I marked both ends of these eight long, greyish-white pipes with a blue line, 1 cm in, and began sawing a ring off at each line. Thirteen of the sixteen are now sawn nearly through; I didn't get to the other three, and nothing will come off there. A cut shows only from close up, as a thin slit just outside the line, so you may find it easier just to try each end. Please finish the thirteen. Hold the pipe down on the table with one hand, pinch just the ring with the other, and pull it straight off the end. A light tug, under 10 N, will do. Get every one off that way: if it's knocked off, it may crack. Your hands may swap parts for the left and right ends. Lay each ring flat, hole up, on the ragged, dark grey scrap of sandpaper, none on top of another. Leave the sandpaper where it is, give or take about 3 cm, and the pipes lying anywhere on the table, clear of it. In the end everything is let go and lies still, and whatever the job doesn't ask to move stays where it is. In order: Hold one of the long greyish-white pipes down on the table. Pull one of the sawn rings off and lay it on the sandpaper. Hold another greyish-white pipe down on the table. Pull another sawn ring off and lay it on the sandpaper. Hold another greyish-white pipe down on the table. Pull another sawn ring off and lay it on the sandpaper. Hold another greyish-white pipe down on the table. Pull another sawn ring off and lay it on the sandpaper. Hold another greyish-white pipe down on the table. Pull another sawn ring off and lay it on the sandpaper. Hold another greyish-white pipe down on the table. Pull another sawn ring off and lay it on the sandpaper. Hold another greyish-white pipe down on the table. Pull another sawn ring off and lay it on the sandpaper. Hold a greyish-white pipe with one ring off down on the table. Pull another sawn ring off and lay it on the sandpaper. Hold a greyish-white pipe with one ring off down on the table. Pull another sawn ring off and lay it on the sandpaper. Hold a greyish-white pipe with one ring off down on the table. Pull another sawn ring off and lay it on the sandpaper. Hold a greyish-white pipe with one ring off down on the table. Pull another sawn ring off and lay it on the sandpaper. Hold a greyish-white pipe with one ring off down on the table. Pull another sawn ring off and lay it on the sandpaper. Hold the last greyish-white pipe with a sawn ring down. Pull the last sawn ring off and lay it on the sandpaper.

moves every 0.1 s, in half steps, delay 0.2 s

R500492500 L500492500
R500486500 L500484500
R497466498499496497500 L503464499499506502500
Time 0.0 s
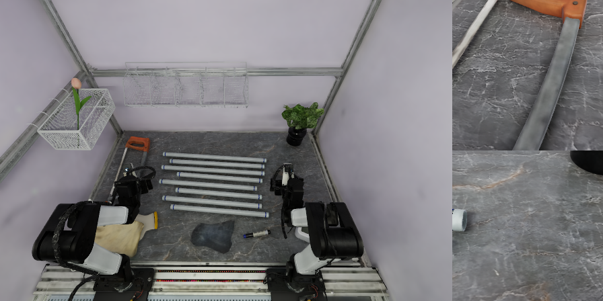C550 R569696378508537593599491495091 L400697375467542585594507533091

R494442498499490494500 L506440502499510504500
R489420495495480489500 L515414503496526509500
R483410493491468484500 L521406502490538515500
R477414480481456478460 L528408495480552523460
R470426470473446472460 L538414487471564529460
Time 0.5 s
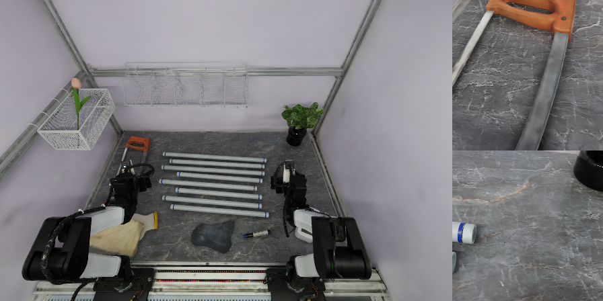C550 R568686377504536593599489500091 L401688375472541587596509527091

R457434459465434467462 L549422480463578533463
R451440450460426463482 L557426473459588535483
R445446442456420461491 L564434466455596538491
R444450433455414460500 L568442459454602539500
R441464427455412460500 L572456454452606540500
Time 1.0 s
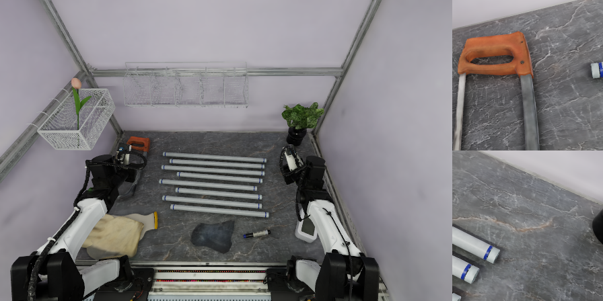C550 R565664375484545588591472532035 L405665375497548588595528488035

R444480422452410460500 L572474450449608540500
R444500414451412462500 L570496443450606539500
R447506414452414463500 L567504436452602535500
R452516414457420467500 L562516433454596532500
R453520415461424469500 L557518437458590530500
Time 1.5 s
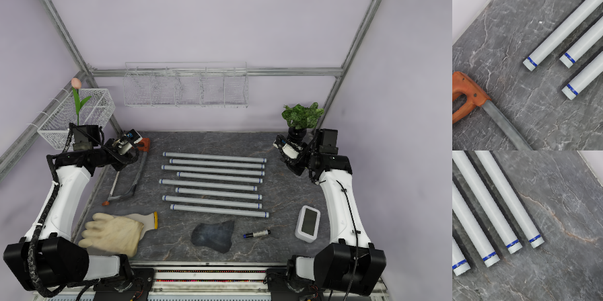C550 R557650369462571559550462578035 L414650374528572563556541428035

R459520422465434474500 L553520439463580523500
R469516431470442477500 L544516442468570519500
R481512442476458482500 L532512449474552514500
R487508451480468487500 L523508455479540510500
R491504460484480492500 L513506463484524506500
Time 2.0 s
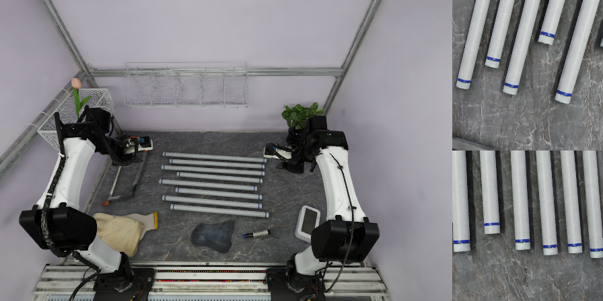C550 R551652362458585532513470595035 L421651370536586535514532406035

R494502469489488495500 L507504471488514504500
R495502475489492498500 L506504477490508501500
R496502478491494499500 L506502484493506500500
R495500479493496500500 L506500487494504498500
R495500482493496500500 L505500489494504498500
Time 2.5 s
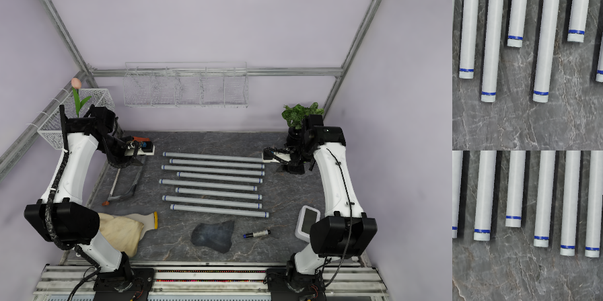C550 R550653359460588525502473596035 L423652367537589526501527404035

R496498485494498501500 L507500490494504498500
R497498491 L506502492
R498500496 L503502495
hold
hold
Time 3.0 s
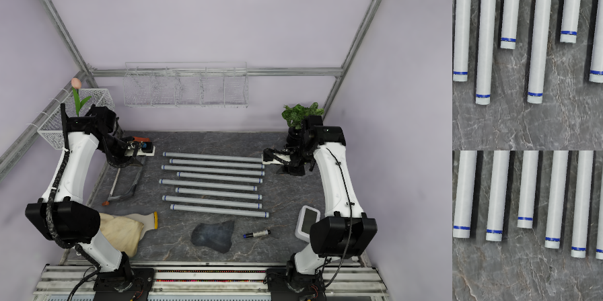C550 R550653357459589522501476597035 L423652366537590523499525403035

hold
hold
R487520498497500505500 L504526498497498508500
R473542497493502507500 L507552493493500517500
R445590489487502515500 L512612482484500535500
R424622485484506523500 L507648478481498553500
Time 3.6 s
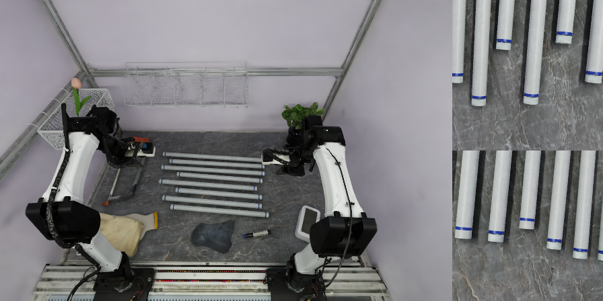C550 R548655356459589519500478598035 L424656365536591519497522402035

R404642486484510530500 L503674478484494566500
R396648497488514535500 L496682488490492573500
R398642508491516535500 L487662501496490567500
R402632516494516534500 L482642512499490559500
R426596527499514531500 L477590520506488541500
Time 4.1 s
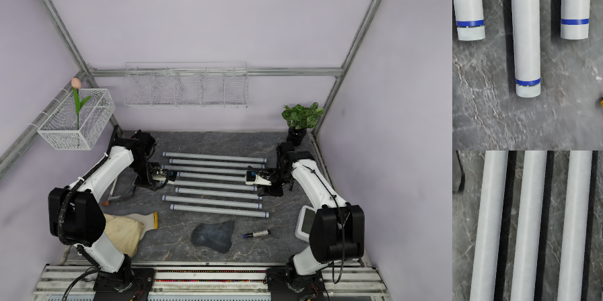C550 R532687347448586502502499600035 L431690356504600499486499401035

R446564526502512526500 L478546519509490526500
R469522528507510519500 L477512516512490515500
R479502520507508514500 L483504510509492511500
R487498508503504509500 L483504503505494511500
R491502499500504507500 L484504499503494509500
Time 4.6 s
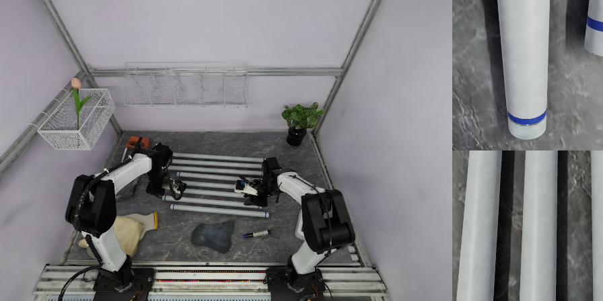C550 R523701350440580503507501600035 L431701358490600499489498401035

R494504494498502506500 L485504497502496508500
R496504492497502505500 L486504496502496508500
R496500495 L489504495501496506500
R497498498 L491502496
L496498499
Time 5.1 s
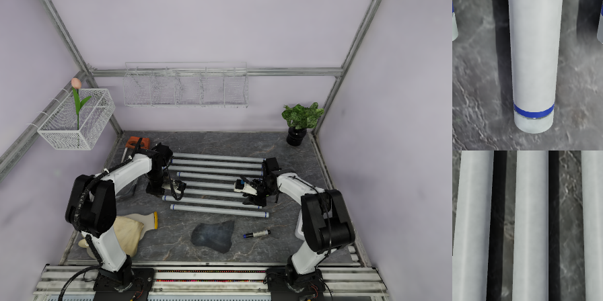C550 R522701350438578504508501600035 L429702358487599500490499400035

L499496502
L502496501
L500496500
L500496500
L500496500
L503496499
L503496499
L501496498
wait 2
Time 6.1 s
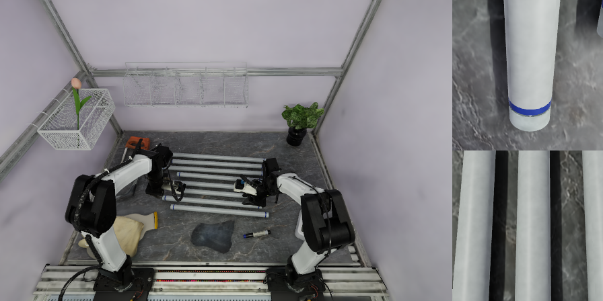C550 R522701350437578504509501600035 L429702358486599501491499400035

hold
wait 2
R501500503500500500495 L502514501
R501502503500500500495 L502526501
R501510506 L501548503
R500520507 L502566504
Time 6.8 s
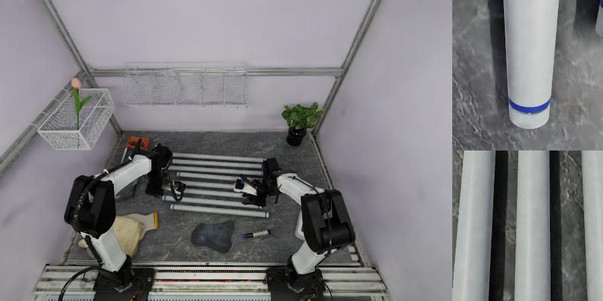C550 R522701350437578504509501600031 L428702358486599501491500400035

R501534506 L503566507
R502550504 L503562509
R503558502 L504544512
R502558504 L503530509
R500546507 L503520507
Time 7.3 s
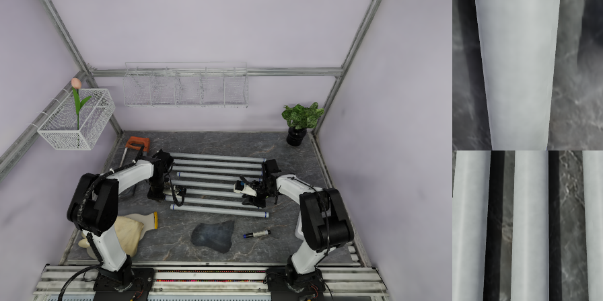C550 R522705350437578505508501600031 L428710357486599501491500400035

R500536507 L502520501
R500524507 L501520498
R501518506 L499518497494502501500
R501516503 L499516497
R503516499 L499510497
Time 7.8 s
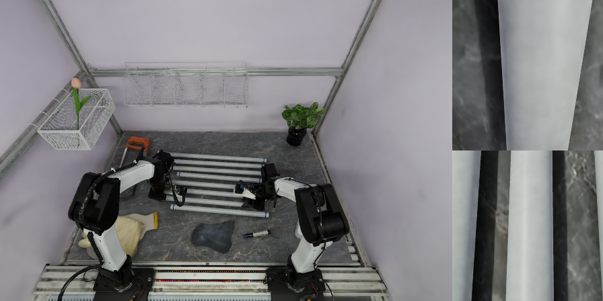C550 R521710350437578505508500600031 L429712358486599502491501400035

R503516499 L501504498
R502516497
R501514498
R503506499
hold
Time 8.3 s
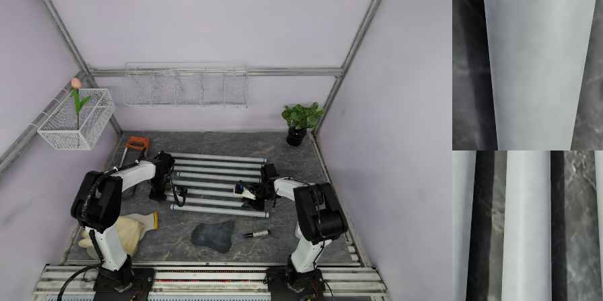C550 R521712350438578504508501600031 L429713358486599501491500400035

hold
hold
R498500499500502500483
R498500499500502500483
R500500500500502500491
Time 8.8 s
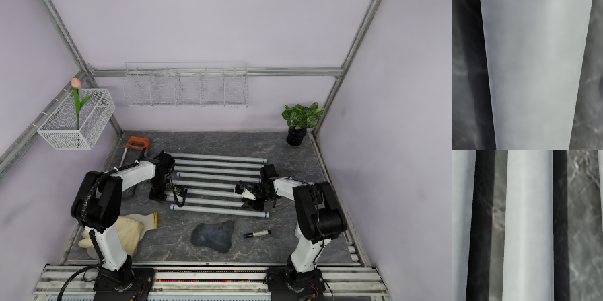C550 R521712350438578504508501600027 L429713358486599501491500400035

R502500501500502500493
R502500501500502500493
R500500500500500500493
R509518490496502492490
R519534479490504486490
R529550471484504477490 L500500500500498500481
R539566464478506471490 L500500500500498500481
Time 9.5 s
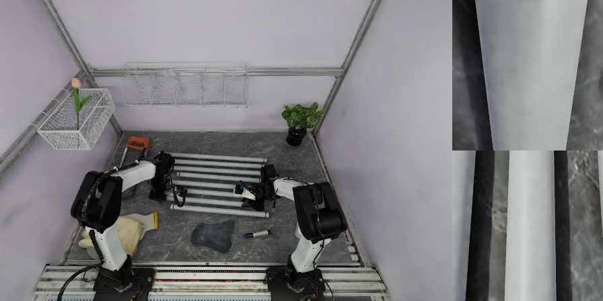C550 R521712350437578505509501600021 L429713358486599501491500400035

R538564465480506472490 L500500500500500500490
R538564465479506474490
R538564465479506474490 L489498498499498502500
R538564465480506472490 L479496498498498503500
R538564465480506472490 L465492498497498508506
R538564465480506472490 L448488499498498511500
R538564465478506471490 L441484499498498513500
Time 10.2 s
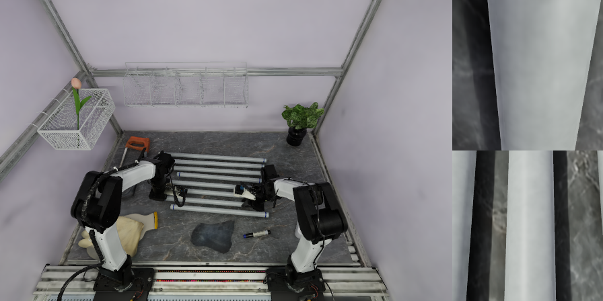C550 R521712350437577505509501600021 L429713358487599501491500400020

R538564465478506471490 L433482499498498518500
R540564466478506471490 L439482498499498519500
R540564466478506471490 L467484499501500513500
R540564466478506471490 L484486502503502507500
R540564466478506471490 L489486502504502505500
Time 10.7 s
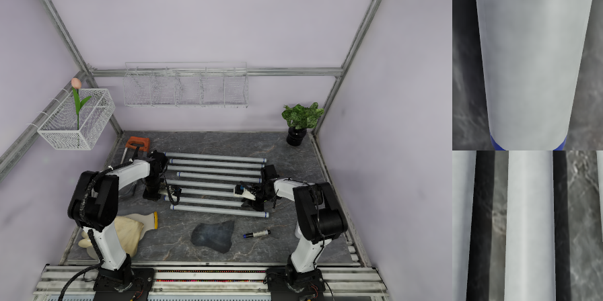C550 R521712350436577505509501600021 L421713358483598498493497400020

R540564466478506471490 L491486503504502505500
R540564466478506471490 L491486503504502505500
R540564466478506471490 L491486503
R540564466478506471490 L493488503
R540564466478506471490 L496490502
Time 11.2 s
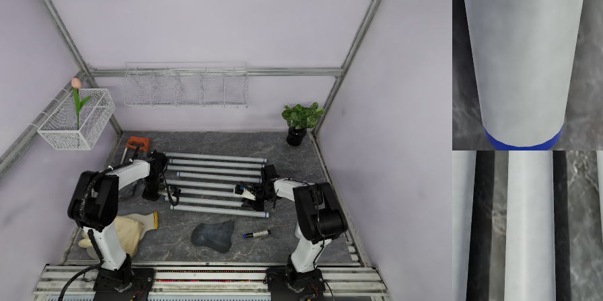C550 R521712350436577505509501600021 L420713358481598498492497400020

R540564466478506471490 L498494503
R538564465478506471490
R538564465478506471490
R540564466478506471490
R540564466478506471490
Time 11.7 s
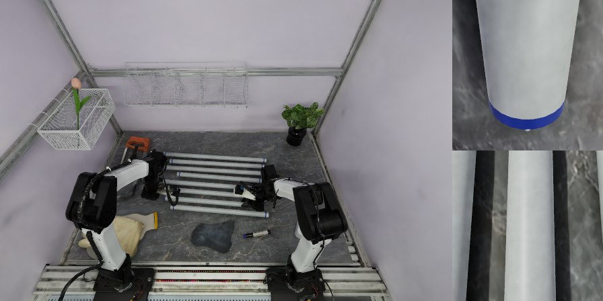C550 R521712350436577505509501600021 L420711358480598500492498400020

R540564466478506471490
R530546474484504477490 L500492500
R520530485490502486490 L500482500
R512512493496502492490 L500460500
R501496503501500498490 L501438506
R501498506499500497514 L508420506505498496500
R503500507499500497509 L517414500503498492500
R504494508499500497506 L548426472501496477500
R502488508 L581440451499494458500
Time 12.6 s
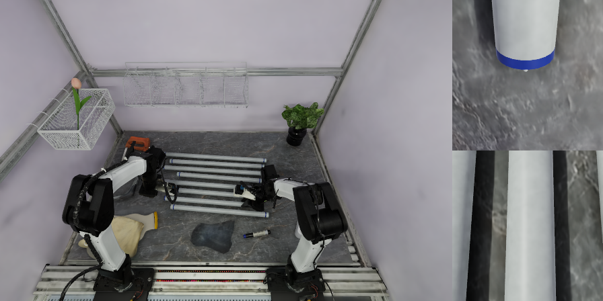C550 R521712350436577505509501600027 L420703358480598500492499400020

R502472508 L625462425498490436500
R501454510 L659482407496488420500
R502438516 L684496395495486407500
R502426516 L701496402497484397500
R501434527504500498504 L707488415499480393500
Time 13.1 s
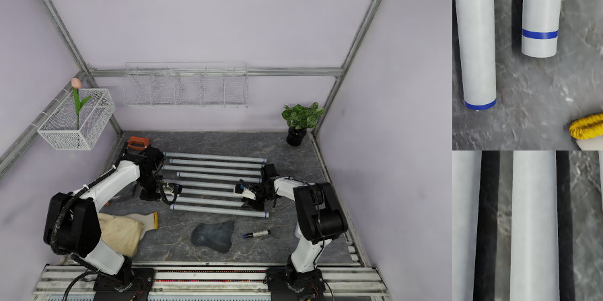C550 R521709350437577503509503600030 L438694343512599500495501400020

R502448537 L709480426502480390500
R505470547 L689472444503480399500
R507488551 L673464457503482406500
R509502537 L634454487504484426500
R508502524 L605450505506486441500
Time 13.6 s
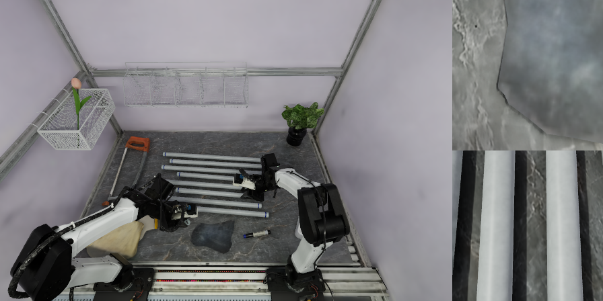C550 R520701357436577506509500600033 L465699322556583501503499400020

R505496513 L571450519506490458500
R504492512 L548456518506494470500
R504492512 L535464512506500477500
R504492512 L528472505502502482500
R504494512 L525476502503504485500
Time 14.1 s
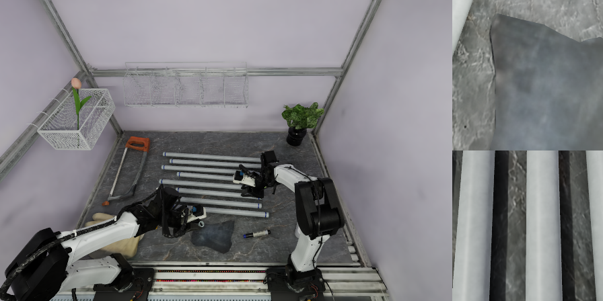C550 R521702359437577504510502600033 L477696321573568507511499401020

R505494511 L522480500503504485500
R503496509 L519482501503504488500
R504498505 L512488501503502492500
L507492500
hold
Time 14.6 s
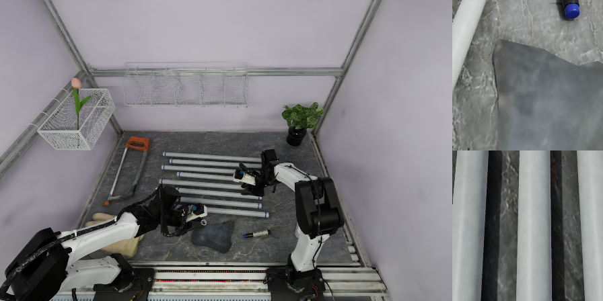C550 R521701361437577505509501600033 L480693322577563507510499401020

hold
hold
hold
hold
L508510503
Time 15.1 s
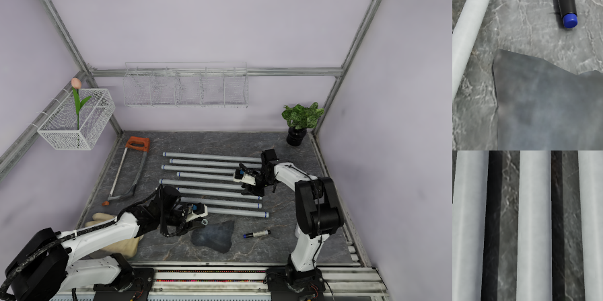C550 R521701361437578504509501600033 L481693322578562507510499401020

L517518504
L534536511
L547556517
L551568525
L550568529504494501500
L538560530507494497500
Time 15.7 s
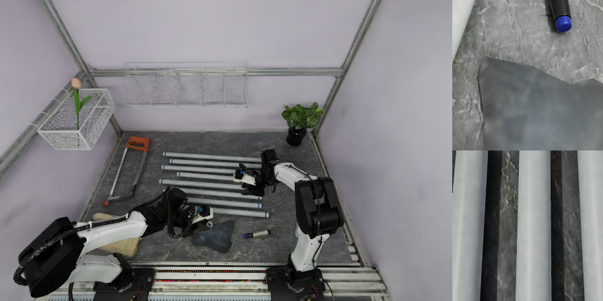C550 R521701361437578504509501600033 L486699321578563504507497400020

L527554528509494497500
L515540524509494497500
L509530518508494498500
L506516516506494499500
L503512514504496501500
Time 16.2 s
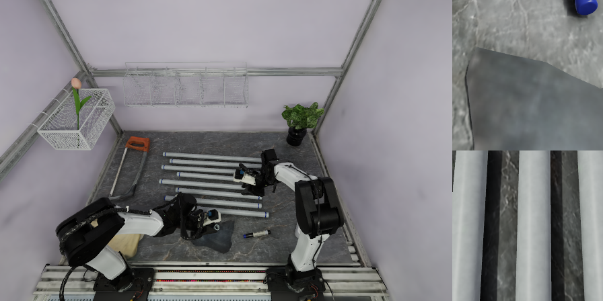C550 R521701361437578504509501600033 L492711323578563504508497400020

L499512512
L497514508
L497516508502496504500
L496516507501496506500
L496514507
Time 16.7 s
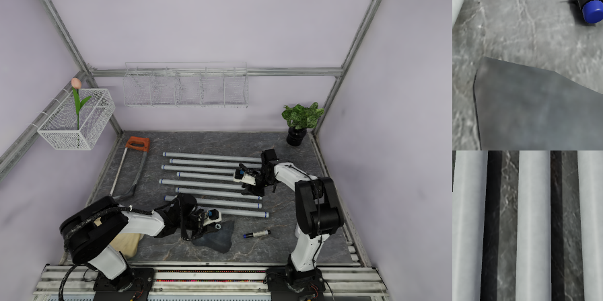C550 R521701361437578504509501600033 L493710324579561506508499400020

L497508505
L498504503
hold
hold
hold
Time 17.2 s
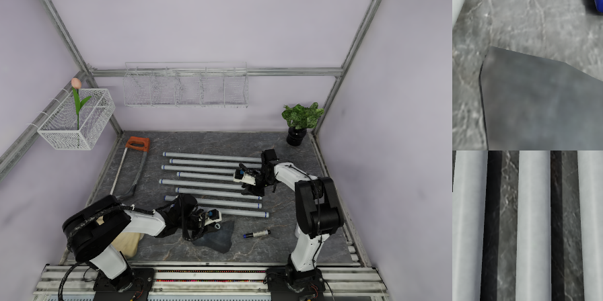C550 R521701361437578504509501600033 L492712324578563507510500400020

hold
L500500500498500499514
R499500502 L500500500498500499510
R499502504 L501498498500500500505
R501506506 L501494498
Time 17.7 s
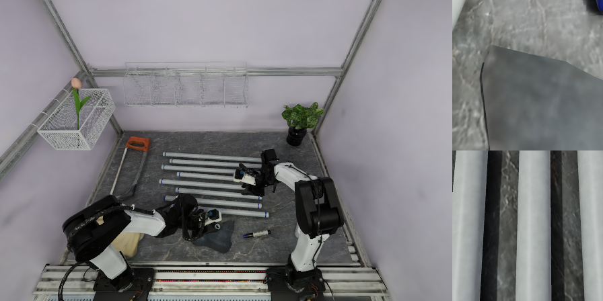C550 R521701361437578505509501600033 L492712325577563507510500400032

R501520506 L501478498
R499530504 L500462500
R499542502 L501440503
R499552497500502500500 L503422509504500498500
R501554491 L477426530503502514504
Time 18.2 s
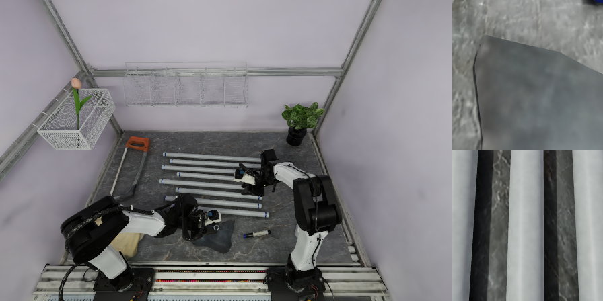C550 R521704363437578505509501600033 L492710324576564506510498401030

R501550491 L449438547499506531500
R499532494 L405466573498508554500
R501520496 L372492580494514573500
R500512493 L343516580491520593500
R501512488 L322536578485522605500
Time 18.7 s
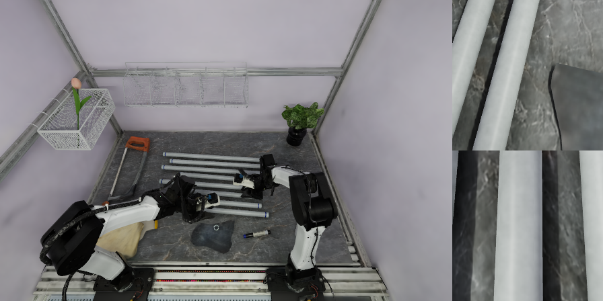C550 R521711363437578506509500600033 L485695340566574511511505401034

R502512487 L312538571482524609500
R501512484 L312532569482524609500
R502510487 L331526555485524598500
R500506493 L350522544485522586500
L387516518486516563500
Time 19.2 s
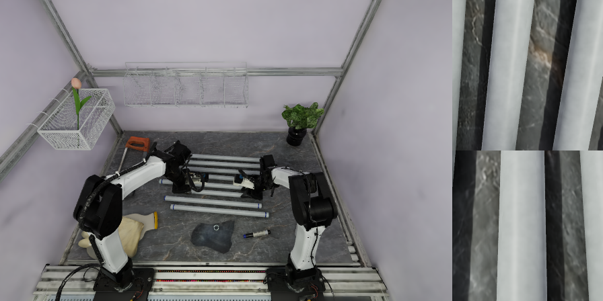C550 R521712362437578505510501600033 L457700365514599506500506400034

L418510503487512544500
R499500497500498500480 L450502493489508527500
R499500497500498500480 L470496492492506516500
R499500497500498500489 L480494491493504510500
R498500499500500500493 L483496489494502508500
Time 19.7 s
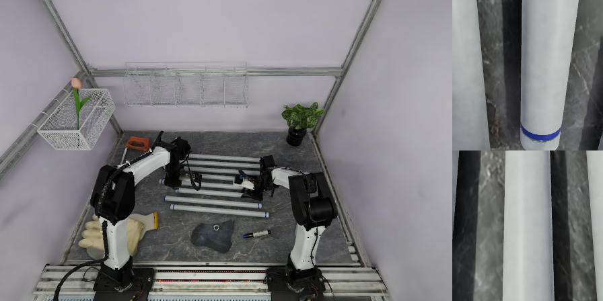C550 R521712362437578505510501599023 L445703369490599503493502400034

R500500500501500498493 L485496490494500506500
R500500500501500498493 L485498490494500506500
R511518491496500492490 L490498491495500504500
R521538480490502486490 L492498494
R528556473485504480490 L498500496
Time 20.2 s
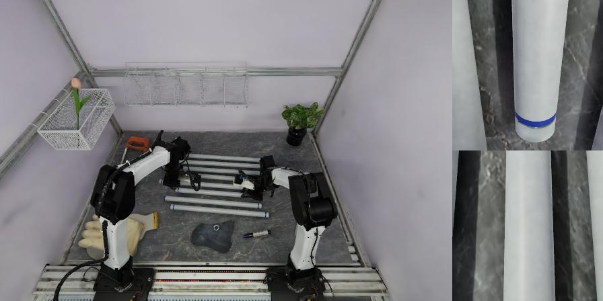C550 R521712362437578505510501599021 L443702369487599502492501400034

R536574461479504474490
R535572463479504474490
R535570463479504474490
R535570463479504474490
R535570463479504474490
R535570463479504474490
R535570463479504474490
R536570464479504474490
R536570464479504474490
R536570464479504474490 L499510502
R535570463479504474490 L498518503
R535570463479504474490 L497540505
R535570463479504474490 L493562503
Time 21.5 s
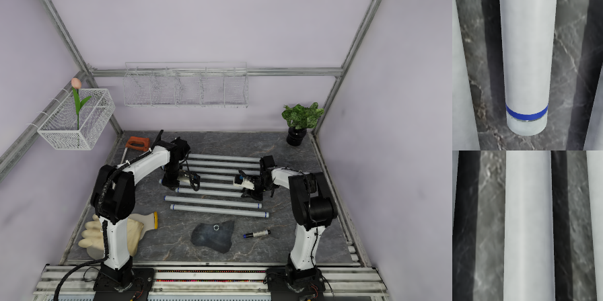C550 R521712362437578505510501599021 L443702368486599501492499400034

R536570464479504474490 L494568498
R536570464479504474490 L497562498
R535570463479504474490 L501538503
R535570463479504474490 L499520504
R535570463479504474490 L499510502
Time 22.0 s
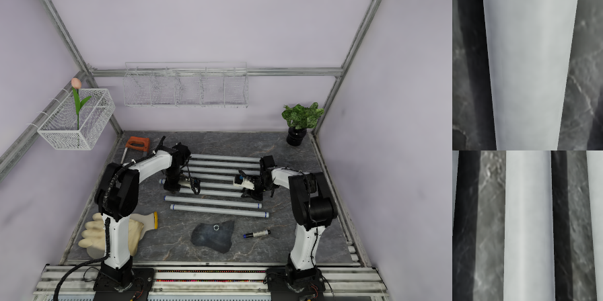C550 R521712362437578505510501600021 L442711368485599499492498400034

R536570464479504474490 L498510496
R536570464479504474490 L496510495
R535570463479504474490 L496510492
R535570463479504474490 L497506493
R535570463479504474490 L498504496
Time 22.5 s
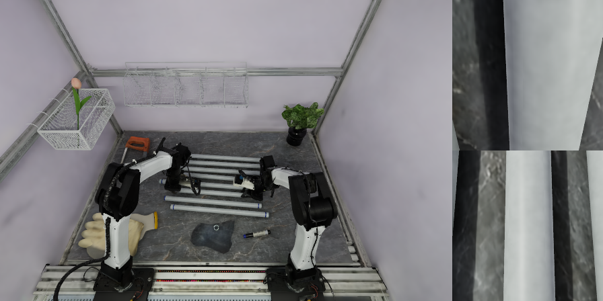C550 R521712362437578505510501600021 L442713369486599501492500400034

R536570464479504474490
R536570464479504474490
R536570464479504474490
R535570463479504474490 L500498500500502500482
R535570463479504474490 L500498500500502500482
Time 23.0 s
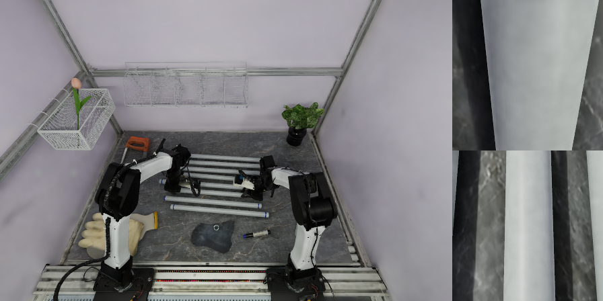C550 R521712362437578505510501600021 L442714368486599501492499400034

R535570463479504474490 L500498500500500500490
R536570464479504474490
R536570464479504474490
R535570463479504474490
R535570463479504474490 L499498497500500500506
R535570463479504474490
R536570464479504474490 L487496498499500502500
R536570464479504474490 L475494498499500504500
R535570463479504474490 L453488498497498508500
R535570463479504474490 L435484497497498512500
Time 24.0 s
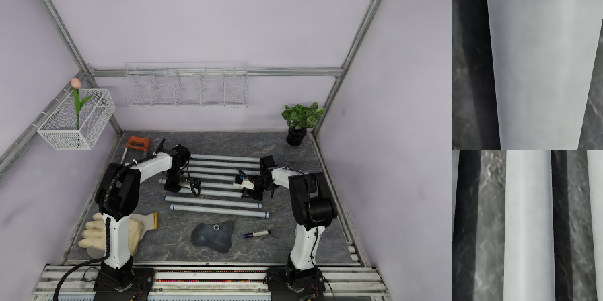C550 R521712362437578505510501600021 L442714369486599501491500400020

R535570463479504474490 L423482496499496516500
R536570464479504474490 L414480495500496522500
R537570462479504474490 L436478495500498517500
R536570464479504474490 L476476500503502509500
R526552472485504480490 L496462502505504503500
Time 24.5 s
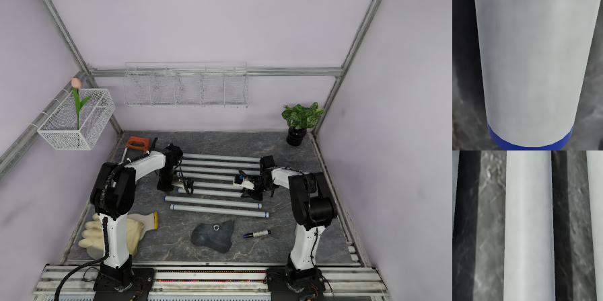C550 R521712362437577505510501600021 L431713368480598497495496400020

R517532482490502486490 L501448503
R508514491497500493490 L505428503506504499500
R501496503502500501490 L510416507507502497500
R501498503500500500514 L531416490506502487500
R501500506501500498514 L547424466506502477500
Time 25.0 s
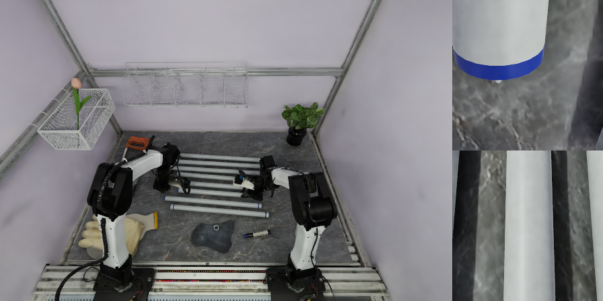C550 R521712362437577505510501600021 L430709367479598496494495400020

R501494506501500498511 L577444432502500461500
R501488506 L604464406500500447500
R501470506 L630482385499498434500
R498452506 L650486384499496422500
R498434511 L667484384502494415500
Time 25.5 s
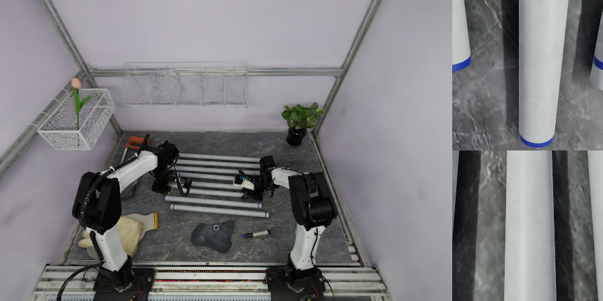C550 R521713362437578505510502600034 L438700356494600496492496400020

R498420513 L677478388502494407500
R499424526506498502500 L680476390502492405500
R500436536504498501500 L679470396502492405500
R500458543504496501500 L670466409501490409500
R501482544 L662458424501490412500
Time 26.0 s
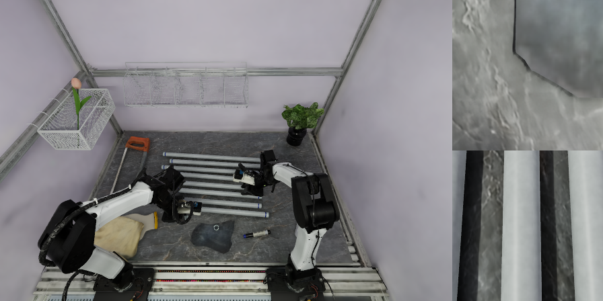C550 R521704364438578505510502600034 L462702326537593492490495401019

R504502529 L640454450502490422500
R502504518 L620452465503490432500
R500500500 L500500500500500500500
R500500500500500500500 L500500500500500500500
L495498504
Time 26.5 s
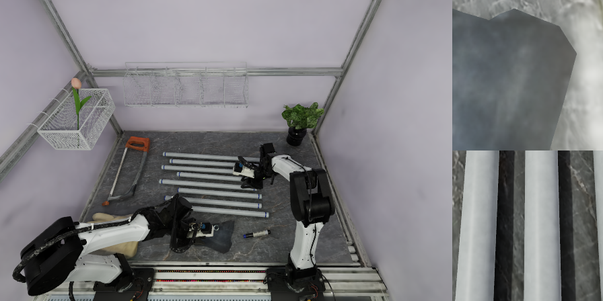C550 R521703370438578504509502600034 L482705308566575490491495401017

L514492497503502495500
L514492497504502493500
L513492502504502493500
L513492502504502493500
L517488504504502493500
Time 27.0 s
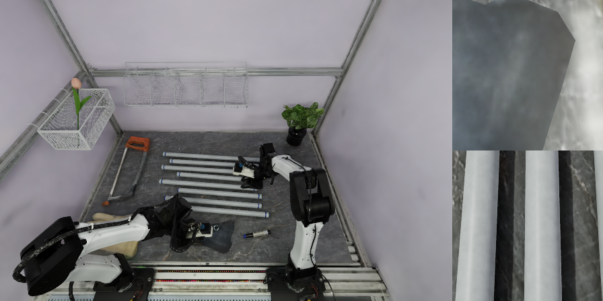C550 R521703370438578504509502600034 L479706308563577490492493401017

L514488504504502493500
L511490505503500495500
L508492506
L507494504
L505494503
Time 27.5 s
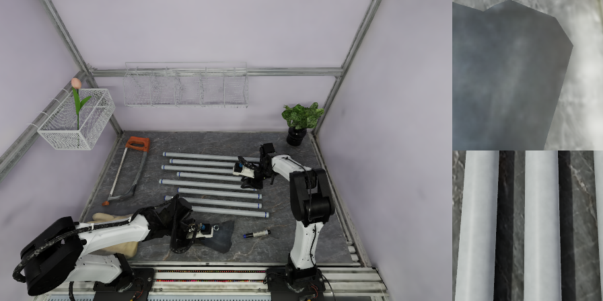C550 R521703370438578504509502600034 L480706308564576491491495401017

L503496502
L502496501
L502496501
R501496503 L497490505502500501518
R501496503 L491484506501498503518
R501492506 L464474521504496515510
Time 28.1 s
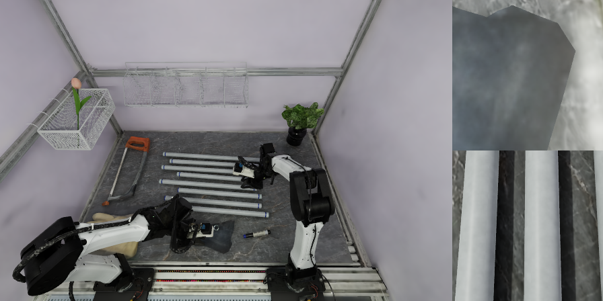C550 R521703370438578504509502600034 L481705309565576491491495400020

R500488507502498501500 L434466533507492529500
R501486510 L412470542509490540500
R499486512 L396480536509492547500
R499486512 L411502515503496543500
R502490508 L431512499499500533500
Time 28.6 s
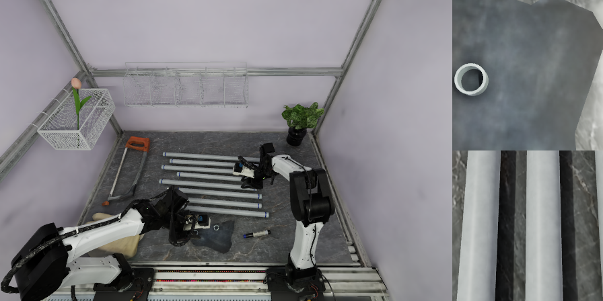C550 R521702370438578504508501600034 L474697317556583500498501400034

R500492507 L455514491497502522500
R500494507 L470508494498502513500
R499492509 L481502497499502509500
R500494507 L486500500501502506500
L488498499
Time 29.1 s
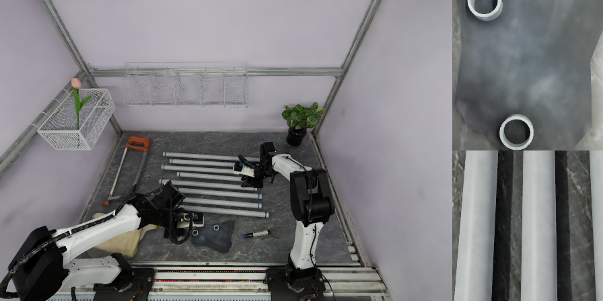C550 R521701371438578504508501600034 L467699317546589500499501400034

L490498501
R499504497 L492496502
L494496501
hold
hold
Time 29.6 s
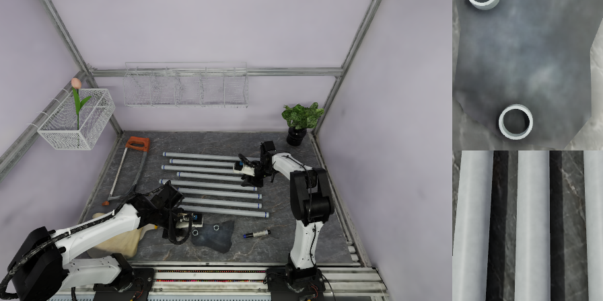C550 R521701372438578504508501600034 L465699317544590500498501400034

hold
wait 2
L506508502
L512514503499500502500
L522528507498498503500
L531540511
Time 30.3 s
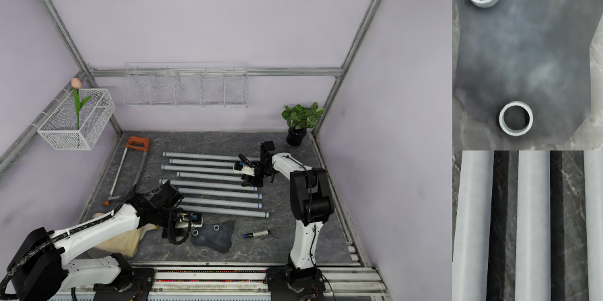C550 R521701372438578504508501600034 L465698317544590500498501400034

L535542512496496502500
L538540516
L530528513
L522520510500496500500
L516510506
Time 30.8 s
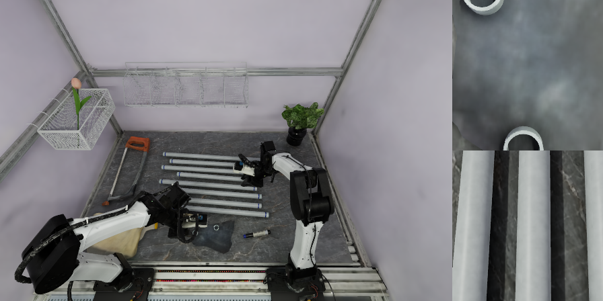C550 R521701372437578504508501600034 L469705319541591498498499400034

L512508501
L510510499
L508514498
L508520498
L506524499
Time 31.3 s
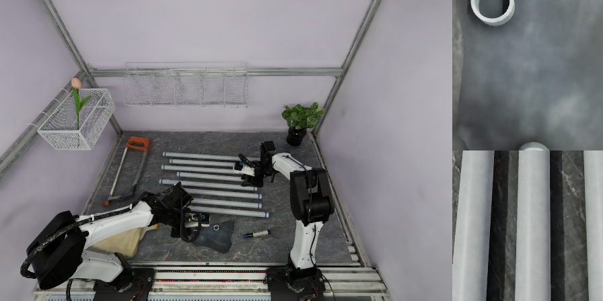C550 R521701372437578504508501600034 L470706319541591500499500400034

L502528497
L499532494
L497536491
L493538488
L493534488
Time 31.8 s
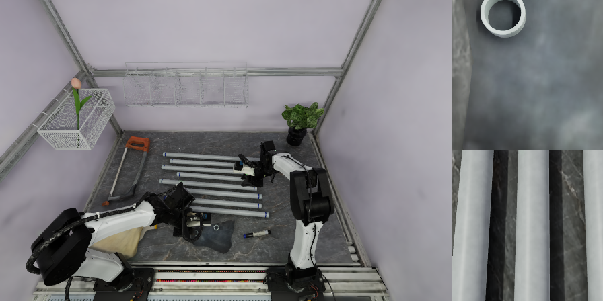C550 R521701372437578504508501600034 L472708321542591501499501400034

L495530489
L495524489
L493522488
L492520487
L491520484495500504500
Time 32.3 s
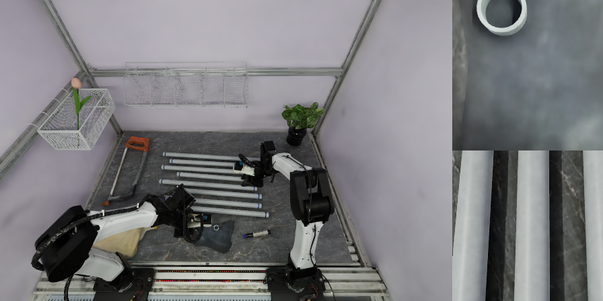C550 R521701372437578504508501600034 L472710321543590501499501400034

L491520484495500504500
L492518487495500504500
L497510493
hold
hold
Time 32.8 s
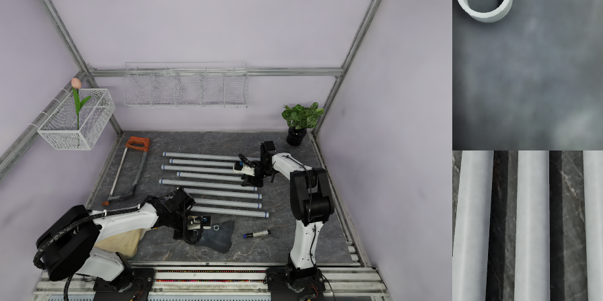C550 R521701372437578504508501600034 L471713319541591499499499400034

hold
hold
L498500499500500500482
L498500499500500500482
L498500499500500500490
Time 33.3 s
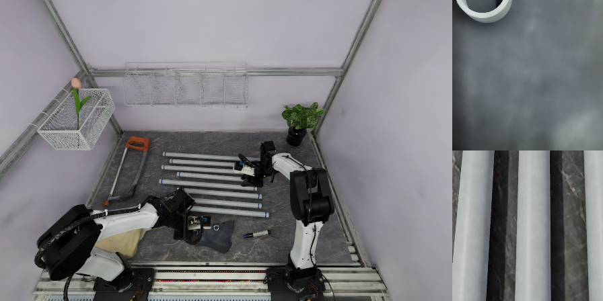C550 R521701372437578504508501600034 L471713319541591499499499400026

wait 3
L498500499500500500506
hold
L500496500
L500494500
L500478500
L498460499
L500440500
L506424506
L509428508
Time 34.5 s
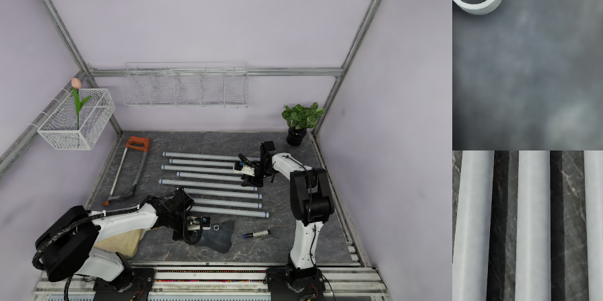C550 R521701372437578504508501600034 L470711318540592498499498400020

L503442502
L498464499
L500474500
L503478502
L507478507
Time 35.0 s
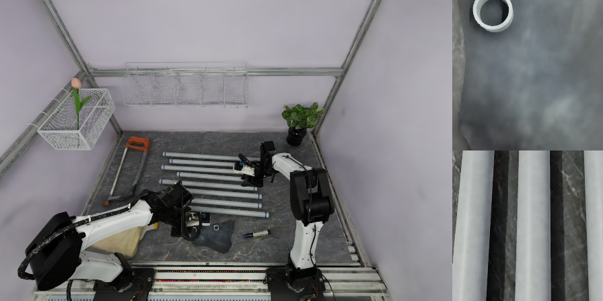C550 R521701372437578504508501600034 L470703319540591498499498400020

L509478508
L510476509
L509480508
L507486504
L502496501
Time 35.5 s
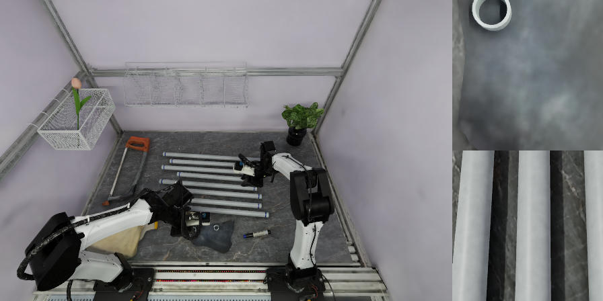C550 R521701372437578504508501600034 L471701319541591499500499400020

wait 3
L500500500
L500498500
L508496496499500494500
L514494493499500490500
L546496475499504466500
L574498458497508443500
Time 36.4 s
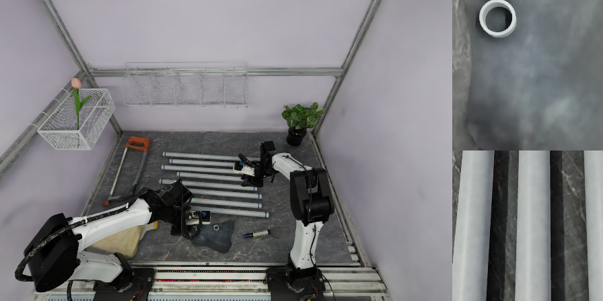C550 R521701372437578504508501600034 L471700319541591499500499400020

L593514444496510427500
L605518448496510420500
L589520471499506434500
L570516492501504448500
L550512507505502465500
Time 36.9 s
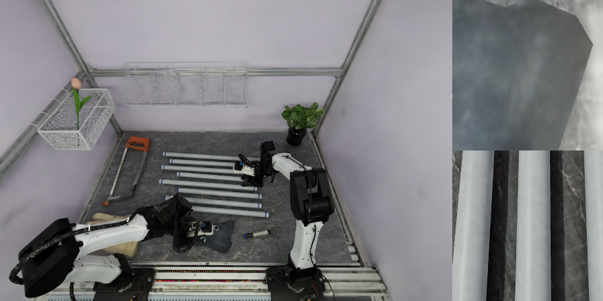C550 R521701372437578504508501600034 L481706309565576494495497400020

L534516506505502475500
L521514502505502482500
L511514498503502488500
L506506494501502491500
L504504493500504493500
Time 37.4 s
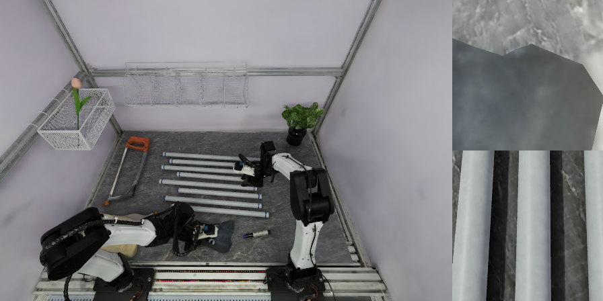C550 R521701372437578504508501600034 L488711310576565496496499400020

L498506492
L498510489
L495512489
L495512489
L494510491
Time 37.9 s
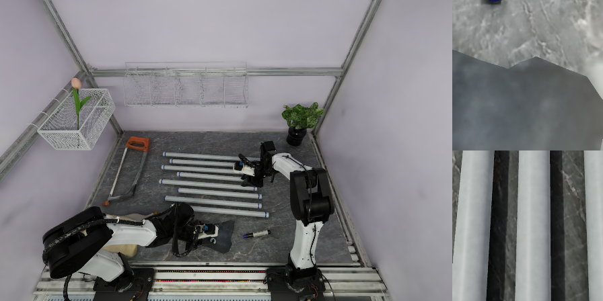C550 R521701372437578504508501600034 L489710310578563496495500400020

L498504496
hold
hold
hold
hold
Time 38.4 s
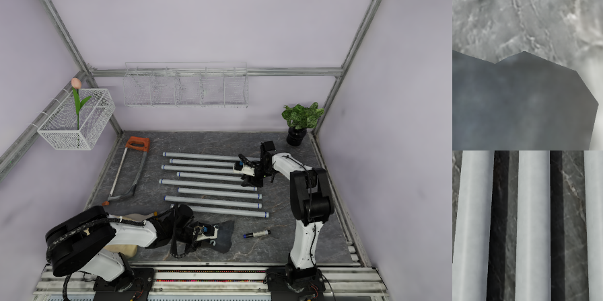C550 R521701372437578504508501600034 L489711309578562494494499400020

hold
R499500502 L498502499502500501514
L498502499502500501510
R498508506 L500500500502500501505
R497516508 L501496503
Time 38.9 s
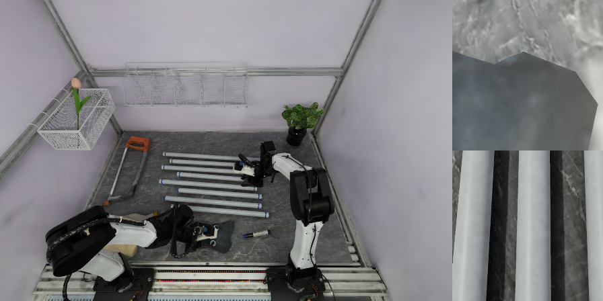C550 R521701372437578504508501600034 L489711309578562494494499400032

R497530508 L501480503
R498542506501500503500 L499464504
R498550503 L498444506
R498552503 L502428511
R497542508 L485434526502498508504
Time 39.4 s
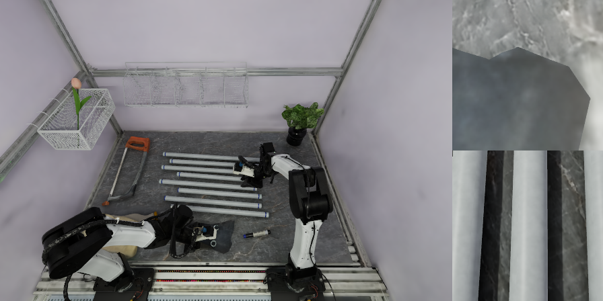C550 R521705372437578504508501600034 L488710308578563494493498400030

R497534508 L464446539499498519500
R497520508 L433470561498500532500
R497512505 L410488570495502543500
R498506503 L386504583496506553500
R497506501 L370514586493510560500
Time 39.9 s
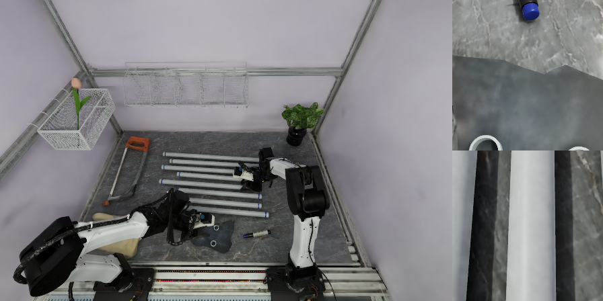C550 R521712372437578505508500600034 L483697321573568501498503400034

R498506499 L353520594492512569500
R498506499 L342516599494512573500
R498506499 L336514600495512576500
R498506499 L334510600494512578500
R500502500 L337508595492512577500
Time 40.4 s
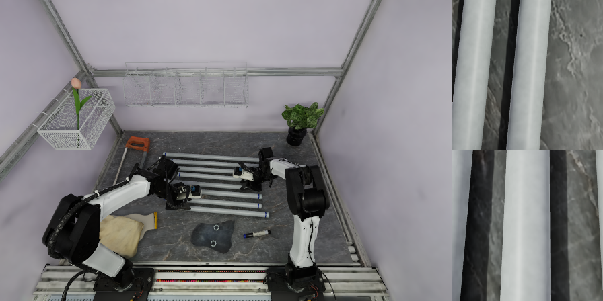C550 R521712373437577505508500600034 L461698346548588502499503400034

L341506593490510575500
R500498500500502500480 L353506579489508570500
R500500500500502500480 L364508570490506565500
R509520490494502491488 L386510548489506555500
R518540481488502485493 L403512536489504545500
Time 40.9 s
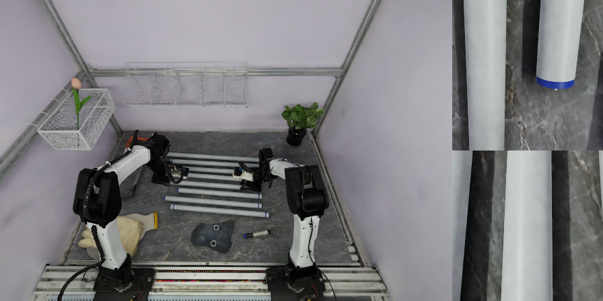C550 R521712372436577505508501600021 L433700375507600504495505400034

R526560472483504479493 L432508512489502534500
R536580461478504471493 L453504498490502522500
R535578463477504473490 L471498485490502515500
R533576462477504473490 L480494487491500510500
R533576462477504473490 L483494486492498509500
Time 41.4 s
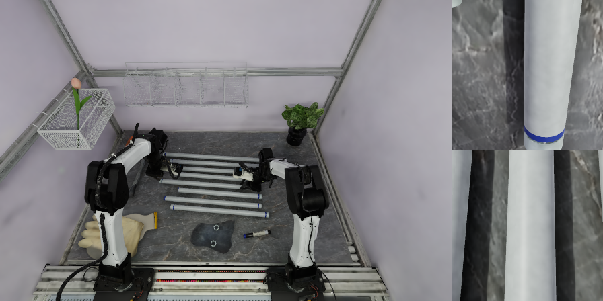C550 R521712372436577505508501600021 L423703382490599504492503400034

R535576463477504473490 L485494487492498509500
R535576463477504473490 L485496487493498507500
R533576462477504473490 L486496486493498507500
R533576462477504473490 L487496487494498506500
R533576462477504473490 L490498491495498504500
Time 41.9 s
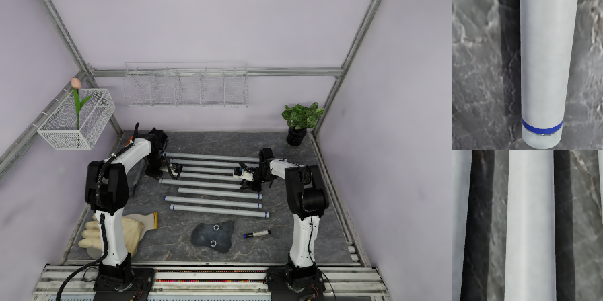C550 R521712372436577505508501600021 L422703381488599503492502400034

R535576463478504471490 L493498496
R535576463478504471490
R533576462478504471490
R533576462478504471490
R535576463478504471490
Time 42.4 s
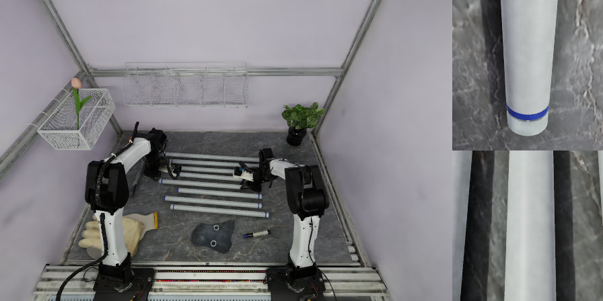C550 R521712372436577505508501600021 L421702380486599500492499400034

R535576463478504471490
R535576463478504471490 L501510503
R535576463478504471490 L498520503
R535576463478504471490 L498542503
R535576463478504471490 L496564502
R535576463478504471490 L496568499
R535576463478504471490 L499562502
R535576463478504471490 L500538507
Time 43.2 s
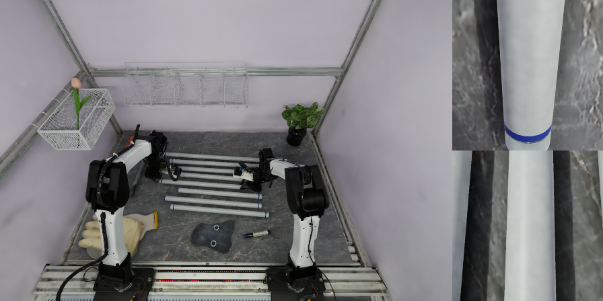C550 R521712372436577505508501600021 L420707380486599499493498400034

R535576463478504471490 L502520508
R535576463478504471490 L501510506
R535576463478504471490 L500508500
R535578463478504471490 L499508497
R535576463478504471490 L501508496
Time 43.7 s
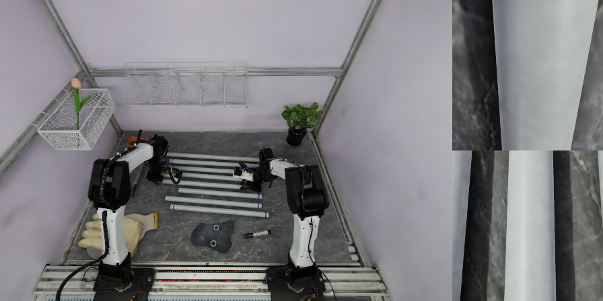C550 R521712372436577505508501600021 L420712381486599500493499400034

R535576463478504471490 L501508496
R535576463478504471490 L499504497
R535576463478504471490
R535576463478504471490
R535576463478504471490
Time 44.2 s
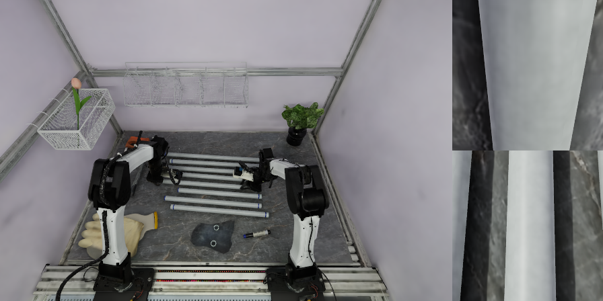C550 R521712372436577505508501600021 L420714380486599500493499400034

R535576463478504471490
R535576463478504471490 L500498500500502500482
R535576463478504471490 L500498500500502500482
R535576463478504471490 L500498500500502500490
R535576463478504471490 L501498496
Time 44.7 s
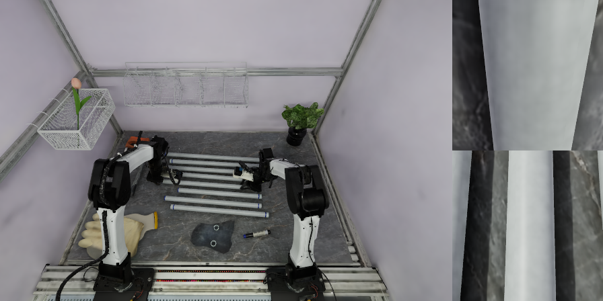C550 R521712372436577505508501600021 L420714380486599501492500400023

R535576463478504471490 L501498496
R535576463478504471490 L501498496
R535576463478504471490 L501498496497500501506
R535576463478504471490 L501498496
R535578463478504471490 L488496497
R535576463478504471490 L475492498498498503500
R535576463478504471490 L455488499499498509500
R535576463478504471490 L435484500499496512500
R535576463478504471490 L423482499499494516500
R535576463478504471490 L415480501499494519500
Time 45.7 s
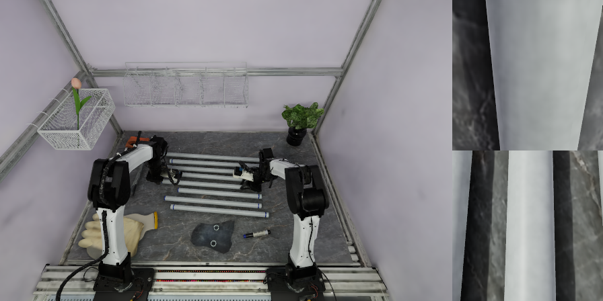C550 R521712372436576505508501600021 L420714381488599501491499400020

R535576463478504471490 L431478502500494517500
R535576463478504471490 L473476508503500509500
R526556472484502477490 L495462511506502506500
R517536482491502484490 L503448514507502504500
R508516491496500492490 L506428516509502501500
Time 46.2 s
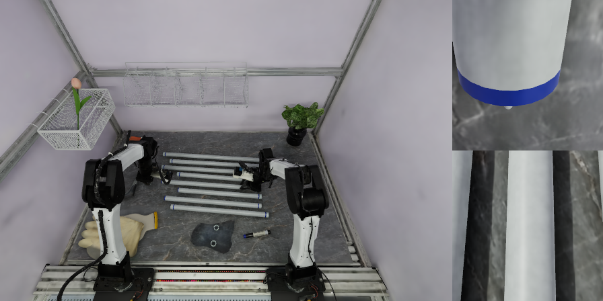C550 R521712372436576505508501600021 L408713379481598496495495400020

R499496502501500498490 L508414517509502501500
R501498503502500497514 L526410501509502494500
R501498506502500497511 L542414485509500487500
R501494506502500497508 L572434457508500474500
R501488506 L595456441507496464500
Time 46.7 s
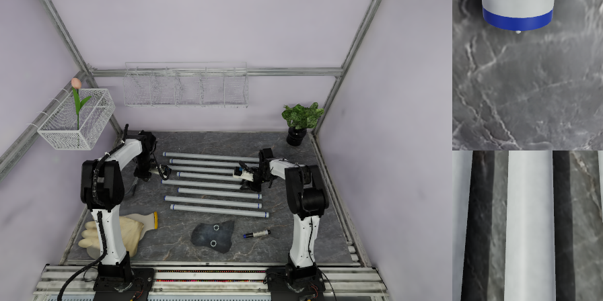C550 R521712372436576505508501600028 L408704379481598497495496400020

R501470506 L621476417502494453500
R501454506 L639484415504492445500
R502434508 L657486413507490435500
R501418513505500496500 L669482414511488430500
R501420527507500497500 L677478412511486426500
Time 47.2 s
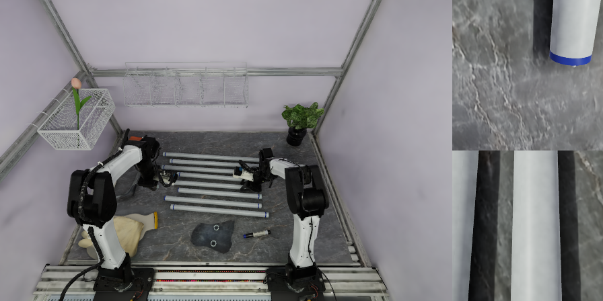C550 R521711372436577503508504600032 L428700359505600494493494400020

R502428540507498497500 L682476415511484423500
R505454547 L683474418510484420500
R506482548 L681472421509482419500
R506506531 L674468431508482421500
R505512518496498495500 L668462440506484422500
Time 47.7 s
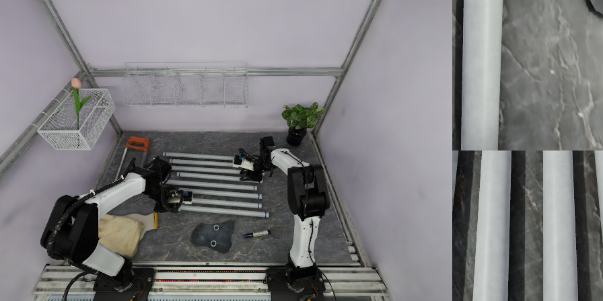C550 R520699381435576507509499600032 L457701334542591495496496400020

R503500507 L652456457506484430500
R503492507 L639452468507484435500
R503490507505498496500 L612454488508486445500
R502490508505498496500 L592458499508488452500
R502490508505498496500 L566470516508490462500
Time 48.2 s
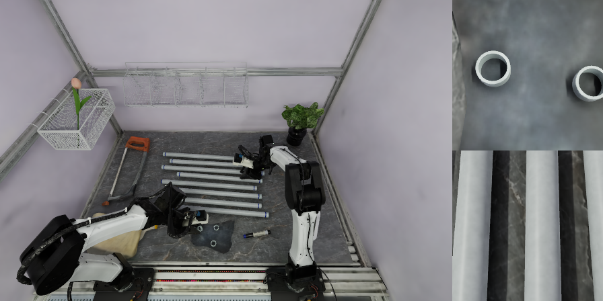C550 R520702382436577504509503600032 L479703317567574496499496400020

R502490508505498496500 L550486519507492471500
R503492507 L537506517507496478500
R502496504 L532518514507498483500
L530520513507500483500
L532516514510500482500
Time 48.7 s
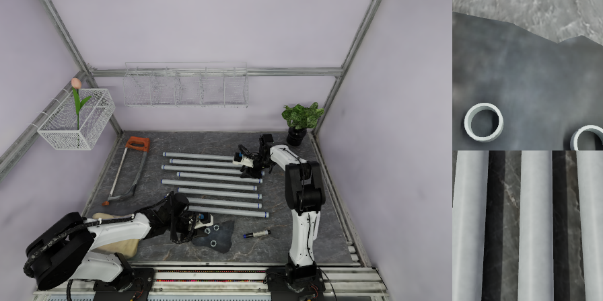C550 R521701383436577505509501600032 L483706317573568500504496400020

L530508516511502481500
L530500516511502481500
L530486516511502481500
L525488512509500487500
L519488511507500490500
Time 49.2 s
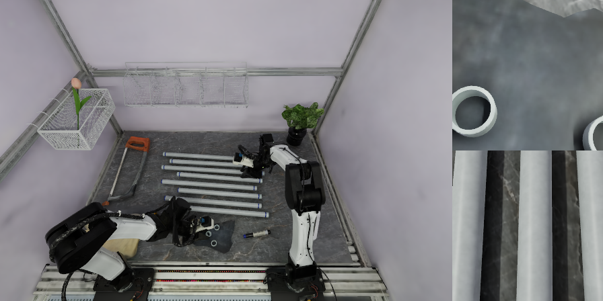C550 R521701383437578505508501600032 L484714317575566501504496400020

L518488510506500492500
L518488510506500492500
L516488508506500492500
L516488508506500492500
L513488506504500493500
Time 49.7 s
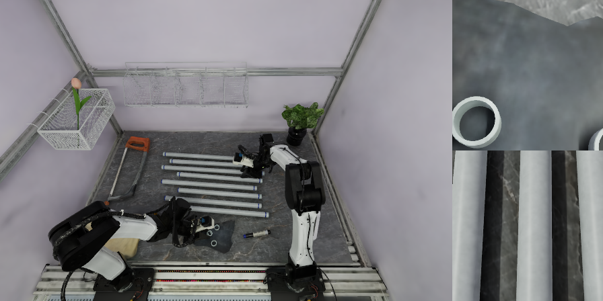C550 R521701383437578505508501600032 L485714318576565501504498400020

L508490506
L505492503
L503496502
hold
hold
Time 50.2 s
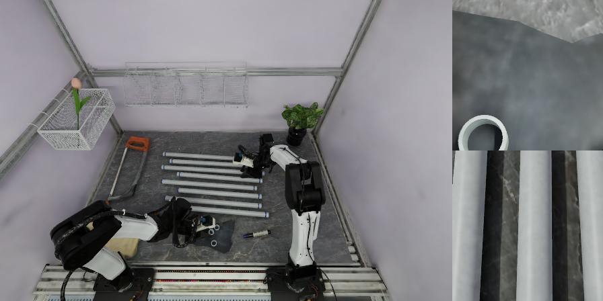C550 R521701383437578505508501600032 L487712319578563503504499400020

hold
R501498503 L500498500500500500514
L500498500500500500510
R499504504 L500496500500500500505
R501512503 L500494500
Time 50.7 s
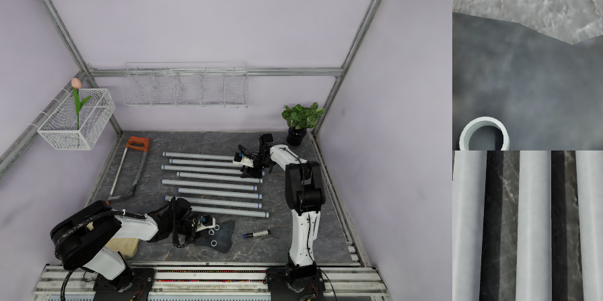C550 R521701383437578505508500600032 L487712319578563503504499400028

R501528503 L500478500
R501542506 L500462500
R501558503 L501440503
R502570497 L501428506
R501566491 L484436523498500511504
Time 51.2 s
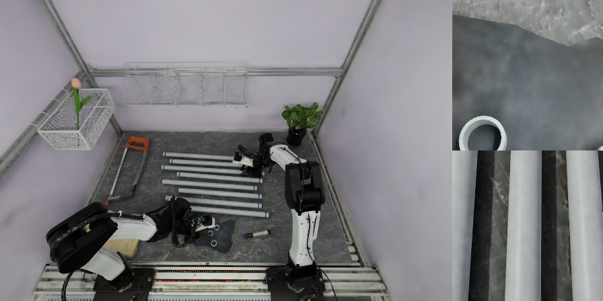C550 R521703385437577507508498600032 L487708319578562503504500400030

R503558492 L464450539494502523500
R502542494 L438474571495504540500
R502532494 L415494587494506552500
R501526491 L393518602491512567500
R502526489494502501500 L376534605489514577500
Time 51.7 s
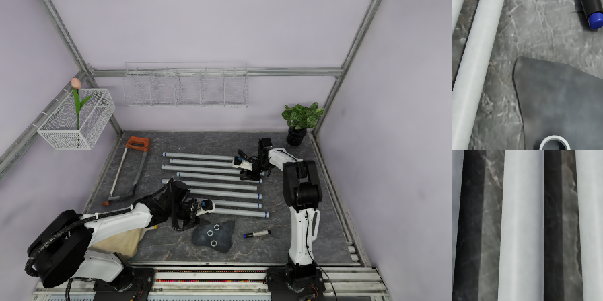C550 R521709385437577507508498600032 L484694334572569508506504400034

R502526487493502500500 L364536613489516584500
R502526487493502500500 L354530616489518589500
R501520491493500500500 L353524615487518588500
R502514494 L351522610486518589500
R499506497 L356524591483516583500
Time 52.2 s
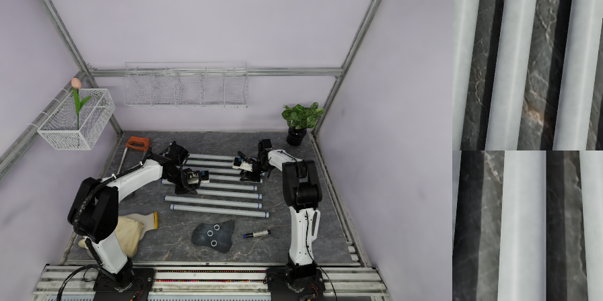C550 R521712384437578506508499600032 L465696367537593507502507400034

L364524580482514580500
R500496500500500500481 L379526554481512567500
R500496500500500500481 L396526536481510557500
R509520490494502494490 L421522502479508542500
R518542481487504487493 L442516485481506528500
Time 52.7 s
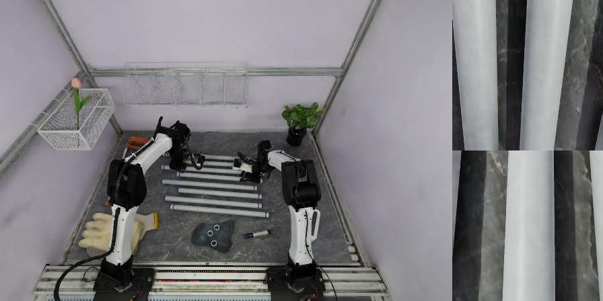C550 R521713384437578505508501600021 L448700392498600508494508400034

R526564472482504481493 L459508472482504519500
R535586463476504474493 L468504476487502513500
R533586462476504474490 L473504479489502509500
R533584462475504476490 L476506482489502509500
R533584462476504474490 L476506482487502508500
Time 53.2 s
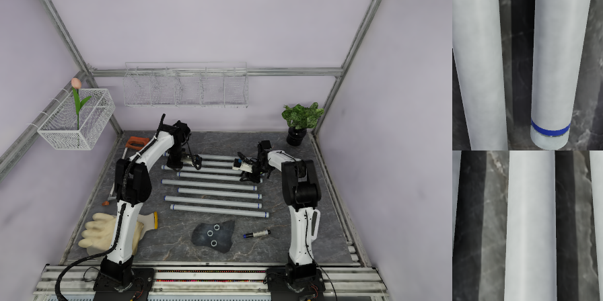C550 R521713384437578505508501600021 L444702393489599505492504400034

R533584462476504474490 L476506482488502507500
R533582462476504474490 L481506485489500505500
R533582462476504474490 L486506488492500504500
R533584462476504474490 L493504493
R533584462476504474490 L499502497
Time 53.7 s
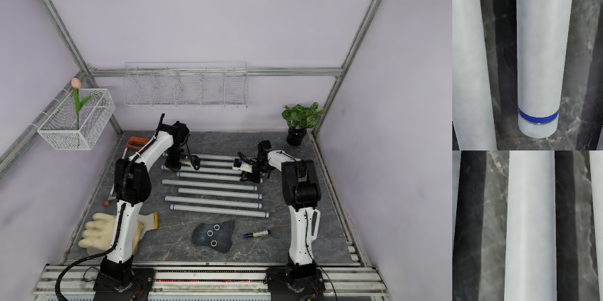C550 R521713384437578505508501600021 L441702391486599501492500400034

R533584462476504474490
R533584462476504474490 L503498502
R533582462476504474490
R533582462476504474490
R533584462476504474490
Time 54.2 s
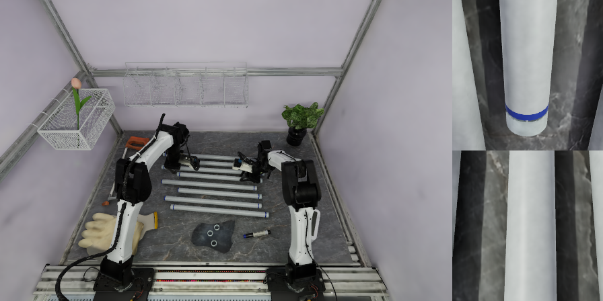C550 R521713384437578505509501600021 L440702390485599500492498400034

R533584462476504474490 L502504501501500498496
R533584462476504474490 L501510503
R533584462476504474490 L499522502
R533584462476504474490 L499534502
R533582462476504474490 L498546499
R533582462476504474490 L498546503
R533584462476504474490 L499544504
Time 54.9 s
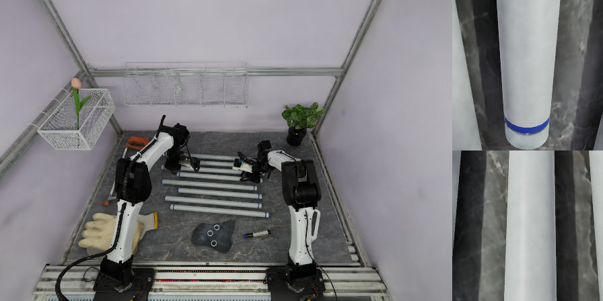C550 R521713384437577505509501600021 L440705390485599499491498400030

R533584462476504474490 L498542506
R533584462476504474490 L499534504
R533584462476504474490 L498528503
R533582462476504474490 L499520502
R533582462476504474490 L497516501
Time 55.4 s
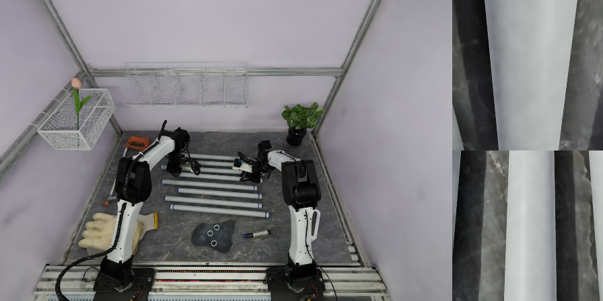C550 R521713384437577505509501600021 L441711391486599500491499400030

R533584462476504474490 L497516498
R533584462476504474490 L496516495
R533582462476504474490 L496514495
R533584462476504474490 L496512495
R533584462476504474490 L498506499
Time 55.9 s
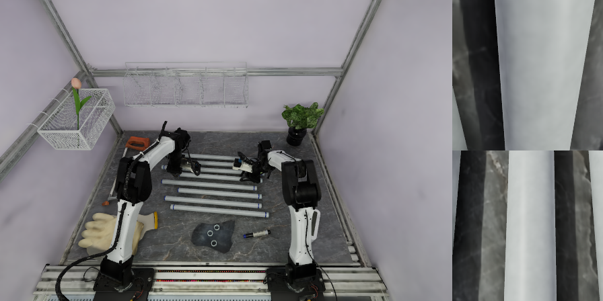C550 R521713384437577505509501600021 L441712391486599500491499400030

R533584462476504474490
R533584462476504474490
R533584462476504474490
R533584462476504474490
R533584462476504474490 L501502498500502500485
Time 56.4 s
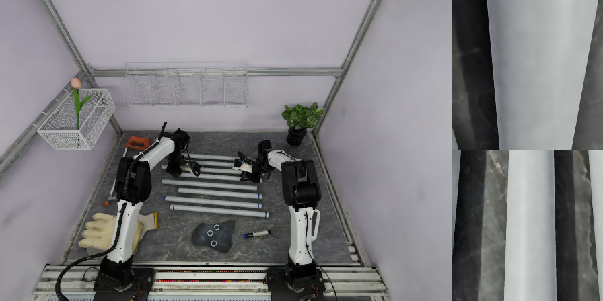C550 R521713384437577505509501600021 L440713391486599500492499400030

R533584462476504474490 L501500498500502500485
R533584462476504474490 L501500498500502500492
R533582462476504474490
R533584462476504474490
R533584462476504474490
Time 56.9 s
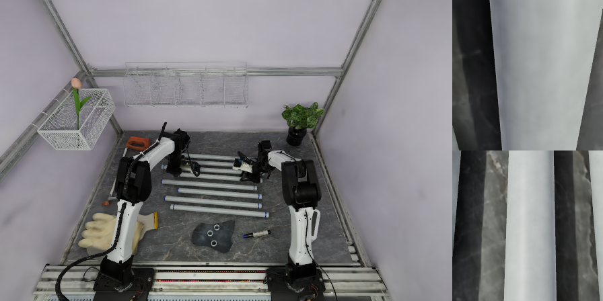C550 R521713384437577505509501600021 L440713391486599501491500400020

R533584462476504474490 L501500496500500500506
R533582462476504474490
R533584462476504474490 L487496498499500502500
R533584462476504474490 L472494498499498504500
R533584462476504474490 L448490499499498509500
R533584462476504474490 L423484499498496513500
R533584462476504474490 L413482500497494515500
R533584462476504474490 L403480500498492521500
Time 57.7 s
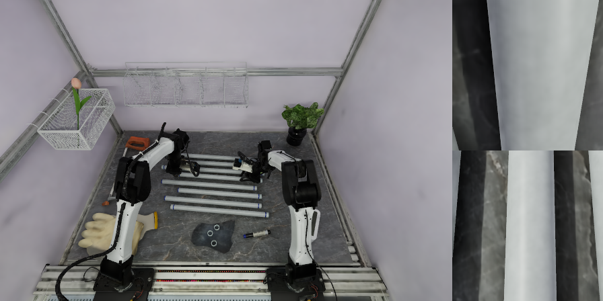C550 R521713384437577505509501600021 L440713391488599501490500401020

R533584462477504473490 L409476499499492523500
R533584462477504473490 L439474498500496517500
R523558472485502480490 L478456497502500511500
R514534483491500489490 L497440501503502507500
R507512493496500495490 L502420501
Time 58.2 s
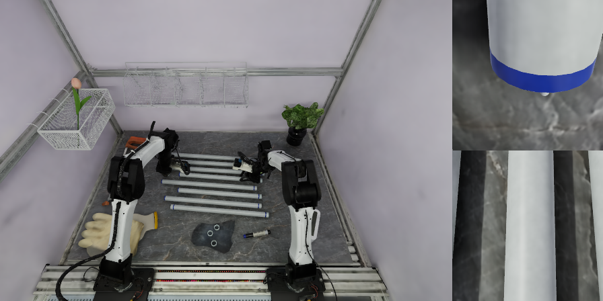C550 R521713384436577505509501600021 L427713391481598498495497400020

R499492502503500499490 L506402506506502502500
R501494503503500499514 L517406485506502494500
R502496504501500498514 L528412461503502488500
R502490504501500498511 L551426428502500475500
R501484506 L570434410506500463500
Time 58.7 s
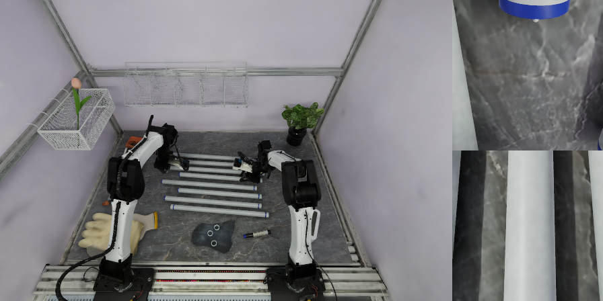C550 R521713384436577505509501600033 L427705389482598496494495400020

R501464506 L591446393509498451500
R500446507 L608456394513494441500
R501430510 L624462391514492432500
R502420511 L634464387513490427500
R503422524507498500500 L640462385514490422500
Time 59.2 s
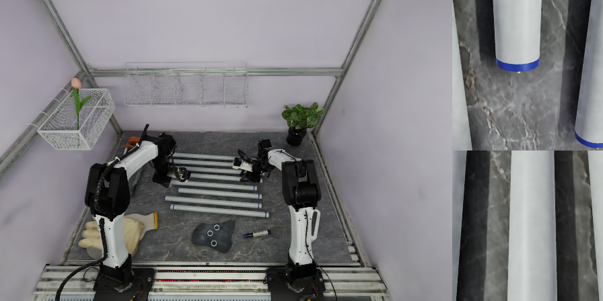C550 R521711384437577503509504600034 L438700365502600491492491401020

R503430536507496500500 L644460382513490420500
R503452545507496500500 L644458387511490419500
R503484543503494499500 L643456391510488417500
R503512524495494497500 L635454403509488422500
R503518507494494498500 L629452413507488425500
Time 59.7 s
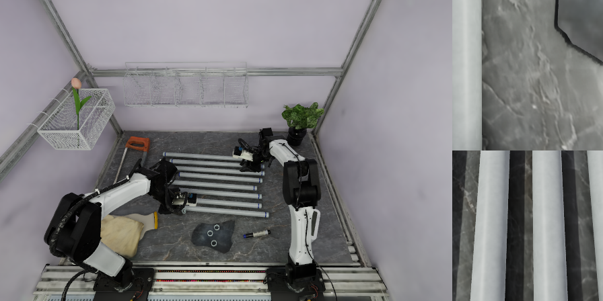C550 R521699391436577507508498600034 L458701333541591490491493401020

R503504499 L615448437507488432500
R502494501 L602446453508488438500
R502490504 L581454480507488450500
R501492506 L567462497508490460500
R501492506 L550478515508492470500
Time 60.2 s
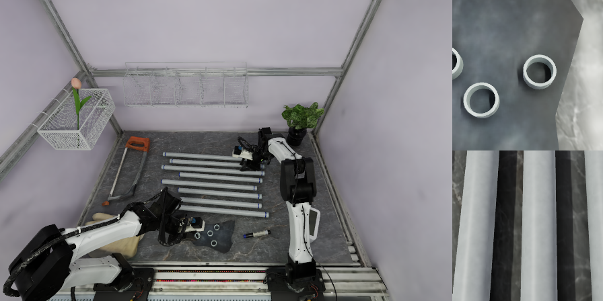C550 R521702393437577503507502600034 L474702311567574491492495400020

R501492506 L540494520510494475500
R499494504 L531510518508496481500
L529516517507498483500
L531512518510498482500
L530510520511500481500
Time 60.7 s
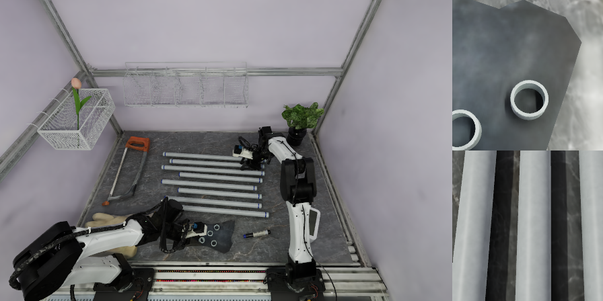C550 R521701393437577503506501600034 L478708309573568493496494400020

L532498521513500480500
L532488521513500480500
L524486518512498486500
L518486517508498491500
L516486516507496493500
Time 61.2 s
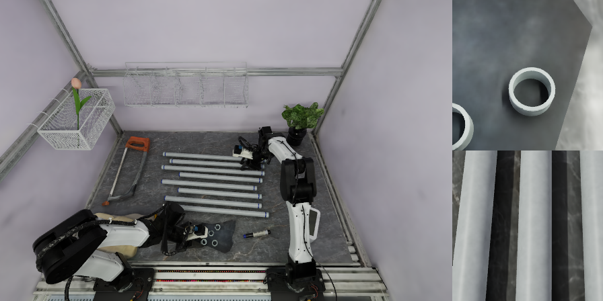C550 R521701393437577503506501600034 L480714310576564494495496400020

L516486516506496494500
L514486514506496494500
L514486514506498494500
L513486513506498494500
L511486512505498496500
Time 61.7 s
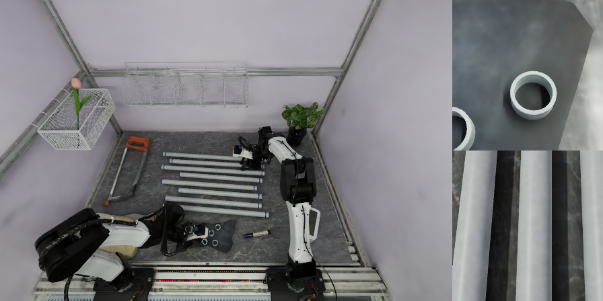C550 R521701393437577503506501600034 L480714310577564494495497400020

L510488509505498496500
L509488508
L507488507
L506490506
L504492505
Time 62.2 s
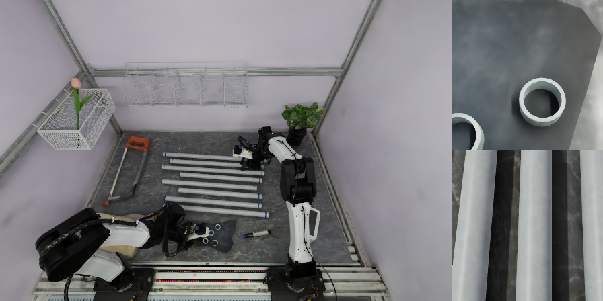C550 R521701393437577503506501600034 L481713311577563496497498400020

L502494504
L502494501
L502496501
hold
hold
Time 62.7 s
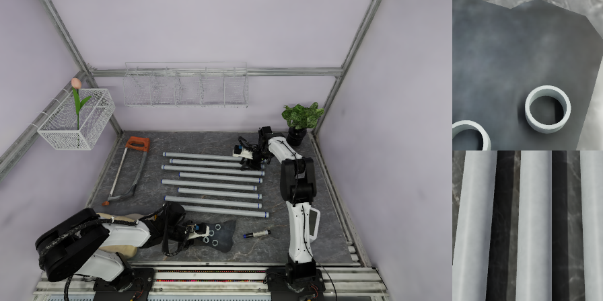C550 R521701393437577503506501600034 L481712311578563497497499400020

hold
R502500501 L500500500500500500514
R501500503 L500500500500500500510
R501506506498502499500 L500498500500500500505
R501512506 L500494500
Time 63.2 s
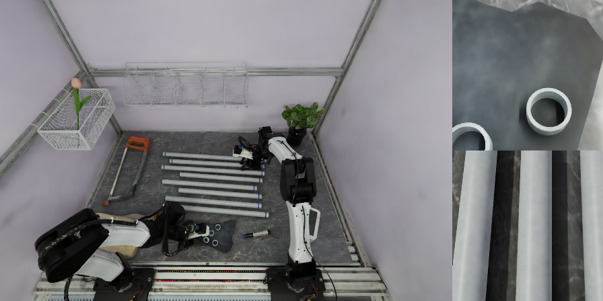C550 R521701394437577503506501600034 L481712312578562497497500400032

R502528504 L500478500
R502540501 L498466499
R502548501 L495452497
R502556497 L490452493494500506500
R502552497 L475460505490500515504
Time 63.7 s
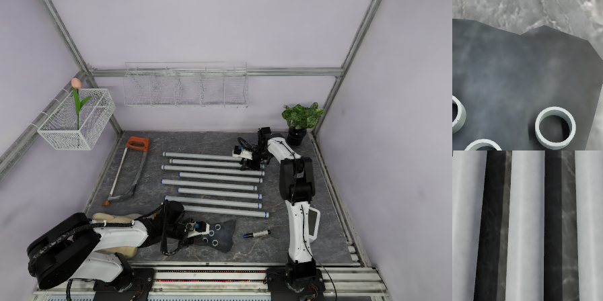C550 R521704395437577504506500600034 L483707313580560499497503400030

R502546497 L462470518490502522500
R501530498 L441492545489502534500
R502518497 L423508557490504539500
R501512496 L405526573488508547500
R503512492 L393536580486510553500
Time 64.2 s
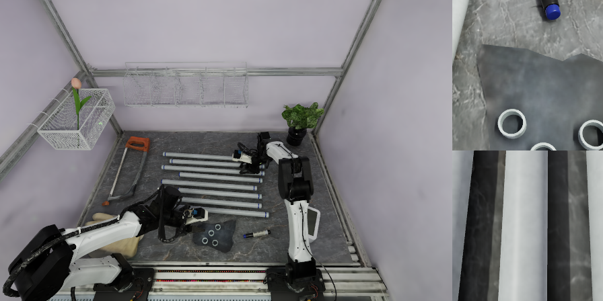C550 R521711395437577504506500600034 L480694323577564504500506400034

R503512492 L383538592486512560500
R504512491 L374534598488514564500
R503510492 L366534605488514569500
R501506496 L360536608486514570500
R501502498 L358536607484512571500
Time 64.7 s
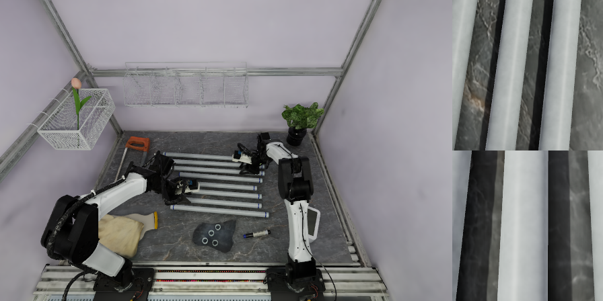C550 R521712394437577503506501600034 L460694355552585507501508400034

L358534604484510571500
R500498500501502498480 L361532595480508569500
R500498500501502498480 L367530587480508566500
R510522492496502492488 L378536570479506560500
R521548483488502485493 L387540557476504556500
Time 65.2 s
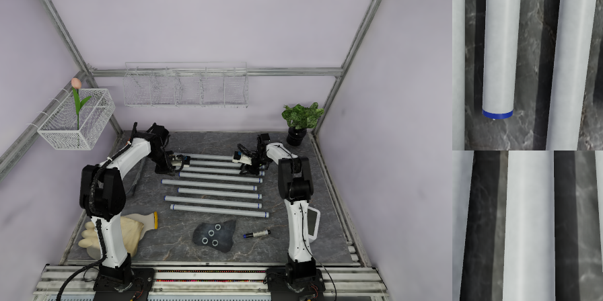C550 R521713394437577503507502600021 L438694388517598512497512401034

R528572473483504479493 L406546533475504548500
R535596463477504473493 L419548520473504540500
R533594465477504473490 L442548490473504530500
R533592465477504473490 L457544474474502521500
R535592466477504473490 L470538458474502514500
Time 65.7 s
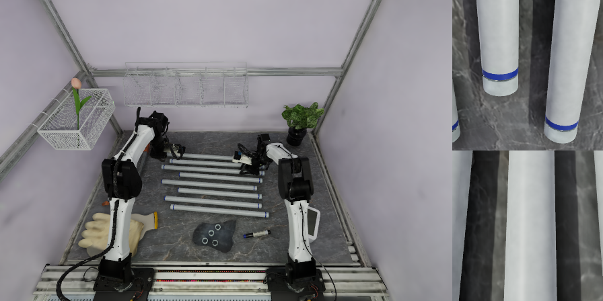C550 R521713394436577503507502600021 L424697406492599513495513401034

R535592466477504473490 L477532466477502509500
R535592466477504473490 L482532469479502505500
R535592466477504473490 L483532472479502505500
R535592466477504473490 L483534472479502505500
R535592466477504473490 L486534471481502507500
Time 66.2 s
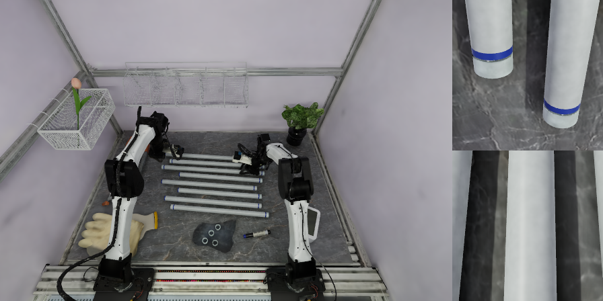C550 R521713394436577503507502600021 L422698404489599510494509401034

R535592466477504473490 L486530474482500505500
R535592466477504473490 L492520480488500504500
R535592466477502473490 L495512487492500502500
R535592466477502473490 L499504494
R535592466477504473490
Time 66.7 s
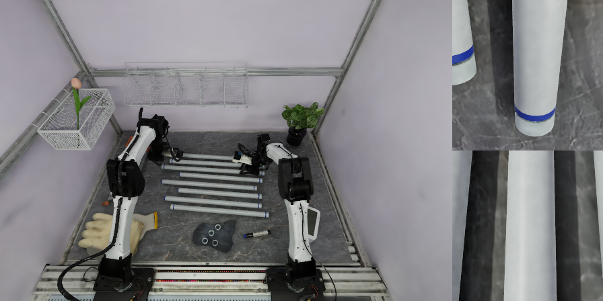C550 R521713394436577503507502600021 L420702401486599502493501400034

R533592465477502473490
R533592465477502473490
R535592466477502473490 L499504502
R535590466477504473490 L497508501
R535592466477502473490 L495526504
R535592466477502473490 L493542507
R535592466477502473490 L496548514506502499500
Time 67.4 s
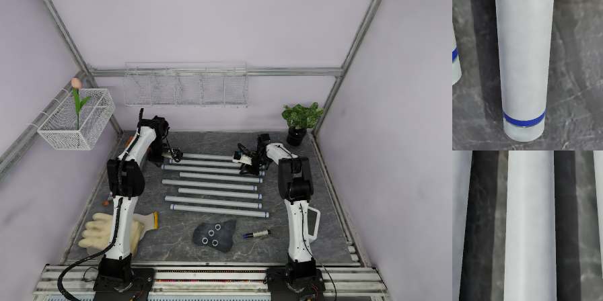C550 R521713394436577503507502600021 L420704400486599499493498400034

R533592465477502473490 L499546519510502499500
R533592465477502473490 L502526523513502499500
R535592466477502473490 L508522517509502497500
R535592466477502473490 L514504512506502494500
R535592466477502473490 L513496509506502494500
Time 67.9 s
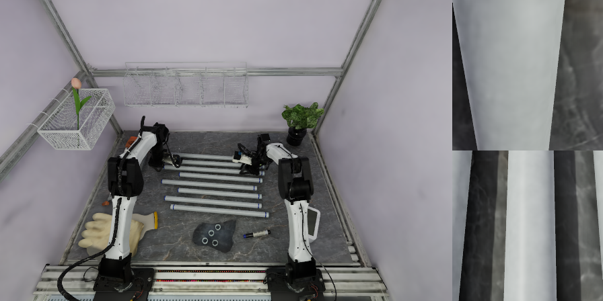C550 R521713394436577503508502600021 L417714400484599500494499400034

R533592465477502473490 L514494507505502496500
R535592466477502473490 L514494507505502496500
R535592466477502473490 L514490507503502495500
R535592466477502473490 L512490508503502495500
R535592466477502473490 L507490507
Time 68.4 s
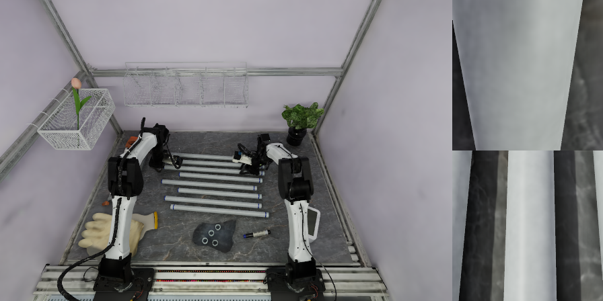C550 R521713394436577503508502600021 L417715400484599500493499400034

R533592465477502473490 L506490506
R533592465477502473490 L504490508
R535592466477502473490 L503490507
R535592466477502473490 L500490507
R535592466477502473490 L501494503
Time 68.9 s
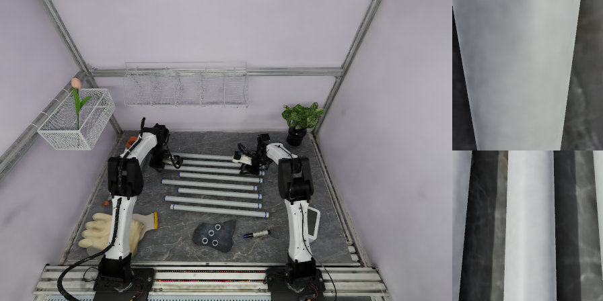C550 R521713394436577503508502600021 L418714401486599501493500400034

R533592465477502473490 L499496502
R535592466477502473490
R535592466477502473490
R535592466477502473490 L500498500502500501482
R533592465477502473490 L500498500502500501482
R533592465477502473490 L498498499502500501490
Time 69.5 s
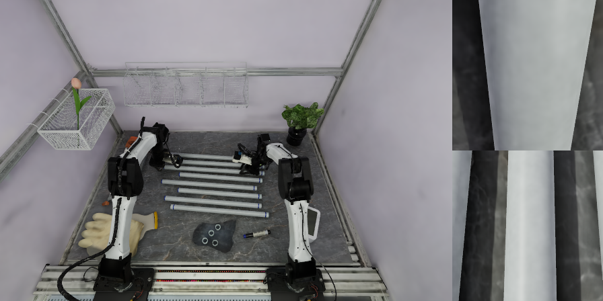C550 R521713394436577503508502600021 L418714401486599501493500400026

R535592466477502473490 L499498497
R535592466477502473490
R535592466477502473490 L499498497
R535592466477502473490 L499498497500500500506
R535592466477502473490 L499498497
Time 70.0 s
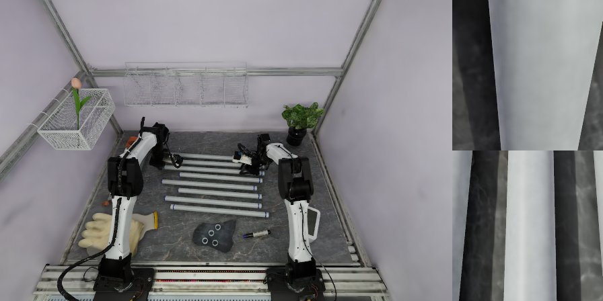C550 R521713394436577503507502600021 L418714402486599502493501400020

R535592466477502473490 L485496497499498502500
R533592465477502473490 L471494497499498504500
R533592465477502473490 L448488499499496509500
R533592465477502473490 L427484501499496512500
R535592466477502473490 L415480501498494513500
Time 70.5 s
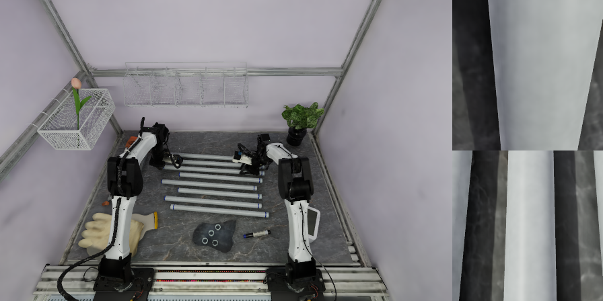C550 R521713394436577503507502600021 L418714402487599503492501400020

R535592466477502473490 L405478501499494516500
R535592466477502473490 L411476503500492517500
R535592466477502473490 L443480503501496513500
R527566475485502480490 L479468503503500507500
R517540482490500486490 L497452505
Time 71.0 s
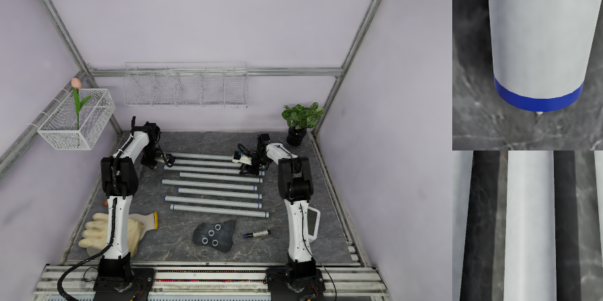C550 R521713394436577503507502600021 L405712401481598501497500400020

R508516491497500493490 L501430506506502502500
R502492501503500499490 L499418504507502500500
R501494503504500498514 L512422486505500496500
R502496504502500497512 L523430472503500492500
R502490504502500497509 L546452449500498483500
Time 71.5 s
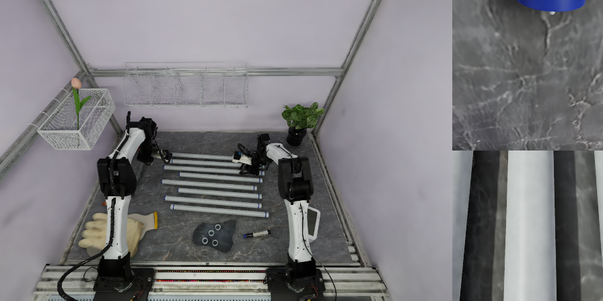C550 R521713394436577503507502600024 L405702402480598505496504400020

R504482505 L567474432497498472500
R504464505 L590494416497496462500
R503446507 L605502419501494455500
R502428508 L620502415506492448500
R502416511 L631500412507490442500
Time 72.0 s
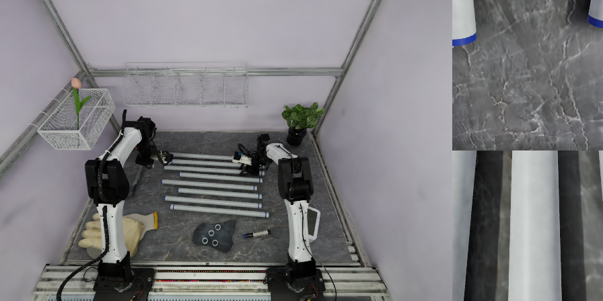C550 R521713394436577502507503600033 L414695388492600501495501400020

R504420519 L643498406508488438500
R505426532506498499500 L649496405506488434500
R504450541 L654496404505486431500
R505488542 L655494402505486428500
R509520523491496496500 L654492404504486430500
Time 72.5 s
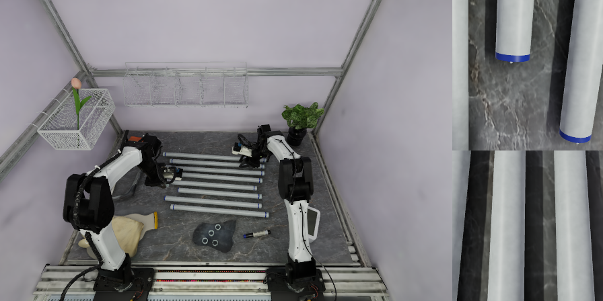C550 R520698401436576507507497600033 L440696360526597501498502400020

R510526509491496496500 L652486410502486429500
R509510497493496496500 L646482420501486433500
R508496496 L638480427500486435500
R507490500 L624478441500486440500
R506494502 L613476451499486444500
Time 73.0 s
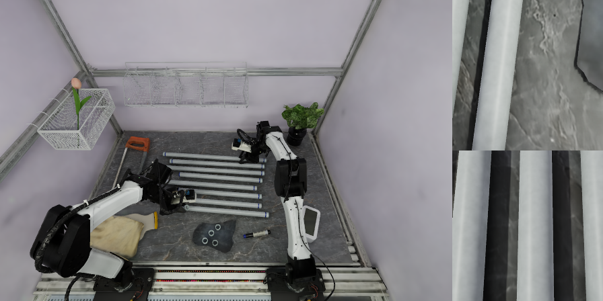C550 R520702404436577503507502600033 L462697336554584502502501400020

R506496502 L594476472500488454500
R506496502 L579476483501488460500
R506498502 L558490503501490469500
R506502502 L540504512501492477500
R504502501 L528522519501494484500
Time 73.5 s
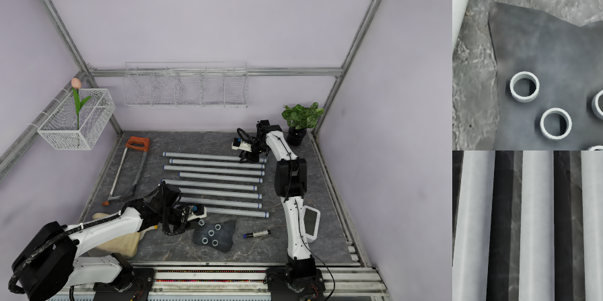C550 R520701404437577502506501600033 L478698322573568504507499400020

L522538517501496488500
L518550512501498491500
L518550512502500489500
L520542513505500489500
L520534516505502489500
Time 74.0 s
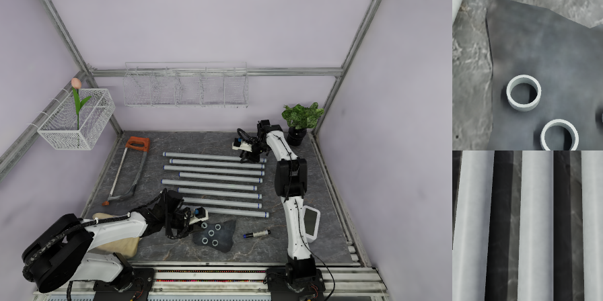C550 R521701404437578502505501600033 L479707322575566506510498401020

L520516516505502489500
L519506515505502489500
L517498511504502491500
L513500506503502492500
L511502505502502494500
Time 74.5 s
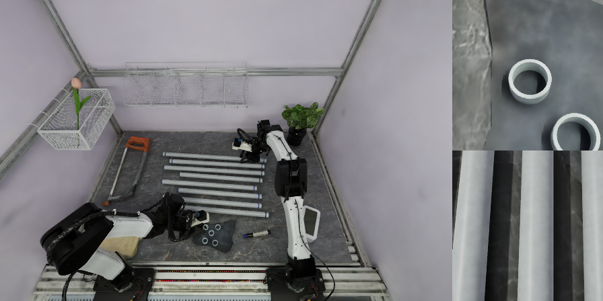C550 R521701404437578502505501600033 L480712323576565507510499400020

L509504504
L509504504
L511504502
L509504501
L506498502
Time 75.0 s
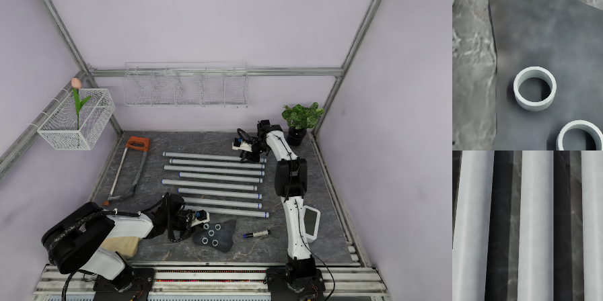C550 R521701404437578502505501600033 L481712324577564507510500400020

L504496501
L503498499
hold
hold
hold
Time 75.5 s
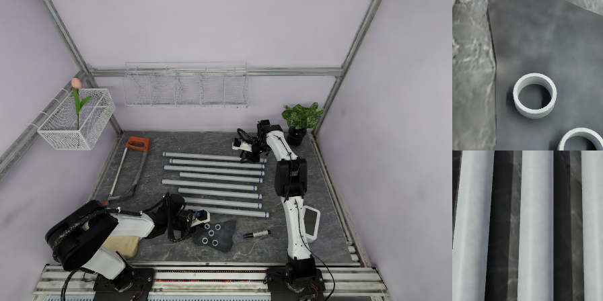C550 R521701404437578502505501600033 L482712324578562507509500400020

hold
R501500503 L500502500497500501514
L500502500499500502510
R499506504500502500500 L500498500499500502505
R499514504 L499494502
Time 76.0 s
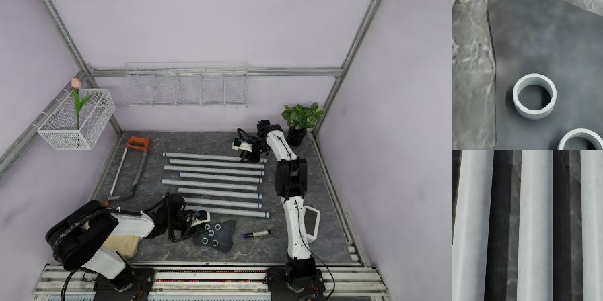C550 R521701405437578503505500600033 L482712324578562507509500400032

R499528504 L499478502
R501542503497504501500 L501460503
R501552503 L503436507
R500560500 L503422509
R501548503 L489428524501498506504
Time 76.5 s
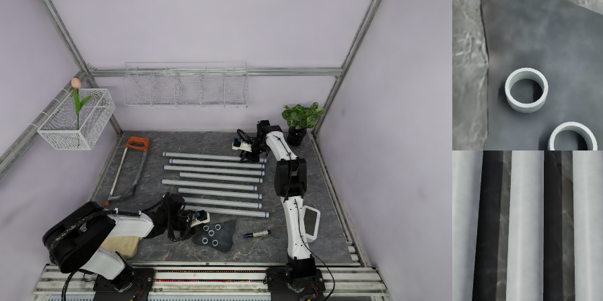C550 R521705405437578503506501600033 L482709323578563506509499400031

R501544503 L473442537499500516500
R500534500 L450464563500500529500
R500524500 L430482583502502537500
R501518498 L410504601501506549500
R499514497 L396520608500508558500
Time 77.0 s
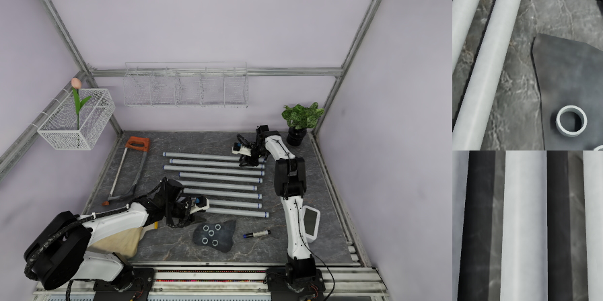C550 R521711406437578504507500600033 L479695335574566511511504401034

R501514496 L382524621501510566500
R502514494 L372520629502510572500
R500514493 L366518634504512577500
R501510496 L361518635502510579500
R499504497 L360516630500510579500
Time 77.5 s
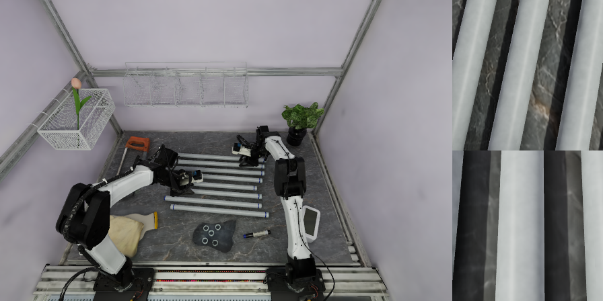C550 R521712405437578504507500600033 L462696367548586514509511401034

L359514624496508577500
R500496500502500501481 L365514611494508573500
R500496500502500501481 L369516598494506570500
R508524491494500494489 L383520573492506562500
R517552482487502487493 L395524555489504555500
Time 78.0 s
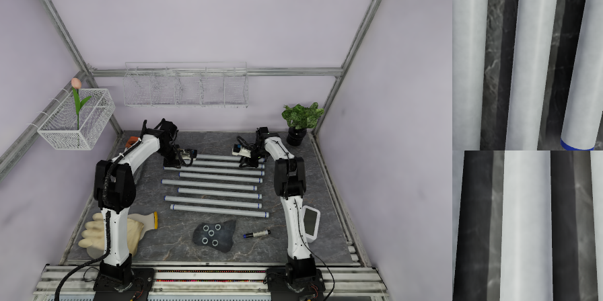C550 R521713405437578504507501600021 L443698400512597521501521402034

R525578473482502481493 L416524528488504543500
R532606466475502473493 L432522507488502533500
R532604466476502474490 L448516487487502523500
R531600465475502476490 L462506484489502517500
R531600465476502474490 L468502486491502513500
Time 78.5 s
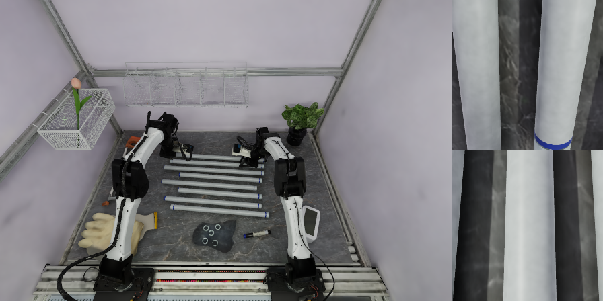C550 R521713405437578503507502600021 L432702411492598520495520402034

R531600465476502474490 L472502488492500512500
R531602465476502474490 L473504489493500510500
R532600466476502474490 L475504490493500510500
R532600466476502474490 L478504490493500507500
R531600465476502474490 L483504493495500504500
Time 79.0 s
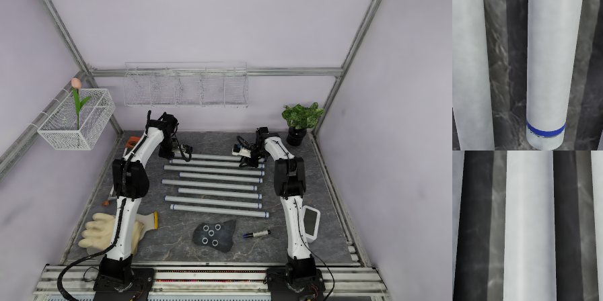C550 R521713405437578503507502600021 L431702410489598519494519402034

R531600465476502474490 L492502494
R531602465476502474490
R531600465476502474490
R532600466476502474490
R532600466476502474490
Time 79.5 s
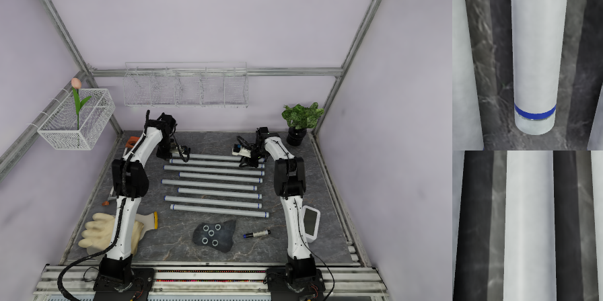C550 R521713405437578503507502600021 L428702409487598517494516402034

R531600465476502474490
R531600465478502475490
R532600466478502475490
R531602465476502474490
R531600465476502474490
R531600465478502475490
R531600465478502475490
R531602465476502474490
R531602465476502474490 L502496501
R531600465476502474490 L502496501
R531600465478502475490 L502496501
R531600465476502474490 L502496501
R531602465476502474490 L502496501
R532600466476502474490 L502496501
R531600465476502474490 L499506504
R531600465478502475490 L497516505
R531600465476502474490 L497538508
R531602465476502474490 L496558509
R531600465478502475490 L497558512
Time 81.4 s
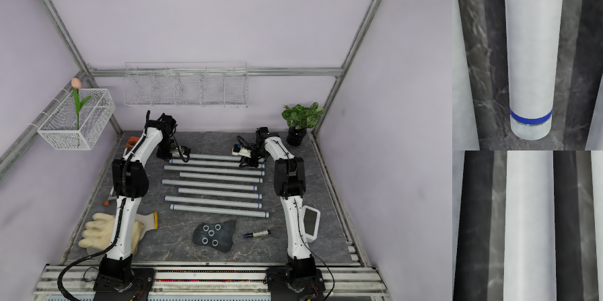C550 R521713405437578503507502600021 L428704409487598516494515401034

R532600466478502475490 L497554515
R531602465476502474490 L497536515
R531600465476502474490 L497526512
R531600465476502474490 L494522508
R532600466476502474490 L495522504
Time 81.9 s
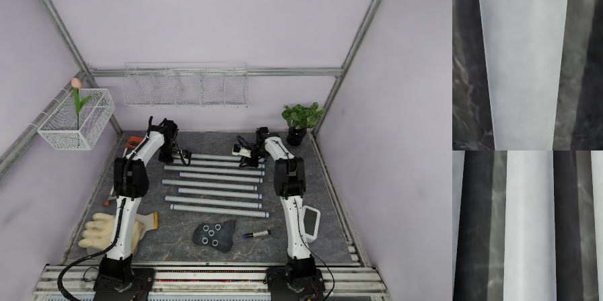C550 R521713405437578503507502600021 L429710410488598517494516402034

R532600466476502474490 L494522501
R531602465476502474490 L494522498
R531600465478502475490 L494516498
R531602465476502474490 L496508499
R531602465476502474490
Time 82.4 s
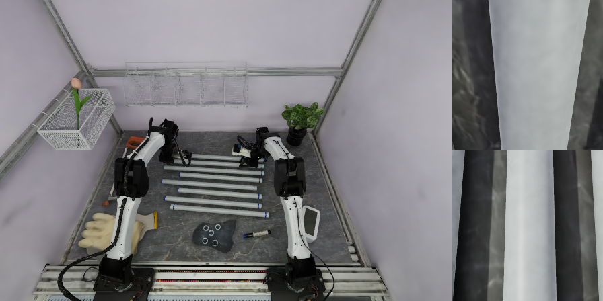C550 R521713405437578503507502600021 L428713411488598517493516402034

R532600466478502475490
R531600465478502475490 L502496501
R531600465476502474490 L502494501
R531602465476502474490 L502494501
R531600465478502475490 L502494501
R531600465478502475490 L501494503
R531602465476502474490 L501494503
R531600465476502474490 L501496503
R531602465476502474490 L501496503
R531600465476502474490
R531600465476502474490
R532600466476502474490
R532602466476502474490 L500498500502500501482
R531600465476502474490 L500498500502500501482
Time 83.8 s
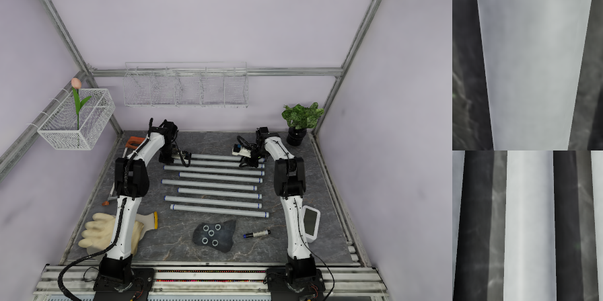C550 R521713405437578503507502600021 L428714411487598516494516401034

R531600465478502475490 L500498500502500501490
R531600465478502475490 L501498496
R531602465476502474490 L499498494
R531602465476502474490 L499498494
R531602465476502474490 L499498494499500502506
R531602465476502474490 L501498496
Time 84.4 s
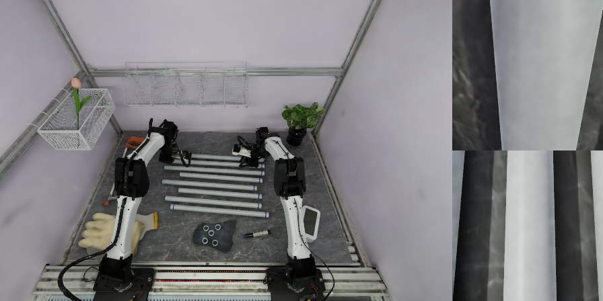C550 R521713405437578503507502600021 L428714411488598517494517402020

R532600466476502474490 L486496496
R531600465478502475490 L472492498499498504500
R531600465478502475490 L450488500499498509500
R531602465476502474490 L425482500498494511500
R531602465476502474490 L415480501497494512500
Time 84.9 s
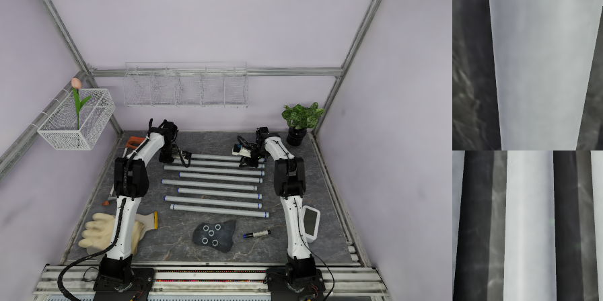C550 R521713405437578503507502600021 L428714411488598518493517402020

R531600465476502474490 L403478500497490515500
R532600466476502474490 L408478501499490516500
R532602466476504474490 L435480504501492513500
R532600466476504474490 L478480507503500507500
R532600466476504474490 L502482508
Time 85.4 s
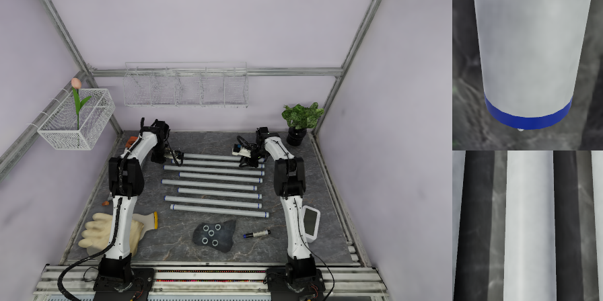C550 R521713405437577503507502600021 L416713411483597515497515401020

R532602466476504474490 L506482509
R532602466476504474490 L505482511506502502500
R532600466476504474490 L503484509
R532602466476502474490 L502488508
R532602466476504474490 L500488507
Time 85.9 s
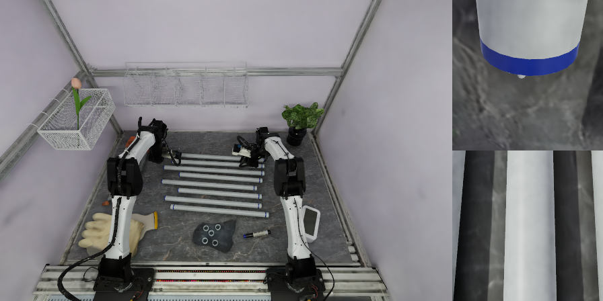C550 R521713405437577503507502600021 L414712411481597515496514401020

R532600466476504474490 L500490507
R532600466476504474490 L501494503
R532602466476504474490 L499496502
R532602466476504474490 L499496502
R532600466476504474490 L500496500
R532600466476504474490
R532602466476504474490
R532602466476504474490
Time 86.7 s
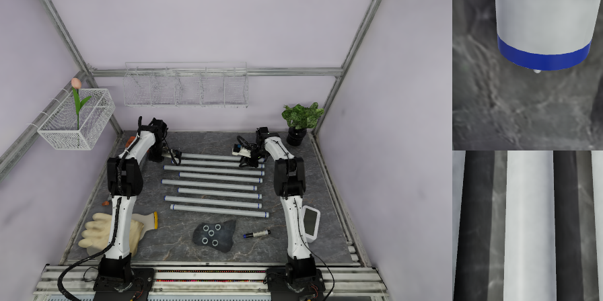C550 R521713405437577503507502600021 L414711412481597516496516401020

R532602466476502474490
R532600466476504474490 L499506497
R532600466476504474490 L499508497
R532600466476504474490 L499506497
R532600466476504474490 L499506497
R532600466476504474490 L499506497
R532602466476504474490 L499506497
R532600466476502474490 L499506497
R524572475483502482490 L499496497
R516544484491502489490 L500484500
R507518493496500495490 L500462500503500499500
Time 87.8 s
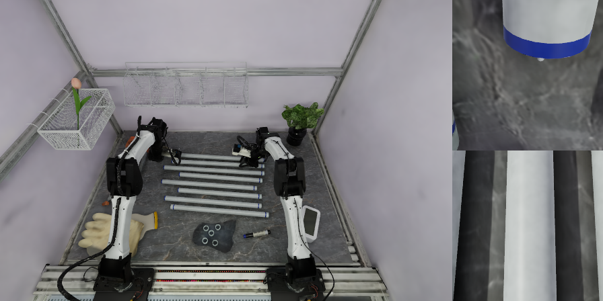C550 R521713405437577503507502600021 L414710411481597517496516401020

R499490502503500502490 L499442504507500500500
R501494503503500499514 L504430498507500497500
R501496503503500499512 L509412494511500495500
R501488503503500499509 L523412477511500488500
R501482503 L536422457508500481500
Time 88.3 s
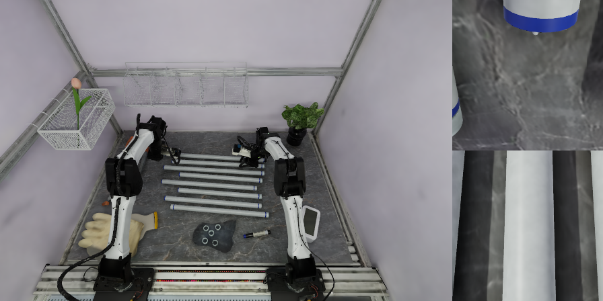C550 R521713405437577503507502600028 L414706411481597516496516401020

R502462501 L559454426501500469500
R502444501 L575480413500500461500
R501424506 L591496400498500453500
R502412508 L603496398500498447500
R502424516510500499500 L613488393502496439500
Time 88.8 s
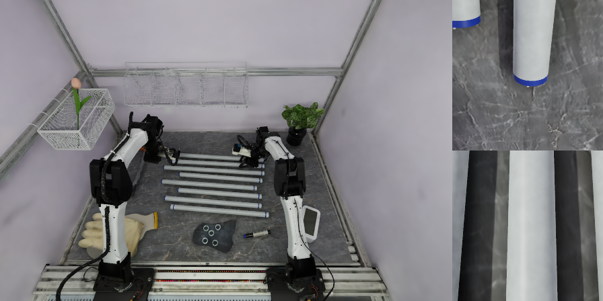C550 R521711405437577503507502600033 L420695395492599515497514401020

R504448519511500498500 L622484387501496433500
R503482524514500497500 L629484380501496431500
R504494534519500496500 L633484377499496430500
R505504532518500495500 L633486375498496428500
R507508526515500496500 L631482376496496427500
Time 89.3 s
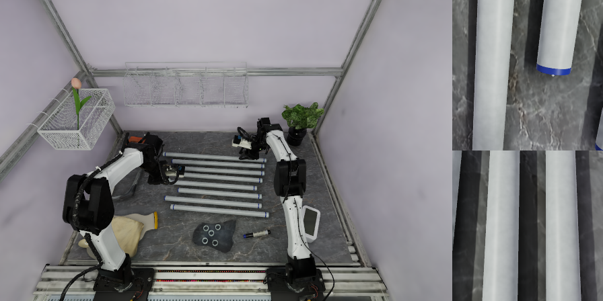C550 R520700410436576509507494600033 L441696363526596510501510400020

R505506518511500495500 L627480383495496429500
R505506511506500494500 L624476388494496431500
R504502508505500496500 L615474401493496435500
R506500506 L605474412494496438500
R504500505 L592472432495496446500
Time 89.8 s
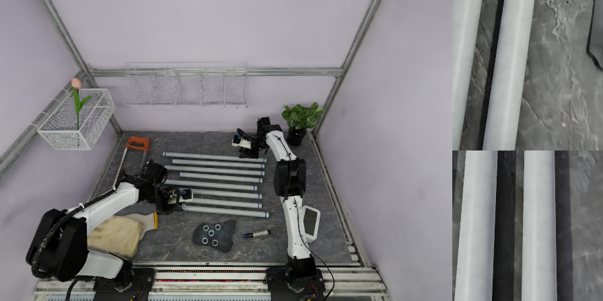C550 R520701412437576513507489599033 L460697334558582505503504400020

R504500505 L580472445494496452500
R503500502 L562480472497494462500
L547492488498494470500
L532510502498496477500
L526522508500498483500
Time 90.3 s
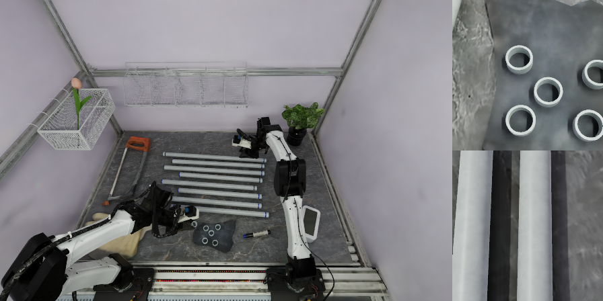C550 R521701413437577514507488599033 L471697321573569504505500400020

L524536511502500487500
L520548509501502488500
L519544511503502488500
L518538512506502487500
L520522513507502486500
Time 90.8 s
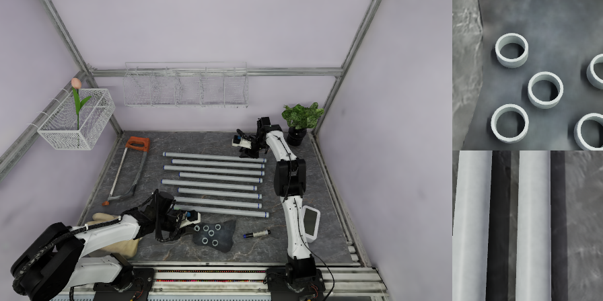C550 R521701413438577514507488599033 L472708320574567504508497400020

L520512513506502487500
L520500513506504487500
L518494510505504489500
L516492506502504489500
L513494502501504491500
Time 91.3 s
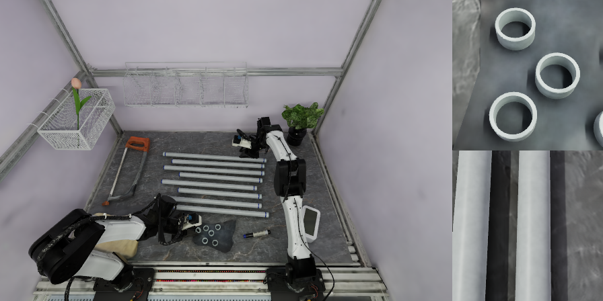C550 R521701413438577514507488599033 L473713321576565506508500400020

L510496499498504492500
L510496499497504493500
L508496498499502494500
L506496499
L503496502
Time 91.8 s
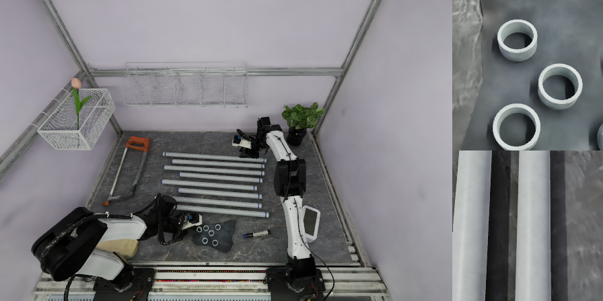C550 R521701413438577514507488599033 L474713321577563505507500400020

hold
hold
hold
hold
R499498502 L498502499499500502514
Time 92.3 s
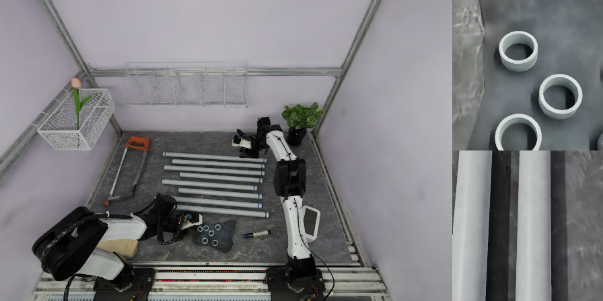C550 R521701413438577514507488599033 L475712322579562505507500400020

L498502499499500502510
R499498504 L498500499499500502505
R500498507 L498498499
R498504511 L498480499
R498514511 L500464500
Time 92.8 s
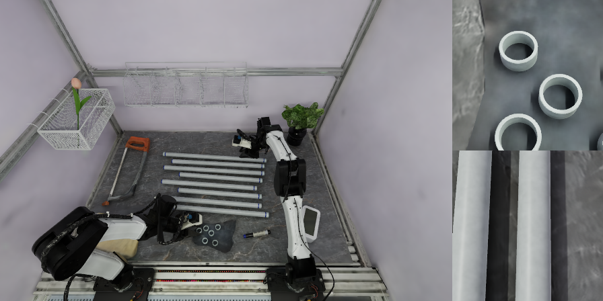C550 R521701414438577515507487599033 L475712321578562505507500400030

R500532507 L502440504
R499542504496502499500 L503424509
R501548506 L493426524501500506504
R501552506 L480436533501500513500
R500550507 L461460558502500523500
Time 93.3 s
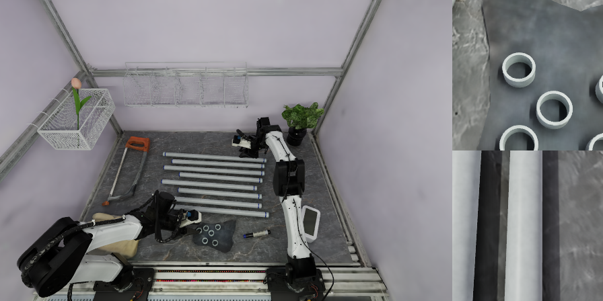C550 R521704415438577514507487599033 L475702322579561506506501400031

R499548509 L444478573504500529500
R500540507 L425496597508502539500
R499532504 L415508609508504546500
R502524501 L402512627512504554500
R500520500 L394510636514506558500
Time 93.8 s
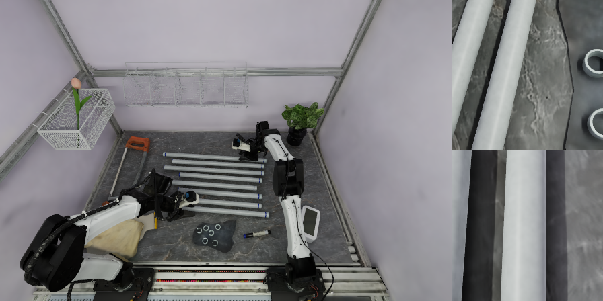C550 R521709415438577515507487599033 L468696338570570510510504401034

R501518498 L386508645514506562500
R501516498 L380508650513506567500
R501516498 L377508651512506568500
R501514498 L373510649511504570500
R501512498 L375510643507502568500
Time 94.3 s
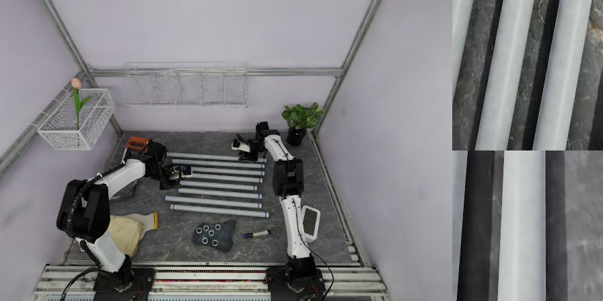C550 R521711416438577515507487599033 L451697372545587519508516402034

R500506500 L376508638506502567500
R500502500500500500481 L382508625506502562500
R500500500500500500481 L386506612504500558500
R509532490493502493489 L399512589500500553500
R517564478483504486493 L410518577499500548500
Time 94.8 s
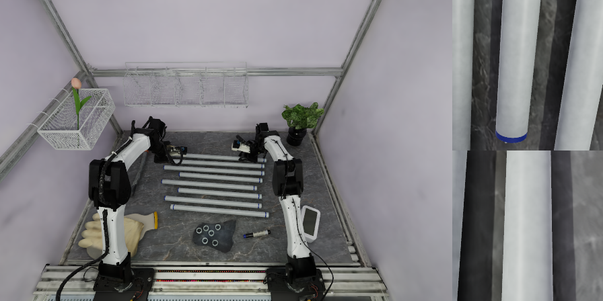C550 R521712415438577514508488599021 L430698408510595530500530405034

R525596466475504480493 L428524546496500538500
R532626456466506475493 L440526525493500532500
R531622458468506476490 L455518503492500523500
R530620460468506476490 L466506497494500516500
R531620458469506474490 L474500492495498511500
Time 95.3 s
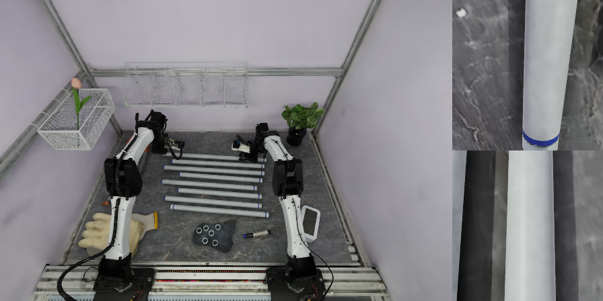C550 R521712415438577514508489599021 L421702421493594532494532405034

R531620458469506474490 L476498493496498509500
R531620458471506475490 L477498494496498509500
R531620458471506475490 L479498495497498508500
R531622458469506474490 L482498498498500506500
R531620458469506474490 L487502498
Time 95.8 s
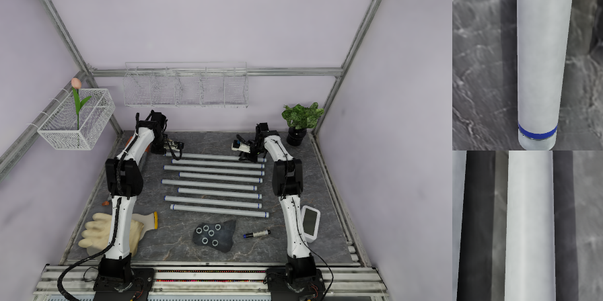C550 R521712415437577514508489599021 L419702420490595531494530405034

R531620458469506474490 L494502498
R531620458469506474490
R531620458469506474490
R530620460469506474490
R531620458469506474490
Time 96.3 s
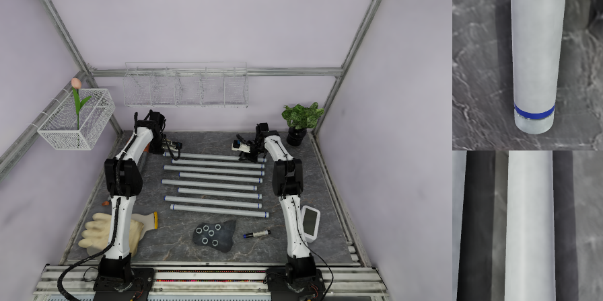C550 R521712415437577514508489599021 L417702420488595530493530405034

R531620458469506474490 L504502501
R531620458469506474490
R531620458469506474490
R531620458469506474490
R531620458469506474490
R531620458469506474490
R531620458469506474490 L502500501
R531620458469506474490 L498500503
R531620458469506474490 L496514507
R531620458470506473490 L495526511
R531620458470506473490 L494544516
R531620458469506474490 L495558518
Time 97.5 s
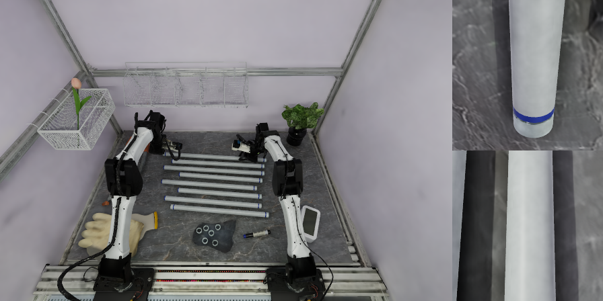C550 R521712415437577513508489599021 L417703420488595530493529405034

R531620458469506474490 L493554517
R531620458470506473490 L494548513
R531620458470506473490 L493532507
R531620458469506474490 L493518503
R531620458469506474490 L493510500
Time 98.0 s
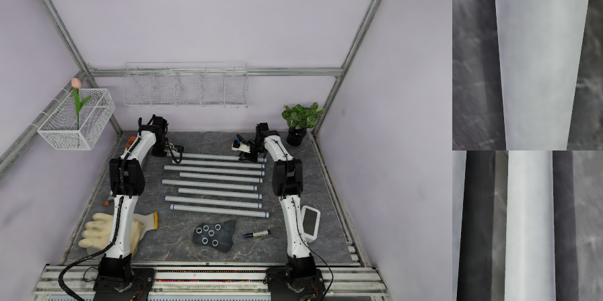C550 R521712415437577513508489599021 L418712423488595530493530405034

R531620458470506473490 L492508497
R531620458470506473490 L492506497
R531620458470506473490 L492506497
R531620458470506473490 L494504498
R531620458469506474490 L497502498
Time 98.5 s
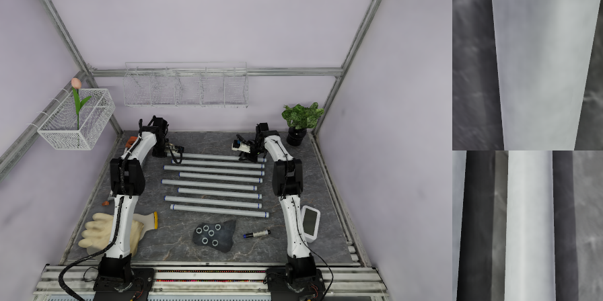C550 R521712415437577513508489599021 L417713423488594531493530405034

R531620458470506473490
R531620458470506473490
R531620458470506473490
R531620458469506474490 L503496499
R531620458472506474490 L503496499500500500482
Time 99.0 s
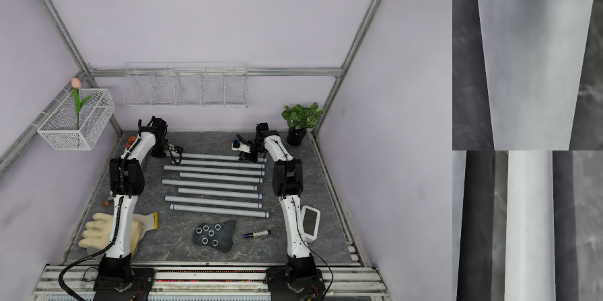C550 R521712415437577513508489599021 L416714423488595530493529405034

R531620458470506473490 L503496499500500500482
R531620458470506473490 L502496501500500500490
R531620458469506474490 L501498496
R531620458469506474490 L501498496
R531620458469506474490 L501496496
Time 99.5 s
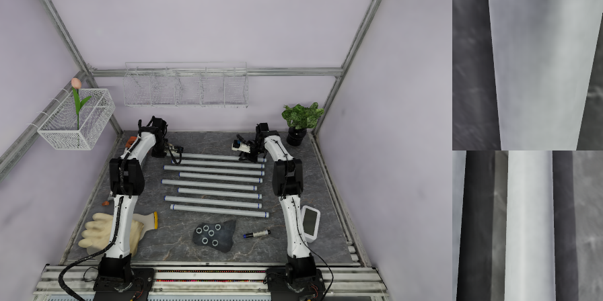C550 R521712415437577514508489599021 L416714423488594531493530405020

R531620458470506473490 L501496498498500499506
R531620458470506473490
R531620458469506474490 L486494500499500502500
R531620458469506474490 L468492500501498503500
R531620458470506473490 L438486502500496507500
R531620458470506473490 L410480505502492511500
R531620458470506473490 L398478504502490516500
R532622459470506473490 L386476508504486519500
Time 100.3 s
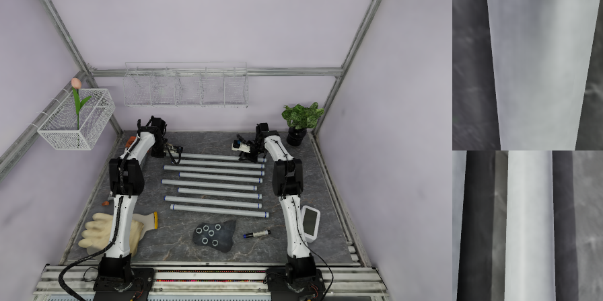C550 R521712415437576513508489599021 L416714423491595529492529405020

R540622459469508472490 L395474509505484521500
R547622459469508472490 L405472513508484520500
R543588469478508475490 L411456515512484522500
R537556481485506483490 L412440516514484522500
R529526493493504488490 L412420516517484521500
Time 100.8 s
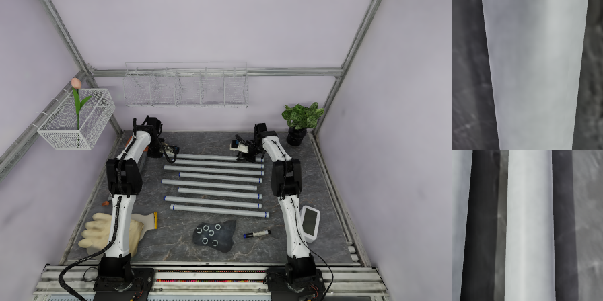C550 R518712415435575513506488599021 L413713422493596527491526404020

R522494503502504494490 L415400515520484521500
R522498503501504491514 L423386506522484517500
R525502505501504491511 L432374497522484515500
R527496503501504488508 L452384475519486508500
R516484501502502494500 L491410456514492497500
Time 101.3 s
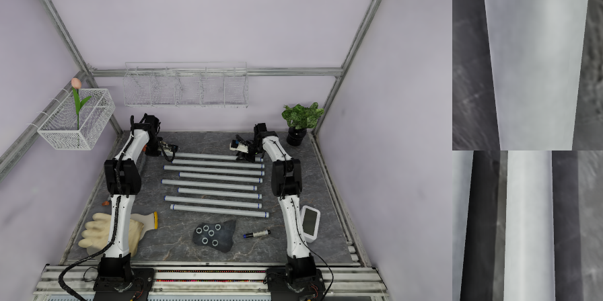C550 R518712416435574514507487599028 L409708421490596527493527404020

R504462498 L536446432507500486500
R498440499507498497500 L561460430507502476500
R497414501508498498500 L583466423507504468500
R498394503513498499500 L597462416508504462500
R497384505516498498500 L607462401507506457500
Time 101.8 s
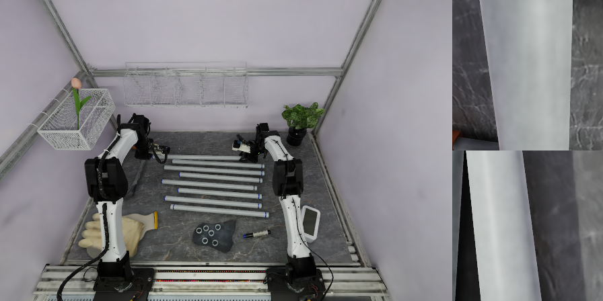C550 R521712415438577514509490599032 L407699406492597523498523403020

R499386502516498498500 L611462392505504453500
R522400496512502482500 L613464386505504450500
R544414491512504467500 L615470380500504450500
R579428486511508445500 L619476373499504448500
R609442482509510426500 L621478370497504447500
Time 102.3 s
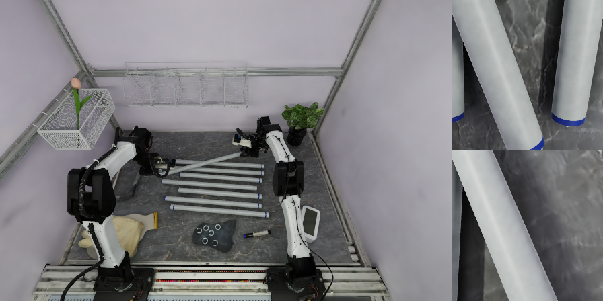C550 R524702417442580517509486599032 L427696377519597516499517401020

R630446482509514412500 L621480367495504446500
R644450479509514405500 L620478368495502446500
R641460477506514408500 L615478372494502445500
R630466479505512414500 L613480376492502447500
R597480485505508436500 L605480383493500449500
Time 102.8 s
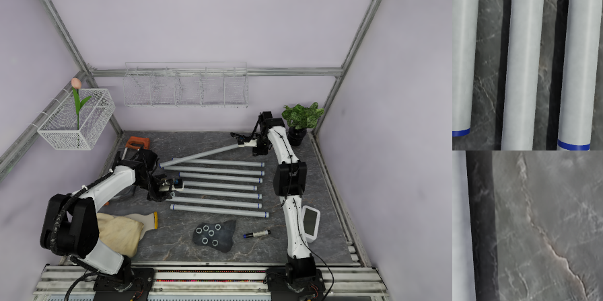C550 R544700414487597520510481598032 L448695347546589506498508400020

R565490493504502455500 L602480388492500451500
R537488498505500472500 L593478401492498454500
R519478508508496484500 L587478414494498455500
R508472510509496490500 L576480430495496461500
R504472508507496493500 L567480444495496465500
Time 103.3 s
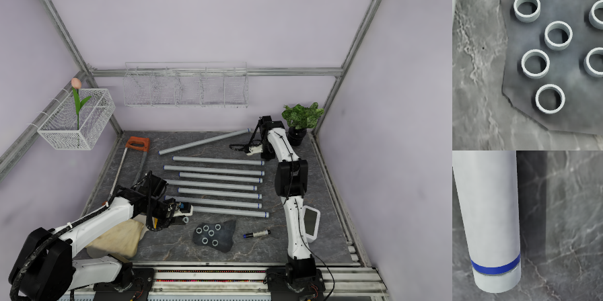C550 R557705411514598516509483598032 L465695321566575497495501400020

R502470504506496494500 L553484464497496469500
R502468504508496496500 L543492479500494476500
R499468504508496496500 L529510493502494479500
R501468503506496494500 L521522502506496484500
R499464504507496497500 L515536510506496487500
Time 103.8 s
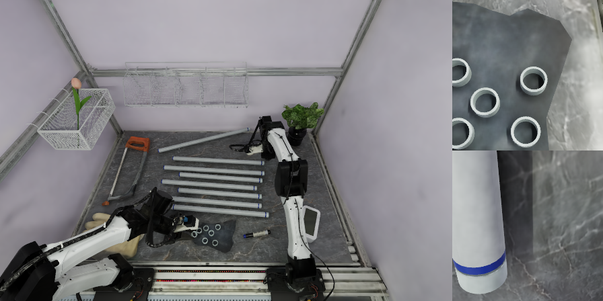C550 R557706411515597516509482598032 L472697310574567494495496400020

R499464504507496497500 L515544510508498488500
R498468503506498499500 L515548510508500488500
R496476502 L517544511511500488500
R497490501 L517532514512500486500
R497504498 L519522515514500486500
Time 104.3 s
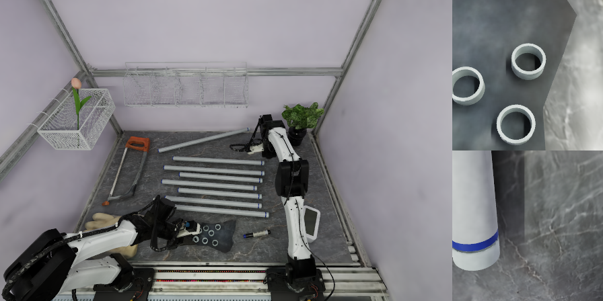C550 R558701412517597520507478597032 L472709310574567493497493400020

R498508496 L517506514514500486500
R497508498 L515496513513500485500
R498508499 L513490509512502486500
R498508499 L511490505509502490500
R500508500 L508492503506502492500
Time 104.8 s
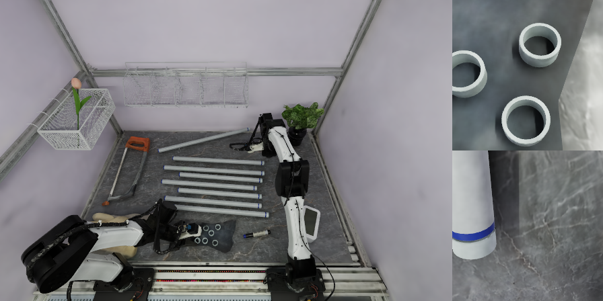C550 R557701412517597520507479597032 L473713311576565495497496400020

R500508500 L507492500506500492500
R500508500 L506492502506500492500
R500508500 L506494502504500493500
R500506500 L506492502503500495500
R500508500 L505492503
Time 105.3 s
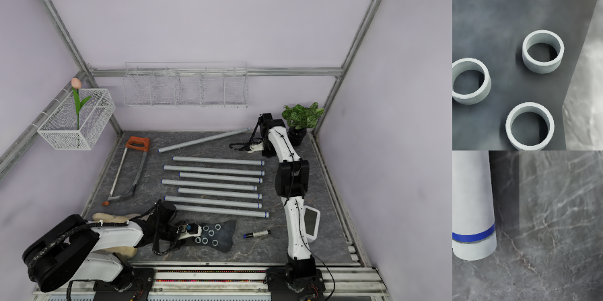C550 R557701412517597520507479597032 L474713311577563496496498400020

R500506500 L503496499
R500506500
R500506500
R500506500
R500506500
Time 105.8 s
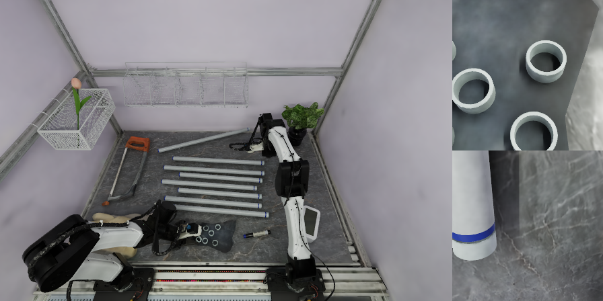C550 R557701412517597520507479597032 L474712312578562497497499400020

R500506500
R500506500
R500506500
R500506500
R500506500
R500506500
R500506500
hold
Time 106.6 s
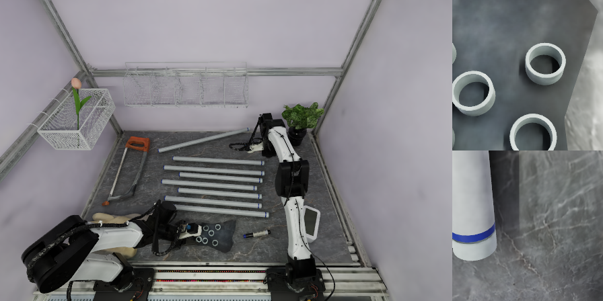C550 R557701412517597520507479597032 L474712312578562497496499400020

hold
hold
hold
L498502499500500500514
L499500502500500500510
L500500500500500500505
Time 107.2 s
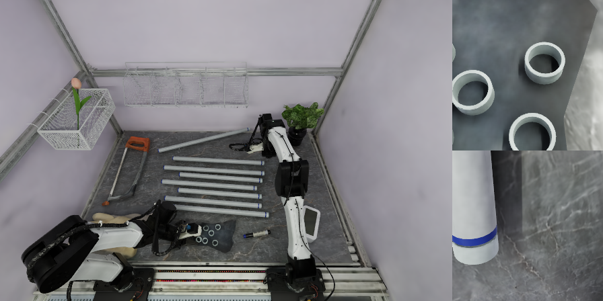C550 R557702412517597519507479598032 L474712311578562497496499400024

L499500502
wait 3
L500498500
L500494500
L500478500
L500462500
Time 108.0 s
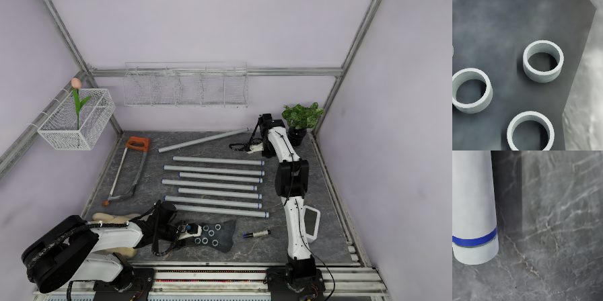C550 R557702412517597519507479598032 L474712311578562497496499400030

L502444504
L504434508
L499436523501500503504
L493444536498500506500
L483466568502502508500
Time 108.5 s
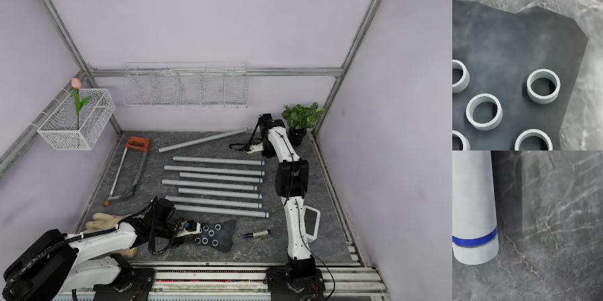C550 R557702412517597519507479598032 L475702312579561498496502400031

L480480590503504509500
L474498617507506512500
L474500632510508509500
L472498652516510508500
L470498663519510508500
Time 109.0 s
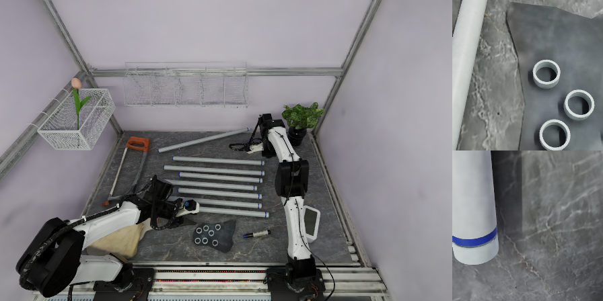C550 R557702412517597519507479598032 L471697334575566503500504400034

L468500673520510509500
L465502677519510511500
L465504677517510511500
L464508676515508513500
L463514663512506515500
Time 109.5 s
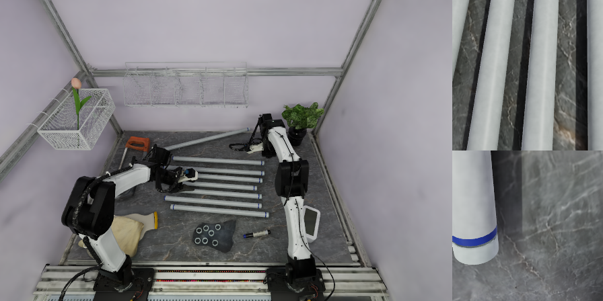C550 R557702412517597519507479598032 L465696373573568511498518402034

L461520652509504516500
L461528633504504515500
L463534620503502514500
L467542589498502513500
L471548565496502514500
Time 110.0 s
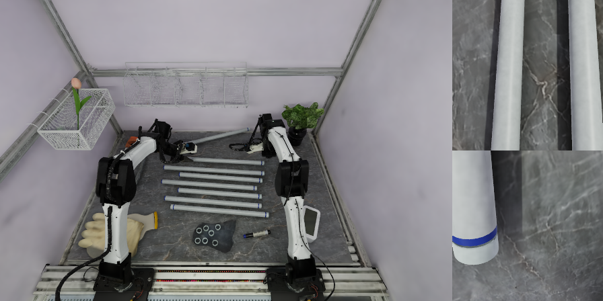C550 R557702412517597519507479598032 L460695409570569519495531405034

L477548530491500510500
L481544511489500509500
L484540494488500507500
L485532497493500507500
L487528498494498506500
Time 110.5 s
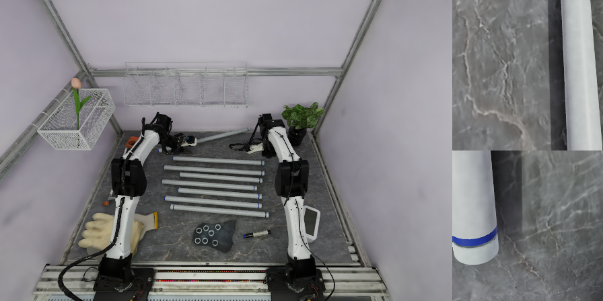C550 R557702412517597519507479598032 L458698418568571519493532406034

L486528500494498506500
L487526501495498504500
L487526501495498504500
L487524501495498504500
L492518502
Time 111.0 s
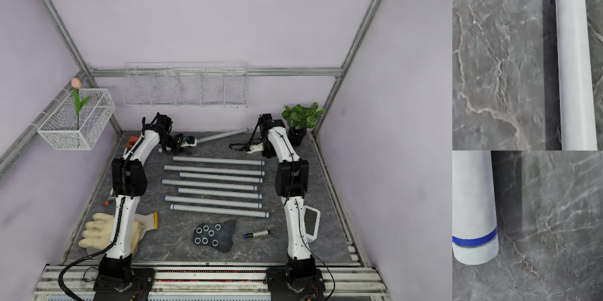C550 R557702412517597519507479598032 L458699417567572518492531405034

L497508501
hold
L502496501
L502494501
L502496501
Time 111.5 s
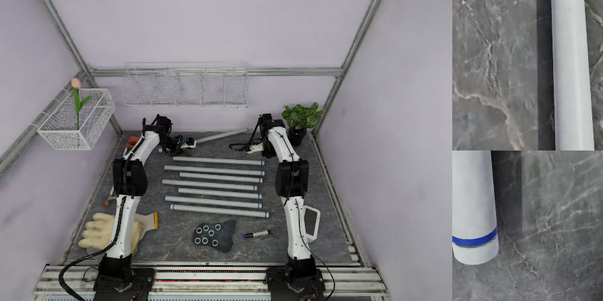C550 R557702412517597519507479598032 L456702417566574517493529404034

hold
hold
hold
L482500517502488501496
L463500538503478499500
L426500571504456501500
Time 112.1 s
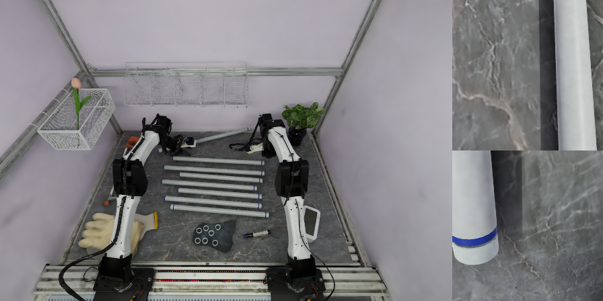C550 R557702412517597519507479598032 L456702418565573518493529405032

L398498598506440499500
L399500601506438499500
L414502592506444499500
L453502560503464499500
L483498537503478499500
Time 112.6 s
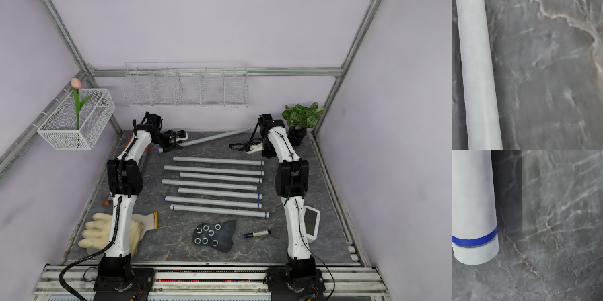C550 R557702412517597519507479598032 L442702430558573536517532407030

L497496519503488499500
L502496511501492498500
L503496509
L504496508
L503496507
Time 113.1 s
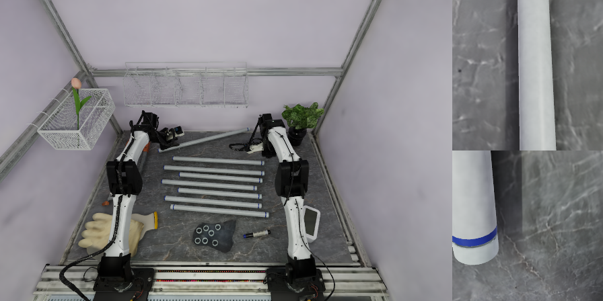C550 R557702412517597519507479598032 L437702435553573542528532409030

L501496506
hold
hold
hold
hold
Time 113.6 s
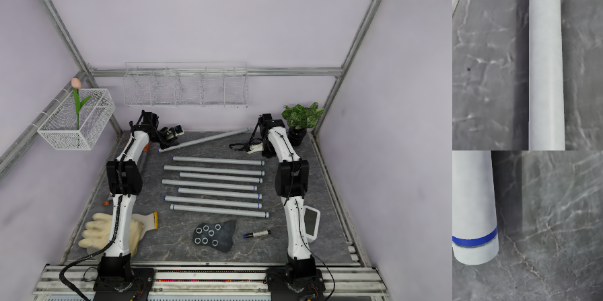C550 R557702412517597519507479598032 L437702436553573544530532410030

L501500498
L502500497
L501502496
L502504494
L502504497500500500500
L501500503
L502500508
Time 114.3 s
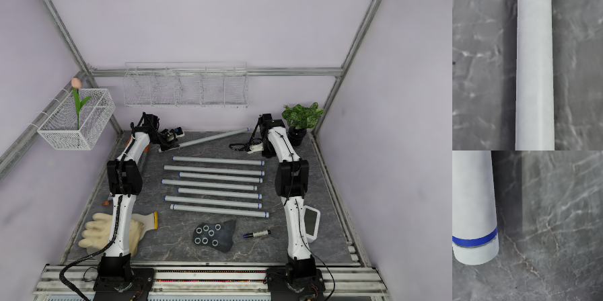C550 R557702412517597519507479598032 L437706435553574542530530410030

L502510508
L502522508
L503532507
L501538506
L501544506
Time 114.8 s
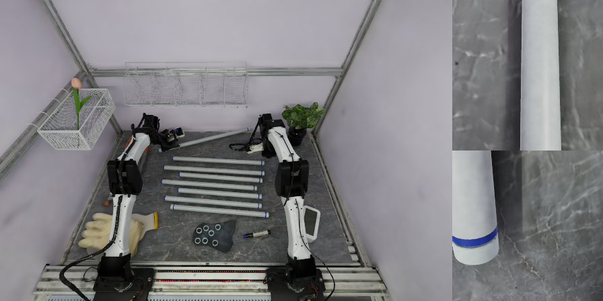C550 R557702412517597519507479598032 L437706436553573544530533410030

L501536503
L501526503
L501510503
L501502506
L502502504
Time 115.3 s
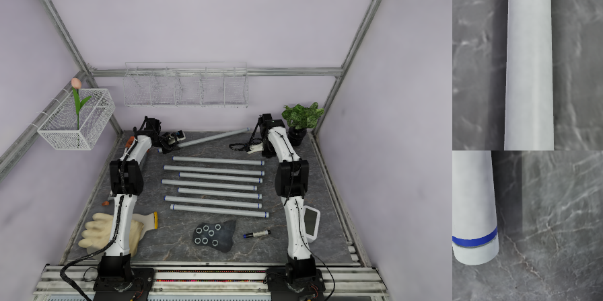C550 R557702412517597519507479598032 L437712437553573543530531410030

hold
hold
hold
hold
hold
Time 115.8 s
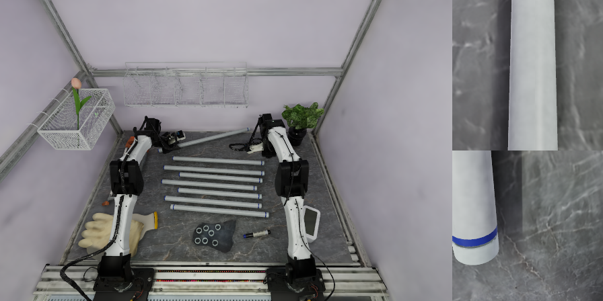C550 R557702412517597519507479598032 L437712437553573543530532410030

hold
hold
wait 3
L500498500498500499480
L500498500498500499480
L499500497497500501490
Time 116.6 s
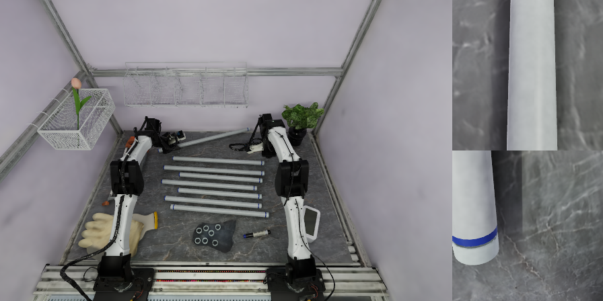C550 R557702412517597519507479598032 L437712437553573544530532410021

L499502494497500501490
L499500494497500501490
L499500494
L499500494
L499500494
L501498496
L503496492498502499490
L505494489498506499490
L509494487500510500490
L512492482500514500490
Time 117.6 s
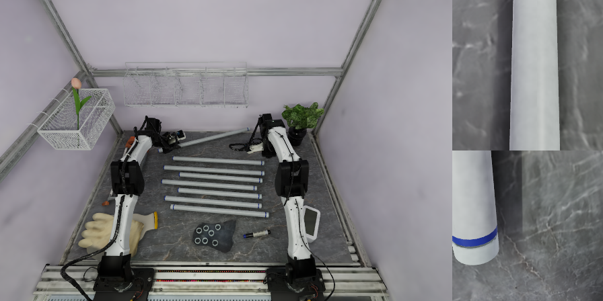C550 R557702412517597519507479598032 L437712437553573543530531410021

L518492476500520500490
L522492471500524500490
R499498502 L527492467503526499490
R498498503502500501500 L530492470506528499490
R497498508504500501500 L531492468506530499490
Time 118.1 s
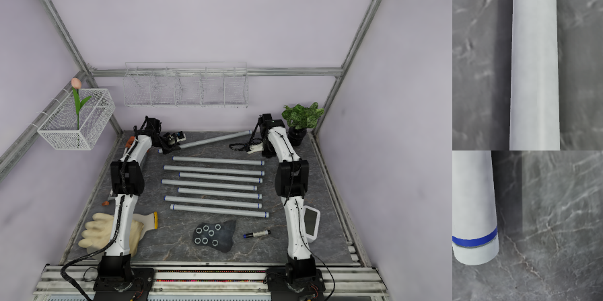C550 R557702412517597519507479598032 L438712434555574538525530408021

R495498511507498500500 L536492464504532498490
R493498514507498500500 L538492461504534498490
R490492518510498499500 L541492460502534497490
R488484521513500499500 L541492460502532497490
R490484522513500499500 L540492462502530497490
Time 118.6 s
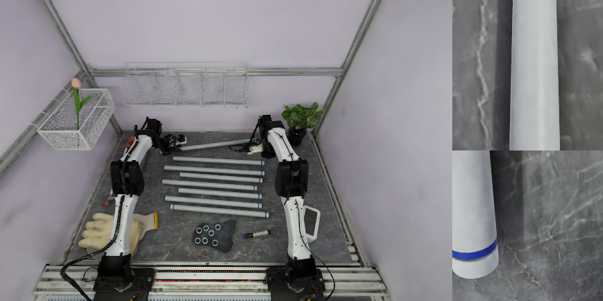C550 R557704412517597520507479598032 L440712431559574533513532406021

R493486517510500499500 L535494470505528496490
R496486514509500501500 L529496471503526495490
R499488509507500500500 L527498475502522497490
R500488507 L526500479503520495490
R499486504 L521500487503516495490
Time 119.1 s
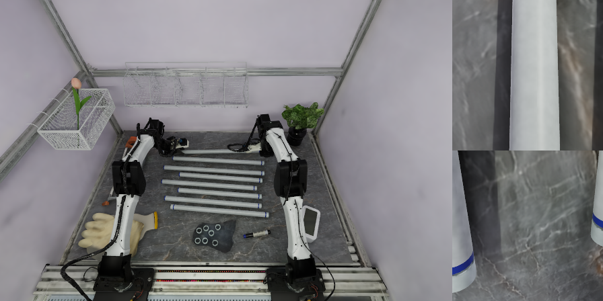C550 R555703415517596524506475597032 L445712426562574525501531405021

R500480507 L514502493503512495490
R499480504 L512502496503510495490
R499482504 L512502496503508495490
R501482503 L511502498503508495490
R499482502 L511502498503506495490
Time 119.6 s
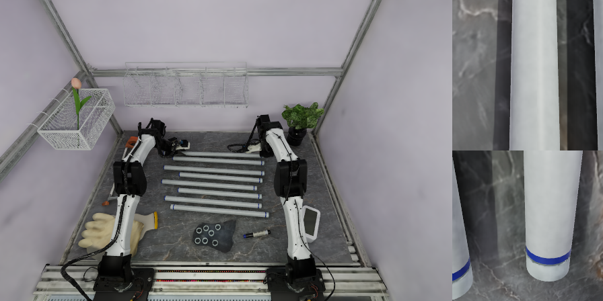C550 R555704415517596524506474596032 L446712424563574521496531405021

R499484502 L510502499503506495490
R499490502 L508502498503504495490
L507502500
L504502501
hold
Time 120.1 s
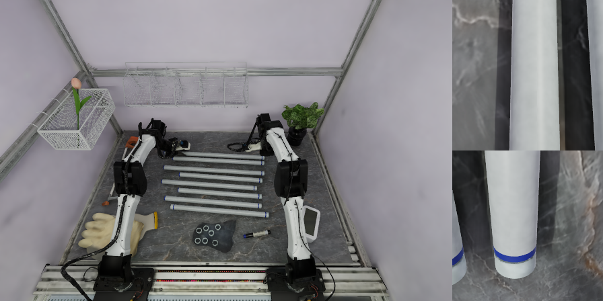C550 R555702416517595526506473596032 L447712424565573521493533406021

L501502496
L499502494
L498502496
L499502494
L499502494
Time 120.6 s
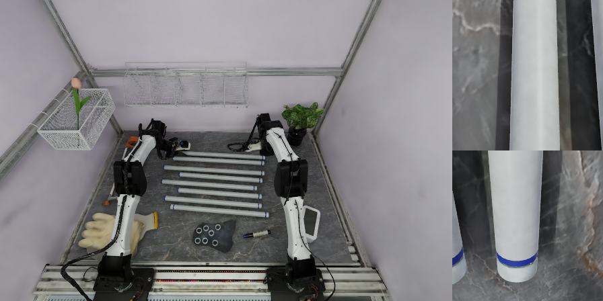C550 R555702416517595526506473596032 L448712424566572522493535406021

R502508501 L499502494
R503514502497500501500 L499502494
R502528504 L498502496
R503540507496502499500 L498502496
R504556508 L498502496
R503572509493502500500
R504578508493502500500
R504580505491502499500
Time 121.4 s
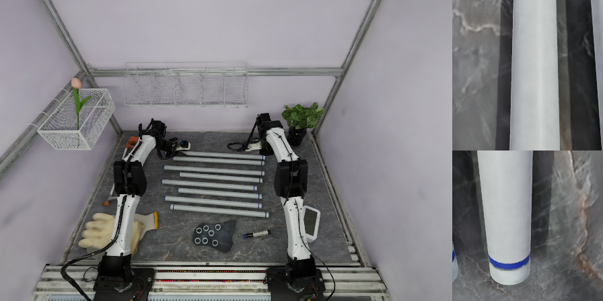C550 R555702417516595528506471596032 L448712424566572522493535406021

R504566501493502500500
R506556499493502500500
R506550494491500499500
R506546494491500499500
R507546493491500499500
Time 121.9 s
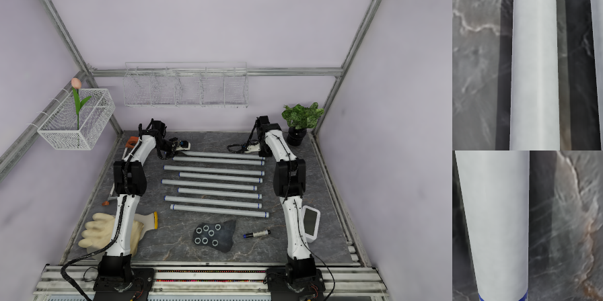C550 R555707419516595528507471595032 L448712424566572522493534406021

R507546493491500499500
R506542492491500499500
R503532492493500500500 L498500503
R501520496 L499500504
R501518496 L499500504
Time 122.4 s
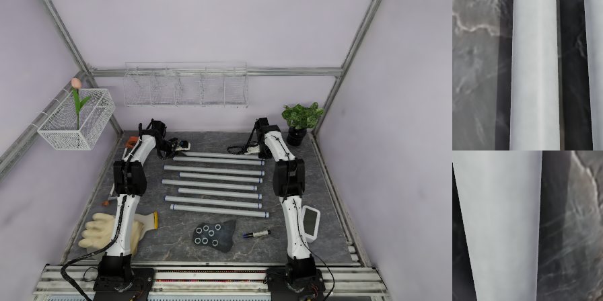C550 R555710418517595526507472596032 L448712423566572521494533406021

R501512498 L498500503
R500496500
R501488503
R501488503
R501488503
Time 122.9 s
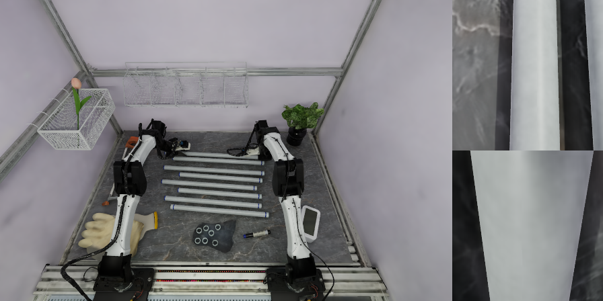C550 R555714417517596523507475597032 L448712424566572521494533406021

R501488503
R501488503
R501490503
R501488503
R499488504
R499490504
R501490503
R501494503
R500496500
R501496498
R500496500
R501496498
R501496498
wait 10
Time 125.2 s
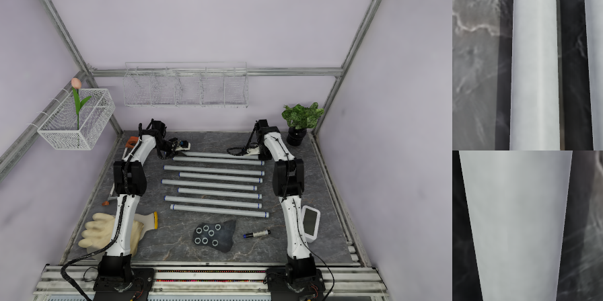C550 R555713418517595524507474596032 L448712424566572521494533406021

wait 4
L491536489490498508490
L484572477479496513490
R500500500500500500483 L477606466471494519490
R500500500500500500483 L469638457462492525490
R500500500500500500491 L471636457463494523490
L471636457464494524490
R513498499499502497500 L471634457467494524490
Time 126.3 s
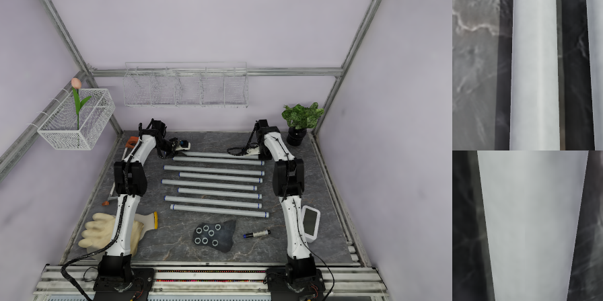C550 R555713417517596524507475597020 L448712424566572520494531405021

R527494499 L471634457467494524490
R553490497500504493505 L471634457467494524490
R575484495499506490500 L471634457467494524490
R587482496499508487500 L471634457467494524490
R597478495500510483500 L469636457467494524490
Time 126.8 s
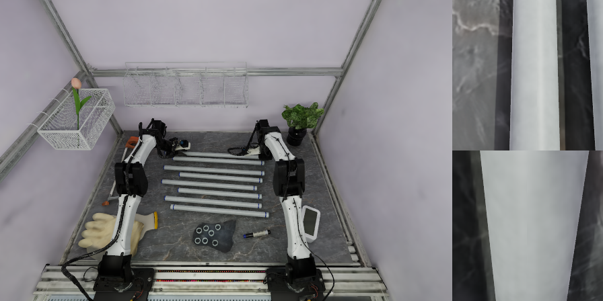C550 R555713417515596524506475597020 L448712424566572520494531405021

R587478496500512483500 L465634455466494523490
R555482496501508488500 L465634455466494523490
R514492497498500492500 L465634455466494523490
R489498498499496494500 L466634453466494523490
R487498498 L466634453466494523490
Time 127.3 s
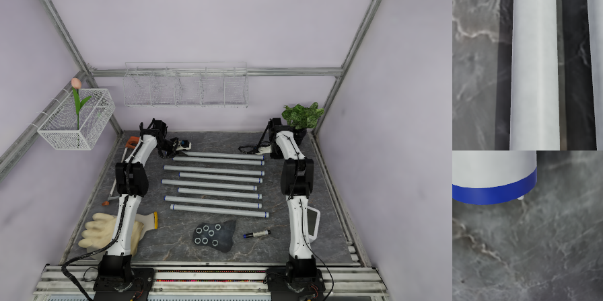C550 R571710417522595523512474596020 L449712424566572520494532405021

R488498499 L466634453466494523490
R493498500 L466634453466494523490
L466636453466494523490
L466634453466494523490
L466634453466494523490
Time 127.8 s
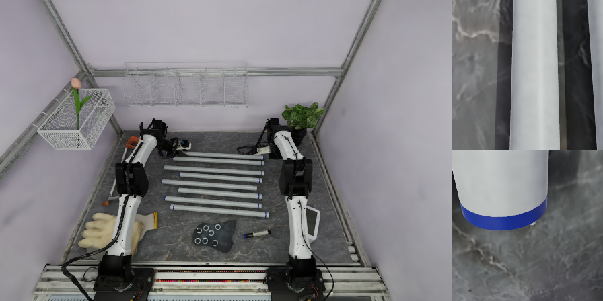C550 R569710417523595523509475596020 L449712424566572520494532405021

L468634454466494523490
L468634454466494523490
R501490503 L475600466476496518490
R501480503 L481564478485498512490
R501458503504500501500 L491530489496500507490
R501448503506500502500 L497496501504500501490
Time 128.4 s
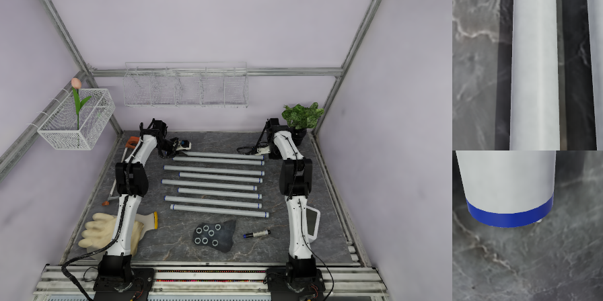C550 R569709416524595522509475596020 L449712424566572520494532406021

R497440493505500503500 L497498501503500499514
R494428491507500504500 L493500503502500501507
R482432473507498512500 L493494503
R470442455505496518500 L496486502
R450470428498494528500 L498464506507502500500
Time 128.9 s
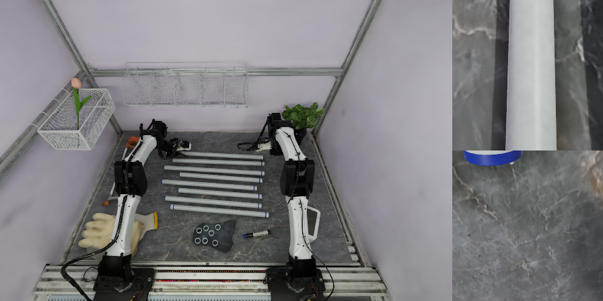C550 R569698415523594526509471595020 L449713423565573520494532405028

R435492418497492537500 L499448504511502498500
R418508404494490544500 L498430503514502497500
R406510396494490552500 L498404506518500498500
R396506386497492558500 L502380511524502497507
R387500381496492563500 L504370512526502498507
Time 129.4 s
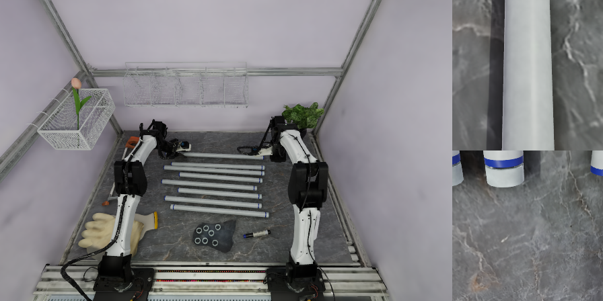C550 R561693396508598521509479597020 L448713422565574519494530405028

R383498373496490567500 L513392495513500499500
R378498370495490569500 L522422474498500499500
R379500365492490569500 L536448454484500499500
R377498364489490570500 L545466441472500498500
R381496369489490570500 L536480447474498499500
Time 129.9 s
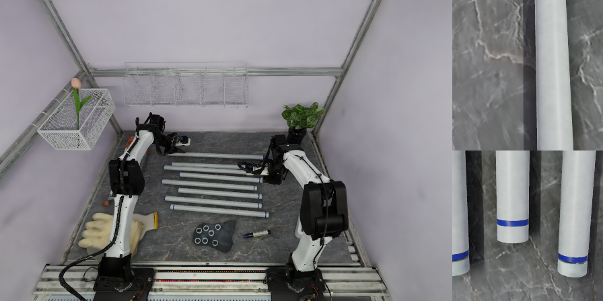C550 R542693364471595515507487599020 L451701420565573521493533406034

R384494371488492569500 L525486459479498498500
R392490381488492564500 L510488478489496498500
R398488390488492562500 L501486491495496497500
R413486408488494554500 L498478499
R424488420486496549500 L500464507507498497500
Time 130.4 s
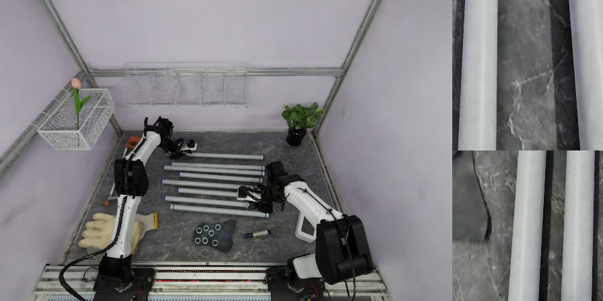C550 R523694335440580506502494600020 L457706411564577507492516402034

R439490444488498540500 L499462509508498496500
R450492459489500534500 L499460509508500496500
R465494481490500525500 L499460509508500496500
R476496493492500519500 L501460510508500496500
R483496500494500513500 L501460510509500497500
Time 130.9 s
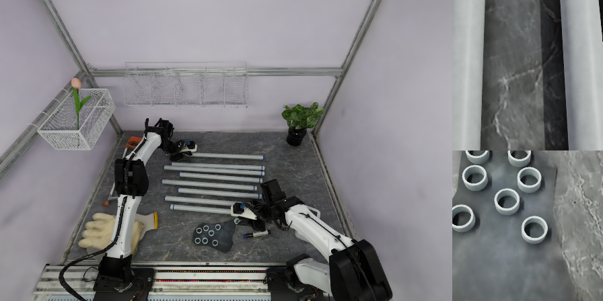C550 R514694322426567502500498600020 L457707411564577507492516402034

R487498498493500510500 L501464510508500496500
R489502495492500509500 L499472504505500496500
R490502493490498508500 L501480503
R491502492490498508500 L500490500
R492502494491498506500 L500496500
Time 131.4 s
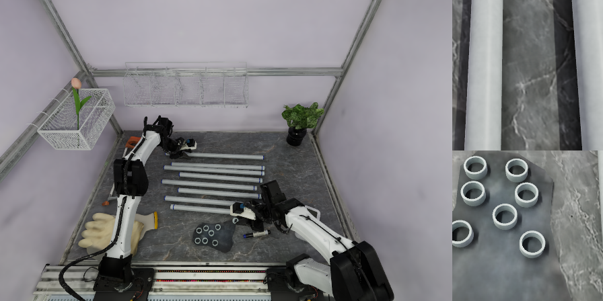C550 R513693323424565503502497600020 L457702413564576510493520402034

R493502496495498504500
R497502498
hold
hold
hold
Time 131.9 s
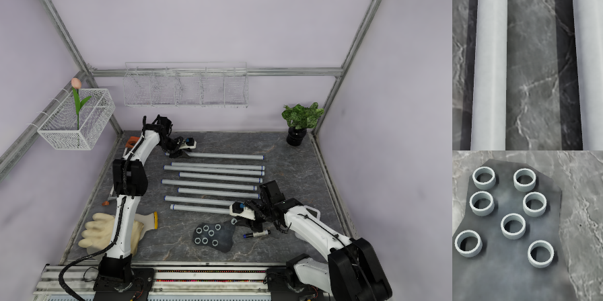C550 R511693322422563500501501600020 L457701413565575510493520402034

hold
R491510496 L499504490494500501500
R481518492 L501504481490498501500
R462534484500504500500 L499504466482498502500
R448546487501506498500 L500504454473496501500
R443556495504510498500 L500504450470496502500
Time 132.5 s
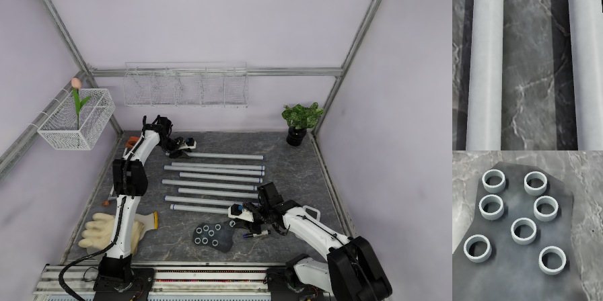C550 R508695319422562496498503600020 L457702412565575509493518402034

R443556510508514498500 L502504451472496503500
R457550524512516501500 L503502463480498501500
R470544533514516504500 L502500475487500501500
R480528540516514506500 L505502482492500502500
R485516536516512506500 L504502486493500500500
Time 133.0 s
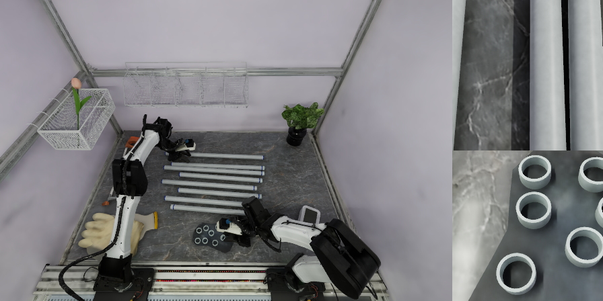C550 R500710313424565493498508600020 L456702406564577501495506400034

R486500532516508506500 L505502489
R492496526514506504500 L505502489
R495496521511506502500 L504502491
R498498518508506498500 L503502492
R499500516507506497500 L503502495
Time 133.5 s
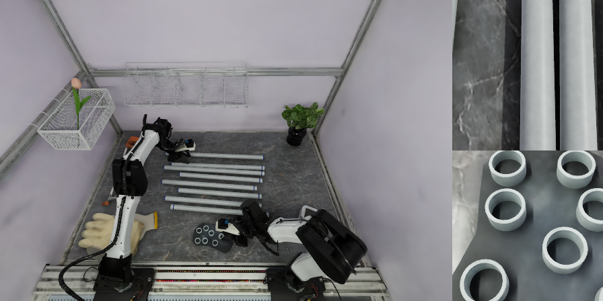C550 R499712315422563498500504600020 L456702405564577499495504400034

R500500514507506497500 L502502497
R498498513506504499500
R499498509
R498498506
R499498504
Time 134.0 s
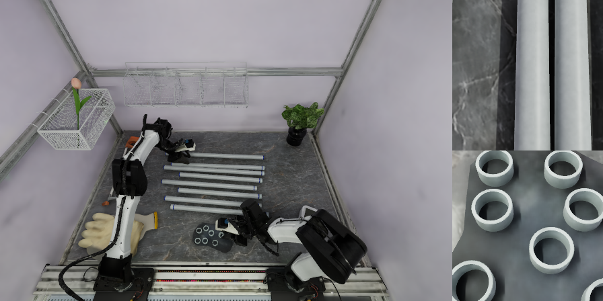C550 R499712317423563501502502600020 L456702404564577499495502400034

hold
hold
hold
R499498502502500501514 L501504503502500501500
R499498502502500501510 L500510507504500501500
R499496502502500501505 L499520512509502501500
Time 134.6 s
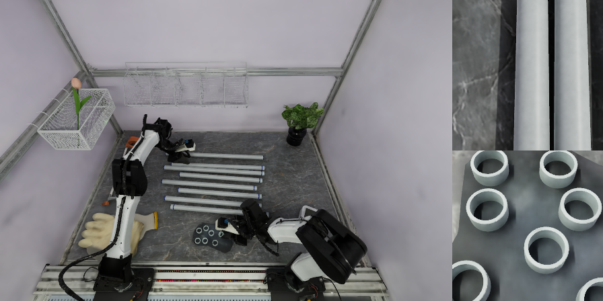C550 R499712317423564501503501600024 L456702404564577499495502400034

R500494500 L499526519512502501500
R500478500 L500530522514502500500
R500462500 L500530522514502500500
R499442502 L500528517512502501500
R502432501 L499518519512502501500
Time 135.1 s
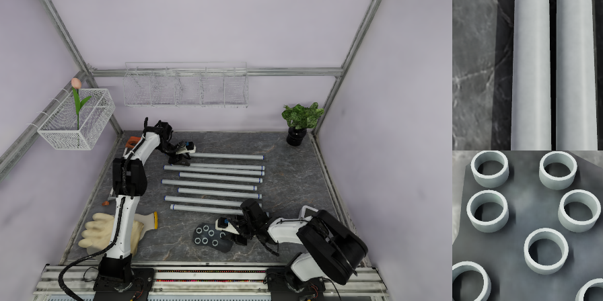C550 R499710317422563502503500600030 L456708404564576499495503400034

R517442514495500489505 L500508517512502501500
R531452526493500481505 L498506513509502501500
R554476553492502468500 L498504511506502502500
R570494569492500461500 L499504509506502502500
R589516589491498448500 L499504509506502502500
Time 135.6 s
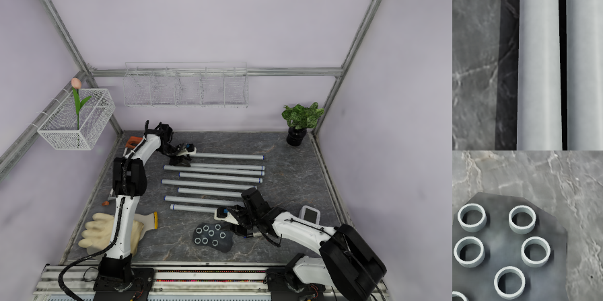C550 R499697323423563506504497600034 L456709405565576501495505400034

R602526600491496441500 L498504511506502502500
R613524612492496437500 L498506513506502502500
R619522616494494433500 L499506516
R626520621492494430500 L499508519
R629520623491496427500 L498514521
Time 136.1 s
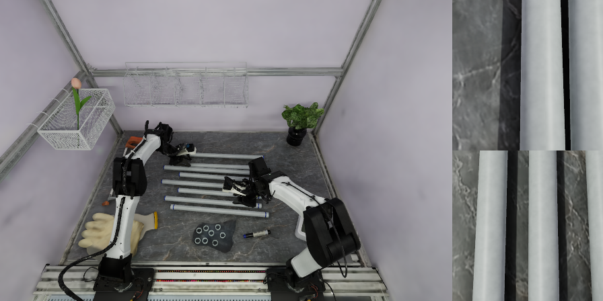C550 R515695355447584511509493599034 L456708406565576502495507400034

R630520621489496427500 L498534511493500503500
R630518614488498429500 L497552501488500504500
R625518601485500432500 L496564492485500504500
R618520589484500434500 L495562489488500504500
R604524568483500443500 L496554492491500503500
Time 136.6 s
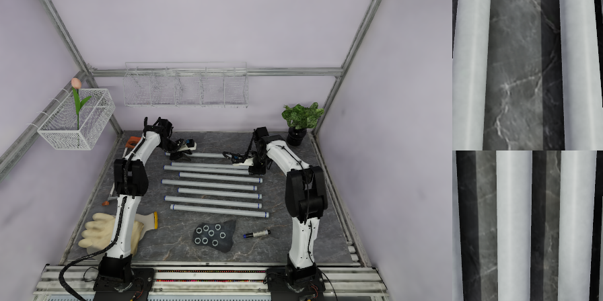C550 R536696389484597516508485599034 L457706410565576506494512401034

R592528550481500449500 L497552493491500503500
R574530519481500461500 L497548493491500503500
R558528500480500469500 L497546493493500503500
R539522478480498479500 L496546495493500503500
R527514475483498486500 L496546495492500502500
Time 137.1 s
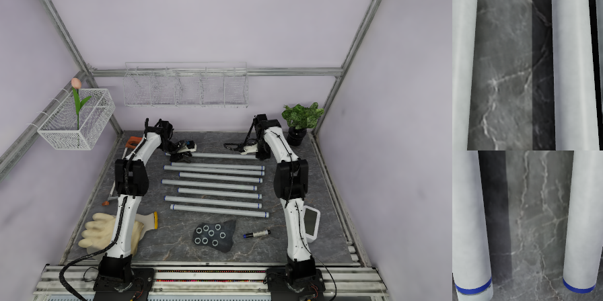C550 R548700407509598516506483598034 L457707410565576504494511401034

R520512470484498492500 L498536496493500503500
R517512475486498493500 L498534496493500503500
R515512478487498494500 L498532496495500504500
R513510480489500495500 L497530498
R511510483491500496500 L496530495495500504479
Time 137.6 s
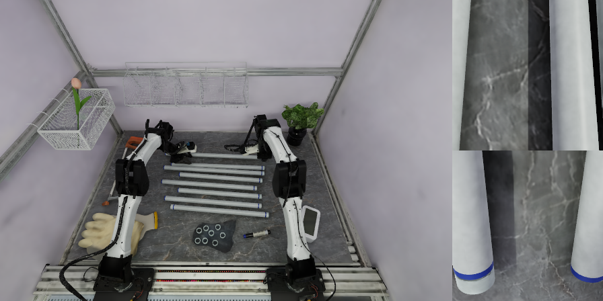C550 R551701406514598513505486599034 L457709410565576504494510401034

R508508488492500497500 L495530497495500504479
R504506493 L494530494494500506489
R501504498 L493524488492500504500
L493518486491500503500
L497490491
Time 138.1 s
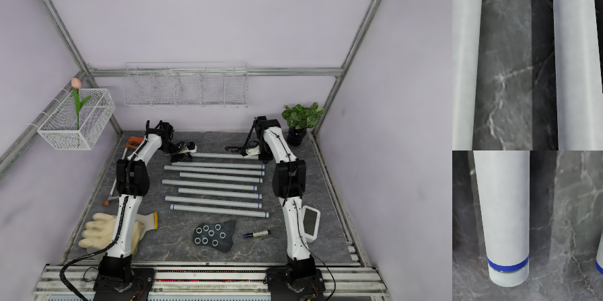C550 R552702404516598508505491599034 L456712411565576504494511401014

L491514484492500509500
L482544476486498514500
L474572468478498522500
L466598460472496527500
L466598460472496527500
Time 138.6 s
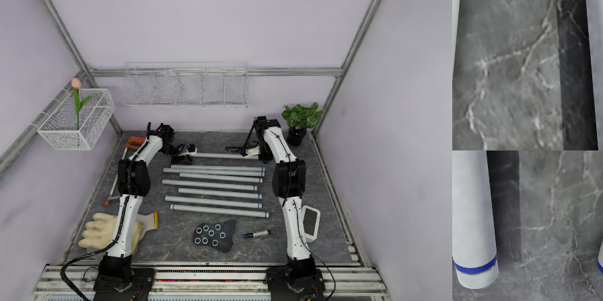C550 R552702404516598508505491599034 L456715410565576503494509401014

L466596460472496527500
L466596460475496527500
L466596460475496527500
L466596460475496527500
L466596460475496527500
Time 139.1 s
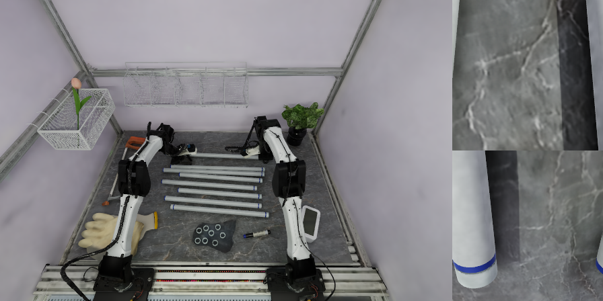C550 R552702404516598508505491599034 L456715410565576503494508400014

L466596460475496527500
L466596460475496527500
L474566470479498520500
L483538479487498513500
L491508489494498506500
L499482497500500500500
L499482497
L498484499
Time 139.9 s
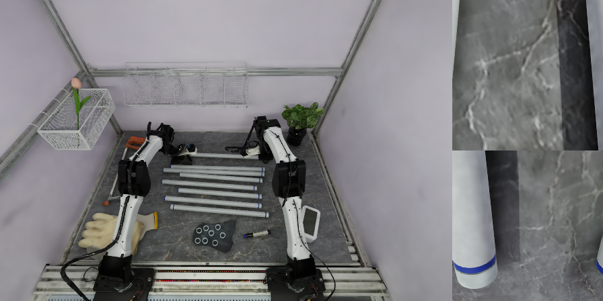C550 R552702404516598508505491599034 L456715410565576502494508400014

L498480499
L499474502
L501456506508500498500
L502436508511500498500
L506418509514500497500
L506398509517500497500
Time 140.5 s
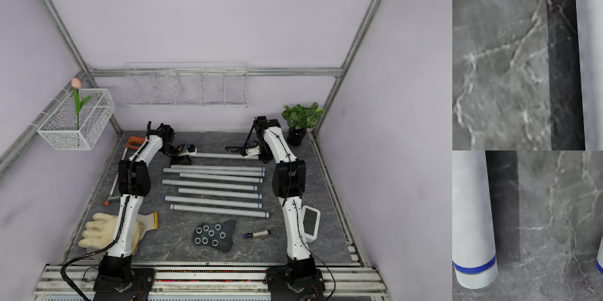C550 R552702404516598508505491599034 L455715409563577501494505400014

L545388497514500497500
L585378488512498496500
L635390475503498495500
L664414464496496495500
L636438473494494494500
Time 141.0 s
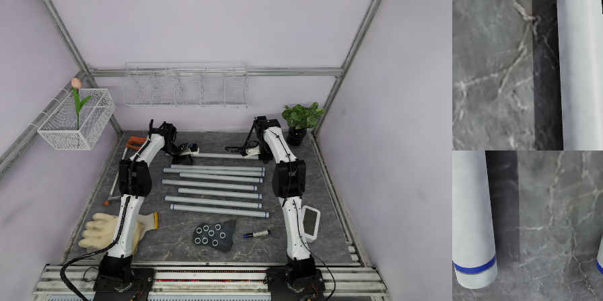C550 R552702404516598508505491599034 L464709405562579498493503400014

L597452485494490494500
L546458507500488493500
L508470520499486494500
L498476521502488494500
L499474519503492495500
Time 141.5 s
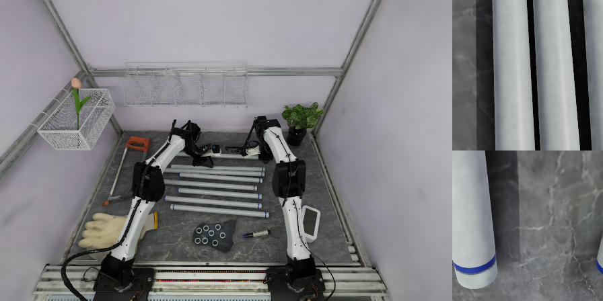C550 R552702404516598508505491599034 L485705398562578493491498400014

L499472516504494493500
L499468516504494493500
L500470514506496494500
L502472511506498494500
L506474506506500494500
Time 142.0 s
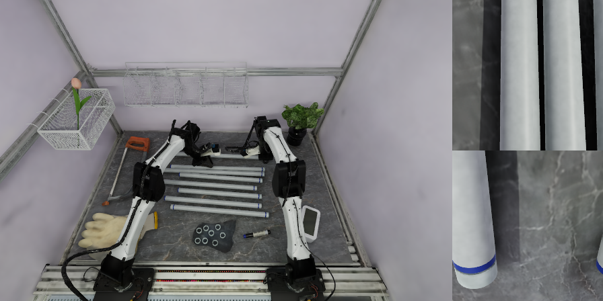C550 R552702404516598508505491599034 L484705399562578494495496400014

L507476504506500494500
L507478504505500496500
L506478502
L504480498
L504480498
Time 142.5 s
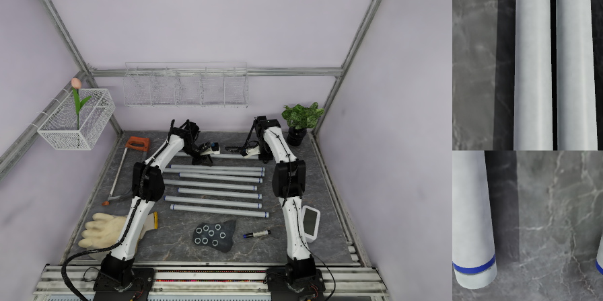C550 R552702404516598508505491599034 L484705400562578495496497400014

L504484498
L502494497
L502506497
L501512496
L499514497
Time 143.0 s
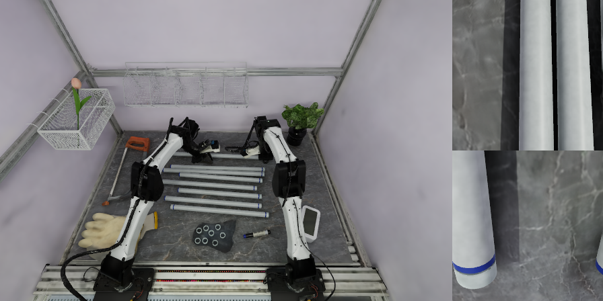C550 R552702404516598508505491599034 L484700401564577497496500400014

L499512497
L499512497
L499512497
L498512499
L498512499
L498512499
L498512499
L498510499
L500510500
L499516497497500501506
L499522497497500501506
L499534497
L501542498
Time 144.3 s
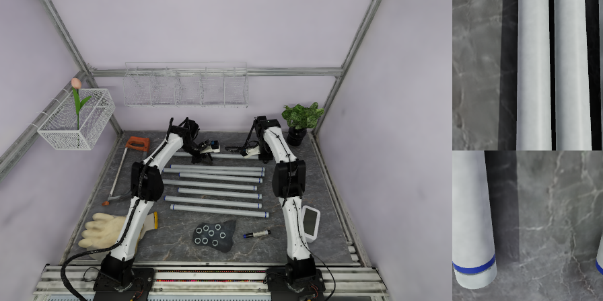C550 R552702404516598508505491599034 L484702400563577496496498400019

L501542503
L503532509507498497500
L505518513509498497500
L501520506507498500500
L497514498
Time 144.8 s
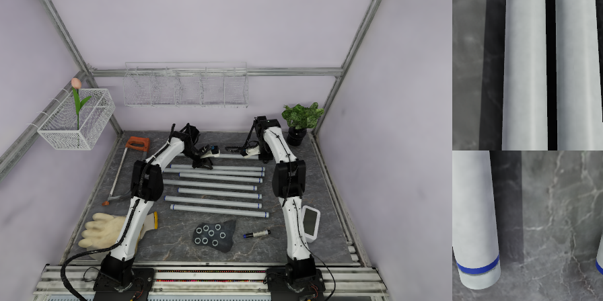C550 R552702404516598508505491599034 L484710400564576495496497400019

L495508497
L495508497501500506500
L494510494498500506500
L494510494498500506500
L493510496498500506500
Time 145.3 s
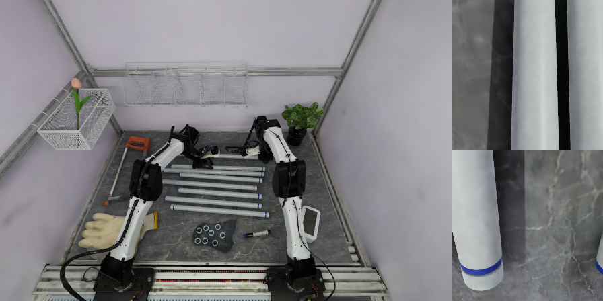C550 R552702404516598508505491599034 L484711401566575497496499400020

L493508496500500507500
L495508497501500506500
L495508497
L495508497501500506492
L494508498500500507492
L494508498498500506493
L494508498498500506490
L495506497
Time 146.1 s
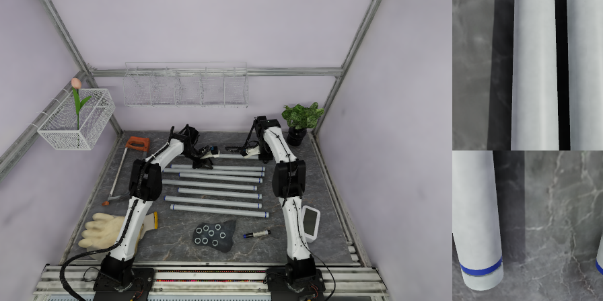C550 R552702404516598508505491599034 L484711401566575497496500400019

L495504497
L495502497
L497498501499500502490
L498496506502500501490
R502500501502500501500 L500496517506500499504
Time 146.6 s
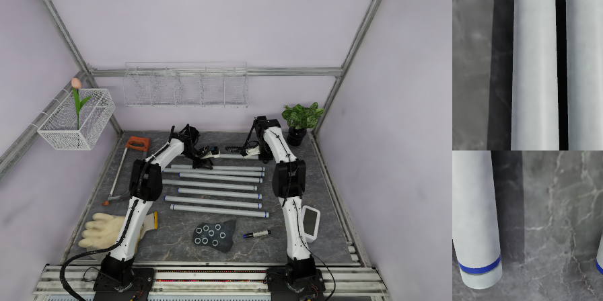C550 R552702404516598508505491599034 L484711400564577497497499400019

R501498503 L504496527509500497500
R502500504504498501500 L504494537513502495490
R504500505 L505496542516502494490
R504498505504498501500 L506496545516502494504
R506486509507498500500 L508496542516502494500
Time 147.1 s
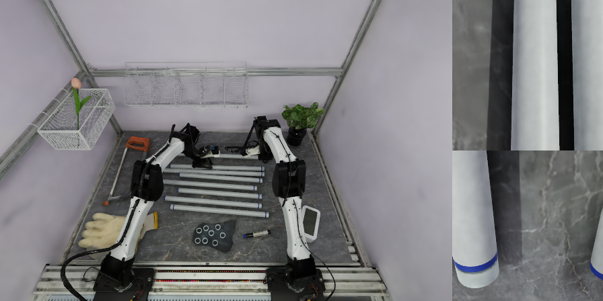C550 R552704404516598508505491599034 L484711402561579499496501400019

R506486506507498500500 L507496536514502493490
R506486502 L507496529510502492490
R507482500 L506496523508502491504
R506474502 L507496519508502491500
R506470502 L493538503497500501500
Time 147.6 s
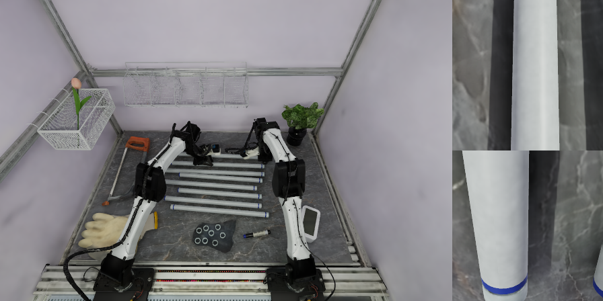C550 R552706405516598509504490599034 L484711407561579502495506400018

R504472501 L482578490489498509500
R503478499 L473608482482496517500
R500490500 L465640474474494524500
L466636475475494522490
R499506497 L467634478475494522504
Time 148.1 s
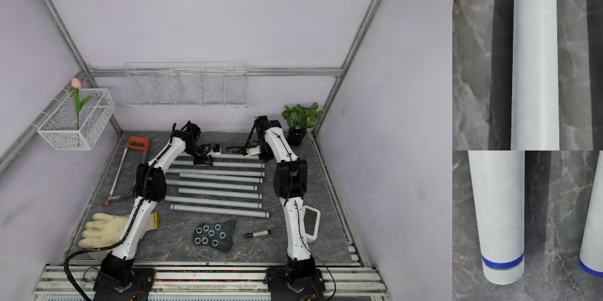C550 R553701406515598513504486599034 L484711407561579502495506400019

R499506497 L465634477478494522500
R499506497 L465634477478494522500
R500506500 L467634478478494522500
R498504499 L467632478478494522500
R500504500 L465634477477494523500
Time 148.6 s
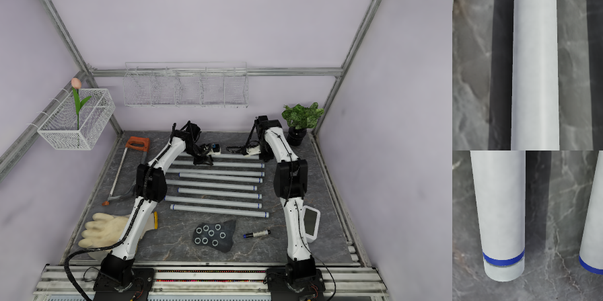C550 R553701405515598513504487599034 L484711407561579502495506400018

R500504500 L465634477477494523500
R500504500 L465634477477494523500
R500504500 L464634478477494523500
L464634478477494523500
R500504500 L464634478477494523500
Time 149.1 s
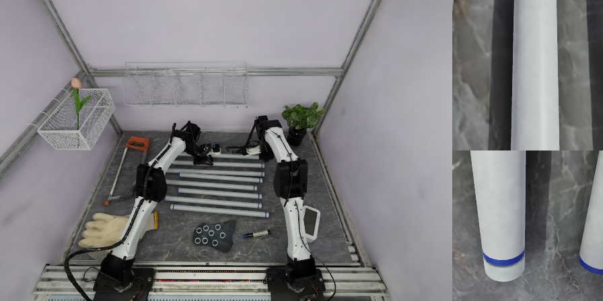C550 R553701405515598513504487599034 L484711407561579502495506400018

L464634478478494522500
L465634477478494522500
L465636477478494522500
L467634478478494522500
L465634477477494523500
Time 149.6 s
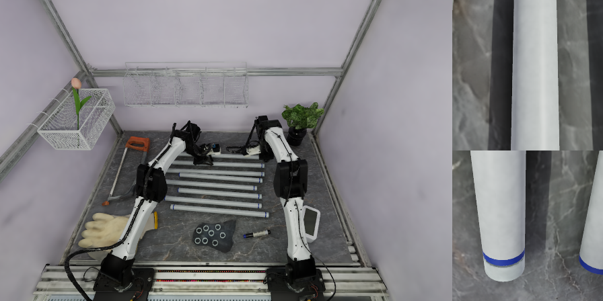C550 R553701405515598513504487599034 L484711407561579502495506400018

L465634477477494523500
L465634477477494523490
L464634478477494523504
L464634478477494523500
L464634478477494523500
L464634478478494522500
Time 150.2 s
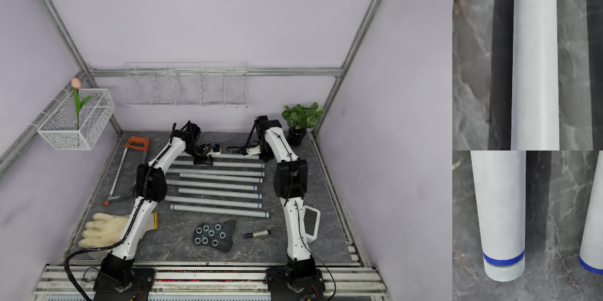C550 R553701405515598513504487599034 L484711407561579502495506400018

L464634478478494522500
L465636477478494522500
L467634478478494522500
L467634478478494522500
L465634477477494523500
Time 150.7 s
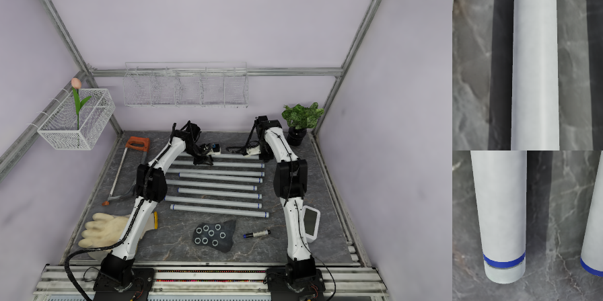C550 R553702405515598512504487599034 L484711407561579502495506400018

L465634477477494523500
R500500500 L465634477477494523500
R499500497 L464634478477494523500
R501500496497500501500 L464634478477494523500
R502500494496500499500 L464634478477494523500
R501500491493500500500 L465634477478494522500
R502502489493502500500 L465634477478494522500
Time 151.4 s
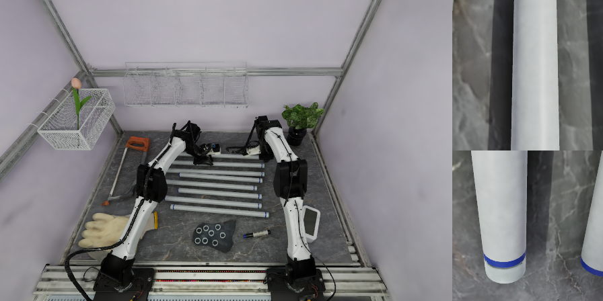C550 R553702405515598512504487599034 L484711407561579502495506400018

R503520488493502500500 L464634478478494522500
R505536489493502500500 L466634479478494522500
R506556492493502500500 L465634477477494523500
R503566499 L467634478477494523500
R501558506 L467634478477494523500
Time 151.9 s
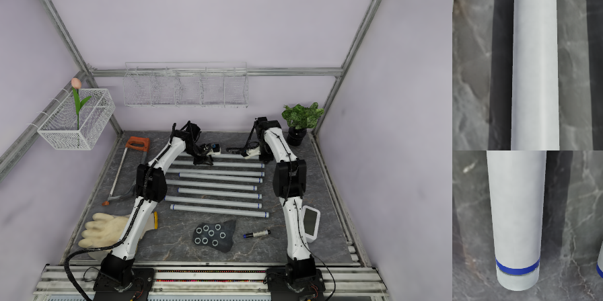C550 R553704404516598508504491600034 L484711407561579502495506400018

R498548506 L464634478477494523500
R497528508 L464634478478494522500
R498516506 L464634478478494522500
R499510504 L465636477478494522500
R500510500 L465634477478494522500
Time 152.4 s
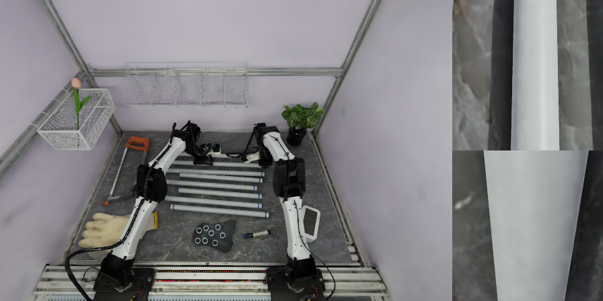C550 R554712404516598507504492600034 L484711407561579502495506400018

R499510497 L467634478478494522500
R501510496 L465636477477494523500
R499506497 L465636477477494523500
L465634477477494523500
L464634478477494523500
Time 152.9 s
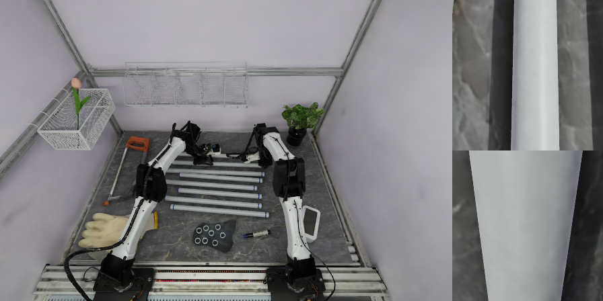C550 R554714404516598507504492600034 L484711407561579502495506400018

L464634478477494523500
L464634478477494523500
R498500499499500502481 L465634477477494523500
R498500499499500502481 L465634477478494522500
R500500500500500500489 L464634478478494522500
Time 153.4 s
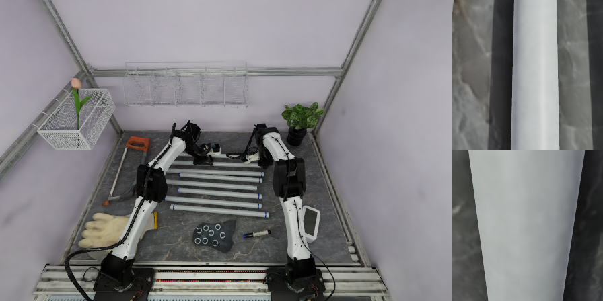C550 R554714404516598507504492600026 L484711407561579502495506400018

L464634478478494522500
L465634477477494523500
L466636475477496523500
R499500502500500500506 L465634477477494523500
L465634477477494523500
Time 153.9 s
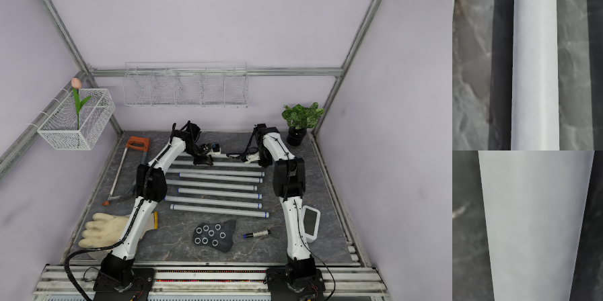C550 R554714404516599507504493600020 L484711407561579502495506400018

R512496501501502498500 L465634477477494523500
R524494500501502496500 L464636478477494523500
R547488498500504493500 L464634478477494523500
R570484496499504490500 L464634478477494523500
R581482494499504487500 L464634478478494522500
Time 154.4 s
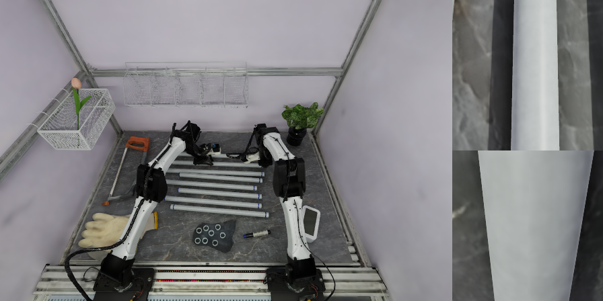C550 R554714404515599506504493600020 L484711407561579502495506400018

R591480494498506484500 L464636478478494522500
R587480493498506482500 L463636475477494523500
R579478490497506479500 L460636473476494525500
R553480490498502484500 L460636473476494525500
R516482491499496490500 L460636473476494525500
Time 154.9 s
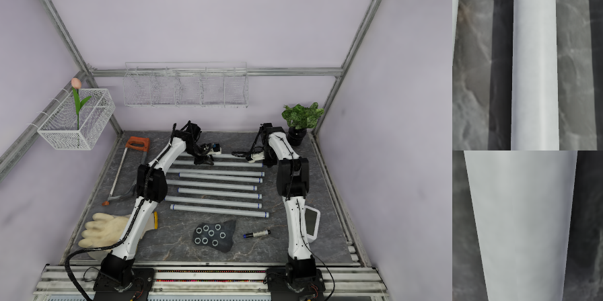C550 R565713404517598506509493599020 L485711407562578502495506400018

R494482491499492494500 L460636473476494525500
R493480493499492494500 L460636473476494525500
R493480493499494497500 L460636473476494525500
R496482495 L460636473476494525500
R502482497 L460636473476494525500
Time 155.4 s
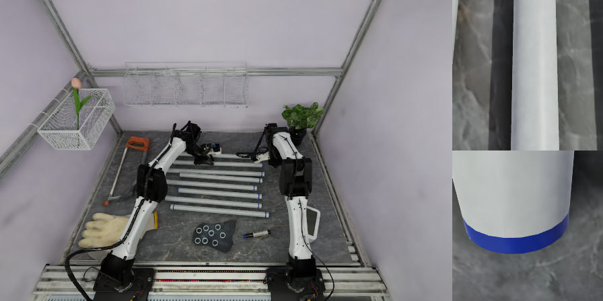C550 R566713403521598504508494600020 L485711407562578502495506400018

R504484501 L460636473476494525500
R504490501 L460636473476494525500
L460636473476494525500
R503502499 L460636473476494525500
L460636473476494525500
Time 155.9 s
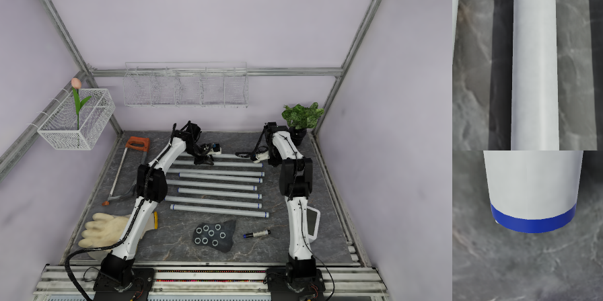C550 R566711403521598505507493600020 L485711407562578502495506400018

L460636473476494525500
L460636473476494525500
L460636473476494525500
R500494500 L470602480483496518500
R500484500 L480568487493498510500
R500462500503500499500 L492534494502500501500
R499442504 L499502502506502494500
R496428502509500501500 L498504503503502495514
R494418498509500504500 L498506503502500497512
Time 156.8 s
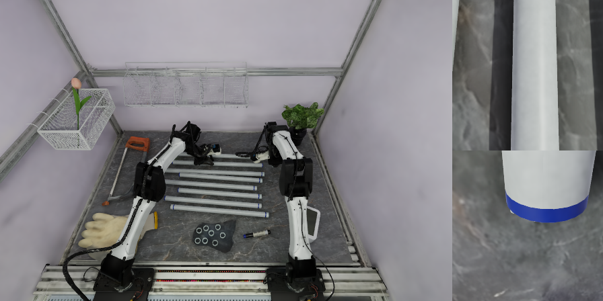C550 R566709402521598504507495600020 L485711407563577504495508400018

R481428475506500509500 L499500504502500497507
R467440459503498517500 L505480511506502492500
R446464433500496524500 L510448517512502489500
R427484419499496533500 L510428517515502488500
R407498409501494542500 L512406518519502486500
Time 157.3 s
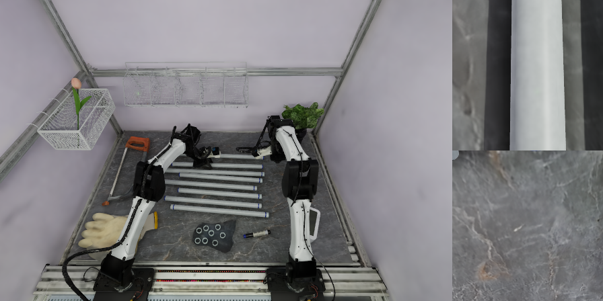C550 R565697397519598506507492599020 L483714405559580501496505400030

R394500410505494549500 L513382521524502485500
R384498400506494555500 L514368519524502485505
R376494397507494558500 L515360517526502483505
R369492390506494562500 L517378497516502484500
R365494385504494565500 L521398476506504484500
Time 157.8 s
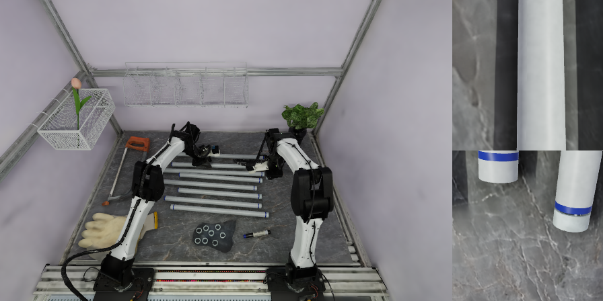C550 R549696369494600501502499600020 L482708405558581504496507400034

R364494380503496567500 L525422452493504486500
R362492378500496568500 L528442437486504486500
R363488381500496568500 L528458444487502484500
R366484383499496567500 L527464460491500482500
R373482391497498565500 L528460487500498478500
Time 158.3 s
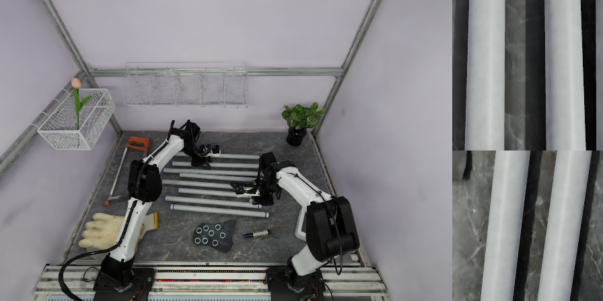C550 R529696342464593499497500600020 L483705397556583497494500400034

R378480399496498563500 L527458506508498477500
R388478412494500559500 L528448516512500475500
R396474425495500554500 L528444519514500476500
R411474445493502546500 L528442516511500476500
R423474458494504542500 L526442515511500476500
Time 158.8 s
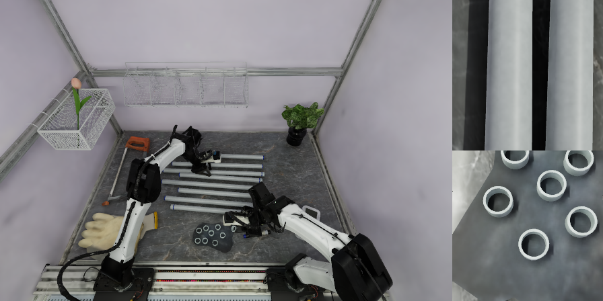C550 R511697315438578494491500600020 L483709391555583492495493400034

R440486479495504533500 L524440514510500478500
R455498491498504525500 L524440514510500478500
R466514504499504519500 L524440514510500478500
R471526507500502514500 L523444513509500480500
R476540508499500512500 L518452510507500483500
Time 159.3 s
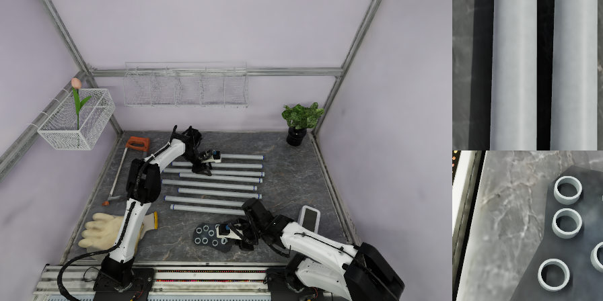C550 R502699306426567494492501600020 L484708392557582493495495400034

R476542510501498513500 L511472505505500489500
R476538510504498515500 L506492502
R475530512506498516500 L501504498
R474514514508498517500 L498508499
R473502515506498516500 L498508499
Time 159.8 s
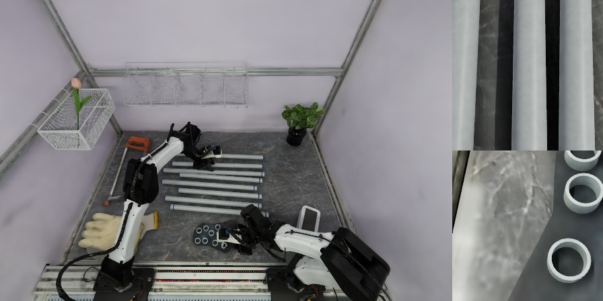C550 R502712305428569492493504600020 L487701393564577496495500400034

R475490512506498516500 L498510499
R477486509503498514500 L498508499
R482488505502496511500 L498508499
R484490502501496510500 L498508499
R486492500499496509500 L498508499
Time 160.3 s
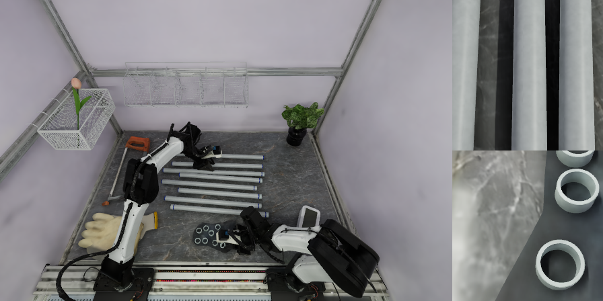C550 R501713307425566495493500600020 L487701393564577496495499400034

R486492500499496509500 L497508501
R487492501498498506500 L497506501
R490492501498498506500 L497506501
R493492503 L498506499
R496496502 L498506499
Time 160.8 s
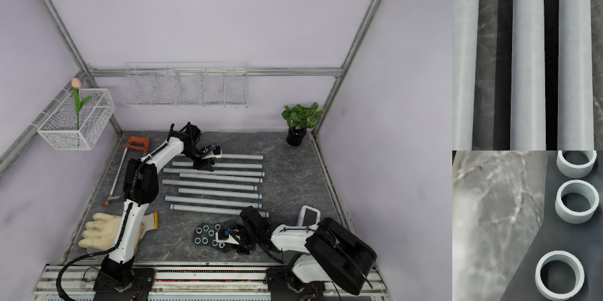C550 R500713307424564494492501600020 L487701393564577496495499400034

R498498503 L498504499
R498498503 L499502502
R498498503
R498498503
hold
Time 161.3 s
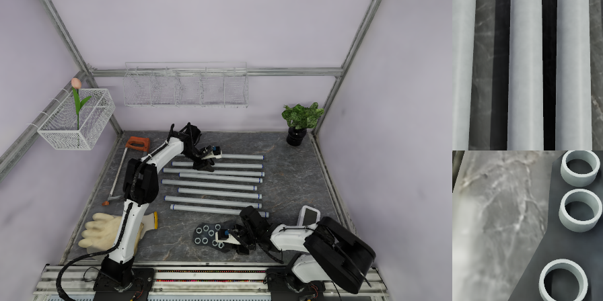C550 R499712307423563492491501600020 L486702393563577496495499400034

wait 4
R502500501501502498514 L499506504500500500490
R502500501501502498510 L499514504500500500490
R502498501501502498505 L500528507500500500494
R502496501 L501542506
R502478501 L501558503
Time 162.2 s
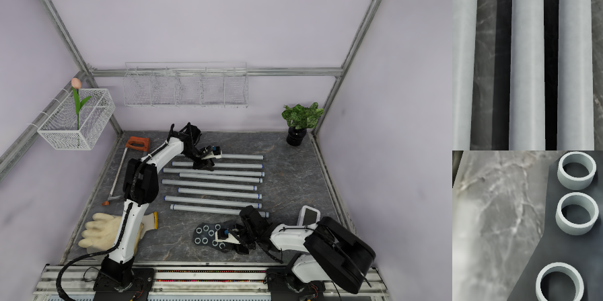C550 R499712307423563493492502600030 L487702393563577497495500400025

R502464501 L498570499
R502446501 L499564497
R506444499 L501554498
R523454513497500486504 L500536500
R537462527495502479500 L500526500
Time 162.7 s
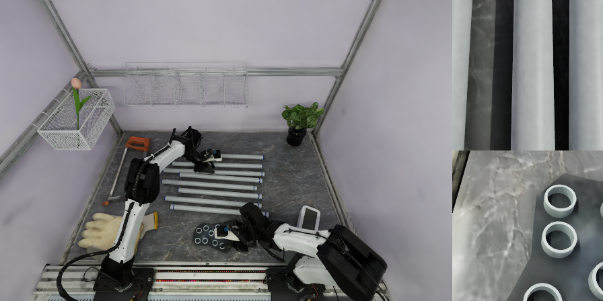C550 R497704308421561495492498600030 L487709394563577496495499400025

R557484555493502467500 L499522497
R572500568494500459500 L499524494
R589518586491498448500 L497524493
R602526595491496441500 L497524493
R614526610493494435500 L497522493
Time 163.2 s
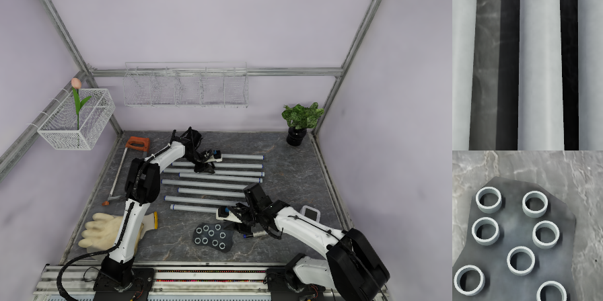C550 R504695326430572500499499600033 L487710394564577498495501400025

R621526618493494432500 L499514494
R625524623490494428500 L499506497
R629524623489494427500
R628520618487496426500 L500496500500502500489
R630520611485498425500 L500496500500502500489
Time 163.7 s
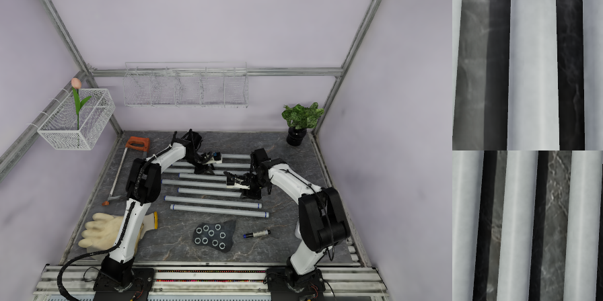C550 R523696360460592504503497600033 L487713393563578496495499400025

R624520598485498429500 L501494503500502500492
R619520588483500433500 L500492507500502500493
R606526564480500441500 L501490513501502498493
R595528549480500448500 L500490517
R574530516479498459500 L499490516
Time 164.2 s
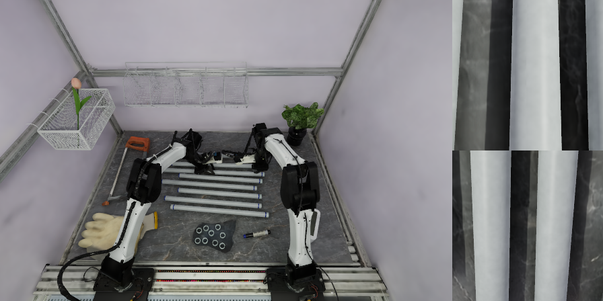C550 R540697389493599508505493600033 L487713394563578495494499400021

R558528496478498468500 L498490518
R540520476478498478500 L497490512
R528514473481496485500 L494490508
R523512470483496489500 L494490506
R519512472486496493500 L494490506
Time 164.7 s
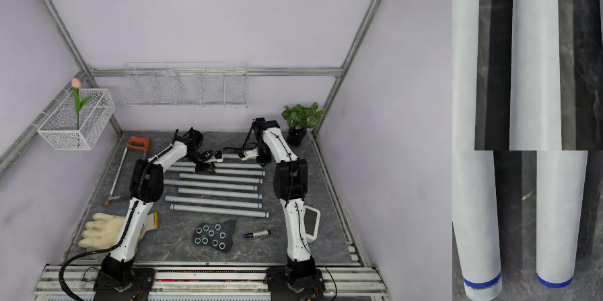C550 R549701398511599505506494600033 L488713396563578495494499400021

R517512475486498493500 L482524498493496507490
R517512475486498493500 L472556488487496515490
R513512477487498494500 L463588480482494524490
R508510484491498496500 L453620473476492532490
R504508491 L453618473477492530490
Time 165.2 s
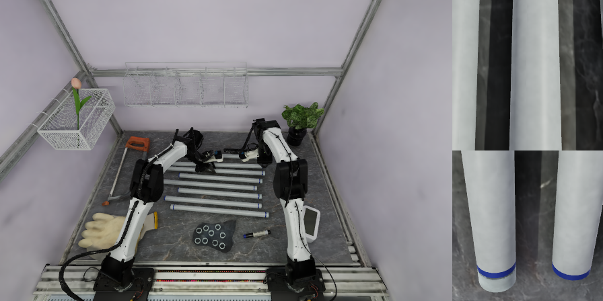C550 R550701396514599501505498600033 L488713396563578495494499400021

R501506496 L453616473477494530490
R501506498 L453616473478494529490
L453616473478494529490
L453616473480494530490
L453614473480492530490
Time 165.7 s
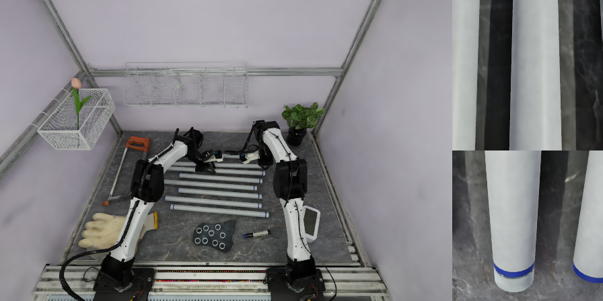C550 R551702394515599497504502600033 L488713396563578494494497400021

L453616473480494530490
L453616473480494530490
L453616473480494530490
R500498500502500501495 L453616473480494530490
R500498500502500501495 L453616473480494530490
R504498498 L453616473480494530490
R505496496 L453616473480494530490
R508492496503502499500 L453616473480494530490
R507486497504502501500 L453616473480494530490
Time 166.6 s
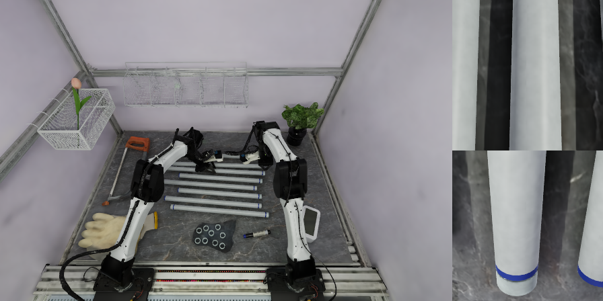C550 R552704393516599496505504600029 L488713396563577494494497400021

R504482501509502501500 L453616473480492530490
R506484499509502501500 L453614473480492530490
R503490502509502501500 L453616473480494530490
R502496508512502501500 L453616473480494530490
R501504510512502501500 L453616473480494530490
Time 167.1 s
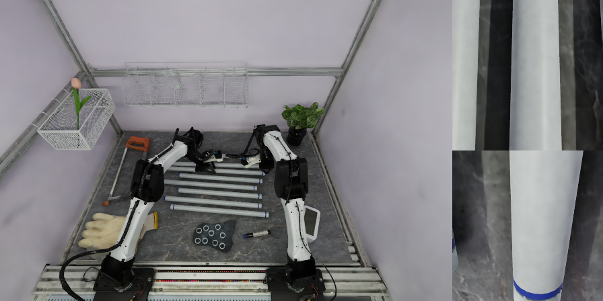C550 R553707391516598493505506600029 L488713396563577494494497400021

R499510509511502502500 L453616473480494530490
R498508513513502502500 L453616473480494530490
R497508512512502503500 L453614473480494530490
R497502512511502502500 L453616473480492530490
R495492511511502502500 L453616473480494530490
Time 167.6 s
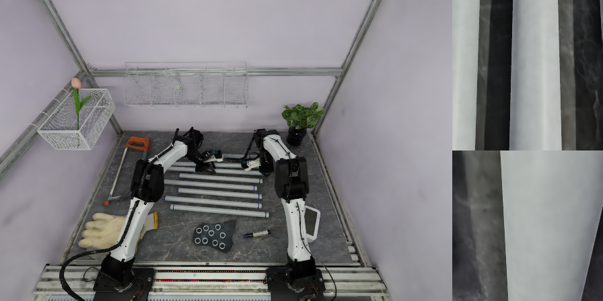C550 R554715391516598494506506600029 L488713396563577494494497400021

R495490511511502502500 L453614473480494530490
R495490511509502501500 L453616473480494530490
R495490511508502503500 L453616473480494530490
R495490511508502503500 L453616473480494530490
R496490509508502503500 L453616473480494530490
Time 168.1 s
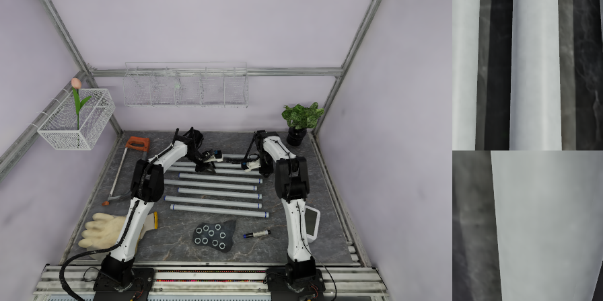C550 R554715391516599495506504600029 L488713396563577494494497400021

R496490509508502503500 L453616473480494530490
R496490509506502502500 L453614473480494530490
R496490507 L453616473480492530490
R496490502 L453614473480494530490
R498490499 L453616473480494530490
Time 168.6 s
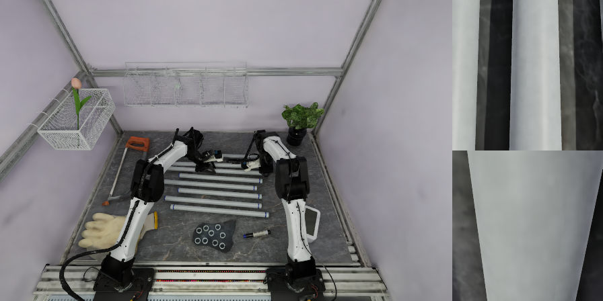C550 R554715392516599497506502600029 L488713396563577494494497400021

R498490499 L453616473480494530490
R497490498 L453614473480494530490
R498492496 L453614473480494530490
R499494497 L453616473480494530490
R499496497 L453614473480494530490
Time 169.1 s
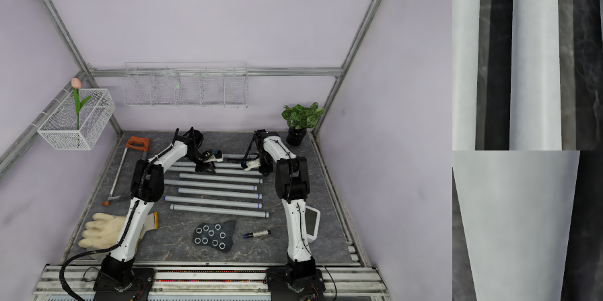C550 R553715393516599498507501600029 L488713396563577494494497400021

L453616473480494530490
L453614473480494530490
L453614473480494530490
L453614473480494530490
L453616473480494530490
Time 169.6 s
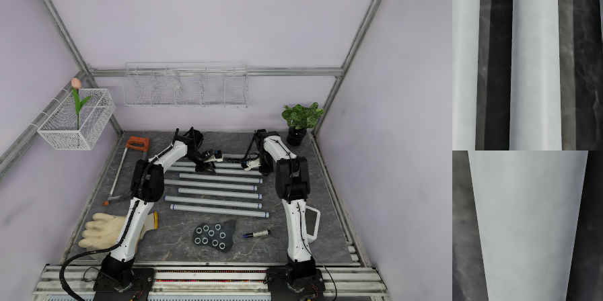C550 R553714392516599497507502600029 L488713396563577494494497400021

R499500502502500501487 L453616473480494530490
R499500502502500501487 L453616473480494530490
R499500502500500500492 L453614473480494530490
L453616473480494530490
L453616473480494530490
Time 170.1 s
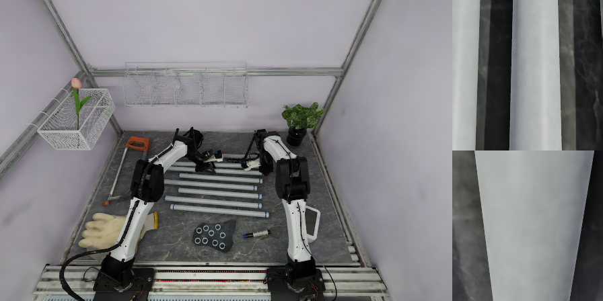C550 R553714392515599497507502600020 L488713396563577494494497400021

L453614473480494530490
R501500503502500501506 L453616473480494530490
L453614473480494530490
R511498502501500498500 L453616473480494530490
R523496501 L453616473480494530490
R544490499500502493500 L453614473480494530490
R565486496499502490500 L453616473480494530490
R574484494499502487500 L453616473480494530490
R584482494500502483500 L453616473480494530490
R579482490499504480500 L454616472479494532490
R554486488498502484500 L454616472479494532490
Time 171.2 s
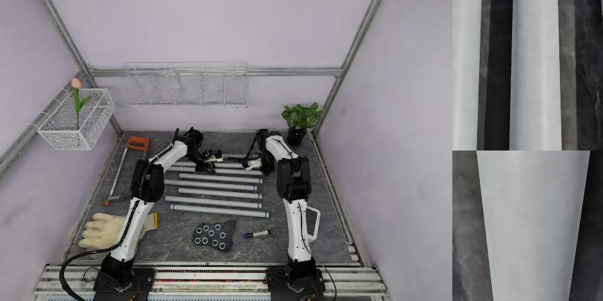C550 R556714392513599497507502600020 L488713396563577494494497400021

R523498484495496489500 L454616472479494532490
R505508482493494493500 L454616472480494530490
R502508482492494494500 L453614473480494530490
R503508485492494494500 L454616472480494530490
R502506487493496496500 L454616472480494530490
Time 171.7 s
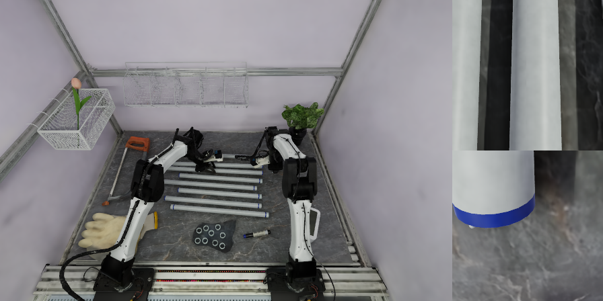C550 R565711393519598498511499599020 L488713396563577494494497400021

R502506489495498497500 L454616472480494530490
R503504492 L454616472480494530490
R502502497 L454616472480494530490
L454616472480494530490
L454616472480494530490
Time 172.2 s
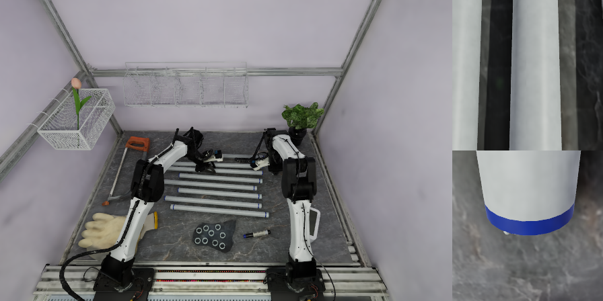C550 R565711391521598496509502600020 L488713396563577494494497400021

L454616472480494530490
R500492500 L466584479487496523490
R500482500 L476554489493496514490
R499462502 L486524496498498506490
R499442504 L498494503504500498490
R493428503504500505500 L496496502503498499514
R487426491503500507500 L495498504503498499514
R464436464502500518500 L495492504503498499510
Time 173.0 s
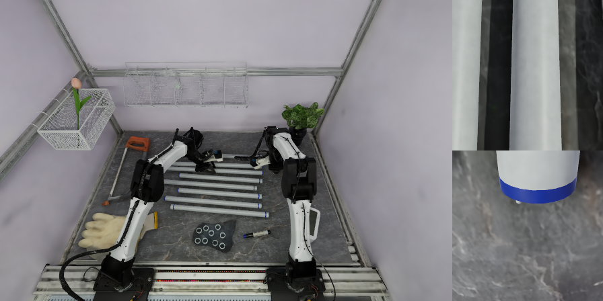C550 R565706391521598496509502600020 L488713396563577494494497400024

R443446445504502529500 L499476509
R412466419506502545500 L497456508
R389484414509504554500 L497436508
R368496409514506565500 L498412511
R354498412516508573500 L498396511506498499500
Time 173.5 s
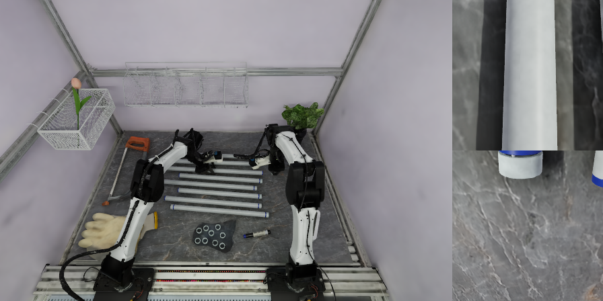C550 R558697379510599495508505600020 L487714395563577493494496400034

R344494409519510580500 L492400504
R338490411521512584500 L486416496
R336486411520512586500 L447446479496500502500
R335482416518512587500 L410462469
R345476429516512583500 L371470459499504502500
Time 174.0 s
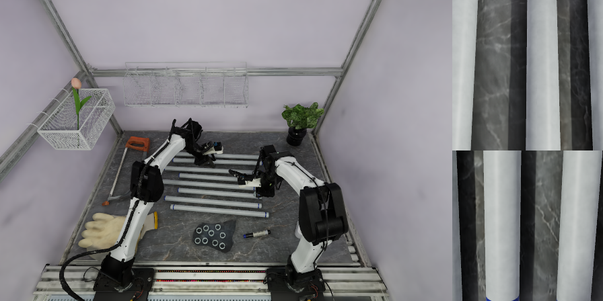C550 R534698351472596499508504600020 L488700398564577496494500400034

R352472437514512579500 L355454465509506497500
R372468455512512571500 L380454475517508492500
R385466466511510566500 L412466477517510492500
R413472492509510552500 L461482486516512491500
R435480507506508541500 L494492494513510492500
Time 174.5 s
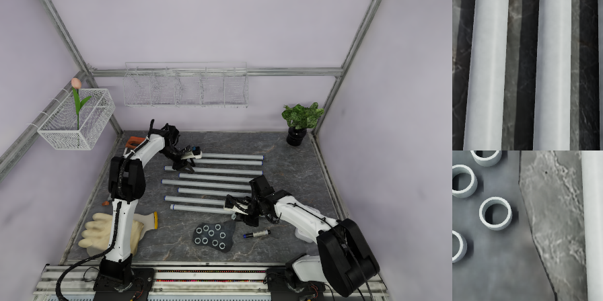C550 R509700327435576505510502599020 L458702390561579492496493400034

R455496520506508531500 L511486498513508492500
R468512519506504523500 L514480500510504492500
R474530517505502518500 L513474499508504491500
R477534516504500515500 L512468501508504491500
R476530518507498514500 L513468499507502493500
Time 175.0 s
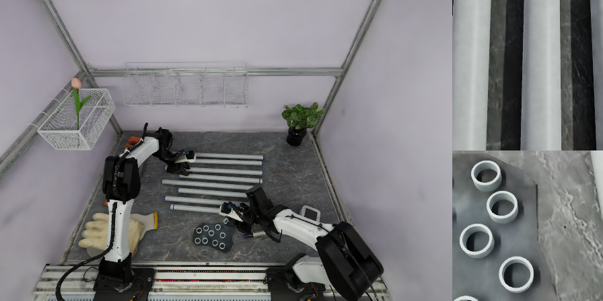C550 R504705326428568509514502599020 L456706390561579492493496400034

R476526518507498514500 L512468496504502493500
R477516516509498516500 L511468498504502493500
R478508514507498514500 L511468498504502493500
R478494514507498514500 L509472497505502496500
R479488513505498513500 L507478497
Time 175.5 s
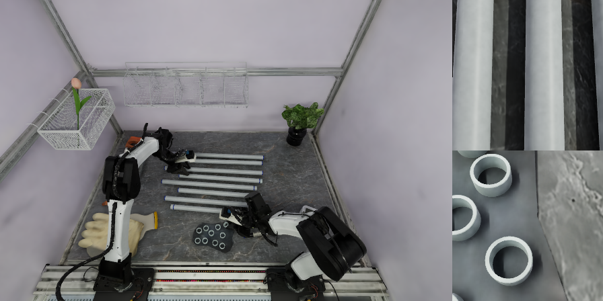C550 R504713326428568509515502599020 L457705390562578493492497400034

R482486509504498512500 L502490497
R484490506502498511500
R485492504501498510500 L497508498
R485492504501498510500 L497508498
R486492503501498510500 L497508498
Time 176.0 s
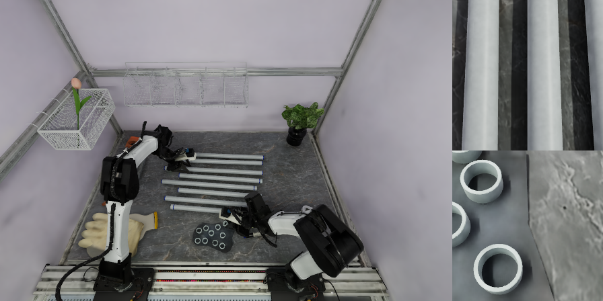C550 R503713328426566511515500599020 L458701390564577494491500400034

R490492501500498507500 L497508498
R494494501 L498508499
L498508499
L497506501
L497506501
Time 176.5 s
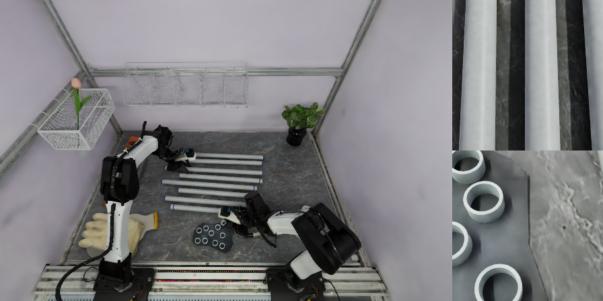C550 R501712328423563510514501599020 L458701389564577494491500400034

L497506501
L500506500
L500506500
L500506500
L499506502
L499506502
L499506502
L499506502
L499506502
L499506502
L499504502
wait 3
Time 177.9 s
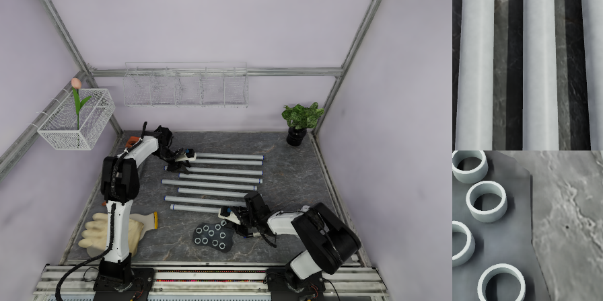C550 R501712327423563510514501599020 L458702389564577493491499400034

hold
R499500502503500499514 L500498500
R499500502503500499510
R501496503503500499505 L499498497
R501494503 L499498494
R501478503 L500500493
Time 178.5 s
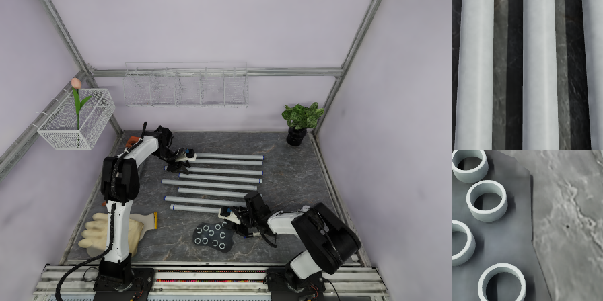C550 R501712327423563510514501599030 L458702389563577493491499400034

R499462504 L499502490
R500442507 L501510491
R503432507503500499500 L501516496
R527442525500500483504 L501524498
R547452541495498468500 L501530503506498499500
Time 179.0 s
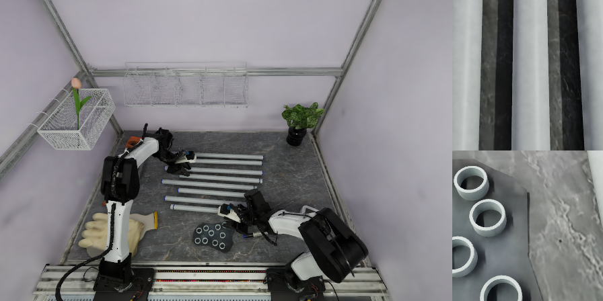C550 R500705329422562511514500599030 L458705387563577492491497400034

R583476573490498447500 L501534503
R609502585486496431500 L502534504
R638530593479492413500 L501528506
R652538590475488404500 L501524503
R659534590474486398500 L500518500
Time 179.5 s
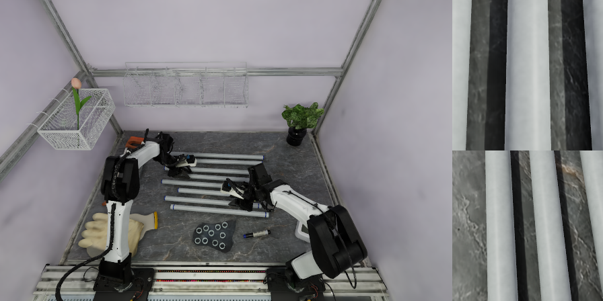C550 R512695351442580514517495599033 L458710388563577494491499400034

R663528588474486398500 L499514497
R653528574475488404500 L499512497
R645528561475490411500 L501512496
R617526530478492429500 L501508496
R592520514479492445500 L499506497
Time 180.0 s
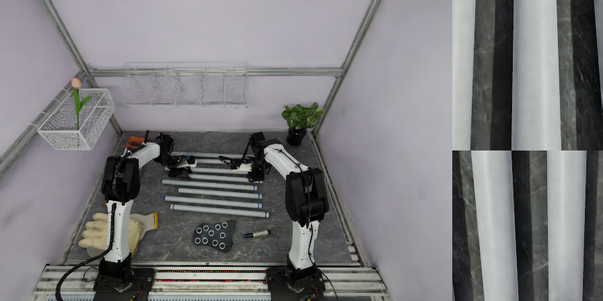C550 R534699377487599508512494599033 L458712388563577494491500400034

R563512489483494464500
R540504484486496478500
R526502479487496487500 L500500500500500500479
R519502482490498491500 L500500500500500500479
R516504484491498492500 L500500500500500500489
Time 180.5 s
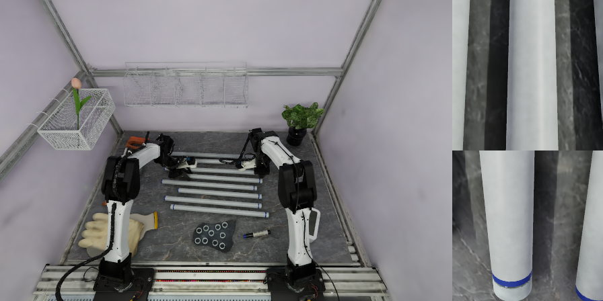C550 R545702383512599502508497600033 L458713388563577494491500400025

R514504483492498494500 L501500498500500500493
R512504486492498494500 L500498500500500500493
R509504490495500497500 L500500500500500500493
R504504493 L491522492496500507490
L484546484491500513490
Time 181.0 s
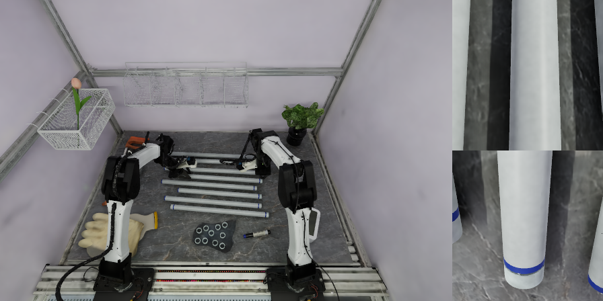C550 R547702381515599499507500600033 L458713388563577494492500400021

L474568478487498520490
L466590472482498527490
L467588470480498525490
L469588472480498525490
L469586472480498525490
L469586472480498525490
L469586472480498525490
L469586472482498527490
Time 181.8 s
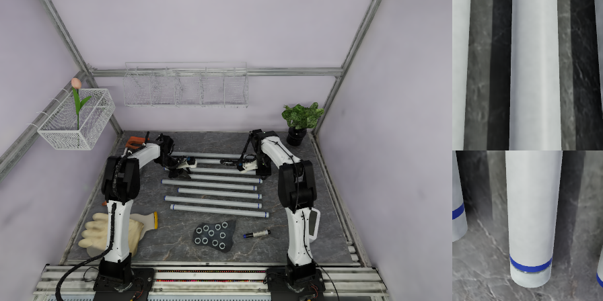C550 R547703380515599498507501600033 L458713388563577494492499400021

L469586472482498527490
R499496502 L469586472480498525490
R499496502 L469586472480498525490
R499496502 L469586472482498527490
R499496502 L469588472482498527490
L469586472482498527490
L469586472482498527490
L469588472482498527490
L469588472482498527490
L469588472482498527490
L469588472482498527490
L469588472482498527490
R501500503 L469588472482498527490
R502504504 L469588472482498527490
R504522505 L469586472483498525490
R506540506 L469588472482500527490
R505556503 L469588472482500527490
R506564506 L469586472483500525490
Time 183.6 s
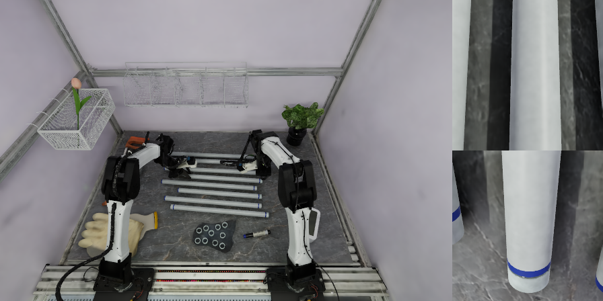C550 R547705380515599498507500600033 L458713388563577494492499400021

R504554508 L469588472482498527490
R503544507 L469588472482500527490
R503534507 L469586472483500525490
R503530502 L469588472483500525490
R506528499494500498500 L469588472482500527490
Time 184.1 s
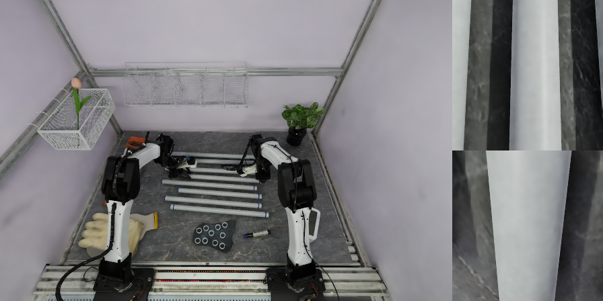C550 R548710381515599500508498600033 L458713388563577494492499400021

R505526496493500500500 L469586472482500527490
R505526496493500500500 L469588472483500525490
R505522496494500498500 L469588472483500525490
R501512498 L469588472482500527490
L469586472483500525490
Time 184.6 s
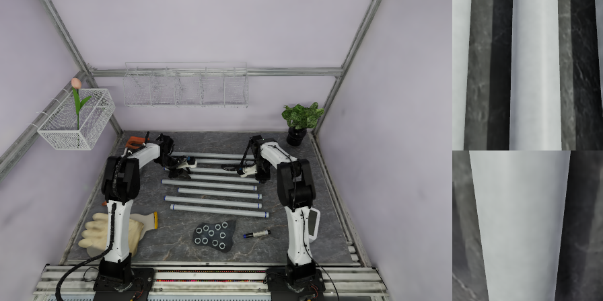C550 R548713381515599499508500600033 L458713388563577494492499400021

L469586472483500525490
L469586472483500525490
L469588472482500527490
R499498502500500500482 L469588472483500525490
R500498500500500500482 L469586472483500525490
R500498500500500500490 L469588472482500527490
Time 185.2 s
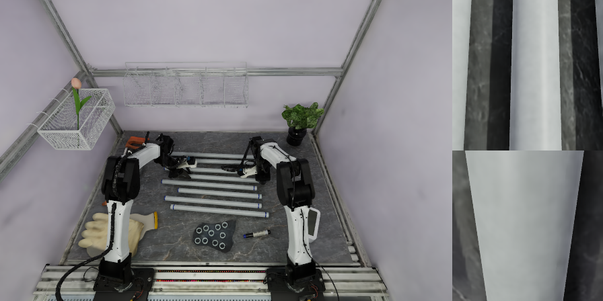C550 R548714381515599498508501600030 L458713388563577494492499400021

L467588470483500525490
L467586470483500525490
L467586470483500525490
R499498502500500500506 L469588472483500525490
L469588472483500525490
R510496499 L467586470483500525490
R523492498499502497500 L469588472483500525490
R542488495499502494500 L469588472483500525490
R560484492497502491500 L467586470483500525490
R570482489498504489500 L467588470483500525490
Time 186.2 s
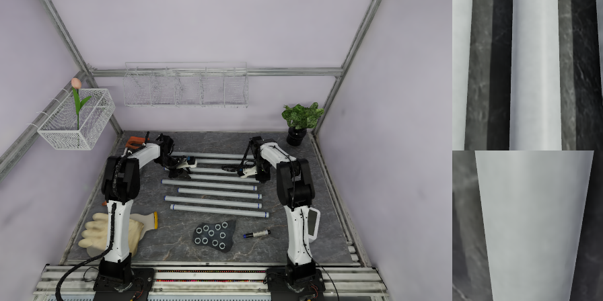C550 R548714381515599498507501600020 L458713388564577494492499400021

R578478488498506484500 L467588470483500525490
R567480487498506484500 L467586470483500525490
R531480487498500492500 L469586472483500525490
R508480488 L469588472483500525490
R501482488 L467588470483500525490
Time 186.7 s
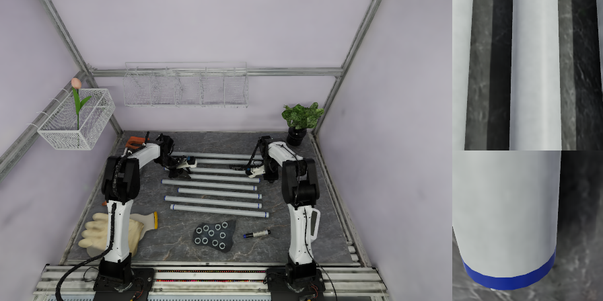C550 R560714381520598495511502599020 L458713388564577494493499400021

R499482490 L467588470483500525490
R498482492 L469588472483500525490
R498482492 L467586470483500525490
R497486493 L467588470483500525490
R498492496 L467588470483500525490
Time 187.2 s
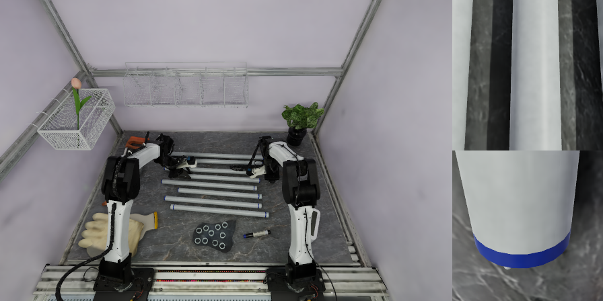C550 R560712380521598495510503599020 L458713388564577494493499400021

L469588472483500525490
L467588470483500525490
L469586472483500525490
L467586470483500525490
L469588472483500525490
L467588470483500525490
L467586470483500525490
L467586470483500525490
R500494500 L477564477488502518490
R500484500 L486540486492502512490
R500466500 L493518493497502505490
R501446503 L500496500501502498490
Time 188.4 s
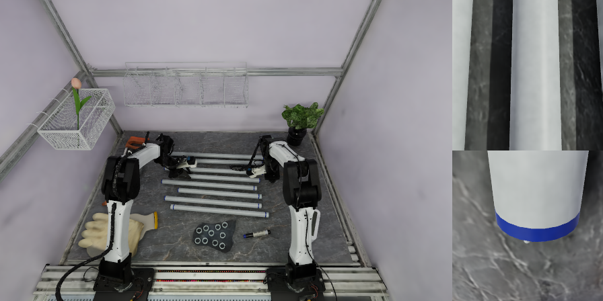C550 R559711379521598495510503599020 L458713388564577494493499400021

R493430500505500503500 L499498502501502498514
R485422490506500509500 L501500503500502500511
R464434461505498521500 L501494503500502500508
R445448439505498532500 L502486504
R417472405501496549500 L501462506
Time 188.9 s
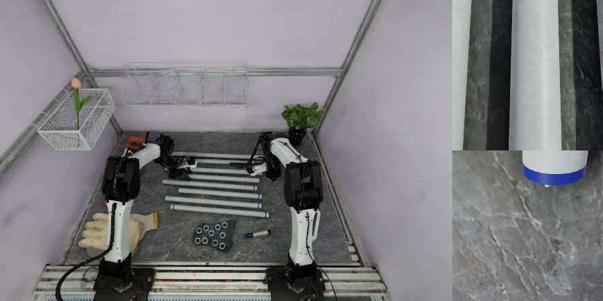C550 R559701377519598496509502600020 L458714387563577494493498400032

R398488393503494560500 L502440508
R378496384505494571500 L500422507
R365494382510494579500 L501408506
R355490383512496585500 L502406494
R349486384512498590500 L502402482506502499500
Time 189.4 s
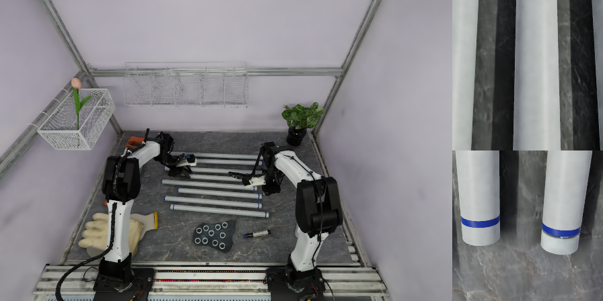C550 R543699350489599493503507600020 L458709388563577492492496400032

R350482390509498590500 L505414450508502498500
R353478396507500589500 L509426422508502498500
R363474410506500584500 L514452401508502498500
R373470420505502578500 L518472409511502498500
R394468446503504567500 L515488442514500497500
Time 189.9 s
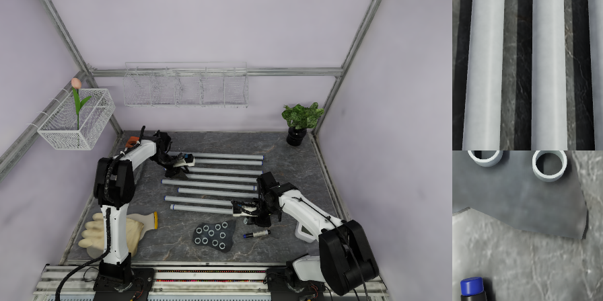C550 R521701320447585494495504600020 L458701375563577489492493401032

R411468464503504557500 L510496475517498497500
R434480494501506542500 L507492507519498496500
R453494509502506530500 L506488516517498497500
R466508518502504523500 L507478519517500497500
R474520517502502518500 L506474516514500497500
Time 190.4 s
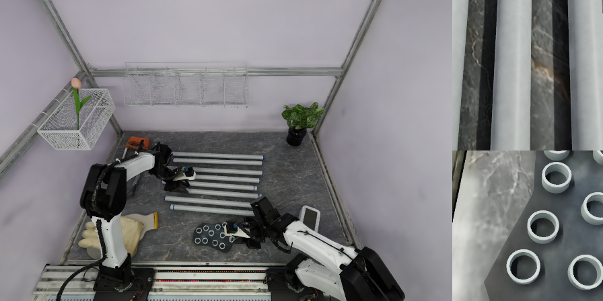C550 R509702309429570494494502600020 L459705365563577489492493401032

R477528513503500517500 L503474509511500498500
R478528514506500516500 L504474508510500499500
R476520518506500516500 L504474505510502499500
R475512519508498517500 L504472505508502498500
R475498519508498517500 L504474505508502498500
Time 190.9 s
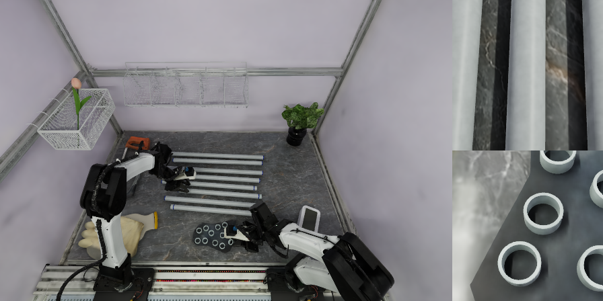C550 R509712308427569495497504600020 L459705367563577492492496400032

R477490516509498516500 L502480504506500499500
R479484513507498514500 L501488503
R483486510504498512500 L502496501
R486488507502498511500
R487488505501498510500
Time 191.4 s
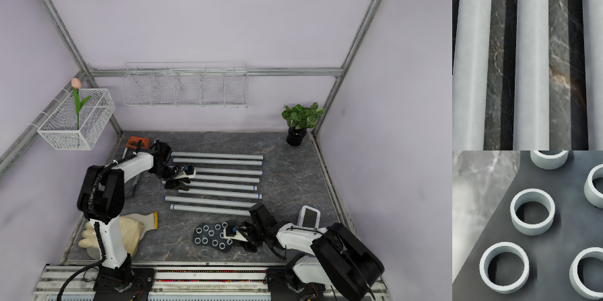C550 R507714310425566497496501600020 L460702367564577494492499400032

R487488505501498510500
R488490504500500507500
R491492503500500507500
R495494504
R497496501
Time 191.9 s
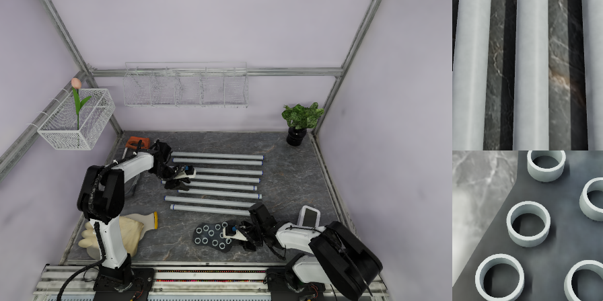C550 R506712311423564497496500600020 L460702367564577494492499400032

hold
hold
hold
R502502501499500497514 L499506502
R503502499499500497510 L499512502
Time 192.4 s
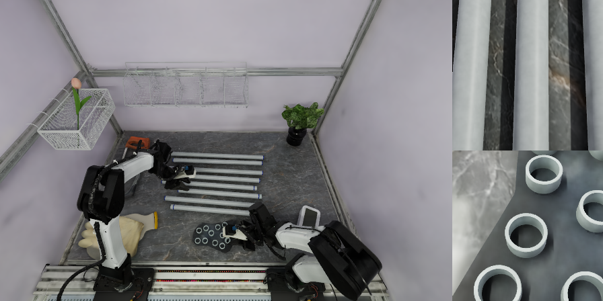C550 R505712311422563496495500600020 L460702367564577494492499400032

R502498501499500497505 L500526500500502500500
R502496501 L500538500
R501478503 L498554499
R498462503 L499568494
R498442511 L497572491
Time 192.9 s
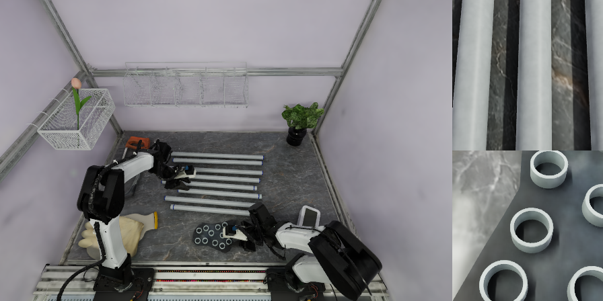C550 R506712310423564495495503600030 L460702368564577496492501400032

R502436511502502497500 L498566492
R527446535498502477504 L497550493
R551458553496504459500 L499540494
R586482591496506435500 L497532493
R614506603493506413500 L497532491
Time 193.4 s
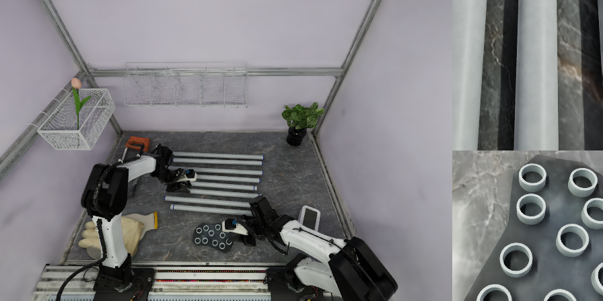C550 R506699317424565499498499600033 L460709368564577495492500400032

R640526614490504397500 L496532488
R654528615489502387500 L496532488
R657528611489502387500 L498528489
R658526606488502388500 L497516493
R639524579488502403500 L498504499
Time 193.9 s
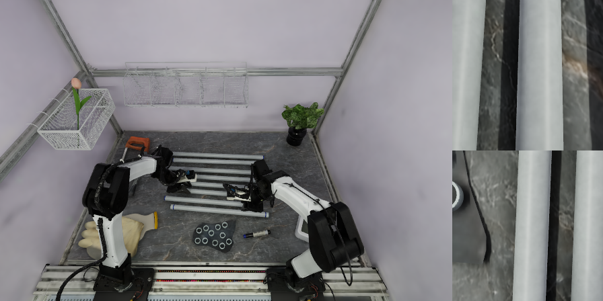C550 R522698344462592503506499600033 L460711367564577494492499400032

R622520563490500418500
R589510526490498443500 L500498500503500499481
R562502505492496461500 L500498500501500498481
R541498494492496476500 L490518493496500507490
R529496493494496484500 L482536483493500514493
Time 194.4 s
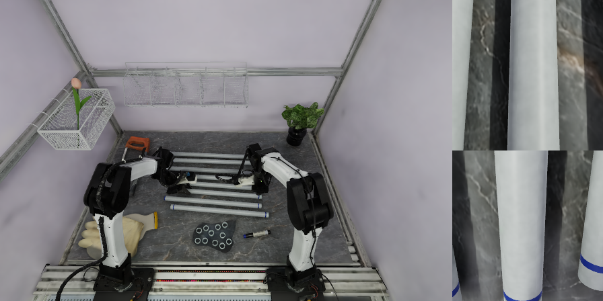C550 R541703361508600501509499600033 L460713367563577494491499400021

R522496493495496487500 L474554478488498521493
R519496493495496489500 L464572471484498528493
R518498495495496489500 L464572471485498526490
R515498496496498492500 L464570471485498526490
R509500497496498495500 L466570472485498526490
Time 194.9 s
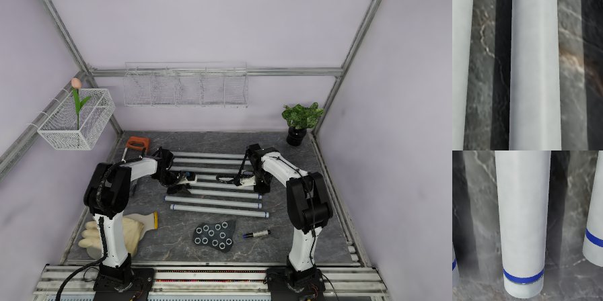C550 R543702361513599500508499600033 L460713367563577494491499400021

R507500497 L466570472485498526490
L467570470485498526490
L464570471485498526490
L464570471485498526490
L464570471485498526490
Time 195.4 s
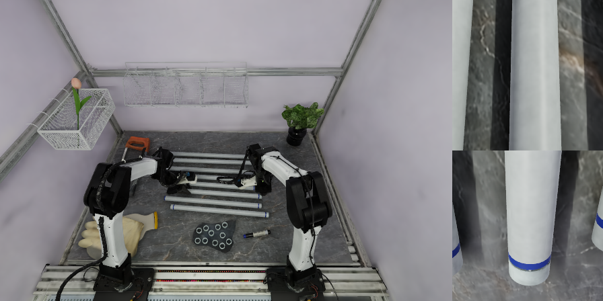C550 R545702360515599498507501600033 L460713367563577494491499400021

R499512502 L466570472485498526490
R502524504 L466570472485498526490
R502544504502502501500 L467570470485498526490
R504562501 L464570471485498526490
R504564498 L464570471485498526490
R501556503 L464570471485498526490
R497534508 L466570472485498526490
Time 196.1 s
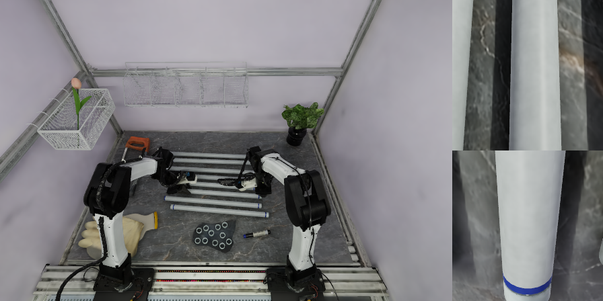C550 R546709360516599496507502600033 L460713367564577494491499400021

R498520506 L467570470485498526490
R499512502 L466570472485498526490
R499512497 L464570471485498526490
R502510494 L464570471485498526490
R502510494 L466570472485498526490
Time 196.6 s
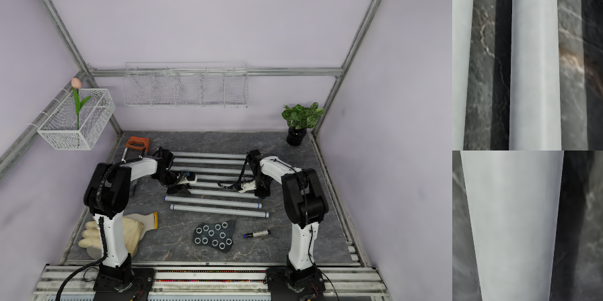C550 R545712361515599499507500600033 L460713367564577494491499400021

R502508494 L466570472485498526490
L466570472485498526490
L464570471485498526490
L464570471485498526490
L464570471485498526490
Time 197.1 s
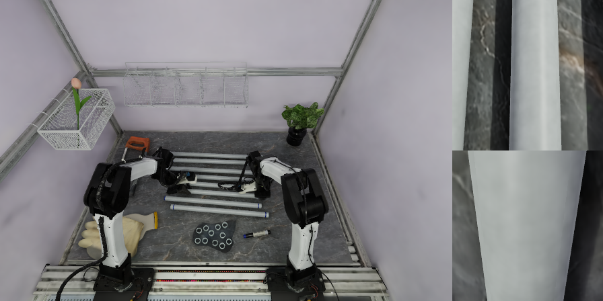C550 R546714360515599498508501600033 L460713367564577494491499400021

L467570470485498526490
R498498499500502500482 L467570470485498526490
R498498499500502500482 L464570471485498526490
R498498499500502500490 L464570471485498526490
L464570471485498526490
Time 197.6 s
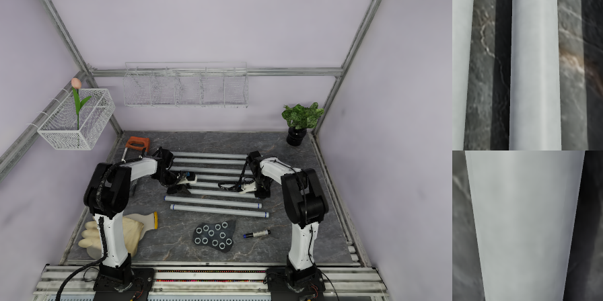C550 R546714360515599498508501600023 L460713367564577494492499400021

L465570469485498526490
L465570469485500526490
R499498502500502500506 L465570469485500526490
L464570471485498526490
R510496499499500497500 L465570469485498526490
R519494496 L465570469485498526490
R538490494498500492500 L465570469485500526490
R556486489497502491500 L464570471485498526490
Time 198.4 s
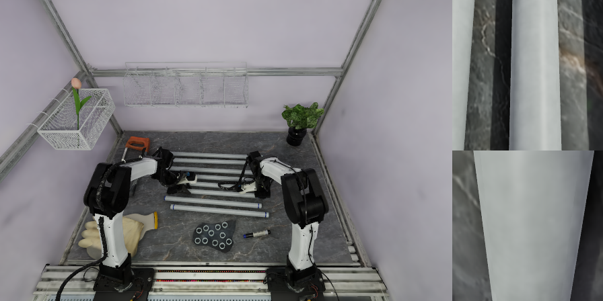C550 R546714360515599498508501600020 L460713367564577494492499400021

R564484488497502486500 L464570471485498526490
R571482485497500483500 L464570471485498526490
R554482488497498483500 L465570469485500526490
R526486491498494492500 L465570469485500526490
R510488492498494496500 L465570469485500526490
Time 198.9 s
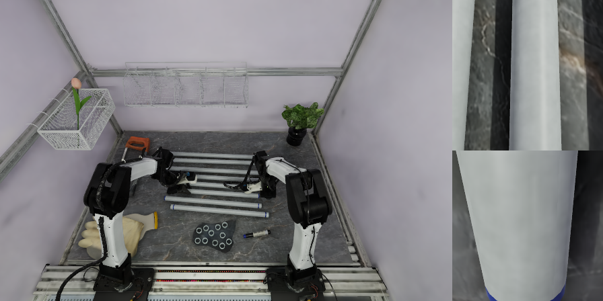C550 R554713360519598496513502599020 L460713367564577494492499400021

R506488494499494497500 L464570471485500526490
R504488493499494497500 L464570471485498526490
R503490495 L465570469485500526490
R503490495 L465570469485500526490
R503496495 L465570469485500526490
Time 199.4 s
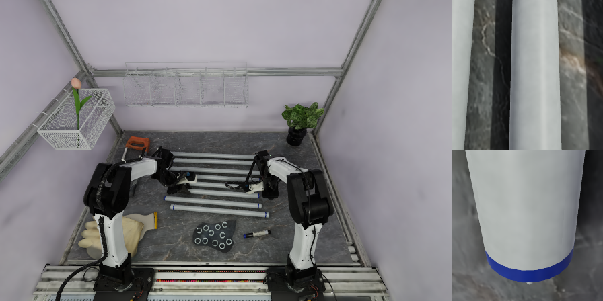C550 R555712359521598496511502599020 L460713367564577494492499400021

R501500496 L464570471485498526490
L465570469485498526490
L465570469485500526490
L465570469485500526490
L464570471485498526490
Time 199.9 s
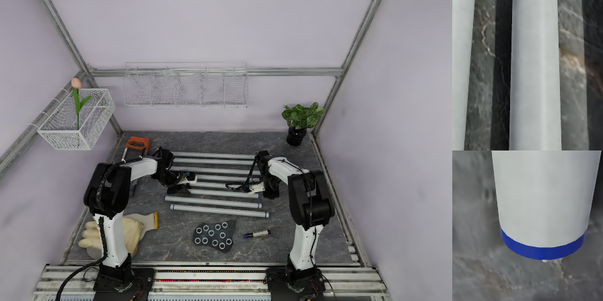C550 R556712358521598496510502599020 L460713367564577494492499400021

R499492502 L474550478489500519490
R499482502 L483530486494500513490
R499464502 L493512493497500505490
R499446504 L502496501501502498490
R482436498504500512500 L499498504500502500514
R467434485504500522500 L499498504502502501511
R430450453504500544500 L499490504500500500508
R395468430504498565500 L501484506
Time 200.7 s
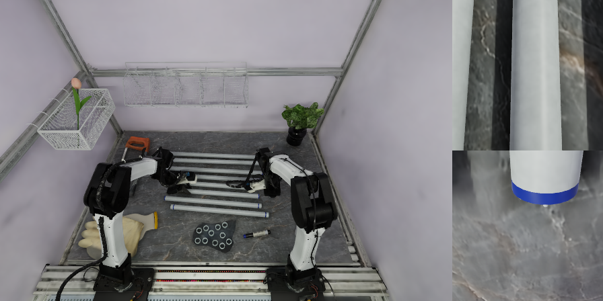C550 R555704357519598497510501600020 L460713367564577494491499400032

R360488401504496587500 L500462507
R336496397506498603500 L500442507
R320494403509500612500 L502424508
R313486413513502617500 L501410506
R323480429512502612500 L500410478
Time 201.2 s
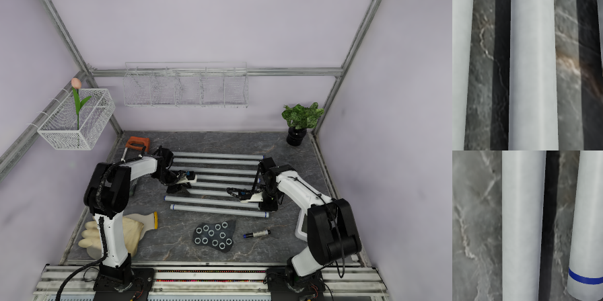C550 R535702335475597498506503600020 L460710367563577492491497400032

R335474444511504606500 L497414455
R370478475511504584500 L493444413
R399482497510504567500 L491472385
R431490521509506547500 L495498393
R449502529509504533500 L499502422
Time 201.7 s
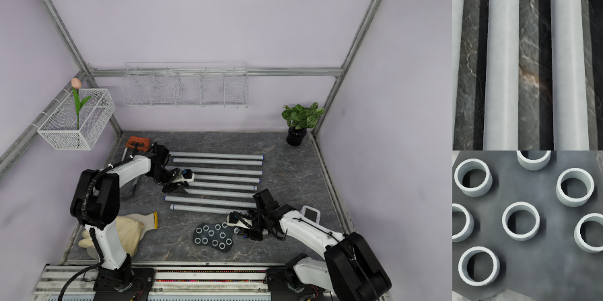C550 R512706317433574500505504600020 L458700355563577492490498400032

R465514527508502524500 L503500471508496498500
R471518522507500519500 L504496498508496498500
R474510517508498517500 L504490512508496498500
R476502518508498517500 L504488512507496500500
R477492516507498514500 L503488507506496499500
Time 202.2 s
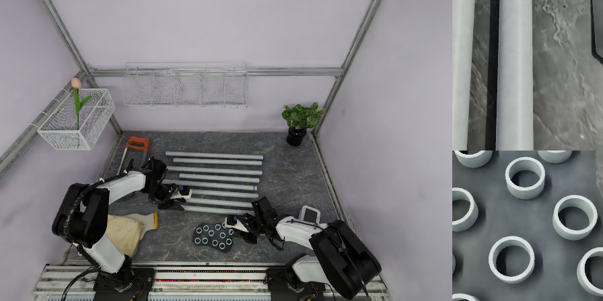C550 R509713319427568503507503600020 L458703345563577492490498401032

R479488513505498513500 L502488504
R482484509504498512500 L503488502
R484486506502498511500 L502486504
R485488504501498510500 L503486502
R485490504501498510500 L502490501
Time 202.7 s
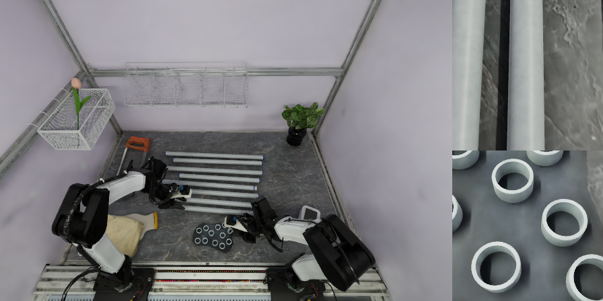C550 R508713320426567505507500600020 L458703345563577493491499400032

R486490503501498510500
R490494501500498507500
R494496501
hold
hold
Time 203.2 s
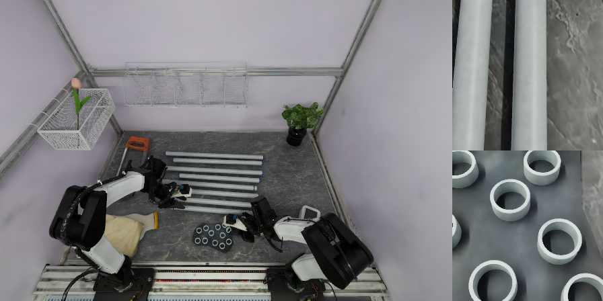C550 R506712321422563505506500600020 L458701346564577494492500400032

hold
hold
R503502499499500497514 L500506500
R503502499499500497510 L499512502
R503498499499500497505 L499524502
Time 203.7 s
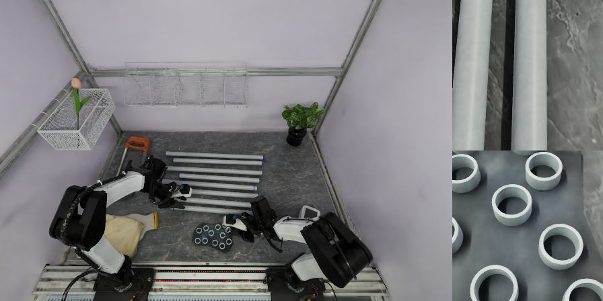C550 R506712321422563505506500600022 L458701345564577494492500400032

R502496501 L499532504
R502480501 L499544504
R499462504 L499550504497502501500
R502442508 L499552504
R502432511504500498500 L501548506
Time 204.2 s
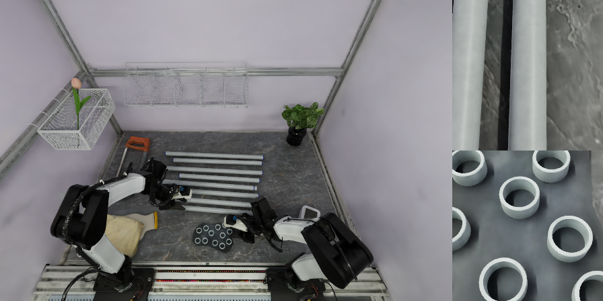C550 R507711319423564503506503600030 L458706345564577494492499400032

R532442517498500477504 L499538504
R559456520495500458500 L499530504
R599480533494502431500 L499520504
R631504531490502411500 L499516504
R658522527485500393500 L499514502
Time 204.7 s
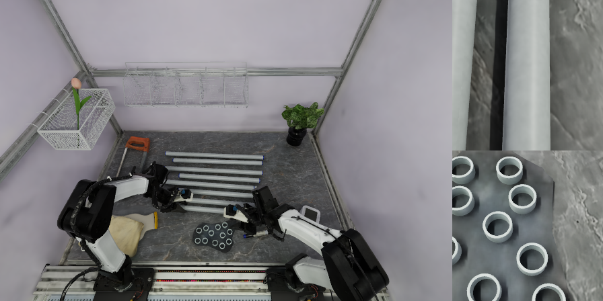C550 R509699325427568506507499600033 L458711345564577494492499400032

R675530523482500384500 L498514499
R675528519483498385500 L498516499
R672524520484496388500 L498514499
R647518514486496406500 L498512499
R622512512489496423500 L498506499
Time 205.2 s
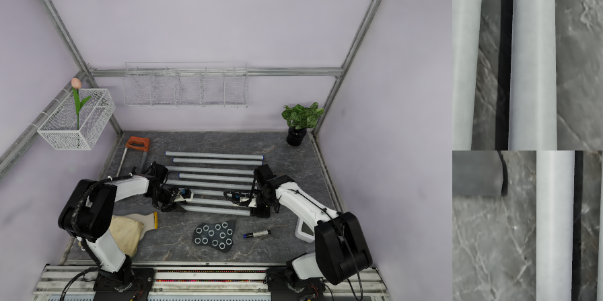C550 R535701337482598503510499600033 L458712346564577494492499400032

R584502504494496448500 L499502502500500500481
R556494499498496467500 L500500500500500500481
R537490498499498480500 L491516492496500507490
R526488498497498486500 L481532485493498514493
R522490496498498489500 L473546479490498522493
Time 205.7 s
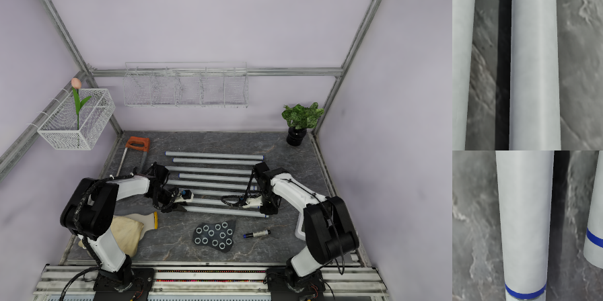C550 R547704339510599499509500600033 L458713346563577493491499400021

R519490496497498491500 L463562473487496527493
R517492497497498493500 L465560474487496527490
R511492498 L465558474487496527490
R506496499 L465558474487496527490
L465558474487496527490
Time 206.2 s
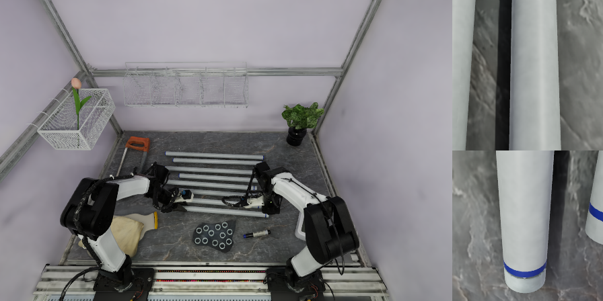C550 R550703339514599499508500600033 L458713346564577493491499400021

L463558475487496527490
L463558475487496527490
L463558475487496527490
L463558475487496527490
R499512502 L463558475487496527490
R501522503 L465558474487496527490
R502544501 L463558475487496527490
R502564497 L463558475487496527490
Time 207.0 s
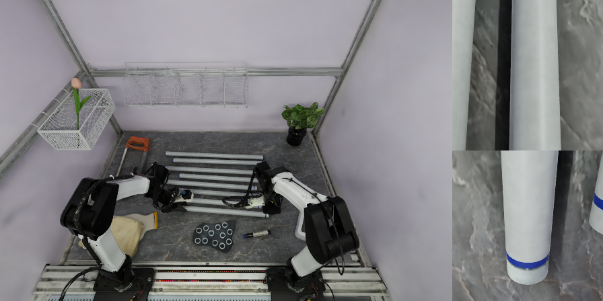C550 R550703339515599499508500600033 L458713346564577493491499400021

R503568495 L463558475487496527490
R500560500 L465558474487496527490
R498538506 L463558475487496527490
R498524503 L463558475487496527490
R499516502 L463558475487496527490
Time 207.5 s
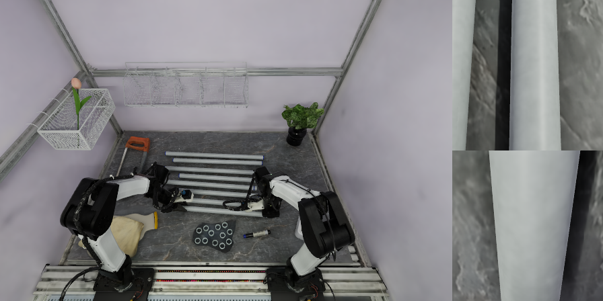C550 R551711338515599497508501600033 L458713346564577493491499400021

R501514496 L463558475487496527490
R503514492 L465558474487496527490
R501514491 L463558475487496527490
R500512493 L463558475487496527490
R501508496 L463558475488496525490
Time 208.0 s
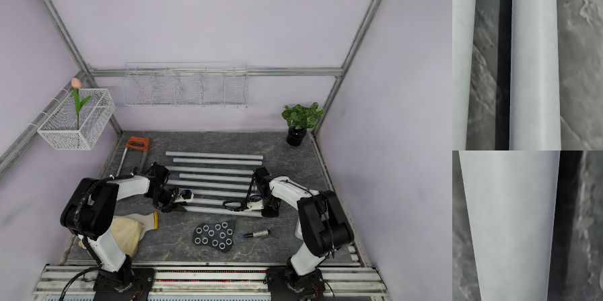C550 R550713339515599499508500600033 L458713346564577493491499400021

L465558474487496527490
L465558474487496527490
L465558474487498527490
L463558475487496527490
R499500497500502500482 L463558475488496525490
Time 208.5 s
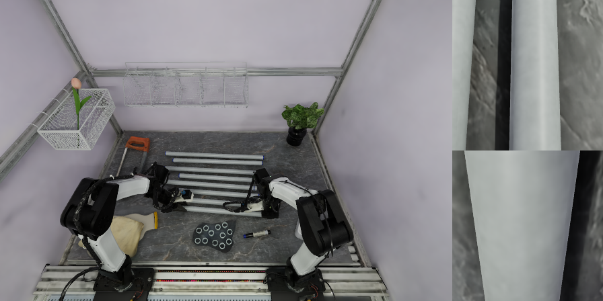C550 R551714339515599499508500600033 L458713346564577493491499400021

R498500499500502500482 L465558474487496527490
R498500499500502500490 L465558474487498527490
L465558474487498527490
L465558474487498527490
L465558474487498527490
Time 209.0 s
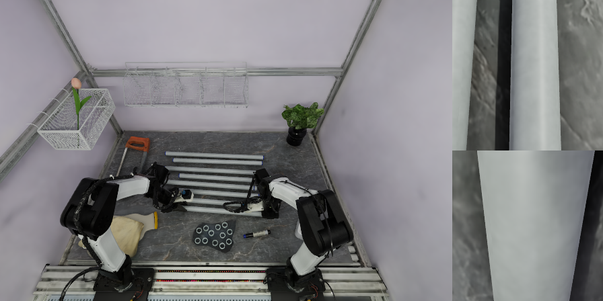C550 R551714338515599498508501600020 L458713346564577493491499400021

R501498503500502500506 L465558474488498525490
R501498503 L465558474487498527490
R510496499499500497500 L465558474487498527490
R518494498 L465558474488498525490
R534492492498500492500 L465558474488498525490
R551488489498500489500 L465558474487498527490
R558486486496500485500 L465558474487498527490
R566484484495500482500 L465558474487498527490
R549486485496498485500 L462558474487498527490
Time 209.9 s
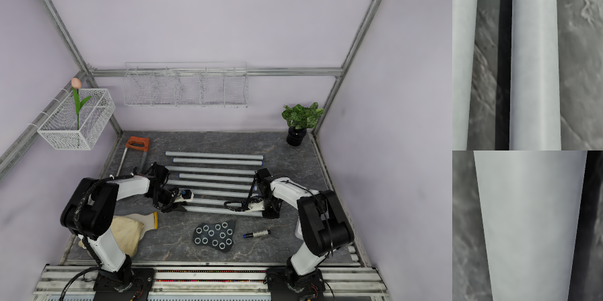C550 R553714338515599497510501599020 L458713346564577493492499400021

R523488487498494492500 L462558474487498527490
R511488488499494494500 L463558473487498527490
R508490491499494497500 L465558474487498527490
R507490493 L465558474487498527490
R506490492 L463558473487498527490
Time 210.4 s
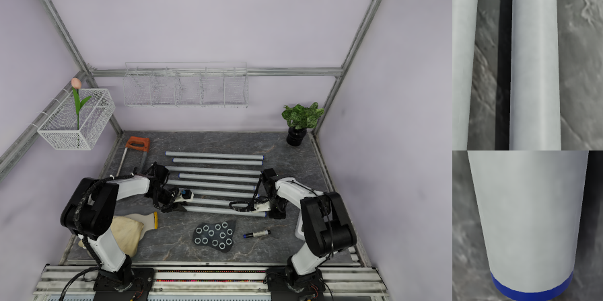C550 R559713337520598496512502599020 L458713346564577493492499400021

R504492493 L463558473487498527490
R503496495 L463558473487498527490
R502500497 L463558473487498527490
L463558473487498527490
L463558473487498527490
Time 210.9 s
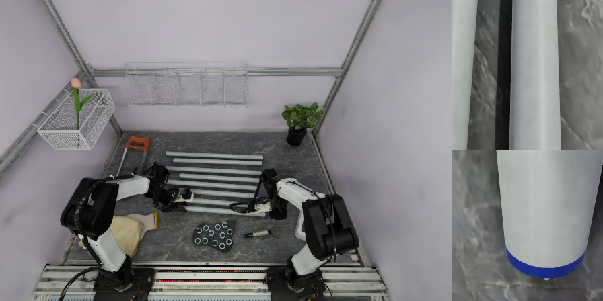C550 R559712336521598497509502600020 L458713346564577493492498400021

L463558473487498527490
L463558473488498528490
R500490500 L472542481491498520490
R500482500 L482526488495500511490
R499464502 L492512494498500506490
R498448506 L502498501503502499490
R482438509503502509500 L499500504503502499514
R466438504504502519500 L498500506502500501510
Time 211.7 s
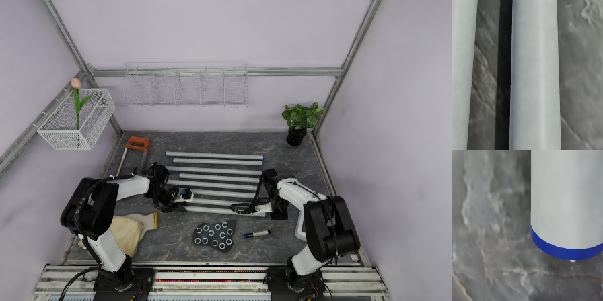C550 R560709335521598495509503600020 L458713346564577493492498400021

R430454494505504542500 L498494506502500501507
R395468487507504565500 L501484506
R359480484510506586500 L500462507
R331490483511506602500 L500442507
R315494484512506612500 L498404492502498497500
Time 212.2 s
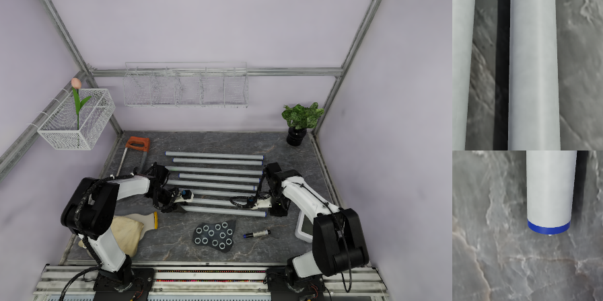C550 R550700334499600501511499599020 L458713345563577493491498400031

R306488495516506617500 L496376473504496493500
R317486507517506610500 L491350427503492485500
R329484515519506604500 L487338390497488479500
R367490526518506584500 L486360375492486476500
R396494533517506567500 L487392376484486477500
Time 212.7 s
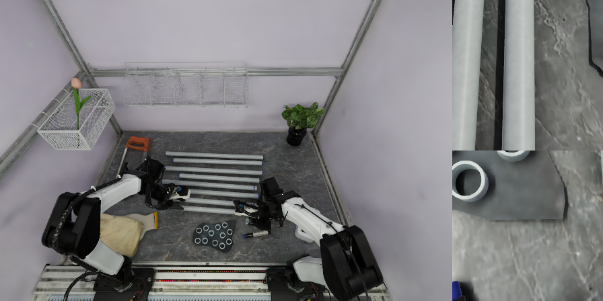C550 R522707326445583504514504599020 L457692339566575499492506400031

R428500539516504547500 L493442413480490484500
R448506535515500534500 L498474446479492488500
R461500529514498526500 L501490474482494490500
R467496524513498521500 L501492484488494492500
R473488518510498517500 L504488491493496493500
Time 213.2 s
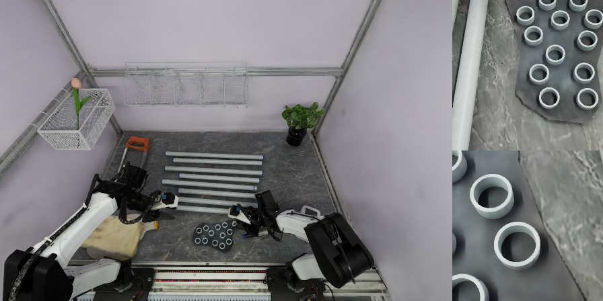C550 R512713327429570510517504598020 L455679325572570500497503400031

R477484513509496516500 L503488492494496494500
R477482509505496513500 L503490495496498495500
R479486505504496512500 L502492497
R481488504502496511500 L501494498
R482488502502496511500 L501496498
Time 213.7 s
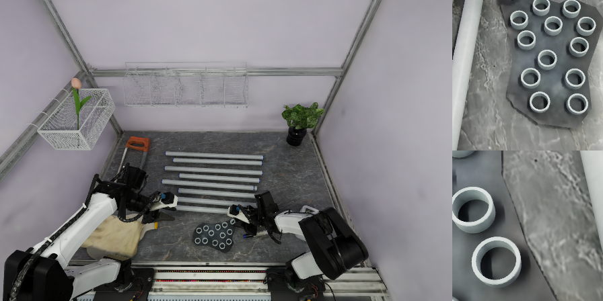C550 R511713330427567513518501598020 L455678324573568499499500400031

R484490502502496508500
R489492502501496506500
R494494501
R496496502
R498496503
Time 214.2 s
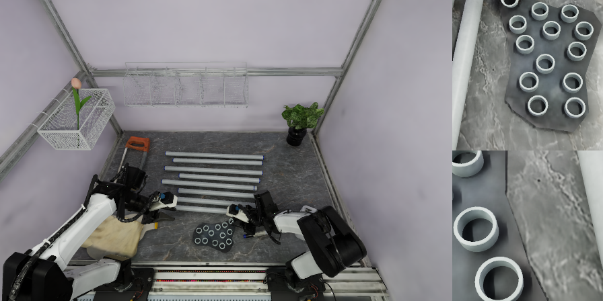C550 R509713329424564512516501599020 L455678324574567499499500400031

R499496504
R499496504
R499496504
R499498504
hold
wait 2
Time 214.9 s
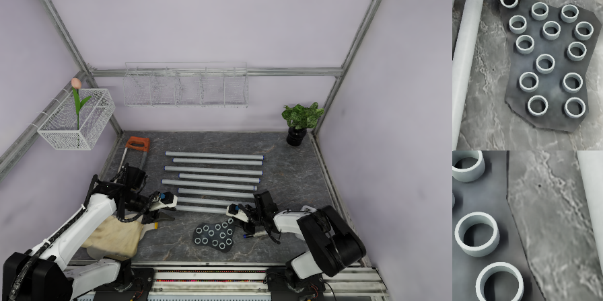C550 R508712330423563512516501599020 L455678324574567499499500400031

hold
R500502500500502500514
R500500500500502500510
R500500500500502500505
hold
hold
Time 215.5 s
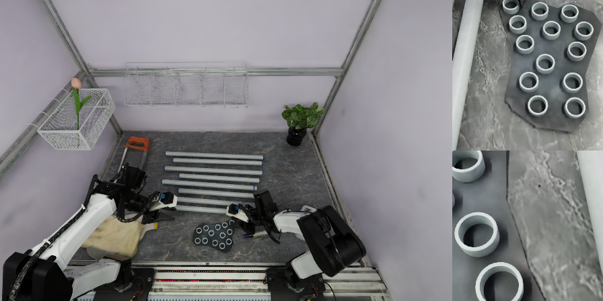C550 R509712330423563511516501599031 L455678324574567499499500400031

hold
hold
R502498501
R503496499
R503478499
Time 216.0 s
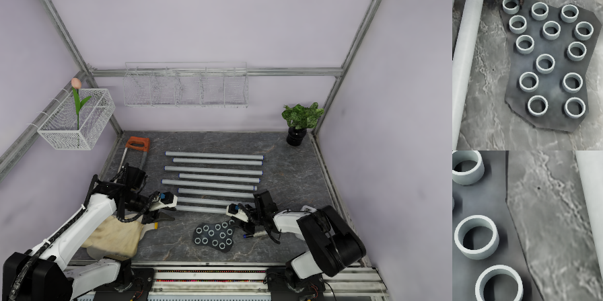C550 R508712330423563512516501599030 L455678324574567499499500400031

R503464499
R508440496499498497500
R512424496
R540400484496490492500
R568386471492482487500
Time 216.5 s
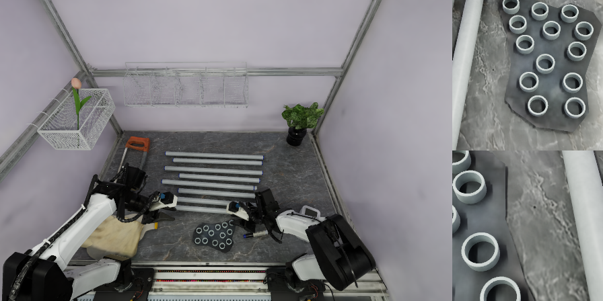C550 R508702331422561514516498599030 L455678324574567499499500400031

R588390455487476484500
R593406433482468483500
R568450420477468487500
R542478423476472493500
R515498435477478499500
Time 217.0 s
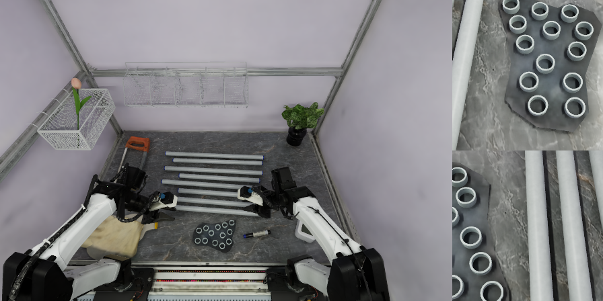C550 R523679333427567513510491599030 L455678324574567499499500400031

R506498456483486503500
R501492474489492505500
R500490486494496506500
R498490489494498506500
R498488492494498506500
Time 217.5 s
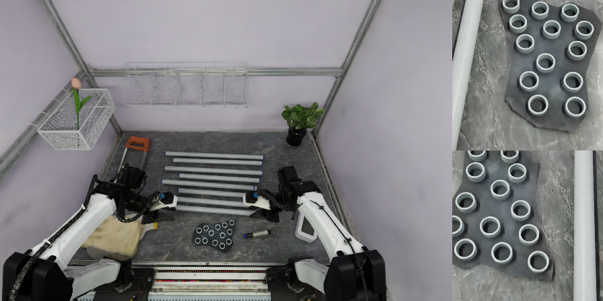C550 R525680326428570502501498600030 L455678324574567499499500400031

R497490493497498505500
R498494496
R499498497
hold
hold
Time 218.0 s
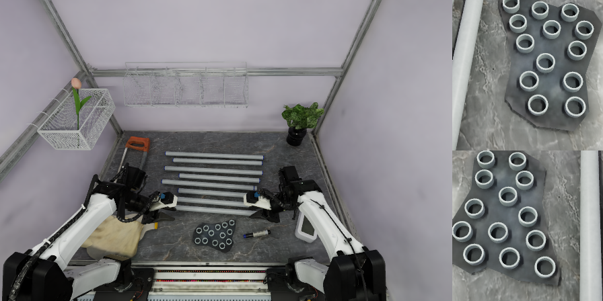C550 R525678325427568500500500600030 L455678324574567499499500400031

hold
hold
hold
hold
hold
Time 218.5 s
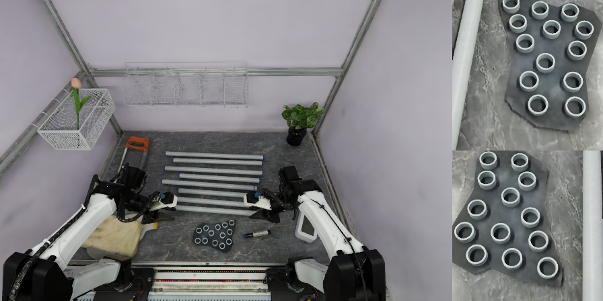C550 R525678325427568500500500600030 L455678324574567499499500400031

hold
hold
hold
hold
hold
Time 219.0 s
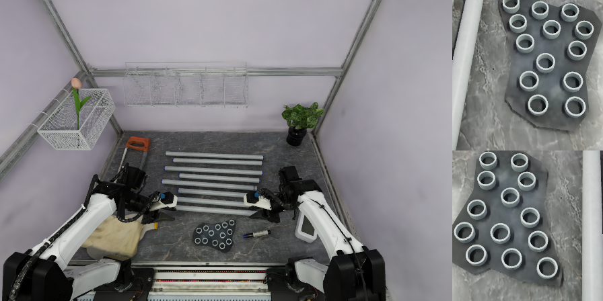C550 R525678325427568500500500600030 L455678324574567499499500400031

hold
hold
hold
hold
hold
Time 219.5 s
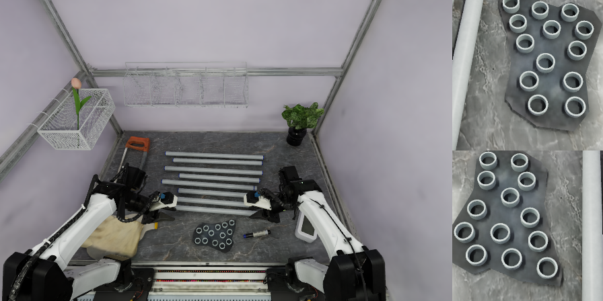C550 R525678325427568500500500600030 L455678324574567499499500400031

done
